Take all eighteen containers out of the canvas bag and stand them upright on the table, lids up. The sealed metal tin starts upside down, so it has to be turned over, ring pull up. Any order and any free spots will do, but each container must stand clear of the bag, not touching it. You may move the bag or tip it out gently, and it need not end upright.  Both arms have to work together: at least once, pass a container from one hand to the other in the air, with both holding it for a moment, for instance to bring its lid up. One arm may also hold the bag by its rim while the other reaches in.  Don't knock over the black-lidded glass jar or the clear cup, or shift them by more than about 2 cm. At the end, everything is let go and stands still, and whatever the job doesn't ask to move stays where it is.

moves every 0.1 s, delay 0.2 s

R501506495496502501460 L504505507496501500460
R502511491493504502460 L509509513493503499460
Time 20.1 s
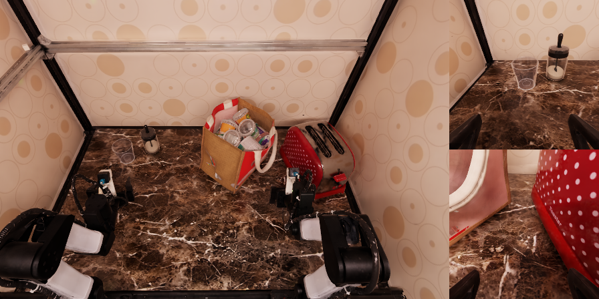C550 R560706378495545589600502505086 L402691372483517597598508516086

R504516482487508503460 L521507531488506498460
R505518476483512504478 L532505545485509497479
R504512473481514505487 L545495554483512497488
R503507472481516505500 L552491554481513497500
R504496474482517505500 L559484545480514497500
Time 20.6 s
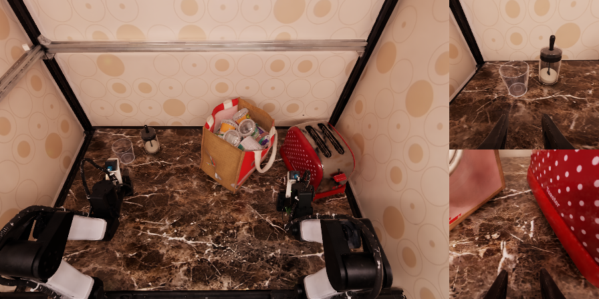C550 R561711372500557582600505496035 L409687387490523597599507508036

R504488474483517505500 L561480538480514497500
R504476475484518505500 L563476527480513497500
R504468474485518505500 L564473520480512498500
R502456473487517506500 L566471513481512498500
R503449471488517507500 L565470509481512498500
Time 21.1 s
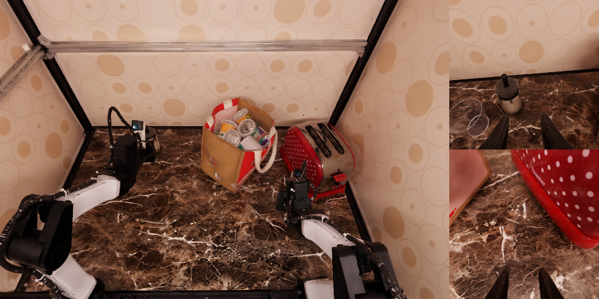C550 R560702366509569572597510478034 L434667407509534593599503489036

R502440470489516508500 L564477507482511497500
R501434469490516509500 L563482507483510497500
R498430471491514509500 L562497510483509496500
R496430473491513510500 L562507513484508495500
R493436485491510510500 L555520516486507495500
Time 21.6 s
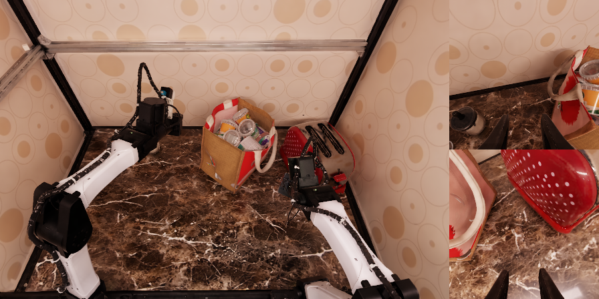C550 R558673362511573567590521463034 L462648416526543587596495474036

R489446497491508510500 L550528518487506495500
R482469518489505509500 L536527514490504497500
R477483533488503508500 L525521511493502497500
R475505548488501506500 L513513503495501498500
R474520556488500504500 L507504500
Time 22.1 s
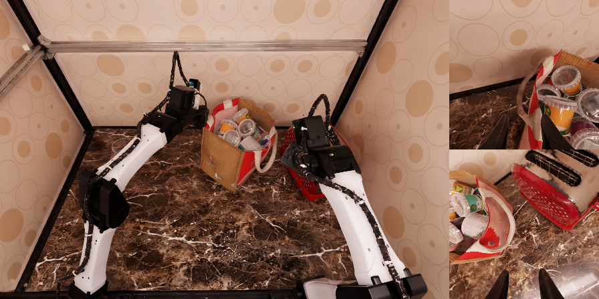C550 R553648369507576564583531454034 L480655425534551579594487468036

R477530549489499502500 L504500499
R480532542491498501500 L504500499
R486523525494499501500 L504499499
R491513516497499501500 L504499499
R494502507 L504499500
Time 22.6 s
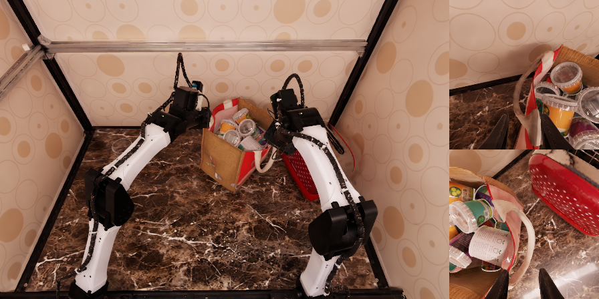C550 R545660390505585552583525451034 L481656425534552578594486468036

R495497504 L504501500
R496497502 L503504500
R497498502 L501505500
R497499502 L500503500
R497499502 L499502500
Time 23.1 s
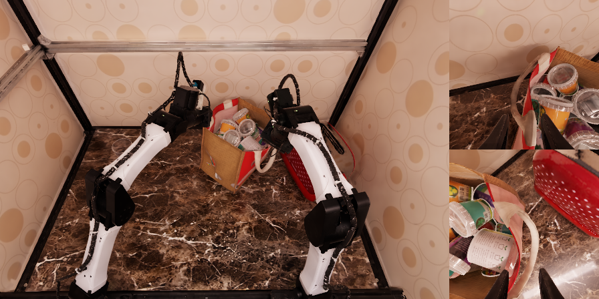C550 R544661391504585552583526451034 L482655425536551578593485468036

R497499502
R498500500
L499502501
hold
hold
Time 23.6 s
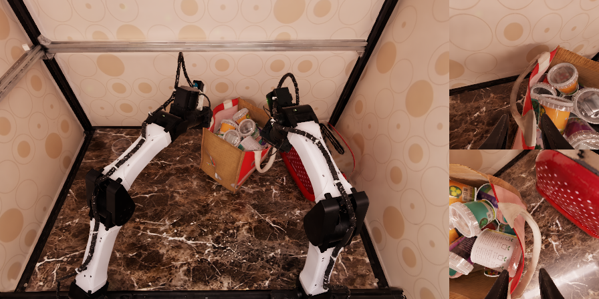C550 R543660392504585552583526451034 L482656425535551578593485468036

hold
R499506504501501500500 L503506505501501500500
R497511509503502501500 L506511509502502500500
R496523512502502500500 L509521514
R496534512 L511527518
R498531510501501499500 L509525515502501500500
R500526508500501499500 L507521512501501501500
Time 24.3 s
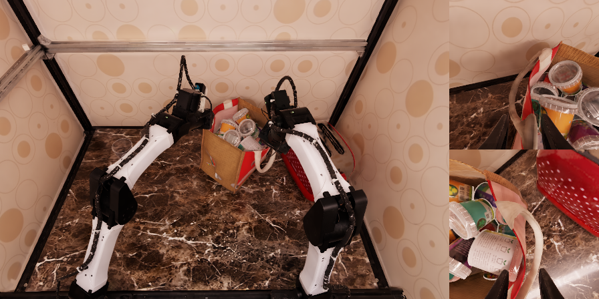C550 R542666393504586552583526450034 L484662428537552577593484467036

R501512507 L504522508
R502505506 L503522508
R502503504 L502523506
R502504503 L502523506
R503504502 L502523506
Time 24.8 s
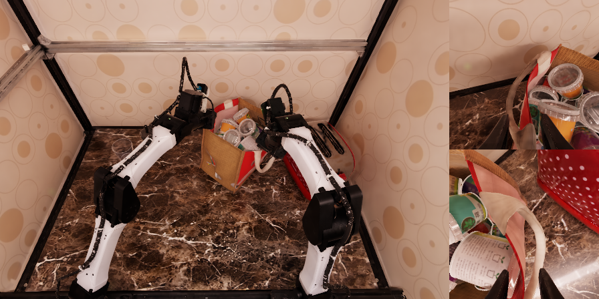C550 R541671394504586551583526450034 L485661429538549578593483466035

R503504502 L502523506498500502500
R503504501 L502523506498500503500
R503502501 L502523506498500502500
R502500501 L502523506498500503500
R502499501 L502523505498500503500
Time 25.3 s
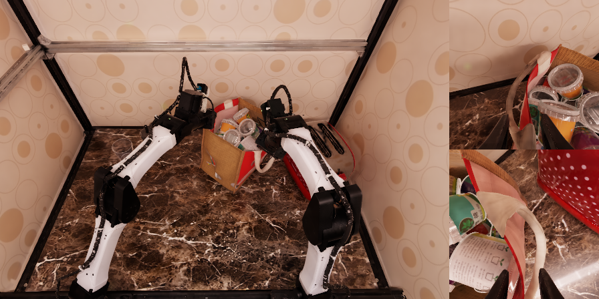C550 R541672394504586551583526450034 L485661429538549578593483466035

R502499500 L501523505498500503500
L501523505498500503500
L501523505498500503500
L501523505498500503500
L499520502497500503500
L498517499496500504500
L492504495494501502500
L486492491492501500500
L479483492489502489500
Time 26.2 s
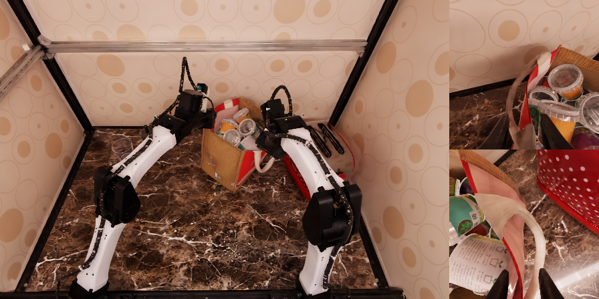C550 R542672395505586551583526450034 L485661429538551577592483465035

L471475495487501479500
L466485502483500469500
L468489505481498463500
L467500509478495461500
L464510513476493461500
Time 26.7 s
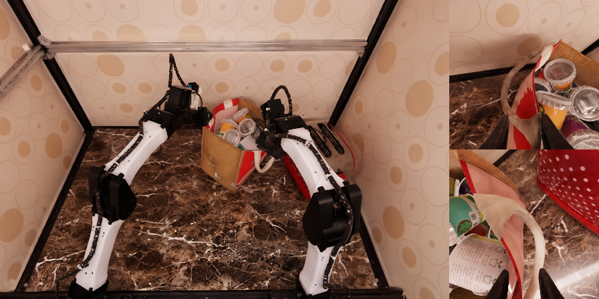C550 R542673395505586551583526450034 L483664428559551563580449467035

L464521516474491463500
L464532519472490465500
L467543522470488468500
L469554524469487471500
L476567526469487477500
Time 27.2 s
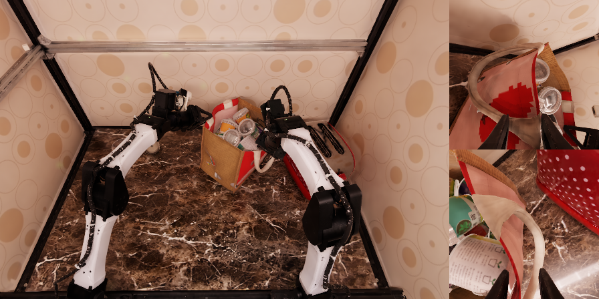C550 R542673395505586551583526450034 L484666427581533549547414480036

L484580525468488482500
L489584521471489490500
L492584516474489498500
L491583513475489504500
L490583510475489506500
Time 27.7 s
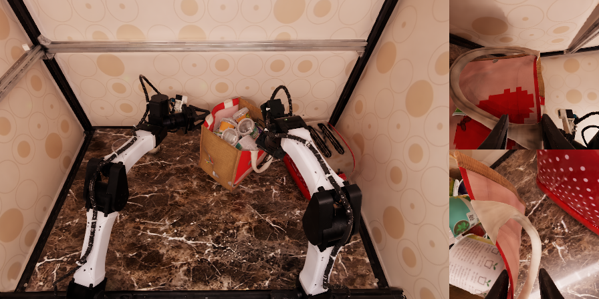C550 R542673395505586551583526450034 L485668431588513545519402491036

L489583509475489508500
L489583508476490509500
L491578504478492508500
L494541500488495505500
L498504498497499501500
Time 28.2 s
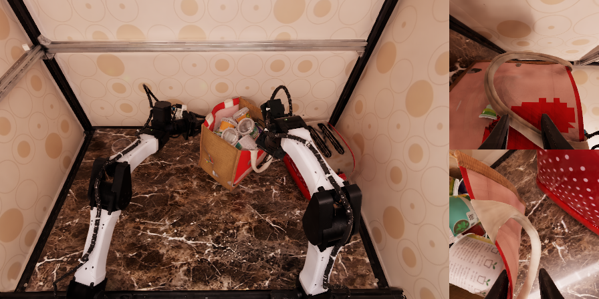C550 R542673395505586551583526450034 L481689434583527549524404513036

L503483500504501499500
L504480501505501498500
L504480501506501498500
L503480501505501498500
L502481502505501498500
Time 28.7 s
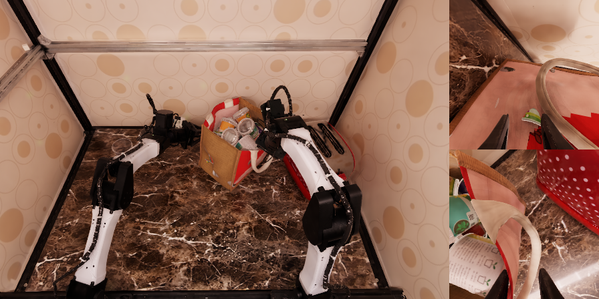C550 R542673395505586551583526450034 L480695432581533548526406520036

L500482502505501499500
L500483502504501499500
L500486501503501499500
L500490500
L499496499
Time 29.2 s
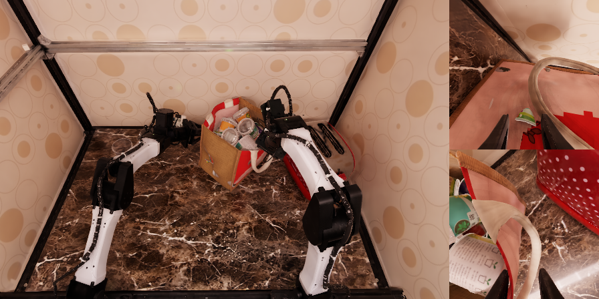C550 R542672395505586552582526450034 L481691433582530549525405517036

L499500500
L499503500
L499503500
L499504500
L500504500
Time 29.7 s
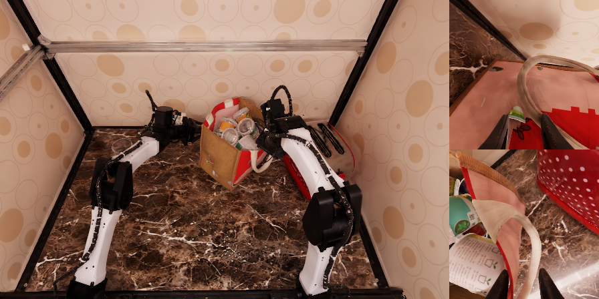C550 R542672395505586552582526450034 L481689433582529549525404515036

L500504500
L500504500
L500504500
L500504499
L500505500
R498500500500503500500 L500504501497498497500
R497500501500505500500 L500503503494497494500
R495500502500505500500 L501504506491496491500
R492499504501504500500 L502507509488495489500
R493499505 L507512512487495488500
R496499506 L510519515487495488500
R499500506 L513528515488496491500
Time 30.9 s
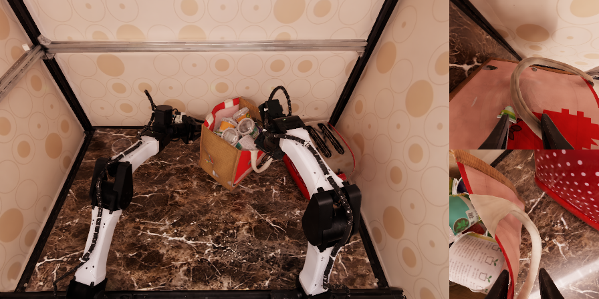C550 R540672394506586551580526447034 L482685435583525550516404522036

R499500506 L515532514489497494500
R499500506 L517528511492498497500
R499500506 L519525508493499498500
R499502505 L515524506494499499500
R498504504 L515522504495499500500
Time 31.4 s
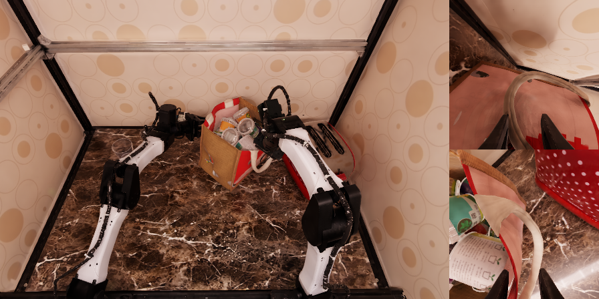C550 R540671394506585552580527446034 L486688441583521551507404528036

R498506502 L514520500496500500500
R499503501 L512519498496500500500
L511518498496500500500
L508518499496499500500
L504518501497499500500
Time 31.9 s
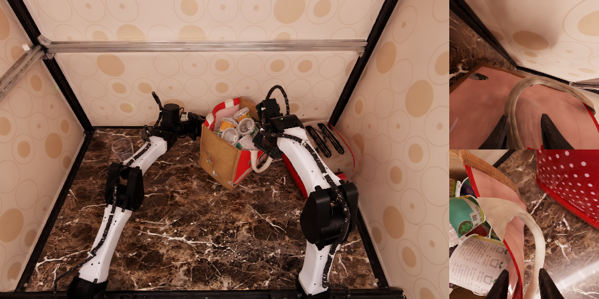C550 R540672395507585551580526446034 L489689441583522551507405529036

L504518501497499500500
L503518501
L501515502
L500508502
L500506500
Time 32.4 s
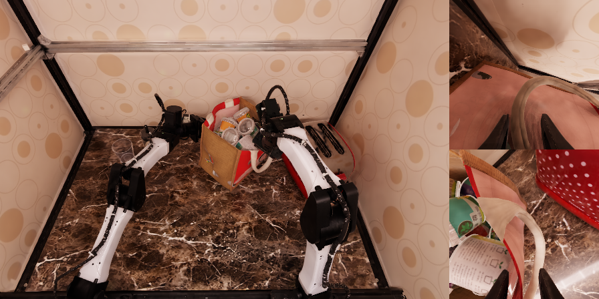C550 R540672395507585551580526446034 L490692441583523551507405531036

L500504499
L500503499
L500503499
L500503499
L500503499
L500503499
L500503499
L500503499
L500503499
L500503499
L500503499
L500503499
L500503499
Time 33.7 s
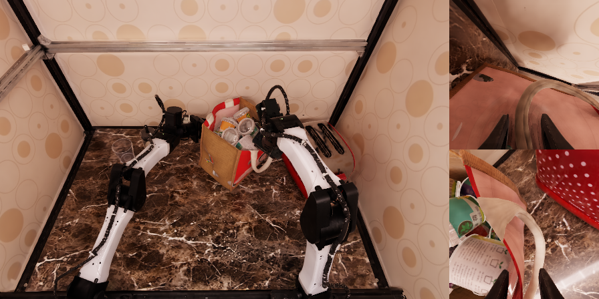C550 R540672395507585551580526446034 L490693442583522551507405531036

L500503499
L500503499
R500500500500500500466 L500503499499500500465
R500500500500500500466 L500503499499500500465
R500500500500500500487 L501507496498501502483
R497500501 L503505498504502504487
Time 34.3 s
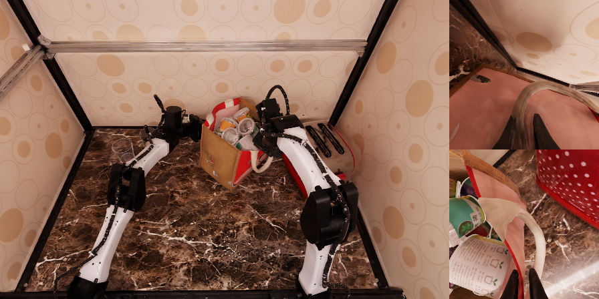C550 R540672395508585551580525445004 L489692442583522551503407536014

R498500501 L504504498506502504488
R498500501 L504504499506502505489
R498500501 L503504499507501505489
R497500501 L503504499507501505490
R498500501 L504504499507502505490
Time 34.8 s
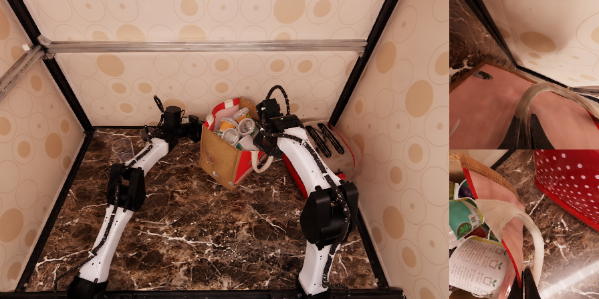C550 R540672395509585551580525445004 L489693441583523551502407538012

R498498501 L504499500508502505490
R498496501 L504494500510502504490
R498490502502499501497 L504481500513501503490
R498485503503499501497 L504468500516501503490
R498474504505498502497 L503451498519501502490
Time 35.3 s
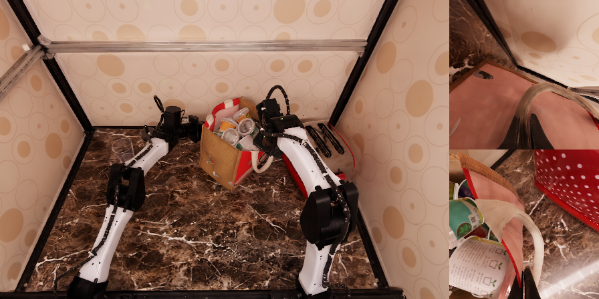C550 R540672395509585551580525445004 L489693441583523551502408538012

R497464505508498503497 L502433497522500501490
R496452505511497504497 L500419495525499500490
R495440507515496506497 L499405494528498498490
R493434508518494507497 L495399493530496497490
R490429509521493508497 L491393492533493496491
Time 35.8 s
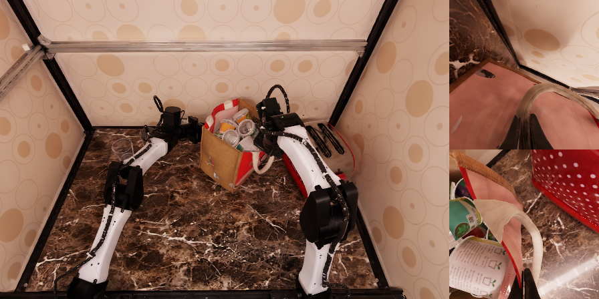C550 R541671393509587548581521446004 L488692438583526549504409542011

R487431507522491508497 L485393488534490495491
R485431504523489509497 L483392485535489494491
R483433500523488509497 L480391480535487494491
R481435498524488510497 L479392478535486493491
R479436497524487510497 L476392475535485493491
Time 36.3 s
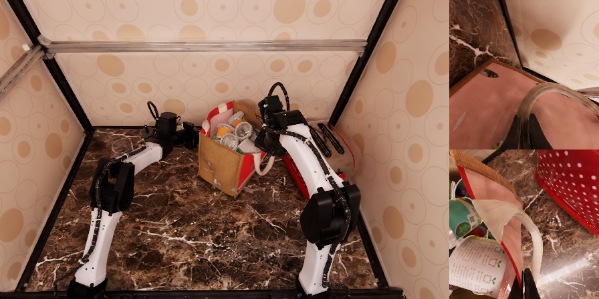C550 R540669389503589546588519457004 L482692426576530557502410543010

R477437499525487510497 L474392476535484492491
R475437501525486510497 L472393477535482492491
R473438503525486510497 L471393478535482492491
R472438504525486511497 L470394479535481492491
R470439504525486511497 L470394480536481492491
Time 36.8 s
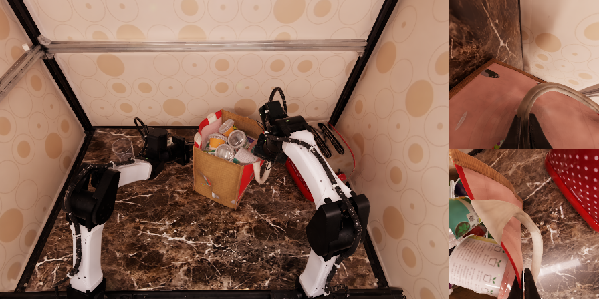C550 R537669382496590544593519469004 L474692409567531567498410544010

R469439504525486512497 L470395480536480491491
R468439505525486512497 L469395480536480491491
R466440505525485513497 L468395480535479491491
R464440505525485513497 L467396481535479491491
R462440505525485514497 L466397481535479491491
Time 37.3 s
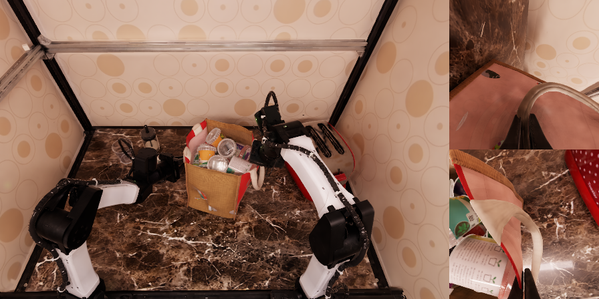C550 R530669375487590541597519488004 L463692390553533578492410543010

R460440506524485514497 L466398482535478491491
R458440506524485514497 L465399482535478490491
R457440506524485515497 L464400482534477490491
R456440506523485515497 L464400482534477490491
R455441505522485516497 L464401482534477490491
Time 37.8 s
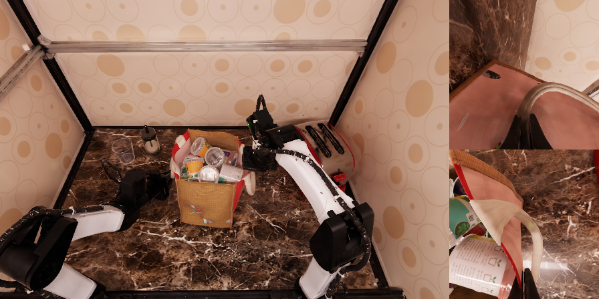C550 R522669371480590538598520504004 L454692375539534586486410541010

R456446506521487516497 L468407485533479490491
R459451506519488515497 L472413488532481490491
R465461507516491514497 L478426496529485492491
R470471507512494513497 L483438501525488494491
R476482507509496512497 L487455506520491497491
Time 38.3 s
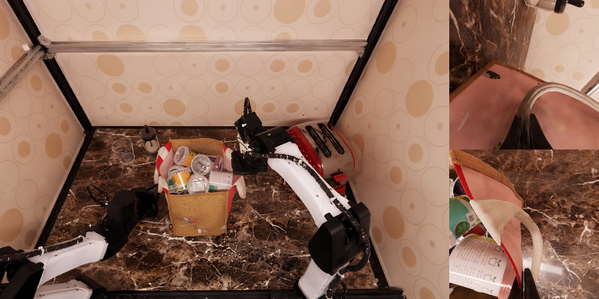C550 R514669367474590536596520519004 L445692361525532591481409537010

R480491507507497510497 L488469508516492500491
R482496506505498509497 L489479508513493501491
R484501504503499508497 L489489506509494502491
R484501504503499507497 L489492505508494503491
R484502504502498506497 L489496504505494505491
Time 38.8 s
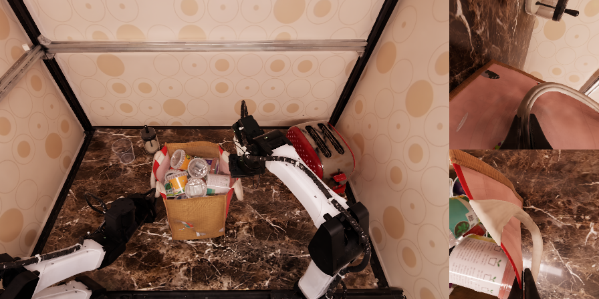C550 R513671367473589536596521521004 L444692360524529593479408534010

R483501504502498506497 L488496504504494505492
R483500504502498506497 L488496504504494505492
R483500504502498506497 L488495504504494505492
R483500504502498506497 L489496504503494505492
R483500504502498506497 L489496504503494506492
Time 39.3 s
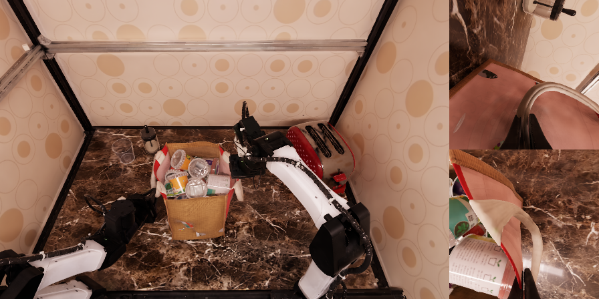C550 R513671367472589536596521520004 L444692360524527593478408532010

R483500504502498506497 L489496504503494506492
R483500504502498506497 L489496504503494505492
R483500504502498506497 L489496504503495505492
R483500503502498506531 L489496504503495506526
R484500502502498506531 L489497503503495506526
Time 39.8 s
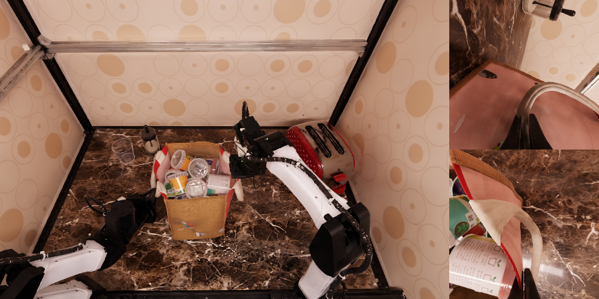C550 R513671367472589536595522520004 L444692360523527593478408532010

R489495499500498504521 L490497499501495504520
R503494494 L494494495501497500500
R508481491496500499500 L495492487500499498500
R512469488496500499500 L496492480499500498500
R510460486496503498500 L497491476
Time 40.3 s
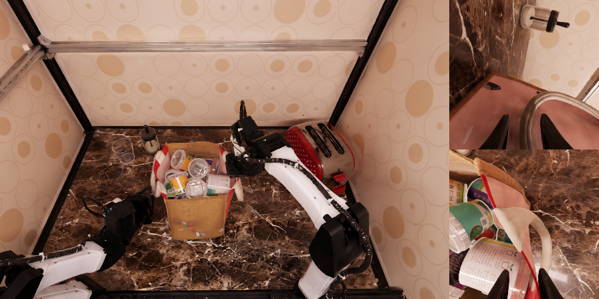C550 R510667367468587537594526522033 L439693358515529595485406531034

R507461483496506497500 L498493475498501498500
R490470478496510495500 L497496476497502500500
R478484473495513491500 L498497477497503503500
R460503469497514489500 L497495483497505510500
R451514469500515488500 L498494487496508516500
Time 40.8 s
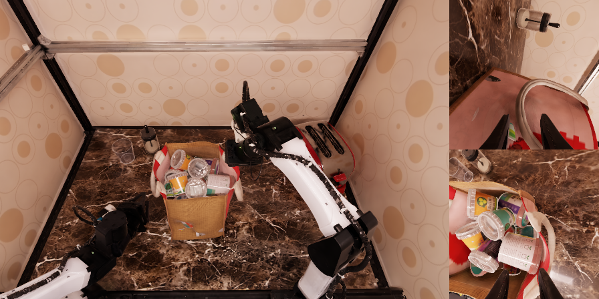C550 R503649363464583542593529521034 L437688350515527595487405529034

R456525470502515488500 L495489493495510523500
R462528475505514489500 L495478497497512526500
R482526487504513490500 L493473498496515530500
R496523496504511490500 L492475495494517534500
R506518504503509491500 L491476491491521538500
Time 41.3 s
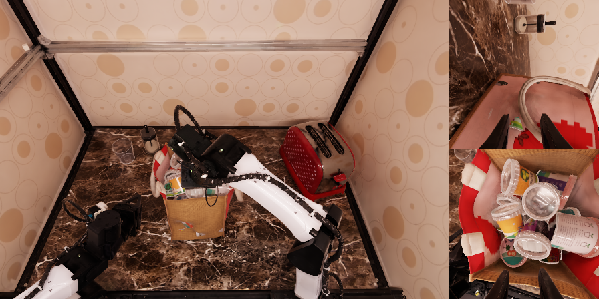C550 R479654346472585544596523517034 L432684347513535593518407533034

R511514508503507492500 L489476489489523541500
R511511508502505493500 L487476487487526542500
R511510507502504493500 L487478486484528542500
R511508507502504493500 L488480485482531540500
R511508506502503492500 L490480485481533538500
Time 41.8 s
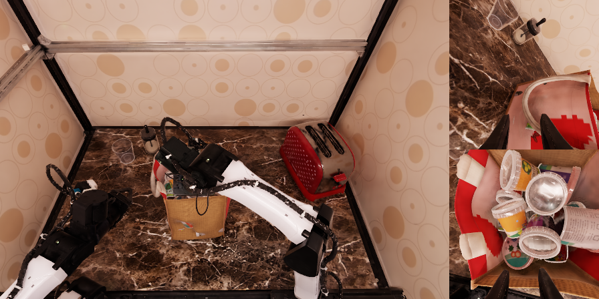C550 R478657346475585546597522512034 L423671346508555583572439533034

R510508505501503493500 L491481486481536534500
R509508503500502494500 L492481487481537531500
R507505501499501496500 L493481490482538526500
R505503500 L495480492483539522500
R502501499 L495478495487535515500
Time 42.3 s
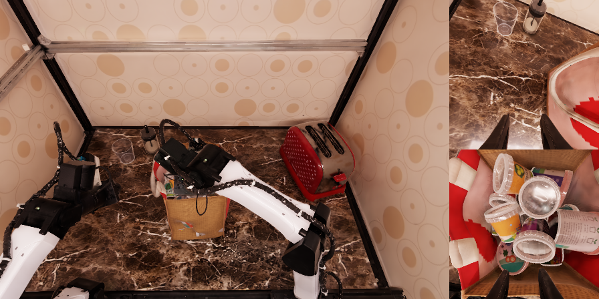C550 R480658347481585548598516510034 L415662347505578563599486510034

L496478498490530510500
L499481498494521503500
L502483499498513499500
L506487497500508496500
L507488497501504495500
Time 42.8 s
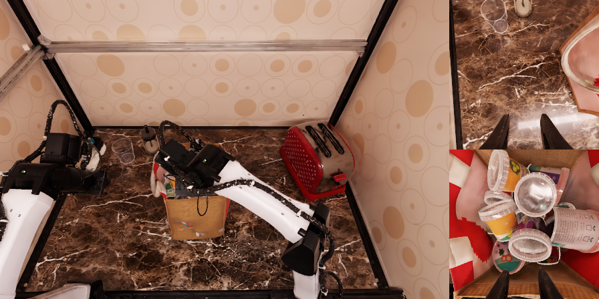C550 R480659347482586548598515510034 L410658350507586550598502483034

L508488498502502494500
L507488499503500494500
L507487500503500493500
L507487500504499493500
L506488500503499494500
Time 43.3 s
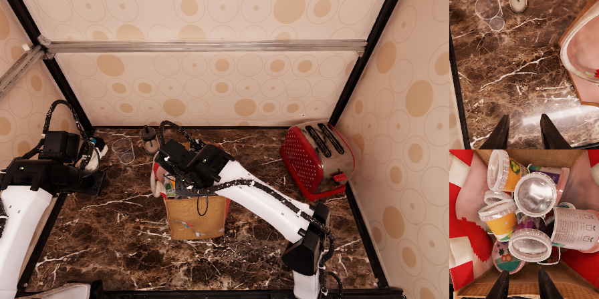C550 R480659347482586548598515510034 L411657349509587549598502479034

L505493500502499496500
L502495499502499497500
L501497499
L500498499
hold
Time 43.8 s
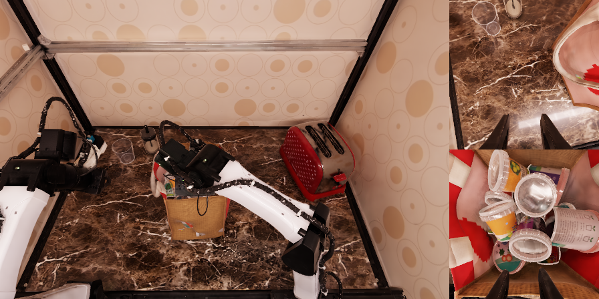C550 R480659347482586548598515510034 L412655349513585551598498479034

hold
hold
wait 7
R500500500500500500540
R500500500500500500540
R500500500500500500540
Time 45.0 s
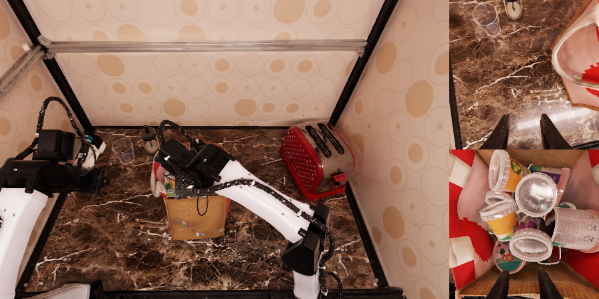C550 R480659347482586548598515510062 L412654349513585551598497480034

R500500500500500500522
R500500500500500500513
hold
hold
hold
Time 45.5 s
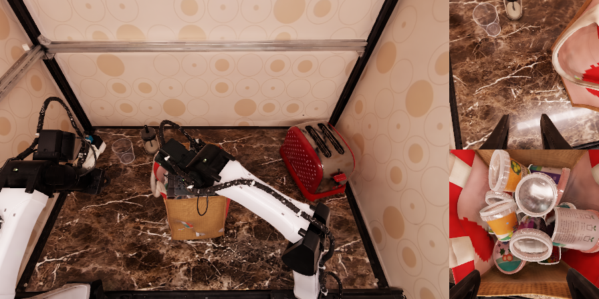C550 R480659347482586548598515510094 L412655349513585551598498480034

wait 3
R503506500497499496500
R507513499494498491500
R506522504492498488500
R505529507491498486500
R505532508492499487500
R506532506492499488500
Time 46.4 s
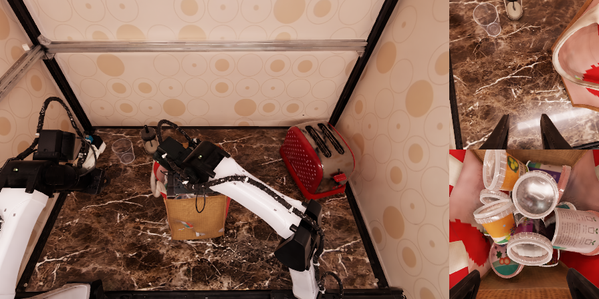C550 R480663349488589543599509509094 L412655349513585551598498480034

R507524502494498490500
R505516501495498493500
R504507499497498496500
R504503498498499497500
R504501497499499497500
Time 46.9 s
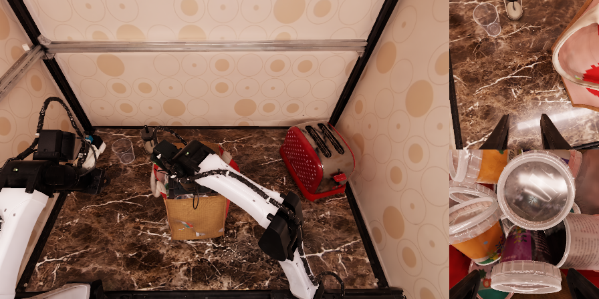C550 R480673352497593537600500509094 L412655349513585551598498480034

R504501497499499497500
R504502497499499497500
R504503496499499497500
R504502497
R503502498
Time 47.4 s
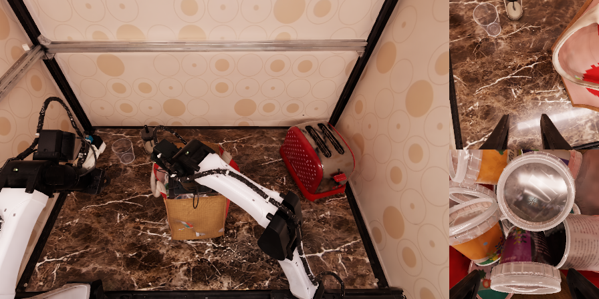C550 R481672352497593537600499509094 L412655349513585551598498480034

R503502498
R502502499
hold
hold
hold
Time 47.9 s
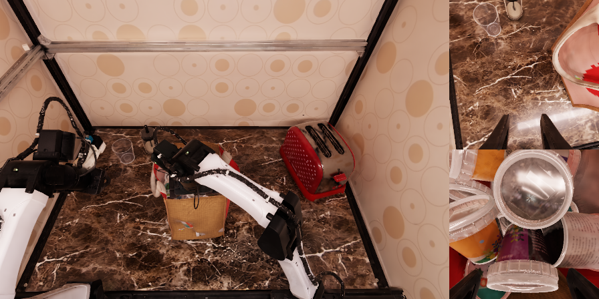C550 R481673352498593536600498510094 L412655349513585551598498480034

hold
hold
hold
hold
R499499501500500501460 L500500500500500500540
R499499500500500501460 L500500500500500500540
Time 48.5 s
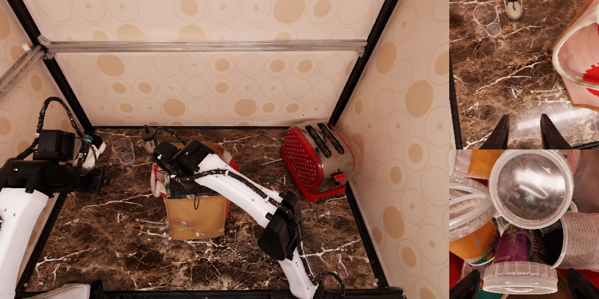C550 R482673352499593536599497510094 L412655349513585551598498480034

R499499500500500501460 L500500500500500500536
R501499500500500500460 L500500500500500500516
R501499500500500500460 L500500500500500500509
R501499500500500500460
hold
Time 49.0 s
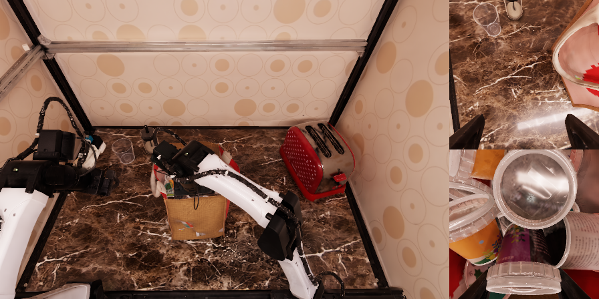C550 R481673352499593536599498510069 L412655349513585551598498480089

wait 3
R503496496499500499490
R504493493
R504483491
R506473489500499501490
R509464492502499504490
R510461494504498506490
R515457496506497508490 L504499501498504500500
R520450497507496510490 L508498501497509501500
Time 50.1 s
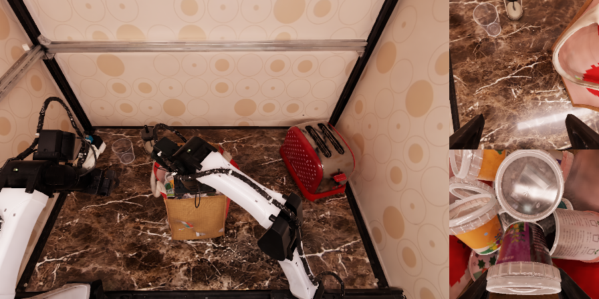C550 R483667350496593537599499512069 L412655349513585551598498480089

R524449498508497511490 L520490507497520504500
R526454499507497510490 L530481512498530506500
R526460498507496510490 L548473520501540511500
R524461498507495510490 L557473524503545515500
R530455496510494512490 L569479523507547519500
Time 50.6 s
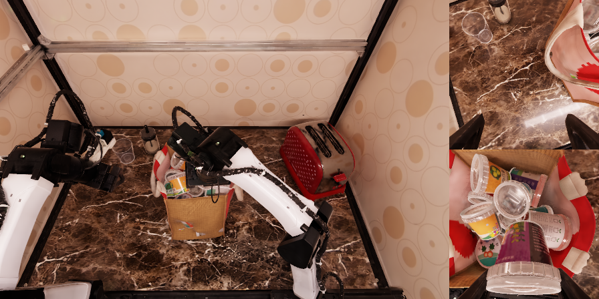C550 R493651350487589544599507514069 L420650356518587547590504458089

R535447496513494515490 L571485522511546522500
R548444491516494515490 L575496519515545523500
R555441488519494516490 L576502521519543523500
R562451484520496513490 L574515522521540521500
R564460483521497510490 L572522525523537518500
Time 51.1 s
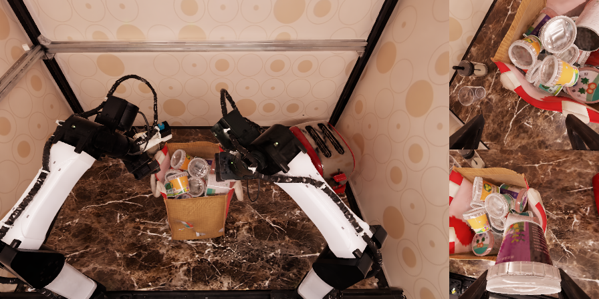C550 R517633346476579557597517518069 L457647367526587543538532413089

R564482484517501505490 L556531521519530515500
R562498487513504502490 L542538516514524513500
R556520494504508498490 L524531512509515509500
R552535500498510497490 L513521508506509506500
R546547505490511497490 L507508506504505502500
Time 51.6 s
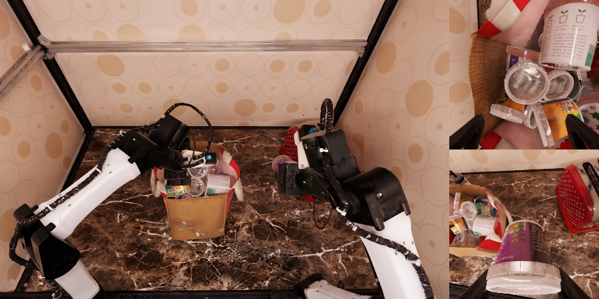C550 R548632337484572568599516506069 L476660370526585545500547412089

R544555509485512499490 L505502504503503501500
R540559507480512501490 L504500503
R540562504477513503490 L503500502
R539564497474513506490 L503501501
R539566490471513508490 L503501501
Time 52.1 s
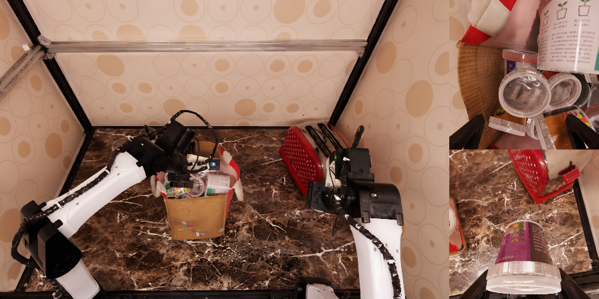C550 R573662334505592539596506473069 L477662371526584548496550414089

R536566478467511511490 L503501500
R532565469465510513490 L502502500
R525561465467508515490
R519558464469506516490
R511548475479503512490
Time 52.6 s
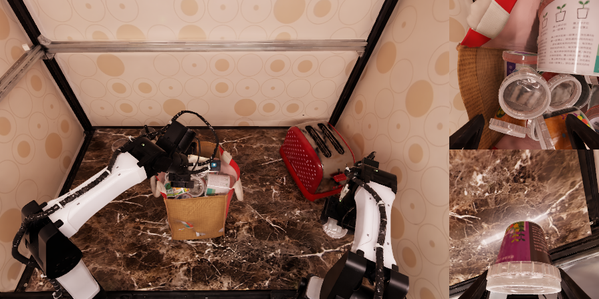C550 R588690322494599490588501452069 L478662371526584548496550414089

R506541485487502509490
R502530495495500505490
R499524500499500503490
R499516501
R497512501
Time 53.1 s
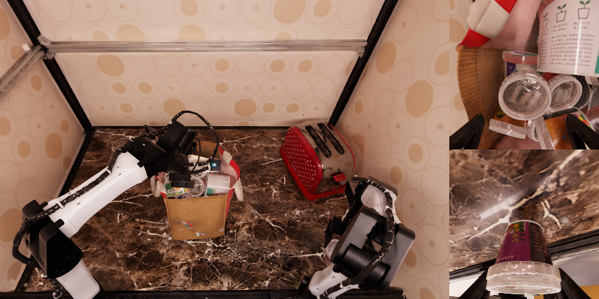C550 R591703316484595473587500450069 L478662371526584548495550414089

R497507501500501502490
R497505500
R497503500499501503490
R496502499499501503490
R496501499499501503490
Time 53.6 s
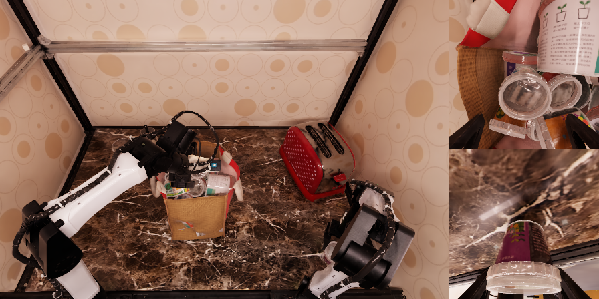C550 R591706316485595474587500450069 L478662371526584548495550414089

R496501499499501503490
R496501499499501503490
R496500499
R497500499
R497499500
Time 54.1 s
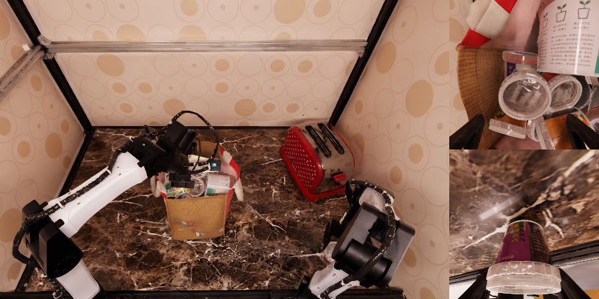C550 R591707316484595473587500450069 L478662371526584548495550414089

R497499499
R498499499
R498499499
hold
hold
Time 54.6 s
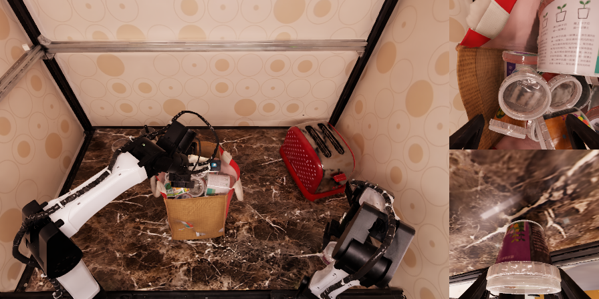C550 R590707316483595473586501450069 L478662371526584548495550414089

hold
hold
hold
L502500504501494497506
L505501508503488494506
L508509510502489494500
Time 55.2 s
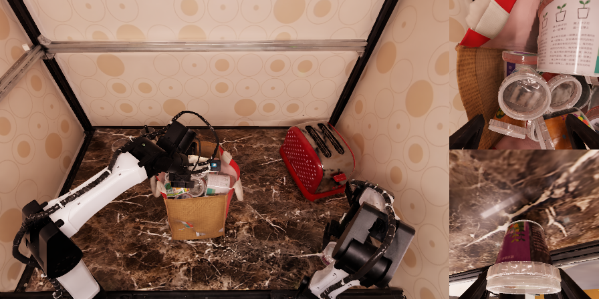C550 R590707315483595472586501450069 L478662372526584548496550414092

L511515510502492495500
L511519514501495497500
L510520516501496498500
L508516514501497498500
L504512510500498499500
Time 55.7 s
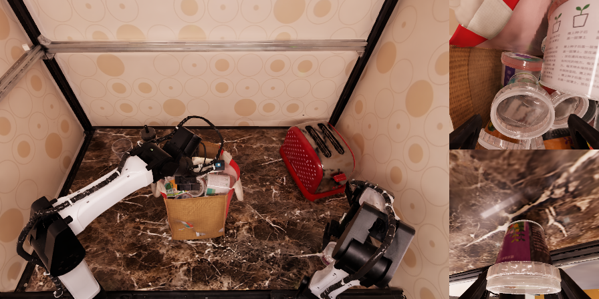C550 R590707315483595472586501450069 L481670375524583550505551414094

L502505507
L502502505
L502502505
L502502505
L502502505
L502502505
L502502504
L502501504
R500500500500499500521 L502501504501499499460
R500499499499499500521 L502501504501499499460
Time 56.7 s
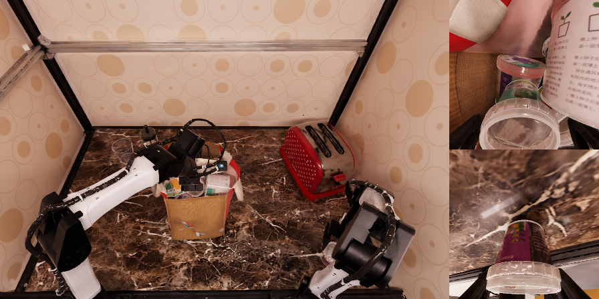C550 R590707315483595472586501450069 L481672376524583550505551414094

R500493498499500501519 L501500506502498499460
R499487498498500501500 L498506501499499501460
R498475504501499501500 L496503499498499502460
R497466509503498500500 L495501497497499502460
R491456520511495498500 L493489494498500502490
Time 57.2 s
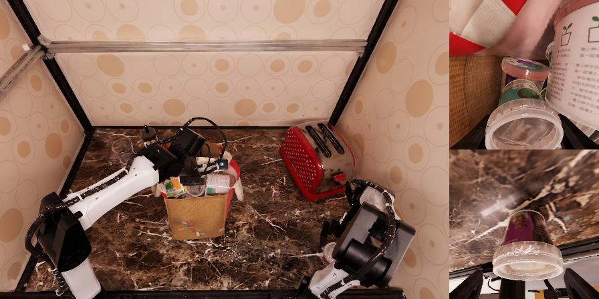C550 R590702316482594471586502450088 L482670377525582552506552415069

R483449529518491496500 L491477492499500501490
R471442538524486495500 L489460490503501499490
R464439544528484495500 L488445490507502496490
R457440547528483497500 L481432486511503494490
R454441548528483499500 L474421482515504493490
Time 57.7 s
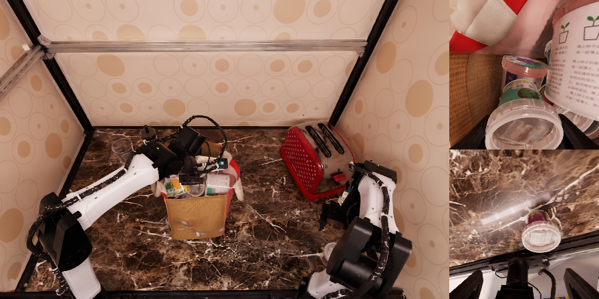C550 R584684328491599491594505465088 L482667376524583551506551414069

R449443548526483501500 L461415477517503492490
R445444547525483502500 L453417474518502493490
R440447545524483504500 L440428468516499496490
R436451544521484505500 L432440463514497498490
R432457541518485507500 L423455459511494502490
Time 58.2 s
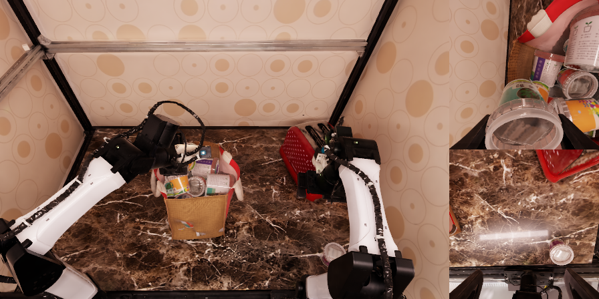C550 R560659347489597524599512500088 L466637368532566568513568428069

R427460540517485508500 L417465456510492504490
R423466535515486509500 L415480452507489506490
R419469532514487509500 L415492449504487508490
R414476528512488509500 L418507446500485510490
R411482526511489509500 L421517444497483511490
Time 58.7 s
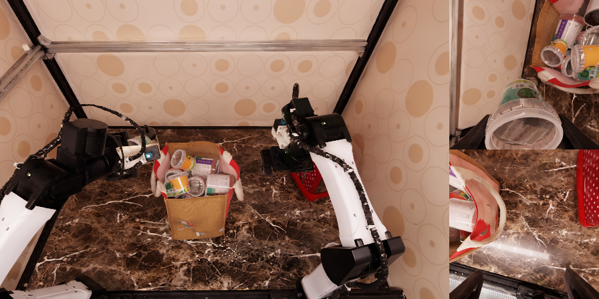C550 R530647358474591532595517527088 L433626353517558579522576439069

R411492521509490508500 L428531441492481511490
R411499518508492507500 L432539439489479511490
R414511514506494505500 L441550439483478509490
R416518511504496504500 L446556438480477507490
R425529509503498501500 L456563441475478503490
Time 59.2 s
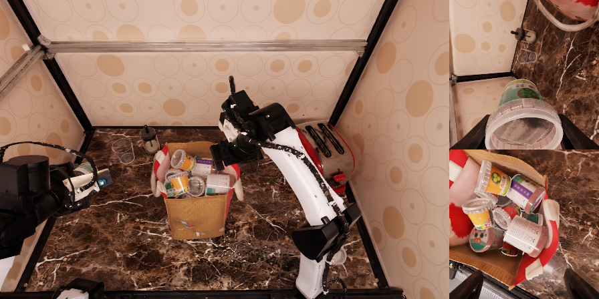C550 R495650359465590527587520544088 L404638332485567573534573440069

R432534508502499500500 L463568443472479500490
R447535506502501499500 L473572452470483491490
R457531507503501499500 L480575460470486485490
R470520508504502500500 L486576475472492476490
R478511510505502501500 L491577490476498470490
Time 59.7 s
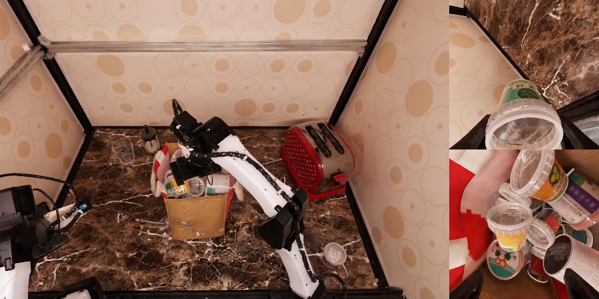C550 R475666356471594519586517548088 L386665315469588537560548436069

R484502512506502503500 L495570502484502470490
R487495512506502505500 L497563510491504473490
R488493511506501505500 L501549511498505482490
R488493511506501505500 L503538509502504489490
R488493511506501505500 L506526504504503494490
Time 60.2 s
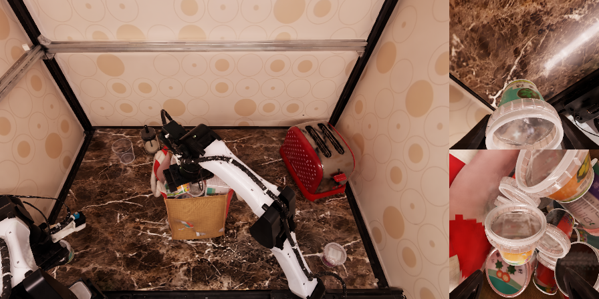C550 R473670356474595519587514547088 L379698313504600505574500433069

R488495510506501505500 L508520501503503496490
R489496509505501504500 L509512499502502496490
R491498507504500503500 L510508498502502496490
R495499504 L510503497501502496490
R497500502 L511501496501502496490
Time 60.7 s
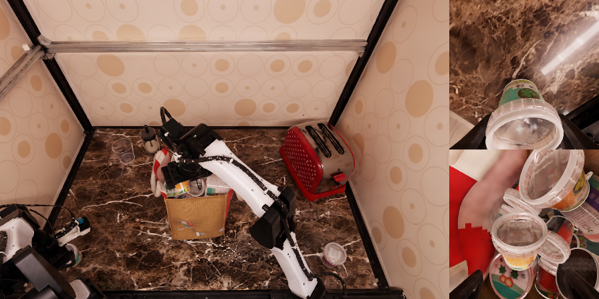C550 R470669358471593523587515547088 L379708314507600507573499432069

L511498496501502495490
L512498495500502495490
R501501499 L512498495500502495490
R502501499 L512497495500502495490
R502501499 L511497495500502496490
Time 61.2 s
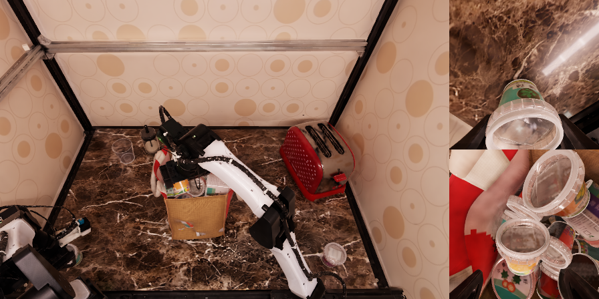C550 R470669359470592524587516547088 L379709315508599508573500432069

R502501499 L509498495499501497490
R502501499 L506498496
R502501499 L504499498
R502501499 L502500499
R502501499
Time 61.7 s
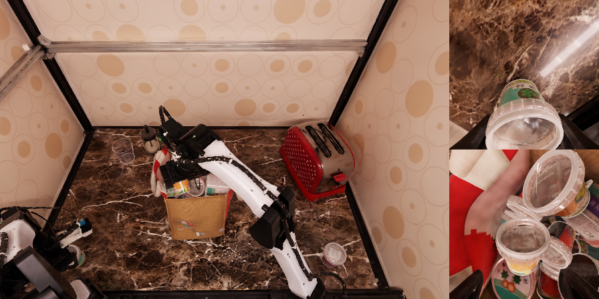C550 R470669359470592524587516547088 L381708313511599507572497431069

R501501499
R501501499
hold
R498503499496497502507
R495507499492494505507
R493512504493495506500
R493515511495497506500
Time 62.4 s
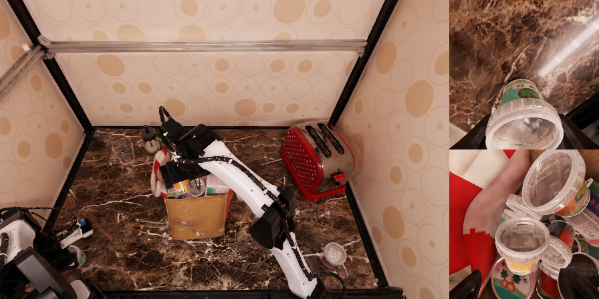C550 R469670358469593520586518549094 L382708313511599507572497431069

R491516511498498505500
R488517509499498504500
R487517506500498503500
R487518506501498503500
R490514505501498503500
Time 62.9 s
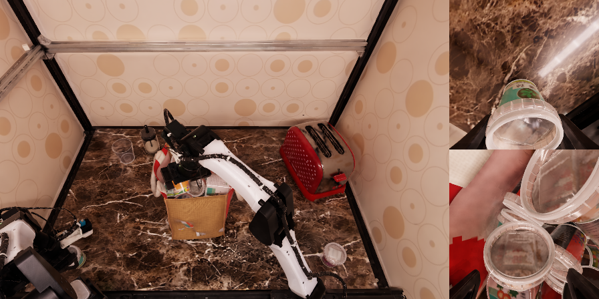C550 R469677360468593516585521548094 L382708313511599507572497431069

R492516504500499502500
R492516504
R492515504
R493515504
R493515503
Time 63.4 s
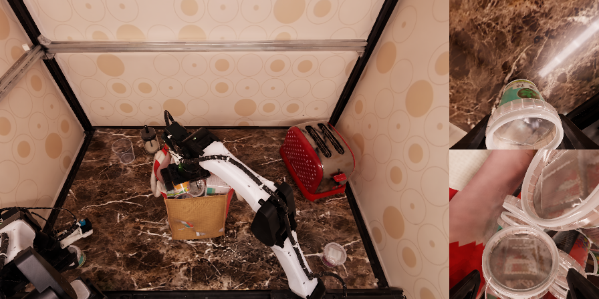C550 R468677361466592517585522548094 L381708313511599507572497431069

R493515503
R493515503
R493515503
R493515503
R498509501498501499500
R502504498497504498500
R506490495498507498500
R510477492499510499500
R506474495501508501500
R500474498503506503500
R497483500504504503500
R496493501503502503500
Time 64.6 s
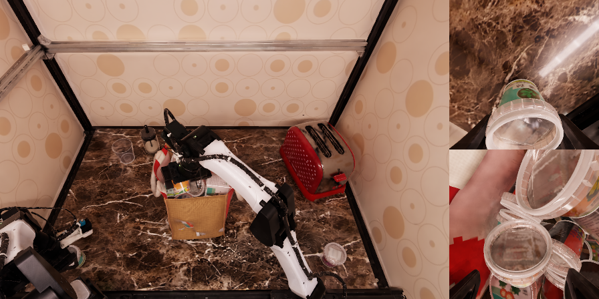C550 R469673360468593519588522542094 L381708313511599507572497431069

R496500502502502502500
R495502503502501503500
R492498505504501504500
R492499505504501504500
R491497506504501505500
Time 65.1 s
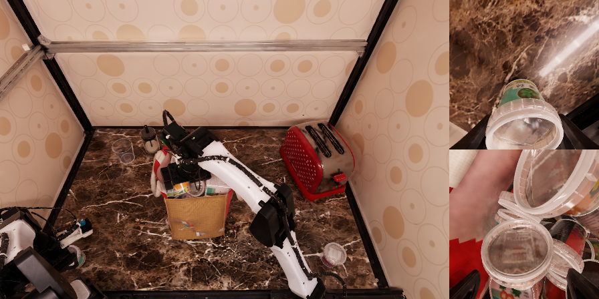C550 R469677359470594518589521541094 L381708313511599507572497431069

R491498506504501505500
R492500508504501505500
R492501508504501504500
R492503510504502504500
R491507510503502503500
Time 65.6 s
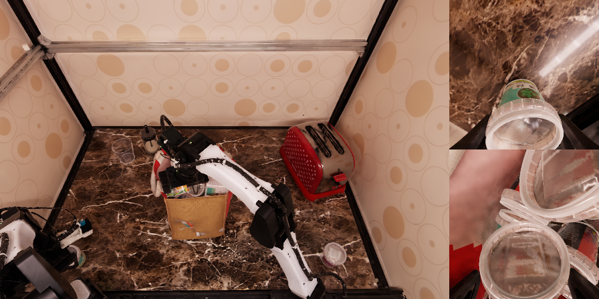C550 R467679358469593518588521542094 L381708313511599507572497431069

R492508510503502503500
R492510510502502502500
R493510510502502502500
R492510510502501502500
R493510510502501502500
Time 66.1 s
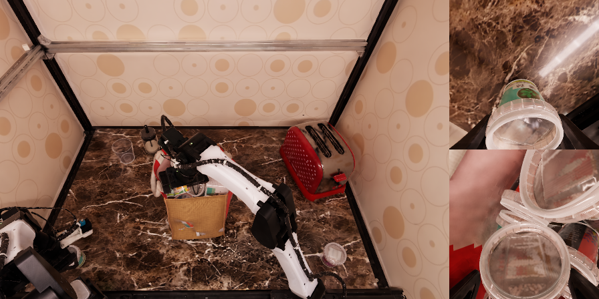C550 R467679359468593519588522542094 L381708313511599507572497431069

R493509509502501502500
R493509509502501502500
R493509509502501502500
R493509509502501502500
R493509509
R496506507501501501500
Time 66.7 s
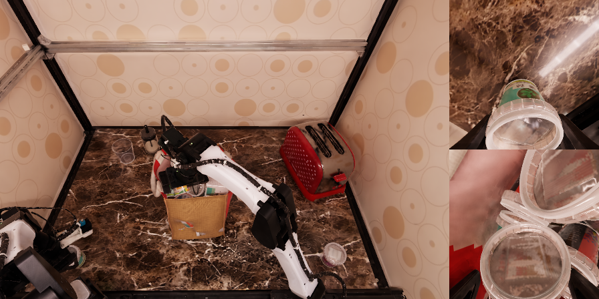C550 R467679359468593519588522542094 L381708313511599507572497431069

R499503505500501500500
R499498507
R499493510
R496493516501501501500
R493494520502501502500
R494498520502501502500
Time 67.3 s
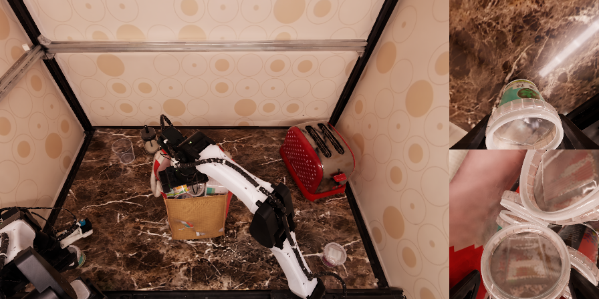C550 R466678360469593518588522542094 L381708313511599507572497431069

R495502517
R498503511
R500502506
R501501504
R501501503
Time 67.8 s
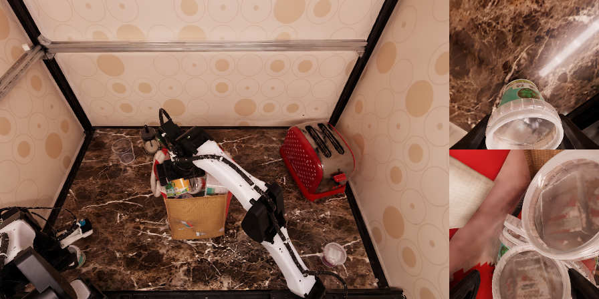C550 R464678364467592520588523541094 L381708313511599507572497431069

R501501503
R501501503
R501501503
R501500503
R501500502
R501500502
hold
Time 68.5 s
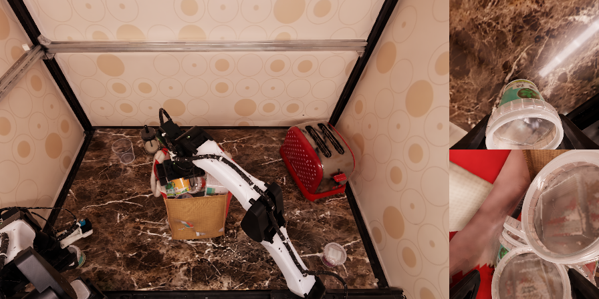C550 R464678365467592520588523541094 L381708313511599507572497431069

hold
hold
hold
R501500500501500500460 L500499500500500499521
R501500500501501500460 L501499499500500499521
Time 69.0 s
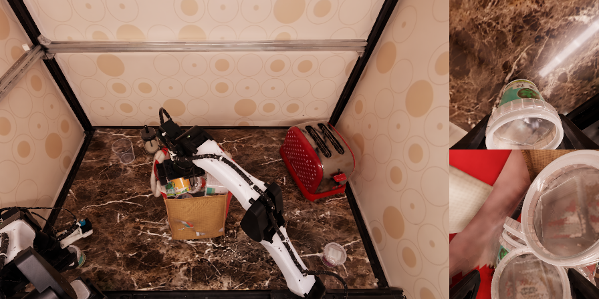C550 R464678365467592520588523541085 L381708313511599507572497431070

R500500499501500500460 L502493498499500498519
R498499497500500501460 L504488496499500497500
R501496495500500500460 L505474495498501497500
R503494493499500499460 L504463495499501497500
R508485490 L505451499501503499500
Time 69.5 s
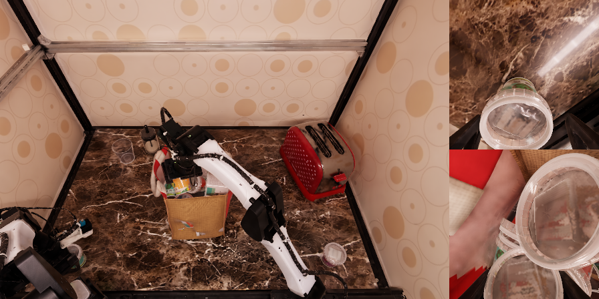C550 R465678366467592521589522541069 L382704313512599506572495431089

R512475486 L508445501502505499500
R516460486502500501490 L514438511506510501500
R519447486504500504490 L518433522509513503500
R527436486507501506490 L526431535514516504500
R532424488510502508490 L530431543518516504500
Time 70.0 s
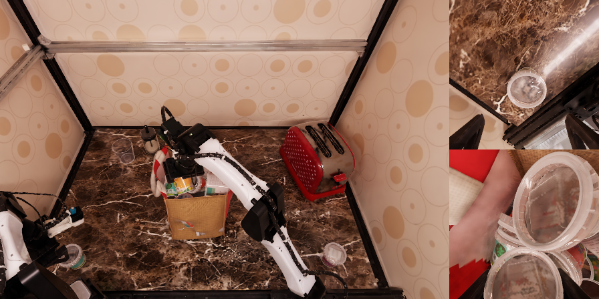C550 R468675365469593521589520540069 L382683318506599512566505425089

R541416490514504509490 L537434547520515502500
R547418491515506509490 L541436549521514499500
R558425492516510507490 L549441550520514495500
R566431492517514505490 L554445551519514492500
R575446495517520503490 L562451549516514488500
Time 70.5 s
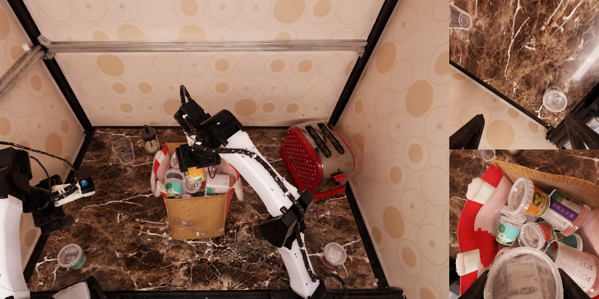C550 R483649362464587535590523537069 L398655336506593537542531415089

R579456498518525502490 L566453548516514486500
R581478504517531500490 L573460545512515484500
R578491511518534500490 L578465543510515482500
R572510516517536498490 L583475539505515482500
R568521520517537497490 L586483536501515481500
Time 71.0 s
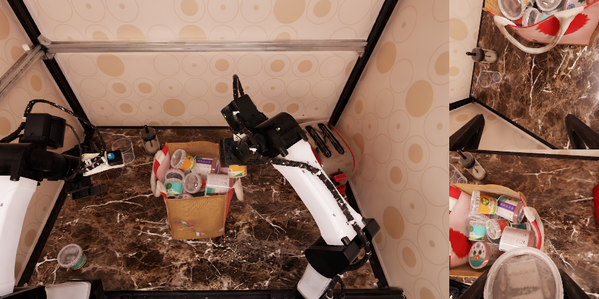C550 R519642359486582556599512508069 L429639354531584545522540411089

R562530520518537496490 L588497531496515483500
R560535520519536496490 L588508527492514484500
R558537518521536495490 L583523521488512487500
R558536517523535495490 L579531518486511489500
R557536513525535494490 L568539514485509492500
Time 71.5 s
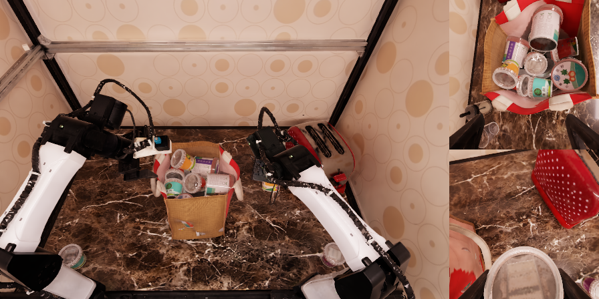C550 R544664360520578559595498470069 L460644362550582527507527404089

R557536510527534493490 L561542511485508494500
R556532506530534491490 L548540507486506496500
R555529504532534490490 L540536506488504497500
R551521503534532490490 L528524506492502496500
R547517503534529490490 L520514506496501496500
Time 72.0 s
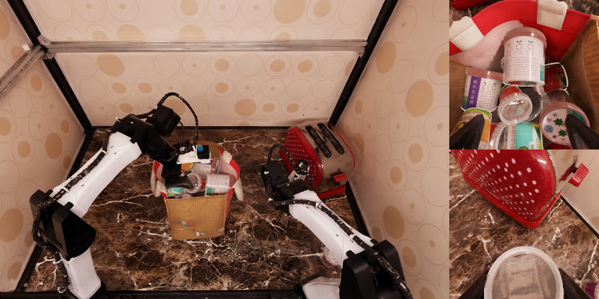C550 R569692357558562554573491433069 L482667364552585499496501400089

R536514504530523491490 L514504506499501496500
R526511506527518493490 L511501506500501496500
R514508509522512495490 L510501505500500496500
R508509509517508497490 L509500506500500496500
R504506508513506498490 L509500506500500496500
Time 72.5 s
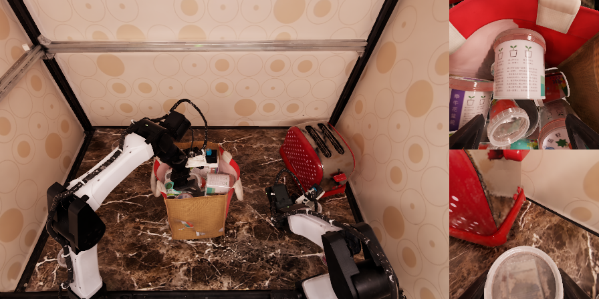C550 R581706354574545549556497417069 L484669364553585497496499400089

R503504506510504499490 L508500505500501497500
R503499506509504499490 L507500505
R503498504508503499490 L505499504
R502499503506503499490 L503497502
R501500501505502499490 L501497501
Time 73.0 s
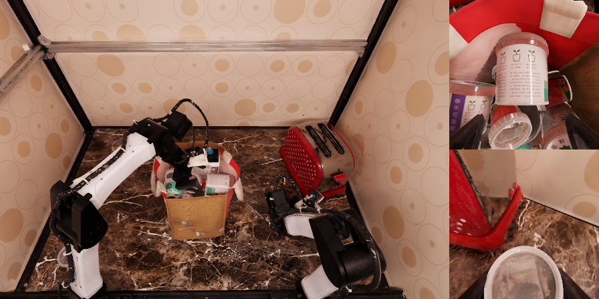C550 R582709355576542549554500416069 L486670365555584496496498400089

R501500501504502500490 L501498500
R500500500503501500490
hold
hold
hold
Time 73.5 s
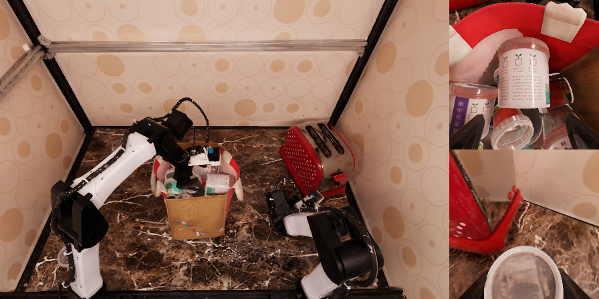C550 R582709356577540550553502415069 L486669365555583496495499400089

L501505502500499502506
L504509504500498503506
L509515505500498503500
L512520506500498503500
L511522505501498503500
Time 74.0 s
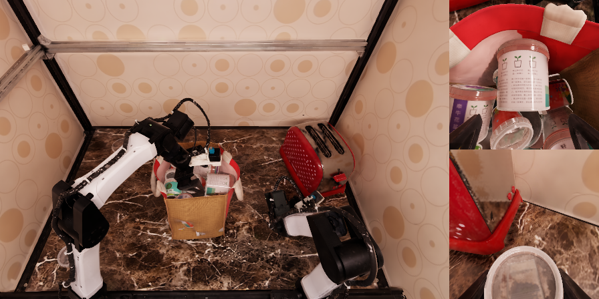C550 R582709355577539550553504415069 L488670365555583496495498400094

L509523504501498503500
L507525503500498503500
L506526503500498503500
L503524502499498504500
L500521500499498504500
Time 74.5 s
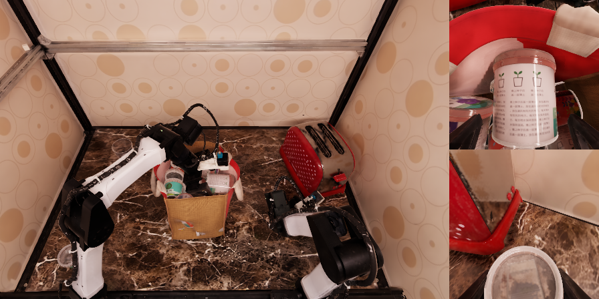C550 R582709355577539549552504415069 L494676365555583496495499400094

L498515500499498504500
L496513500499498503500
L496510501500498503500
L496510501499498503500
L495509501500499503500
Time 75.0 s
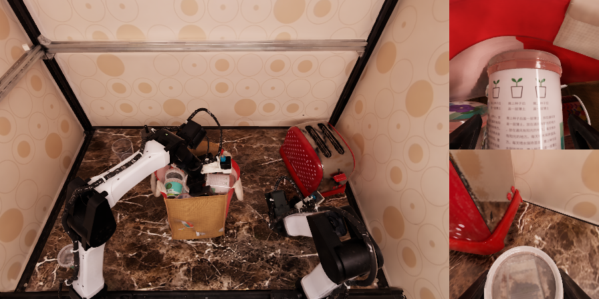C550 R582709355577539549552504415069 L495679365555584496495498400094

L495509500500499503500
L496508500499499503500
L497505500
L498501501
hold
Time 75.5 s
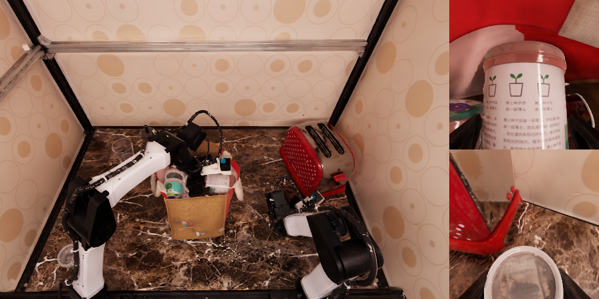C550 R582709355577539549552504415069 L494681365553585496496497400094

hold
hold
hold
hold
hold
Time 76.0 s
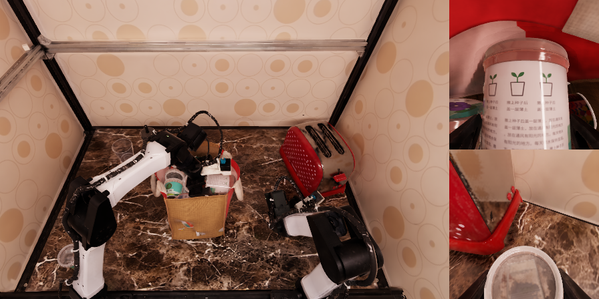C550 R582709355577539549552504415069 L494682365552585495496497400094

hold
L501498500
L501498500
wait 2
R501499500500500500521 L501499500501500500460
R501500499499500500521 L501499501501500500460
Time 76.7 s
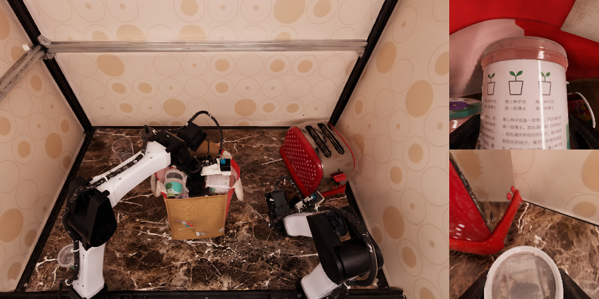C550 R582709355577539549552504415070 L494682365552585495496497400085

R501495498498500500519 L500499501501500500460
R501491497497500499500 L500499501501500500460
R500480497496500500500 L500499501501500500460
R499469499 L500499501501500500460
R496462503501498508500 L498497499500500500490
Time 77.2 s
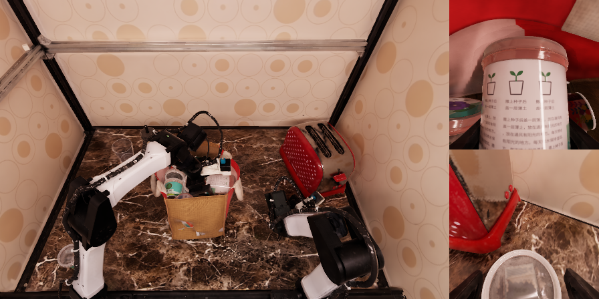C550 R583709354578540548553500415089 L494682365552585495496497400075

R493463503504496515500 L495494498499500501490
R488467502506492526500 L489485496
R482469503509488533500 L484476494498501501490
R473464501512481538500 L482464495497501499490
R465458500515475539500 L480454496497500497490
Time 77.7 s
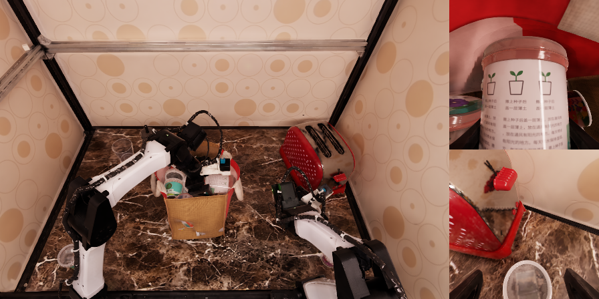C550 R581692355565551557554523419089 L491679364550586494497495400075

R455447497518467536500 L483443498497498493490
R447439496521462532500 L487440495494496489490
R436431493523456527500 L503434502494493480490
R430425491526452523500 L517433510495491473490
R426422491527450519500 L536442514495492468490
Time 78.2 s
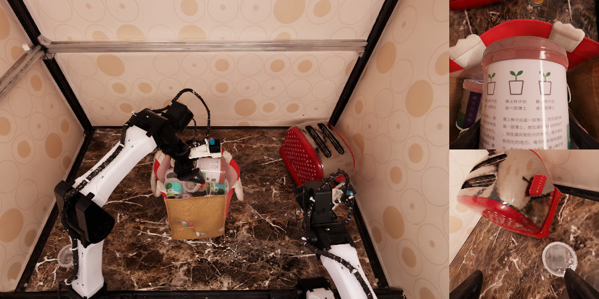C550 R568670351518547586558566452089 L486655369560580501504498400075

R424421490529449516500 L550450516495495464490
R425424492528450513500 L561463507495500464490
R428422492530451512500 L565472498495504465490
R437427494528455511500 L560479479494508470490
R443434495526458510500 L551469467497510472490
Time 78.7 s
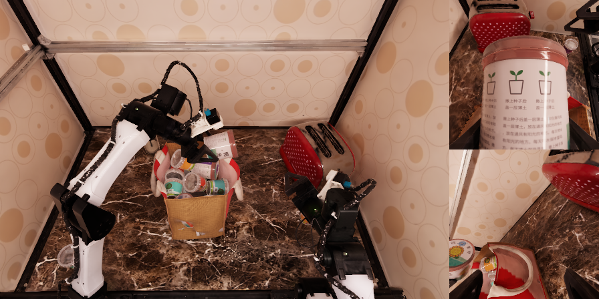C550 R545649349464522590554584501089 L502649373582557500511485402075

R452445496522462509500 L533458468501509476490
R457451494520465508500 L520455472504508480490
R466458493517471507500 L510459482505506484490
R473464493515476506500 L504467488505505488490
R481468492513482504500 L502474492505504491490
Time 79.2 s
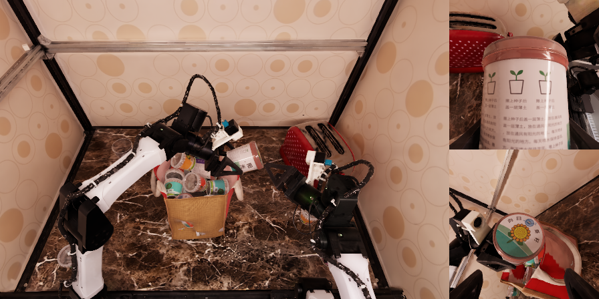C550 R531642352432507573539588528089 L514647364590544492502478403074

R487473492511487503500 L500476493505503492490
R491475491510491502500 L500477493505503493490
R493474491510493502500 L500477493505503493490
R494476491510494501500 L499479493505503494490
R495478492509495501500 L499484495504502495490
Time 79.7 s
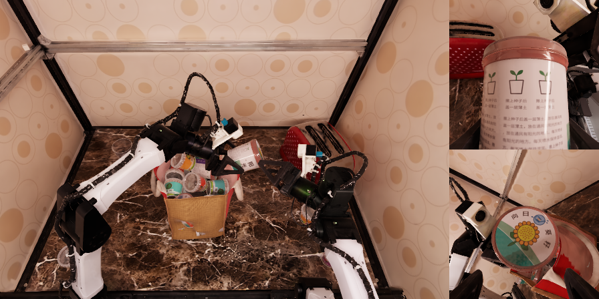C550 R529640353425504566533589533089 L514644364591540492500479402074

R495480492508495501500 L500492497502502497490
R495480492508495501500
R496482493507496500500 L501505502
R497485495506497500500 L501506502
R499490496504498500500 L501506502
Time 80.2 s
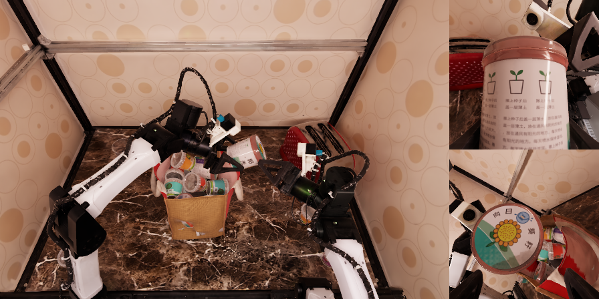C550 R527637351423500564531587538089 L514639362593536491497483402074

R500497498 L501506502
L500506502
R501502501 L501505502
R501502502 L501505502
R501502502 L501505502
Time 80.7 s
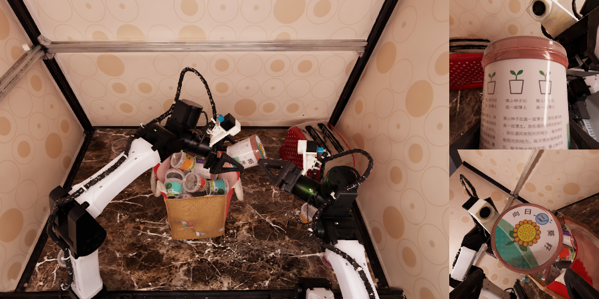C550 R527635350422498562530586542089 L514639362593536491497483402074

R501502502 L500505502
R501502502 L500504502
R501502501 L500502501
R501502501
R500502501
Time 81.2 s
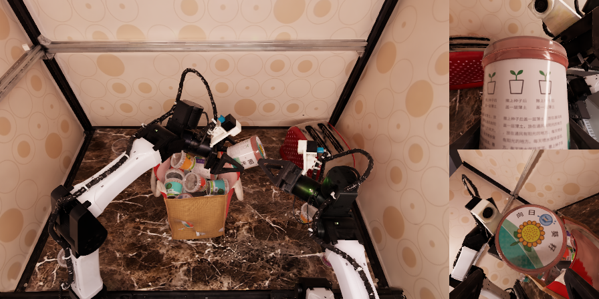C550 R527635350422498562530586542089 L515641363593537490497482402074

hold
hold
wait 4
R498499504501501501506
R496496509503502502506
R491498515504501504500
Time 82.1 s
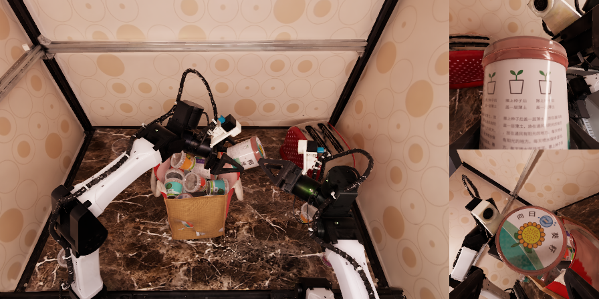C550 R527635351422498562530586541091 L514641362592537490497482402074

R486501518504500505500
R484504519502501504500
R483506519501502503500
R484502517501502502500
R484497515503502502500
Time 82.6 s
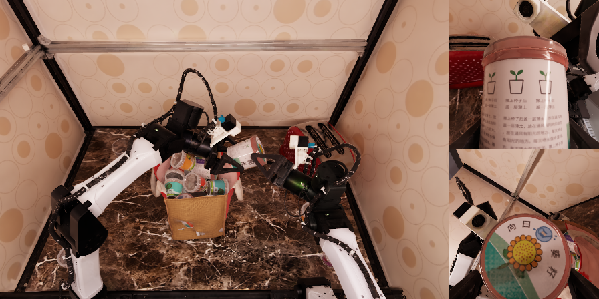C550 R521637357421496561527587541094 L514641363592537490497482402074

R487496512502501501500
R489493509503501501500
R494492505503501501500
R497492503503501501500 L500499498
R499492502503501501500 L500499498
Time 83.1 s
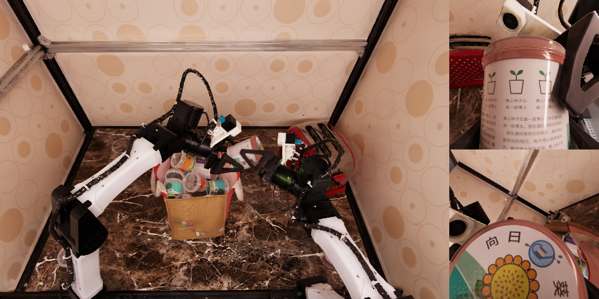C550 R516639361421497561527588540094 L514641363592538491498482402074

R499492501503501501500 L500499499
R499492501503501501500
R499493501503501501500
R499493500 L500499498
R500495500 L500499499
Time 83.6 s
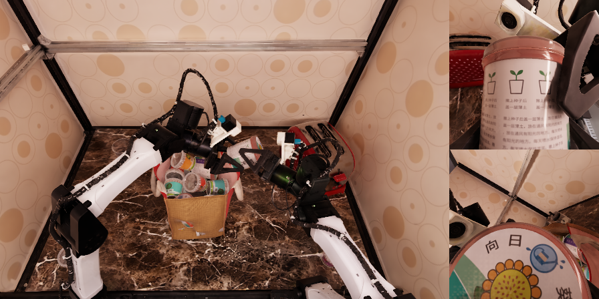C550 R516638361421496562527587540094 L514641363592538491498482402074

R500497500
hold
hold
hold
hold
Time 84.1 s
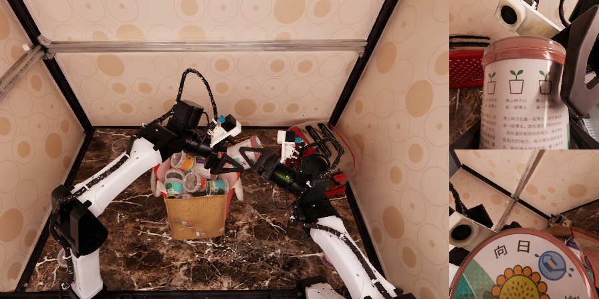C550 R515637361422494562527587542094 L514641363592537490497482402074

R500500500500500500460
R500500500500500500460
R500501500499500500460
R500501500499500500460
R500501500499500500460
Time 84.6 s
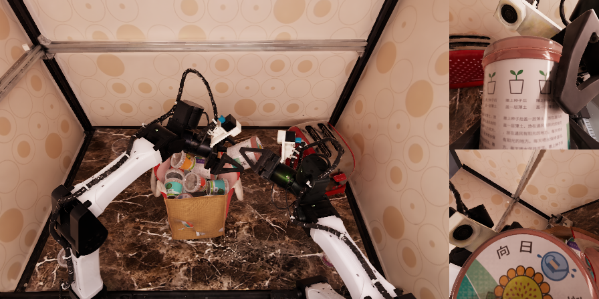C550 R515637361422494562527587542082 L514641363592537491497482402074

hold
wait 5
L500499499500500500522
L500500499500500500522
L494498498500500500520
R500498500 L487500498498500502500
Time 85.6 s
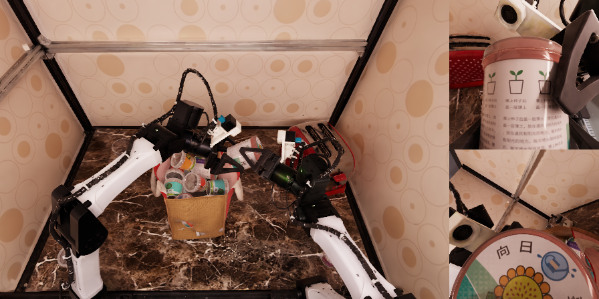C550 R515638361422495562527587540082 L515640363593536490496483402094

R500496499 L474497497497500503500
R501496498503499500490 L463494498497500504500
R506500493501499498490 L452490498497498505500
R510504489500499497490 L448487496497498505500
R522512483499504491490 L439485493497495507500
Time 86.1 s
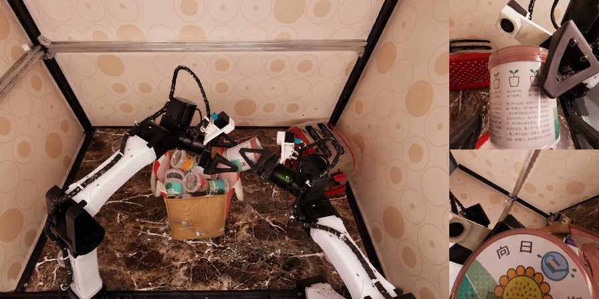C550 R515638361422496562527588539082 L507638364593535490496483401094

R531518479498507486490 L432485491496492508500
R545528479497515479490 L421492490492488510500
R554538481495521474490 L415499490489485511500
R566545483494528470490 L413513493482481510500
R575548484493533466490 L415526495475479509500
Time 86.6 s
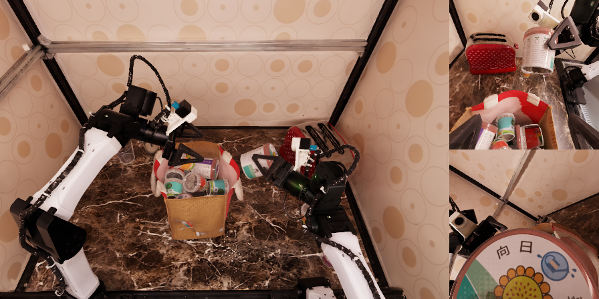C550 R529640355432506573545582535082 L479630366592540503510485402094

R582550482490535464490 L420542498466478506500
R584552480487535464490 L425552502461478502500
R583552477484534464490 L434562502455478497500
R582551475482532464490 L441569503451479492500
R580551473479529466490 L454577502447481486500
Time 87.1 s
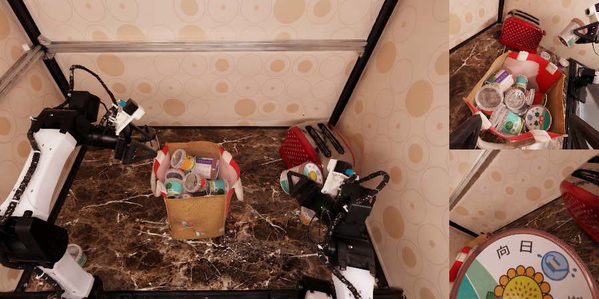C550 R564654349487532594584554493082 L441644370586547521543456421094

R580551473476527468490 L464581500444482481500
R577551478475522471490 L483580493444486478500
R574550484475517474490 L497576488445489476500
R569555497478510480490 L512566482449493478500
R564553509483504484490 L519556478454495480500
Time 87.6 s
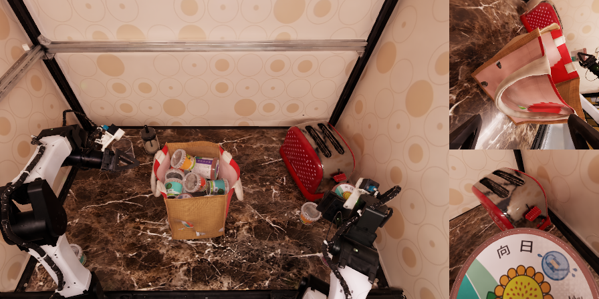C550 R595673341533555577586516452082 L429677371592537513539413470094

R550554520489497489490 L518537479464497486500
R539552525495493493490 L516523482473499490500
R524547522499493495490 L510510487481500494500
R515539518503493496490 L507506489484500496500
R507528512504495496490 L504505489485500497500
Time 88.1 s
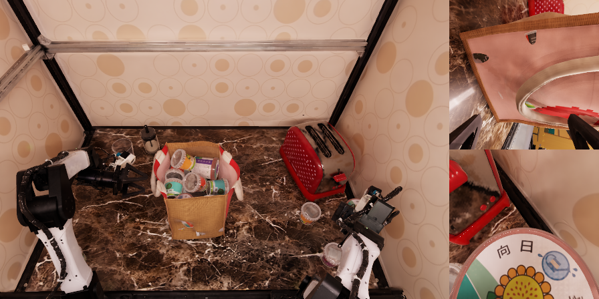C550 R612700345535570562586502449082 L434690367596526507527404495094

R503522507504496497490 L504505489485500497500
R501514505504497498490 L504505488485500497500
R499512503503497498490 L504505488485500498500
R499510502503497499490 L504504488486501498500
R498511500502498499490 L503501490489501498500
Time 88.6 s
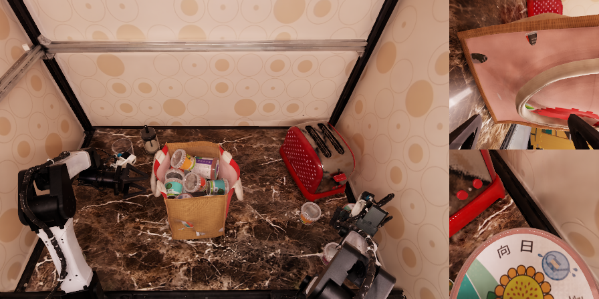C550 R613708347535569564587501451082 L435691366597525507525403498094

R497510499 L502499493492501499500
R496510499 L500498495496500500500
R496509498501498501490 L500498497
R496509498 L500498499
R496508498
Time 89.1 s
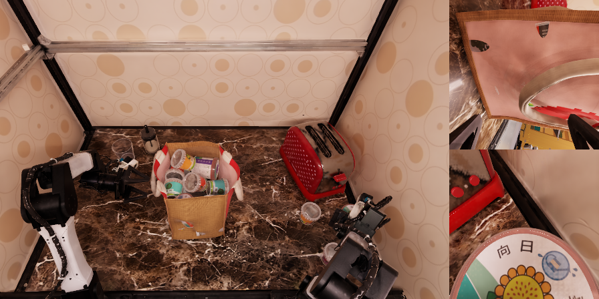C550 R613710347536568565587501451082 L436692364597524504523403507094

R495507498 L499498500
R495506497
R495506497
R495506497
R496505498
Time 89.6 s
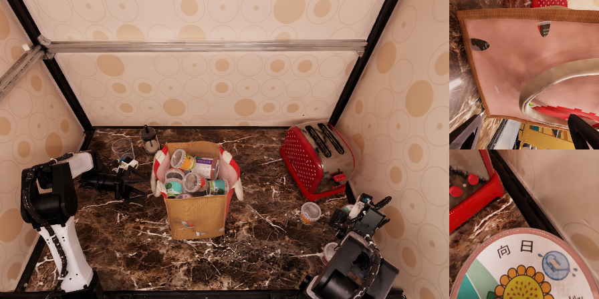C550 R613711347535567565587501451082 L436692364597524504523403508094

R498502500
hold
hold
hold
hold
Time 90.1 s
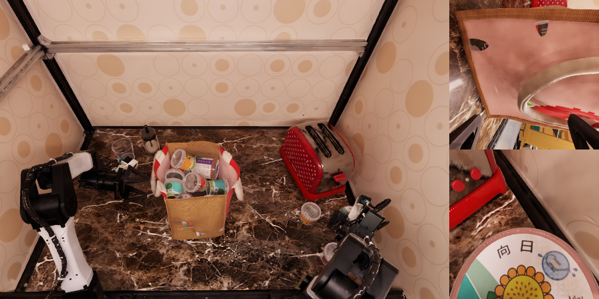C550 R612712347534567566588502453082 L436691364597524504524403507094

hold
R499501498499500500514
R499502498499500501513
R496499495497500502512
R493498491496500503500
R489489486495500504500
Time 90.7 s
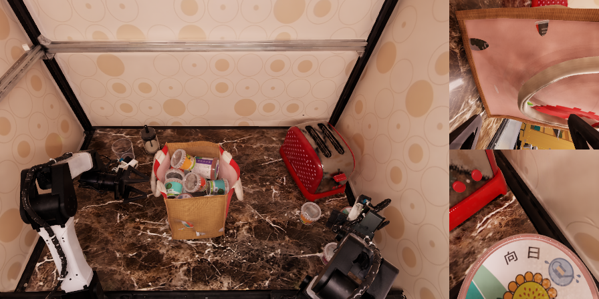C550 R612712347534567566588502453094 L436691363597524504524403507094

R487480483495500504500
R486472481495500505500
R485468480495499505500
R476471480494496508500
R467475480492492511500
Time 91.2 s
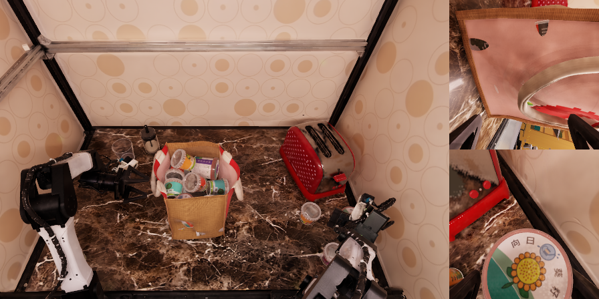C550 R611701343535566567588501453094 L436691363597524504524403507094

R449479485490484517500
R434480489489476521500
R418479495487468526500
R406477499486461530500
R402475503483458534500
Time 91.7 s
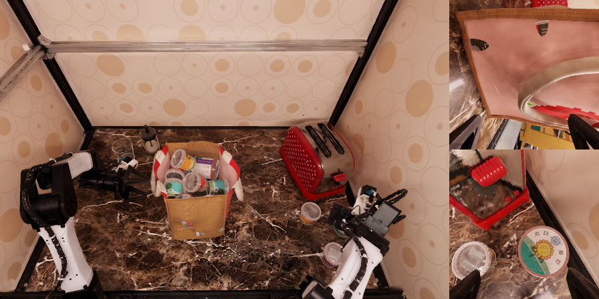C550 R597687342514571569595510471094 L436691364597524504524403507094

R402475504481457535500
R402477505478458537500
R404477505477460537500
R408483507474465538500
R412488509472468537500
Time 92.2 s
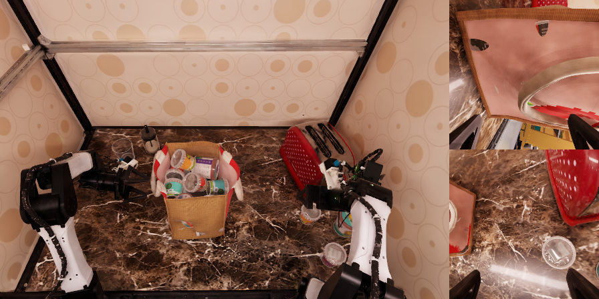C550 R561676354447575541585548523094 L436691364597525504524403507094

R418498510469475535500
R423503511468480533500
R435511508468487530500
R444515508468492527500
R458516505470497522500
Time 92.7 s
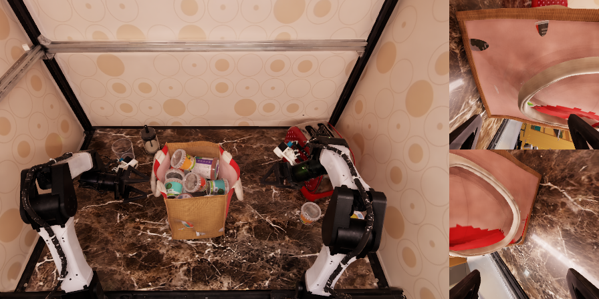C550 R534681364418557500555579527094 L436691364597524504524403507094

R468515503473500517500
R480507498479501512500
R487500495483502508500
R491493493486501506500
R493490492488501504500
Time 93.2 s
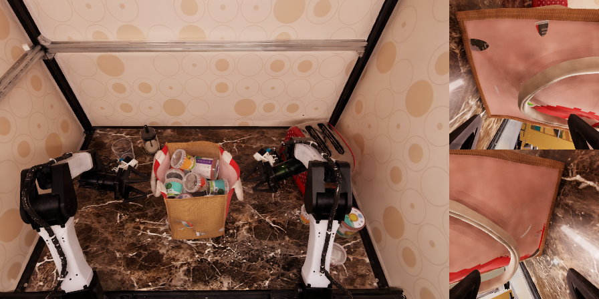C550 R524692369409540486539592509094 L436691364597525504524403507094

R494491491488500503500
R494492489488500503500
R494492489488500502500
R494492489489500502500
R495493490489500502500
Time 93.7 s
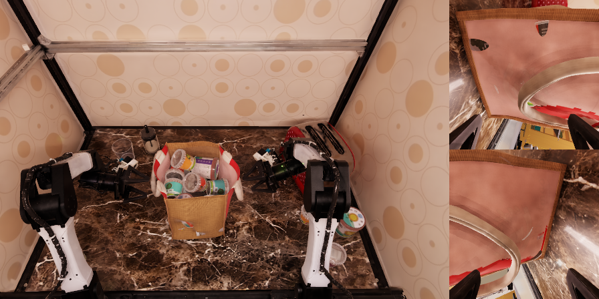C550 R523691369408538486537593507094 L436691364597525504524403507094

R497494491491500501500
R499496493492500501500
R500497494494500500500
R500498496496500500500
R500499498
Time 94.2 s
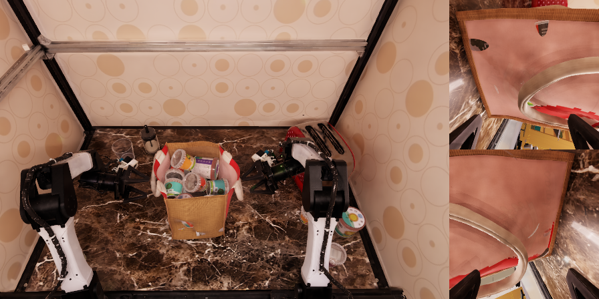C550 R522690367408535483536593499094 L436691364597525504524403507094

hold
hold
hold
hold
R500501501501500500460 L500500500500500500460
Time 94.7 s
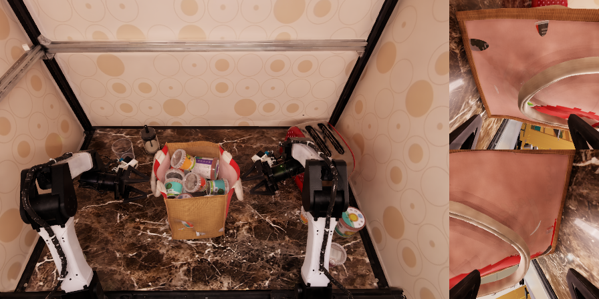C550 R522689366408535482536593498094 L436691364597525504524403507094

R500501501501500500460 L500500500500500500460
R500501501501500500460 L500500500500500500460
R500501501501500500475 L500500500500500500475
R500501501501500500485 L500500500500500500484
hold
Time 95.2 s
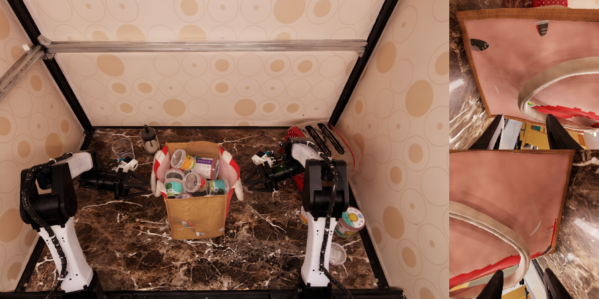C550 R522689366408535482536593498033 L436691364597525504524403507035

hold
hold
hold
hold
hold
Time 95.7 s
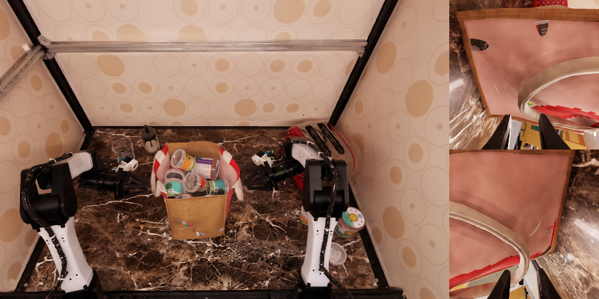C550 R522690367408535483536593499031 L436691364597525504524403507031

R496502498500499500500 L506501500500501499500
R492504497500497500500 L511503501501502498500
R483508494500494500500 L521506500500505498500
R476511491500492500500 L530508498500508498500
R477510492500493500500 L528509498498507498500
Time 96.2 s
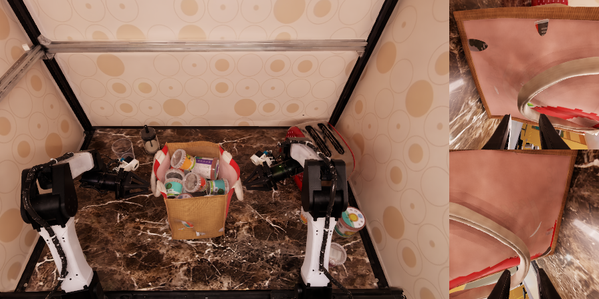C550 R518691365409535479536593500031 L439692363597525500525403504031

R482507493500495500500 L521509500498505498500
R492504497 L510507503497501498500
R498502500 L504506505498499498500
R501502500 L502504505498499498500
L501504505498499498500
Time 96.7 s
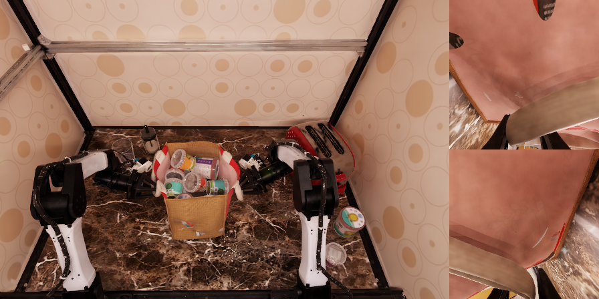C550 R513693363410535474536593503031 L446693362597525493525403502031

L501504505498499497500
L501504504497499497500
L501503502498499498500
hold
L500498500
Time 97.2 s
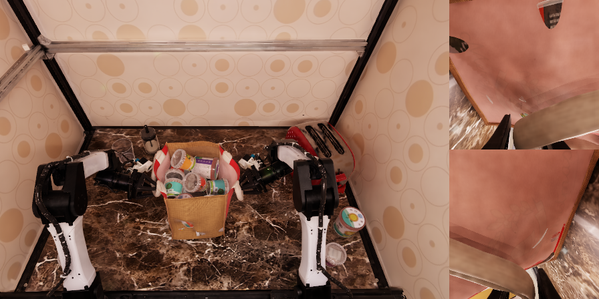C550 R512693363410535474536593503031 L446695363597524494524403504031

hold
hold
hold
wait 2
R500500500500500500469 L500498500500500499470
R500500500500499500469 L500498500500500499470
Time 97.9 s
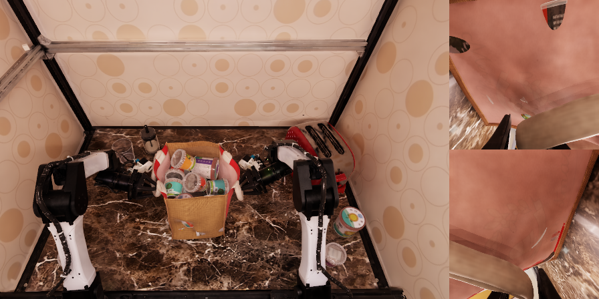C550 R512693363410535473536593502022 L446694363597523494523403504025

R500500500500499500487 L500502499501501501483
R500500500501500500487 L500502499501501501483
R500500500501500499487 L499501499502501501483
R499493502502500501490 L500494501503500500490
R498485503504501503490 L501487503505499499490
R496468506510502506490 L502470506511498497490
R493452509516503510490 L502453509518496495490
R493446512521503511490 L502446511522496494490
R493440514525504512490 L502440512527496494490
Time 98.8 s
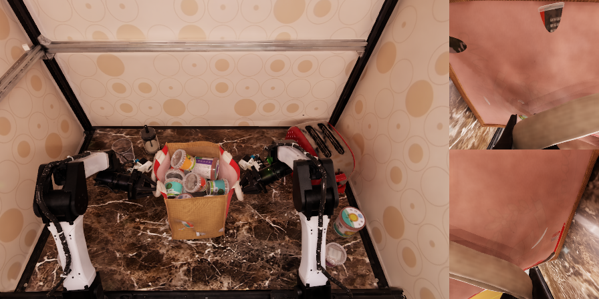C550 R512693363410535474535594504013 L446693363597522495523403504018

R492437513525504513490 L502439512527497493490
R492437511523503513490 L503439512527497492490
R492440511522503514490 L503443512526498492490
R492442511522503514490 L503444512528498493490
R491441512523502514490 L503444513529498493490
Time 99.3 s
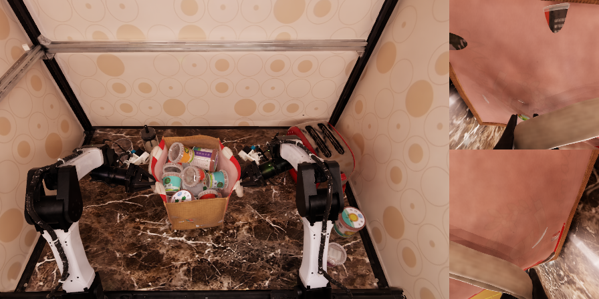C550 R512687367409537481533591524013 L445685366597525499524404487017

R491440512524502514490 L503443513531499493490
R491440512525501515490 L503444512531499493490
R492441512526501515490 L503445512532500493490
R491441511527501515490 L503445512533500493490
R491440511527500515490 L503444511534501493490
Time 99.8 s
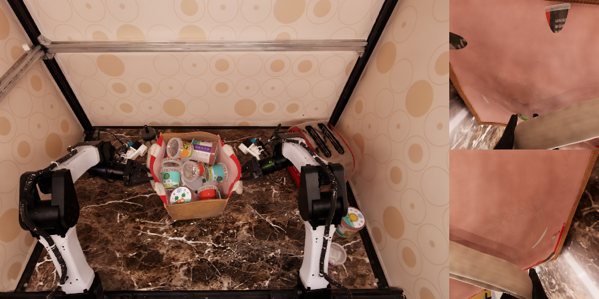C550 R511683371408538488530586541013 L445680370596526504526408469017

R491439512528500515490 L503444511535501493490
R492439512529499515490 L502444511535501493490
R492439512530499515490 L503444511537502494490
R491438512531498515490 L503444511537502494490
R491439511531498515490 L503445510538502494490
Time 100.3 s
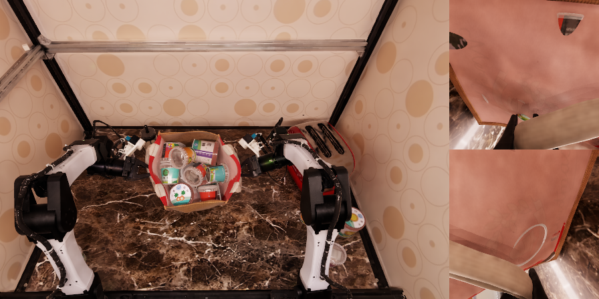C550 R510681374408538494529579554013 L444677372596527508528415456017

R492439511532497515490 L503445509538503494490
R492439510532497514490 L503447507538503494490
R492439510532496514490 L503448507538504494490
R492439511537496514490 L502448507543504495490
R491438513542496514490 L502448508548504496490
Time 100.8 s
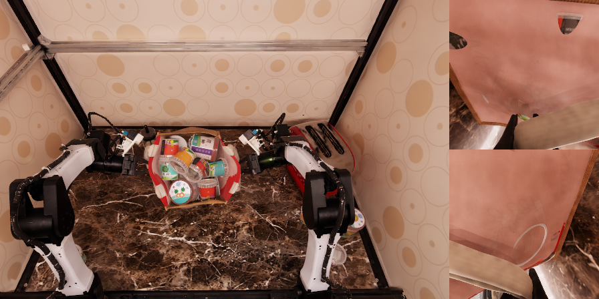C550 R510680378407536501527569567013 L444674376595528513530424442017

R492439514547496514490 L502449508552505497490
R492437517549495513490 L502448510554505497490
R492437519551495512490 L502450512556506498490
R492438520552495512490 L501451512557506499490
R493440518553496511490 L502454512558506500490
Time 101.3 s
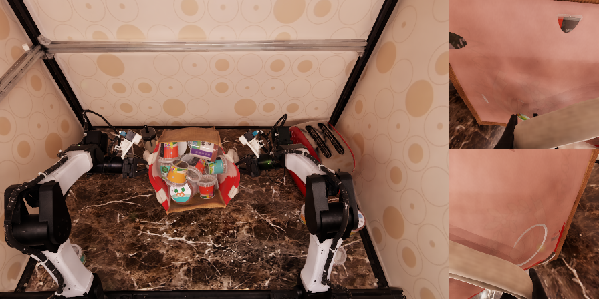C550 R508682382405531510525550583013 L443675378594527520533444424017

R494440518554496511490 L502455512559506500490
R495440518555496510490 L502455511560506501490
R495439518556497509490 L502456512560506502490
R495442518556497509490 L501459512560506503490
R495446518556497509490 L501462511560505504490
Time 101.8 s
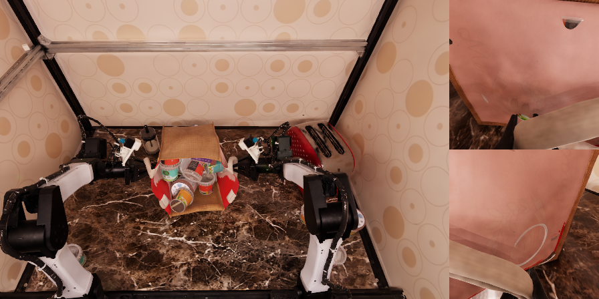C550 R508687385404524517524528593013 L442678379593524527534466412017

R495449519555497508490 L500465511560505504490
R495451518555497508490 L500467511559504505490
R496447518554498508490 L500464511558504506490
R497445517553499507490 L501462512557504506490
R498437517552500507490 L500455513557504506490
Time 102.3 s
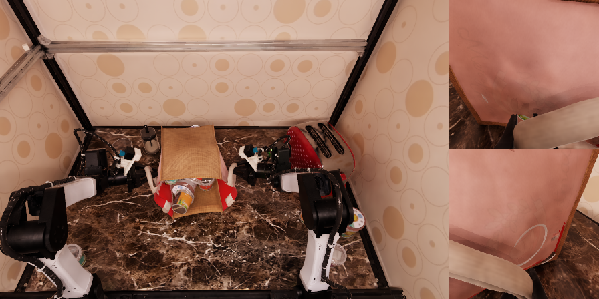C550 R507693388404515522522501597013 L442684379592520534535494407017

R498430517552501506490 L500449514557504506490
R498428517551501506490 L499447514556503506490
R498428516550502506490 L499446513555502507490
R498430516549502506490 L498448514554502507490
R498432517547502506490 L498450514553501507490
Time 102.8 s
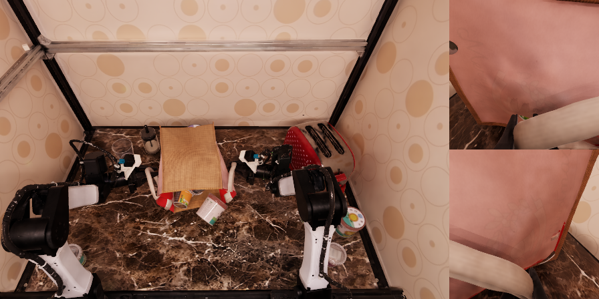C550 R507690391403506525523478595013 L442682381592514537535518408017

R498435519546502506490 L497453516551501506490
R497438519544502506490 L497455516550501506490
R497441519543502506490 L496458517549500506490
R497446519542503506490 L496462518548500506490
R496452519540503505490 L495467520547499506490
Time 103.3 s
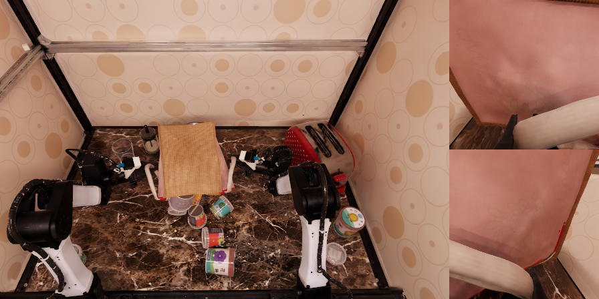C550 R506686397403496525524455586013 L441678385592506539533543416017

R495457519539503504490 L494472521546498506490
R495461516540503502490 L494476520546497507490
R500500500500500500490 L500500500500500500490
R500500500500500500490 L500500500500500500490
R500501498 L502498493496499500490
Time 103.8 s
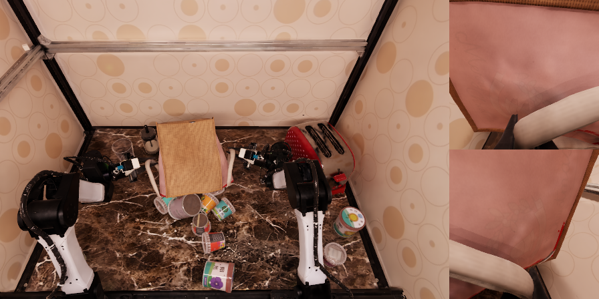C550 R505683404403489523525440576013 L441676388594500534528559424017

L501498494
L500498494
R500498500 L500498496
R500497500 L500498496
R500497500 L500498496
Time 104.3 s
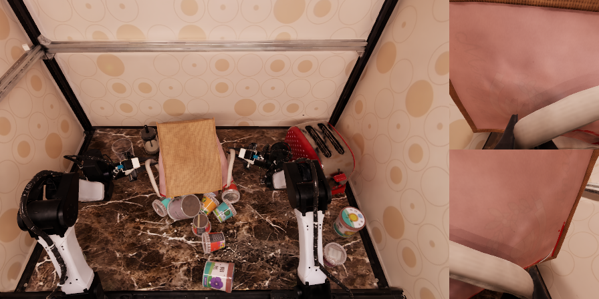C550 R505684403403490523524442577013 L441676388594501535528557423016

R500497500 L500498496
R500497501 L500498497
R500497501 L500498498
R500497501 L500498499
R500498502
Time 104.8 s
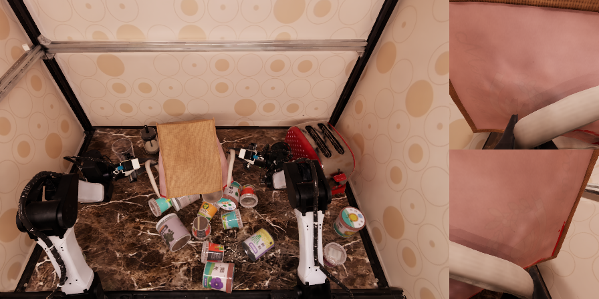C550 R505684403403490522524441577013 L441676387593501536528558423016

R500498501
R500498501
R500498501
R500498501
R500498501
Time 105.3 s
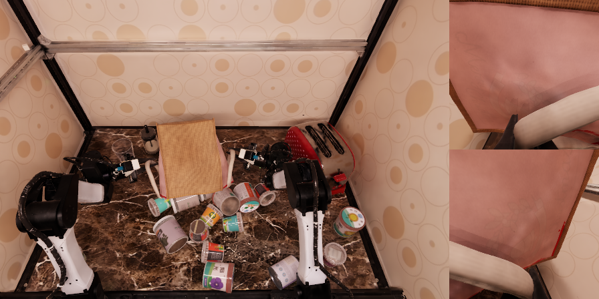C550 R505684403403490522523441577013 L441676387593501536528558424016

R500498501
R500498501
R500498501
R500498501
R500490503 L500493504504494500490
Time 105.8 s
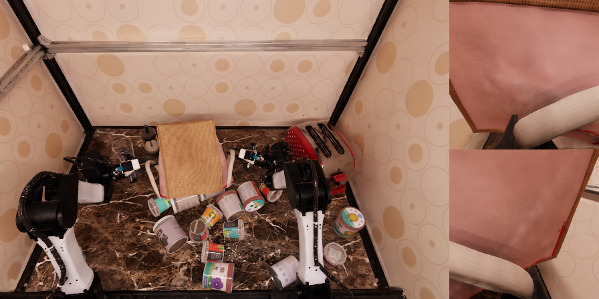C550 R505684403403490522523441577013 L441676387593501536529558423016

R500482506502501501490 L500488507508489501490
R500475512506501502490 L498482514513490502490
R500469518511503503490 L498476523518492503490
R500465522517505504490 L497472530523493504490
R501467522519505504490 L497474532525494504490
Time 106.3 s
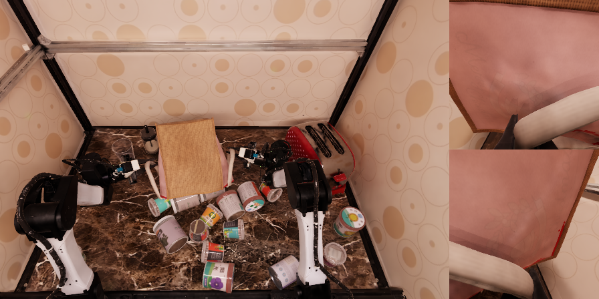C550 R504681404402490519522440577013 L441674386593500538531559425016

R501475520519506505490 L497482530525494504490
R501484517518505505490 L497489528525494503490
R501489514518505504490 L497494525525494503490
R501490513519505504490 L497494524525494503490
R501490510518505503490 L497494521524494503490
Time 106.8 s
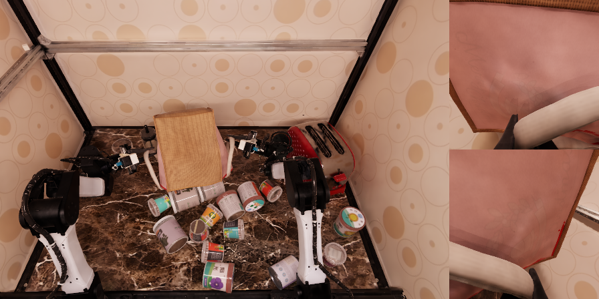C550 R504672411403483518525425561013 L440667393593494536528575440016

R500491509517505502490 L497495519523493503490
R501494507513504502490 L497496517519493503490
R500495507511504502490 L497496516516493503490
R500497506508504502490 L497497515514493502490
R501498505507504502490 L497498514512493502490
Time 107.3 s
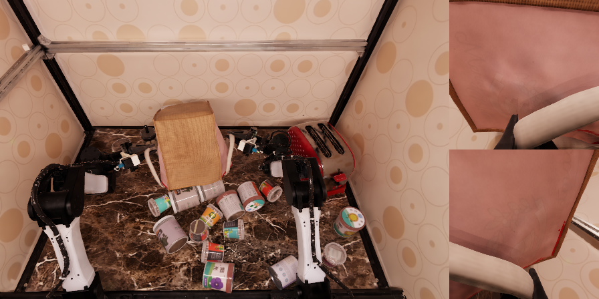C550 R504670413403480517526419552013 L440666394593492535526582448016

R501498504506503502490 L497498514512493502490
R501498504506503502490 L497498514511493501490
R500498504505503502490 L497498514510493501490
R500499504503503502490 L497499513509493501490
R500499503501502502490 L497499512507493500490
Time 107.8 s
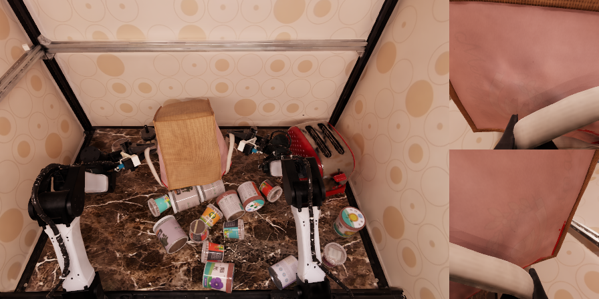C550 R504670413404479517527416548013 L440666395594492534525584452016

R500499502 L497499511505494499490
R500499502 L497499510503494499490
R499499502497501501490 L497498509502494499490
R500498501497500501490 L497498508501494498490
R499499501496500501490 L497498507501495498490
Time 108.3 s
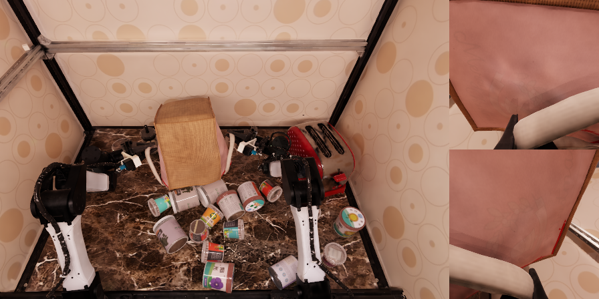C550 R504670414404478518528414543013 L440666396593491535524587457016

R499499500496500501490 L496498507500495498490
R499499500496499500490 L496498506500495498490
R499500500496499500490 L497498506500496499490
R499500499496499500490 L497499505500496499490
R499499499497499500490 L497499504500497499490
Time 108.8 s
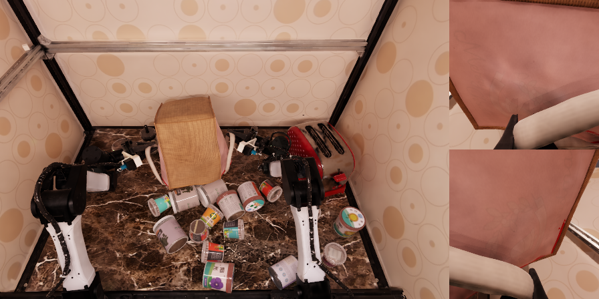C550 R504670414405477520529415543013 L440666397593491537525587458016

R499499498 L497499502
R499499497 L498499501
R498499497
R498500496
R498499496
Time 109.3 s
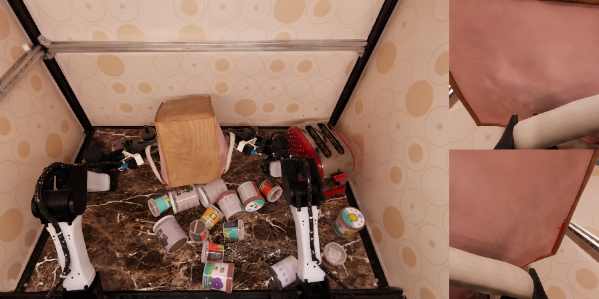C550 R505670415405477521530415543013 L440666398592490539527587458017

R498500496 L499500498
R498499497 L499500498
R498499497 L499500498
R498499497 L499500498
R498497496496497500490 L499497497498501500490
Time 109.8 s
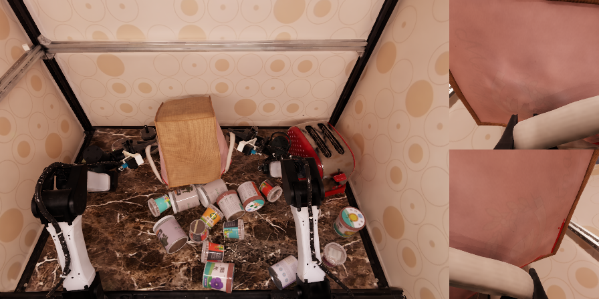C550 R505670415405477521530415544013 L440666398591490539528586458017

R498495495493497500490 L499495495495501499490
R498487496488497500490 L499487497489501498490
R498479498484497501490 L499478499484501497490
R498470500480497500490 L499467501481502497490
R498469501478497500490 L499463502478502497490
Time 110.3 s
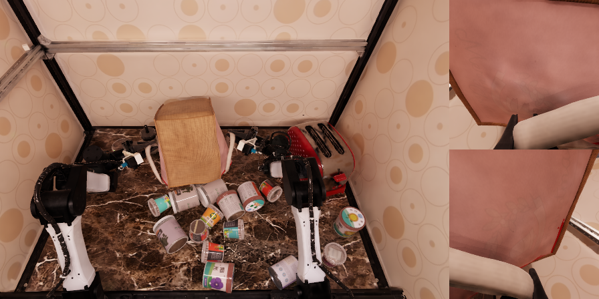C550 R505669414405479523530420552013 L440665398591491540530582451017

R498473502475498499490 L500465504476502498490
R498478502473497498490 L500469504473502498490
R498483502472497498490 L500474504472502497490
R498486502472497498490 L500477504473501497490
R498492503473496498490 L500484504474501497490
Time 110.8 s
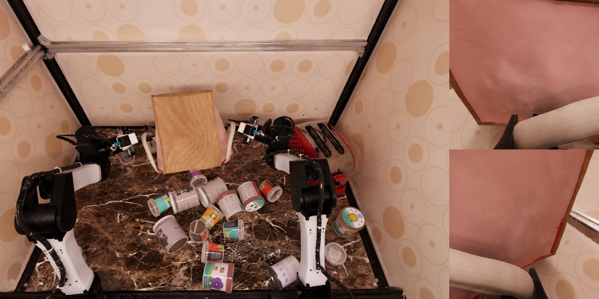C550 R505657416405488529530438572013 L440651401591499541532563430017

R498496503473496498490 L500488504474501497490
R498501503473496499490 L500493504474502497490
R499505502473496499490 L501497505474502497490
R499505502477497499490 L501499505478502497490
R500507502480497499490 L501502505481502497490
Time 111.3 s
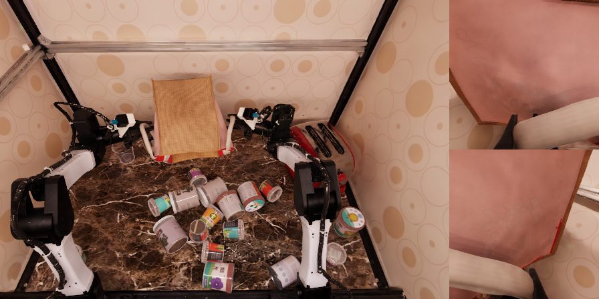C550 R504656418405498530528459587013 L439649405591507540534541415017

R500505501486496499490 L501502504487502497490
R500502501491496500490 L501499503493502498490
R500500500495496501490 L501498502497502499490
R500500500498496501490 L501498501
R499499499499496501490 L501497500
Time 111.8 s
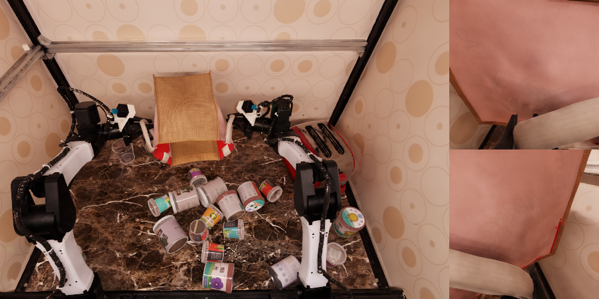C550 R504658419405505531528474592013 L439650407591512539535526410017

R499498499500496501490 L502496500
R500497500501496501490 L501496500
R500498500501496502490 L502496500
R500500499500496501490 L502499499
R500503498499496501490 L502501499
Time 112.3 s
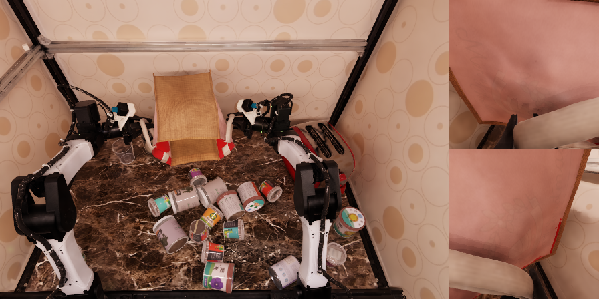C550 R504657419405505531529474592013 L439649407591512539535526410017

R500502497500496501490 L502500498
R500500496500496501490 L502499497
R500499495500497501490 L502497497
R500498495500497501490 L502497497
R500498495500497501490 L502497497
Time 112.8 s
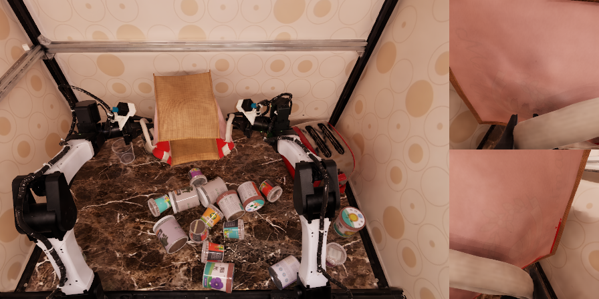C550 R504658420405505530528475593014 L439650408591512539535525410017

R500498495500497501490 L502497497
R500499495500497501490 L502497497
R500499496500497501490 L501498497
R499499496 L501498497
R499500497 L501498497
R499500498 L501499497
L501499498
L501499498
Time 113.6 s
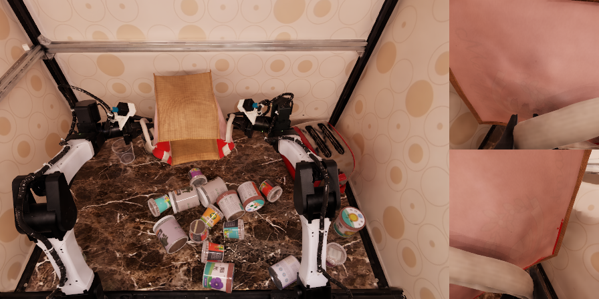C550 R504657419404504528526475593014 L439649408592512538534526410017

L500500498
L500500498
L501500498
hold
R499501500500500499519
R499502500500500499519
R505501499502501499516 L501501499497500499490
R511500504507505498500 L502503498490500496490
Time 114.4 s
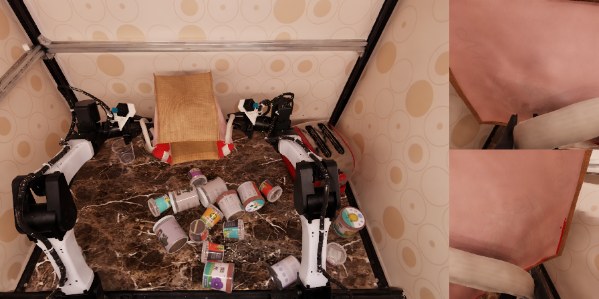C550 R504657416403504522521482596031 L439648408592511538532536412017

R524499501507505497500 L502503498488499496490
R535497498508505497500 L501502499488499496490
R544493497509507497500 L502502501488498496490
R551492497510509496500 L501503503489497497490
R555495497510513494500 L507504513489495498490
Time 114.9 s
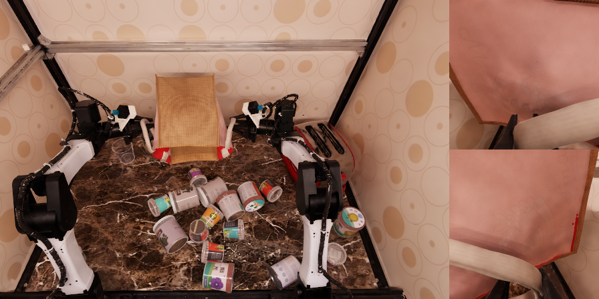C550 R509658411401503517516486598032 L441649407592511536531533411017

R555499497509516493500 L517505521489495499490
R553506492508522490500 L536504529490498498490
R552512488508526487500 L552502534492500498490
R552519481508530483500 L559502534492500497490
R553523479510533479500 L556503533493499496490
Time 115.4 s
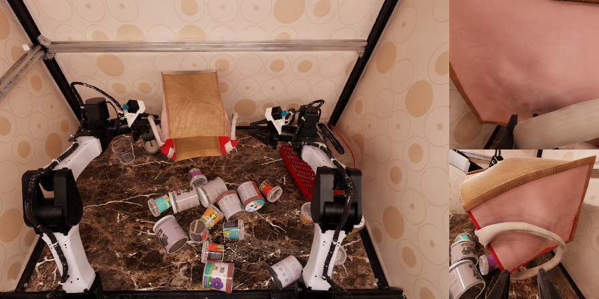C550 R528659400403505526525489596032 L450653419589516543538527411017

R552534476510534476500 L547505529492498495490
R552542476510535473500 L540506526491497494490
R549553478509535471500 L533507522490497494490
R548558481508535469500 L530506518490496493490
R547561485508534468500 L527506514490497493490
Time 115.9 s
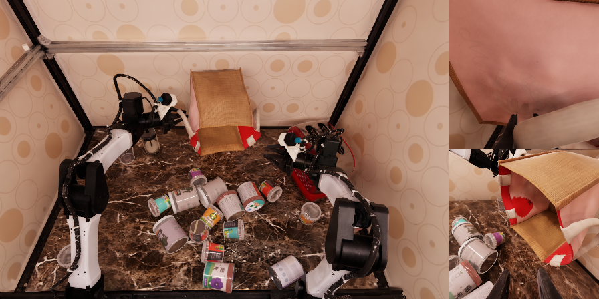C550 R540671380416519550548485587032 L468661431587519545542518411017

R548561489509534467500 L525506511490497493490
R547559493509533468500 L521509509492498493490
R546557495508533468500 L517511506495499493490
R542548497508529471500 L512517503498501494490
R538540498507525473500 L509523500500502495490
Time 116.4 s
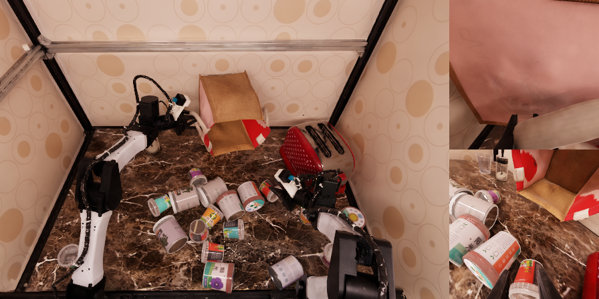C550 R546695367435537566564479574032 L474669436585521548548507412017

R533525503507519477500 L507530497500503496490
R529516506507516480500 L507534495499503496490
R528507511507513482500 L507529495499504496490
R526505511506512484500 L507522495499504496490
R526503512506511484500 L507511495500504496490
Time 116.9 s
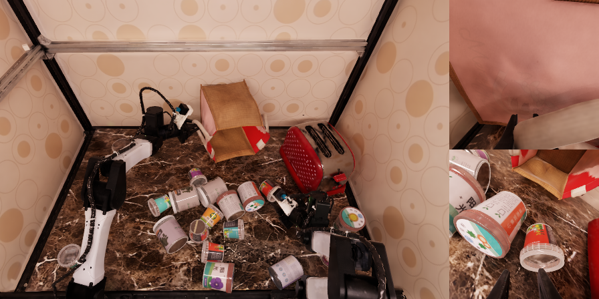C550 R549706362448544573569472567032 L475683436585520549549505413017

R525503511505510485500 L506513493498504497490
R524504510505510485500 L506513493496504498490
R524504510505510485500 L506512493496504498490
R523504509504509486500 L506512493495504498490
R520505507503508488500 L506513493495504498490
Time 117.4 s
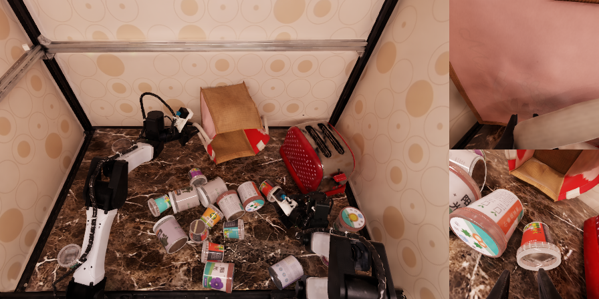C550 R551706363451544576570468564032 L475683437585518550549507413017

R517505505502507491500 L506512493495504498490
R513504504501506494500 L506512493495504498490
R509503502500505496500 L506512493495504499490
R506501502500503498500 L505512493495503499490
R504501501 L505511494495503499490
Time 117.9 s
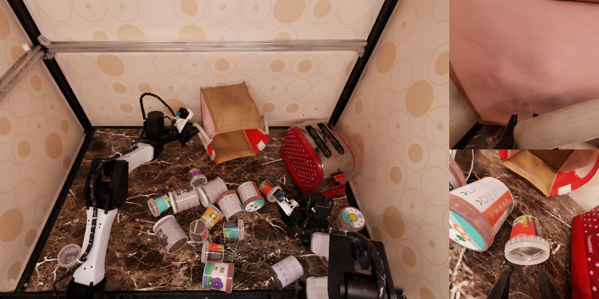C550 R554707365458546579570460560032 L475683437585517549549507413017

L504511494495502500490
L503510495496502500490
L503510496496501501490
L502509497496501501490
L502509497496501501490
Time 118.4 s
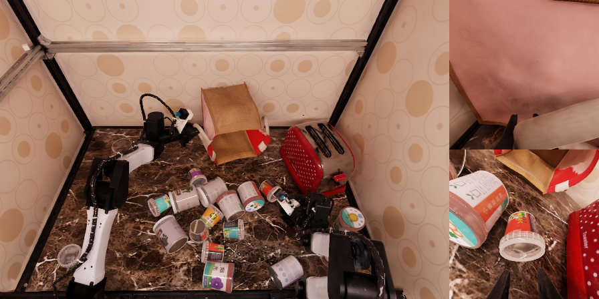C550 R555707365460546579570459559032 L476684436587516547547506412017

L502509497496500501490
L501509498496500501490
R498499500 L501508498497500501490
R498499500 L501508498497500501490
L501507498497500501490
L501507498
L501507498
R499499500500500500540 L501507498497500501517
R500499500500500500540 L501507498497500501517
R500499500500501500540 L501507499498500501514
R500499500500501500524 L496486506506499499500
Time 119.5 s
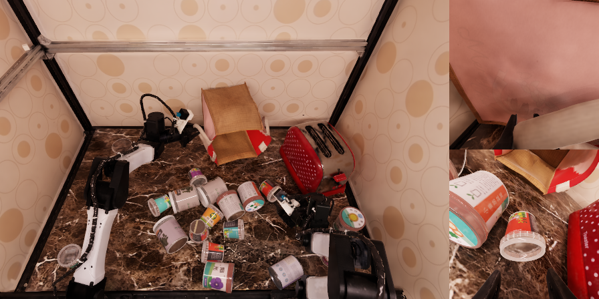C550 R555707365460546579570460559076 L478691433587522543545497411032

R500499500500501500514 L492475511510497498500
L492473511511497498500
L494473510510498498500
L494475510510498498500
L495477509509498499500
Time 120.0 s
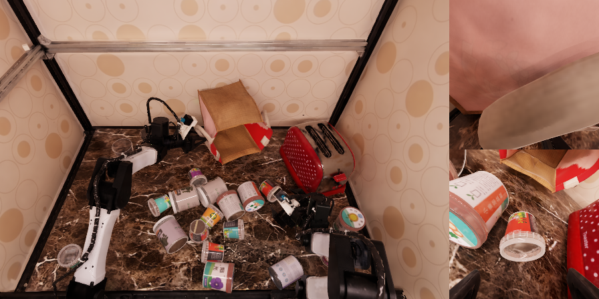C550 R555707365460546580570460558094 L479692433588522543545497411032

L495478506507498499500
R501502499 L497481503506499499500
R501508498493502500500 L494482497504500500500
R502514497488504499500 L490480494503501500500
R501510503487504498500 L484478489
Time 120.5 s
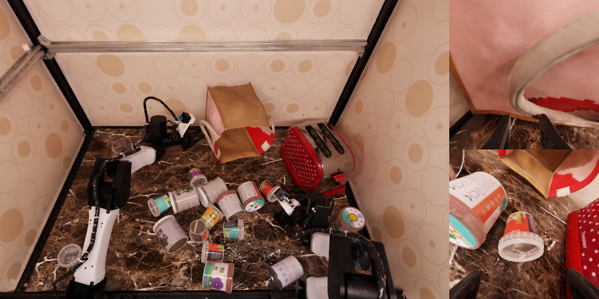C550 R555707365461547580571460558094 L477689435587519546546501411032

R500502512489504498500 L480476486
R499499517494503498500 L480477482
R497503517497502499500 L481478481
R497512514497502500500 L483482479498504499500
R497513515 L483484478497504499500
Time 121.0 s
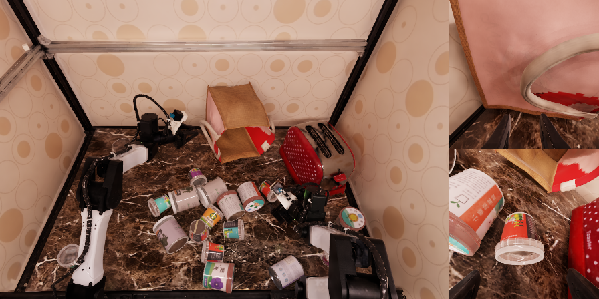C550 R554708368464555576572464560094 L468684432586519548548503412032

R497506519 L480486470492506500500
R497502522504501500500 L476487461487507501500
R497501519503500500500 L466485449486508502500
R498501516 L458483438486509502500
R499498512 L452487429490508501500
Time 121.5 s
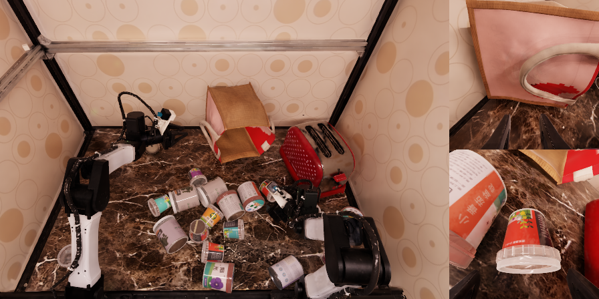C550 R552715372465559573572467561094 L456677422587523544546497411032

R499497509 L449492424494507501500
R500497508 L453504419498505500500
R500497507 L458511418501504500500
R500497507 L467522418503502500500
R500498507 L473527422504500500500
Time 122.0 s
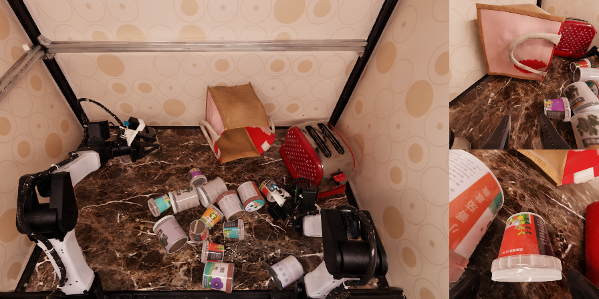C550 R552715373465558574572467561094 L435674398586527544547496412032

R500498506 L483537427503498499500
R500498504 L490542434504496499500
L499543444501495498500
L504540453500494498500
L508531466499494497500
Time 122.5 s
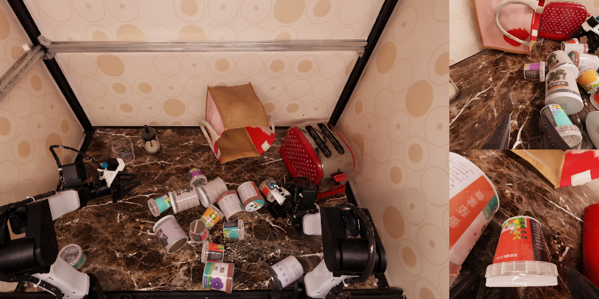C550 R552714374465557574572466560094 L425692369581528551555495416032

L509526474497493496500
L509520482496493496500
L510518486494493495500
L510517487492495495500
L511516487491496494500
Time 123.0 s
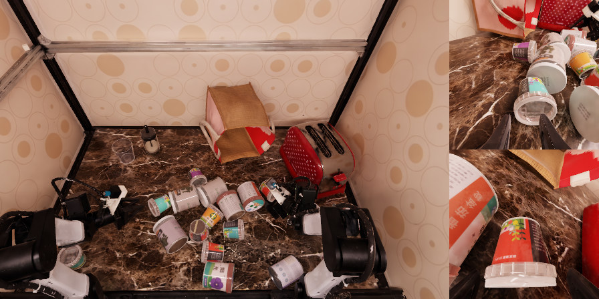C550 R552714374465557575572466560094 L428703358577528557562491422032

L509512488492498495500
L509511488493499496500
L507508491494500497500
L506508491494500497500
L505508491494501497500
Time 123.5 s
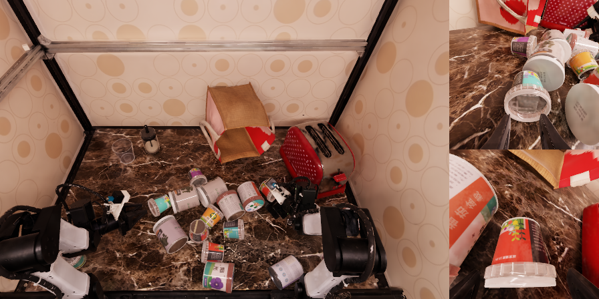C550 R552714374465557575572466560094 L430706356576528559564486425032

L506508490494501498500
L506509490494501498500
L506509490494501498500
L505507491495501498500
L503505495496501498500
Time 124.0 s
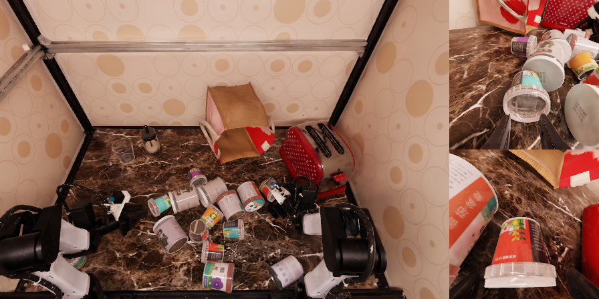C550 R552714374465557575572466560094 L430707355576528559564484425032

L502503497
L501502498
L501501498
hold
hold
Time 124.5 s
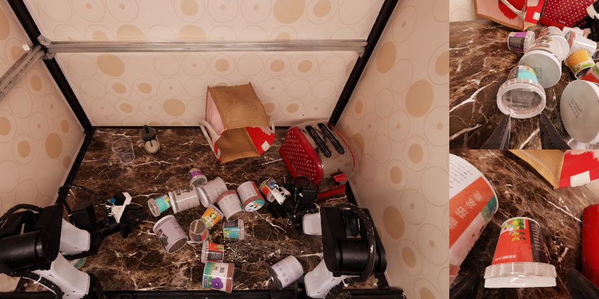C550 R552714374465557575572466560094 L431708354576529558564481426032

hold
R500501499500500500460 L501499500501500500540
R500501499500500500460 L500499500501500500540
R500501499500500500460 L500499500501500500540
R500501499500500500460 L500498500501500500524
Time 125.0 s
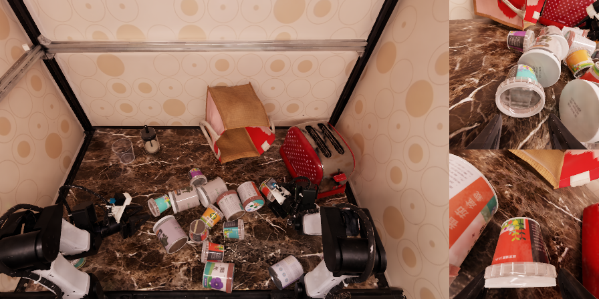C550 R552714374465557575572466560069 L431709353576529557564480426071

R500501499499500500460 L500499500501500500515
R500501499499500500460
hold
hold
hold
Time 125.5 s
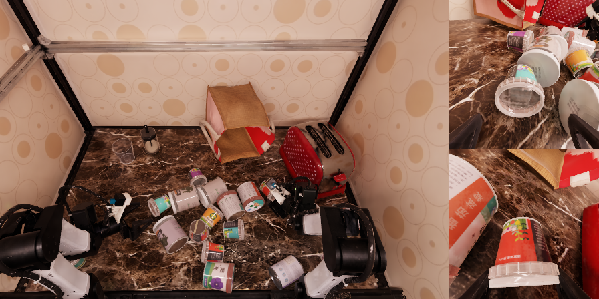C550 R552714374465557575572466560069 L431708353577529558564480425094

hold
L500500501
R500500498498500500490 L503504508496498500500
R500499496497500500490 L506507515493497500500
R500492494495500500490 L511506521494498501500
R500486493494501499490 L511503526498498502500
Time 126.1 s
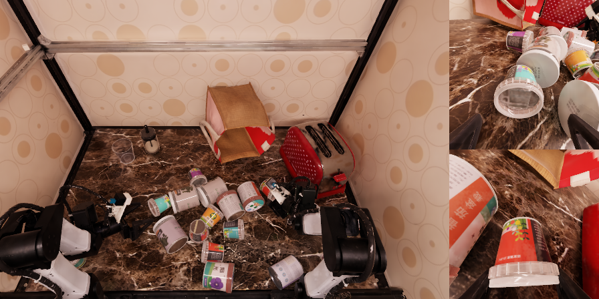C550 R552714374465557574572466560069 L433710353578530556562477425094

R501481494493501498490 L511502525501497502500
R503477498494502497490 L510503522501496502500
R504481499492503496490 L509503521502496502500
R505487497489504495490 L509502523503496502500
R506491494486505494490 L507502520503496502500
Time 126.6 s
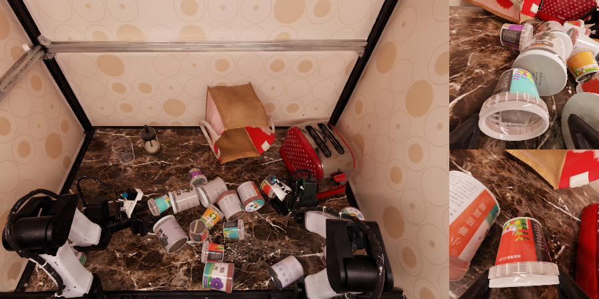C550 R552707373467563570572470562069 L440713358579533552561473426094

R508491492484505492490 L506502516502497502500
R511489491483505490490 L502499513503497502500
R512488490482505489490 L499498512503497502500
R515488487480505487490 L498497510503497502500
R517492484477504485490 L497497510503497502500
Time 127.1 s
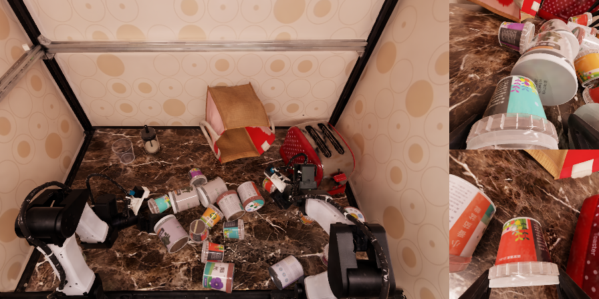C550 R554702373476577559572474564069 L443715361578533553561473426094

R519496482474503482490 L498498509502497502500
R521497480472502480490 L498498509502498502500
R523497480470500478490 L498498507
R525497479469499477490 L498498505
R526499480466496475490 L499500502
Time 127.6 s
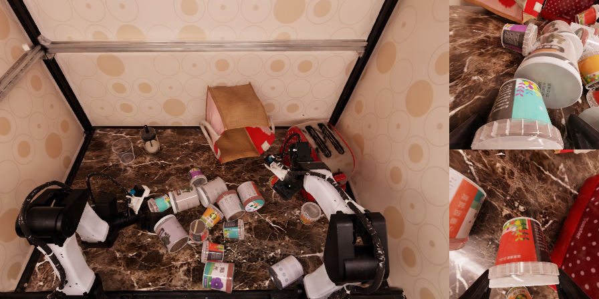C550 R558696373494593537570478568069 L442714363577533554563475426094

R526500478464494474490
R526502479462492474490
R526502478461490474490
R522506481464490477490
R519508484467489479490
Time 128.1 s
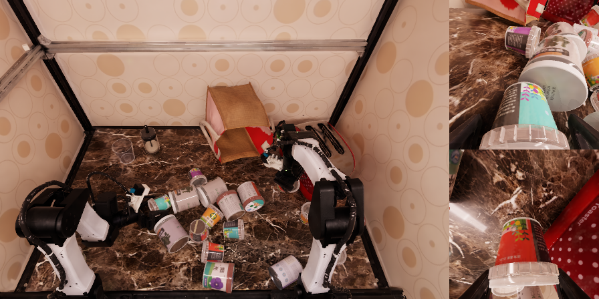C550 R565696375522598499560488579069 L442714363577533555563475427094

R514513487475491484490
R511517490481493488490
R510518488487495492490
R509517489490496494490
R508512489492497495490
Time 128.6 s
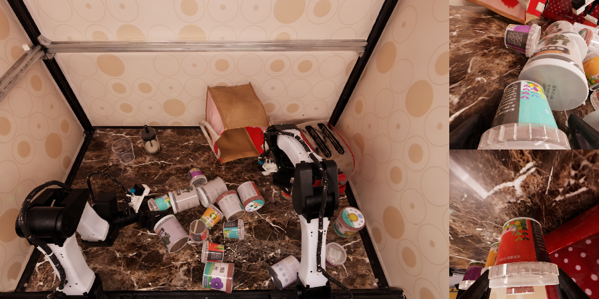C550 R567704375535592481553497585069 L442714363577534555563475427094

R507512489493497496490
R507510489493497496490
R506508489493497497490
R506505490493497497490
R506504490493497497490
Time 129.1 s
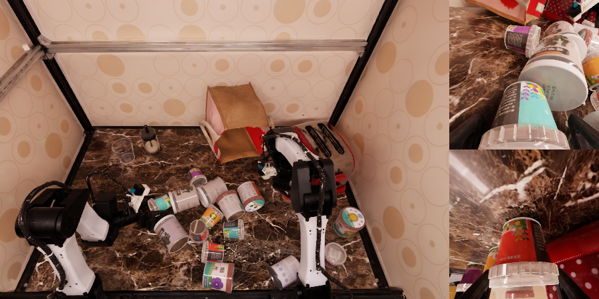C550 R568707374536591480552498585069 L442714363577534555563475427094

R506504490493498497490
R506504490493498497490
R506503490493498497490
R506502490494498497490
R504501491495498498490
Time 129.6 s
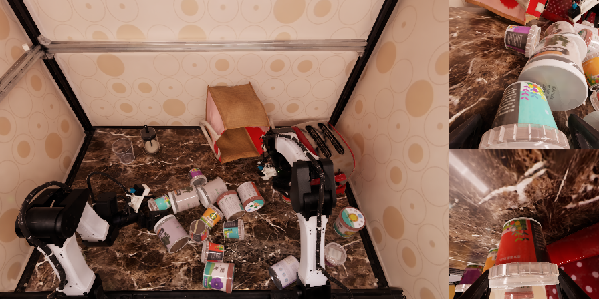C550 R568707374538590479551499586069 L442714363577534555563475427094

R503501492496499498490
R501501494497500500490
R500501496
R499501497
R499501498
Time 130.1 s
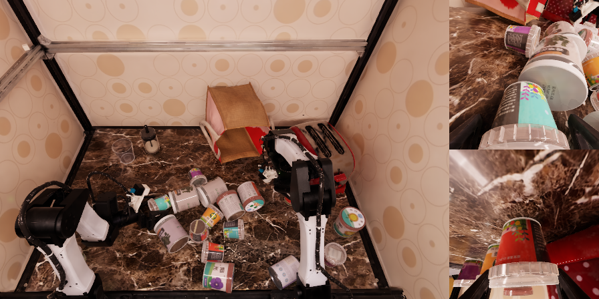C550 R569707372540588476550500587069 L442714363577533555563475427094

R499501498
R499501498
R499501499
R499501499
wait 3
R499500499500500500521 L500500500500500499460
R499500499499500500521 L500500500500500500460
R500493497499500500519 L500500500500500500460
R501486499499500499500 L500500499500500500460
R498477502504502501500 L498499497499500500460
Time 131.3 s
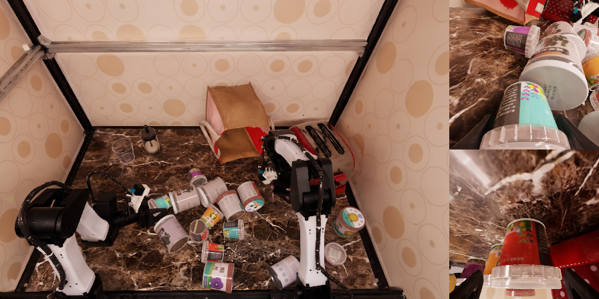C550 R569708370539588473550504586088 L442714363577533555563475427068

R495469506509505503500 L497498494498500500460
R491468508518510507500 L494493490497501500490
R487465509527515510500 L491490486495501500490
R483465506534520512500 L487490485492498500490
R482469506538525514500 L487493484489497501490
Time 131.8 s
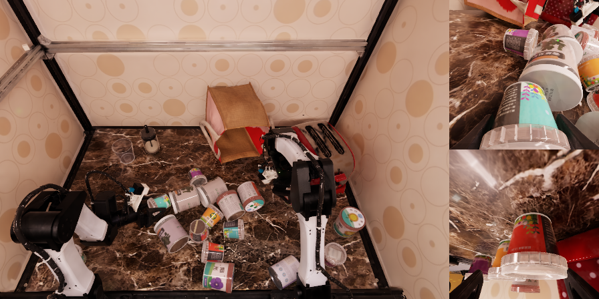C550 R566702368531592476557502582088 L440709363576533555563476427068

R481477508540528516500 L486501486484494502490
R481482512541530518500 L485506488480491503490
R480484515541530520500 L480509493477487505490
R478483518542531522500 L475508497475484507490
R477483520542531524500 L469507498473481508490
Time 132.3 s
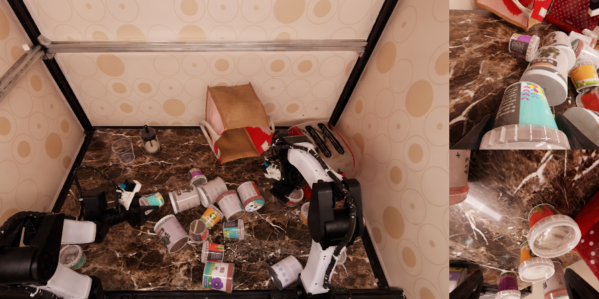C550 R560698359511599503580490559088 L435704360571542557570469435068

R477482521542530526500 L465508495470478509490
R476482522541529528500 L460509489467476511490
R476481524540528530500 L456509484464474512490
R476480525539526532500 L451507477462473514490
R475479525538524533500 L448506469459472515490
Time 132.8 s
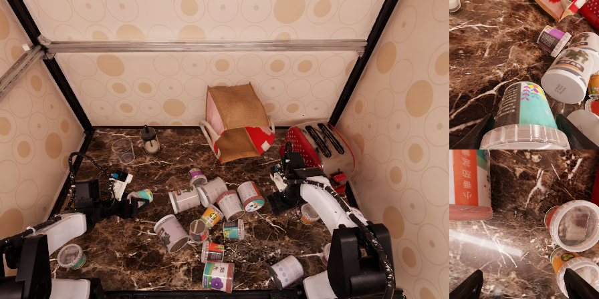C550 R553701353490593534596500527088 L422701361550565557586464465068

R476478525536521534500 L444503458456471517490
R476475525535519534500 L442501449454471519490
R475472525534515534500 L443502441450474520490
R476470523533512534500 L445506434446477520490
R476468522531508532500 L454517440449483516490
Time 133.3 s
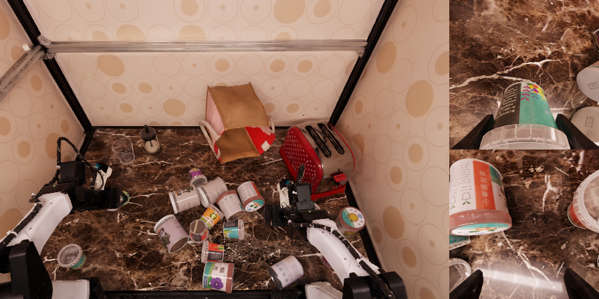C550 R546708348472576558595530507088 L401696352519592534597476509068

R476467521530505531500 L462524447454488512490
R476467521528501526500 L476531459466493508490
R477468521526499523500 L485533471476496505490
R479470522522497517500 L492528478484498503490
R482473522519496512500 L495527479488498502490
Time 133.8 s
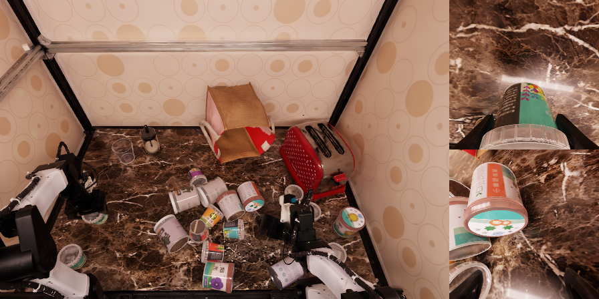C550 R539713346457560568584553506088 L391703342508600499596493525068

R486472523517497508500 L496522481490498502490
R490474520515498506500 L497517483491498502490
R493474518514499505500 L496512485492498502490
R495475516513500504500 L497510484492498502490
R496475516513500504500 L497508483491498502490
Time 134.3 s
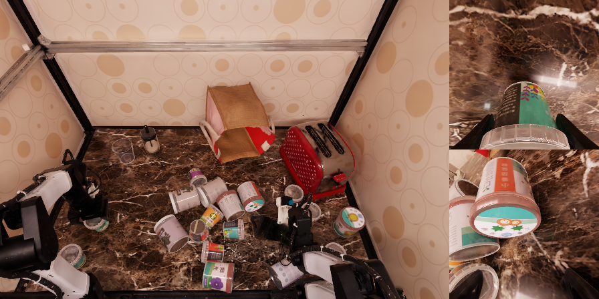C550 R536715347450554568580559511088 L391709341508600495596493526068

R496475515513501503500 L497507483491498501490
R496475515512501503500 L497507484491498501490
R497475515512501503500 L498507484491498501490
R498476516512501503500 L499505485492499501490
R499478514511501502500 L500503487494499501490
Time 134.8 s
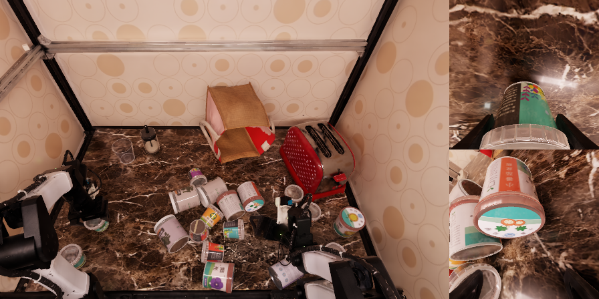C550 R535714347449553568579560512088 L390711340507599493596495527068

R499483511509501501500 L500501491496499500490
R500488508506501501500 L500500495
R500493506504501500500 L500500498
R500497503
hold
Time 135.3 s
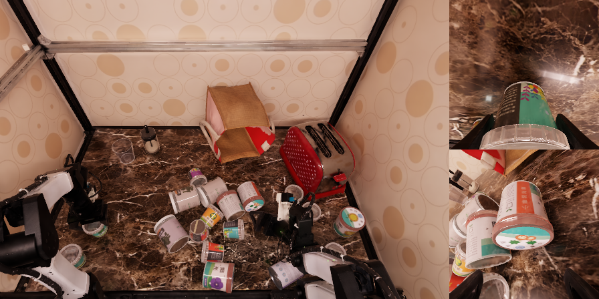C550 R534708351449545573578561518088 L390711336507599488596497528068

hold
hold
hold
R501496506502498498507 L500499500500501500523
R502492512505496497507 L500499500500501500523
R502491519506497496500 L501492498499501500520
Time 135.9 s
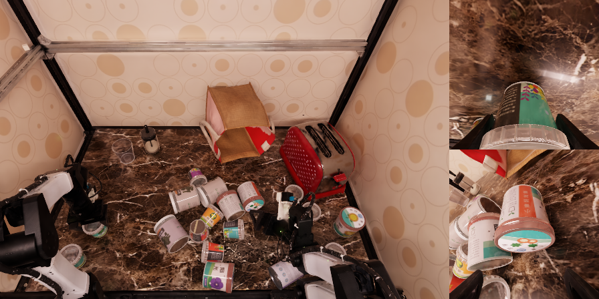C550 R534708352449544574578560518093 L390712336507599488596497528079

R502493521506499497500 L502486497498501499500
R498497517505499498500 L502472499499500499500
R497499515504499498500 L503460503501499499500
R496501514504499499500 L514452509505495497500
R494501514504499499500 L527448511509492494500
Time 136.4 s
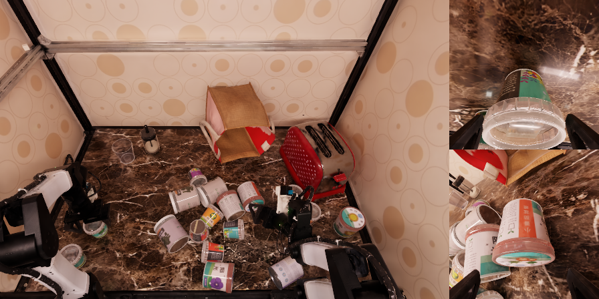C550 R534708357449543575579558520094 L390707336508598485596497529089

R493502513504499499500 L552454514512488487500
R492500514504499499500 L572461516513486481500
R493500515503500500500 L588477514506485476500
R493502515 L595489513501484473500
R493504514 L593505507492484474500
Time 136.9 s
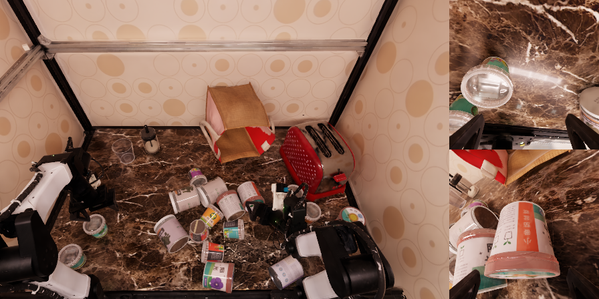C550 R531710362448543574579557523094 L412693341524597497590479538089

R493506513 L590516502485484475500
R494505511 L575524497480486481500
R495504509501500500500 L563524495480488485500
R497501505 L543516496486491490500
R499500504 L529510497491494493500
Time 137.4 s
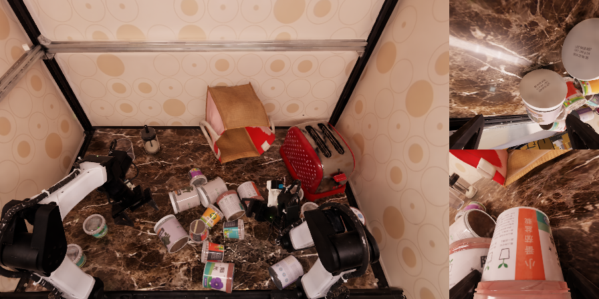C550 R528713365448543574579557523094 L439700339544588483579470553089

L517504500496496495500
L512501501499498496500
L509500501500499496500
R500502500 L508500500500500497500
L507500499
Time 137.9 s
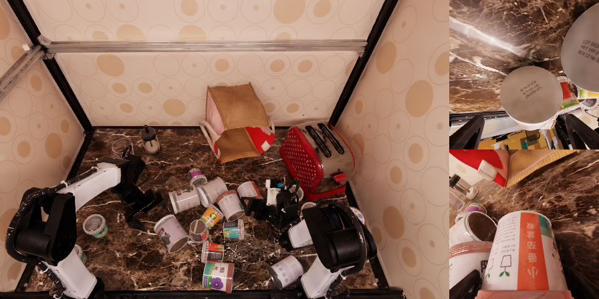C550 R528712366448542575579556523094 L445703338549585479575471560089

L507500499
L506500499
L504500500
hold
hold
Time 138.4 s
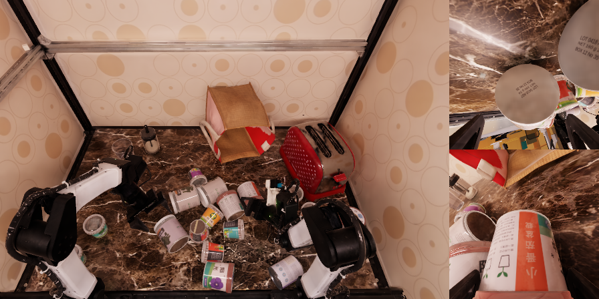C550 R528713366448542575579556523094 L446703338550584479575470559089

hold
hold
R500500500499500500460 L504505501499497500506
R500500500499500500460 L509510502499494501506
R500501500499500500460 L514516499498495501500
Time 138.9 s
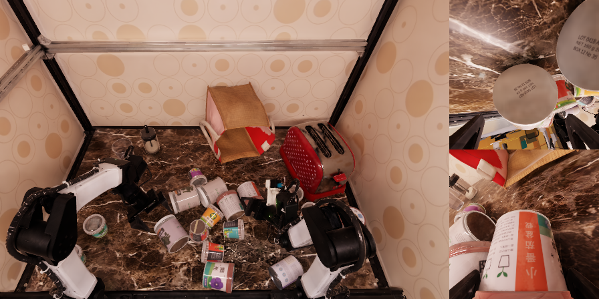C550 R528713366448542575579557523083 L447704338551584479574470561093

R500501500499500500460 L516518497499496501500
R502500498498500499460 L514518498500497500500
R503500496497499499490 L512517499
R507496495496499498490 L511516501
R512491494496499496490 L511516501
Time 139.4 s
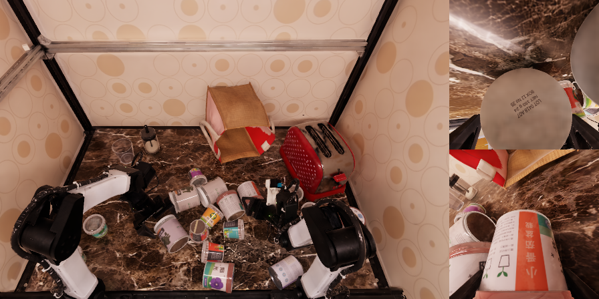C550 R528712366449543574579557522083 L453711335550583478572473563094

R517486499498498489490 L508512501501499499500
R519482504502496483490 L505508500500499500500
R518482511504492473490 L503504502
R520487514504490465490 L502501501
R519492515503487459490
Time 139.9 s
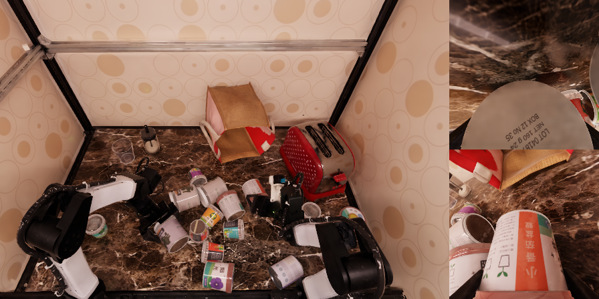C550 R533707368454550573586546523083 L455715334551583478572473564094

R519494514502485456490
R518496512500482456490
R516498511498480455490
R515501509495478456490
R515502506493477456490
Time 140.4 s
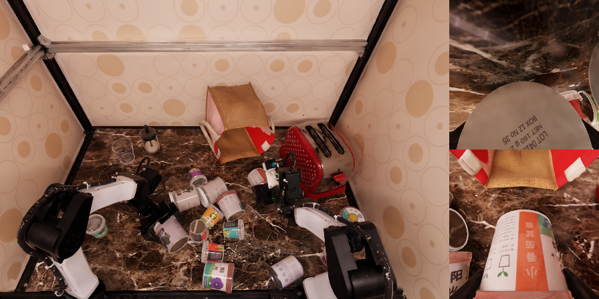C550 R539701377470565570592501539083 L455715334551583478572473564094

R516500504491475457490
R515499503490474458490
R515498502488473459490
R515499500487472460490
R515499498485471462490
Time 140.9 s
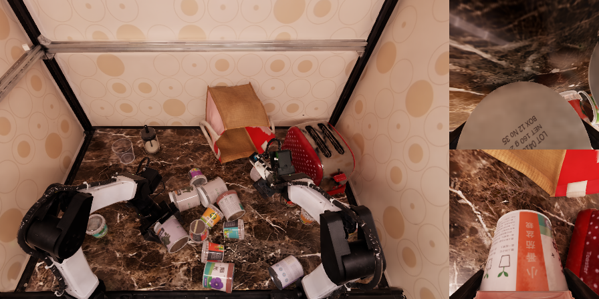C550 R544698383490581557564461566083 L455715334551583478572473564094

R516498497484471462490
R515497496483470463490
R515497495481470464490
R515497493480469465490
R515497493478469466490
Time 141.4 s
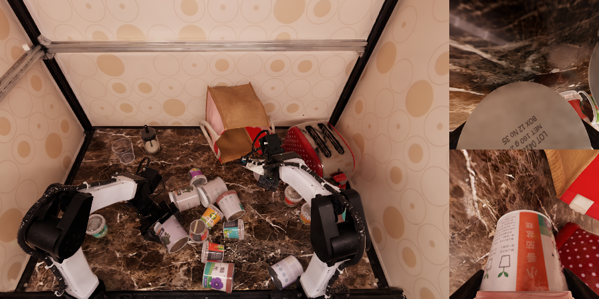C550 R547695386509589544519455587083 L455715334551583478572473564094

R515498492477469467490
R515498492475469467490
R514500492475469469490
R514502492474470470490
R511509494478475475490
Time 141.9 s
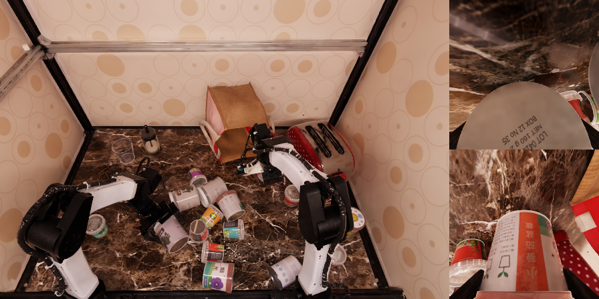C550 R548693389526591533477473593083 L455715334551583478572473564094

R509515496481480479490
R508522494486486485490
R508525494490491490490
R508522492493495493490
R508522490494497494490
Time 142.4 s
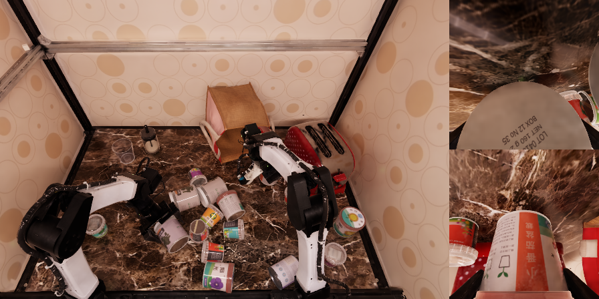C550 R549699391537590525453495588083 L455715334551583478572473564094

R508520491494498494490
R507518491494498495490
R507515492495499495490
R507513490495499495490
R508512490494499495490
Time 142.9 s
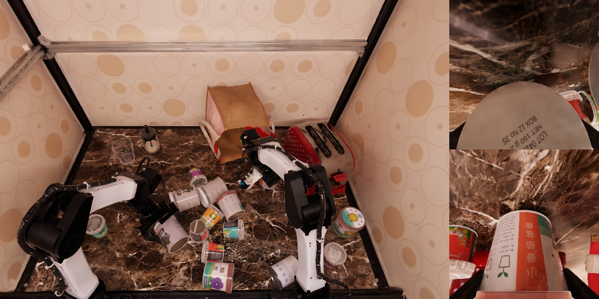C550 R549704391538589525452496587083 L455715334551583478572473564094

R508511489494499495490
R508509489494499495490
R508508489494499495490
R508507489494499495490
R508507489494499495490
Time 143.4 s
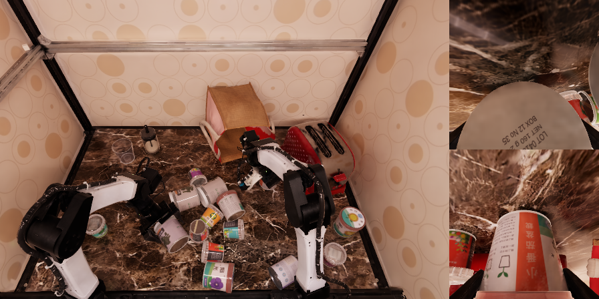C550 R549706391538589524452497587083 L455715334551583478572473564094

R508507489494499495490
R507506491495499496490
R505504493496499497490
R503502494497499498490
R502500496
R502500497
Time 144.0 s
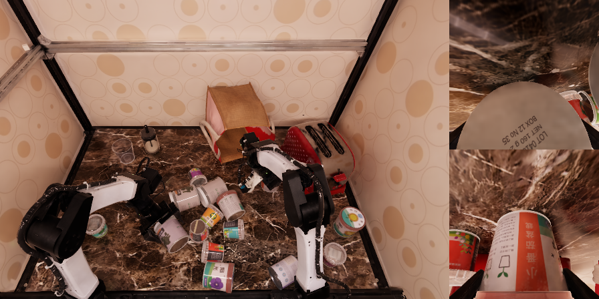C550 R550707389541589522451501587083 L455715334551583478572473564094

R501500497
R501500498
R500500498
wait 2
R500500498499500500514 L500500500500501500460
R500500498499500500513 L500500500500501500460
R499494495499501500512 L500500501500500500460
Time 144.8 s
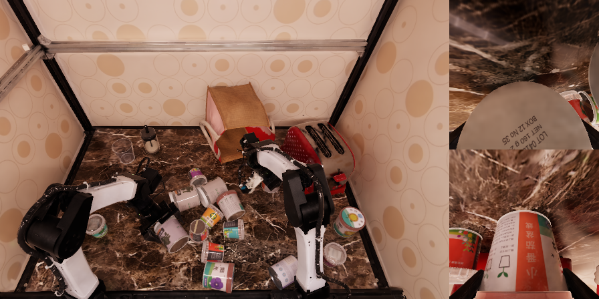C550 R551707389541589522450502587083 L455715334551583478572473564080

R498489495499501500500 L500500500500500500460
R495476494 L499496498499500500460
R492463495500501501500 L497492496
R486451496504504503500 L493482494499501501490
R482443496508507505500 L490472493501502502490
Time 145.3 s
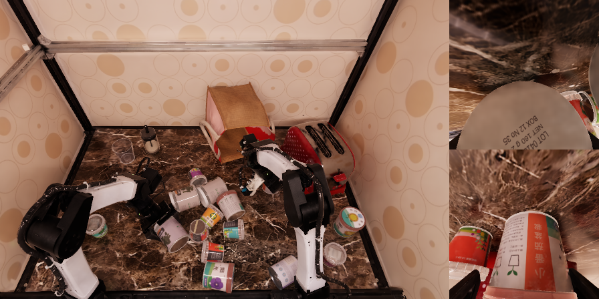C550 R551705385543589516450509586094 L455715334551583478572473564081

R476444491513514510500 L483460502510505502490
R472448487516520514500 L478453514518507502490
R467458483518526518500 L466449532531509504490
R463466482518529521500 L458450543540510506490
R460474481517531523500 L447453554548510510490
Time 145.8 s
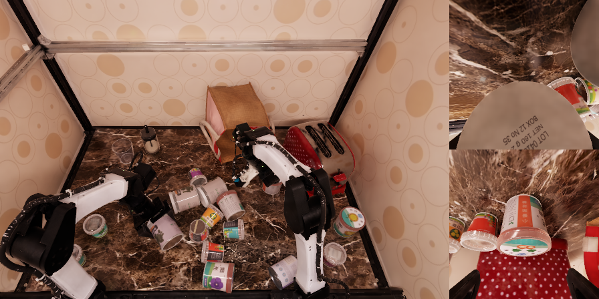C550 R543688382539590521461495592094 L449704336546588488576468556081

R459478482516533524500 L441455564554510513490
R460481483515534525500 L434460572556508519490
R460482483514535525500 L430465576557507523490
R459483483512535525500 L426472572554504528490
R458483483511536525500 L424472570552501531490
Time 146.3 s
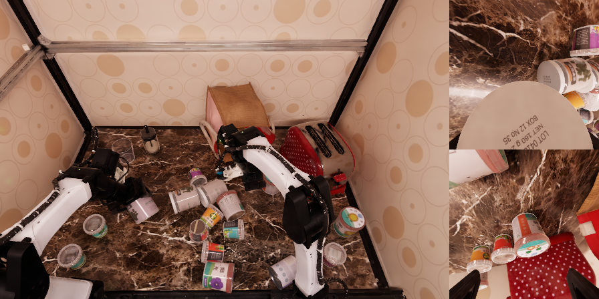C550 R528684373527594523501476597094 L421690357529586542587458527081

R458485482510536525500 L425472563548497533490
R459487480509537525500 L425469558546495535490
R460489479507537524500 L430471547542493534490
R460489479506537524500 L434472538538491532490
R460490478505538523500 L448480529532491527490
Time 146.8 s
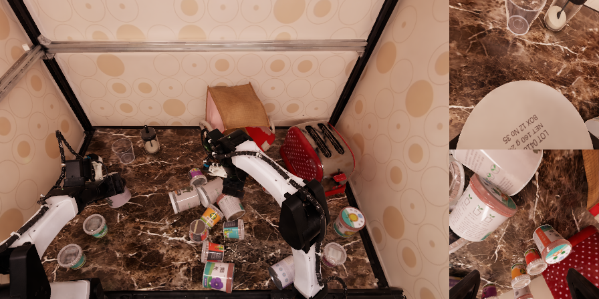C550 R515684364516596521542474587094 L395694369498569572596483520081

R460490478504538522500 L459487523526492522490
R460491477502538521500 L473492519521495515490
R460492477501539520500 L481493518517497510490
R460495478500539519500 L486488518516498507490
R459498477499540518500 L489486518515499506490
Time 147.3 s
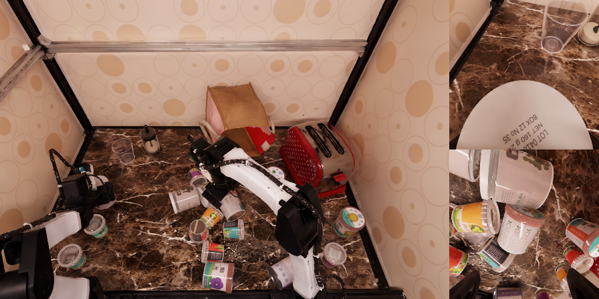C550 R503684353508598517576483562094 L385704369483561578597496525081

R460503476497540516500 L490483517514499506490
R460507476496540515500 L491484515513499505490
R459513477495540512500 L492486513511499505490
R459518477494540511500 L492489511510499504490
R461523480495536508500 L493491509508499504490
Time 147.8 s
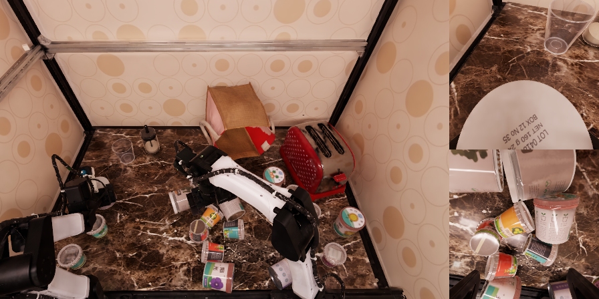C550 R493686343503599512595494529094 L384705371482556581597497524081

R463526483496533507500 L493493508507499503490
R470523489497524505500 L494494506506499503490
R477520493498517504500 L494495505505499502490
R483512498499511504500 L494495504504498502490
R486507500500507505500 L494495504504499502490
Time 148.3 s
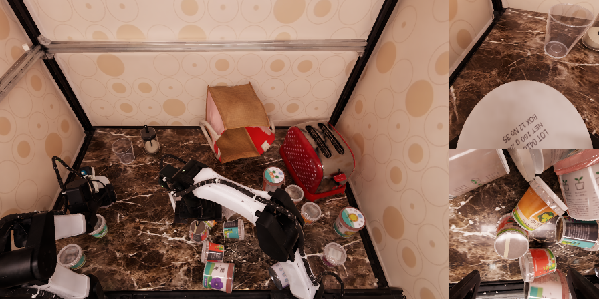C550 R484695335505600504600495498094 L384705372481553582597497524081

R487504501500505505500 L494495504504499502490
R488503501500504505500 L495495504504499502490
R489503501500503504500 L495495503504499502490
R489503501501503504500 L495495503503499502490
R490502501501502504500 L496495503503499502490
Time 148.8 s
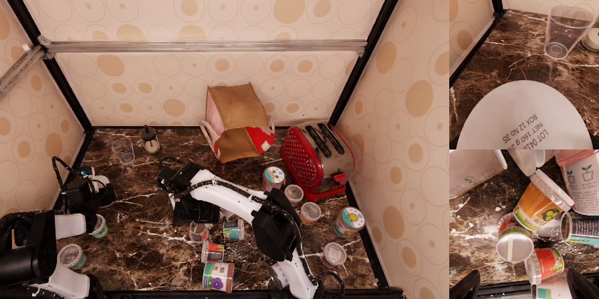C550 R483696335504600504600496493094 L384705373481552583597497524081

R493502501 L497495503502499502490
R496501501 L498495502
L499495502
L499495502
L500495502
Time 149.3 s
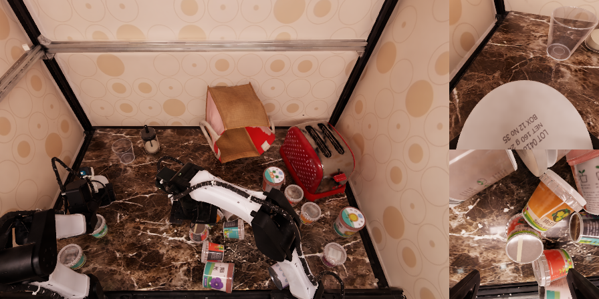C550 R480697335501600504600500492094 L383705373479552583597498525081

L500495502
L500495502
L501495502
L500496502
L501496502
L501495502
L501496502
L500496502
L500496502
L500497502
L501497502
L501497501
L500498501
hold
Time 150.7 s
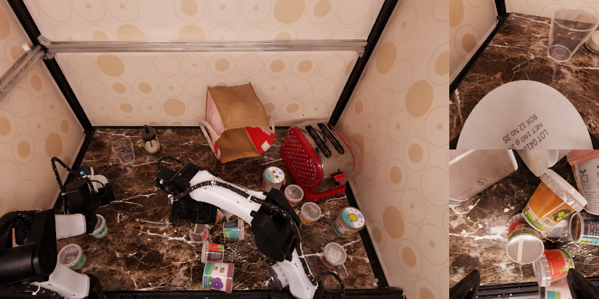C550 R480697335501600504600500492094 L383705373478551583597499526081

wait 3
R497505503502502502500
R493511507504505505500
R496520505504506505500
R499525503504506505500
R498521503504504505500
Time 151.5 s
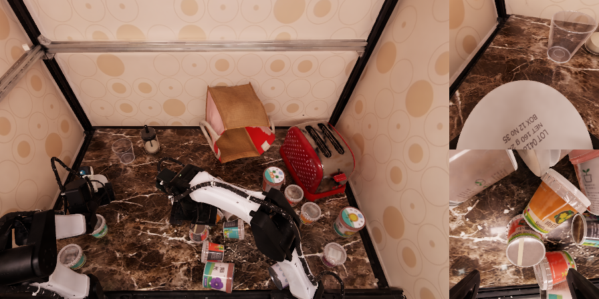C550 R481703334502600504599499489094 L383704373478550584597499526081

R495515506505503506500
R492510508505502506500
R493511507504502506500
R496509505503502504500
R498509503502501502500
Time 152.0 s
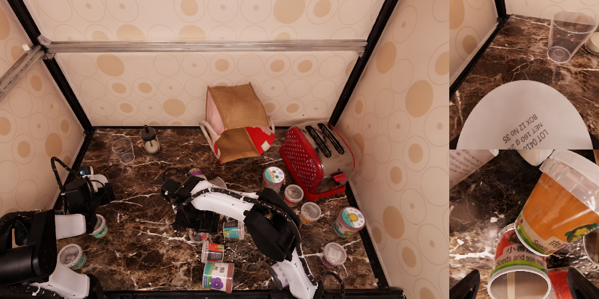C550 R482711334501600505599500488094 L383704373478550584597499526081

R498504503502501502500
R498502503502501502500
R499502502
R499501502
R499501502
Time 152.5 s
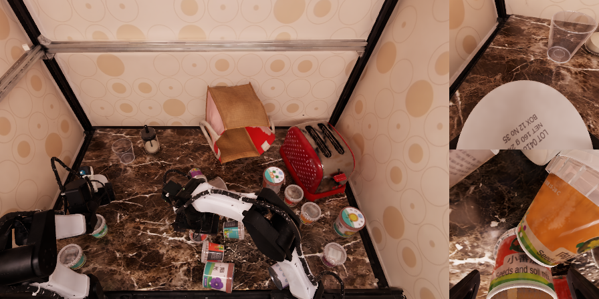C550 R481713334500600505599501488094 L383704373478550584597499526081

R499501502
R499500502
R499499502
R500498502
R500498501
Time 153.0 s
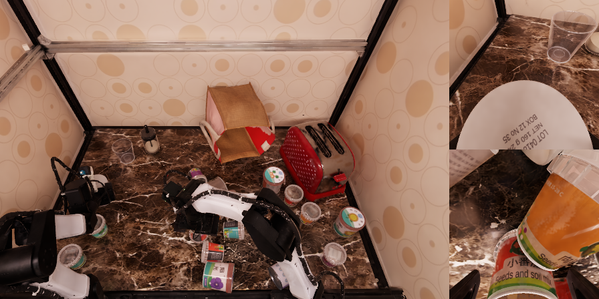C550 R481714334499600506599502487094 L383704373478550584597499526081

R500498501
R500498501
R500498501
R500498500
R500498500
R500498500
R500498500
R500498500
R500498500
R500498500
R500498500
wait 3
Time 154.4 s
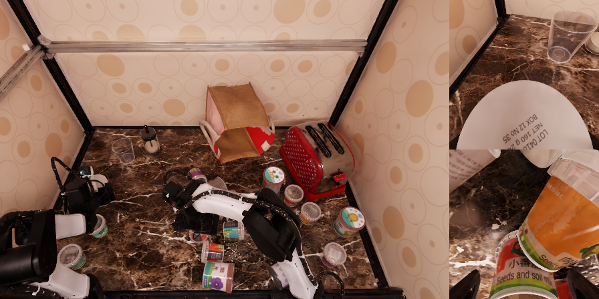C550 R481713335499600507599502487094 L382704373478551584597499526081

hold
R501500500500500500460 L500500500500500499516
R500500500500500500460 L500500499500500499516
R501500500500500500460 L502498495498500499514
R501500500500500500460 L503501488495500498500
R501496498499501499460 L505495479493500498500
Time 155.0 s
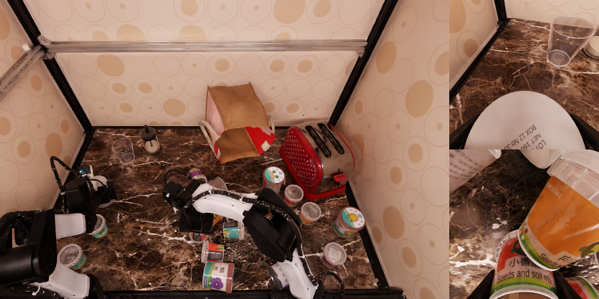C550 R481713335499600507599502487057 L382702374478548585597499526094

R500492495499501498460 L507490473492500498500
R497482491 L512486471491501495500
R493472489500502498490 L517488470490503491500
R483462491506502503490 L529488474488506481500
R478456491510501507490 L540486478488510472500
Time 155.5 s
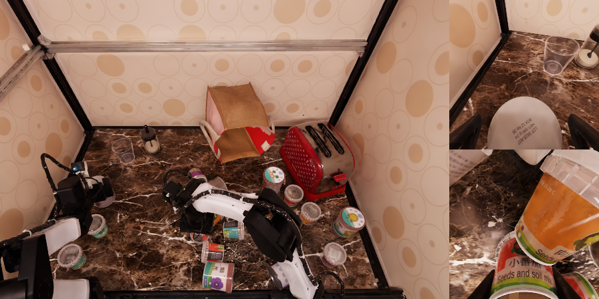C550 R481709334500600506599501485057 L384688369480545587597496525094

R475448491517495514490 L552477479486512462500
R473441494522491520490 L561471477484514454500
R474434494526484524490 L566463469482514451500
R473431495529479526490 L568458461480514449500
R474429497531475526490 L568457451477513450500
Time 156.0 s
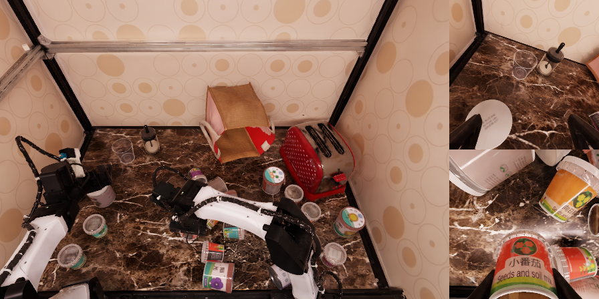C550 R475691329483596523598519493057 L397668369507546588592462512094

R474426498533474527490 L567457445475513451500
R477421499536474528490 L567458439472513453500
R479414500538476529490 L566459435470513455500
R483408501540479530490 L566460433468515457500
R486403501541482531490 L565461431467516459500
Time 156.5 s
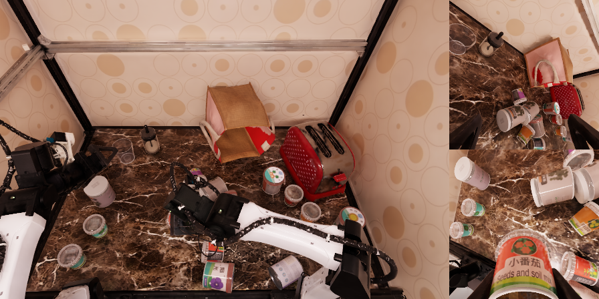C550 R473665325445572543584544532057 L420641357545541579562422505094

R494401502540487532490 L566464432464520461500
R499399502540490533490 L566465434463523464500
R504408503535494531490 L565471442464527470500
R508416504531497528490 L563478450465529475500
R506436504523499521490 L553490462469527483500
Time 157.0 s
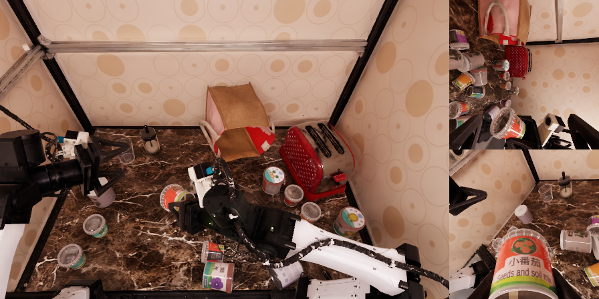C550 R476635324420527554560548564057 L447619336580530552527405514094

R504453504517500516490 L544497470473524489500
R498468503511499511490 L529503480480516494500
R495477502508499508490 L519504483486511496500
R494480501506499507490 L508504487491506498500
R494482500506498507490 L504505490492504499500
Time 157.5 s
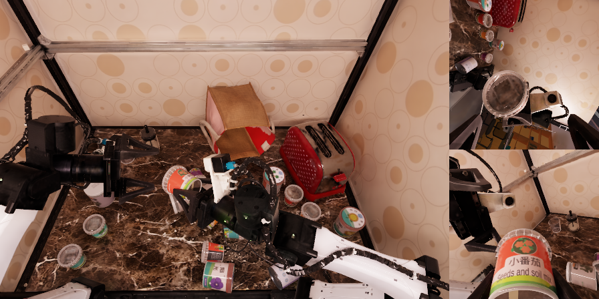C550 R479623326418507557554545572057 L465616327595526520519407531094

R494483500505498507490 L502507492493503500500
R494483500505498506490 L501507493493503500500
R494483499504498506490 L501507493493503500500
R495486499503499505490 L501507493494503500500
R496489499502499504490 L501508494494502501500
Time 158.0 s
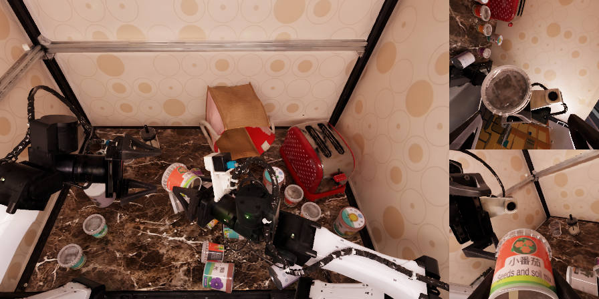C550 R479622326418504557552544573057 L466615326595525518518407532094

R498492499501499503490 L500508495494501501500
R499494499 L500507497495501501500
R499497499 L500506498496501501500
R500498499 L500505499
L500503501
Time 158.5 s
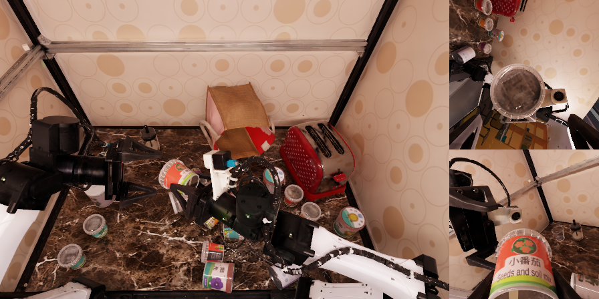C550 R478619326417500556550544574057 L466616325596525515519409536094

hold
hold
hold
hold
hold
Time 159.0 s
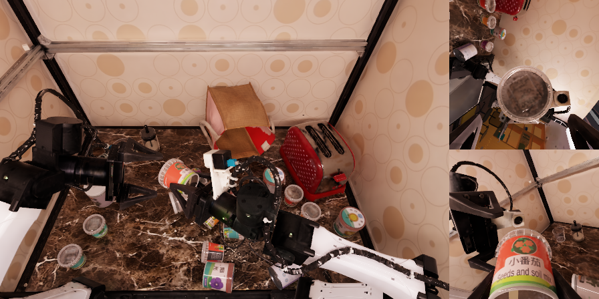C550 R478619326417499556550545574057 L466617325595526514519409538094

hold
L503498504502497499500
L507497508503495499500
L513500508503493499500
L517500508503492498500
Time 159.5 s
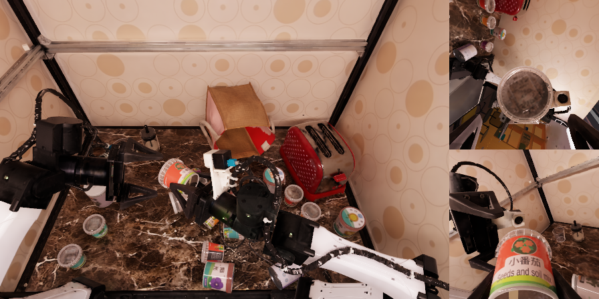C550 R478619326417499556550545574057 L467618325596526514519409537094

L519500507503493498500
L519499510503493498500
L520498512503494498500
L520499512503494498500
L516500511502495499500
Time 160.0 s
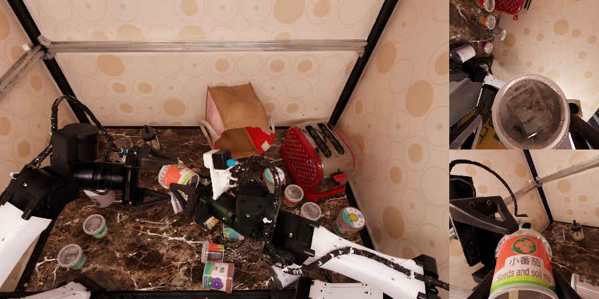C550 R478619326417500556550544574057 L475620324595526515519409537094

L513501510501496499500
L507499509501496499500
L503498508501496499500
L501497507501496499500
L501496506501496499500
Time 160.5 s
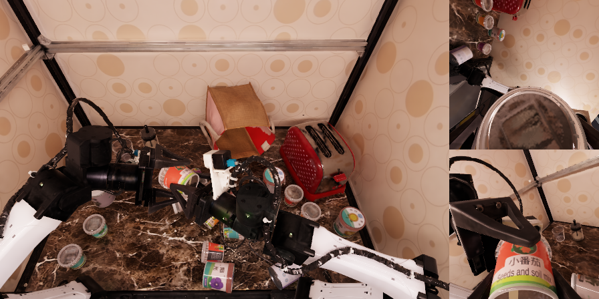C550 R478619326417500556550544574057 L479622325595526516519409537094

L501496506501497499500
L501496505501497499500
L501497504501498499500
L501497503
L500498502
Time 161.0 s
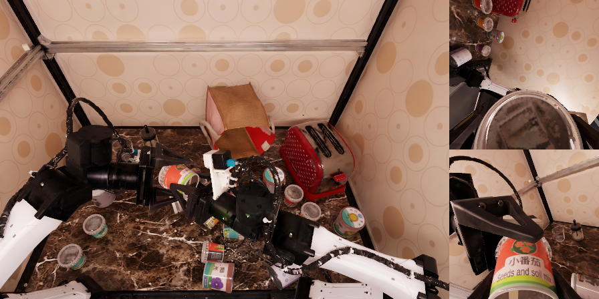C550 R478619326417500556550544574057 L480621327595526518518409537094

hold
hold
hold
L500500500500500500460
L500499500500500500460
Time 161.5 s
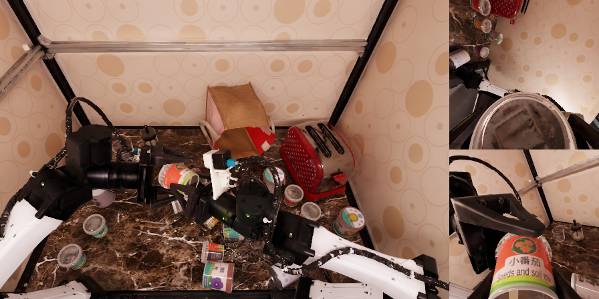C550 R478619326417500556550544574057 L480621327595525519517409537085

L500500500500500500460
L500499500501500499460
L500499500501500499460
L500499500501500500460
hold
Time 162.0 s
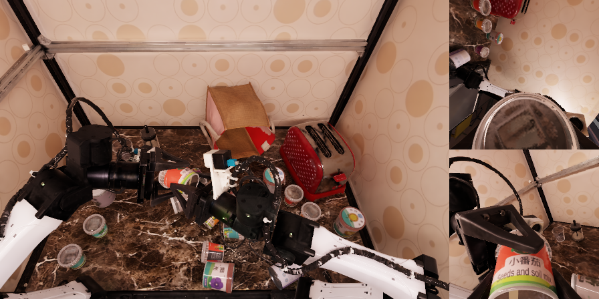C550 R478619326417500556550545574057 L480621327595526518517409537068

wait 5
R500501500500500499522
R500501500500500499522
R504502497500500499520
R508505495
R518507490499501497500 L499500498
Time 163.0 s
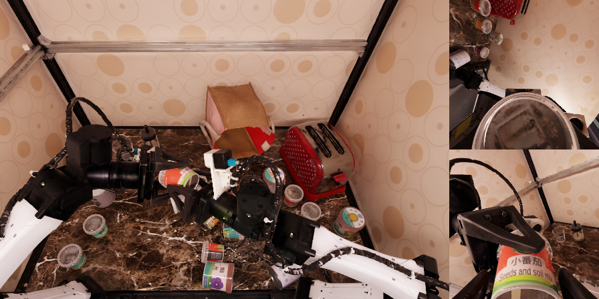C550 R478618326417499556550545574077 L480621327595526519517409537068

R524512485499502495500 L498500496500501500490
R529521481500500491500 L490505500499498502490
R530529481501500486500 L482509503499495505490
R531542487506498477500 L469524515498486512490
R531551490511496470500 L458537525497478518490
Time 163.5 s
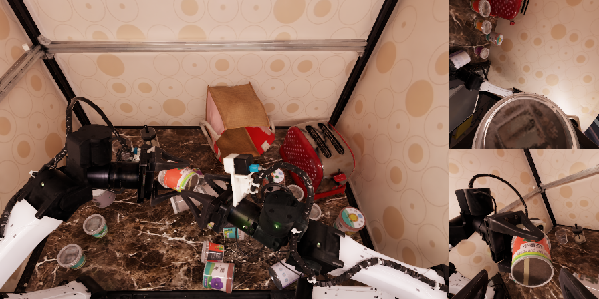C550 R491613318416495554547544577078 L478622329594527522518408536068

R529566497515494461500 L450553536497472525490
R527575501516491456500 L445565542496468530490
R520580504515488454500 L442573545494468535490
R513587505513484453500 L440573547494468537490
R508588505509481456500 L437572548494470539490
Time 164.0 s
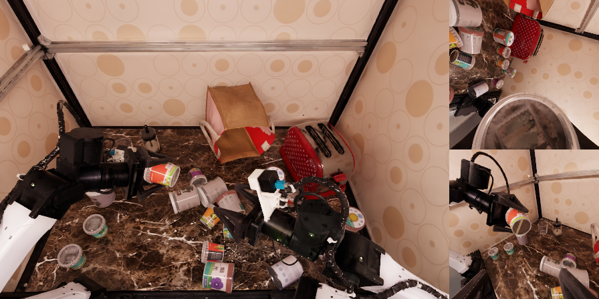C550 R505626319417512554555514582078 L462636341573548548528414544068

R506586506506478459500 L434571548493471540490
R502584509502476464500 L431568546493473542490
R501584511498475468500 L430565545492475543490
R502583512495474474500 L429564542492477544490
R503579511493474480500 L429562542492478545490
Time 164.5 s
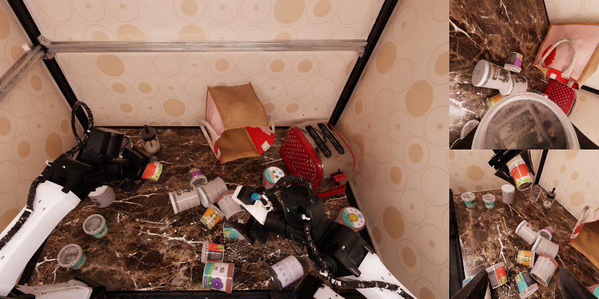C550 R510655328423549541538483591078 L439663362519578560547439564068

R506575510492474487500 L431560540492480545490
R508571508491474492500 L433559539492481545490
R511568506491475499500 L438559535492483543490
R512562505492476506500 L442556532492485541490
R512555500492481509500 L454550524494489534490
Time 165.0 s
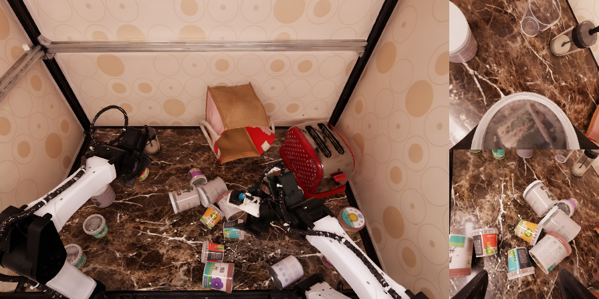C550 R515684337427566516515492599078 L419689377466582547554476581068

R512548497492486511500 L463543519496491528490
R508533491493490510500 L473532511498494519490
R505524490494494508500 L480528504498495513490
R500514487495495506500 L483521498498496509490
R499510486495496504500 L485520493497497508490
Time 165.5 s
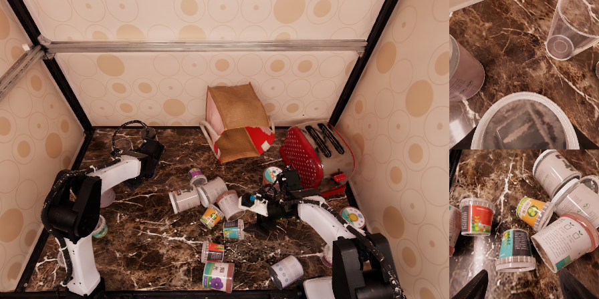C550 R521698341422562505506499600078 L411706385446574540553492585068

R499509486494497503500 L485518489495497507490
R499509485493498502500 L485516488494497507490
R499510485492498502500 L486512488494497507490
R499510485492498502500 L486510487494497507490
R500509487493499502500 L486509486494497507490
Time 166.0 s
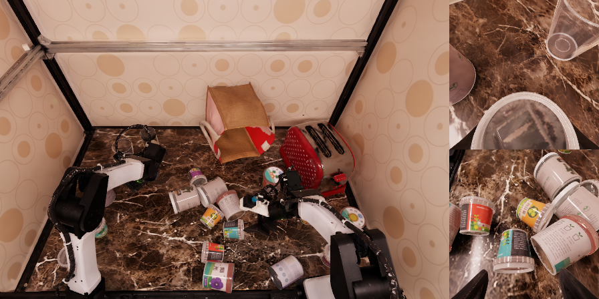C550 R520699340420560503503498600078 L411711386445572541552491585068

R500506490495499501500 L486508486494497506490
R500502494497500500500 L486508486494497506490
R500500497 L486508486494497506490
L486507486494497506490
L488507488494498506490
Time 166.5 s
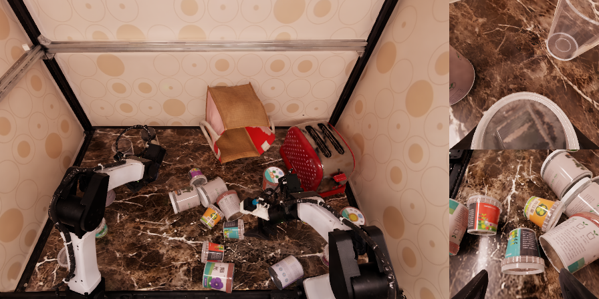C550 R520700338419559500502503600078 L410711385444572541552492585068

L491505490495498504490
L495502494497499502490
L498500496
hold
hold
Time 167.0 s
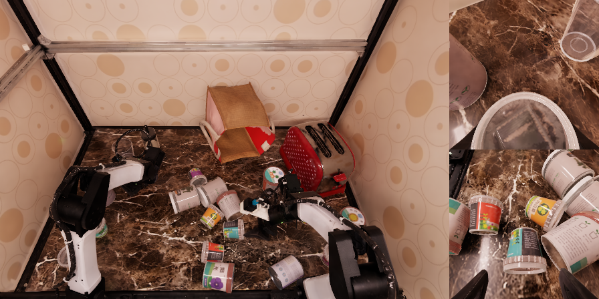C550 R520701337419559500502503600078 L407713382440571536551499586068

hold
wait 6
R499506504501499499511 L500499500500500500523
R497511507502499497511 L500499500500500500523
R495518507501498497506 L502494497499500500520
R493523505501498497500 L503489494498499500500
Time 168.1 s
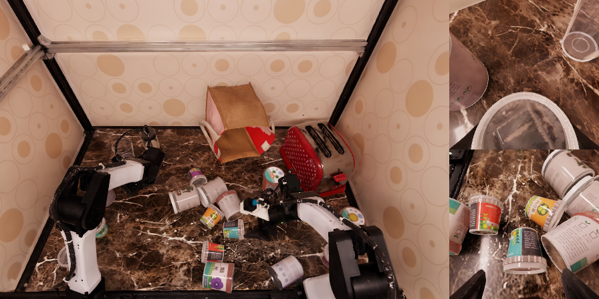C550 R520701338420560500502504600088 L407713382440571536551499586089

R494525504 L507477491
R495525503 L510464491499499501500
R496524503 L519452495503501497500
R496523502 L525447497505503494500
R497519501501500499500 L533449493506509485500
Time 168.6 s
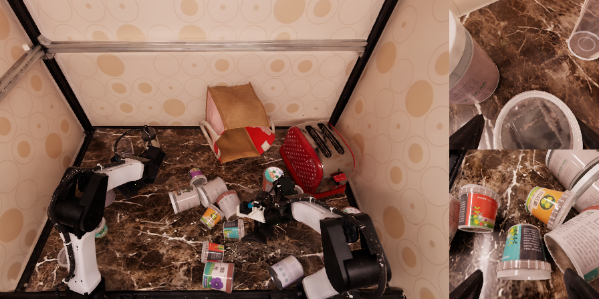C550 R518710338421561498501505600088 L410705379440572535550500587089

R498516499 L541452490507515476500
R498510500 L550461483505526468500
R499508500 L556471477503537465500
R499506500 L559488477501547467500
R500506500 L562497482502554469500
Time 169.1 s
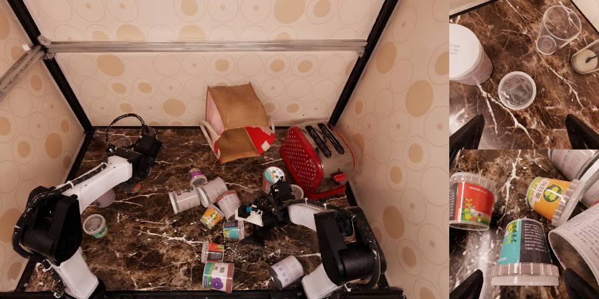C550 R517713338421561498501504600088 L422688372471581552564476573089

R500506499 L561505488505559474500
R500506499 L558506491509562476500
R500506498 L556504494516562479500
R500504499 L553500496522562480500
L548496498529559481500
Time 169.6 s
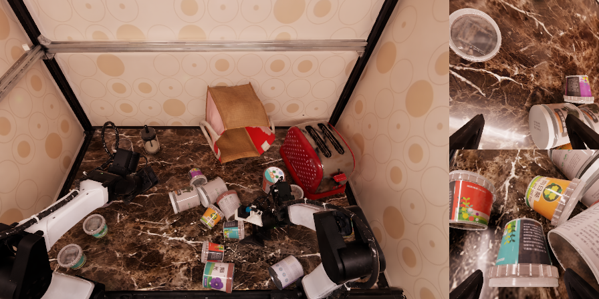C550 R517714338421562498501504600088 L435696365528582550585455526089

L543492499534556481500
L537491500537551483500
L533492500538547484500
L528491500540543485500
L525489500541539486500
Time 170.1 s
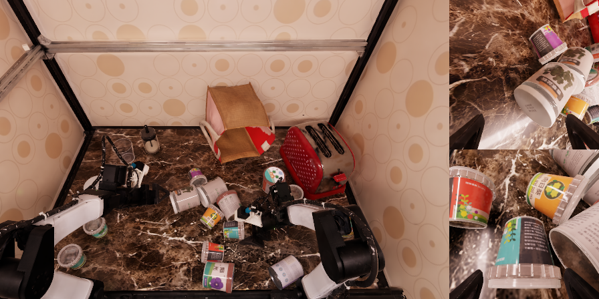C550 R518714338421562498501504600088 L444703364567561543574442466089

L521489499540534487500
L518489499539530488500
L515490500537526489500
L514491500535523490500
L513491500532521491500
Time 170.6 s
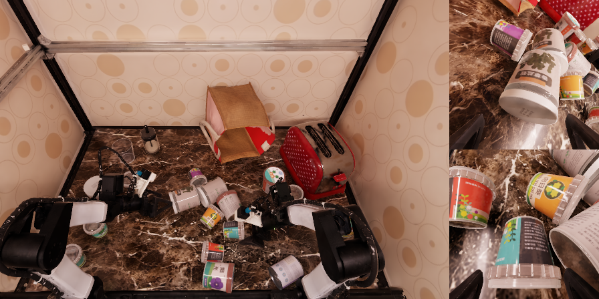C550 R518715338421562498501504600088 L449707364584540536553454429089

L512491500530519492500
L510492500526516493500
L509494499522514494500
L508495497517511495500
L507496497513509495500
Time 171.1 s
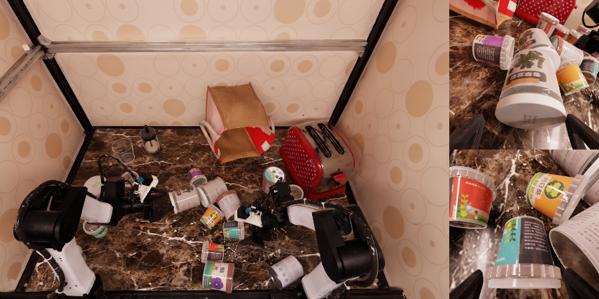C550 R518715338421562498501504600088 L452709366590529532540470414089

L505495497510507496500
L504495497507506497500
L504495497506505497500
L504495496506505497500
L504495497505505497500
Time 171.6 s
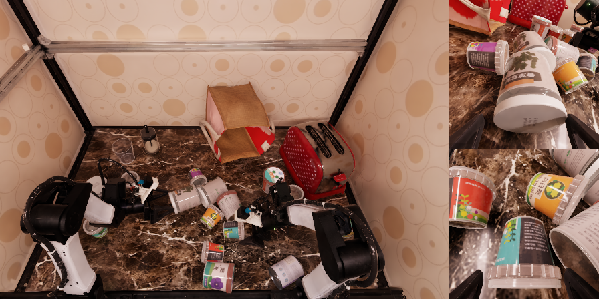C550 R518715338421562498501504600088 L452709366591526531537474411089

L503496496504505498500
L503496497503504498500
L502497498502503499500
L501498499
hold
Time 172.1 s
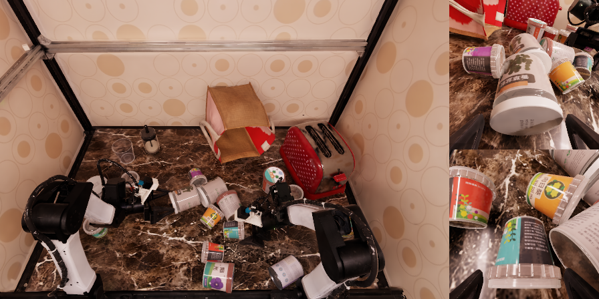C550 R518715338421562498501504600088 L453708365593523528533477409089

hold
hold
hold
R500499500499500500460 L500500503499497500506
R500499500499500500460 L501499505498495500506
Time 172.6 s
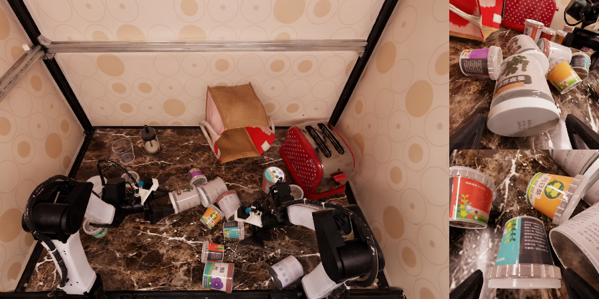C550 R518715338421562498501504600088 L454708365593523527532478408089

R500499501499500500460 L503499505498493500500
R500499501500500500460 L504501505497492501500
R499496499499500500460 L511504504498493501500
R499493497498500500460 L516505507499495501500
R498483494497500499490 L519507509499495501500
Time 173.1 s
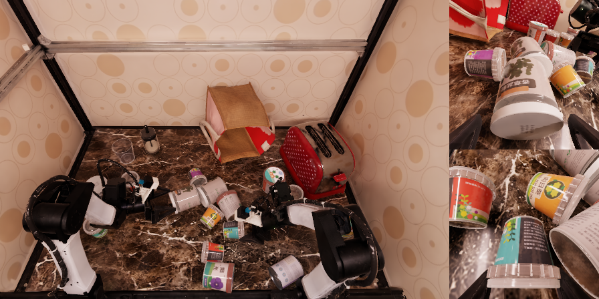C550 R518715338422562498501505600069 L455707366592523531536476410094

R496473492497500499490 L520508511499496501500
R498465492500500496490 L521506514500496500500
R501464491503499492490 L521504516501496500500
R510473491504498483490 L517503513501496500500
R518482491506497475490 L513501510502497500500
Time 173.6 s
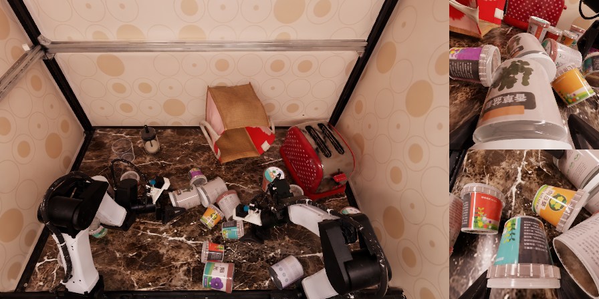C550 R516706335424564496499505600069 L464711368592525530536474411094

R528491496507496468490 L506499508502497500500
R535497499508495463490 L503499507502497500500
R543499504509495460490 L501499506501497500500
R548499507510494458490 L501499505501497500500
R553497511510494456490 L501499505501497500500
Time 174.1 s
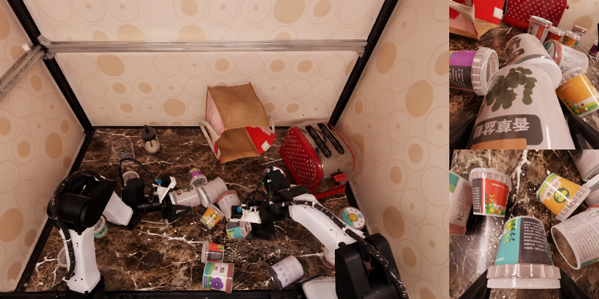C550 R523700335450587499493497600069 L467712369592524530537474411094

R556495514509493455490 L501499504501497500500
R559492518508493454490 L501499504
R560489521508493453490 L500500502
R559487525507493454490
R558487529506493455490
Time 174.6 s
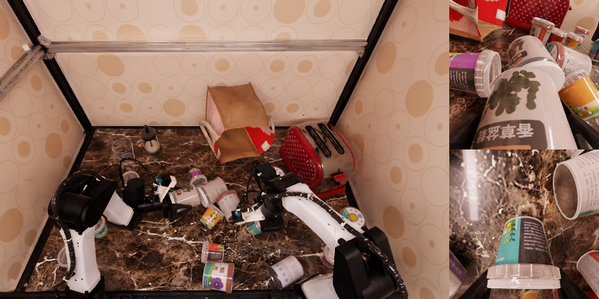C550 R542698342504600507481494598069 L467711370591524533539475411094

R550495529504495462490
R542502528504496468490
R530511519503498478490
R521516514503499486490
R515517509503499491490
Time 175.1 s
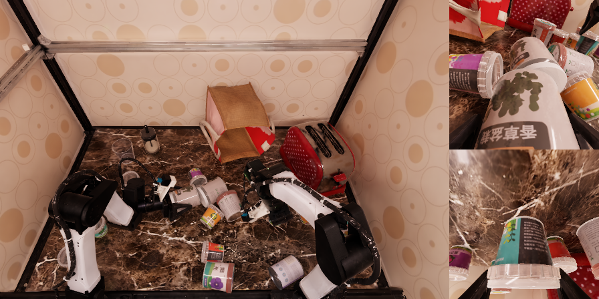C550 R554700349538592509475501597069 L467711370591524534539475411094

R513517503501499493490
R511512502501499495490
R510507502502500495490
R510504502502500496490
R510502502501500495490
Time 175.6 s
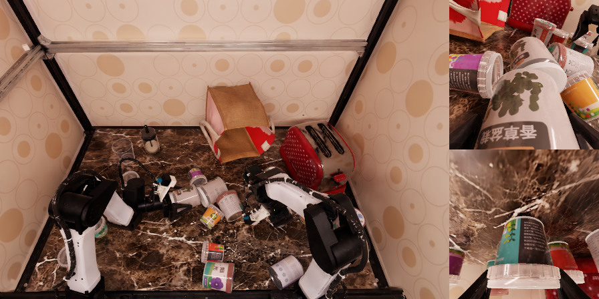C550 R555706350542590510475501597069 L467711370591524534539475411094

R510501501501500495490
R510500501500500495490
R509499501501500496490
R509499500501500496490
R508499500500499496490
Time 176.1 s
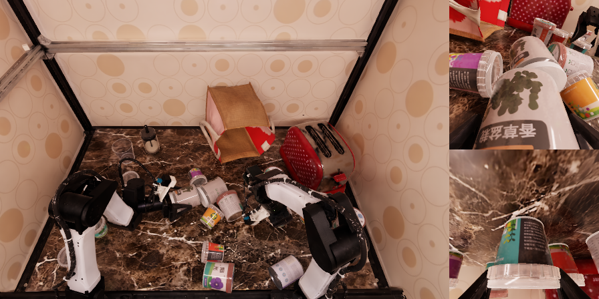C550 R556707351543590510475501597069 L467711370591524533539475412094

R505499500500499497490
R503499500
hold
hold
hold
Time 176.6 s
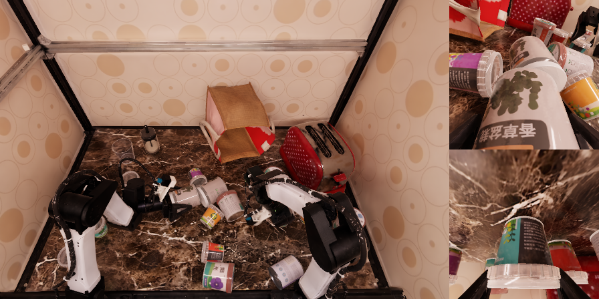C550 R558707351546588511474502597069 L467711370591524533539475412094

hold
hold
R500500500500500500521 L500500500500501500460
R499500500500500500521 L500500500500501500460
R499500500500500500519 L500500500500500500460
R499500500 L500500500500500500460
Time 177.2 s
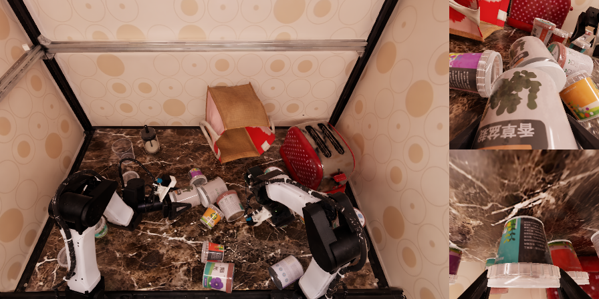C550 R558707351546588511474502597088 L467711370591524533539475411080

L500500500500500500460
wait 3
L500498498
L500496496499500501490
L500488491498500501490
L499480486497500501490
R500498498 L499474483496499502490
R500496497499501500500 L499468487498498502490
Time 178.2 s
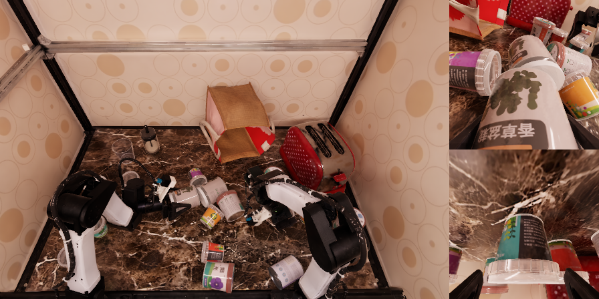C550 R558707351546588511474502597088 L466711366591527532539470413081

R498486494497501500500 L498470492497497503490
R496477491496501500500 L496477495495495504490
R485466493496499502500 L494486497491494506490
R474460493495496504500 L493490497489493507490
R458461495493492508500 L490490498487491509490
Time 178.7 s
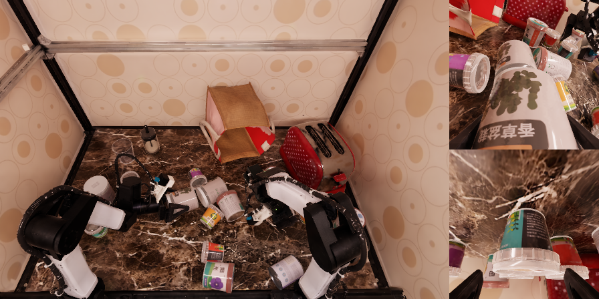C550 R556701351546588509473504596088 L465704361589534531543465417081

R448466495491489510500 L489486499487490510490
R440478494487487510500 L485484499486488512490
R435490493484486509500 L481485497484487514490
R433499490483485508500 L475487492482485517490
R432502488484484508500 L470488488480484520490
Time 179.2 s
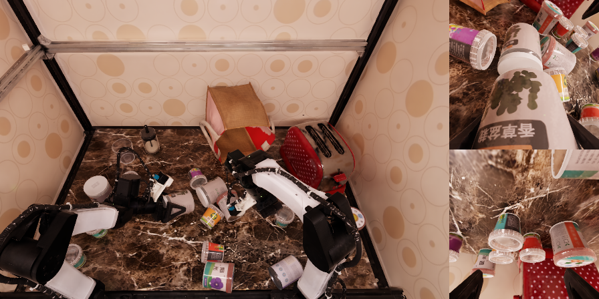C550 R535689354534593511459505591088 L461703358580550532556456430081

R432506485485483508500 L463488484479483523490
R432510484485483507500 L458489481479482525490
R434518483486484505500 L452490476477482529490
R436523482487484504500 L446490471476483531490
R445528483488486502500 L440488468474485535490
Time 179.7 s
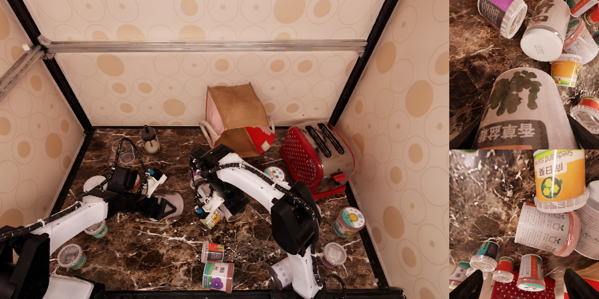C550 R503693352523597504437512577088 L447699351554580526580459456081

R454530485490488500500 L435487466473487537490
R470524488492492499500 L434490469470491539490
R482518490494494499500 L435495471466495539490
R493509492496497499500 L445504480468499533490
R496503495497498500500 L455509487473502526490
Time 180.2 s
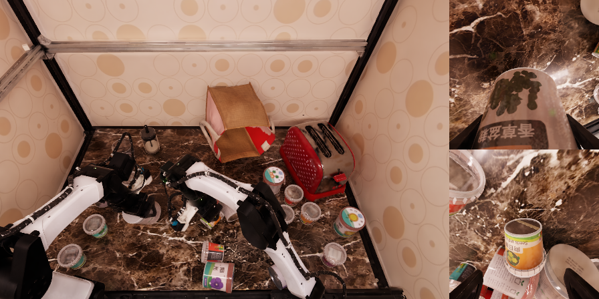C550 R489703348523597499428518568088 L430696344519598502595482475081

R497502495497498500500 L468515492482502518490
R497502495497498500500 L479517495489502511490
R497502495497498500500 L486513495494502507490
R497502495497499500500 L489512495497501505490
R498502495 L490510494498501505490
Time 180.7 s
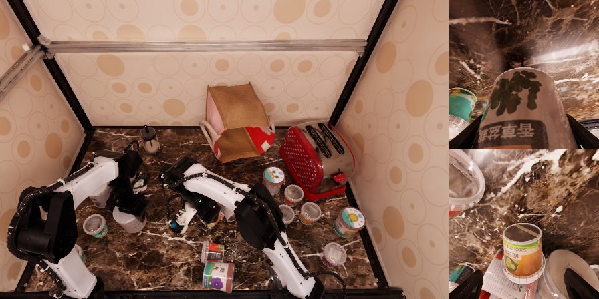C550 R488703348523597499428518567088 L421704344501598479597494477081

R499502496 L490508494498501504490
R500501497 L491506496498501504490
L491505496499501504490
L491505495498500504490
L491504494498500504490
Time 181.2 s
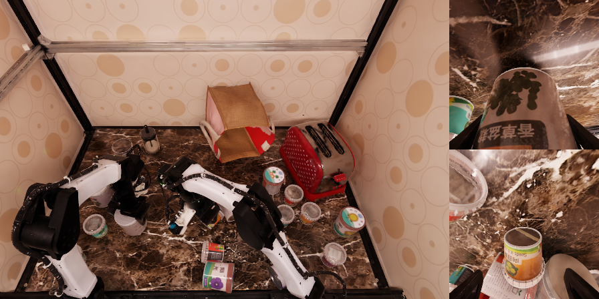C550 R487704347523597497427520566088 L421709343500598478597494477081

L491502494498500504490
L491501494498500504490
L491499494497500504490
L491498494498500504490
L491497494498500504490
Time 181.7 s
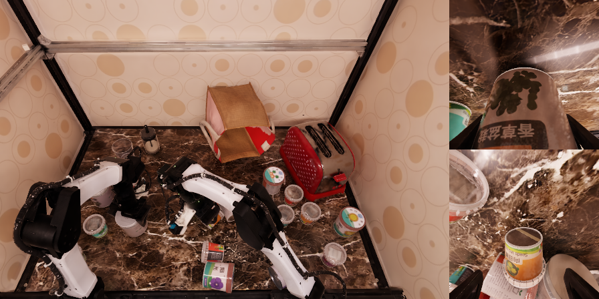C550 R488704347523597497427520566088 L421711343500598478597494477081

L491497494498500504490
L491497494498500504490
L491497494498500504490
L493497494498500503490
L496496495
L499497496
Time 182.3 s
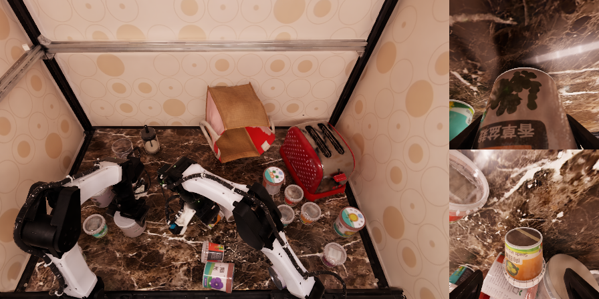C550 R488704347523597497427520566088 L419711343497597477597497477081

L500497498
L501498499
L501498500
L501498501
L501498501
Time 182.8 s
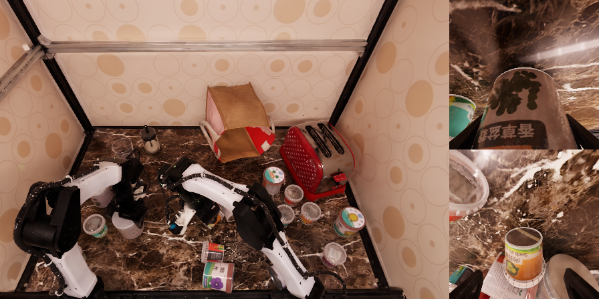C550 R488704347523597497427520566088 L418711341496597475597498477081

L501498501
L501498501
hold
hold
hold
hold
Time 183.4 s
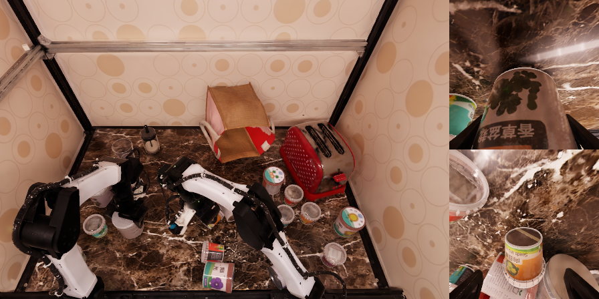C550 R487704347523597497427520566090 L418710342497597476597498477081

R497504503502499503507
R493508505505498506507
R496515502505498506500
R500515499504498506500
R500510502505498507500
R498507506505498507500
R497507507505499507500
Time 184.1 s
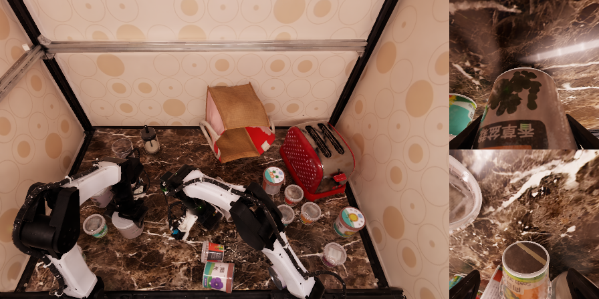C550 R489713345524597497427520565094 L418710342497597476597498477081

R499510508504499506500
R501507506503500504500
R502502505503500504500
R500497505503500504500
R501496504502500503500
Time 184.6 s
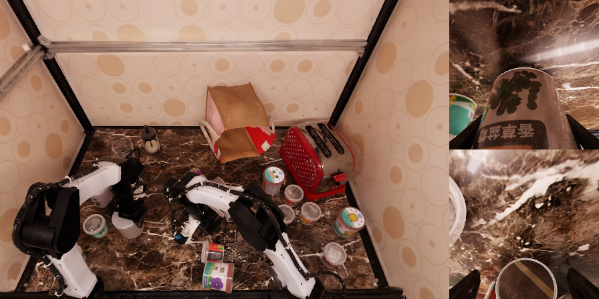C550 R489718345522598498426518564094 L418710342497597476597498477081

R500492505503500503500
R500492505503500503500
R500492505503500503500
R500492505502500503500
R501492504502500503500
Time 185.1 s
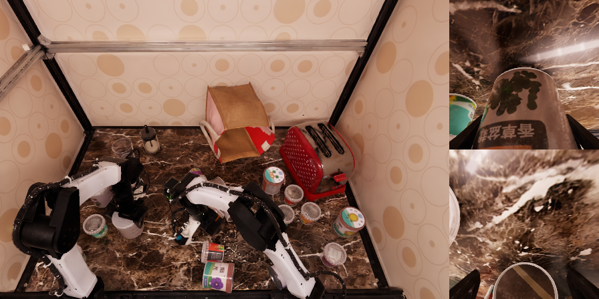C550 R490719345522598498426518564094 L418710342497597476597498477081

R501494504
R501496502
hold
hold
hold
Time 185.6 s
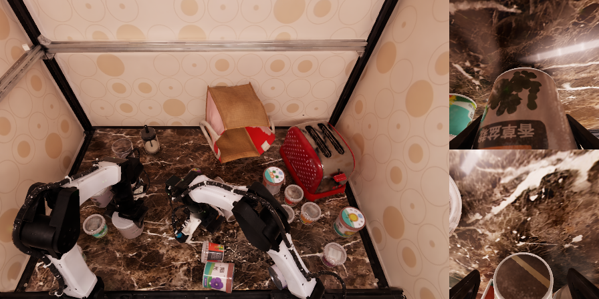C550 R490717346519598500425514565094 L418710342497597476597498477081

hold
R500501499500500499460 L500500501500500500516
R500501500500500499460 L500500501500500500516
R500501500500500499460 L500500501500500500514
R500501499500500500460
R500501499499500500460
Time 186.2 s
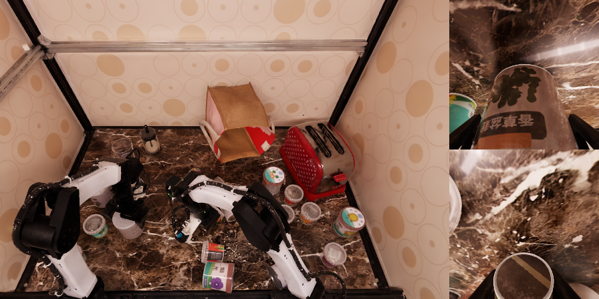C550 R490717346519598500425514565055 L418710341496597475597498477094

R500501499499500500460
R500501500500500500460
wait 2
R501498497499500499490
R502494494
R502486490499503499490
R503479487499506500490
R501475486500513503490 L500499499
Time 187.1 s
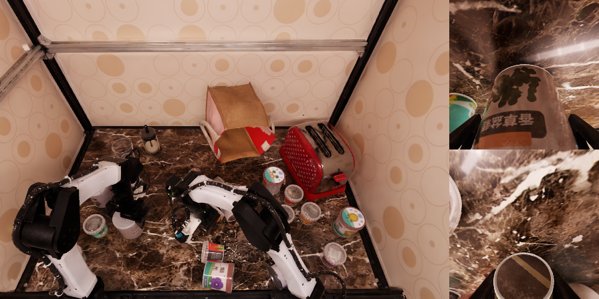C550 R490717346519598500425515565055 L418710342497597476597498477094

R497472486500519506490 L500498498499500500500
R497477489500527508490 L500489497498500500500
R498484491498532508490 L500481496497500501500
R500489493497536508490 L500469496496500501500
R501491494496538508490 L500461494496500501500
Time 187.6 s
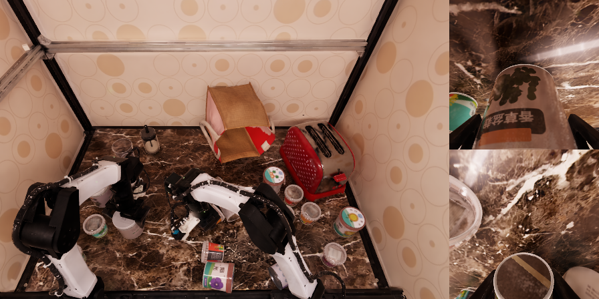C550 R489710342512599496442510581055 L418707343497597476597498477094

R501491496496539508490 L500455495498501502500
R498489497497539509490 L500453494499502503500
R495489498497539510490 L506452493506507506500
R493488499496539510490 L511452492513511509500
R492488500496540510490 L525452486525518511500
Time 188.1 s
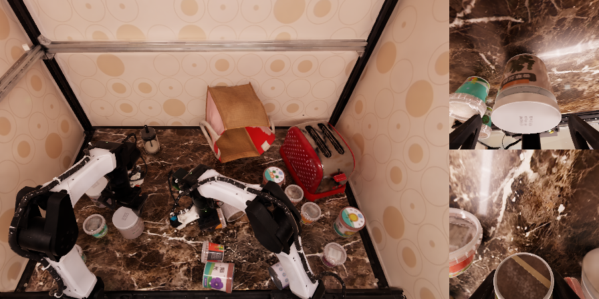C550 R491709341502599489482511598055 L420690346494598482596501473094

R491488501495540509490 L532452486534522511500
R491488500494540509490 L539459483540523507500
R491487501494541509490 L542467485542522503500
R491486501493542509490 L547475489543519497500
R490484501492542509490 L553475493545517490500
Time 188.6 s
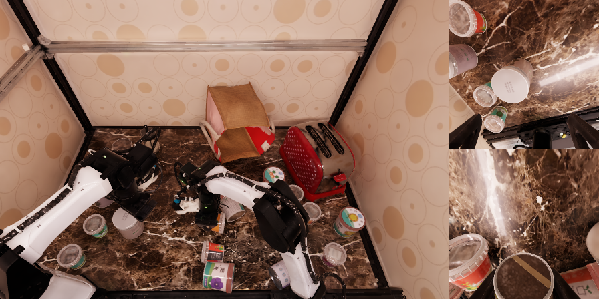C550 R491707341491599485522516596055 L435672337488596524582523447094

R489482502491543509490 L560475494545514482500
R489482502490543509490 L565473493544512475500
R489481502489543509490 L570475494540507471500
R489480503488544509490 L573478493536503468500
R489478503487544509490 L566487497529498472500
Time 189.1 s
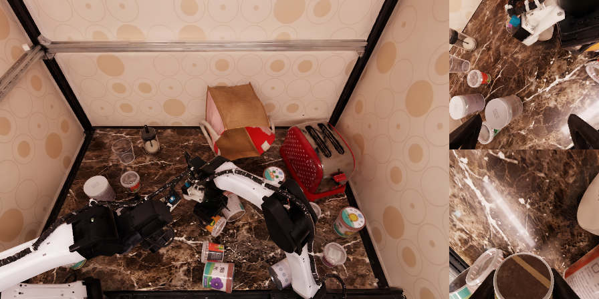C550 R490703341478596483564527572055 L458665327518573566568540438094

R489476503485544509490 L556496499522495477500
R488474503484544509490 L539500503515494484500
R489472502483544510490 L525503505510494490500
R489470502481544510490 L514499504507495492500
R489468501480543510490 L509498503505496493500
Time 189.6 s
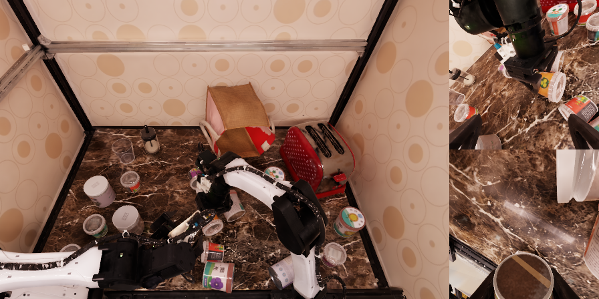C550 R489697341465592482588539526055 L477666324531551580572542446094

R489465502478542510490 L505498501503497494500
R490465501477541510490 L504499501502498495500
R491465500479536510490 L503501501502498496500
R493467500481531509490 L503501500502498496500
R493472501487522508490 L503501500502498497500
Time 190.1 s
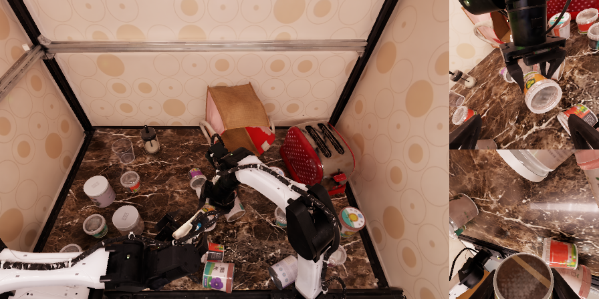C550 R488686341449584482584543466055 L478665325531547583575541448094

R494479502491515507490 L502501500
R494485502495509506490
R494488502498505506490
R494489502500503505490
R494490503501502505490
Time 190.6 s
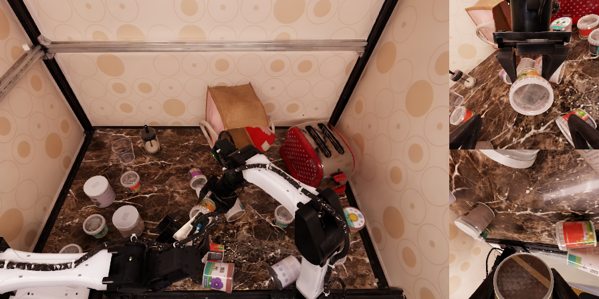C550 R487683340445582482576541450055 L479665325530545584577540450094

R494490503501502505490
R494490503501502505490
R495491503501501505490
R497493502501501504490
R498497502
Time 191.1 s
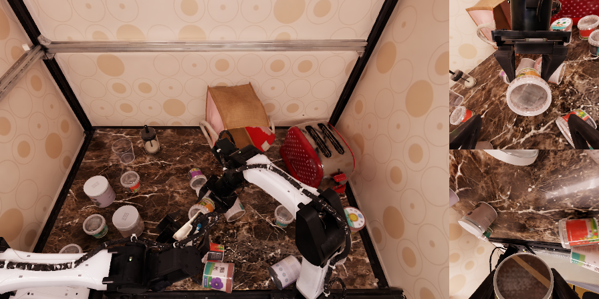C550 R486681341442580483574543449055 L479665325531545584577540450094

hold
hold
hold
hold
hold
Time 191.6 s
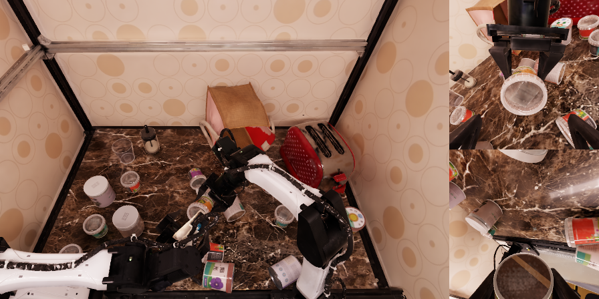C550 R486680341440579484573545448055 L479666325530545584577540450094

L503503504499500501500
L506505507498500502500
L509507514497500502500
L512506520497499500500
L514502522
L515500520499501496500
L515498518500502495500
L514499518500502496500
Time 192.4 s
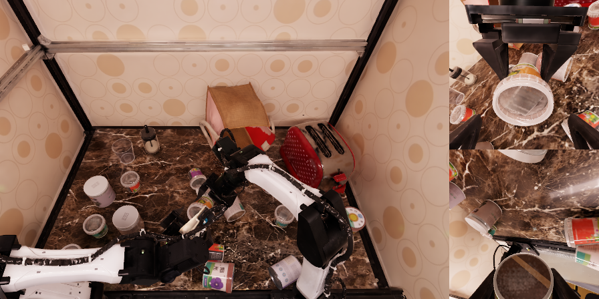C550 R486680341440579484573545448055 L481671332525549583576543452094

L510501514500502497500
L507503511500501498500
L505501506
L505499504
L504498503
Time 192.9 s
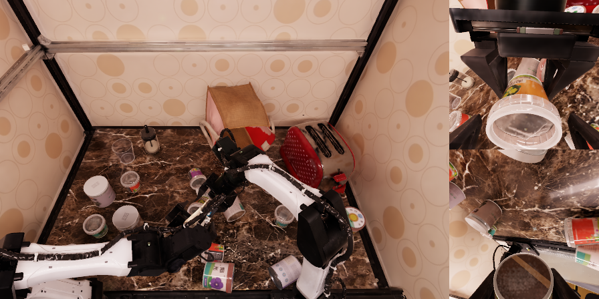C550 R486680341440579484573545448055 L482673336525549584577542452094

L504498503
L503498503
L503498503
L503499502
L503499501
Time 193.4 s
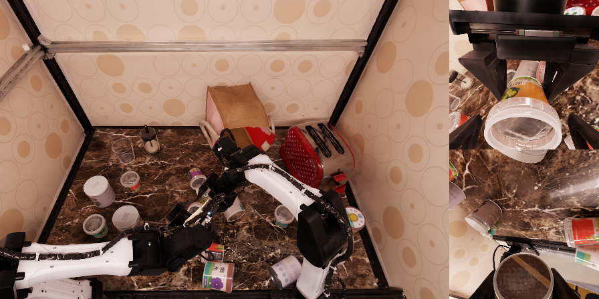C550 R486680341440579484573545448055 L482672337526548584577542452094

hold
hold
hold
hold
L500499500500500500460
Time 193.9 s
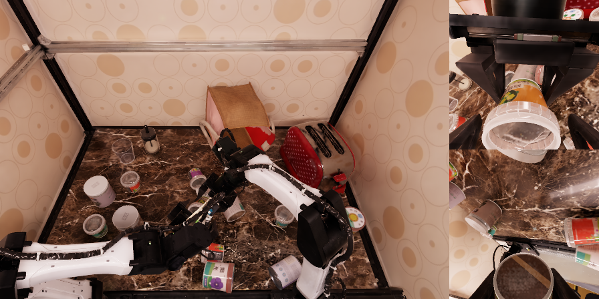C550 R486680341440579484573545448055 L483672337527548583577541451094

L500499500500500500460
L500499500500500500460
L500499499500501500460
L501499499500501500460
L501499499500501500460
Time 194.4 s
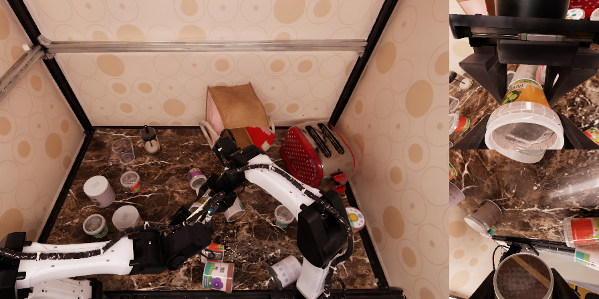C550 R486680341441579484573544448055 L483672337527548583577541451069

hold
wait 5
R500500500500499500522
R500500500500499500522
R505496499499499499520
R509492498 L498498501
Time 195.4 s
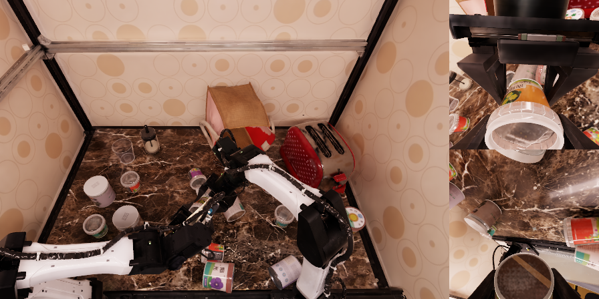C550 R486680341441579484573544448075 L484673337528549582576541450069

R517483499498498498500 L497498502
R523475500498497499500 L498497502
R529467502502496498500 L497498501
R533467501504494497500 L496498500500497499490
R541470501512489494500 L492500498498497501490
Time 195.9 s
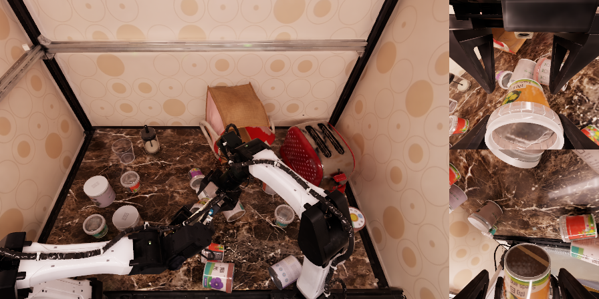C550 R492672345441579485573545448076 L484673337528549582575541449069

R549471502519485491500 L487502495495496503490
R559475503527481488500 L477506502487494506490
R565475504533479485500 L469509510480491507490
R569479506535478483500 L456512526471484507490
R570483510536477480500 L445519534464480507490
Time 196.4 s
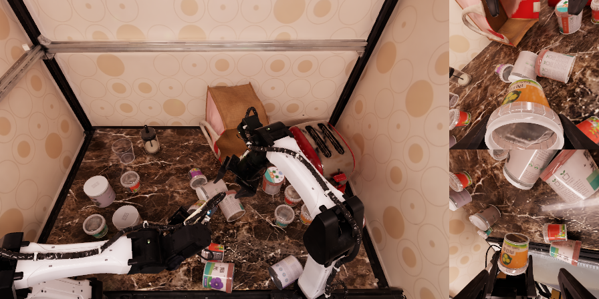C550 R510663349449586500583549472076 L477674339520560578577539450069

R572490512535478477500 L438526536458476505490
R573495512534479475500 L436532531454475503490
R574495510533481473500 L437537524453474498490
R573491510535482472500 L439539519453473493490
R564489503532485474500 L442543513457474489490
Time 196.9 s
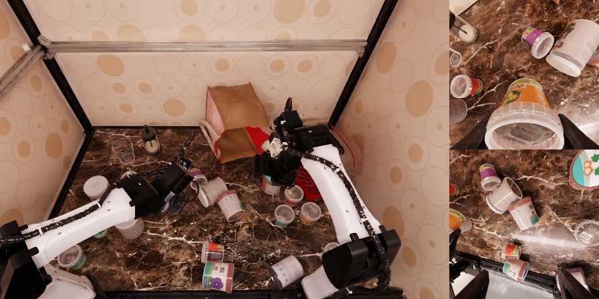C550 R535659353466591526594534503076 L453679359497586551592522467069

R556488498529488476500 L447545511460474487490
R539490496521491482500 L460546505469479488490
R526493497515494487500 L471544503476483489490
R514496501509496491500 L486538496484490492490
R507499503505497494500 L496533494490495494490
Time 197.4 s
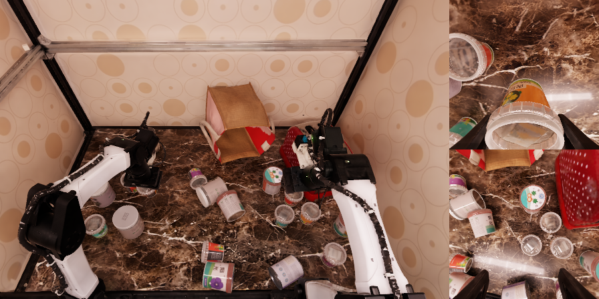C550 R555657351483585550598508520076 L428697369498599512600502498069

R505498504503498496500 L501527491493498497490
R504498503503499497500 L502526489493499498490
R504498503503499497500 L502522490493499499490
R503498503502500498500 L501519491493499499490
R503498502 L501516490493499499490
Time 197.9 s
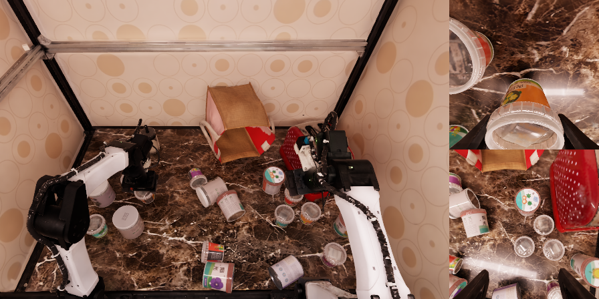C550 R557657351484584552597504523076 L427705369501600507600498501069

R502499501 L501514488493499499490
L501513488493499500490
L501512488493499500490
L500511489493499500490
L499511489493499500490
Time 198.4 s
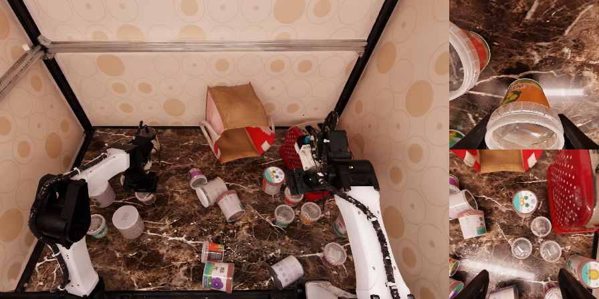C550 R557656352486583553597503523076 L427706369502600507600498501069

L499511488493499500490
L500509489493499500490
L500505491495499500490
L500502495497499499490
L500499497
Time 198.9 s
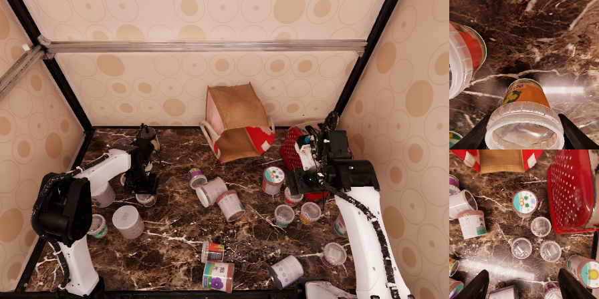C550 R557656352486583553597502523076 L427709367502600503600498501069

L500499498
hold
hold
hold
hold
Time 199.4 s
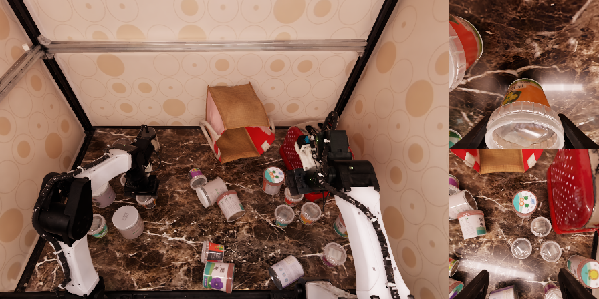C550 R557656352486583553597503523076 L428709366503600501600497502069

hold
R496501500500496497519 L499499500500500500521
R493502500500493495519 L499499500500500501521
R482504502499485490510 L499494498499500501519
R472507504498477486500 L499489496
R460511506497471482500 L498477497499500501500
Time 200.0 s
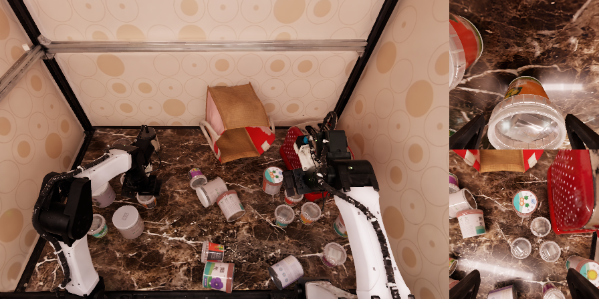C550 R556656352486584553596499527094 L428709366502600501600498502089

R455513509497468480500 L499465499
R451514511499467478500 L494453505504500501500
R450515512500467478500 L488448507507501501500
R448518513501467477500 L475443506512501502500
R447520515503467476500 L465440506515501503500
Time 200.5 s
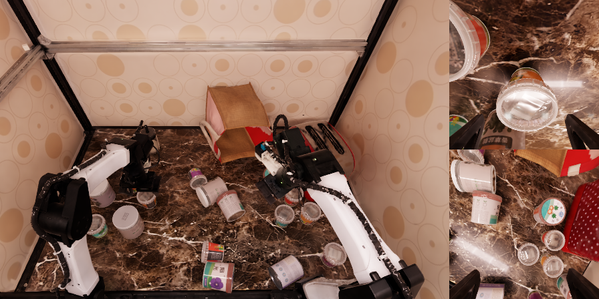C550 R536664353485590541574483566094 L427699366502600500600498503089

R446524515505467475500 L462433497519504503500
R446526516506468475500 L465428490522508503500
R447529517508468474500 L478426476525514500500
R448530518510469474500 L490428465527519498500
R449532519512469473500 L498443459525520497500
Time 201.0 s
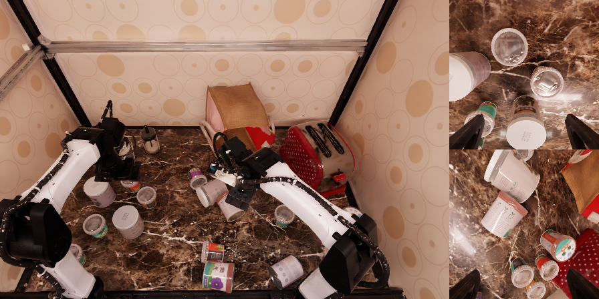C550 R511678356497593537525465590094 L413671362503596528600497499089

R450533520513469472500 L502454462524520497500
R453534522514470472500 L501471474518514498500
R455535522514471471500 L500481487513509499500
R463532519513475474500 L500490499508506500500
R469529516511478477500 L501495505505505500500
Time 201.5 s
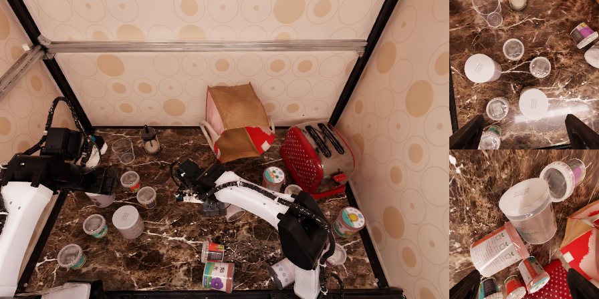C550 R493695361511586549476454586094 L412655348511587549599497484089

R480519511508485483500 L502497506504504500500
R487512508506490488500 L502496506504503500500
R492504505504495492500 L502496506504503500500
R494501503503497495500 L502496506504502500500
R496500502502498496500 L501496506504502500500
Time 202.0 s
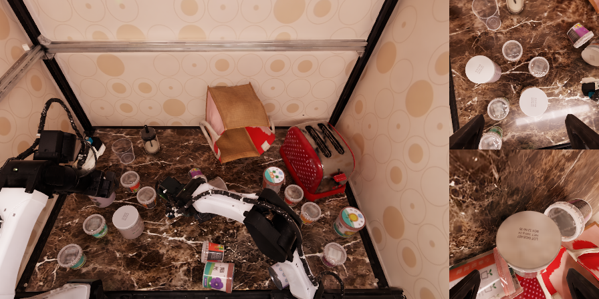C550 R487702364515581557456454577094 L412655348512586549598497481089

R497502501502498496500 L501497505504501500500
R497502500501498496500 L500497504503501500500
R498502500501498496500 L500498502
R498503499500499496500 L500497501
R500502499500499497500
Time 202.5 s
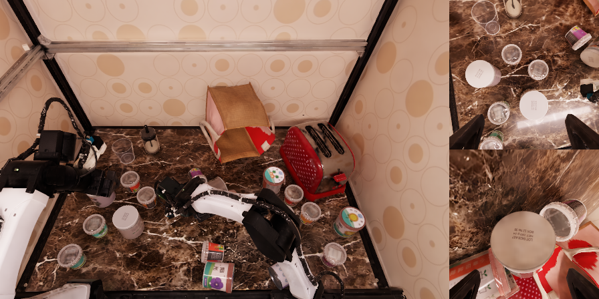C550 R486702364516580559454453576094 L412655349513585551598497480089

hold
R503500499
R502500499
R502500499
hold
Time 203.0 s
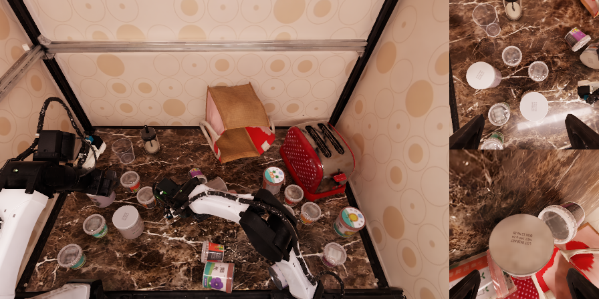C550 R485702364516579559453454575094 L412655349513585552598498480089

hold
hold
R502501499499501498500
R503501498498501497500
R502502499498502495500
R500503500497502494500
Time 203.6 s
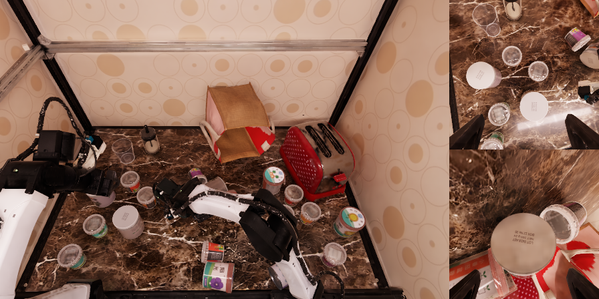C550 R486702364518579558452455576094 L412655349513585552598498480089

R499504500497503493500
R500504499497503493500
R501503498497503493500
R502503498497503493500
R502503498497504493500
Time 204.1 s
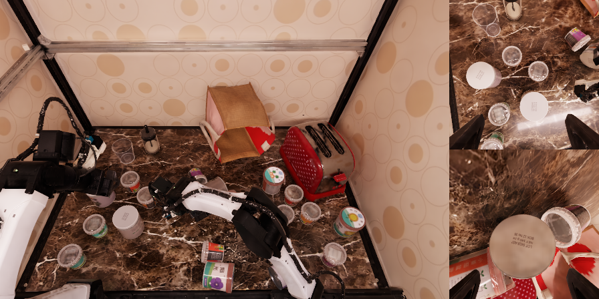C550 R484703365524580556450461577094 L412655349513585552598498480089

R502504498497504493500
R502504499498503494500
R501505500498503495500
R502508504499502497500
R502512508
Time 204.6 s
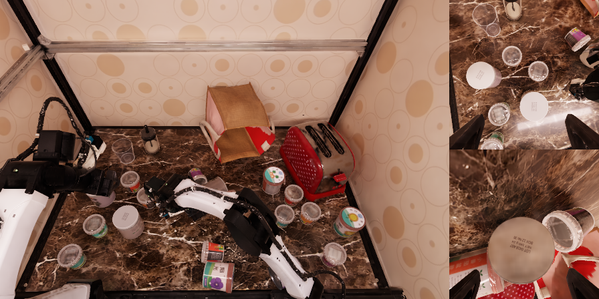C550 R483704366531579553449467580094 L412655349513585552598498480089

R507516510
R507518512
R510521515
R512523515
R511521512
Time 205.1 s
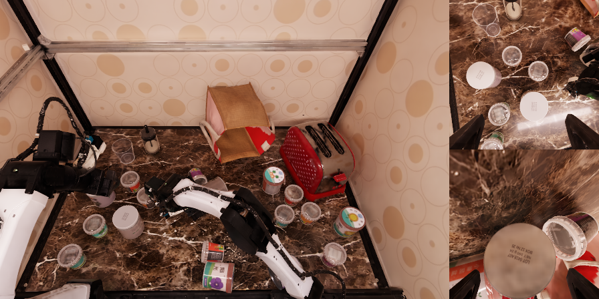C550 R483707368532579552450467580094 L412654349513585552598498480089

R510518508500501498500
R506512505
R504509503
R504508502
R505507502
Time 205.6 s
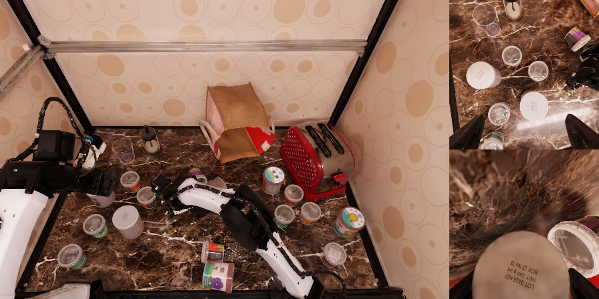C550 R486711371532579552450467580094 L412654349513585552598497480089

R505508502
R505507502
R504505501
R501502501
hold
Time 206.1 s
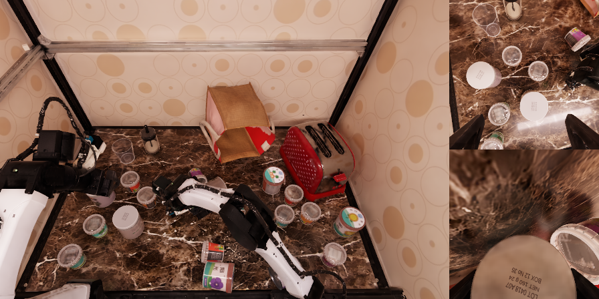C550 R487713371534579552450468581094 L412654349513585552598497480089

hold
hold
R499499500500500500460
R499499500500500500460
R500499500500500500460
R499499499500500501460
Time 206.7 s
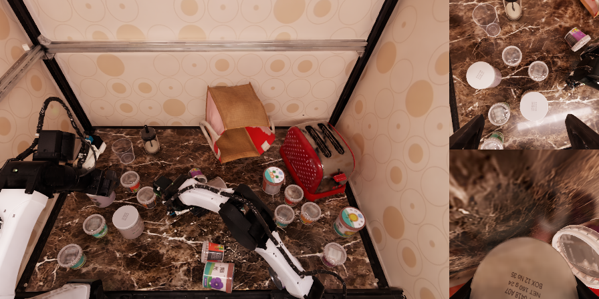C550 R487713371534578552450468581081 L412654349513585552598497480089

R499499500500500501460
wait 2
R501495501499499500490
R502492502498499499490
R502482507
R503472512498499498490
R501463515498499499490
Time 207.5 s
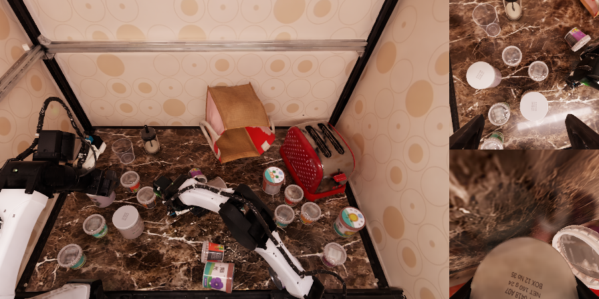C550 R487713371534579551449470581081 L412654349513585552598497480089

R500460513498499500490
R493465499493497506490
R486471486489496511490
R477478470483494518490
R469476461480494525490
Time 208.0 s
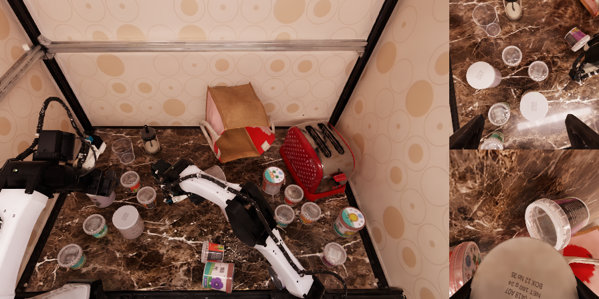C550 R484702376528583548450470581081 L412654349513585552598497480089

R464473456478495531490
R459470453477496535490
R457472451475496537490
R454477451473496538490
R453477453471497539490
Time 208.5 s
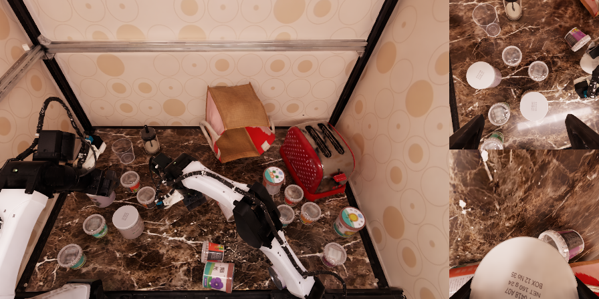C550 R473700360497598519454482587081 L412654349513585552598497480089

R452473455470498540490
R453465458470497541490
R455459462470497541490
R457455467472495542490
R458453469473493544490
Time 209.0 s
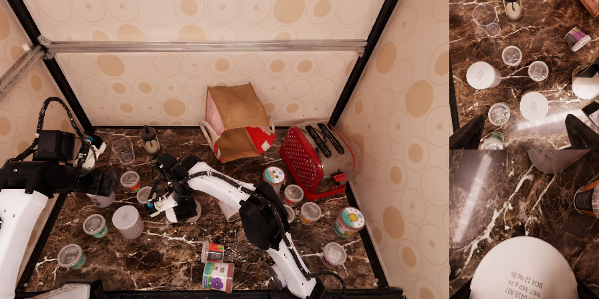C550 R462701346466593485456498590081 L412654349513585552598497480089

R465462475478492540490
R470468482482491537490
R478479489489493529490
R483489494493495523490
R488496495496496517490
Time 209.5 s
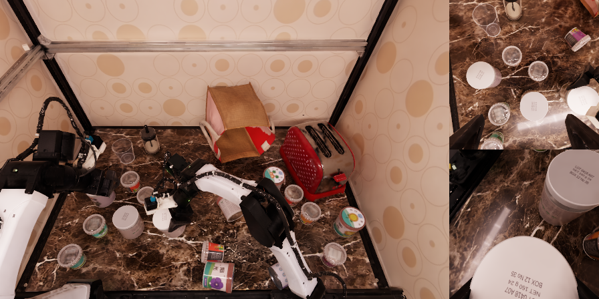C550 R454701339441570461451507587081 L412654349513585552598497480089

R490498495497496513490
R490495496498497511490
R491496496498497510490
R493498496497497509490
R494501496497498507490
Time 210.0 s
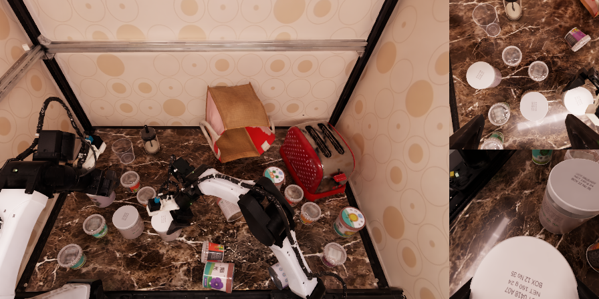C550 R452704338436564459449504586081 L412654349513585552598497480089

R495502495497498506490
R496505495497498505490
R497505495497498504490
R498506495497498503490
R498505495497498502490
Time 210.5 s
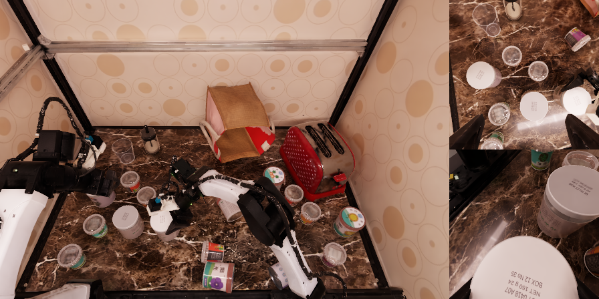C550 R451704338433562458449503586081 L412654349513585552598497480089

R499505495497499502490
R499505495497499502490
R499506495497499501490
R500505496
R500505496
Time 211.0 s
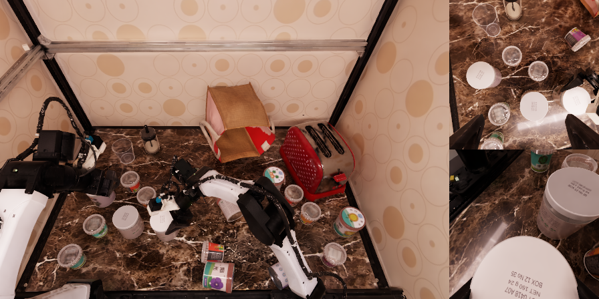C550 R451704338432560457448503586081 L412654349513585552598497480089

R501505496
R501505497
R501504497
R501504497
R501504497
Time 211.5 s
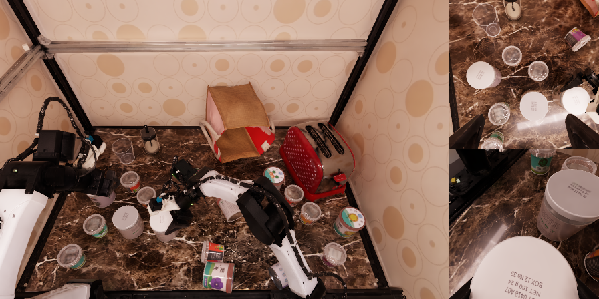C550 R451704338432559457448503585081 L412654349513585552598497480089

R501504497
R502504497499500498515
R502504497499500498515
R503498496498500498514
R502484498499500499500
R501463502500501501500
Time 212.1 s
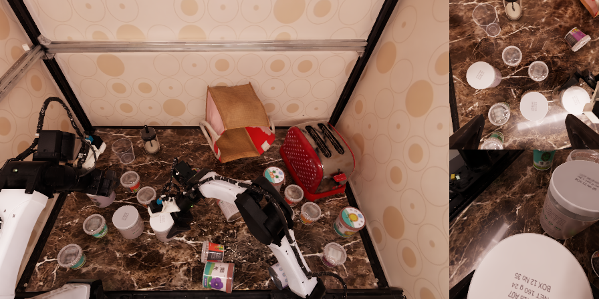C550 R452709336435561455448507585094 L412654349513585552598497480089

R500450504500502501500
R504438510500508498500
R508430515501514495500
R518430523500523490500 L502500501501501500500
R527432529500530487500 L504499502503502500500
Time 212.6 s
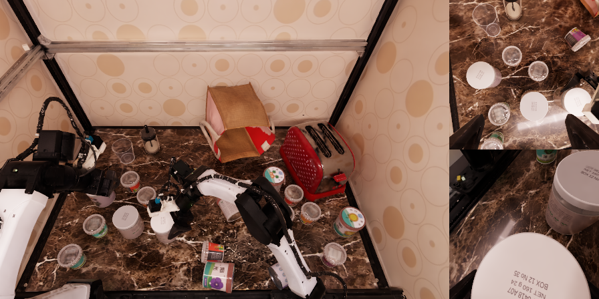C550 R454702337438566457455516588094 L412654349513585552598497480089

R535444533499535483500 L520500502508510498500
R542454536497539481500 L535501501512517497500
R545465536496540480500 L558510491517531496500
R547470534496540480500 L573515484521540495500
R548473532497540480500 L578525475523547496500
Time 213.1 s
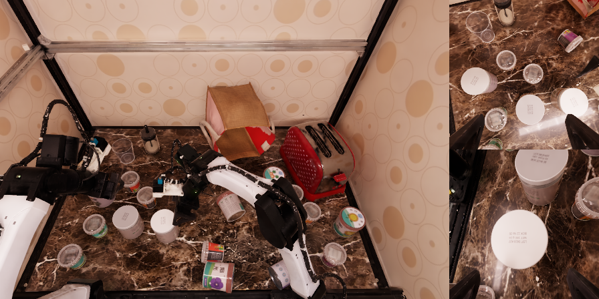C550 R466692345445579474494527596094 L420656348521580556594499466089

R549474530498540480500 L578527472524551497500
R550475528499539481500 L574532471525552498500
R552477527499539480500 L572535470527553498500
R553481524499539480500 L568539470527552499500
R553486522499538479500 L565541470528551498500
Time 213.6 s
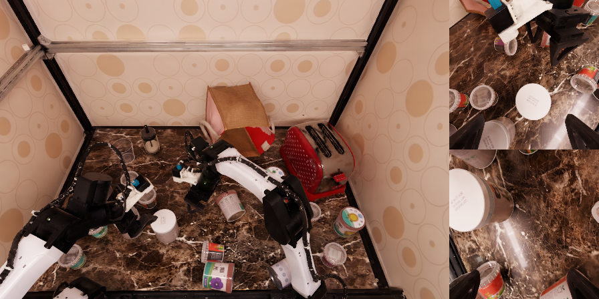C550 R486694355468594489550527582094 L452675334559568544550512414089

R552497517497537477500 L559542473527547498500
R551505515496535476500 L554543474525543498500
R544514512494530478500 L543539479519534498500
R538518509493525481500 L533535482514527498500
R525510508496517488500 L521522488510518497500
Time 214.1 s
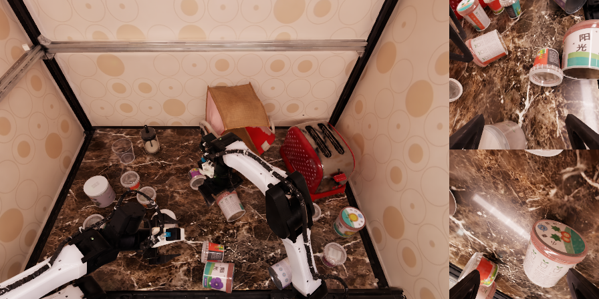C550 R504701358495599487584511554094 L473697322573566519497530405089

R515502507499511493500 L514512491506512497500
R507491508502507498500 L509504494504508497500
R503486508503505500500 L506502494502506497500
R502485509504504502500 L503502493501505498500
R502486509504503502500 L502503492500504498500
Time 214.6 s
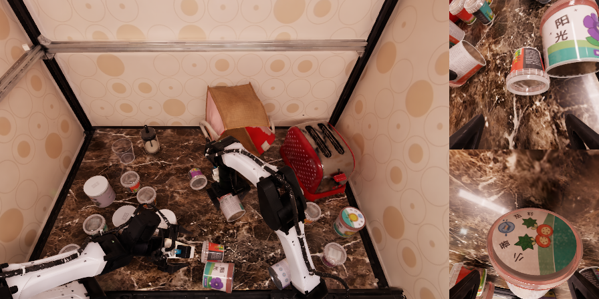C550 R508706358503598481589505544094 L477701321575565516488536408089

R502486508504502502500 L501504492499504499500
R502486508504502502500 L501504492499503499500
R502487508504502502500 L501504493499503499500
R501488506503502501500 L501503495
R501490503 L501501498
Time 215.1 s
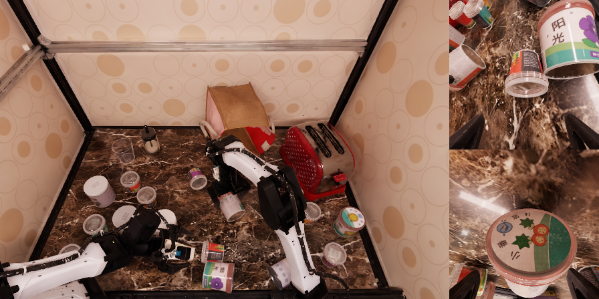C550 R508705359502598483590505543094 L477702319576564514486537408089

R500492501
R500494500
R500495500
R499497500
R499498500
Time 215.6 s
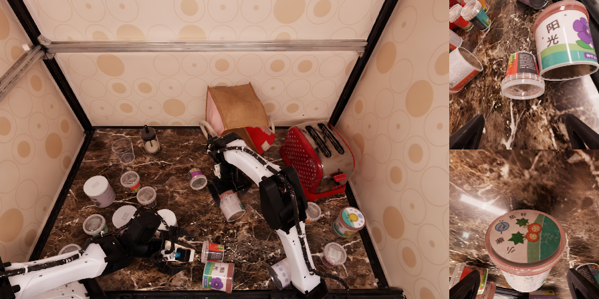C550 R509703360502599484591505542094 L478702319576563513485537408089

hold
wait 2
R501506501500498499500 L505498501497496500506
R502510502500497497500 L511495502494493500506
R502518502500497497500 L519494504494493499500
R500525501499497498500 L525490509497494497500
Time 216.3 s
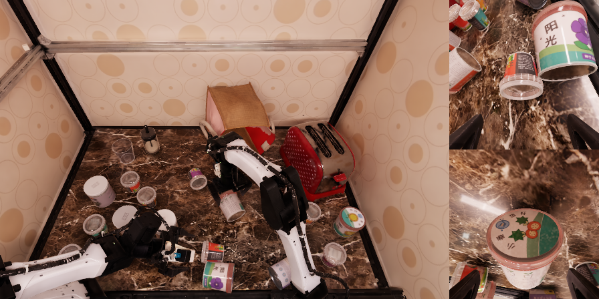C550 R509703360503599485591504542094 L478703317576564511484534407094

R501530499499497499500 L523493513500495496500
R501533498498498499500 L519497514502495496500
R501533497 L515501515502495496500
R500531498 L515502515503496496500
R500527497499498499500 L515504515503496496500
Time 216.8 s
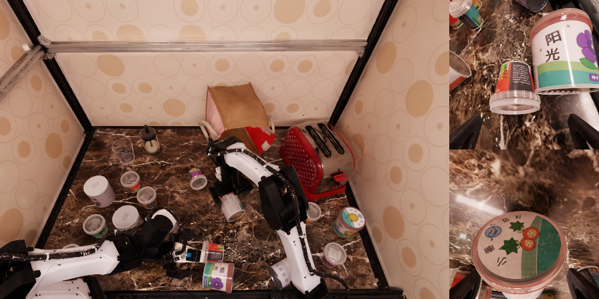C550 R510709359504599484591503542094 L485706318575565509486529405094

R501522497498498499500 L514505513503497497500
R499517499 L513505512503497497500
R500516498 L513505512502497497500
R500515497498498499500 L510504511502497498500
R500515497498498499500 L508503509501497499500
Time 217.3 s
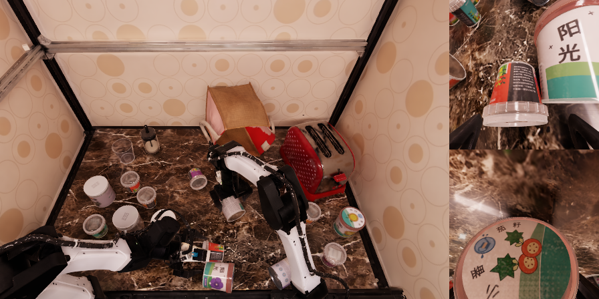C550 R511712359504599485591503542094 L488712320576565509486529405094

R500515497498498499500 L506498509502497499500
R500514497498498499500 L506495508502497498500
R500512497498498499500 L505494509502497498500
R500510498498498499500 L505495508501497498500
R500508498 L504496508501497499500
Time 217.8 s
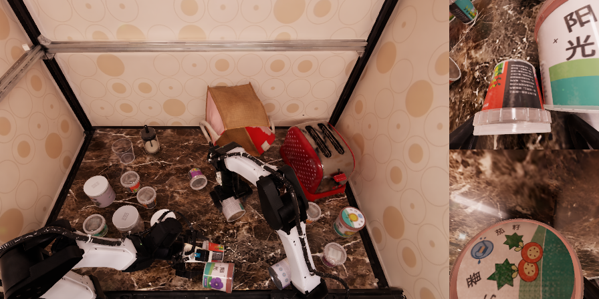C550 R511714359505599484590503543094 L489713320576565510487530405094

R500505499 L503496507501497499500
L503495507501497499500
L503495506
L502497504
L501498502
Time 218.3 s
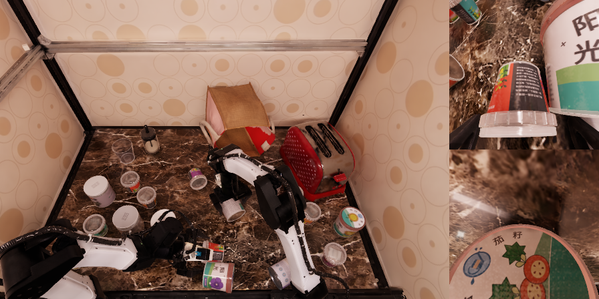C550 R511716358506598483590503544094 L490712322576564512489530405094

hold
hold
hold
R500499500500500500460 L500500500500500500460
R500499500500500500460 L500500500500500500460
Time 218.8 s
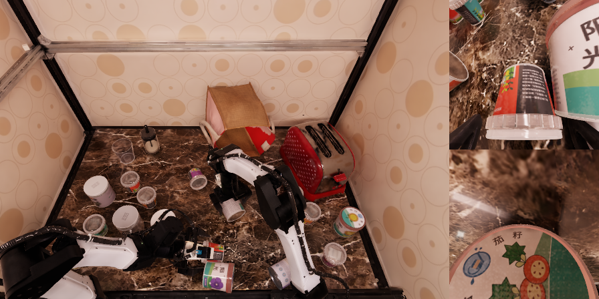C550 R511716358506598483590503544094 L490712322576564512490531405094

R500499500500500500460 L500500500500500500460
R500499500500500500460 L500500499500501500460
R500499500500500500460 L500500499500501500460
L500500499500501500460
hold
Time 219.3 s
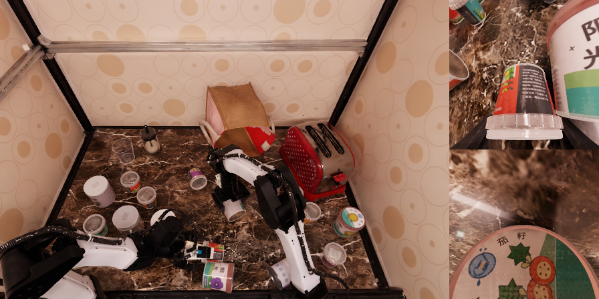C550 R511716358506598483590502544077 L490712322576564513490531405069

hold
R501495498 L497500498499501501490
R502492497499500499490 L495499498498502502490
R504483498500501498490 L491492499498502503490
R507474500502502496490 L487487501497501504490
R512467509512506493490 L485480503499499504490
R517463516520509490490 L485478504499498504490
R523460522530513488490 L483483500500497507490
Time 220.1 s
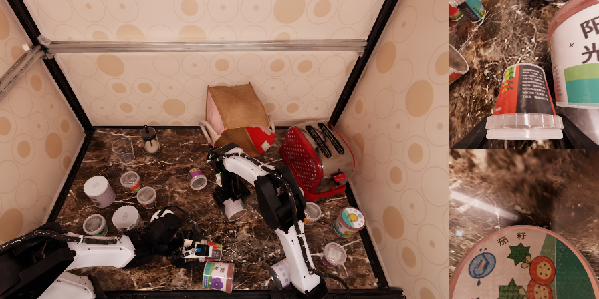C550 R513712359510598486590497543077 L487707324574566513490529405069

R527460526538515488490 L481488499500496509490
R527464529543516490490 L479493496500496512490
R525468533547516492490 L478494495501496513490
R520470536549516495490 L475495494502496515490
R517470538551515498490 L473495492503497516490
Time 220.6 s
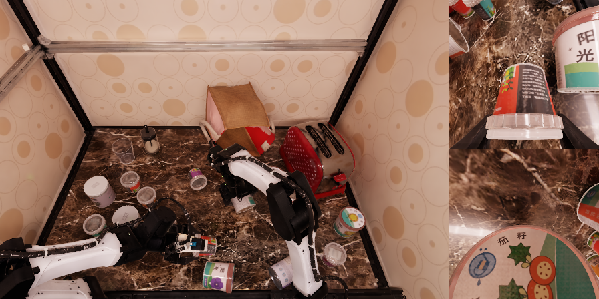C550 R522704363524596516592472527077 L482701324568571516492529405069

R513470537552515501490 L468495490504498520490
R511469535552515504490 L464494489505499523490
R508468532551515507490 L457493488506501528490
R506467530550515509490 L450492486507502532490
R505467527549516511490 L441492485509506538490
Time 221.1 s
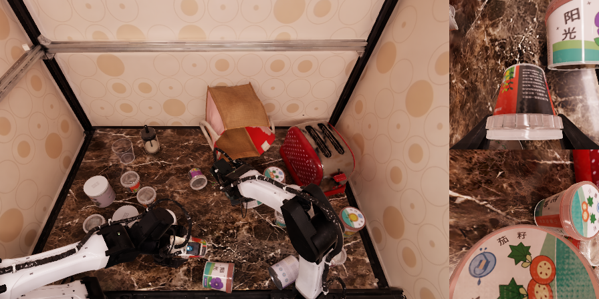C550 R529703369534575556592460498077 L473696320550584521486532407069

R504467524549516512490 L435490484510508542490
R504467520549517515490 L431490487511512546490
R504467516549518517490 L430489490511515549490
R503469513547518518490 L434494495509517551490
R502471511545518520490 L440499499508518553490
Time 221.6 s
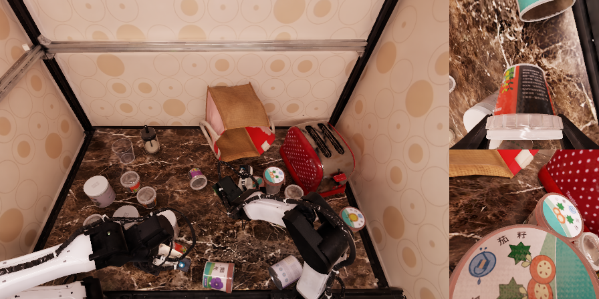C550 R532704371538550578592472472077 L458690314513595528458531415069

R501481509538515518490 L451510502505516548490
R501494506531513515490 L461517503503514543490
R502503504522510511490 L471523504502510531490
R502505504517507509490 L477528502501507523490
R502501504514506507490 L479526501501504515490
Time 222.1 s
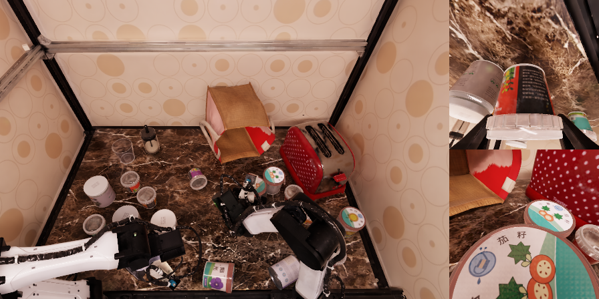C550 R532707371542533585591490459077 L449696313475592531435508424069

R502498504513505506490 L484523501501503511490
R502495504512505506490 L487515501502502508490
R502494504511505506490 L487511500501502508490
R502493503510505505490 L486507500501502508490
R502494502509504504490 L485505499501502508490
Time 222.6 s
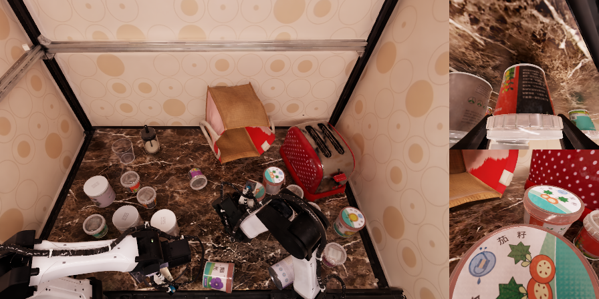C550 R532712372543530585590494457077 L447705313469590531433502425069

R502494502508504504490 L484503499501502508490
R502495501507503504490 L484501499501502508490
R502495501506503503490 L484501499501502508490
R502495501506503503490 L484501499501502508490
R502495501505502503490 L484500499501502508490
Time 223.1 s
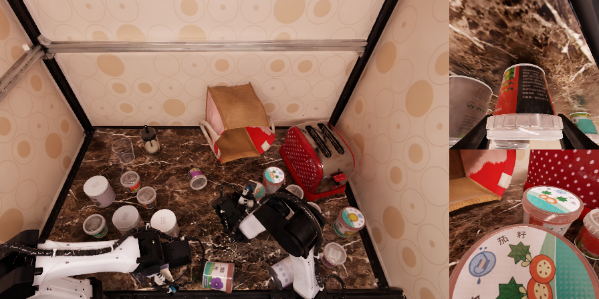C550 R532712372544528585589496455077 L446706313468590532433503426069

R502495501505502503490 L486499499500501507490
R502495501505502503490 L489498499500501506490
R502495501505502503490 L492499499499501504490
R502495501504502502490 L494500499499500503490
R502494501504502502490 L497500499
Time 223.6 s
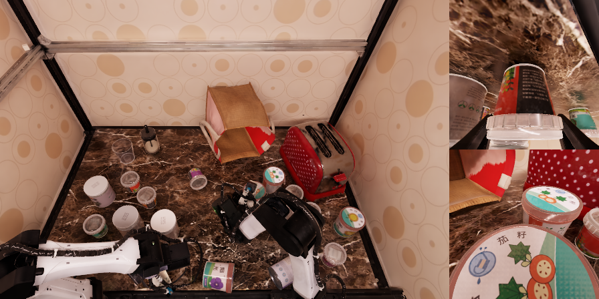C550 R532712372544527586589498455077 L443706313464587533432499427069

R501495501503502501490
R501496500
R501497500
R500498500
hold
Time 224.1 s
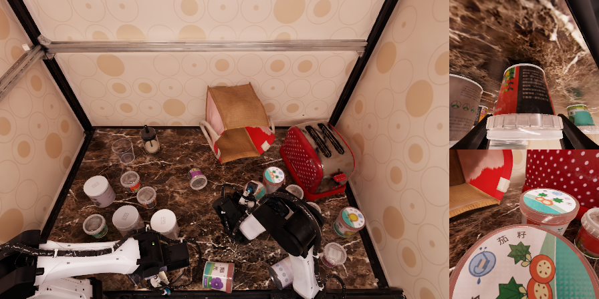C550 R533712372545526586589500454077 L443706313463587532432498427069

hold
hold
R500499500500500500518 L501499500500500500521
R500499500499500500518 L500499499500500500521
R500497497499500499517 L499493497500500501520
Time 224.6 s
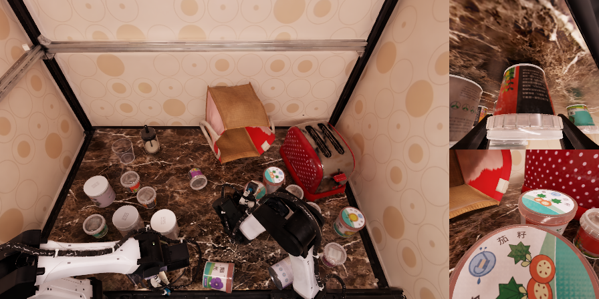C550 R533711372545525586588500453085 L442706313462587532432497427079

R499495493498500499500 L499486496499499502500
R497488489497500499500 L502476494499495499500
R495482485497500499500 L506469492499492495500
R493478483497500499500 L507468492498483487500
R494478482497500498500 L505469492497476481500
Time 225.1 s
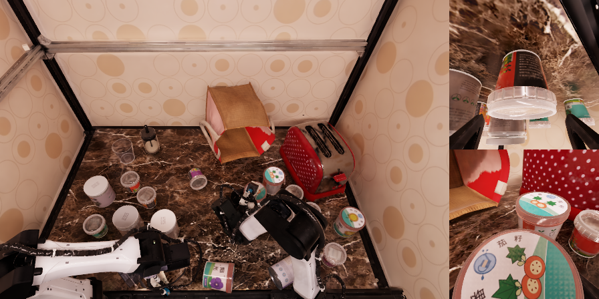C550 R532707369546525585588501453094 L444700312462587531434498425089

R496480481496500497500 L502470496497466476500
R497481481496500496500 L500471500497460474500
R493481483495498497500 L498470506498455472500
R488480484494495498500 L498469511499453471500
R476481489491487500500 L496467518502452470500
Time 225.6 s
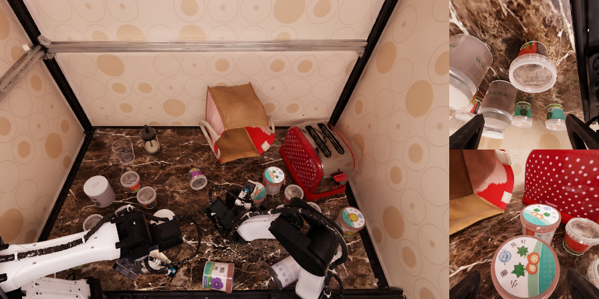C550 R527698364544525586589502454094 L442688314476595519468511406089

R464483493488480501500 L496467523504452470500
R449491501485472502500 L493466529507451470500
R436498508485466502500 L491465535509451470500
R429508516487464501500 L488463541512451470500
R424514521491462500500 L486462546514452471500
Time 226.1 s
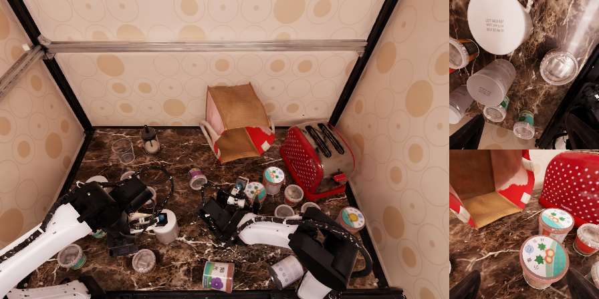C550 R513691363522534591597502476094 L431675326498598517544516412089

R425521525495463499500 L483459551517452470500
R430526527498464498500 L481456556520452470500
R439524527503467499500 L480456556521457472500
R444518527507469501500 L480457554521462474500
R452512524511471502500 L486465544518473481500
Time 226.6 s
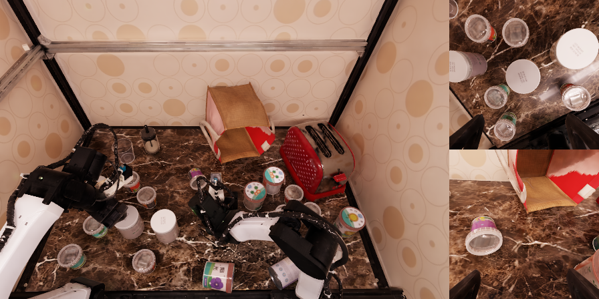C550 R494701370493541591600498509094 L417663338508594534589509455089

R457509520514472502500 L491472534515482486500
R468507515514476502500 L499479524512491491500
R477508510513479501500 L502483519510496493500
R486508504509484500500 L503484517510498495500
R490508501506487499500 L503485516509499496500
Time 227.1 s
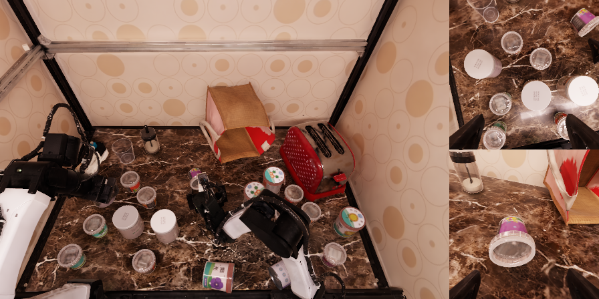C550 R483709378469530590594494534094 L411658345510589544598499479089

R491504499503490500500 L503485515509500496500
R492503498502492500500 L503485515509500497500
R494505498500493500500 L502487513508500497500
R495506498500494499500 L502491510506500498500
R496508497499494499500 L501495506504500499500
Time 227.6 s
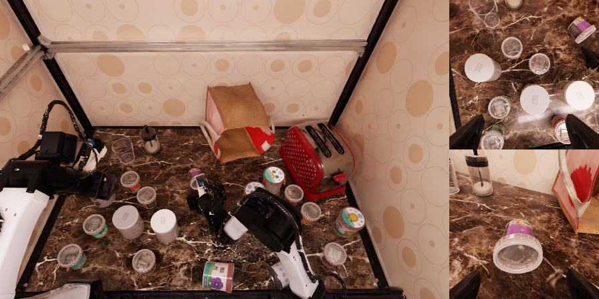C550 R481709379465526590592493538094 L412656348512586549598498480089

R496508497499494499500 L501497503
R497507497499495499500
R497505498500497499500
R498501499
hold
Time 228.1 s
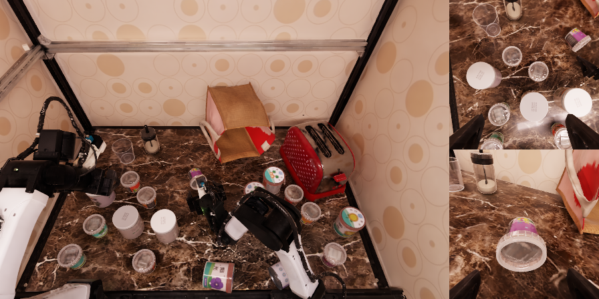C550 R481711378461527588590492542094 L412655350513585552598497480089

hold
hold
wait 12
R498504504497500499500
R497508507495500497500
R491508516496500498500
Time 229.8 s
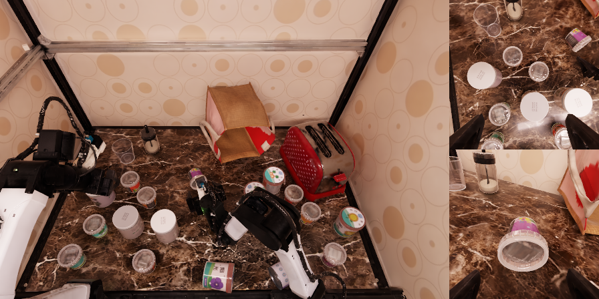C550 R481711378461527588590492542094 L412654349512585552598498480089

R487506525497500499500
R486510528
R488513527497499499500
R491512520497499499500
R492509514
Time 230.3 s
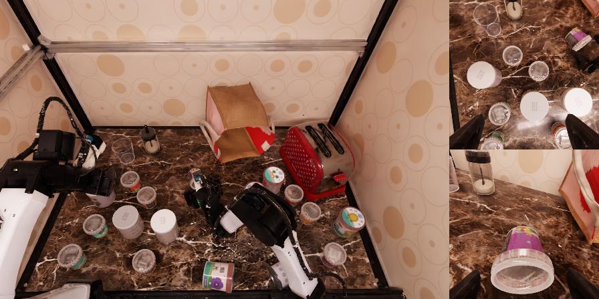C550 R477713387463528589591492540094 L412654349512585552598498480089

R494506507
R494504504
R496504503
R496503503
R496503503
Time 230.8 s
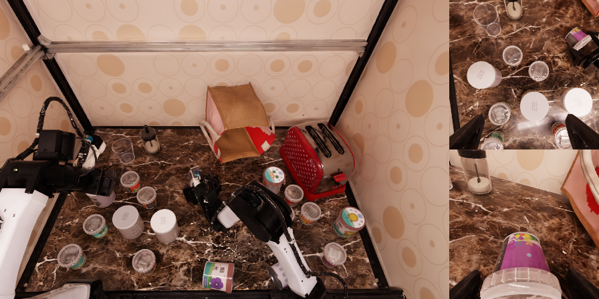C550 R476714389463529588591492541094 L412654349512585552598498480089

R496502503
R497502502
R498502501
R499502500
hold
hold
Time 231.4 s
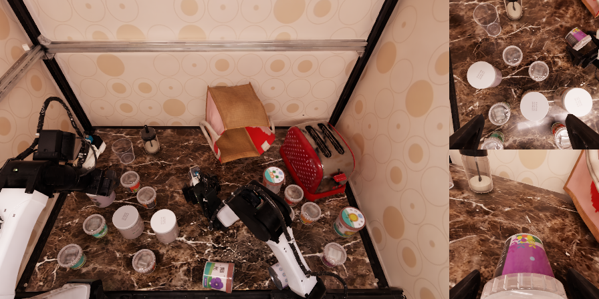C550 R475715390462531587590492542094 L412654349512585552598498480089

hold
hold
R500499500501500501460
R500499500501500501460
R500499500501500501460
R500499500501500501460
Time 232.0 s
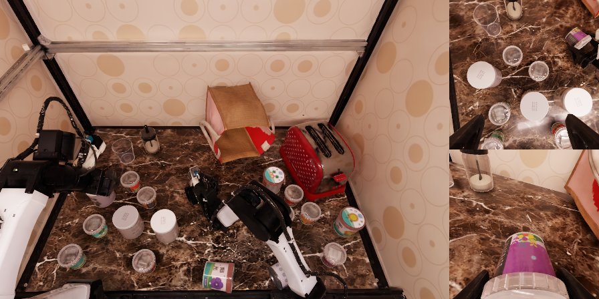C550 R475715390462531587590492542069 L412654349512585552598498480089

R500499500501500501460
R500499500501500501460
hold
hold
R501497499500500499490
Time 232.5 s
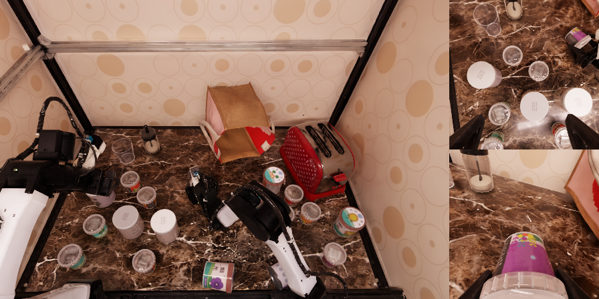C550 R475715390462530587590493542069 L412654349512585552598498480089

R501495499
R502489498498500496490
R503483497497499494490
R504479495495497487490
R504474495494496482490
R504475495493494478490
R504476495492492475490
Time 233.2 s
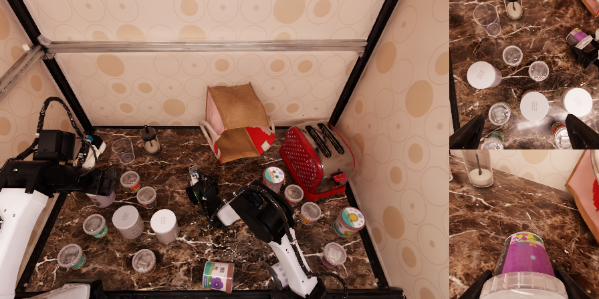C550 R477714389464538585589486544069 L412654349512585552598498480089

R507483492489490473490
R511489489487490472490
R514491486486489472490
R517491483485488472490
R520489480484487473490
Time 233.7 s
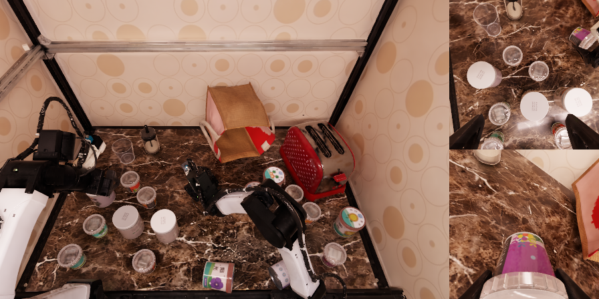C550 R479711387471560574574465557069 L412654349512585552598498480089

R522486478483487473490
R525483475482487474490
R527482472481487475490
R530481467480487476490
R533480463478486477490
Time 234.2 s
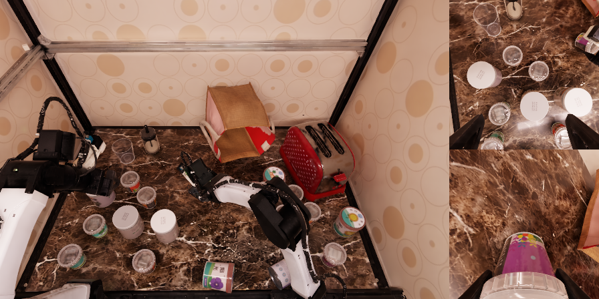C550 R484710382481579559555459573069 L412654349512585552598498480089

R536479460476486478490
R539477457475487478490
R541475454473487480490
R542476450471488480490
R540481449469490483490
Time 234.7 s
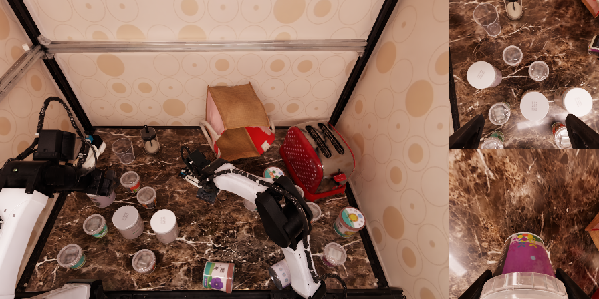C550 R495705372497595532532470590069 L412654349512585552598498480089

R539486449467493486490
R532501457470497489490
R526514465473499491490
R519523473480500493490
R513523479486499495490
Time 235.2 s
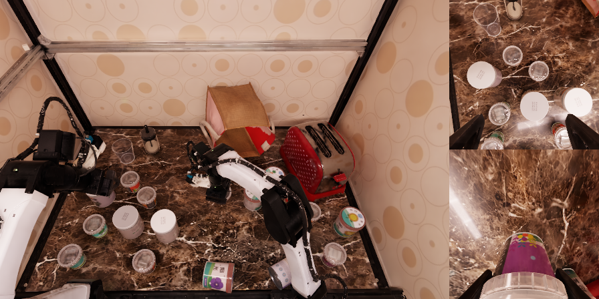C550 R504705363506600506526492596069 L412654349512585552598498480089

R510517482490499496490
R510515483492499496490
R509512485493499496490
R509509485493499497490
R509505486494499497490
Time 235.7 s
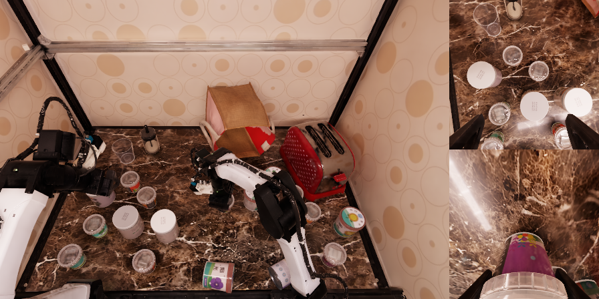C550 R505712361508600500526497596069 L412654349512585552598498480089

R509502486494499497490
R509501486494499496490
R509501486494499496490
R509501486494499496490
R509501486494499496490
R509501486494499496490
R509501487494499496490
R509501487494499497490
R508501487494499497490
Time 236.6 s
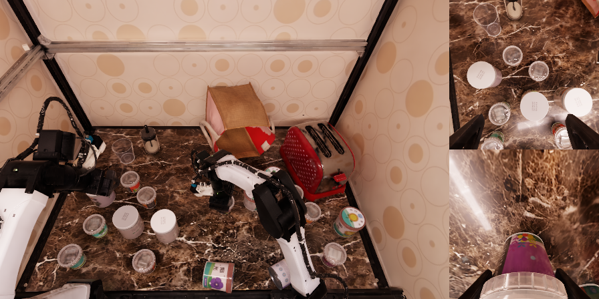C550 R505713361508600500526498597069 L412654349512585552598498480089

R500500500500500500490
hold
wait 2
R500500500500500500521 L508503497498504501505
R501499499500500500521 L516506494495507501505
R501494498499500499519 L537511488490517503500
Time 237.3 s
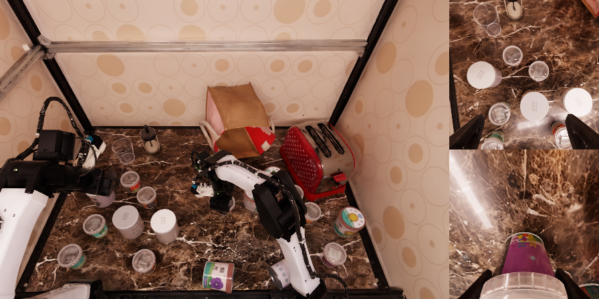C550 R505713360509600499525499597069 L412654349513585552598498480091

R501486498 L552515485486524505500
R499473499499501500500 L567517481484532509500
R497461502 L572518477483535511500
R501451506501506504500 L574519471485537514500
R508449506502511507500 L572520468486536516500
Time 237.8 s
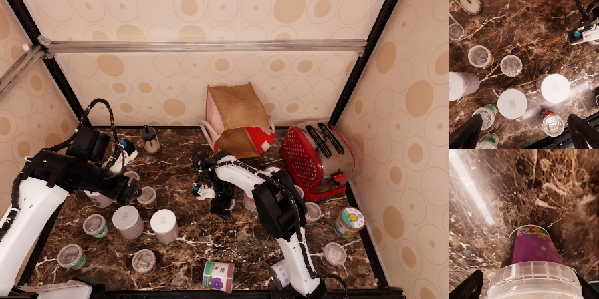C550 R507710359511599496525501597088 L437659345523592532585497447094

R526450504502520509500 L568523462488536518500
R538446506503527512500 L564525460490535520500
R548446505505533513500 L559529455493533521500
R554450501505536513500 L556532453495532521500
R556457496505537511500 L551538451497531522500
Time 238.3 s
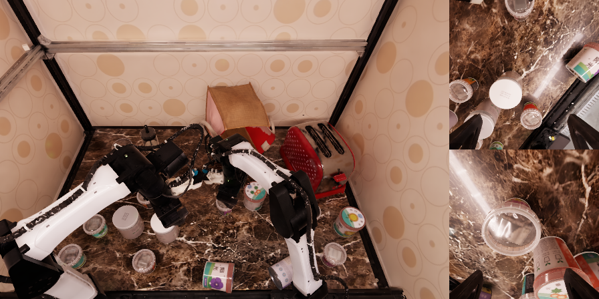C550 R517695362501600496547504588088 L472667332515599507546499411094

R555460495506537510500 L548542452498530522500
R555462494508538509500 L542549454500527522500
R556463492509538507500 L537554456501525522500
R557464489511539506500 L525553464502520520500
R557465487512539504500 L518549471502517518500
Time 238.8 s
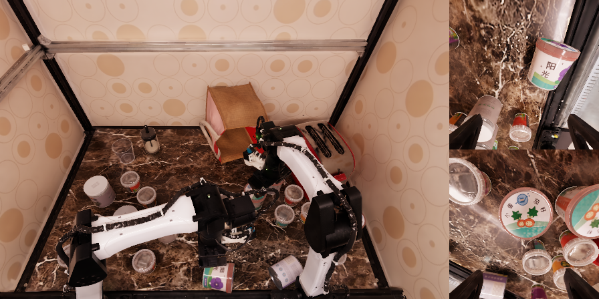C550 R546681359490599505586506551088 L499687309491600503503503400094

R558467484513540503500 L508535483502511513500
R558468483514540501500 L504524492502507509500
R559469478516541500500 L499512499501503506500
R559469476517541498500 L497507502501502505500
R559468471519540495500 L496505502501501505500
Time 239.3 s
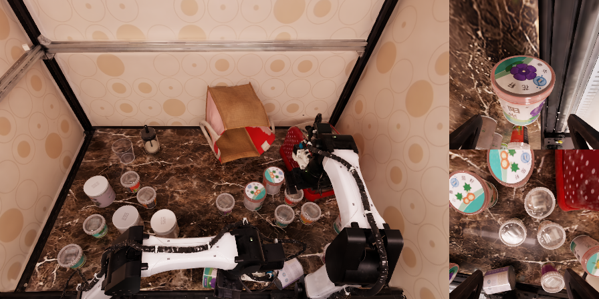C550 R568672352493598520600506507088 L505698302481598505490503401094

R559466470521540492500 L495506501501501505500
R553468469522536490500 L494506501501501505500
R547468470522532488500 L494506502500501505500
R534474479519523489500 L494506501500501505500
R525478487515516490500 L494504500500501504500
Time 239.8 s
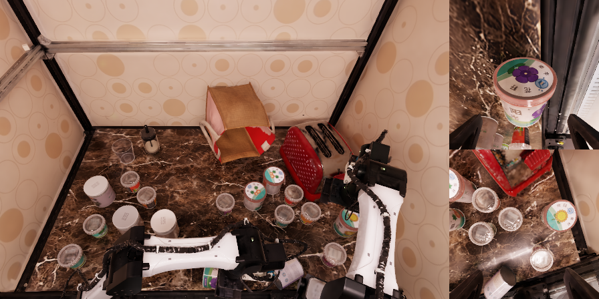C550 R590663334515591538590504456088 L505699302480598506490504401094

R516483498511509493500 L495501499500501503500
R512486505508505494500 L497499500
R509487507508503495500 L498499500
R508487508507503495500
R508487507507503495500
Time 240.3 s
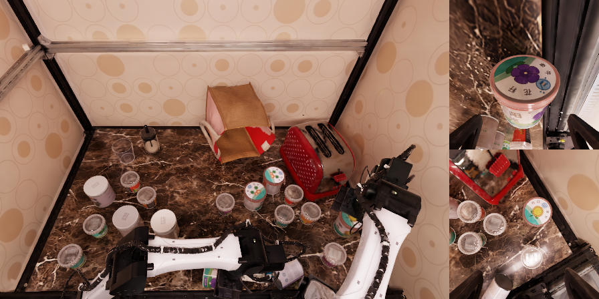C550 R593662331521589541586503449088 L504699302477597506489504401094

R508487507507503495500
R507487506507502495500
R505489504505502496500
R503492503503501497500
R502495502
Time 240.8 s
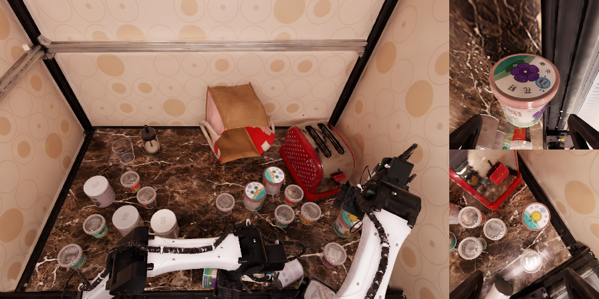C550 R594660332525586545585503448088 L504699302477597506489504401094

R501497501
R501498500
hold
hold
hold
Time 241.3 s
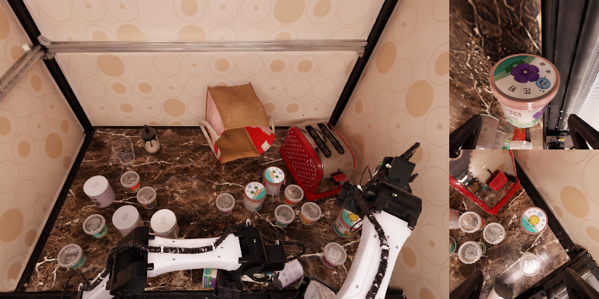C550 R595658333527585546585502447088 L504699303476597506489504401094

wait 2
L499505503506500502500
L498510505512500504500
L498518503512501505500
L499525500510502505500
L496526502507501503500
L495525505505500501500
L494522506503499500500
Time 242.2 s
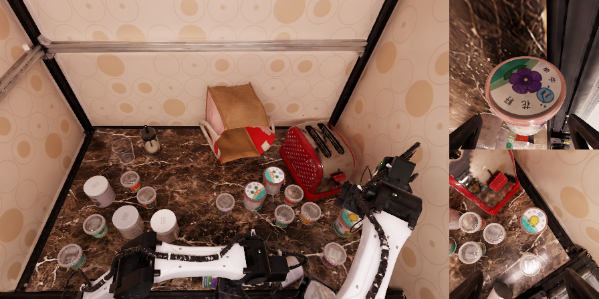C550 R595658333527585546585502447088 L503705302471594516485512402094

L496520507502499498500
L496515505502499498500
L495511505502499499500
L497505505
L498501505
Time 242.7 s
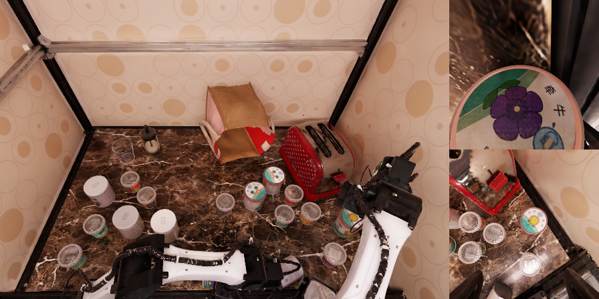C550 R595659333526585546585502447088 L501712303469593517484513402094

L498500504
L498499504
L498499504
L498499504
L498498503
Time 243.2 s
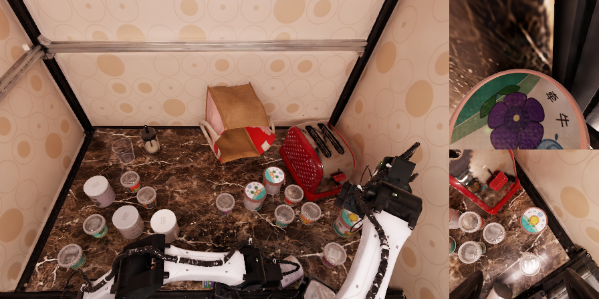C550 R595659332526585546585502447088 L501713303469593518484513402094

L500497502
L501496501
L501495500
L501495500
L500497500
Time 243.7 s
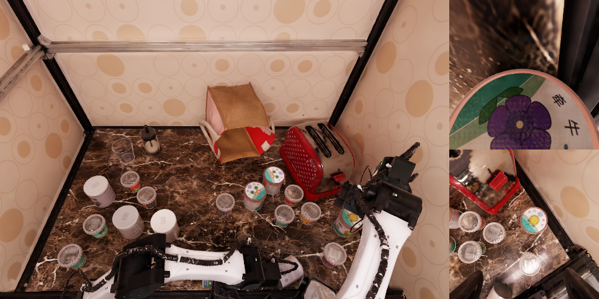C550 R595659332526585546585502447088 L500714304469593519484514402094

hold
hold
hold
L500500500500500501460
L500500500500500501460
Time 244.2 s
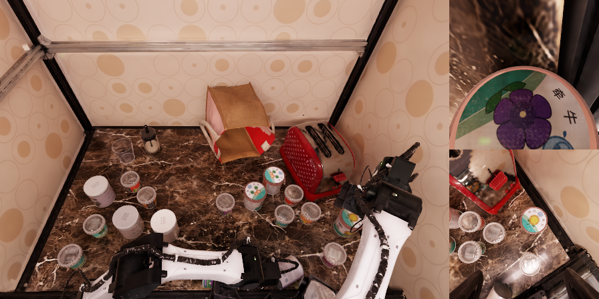C550 R595659332526585546585502447088 L500713304470594519485515402086

L500500500500500501460
L500500499499500500460
L500500499500500501460
L500500500
L499500500
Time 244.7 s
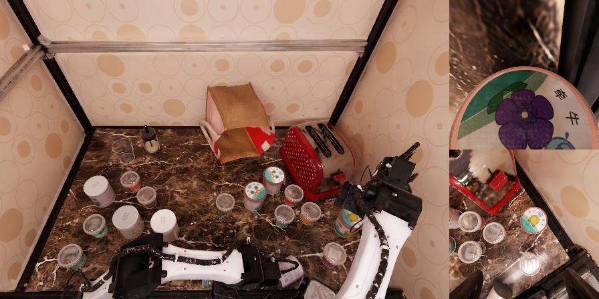C550 R595659332526585546585502447088 L500712304470593519485515402077

L498496499
L496492499499500502490
L497480500499499501490
L498469501498499499490
L503456509495496490490
L506445516491493482490
L511437533486489469490
L517435544482487460490
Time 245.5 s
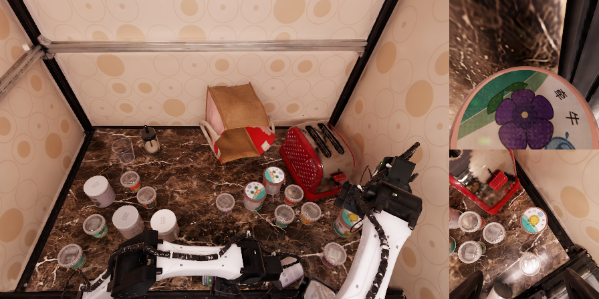C550 R595659332526585546585502447088 L500701308478597513493511401077

L520444558481488452490
L524454565482490448490
L523466571486496446490
L524471575491500444490
L520473579499505442490
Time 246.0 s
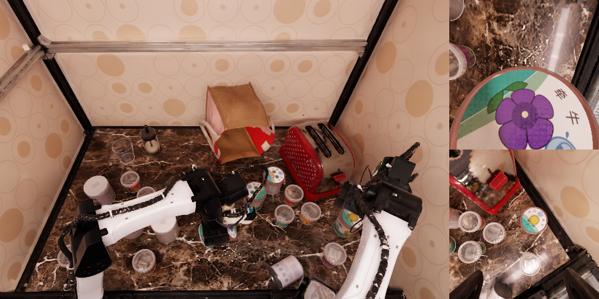C550 R595659332526585546585502447088 L497683338529596495521488403077

L515471582507509441490
L506474581516513442490
L499477581523515444490
L494500571527517452490
L491521562528517459490
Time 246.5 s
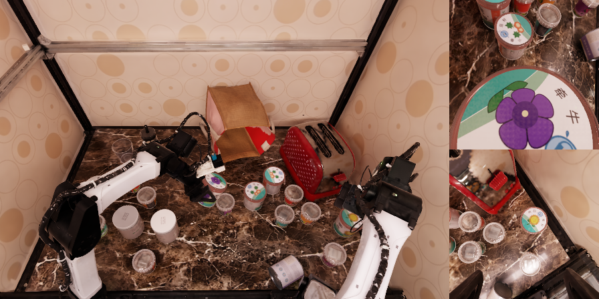C550 R595659332526585546585502447088 L488683371576565501517481403077

L495539541524516469490
L500543527520515475490
L507532513517512482490
L510522505514511486490
L511511499512509488490
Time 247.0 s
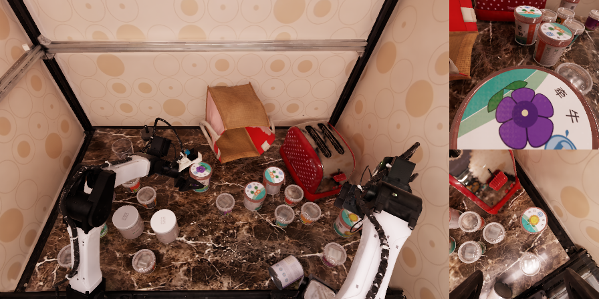C550 R595659332526585546585502447088 L482705386589546503508490401077

L510506499510508490490
L509505497508507491490
L508504497507506492490
L508504495506506492490
L508503495506506492490
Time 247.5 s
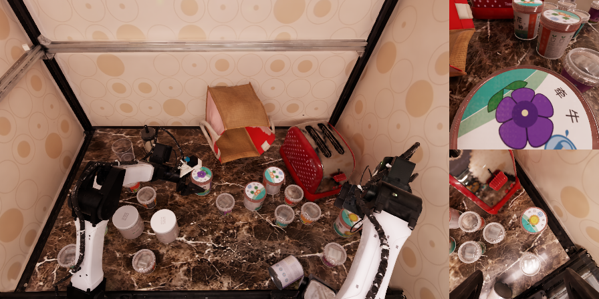C550 R595659332526585546585502447088 L482709387590543503506494400078

L508502495505506493490
L507500495505506493490
L507500495504506493490
L507500495504506493490
L507500494504506494490
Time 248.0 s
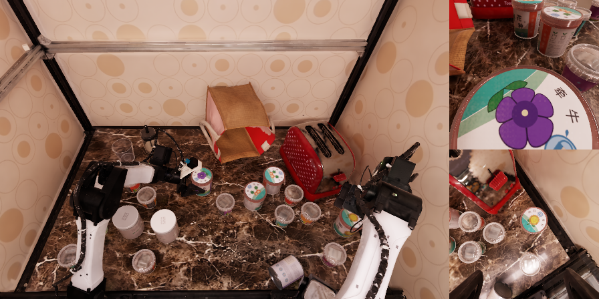C550 R595659332526585546585502447088 L483710387591542503505495400078

L507500494504506494490
L506500495504505494490
L505500496503504495490
L504499496502503496490
L503499497501502498490
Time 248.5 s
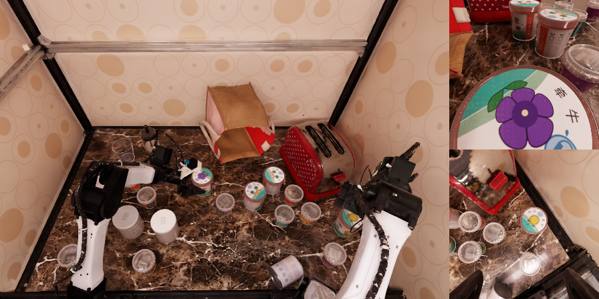C550 R595659332526585546585502447088 L484710387592538501502498400078

L502499498
hold
hold
hold
hold
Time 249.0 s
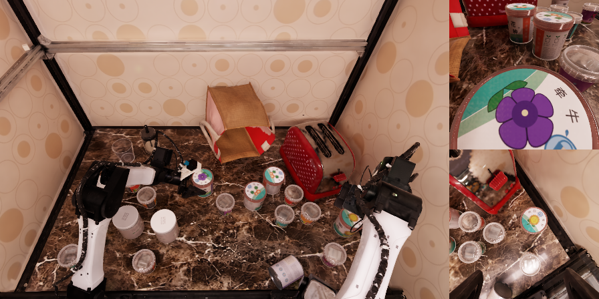C550 R595659332526585546585502447088 L484710386593537500500498400078

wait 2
L499500500500500500518
L499500500500500500518
L496496498499500500516
L492494498499500501500
L485485497498500502500
L480475495497500502500
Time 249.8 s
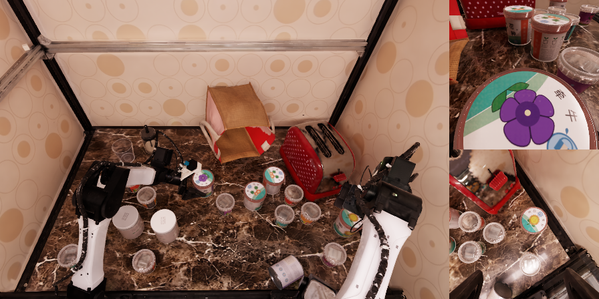C550 R595659332526585546585502447088 L484710385593536498498498400094

L474462499
L471451502
L480446501500498502500
L489447496499497505500
L510450484496496508500
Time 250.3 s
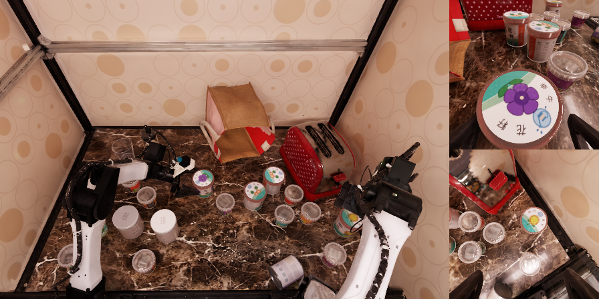C550 R595659332526585546585502447088 L477698385593537498499496400094

L525454477495495512500
L544464465493492515500
L552474457491489517500
L552489453490484517500
L550498454490480516500
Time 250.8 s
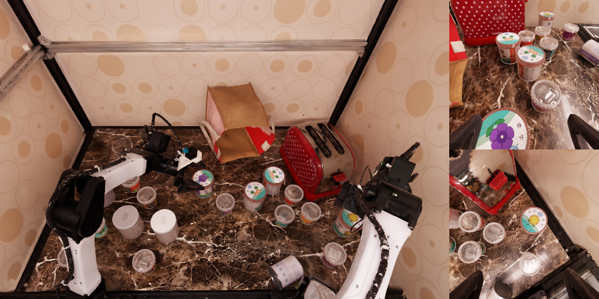C550 R595659332526585546585502447088 L493683369588546495498492400094

L547506456491476513500
L546506458492473510500
L544506458494471504500
L543503460495469500500
L541501459496467494500
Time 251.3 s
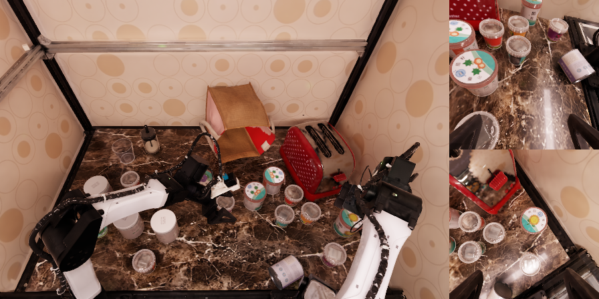C550 R595659332526585546585502447088 L514688343581559497511479403094

L541498459496466489500
L538498458496468484500
L537497459496469480500
L532503468497473481500
L526513474497477484500
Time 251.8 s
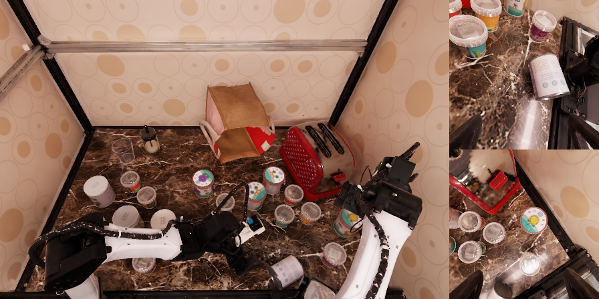C550 R595659332526585546585502447088 L529697313582556508529470409094

L516513490498482489500
L509508501500486492500
L505496512501488493500
L503492514502489495500
L501493515502491496500
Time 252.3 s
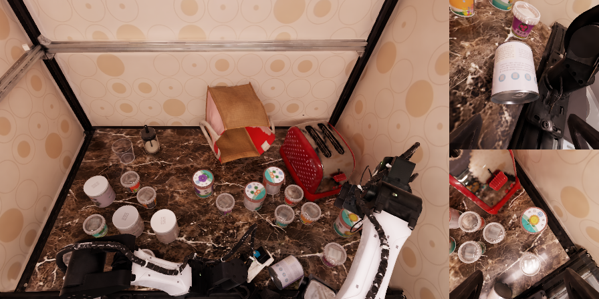C550 R595659332526585546585502447088 L536705300586550514536464414094

L500495513502492497500
L500496512502492498500
L500497512502492498500
L499498511502493499500
L500499508502496499500
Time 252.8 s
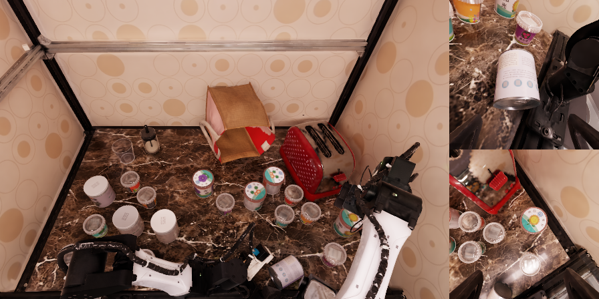C550 R595659332526585546585502447088 L536704302586548518538463415094

L500500505
L500501502
hold
hold
hold
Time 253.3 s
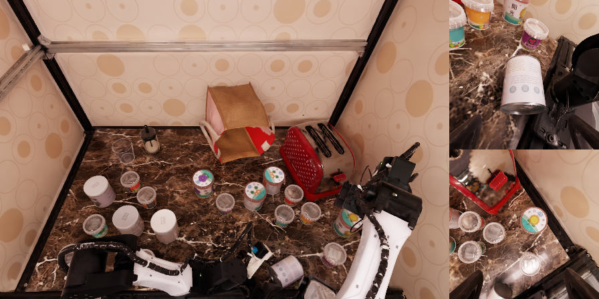C550 R595659332526585546585502447088 L536703303586546522541464416094

hold
L504505500500501502496
L509510500500502504500
L519513502500503503500
L529511503500503501500
L530513502
L527516502
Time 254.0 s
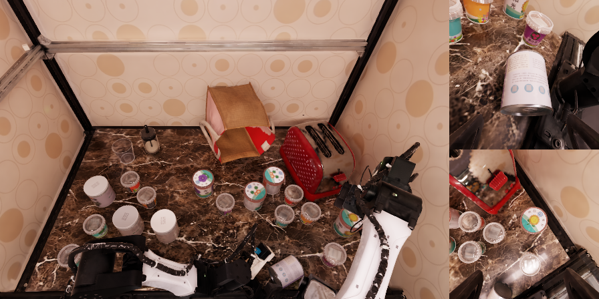C550 R595659332526585546585502447088 L540708304585549522542465416091

L520513502
L516507501501502500500
L512497501
L510492501
L507494500
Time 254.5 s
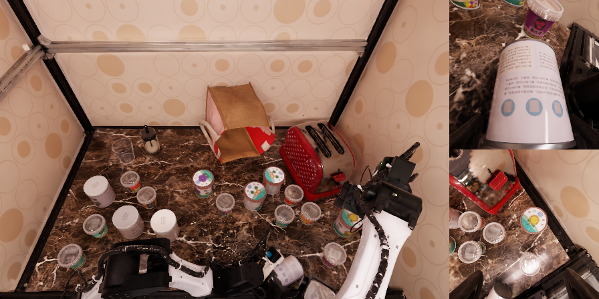C550 R595659332526585546585502447088 L546716304583551521542466416091

L506495500
L506495500
L504496500
L502499500
hold
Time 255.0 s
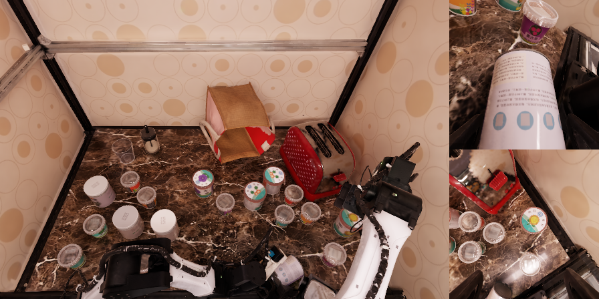C550 R595659332526585546585502447088 L548714304585549521541466415091

hold
L499502501
L499501501
hold
hold
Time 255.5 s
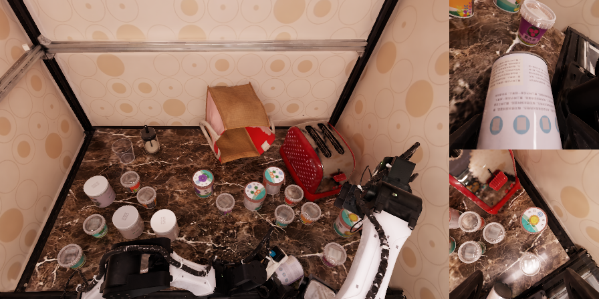C550 R595659332526585546585502447088 L548714304584550520540466415091

hold
hold
L500499500500500499460
L500499500500500499460
L500499499500500499460
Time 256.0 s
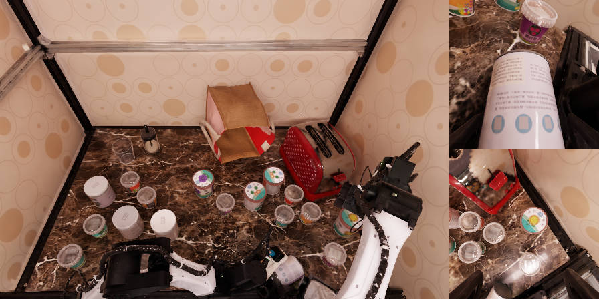C550 R595659332526585546585502447088 L548714305584550521541467415072

L501499496499501499460
L501499496499501499460
L501499496499501499460
L501499497
L501499498
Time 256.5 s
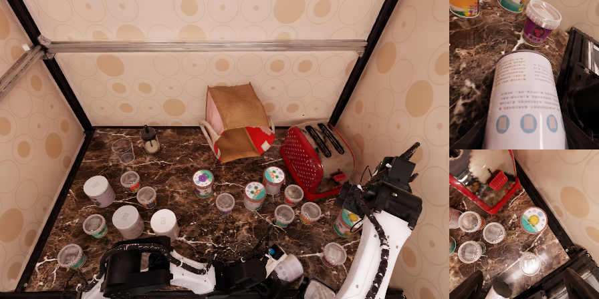C550 R595659332526585546585502447088 L548714306584550521541466415070

L499496499
L496494501500500501490
L492486506
L487477509
L481467514502499503490
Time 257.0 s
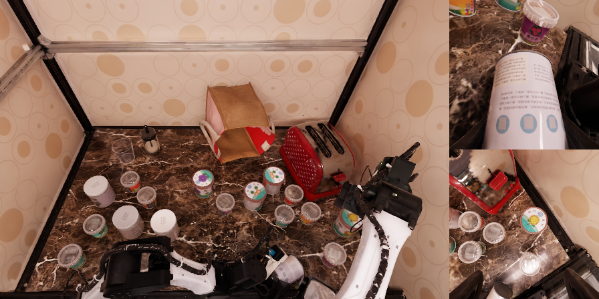C550 R595659332526585546585502447088 L548714305584550520541466415070

L479458519504499504490
L475453526512499508490
L470456530518498513490
L458463530525500522490
L450467530530502530490
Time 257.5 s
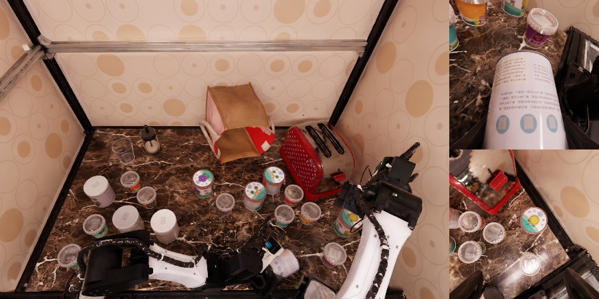C550 R595659332526585546585502447088 L539703310578558523543477413070

L439468529533506537490
L430467527533509542490
L420472523530513547490
L412477519527515551490
L407483515522518553490
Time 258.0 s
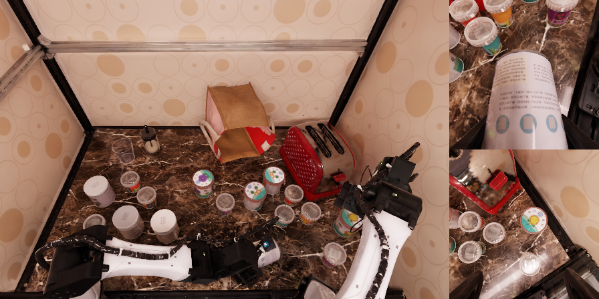C550 R595659332526585546585502447088 L520692315553576538531524408070

L404485512517520555490
L404486508511522556490
L405485506506522556490
L408485503499522556490
L411486501493520556490
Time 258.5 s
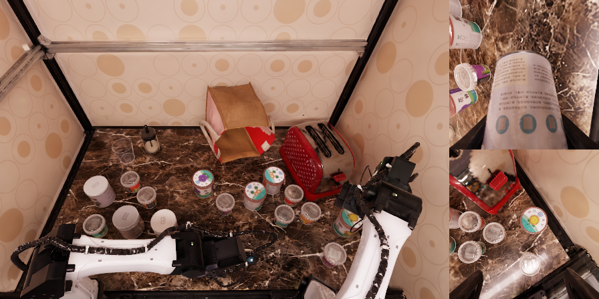C550 R595659332526585546585502447088 L494690316510591540483541410070

L423491500488516552490
L433500499483513550490
L449510499484508540490
L462515500486504530490
L473514499491502520490
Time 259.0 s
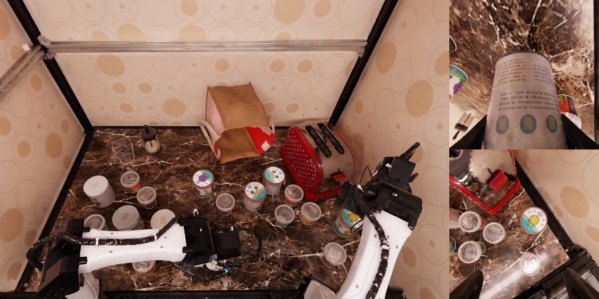C550 R595659332526585546585502447088 L478693317472591529455514412070

L479514499494501514490
L480510499497500510490
L479508499498500509490
L480506500498500509490
L481505500498500508490
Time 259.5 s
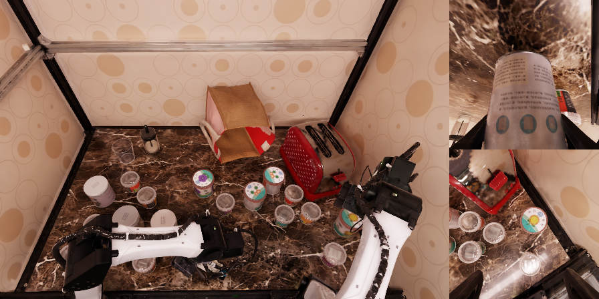C550 R595659332526585546585502447088 L475701316462590523453503412070

L482505500498500508490
L481505500498500508490
L481504500499499509490
L481503500499499509490
L480501500499499509490
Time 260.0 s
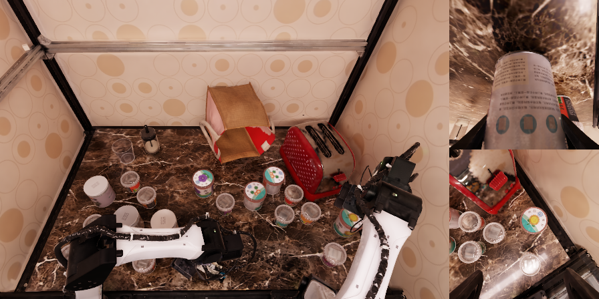C550 R595659332526585546585502447088 L475705316463590523452503412070

L479499500498500509490
L479498499498500509490
L479498499499499509490
L479498500499499509490
L479498500499499509490
L479498500499499509490
L480498499498499508490
L484498499498499507490
L491497499499500504490
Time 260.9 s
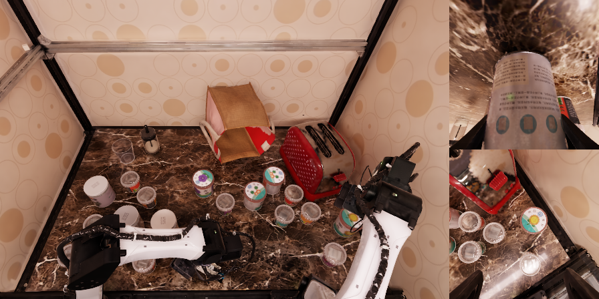C550 R595659332526585546585502447088 L472706317458588523453500412070

L495497498
L496497498
L496497498
L497497498
L499497499
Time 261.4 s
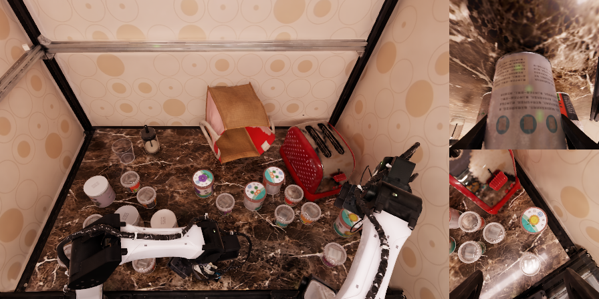C550 R595659332526585546585502447088 L471706317456587522453499412070

L500497499
L500498500
L501498500
L502498500
L502498500
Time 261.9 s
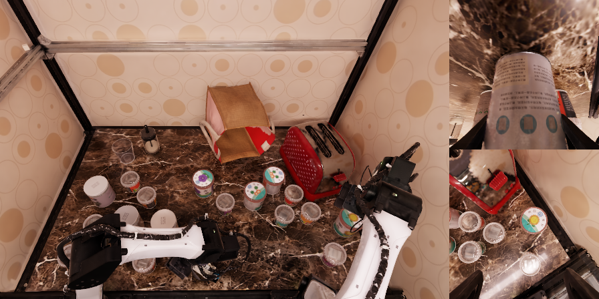C550 R595659332526585546585502447088 L470706316455587522453498412070

L502498501
L502498501
L502499501
L502499501
L502499501
L502499501
L502499501
L502499500500500499522
L501499500500500500522
L500495499500500501520
L498492498
L498483496499499503500
L499474495499499503500
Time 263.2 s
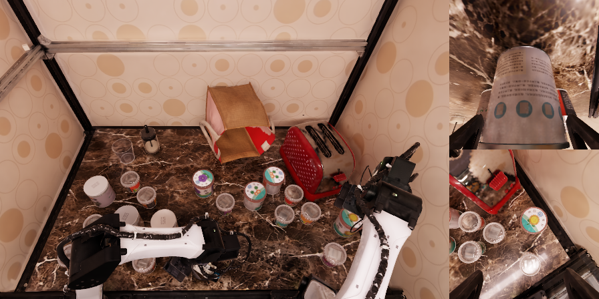C550 R595659332526585546585502447088 L470704316455587521453497412091

L503469494
L504470493500499501500
L503478493500499500500
L502486495
L500493496
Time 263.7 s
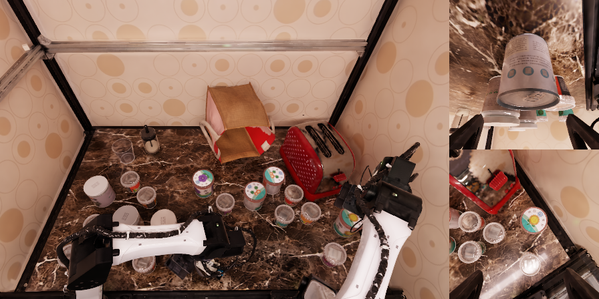C550 R595659332526585546585502447088 L473694316456587522452498412091

L499498496
L499501496
L499502496
L500502497
L500503497
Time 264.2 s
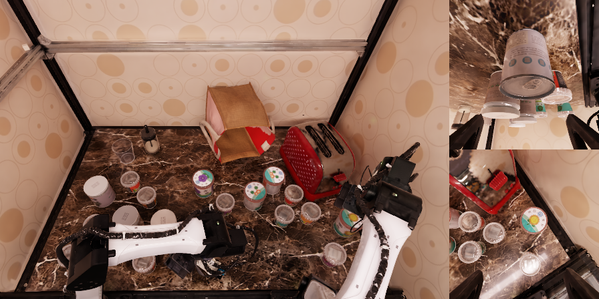C550 R595659332526585546585502447088 L473691316455586522452498412091

L500503497
L500502498
L500502499
L500502500
L500502500
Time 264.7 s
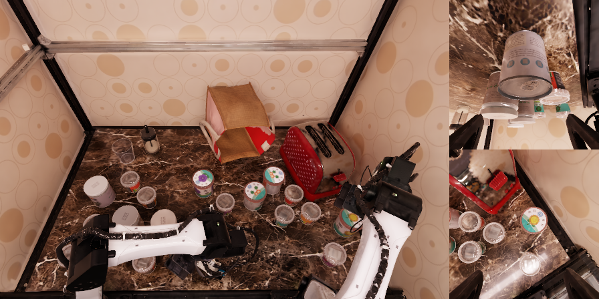C550 R595659332526585546585502447088 L474691315455587522453498412091

hold
L499502500
hold
hold
hold
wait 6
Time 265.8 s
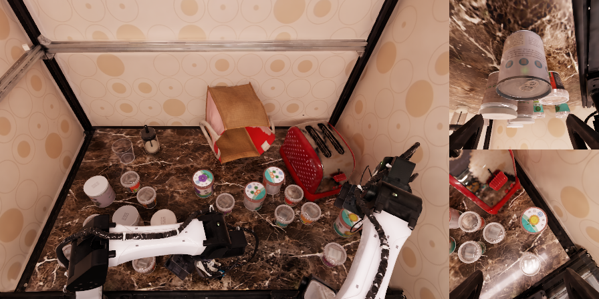C550 R595659332526585546585502447088 L473692315455587521453497412091

hold
hold
hold
hold
hold
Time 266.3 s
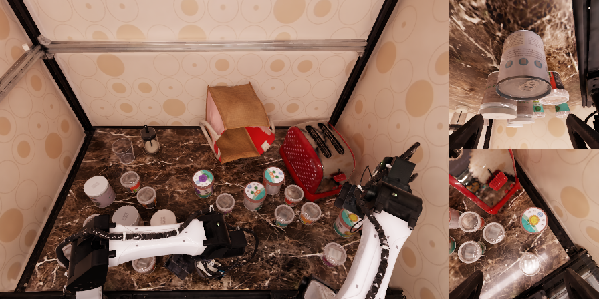C550 R595659332526585546585502447088 L473692315455587521453497412091

hold
hold
hold
hold
hold
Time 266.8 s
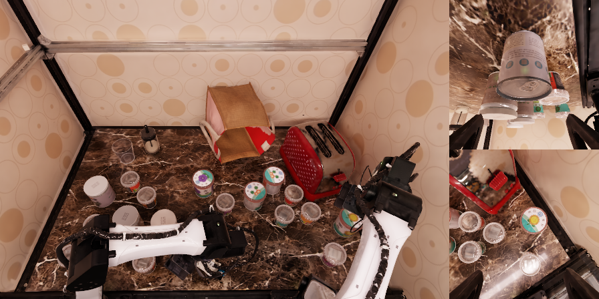C550 R595659332526585546585502447088 L473692315455587521453498412091

done
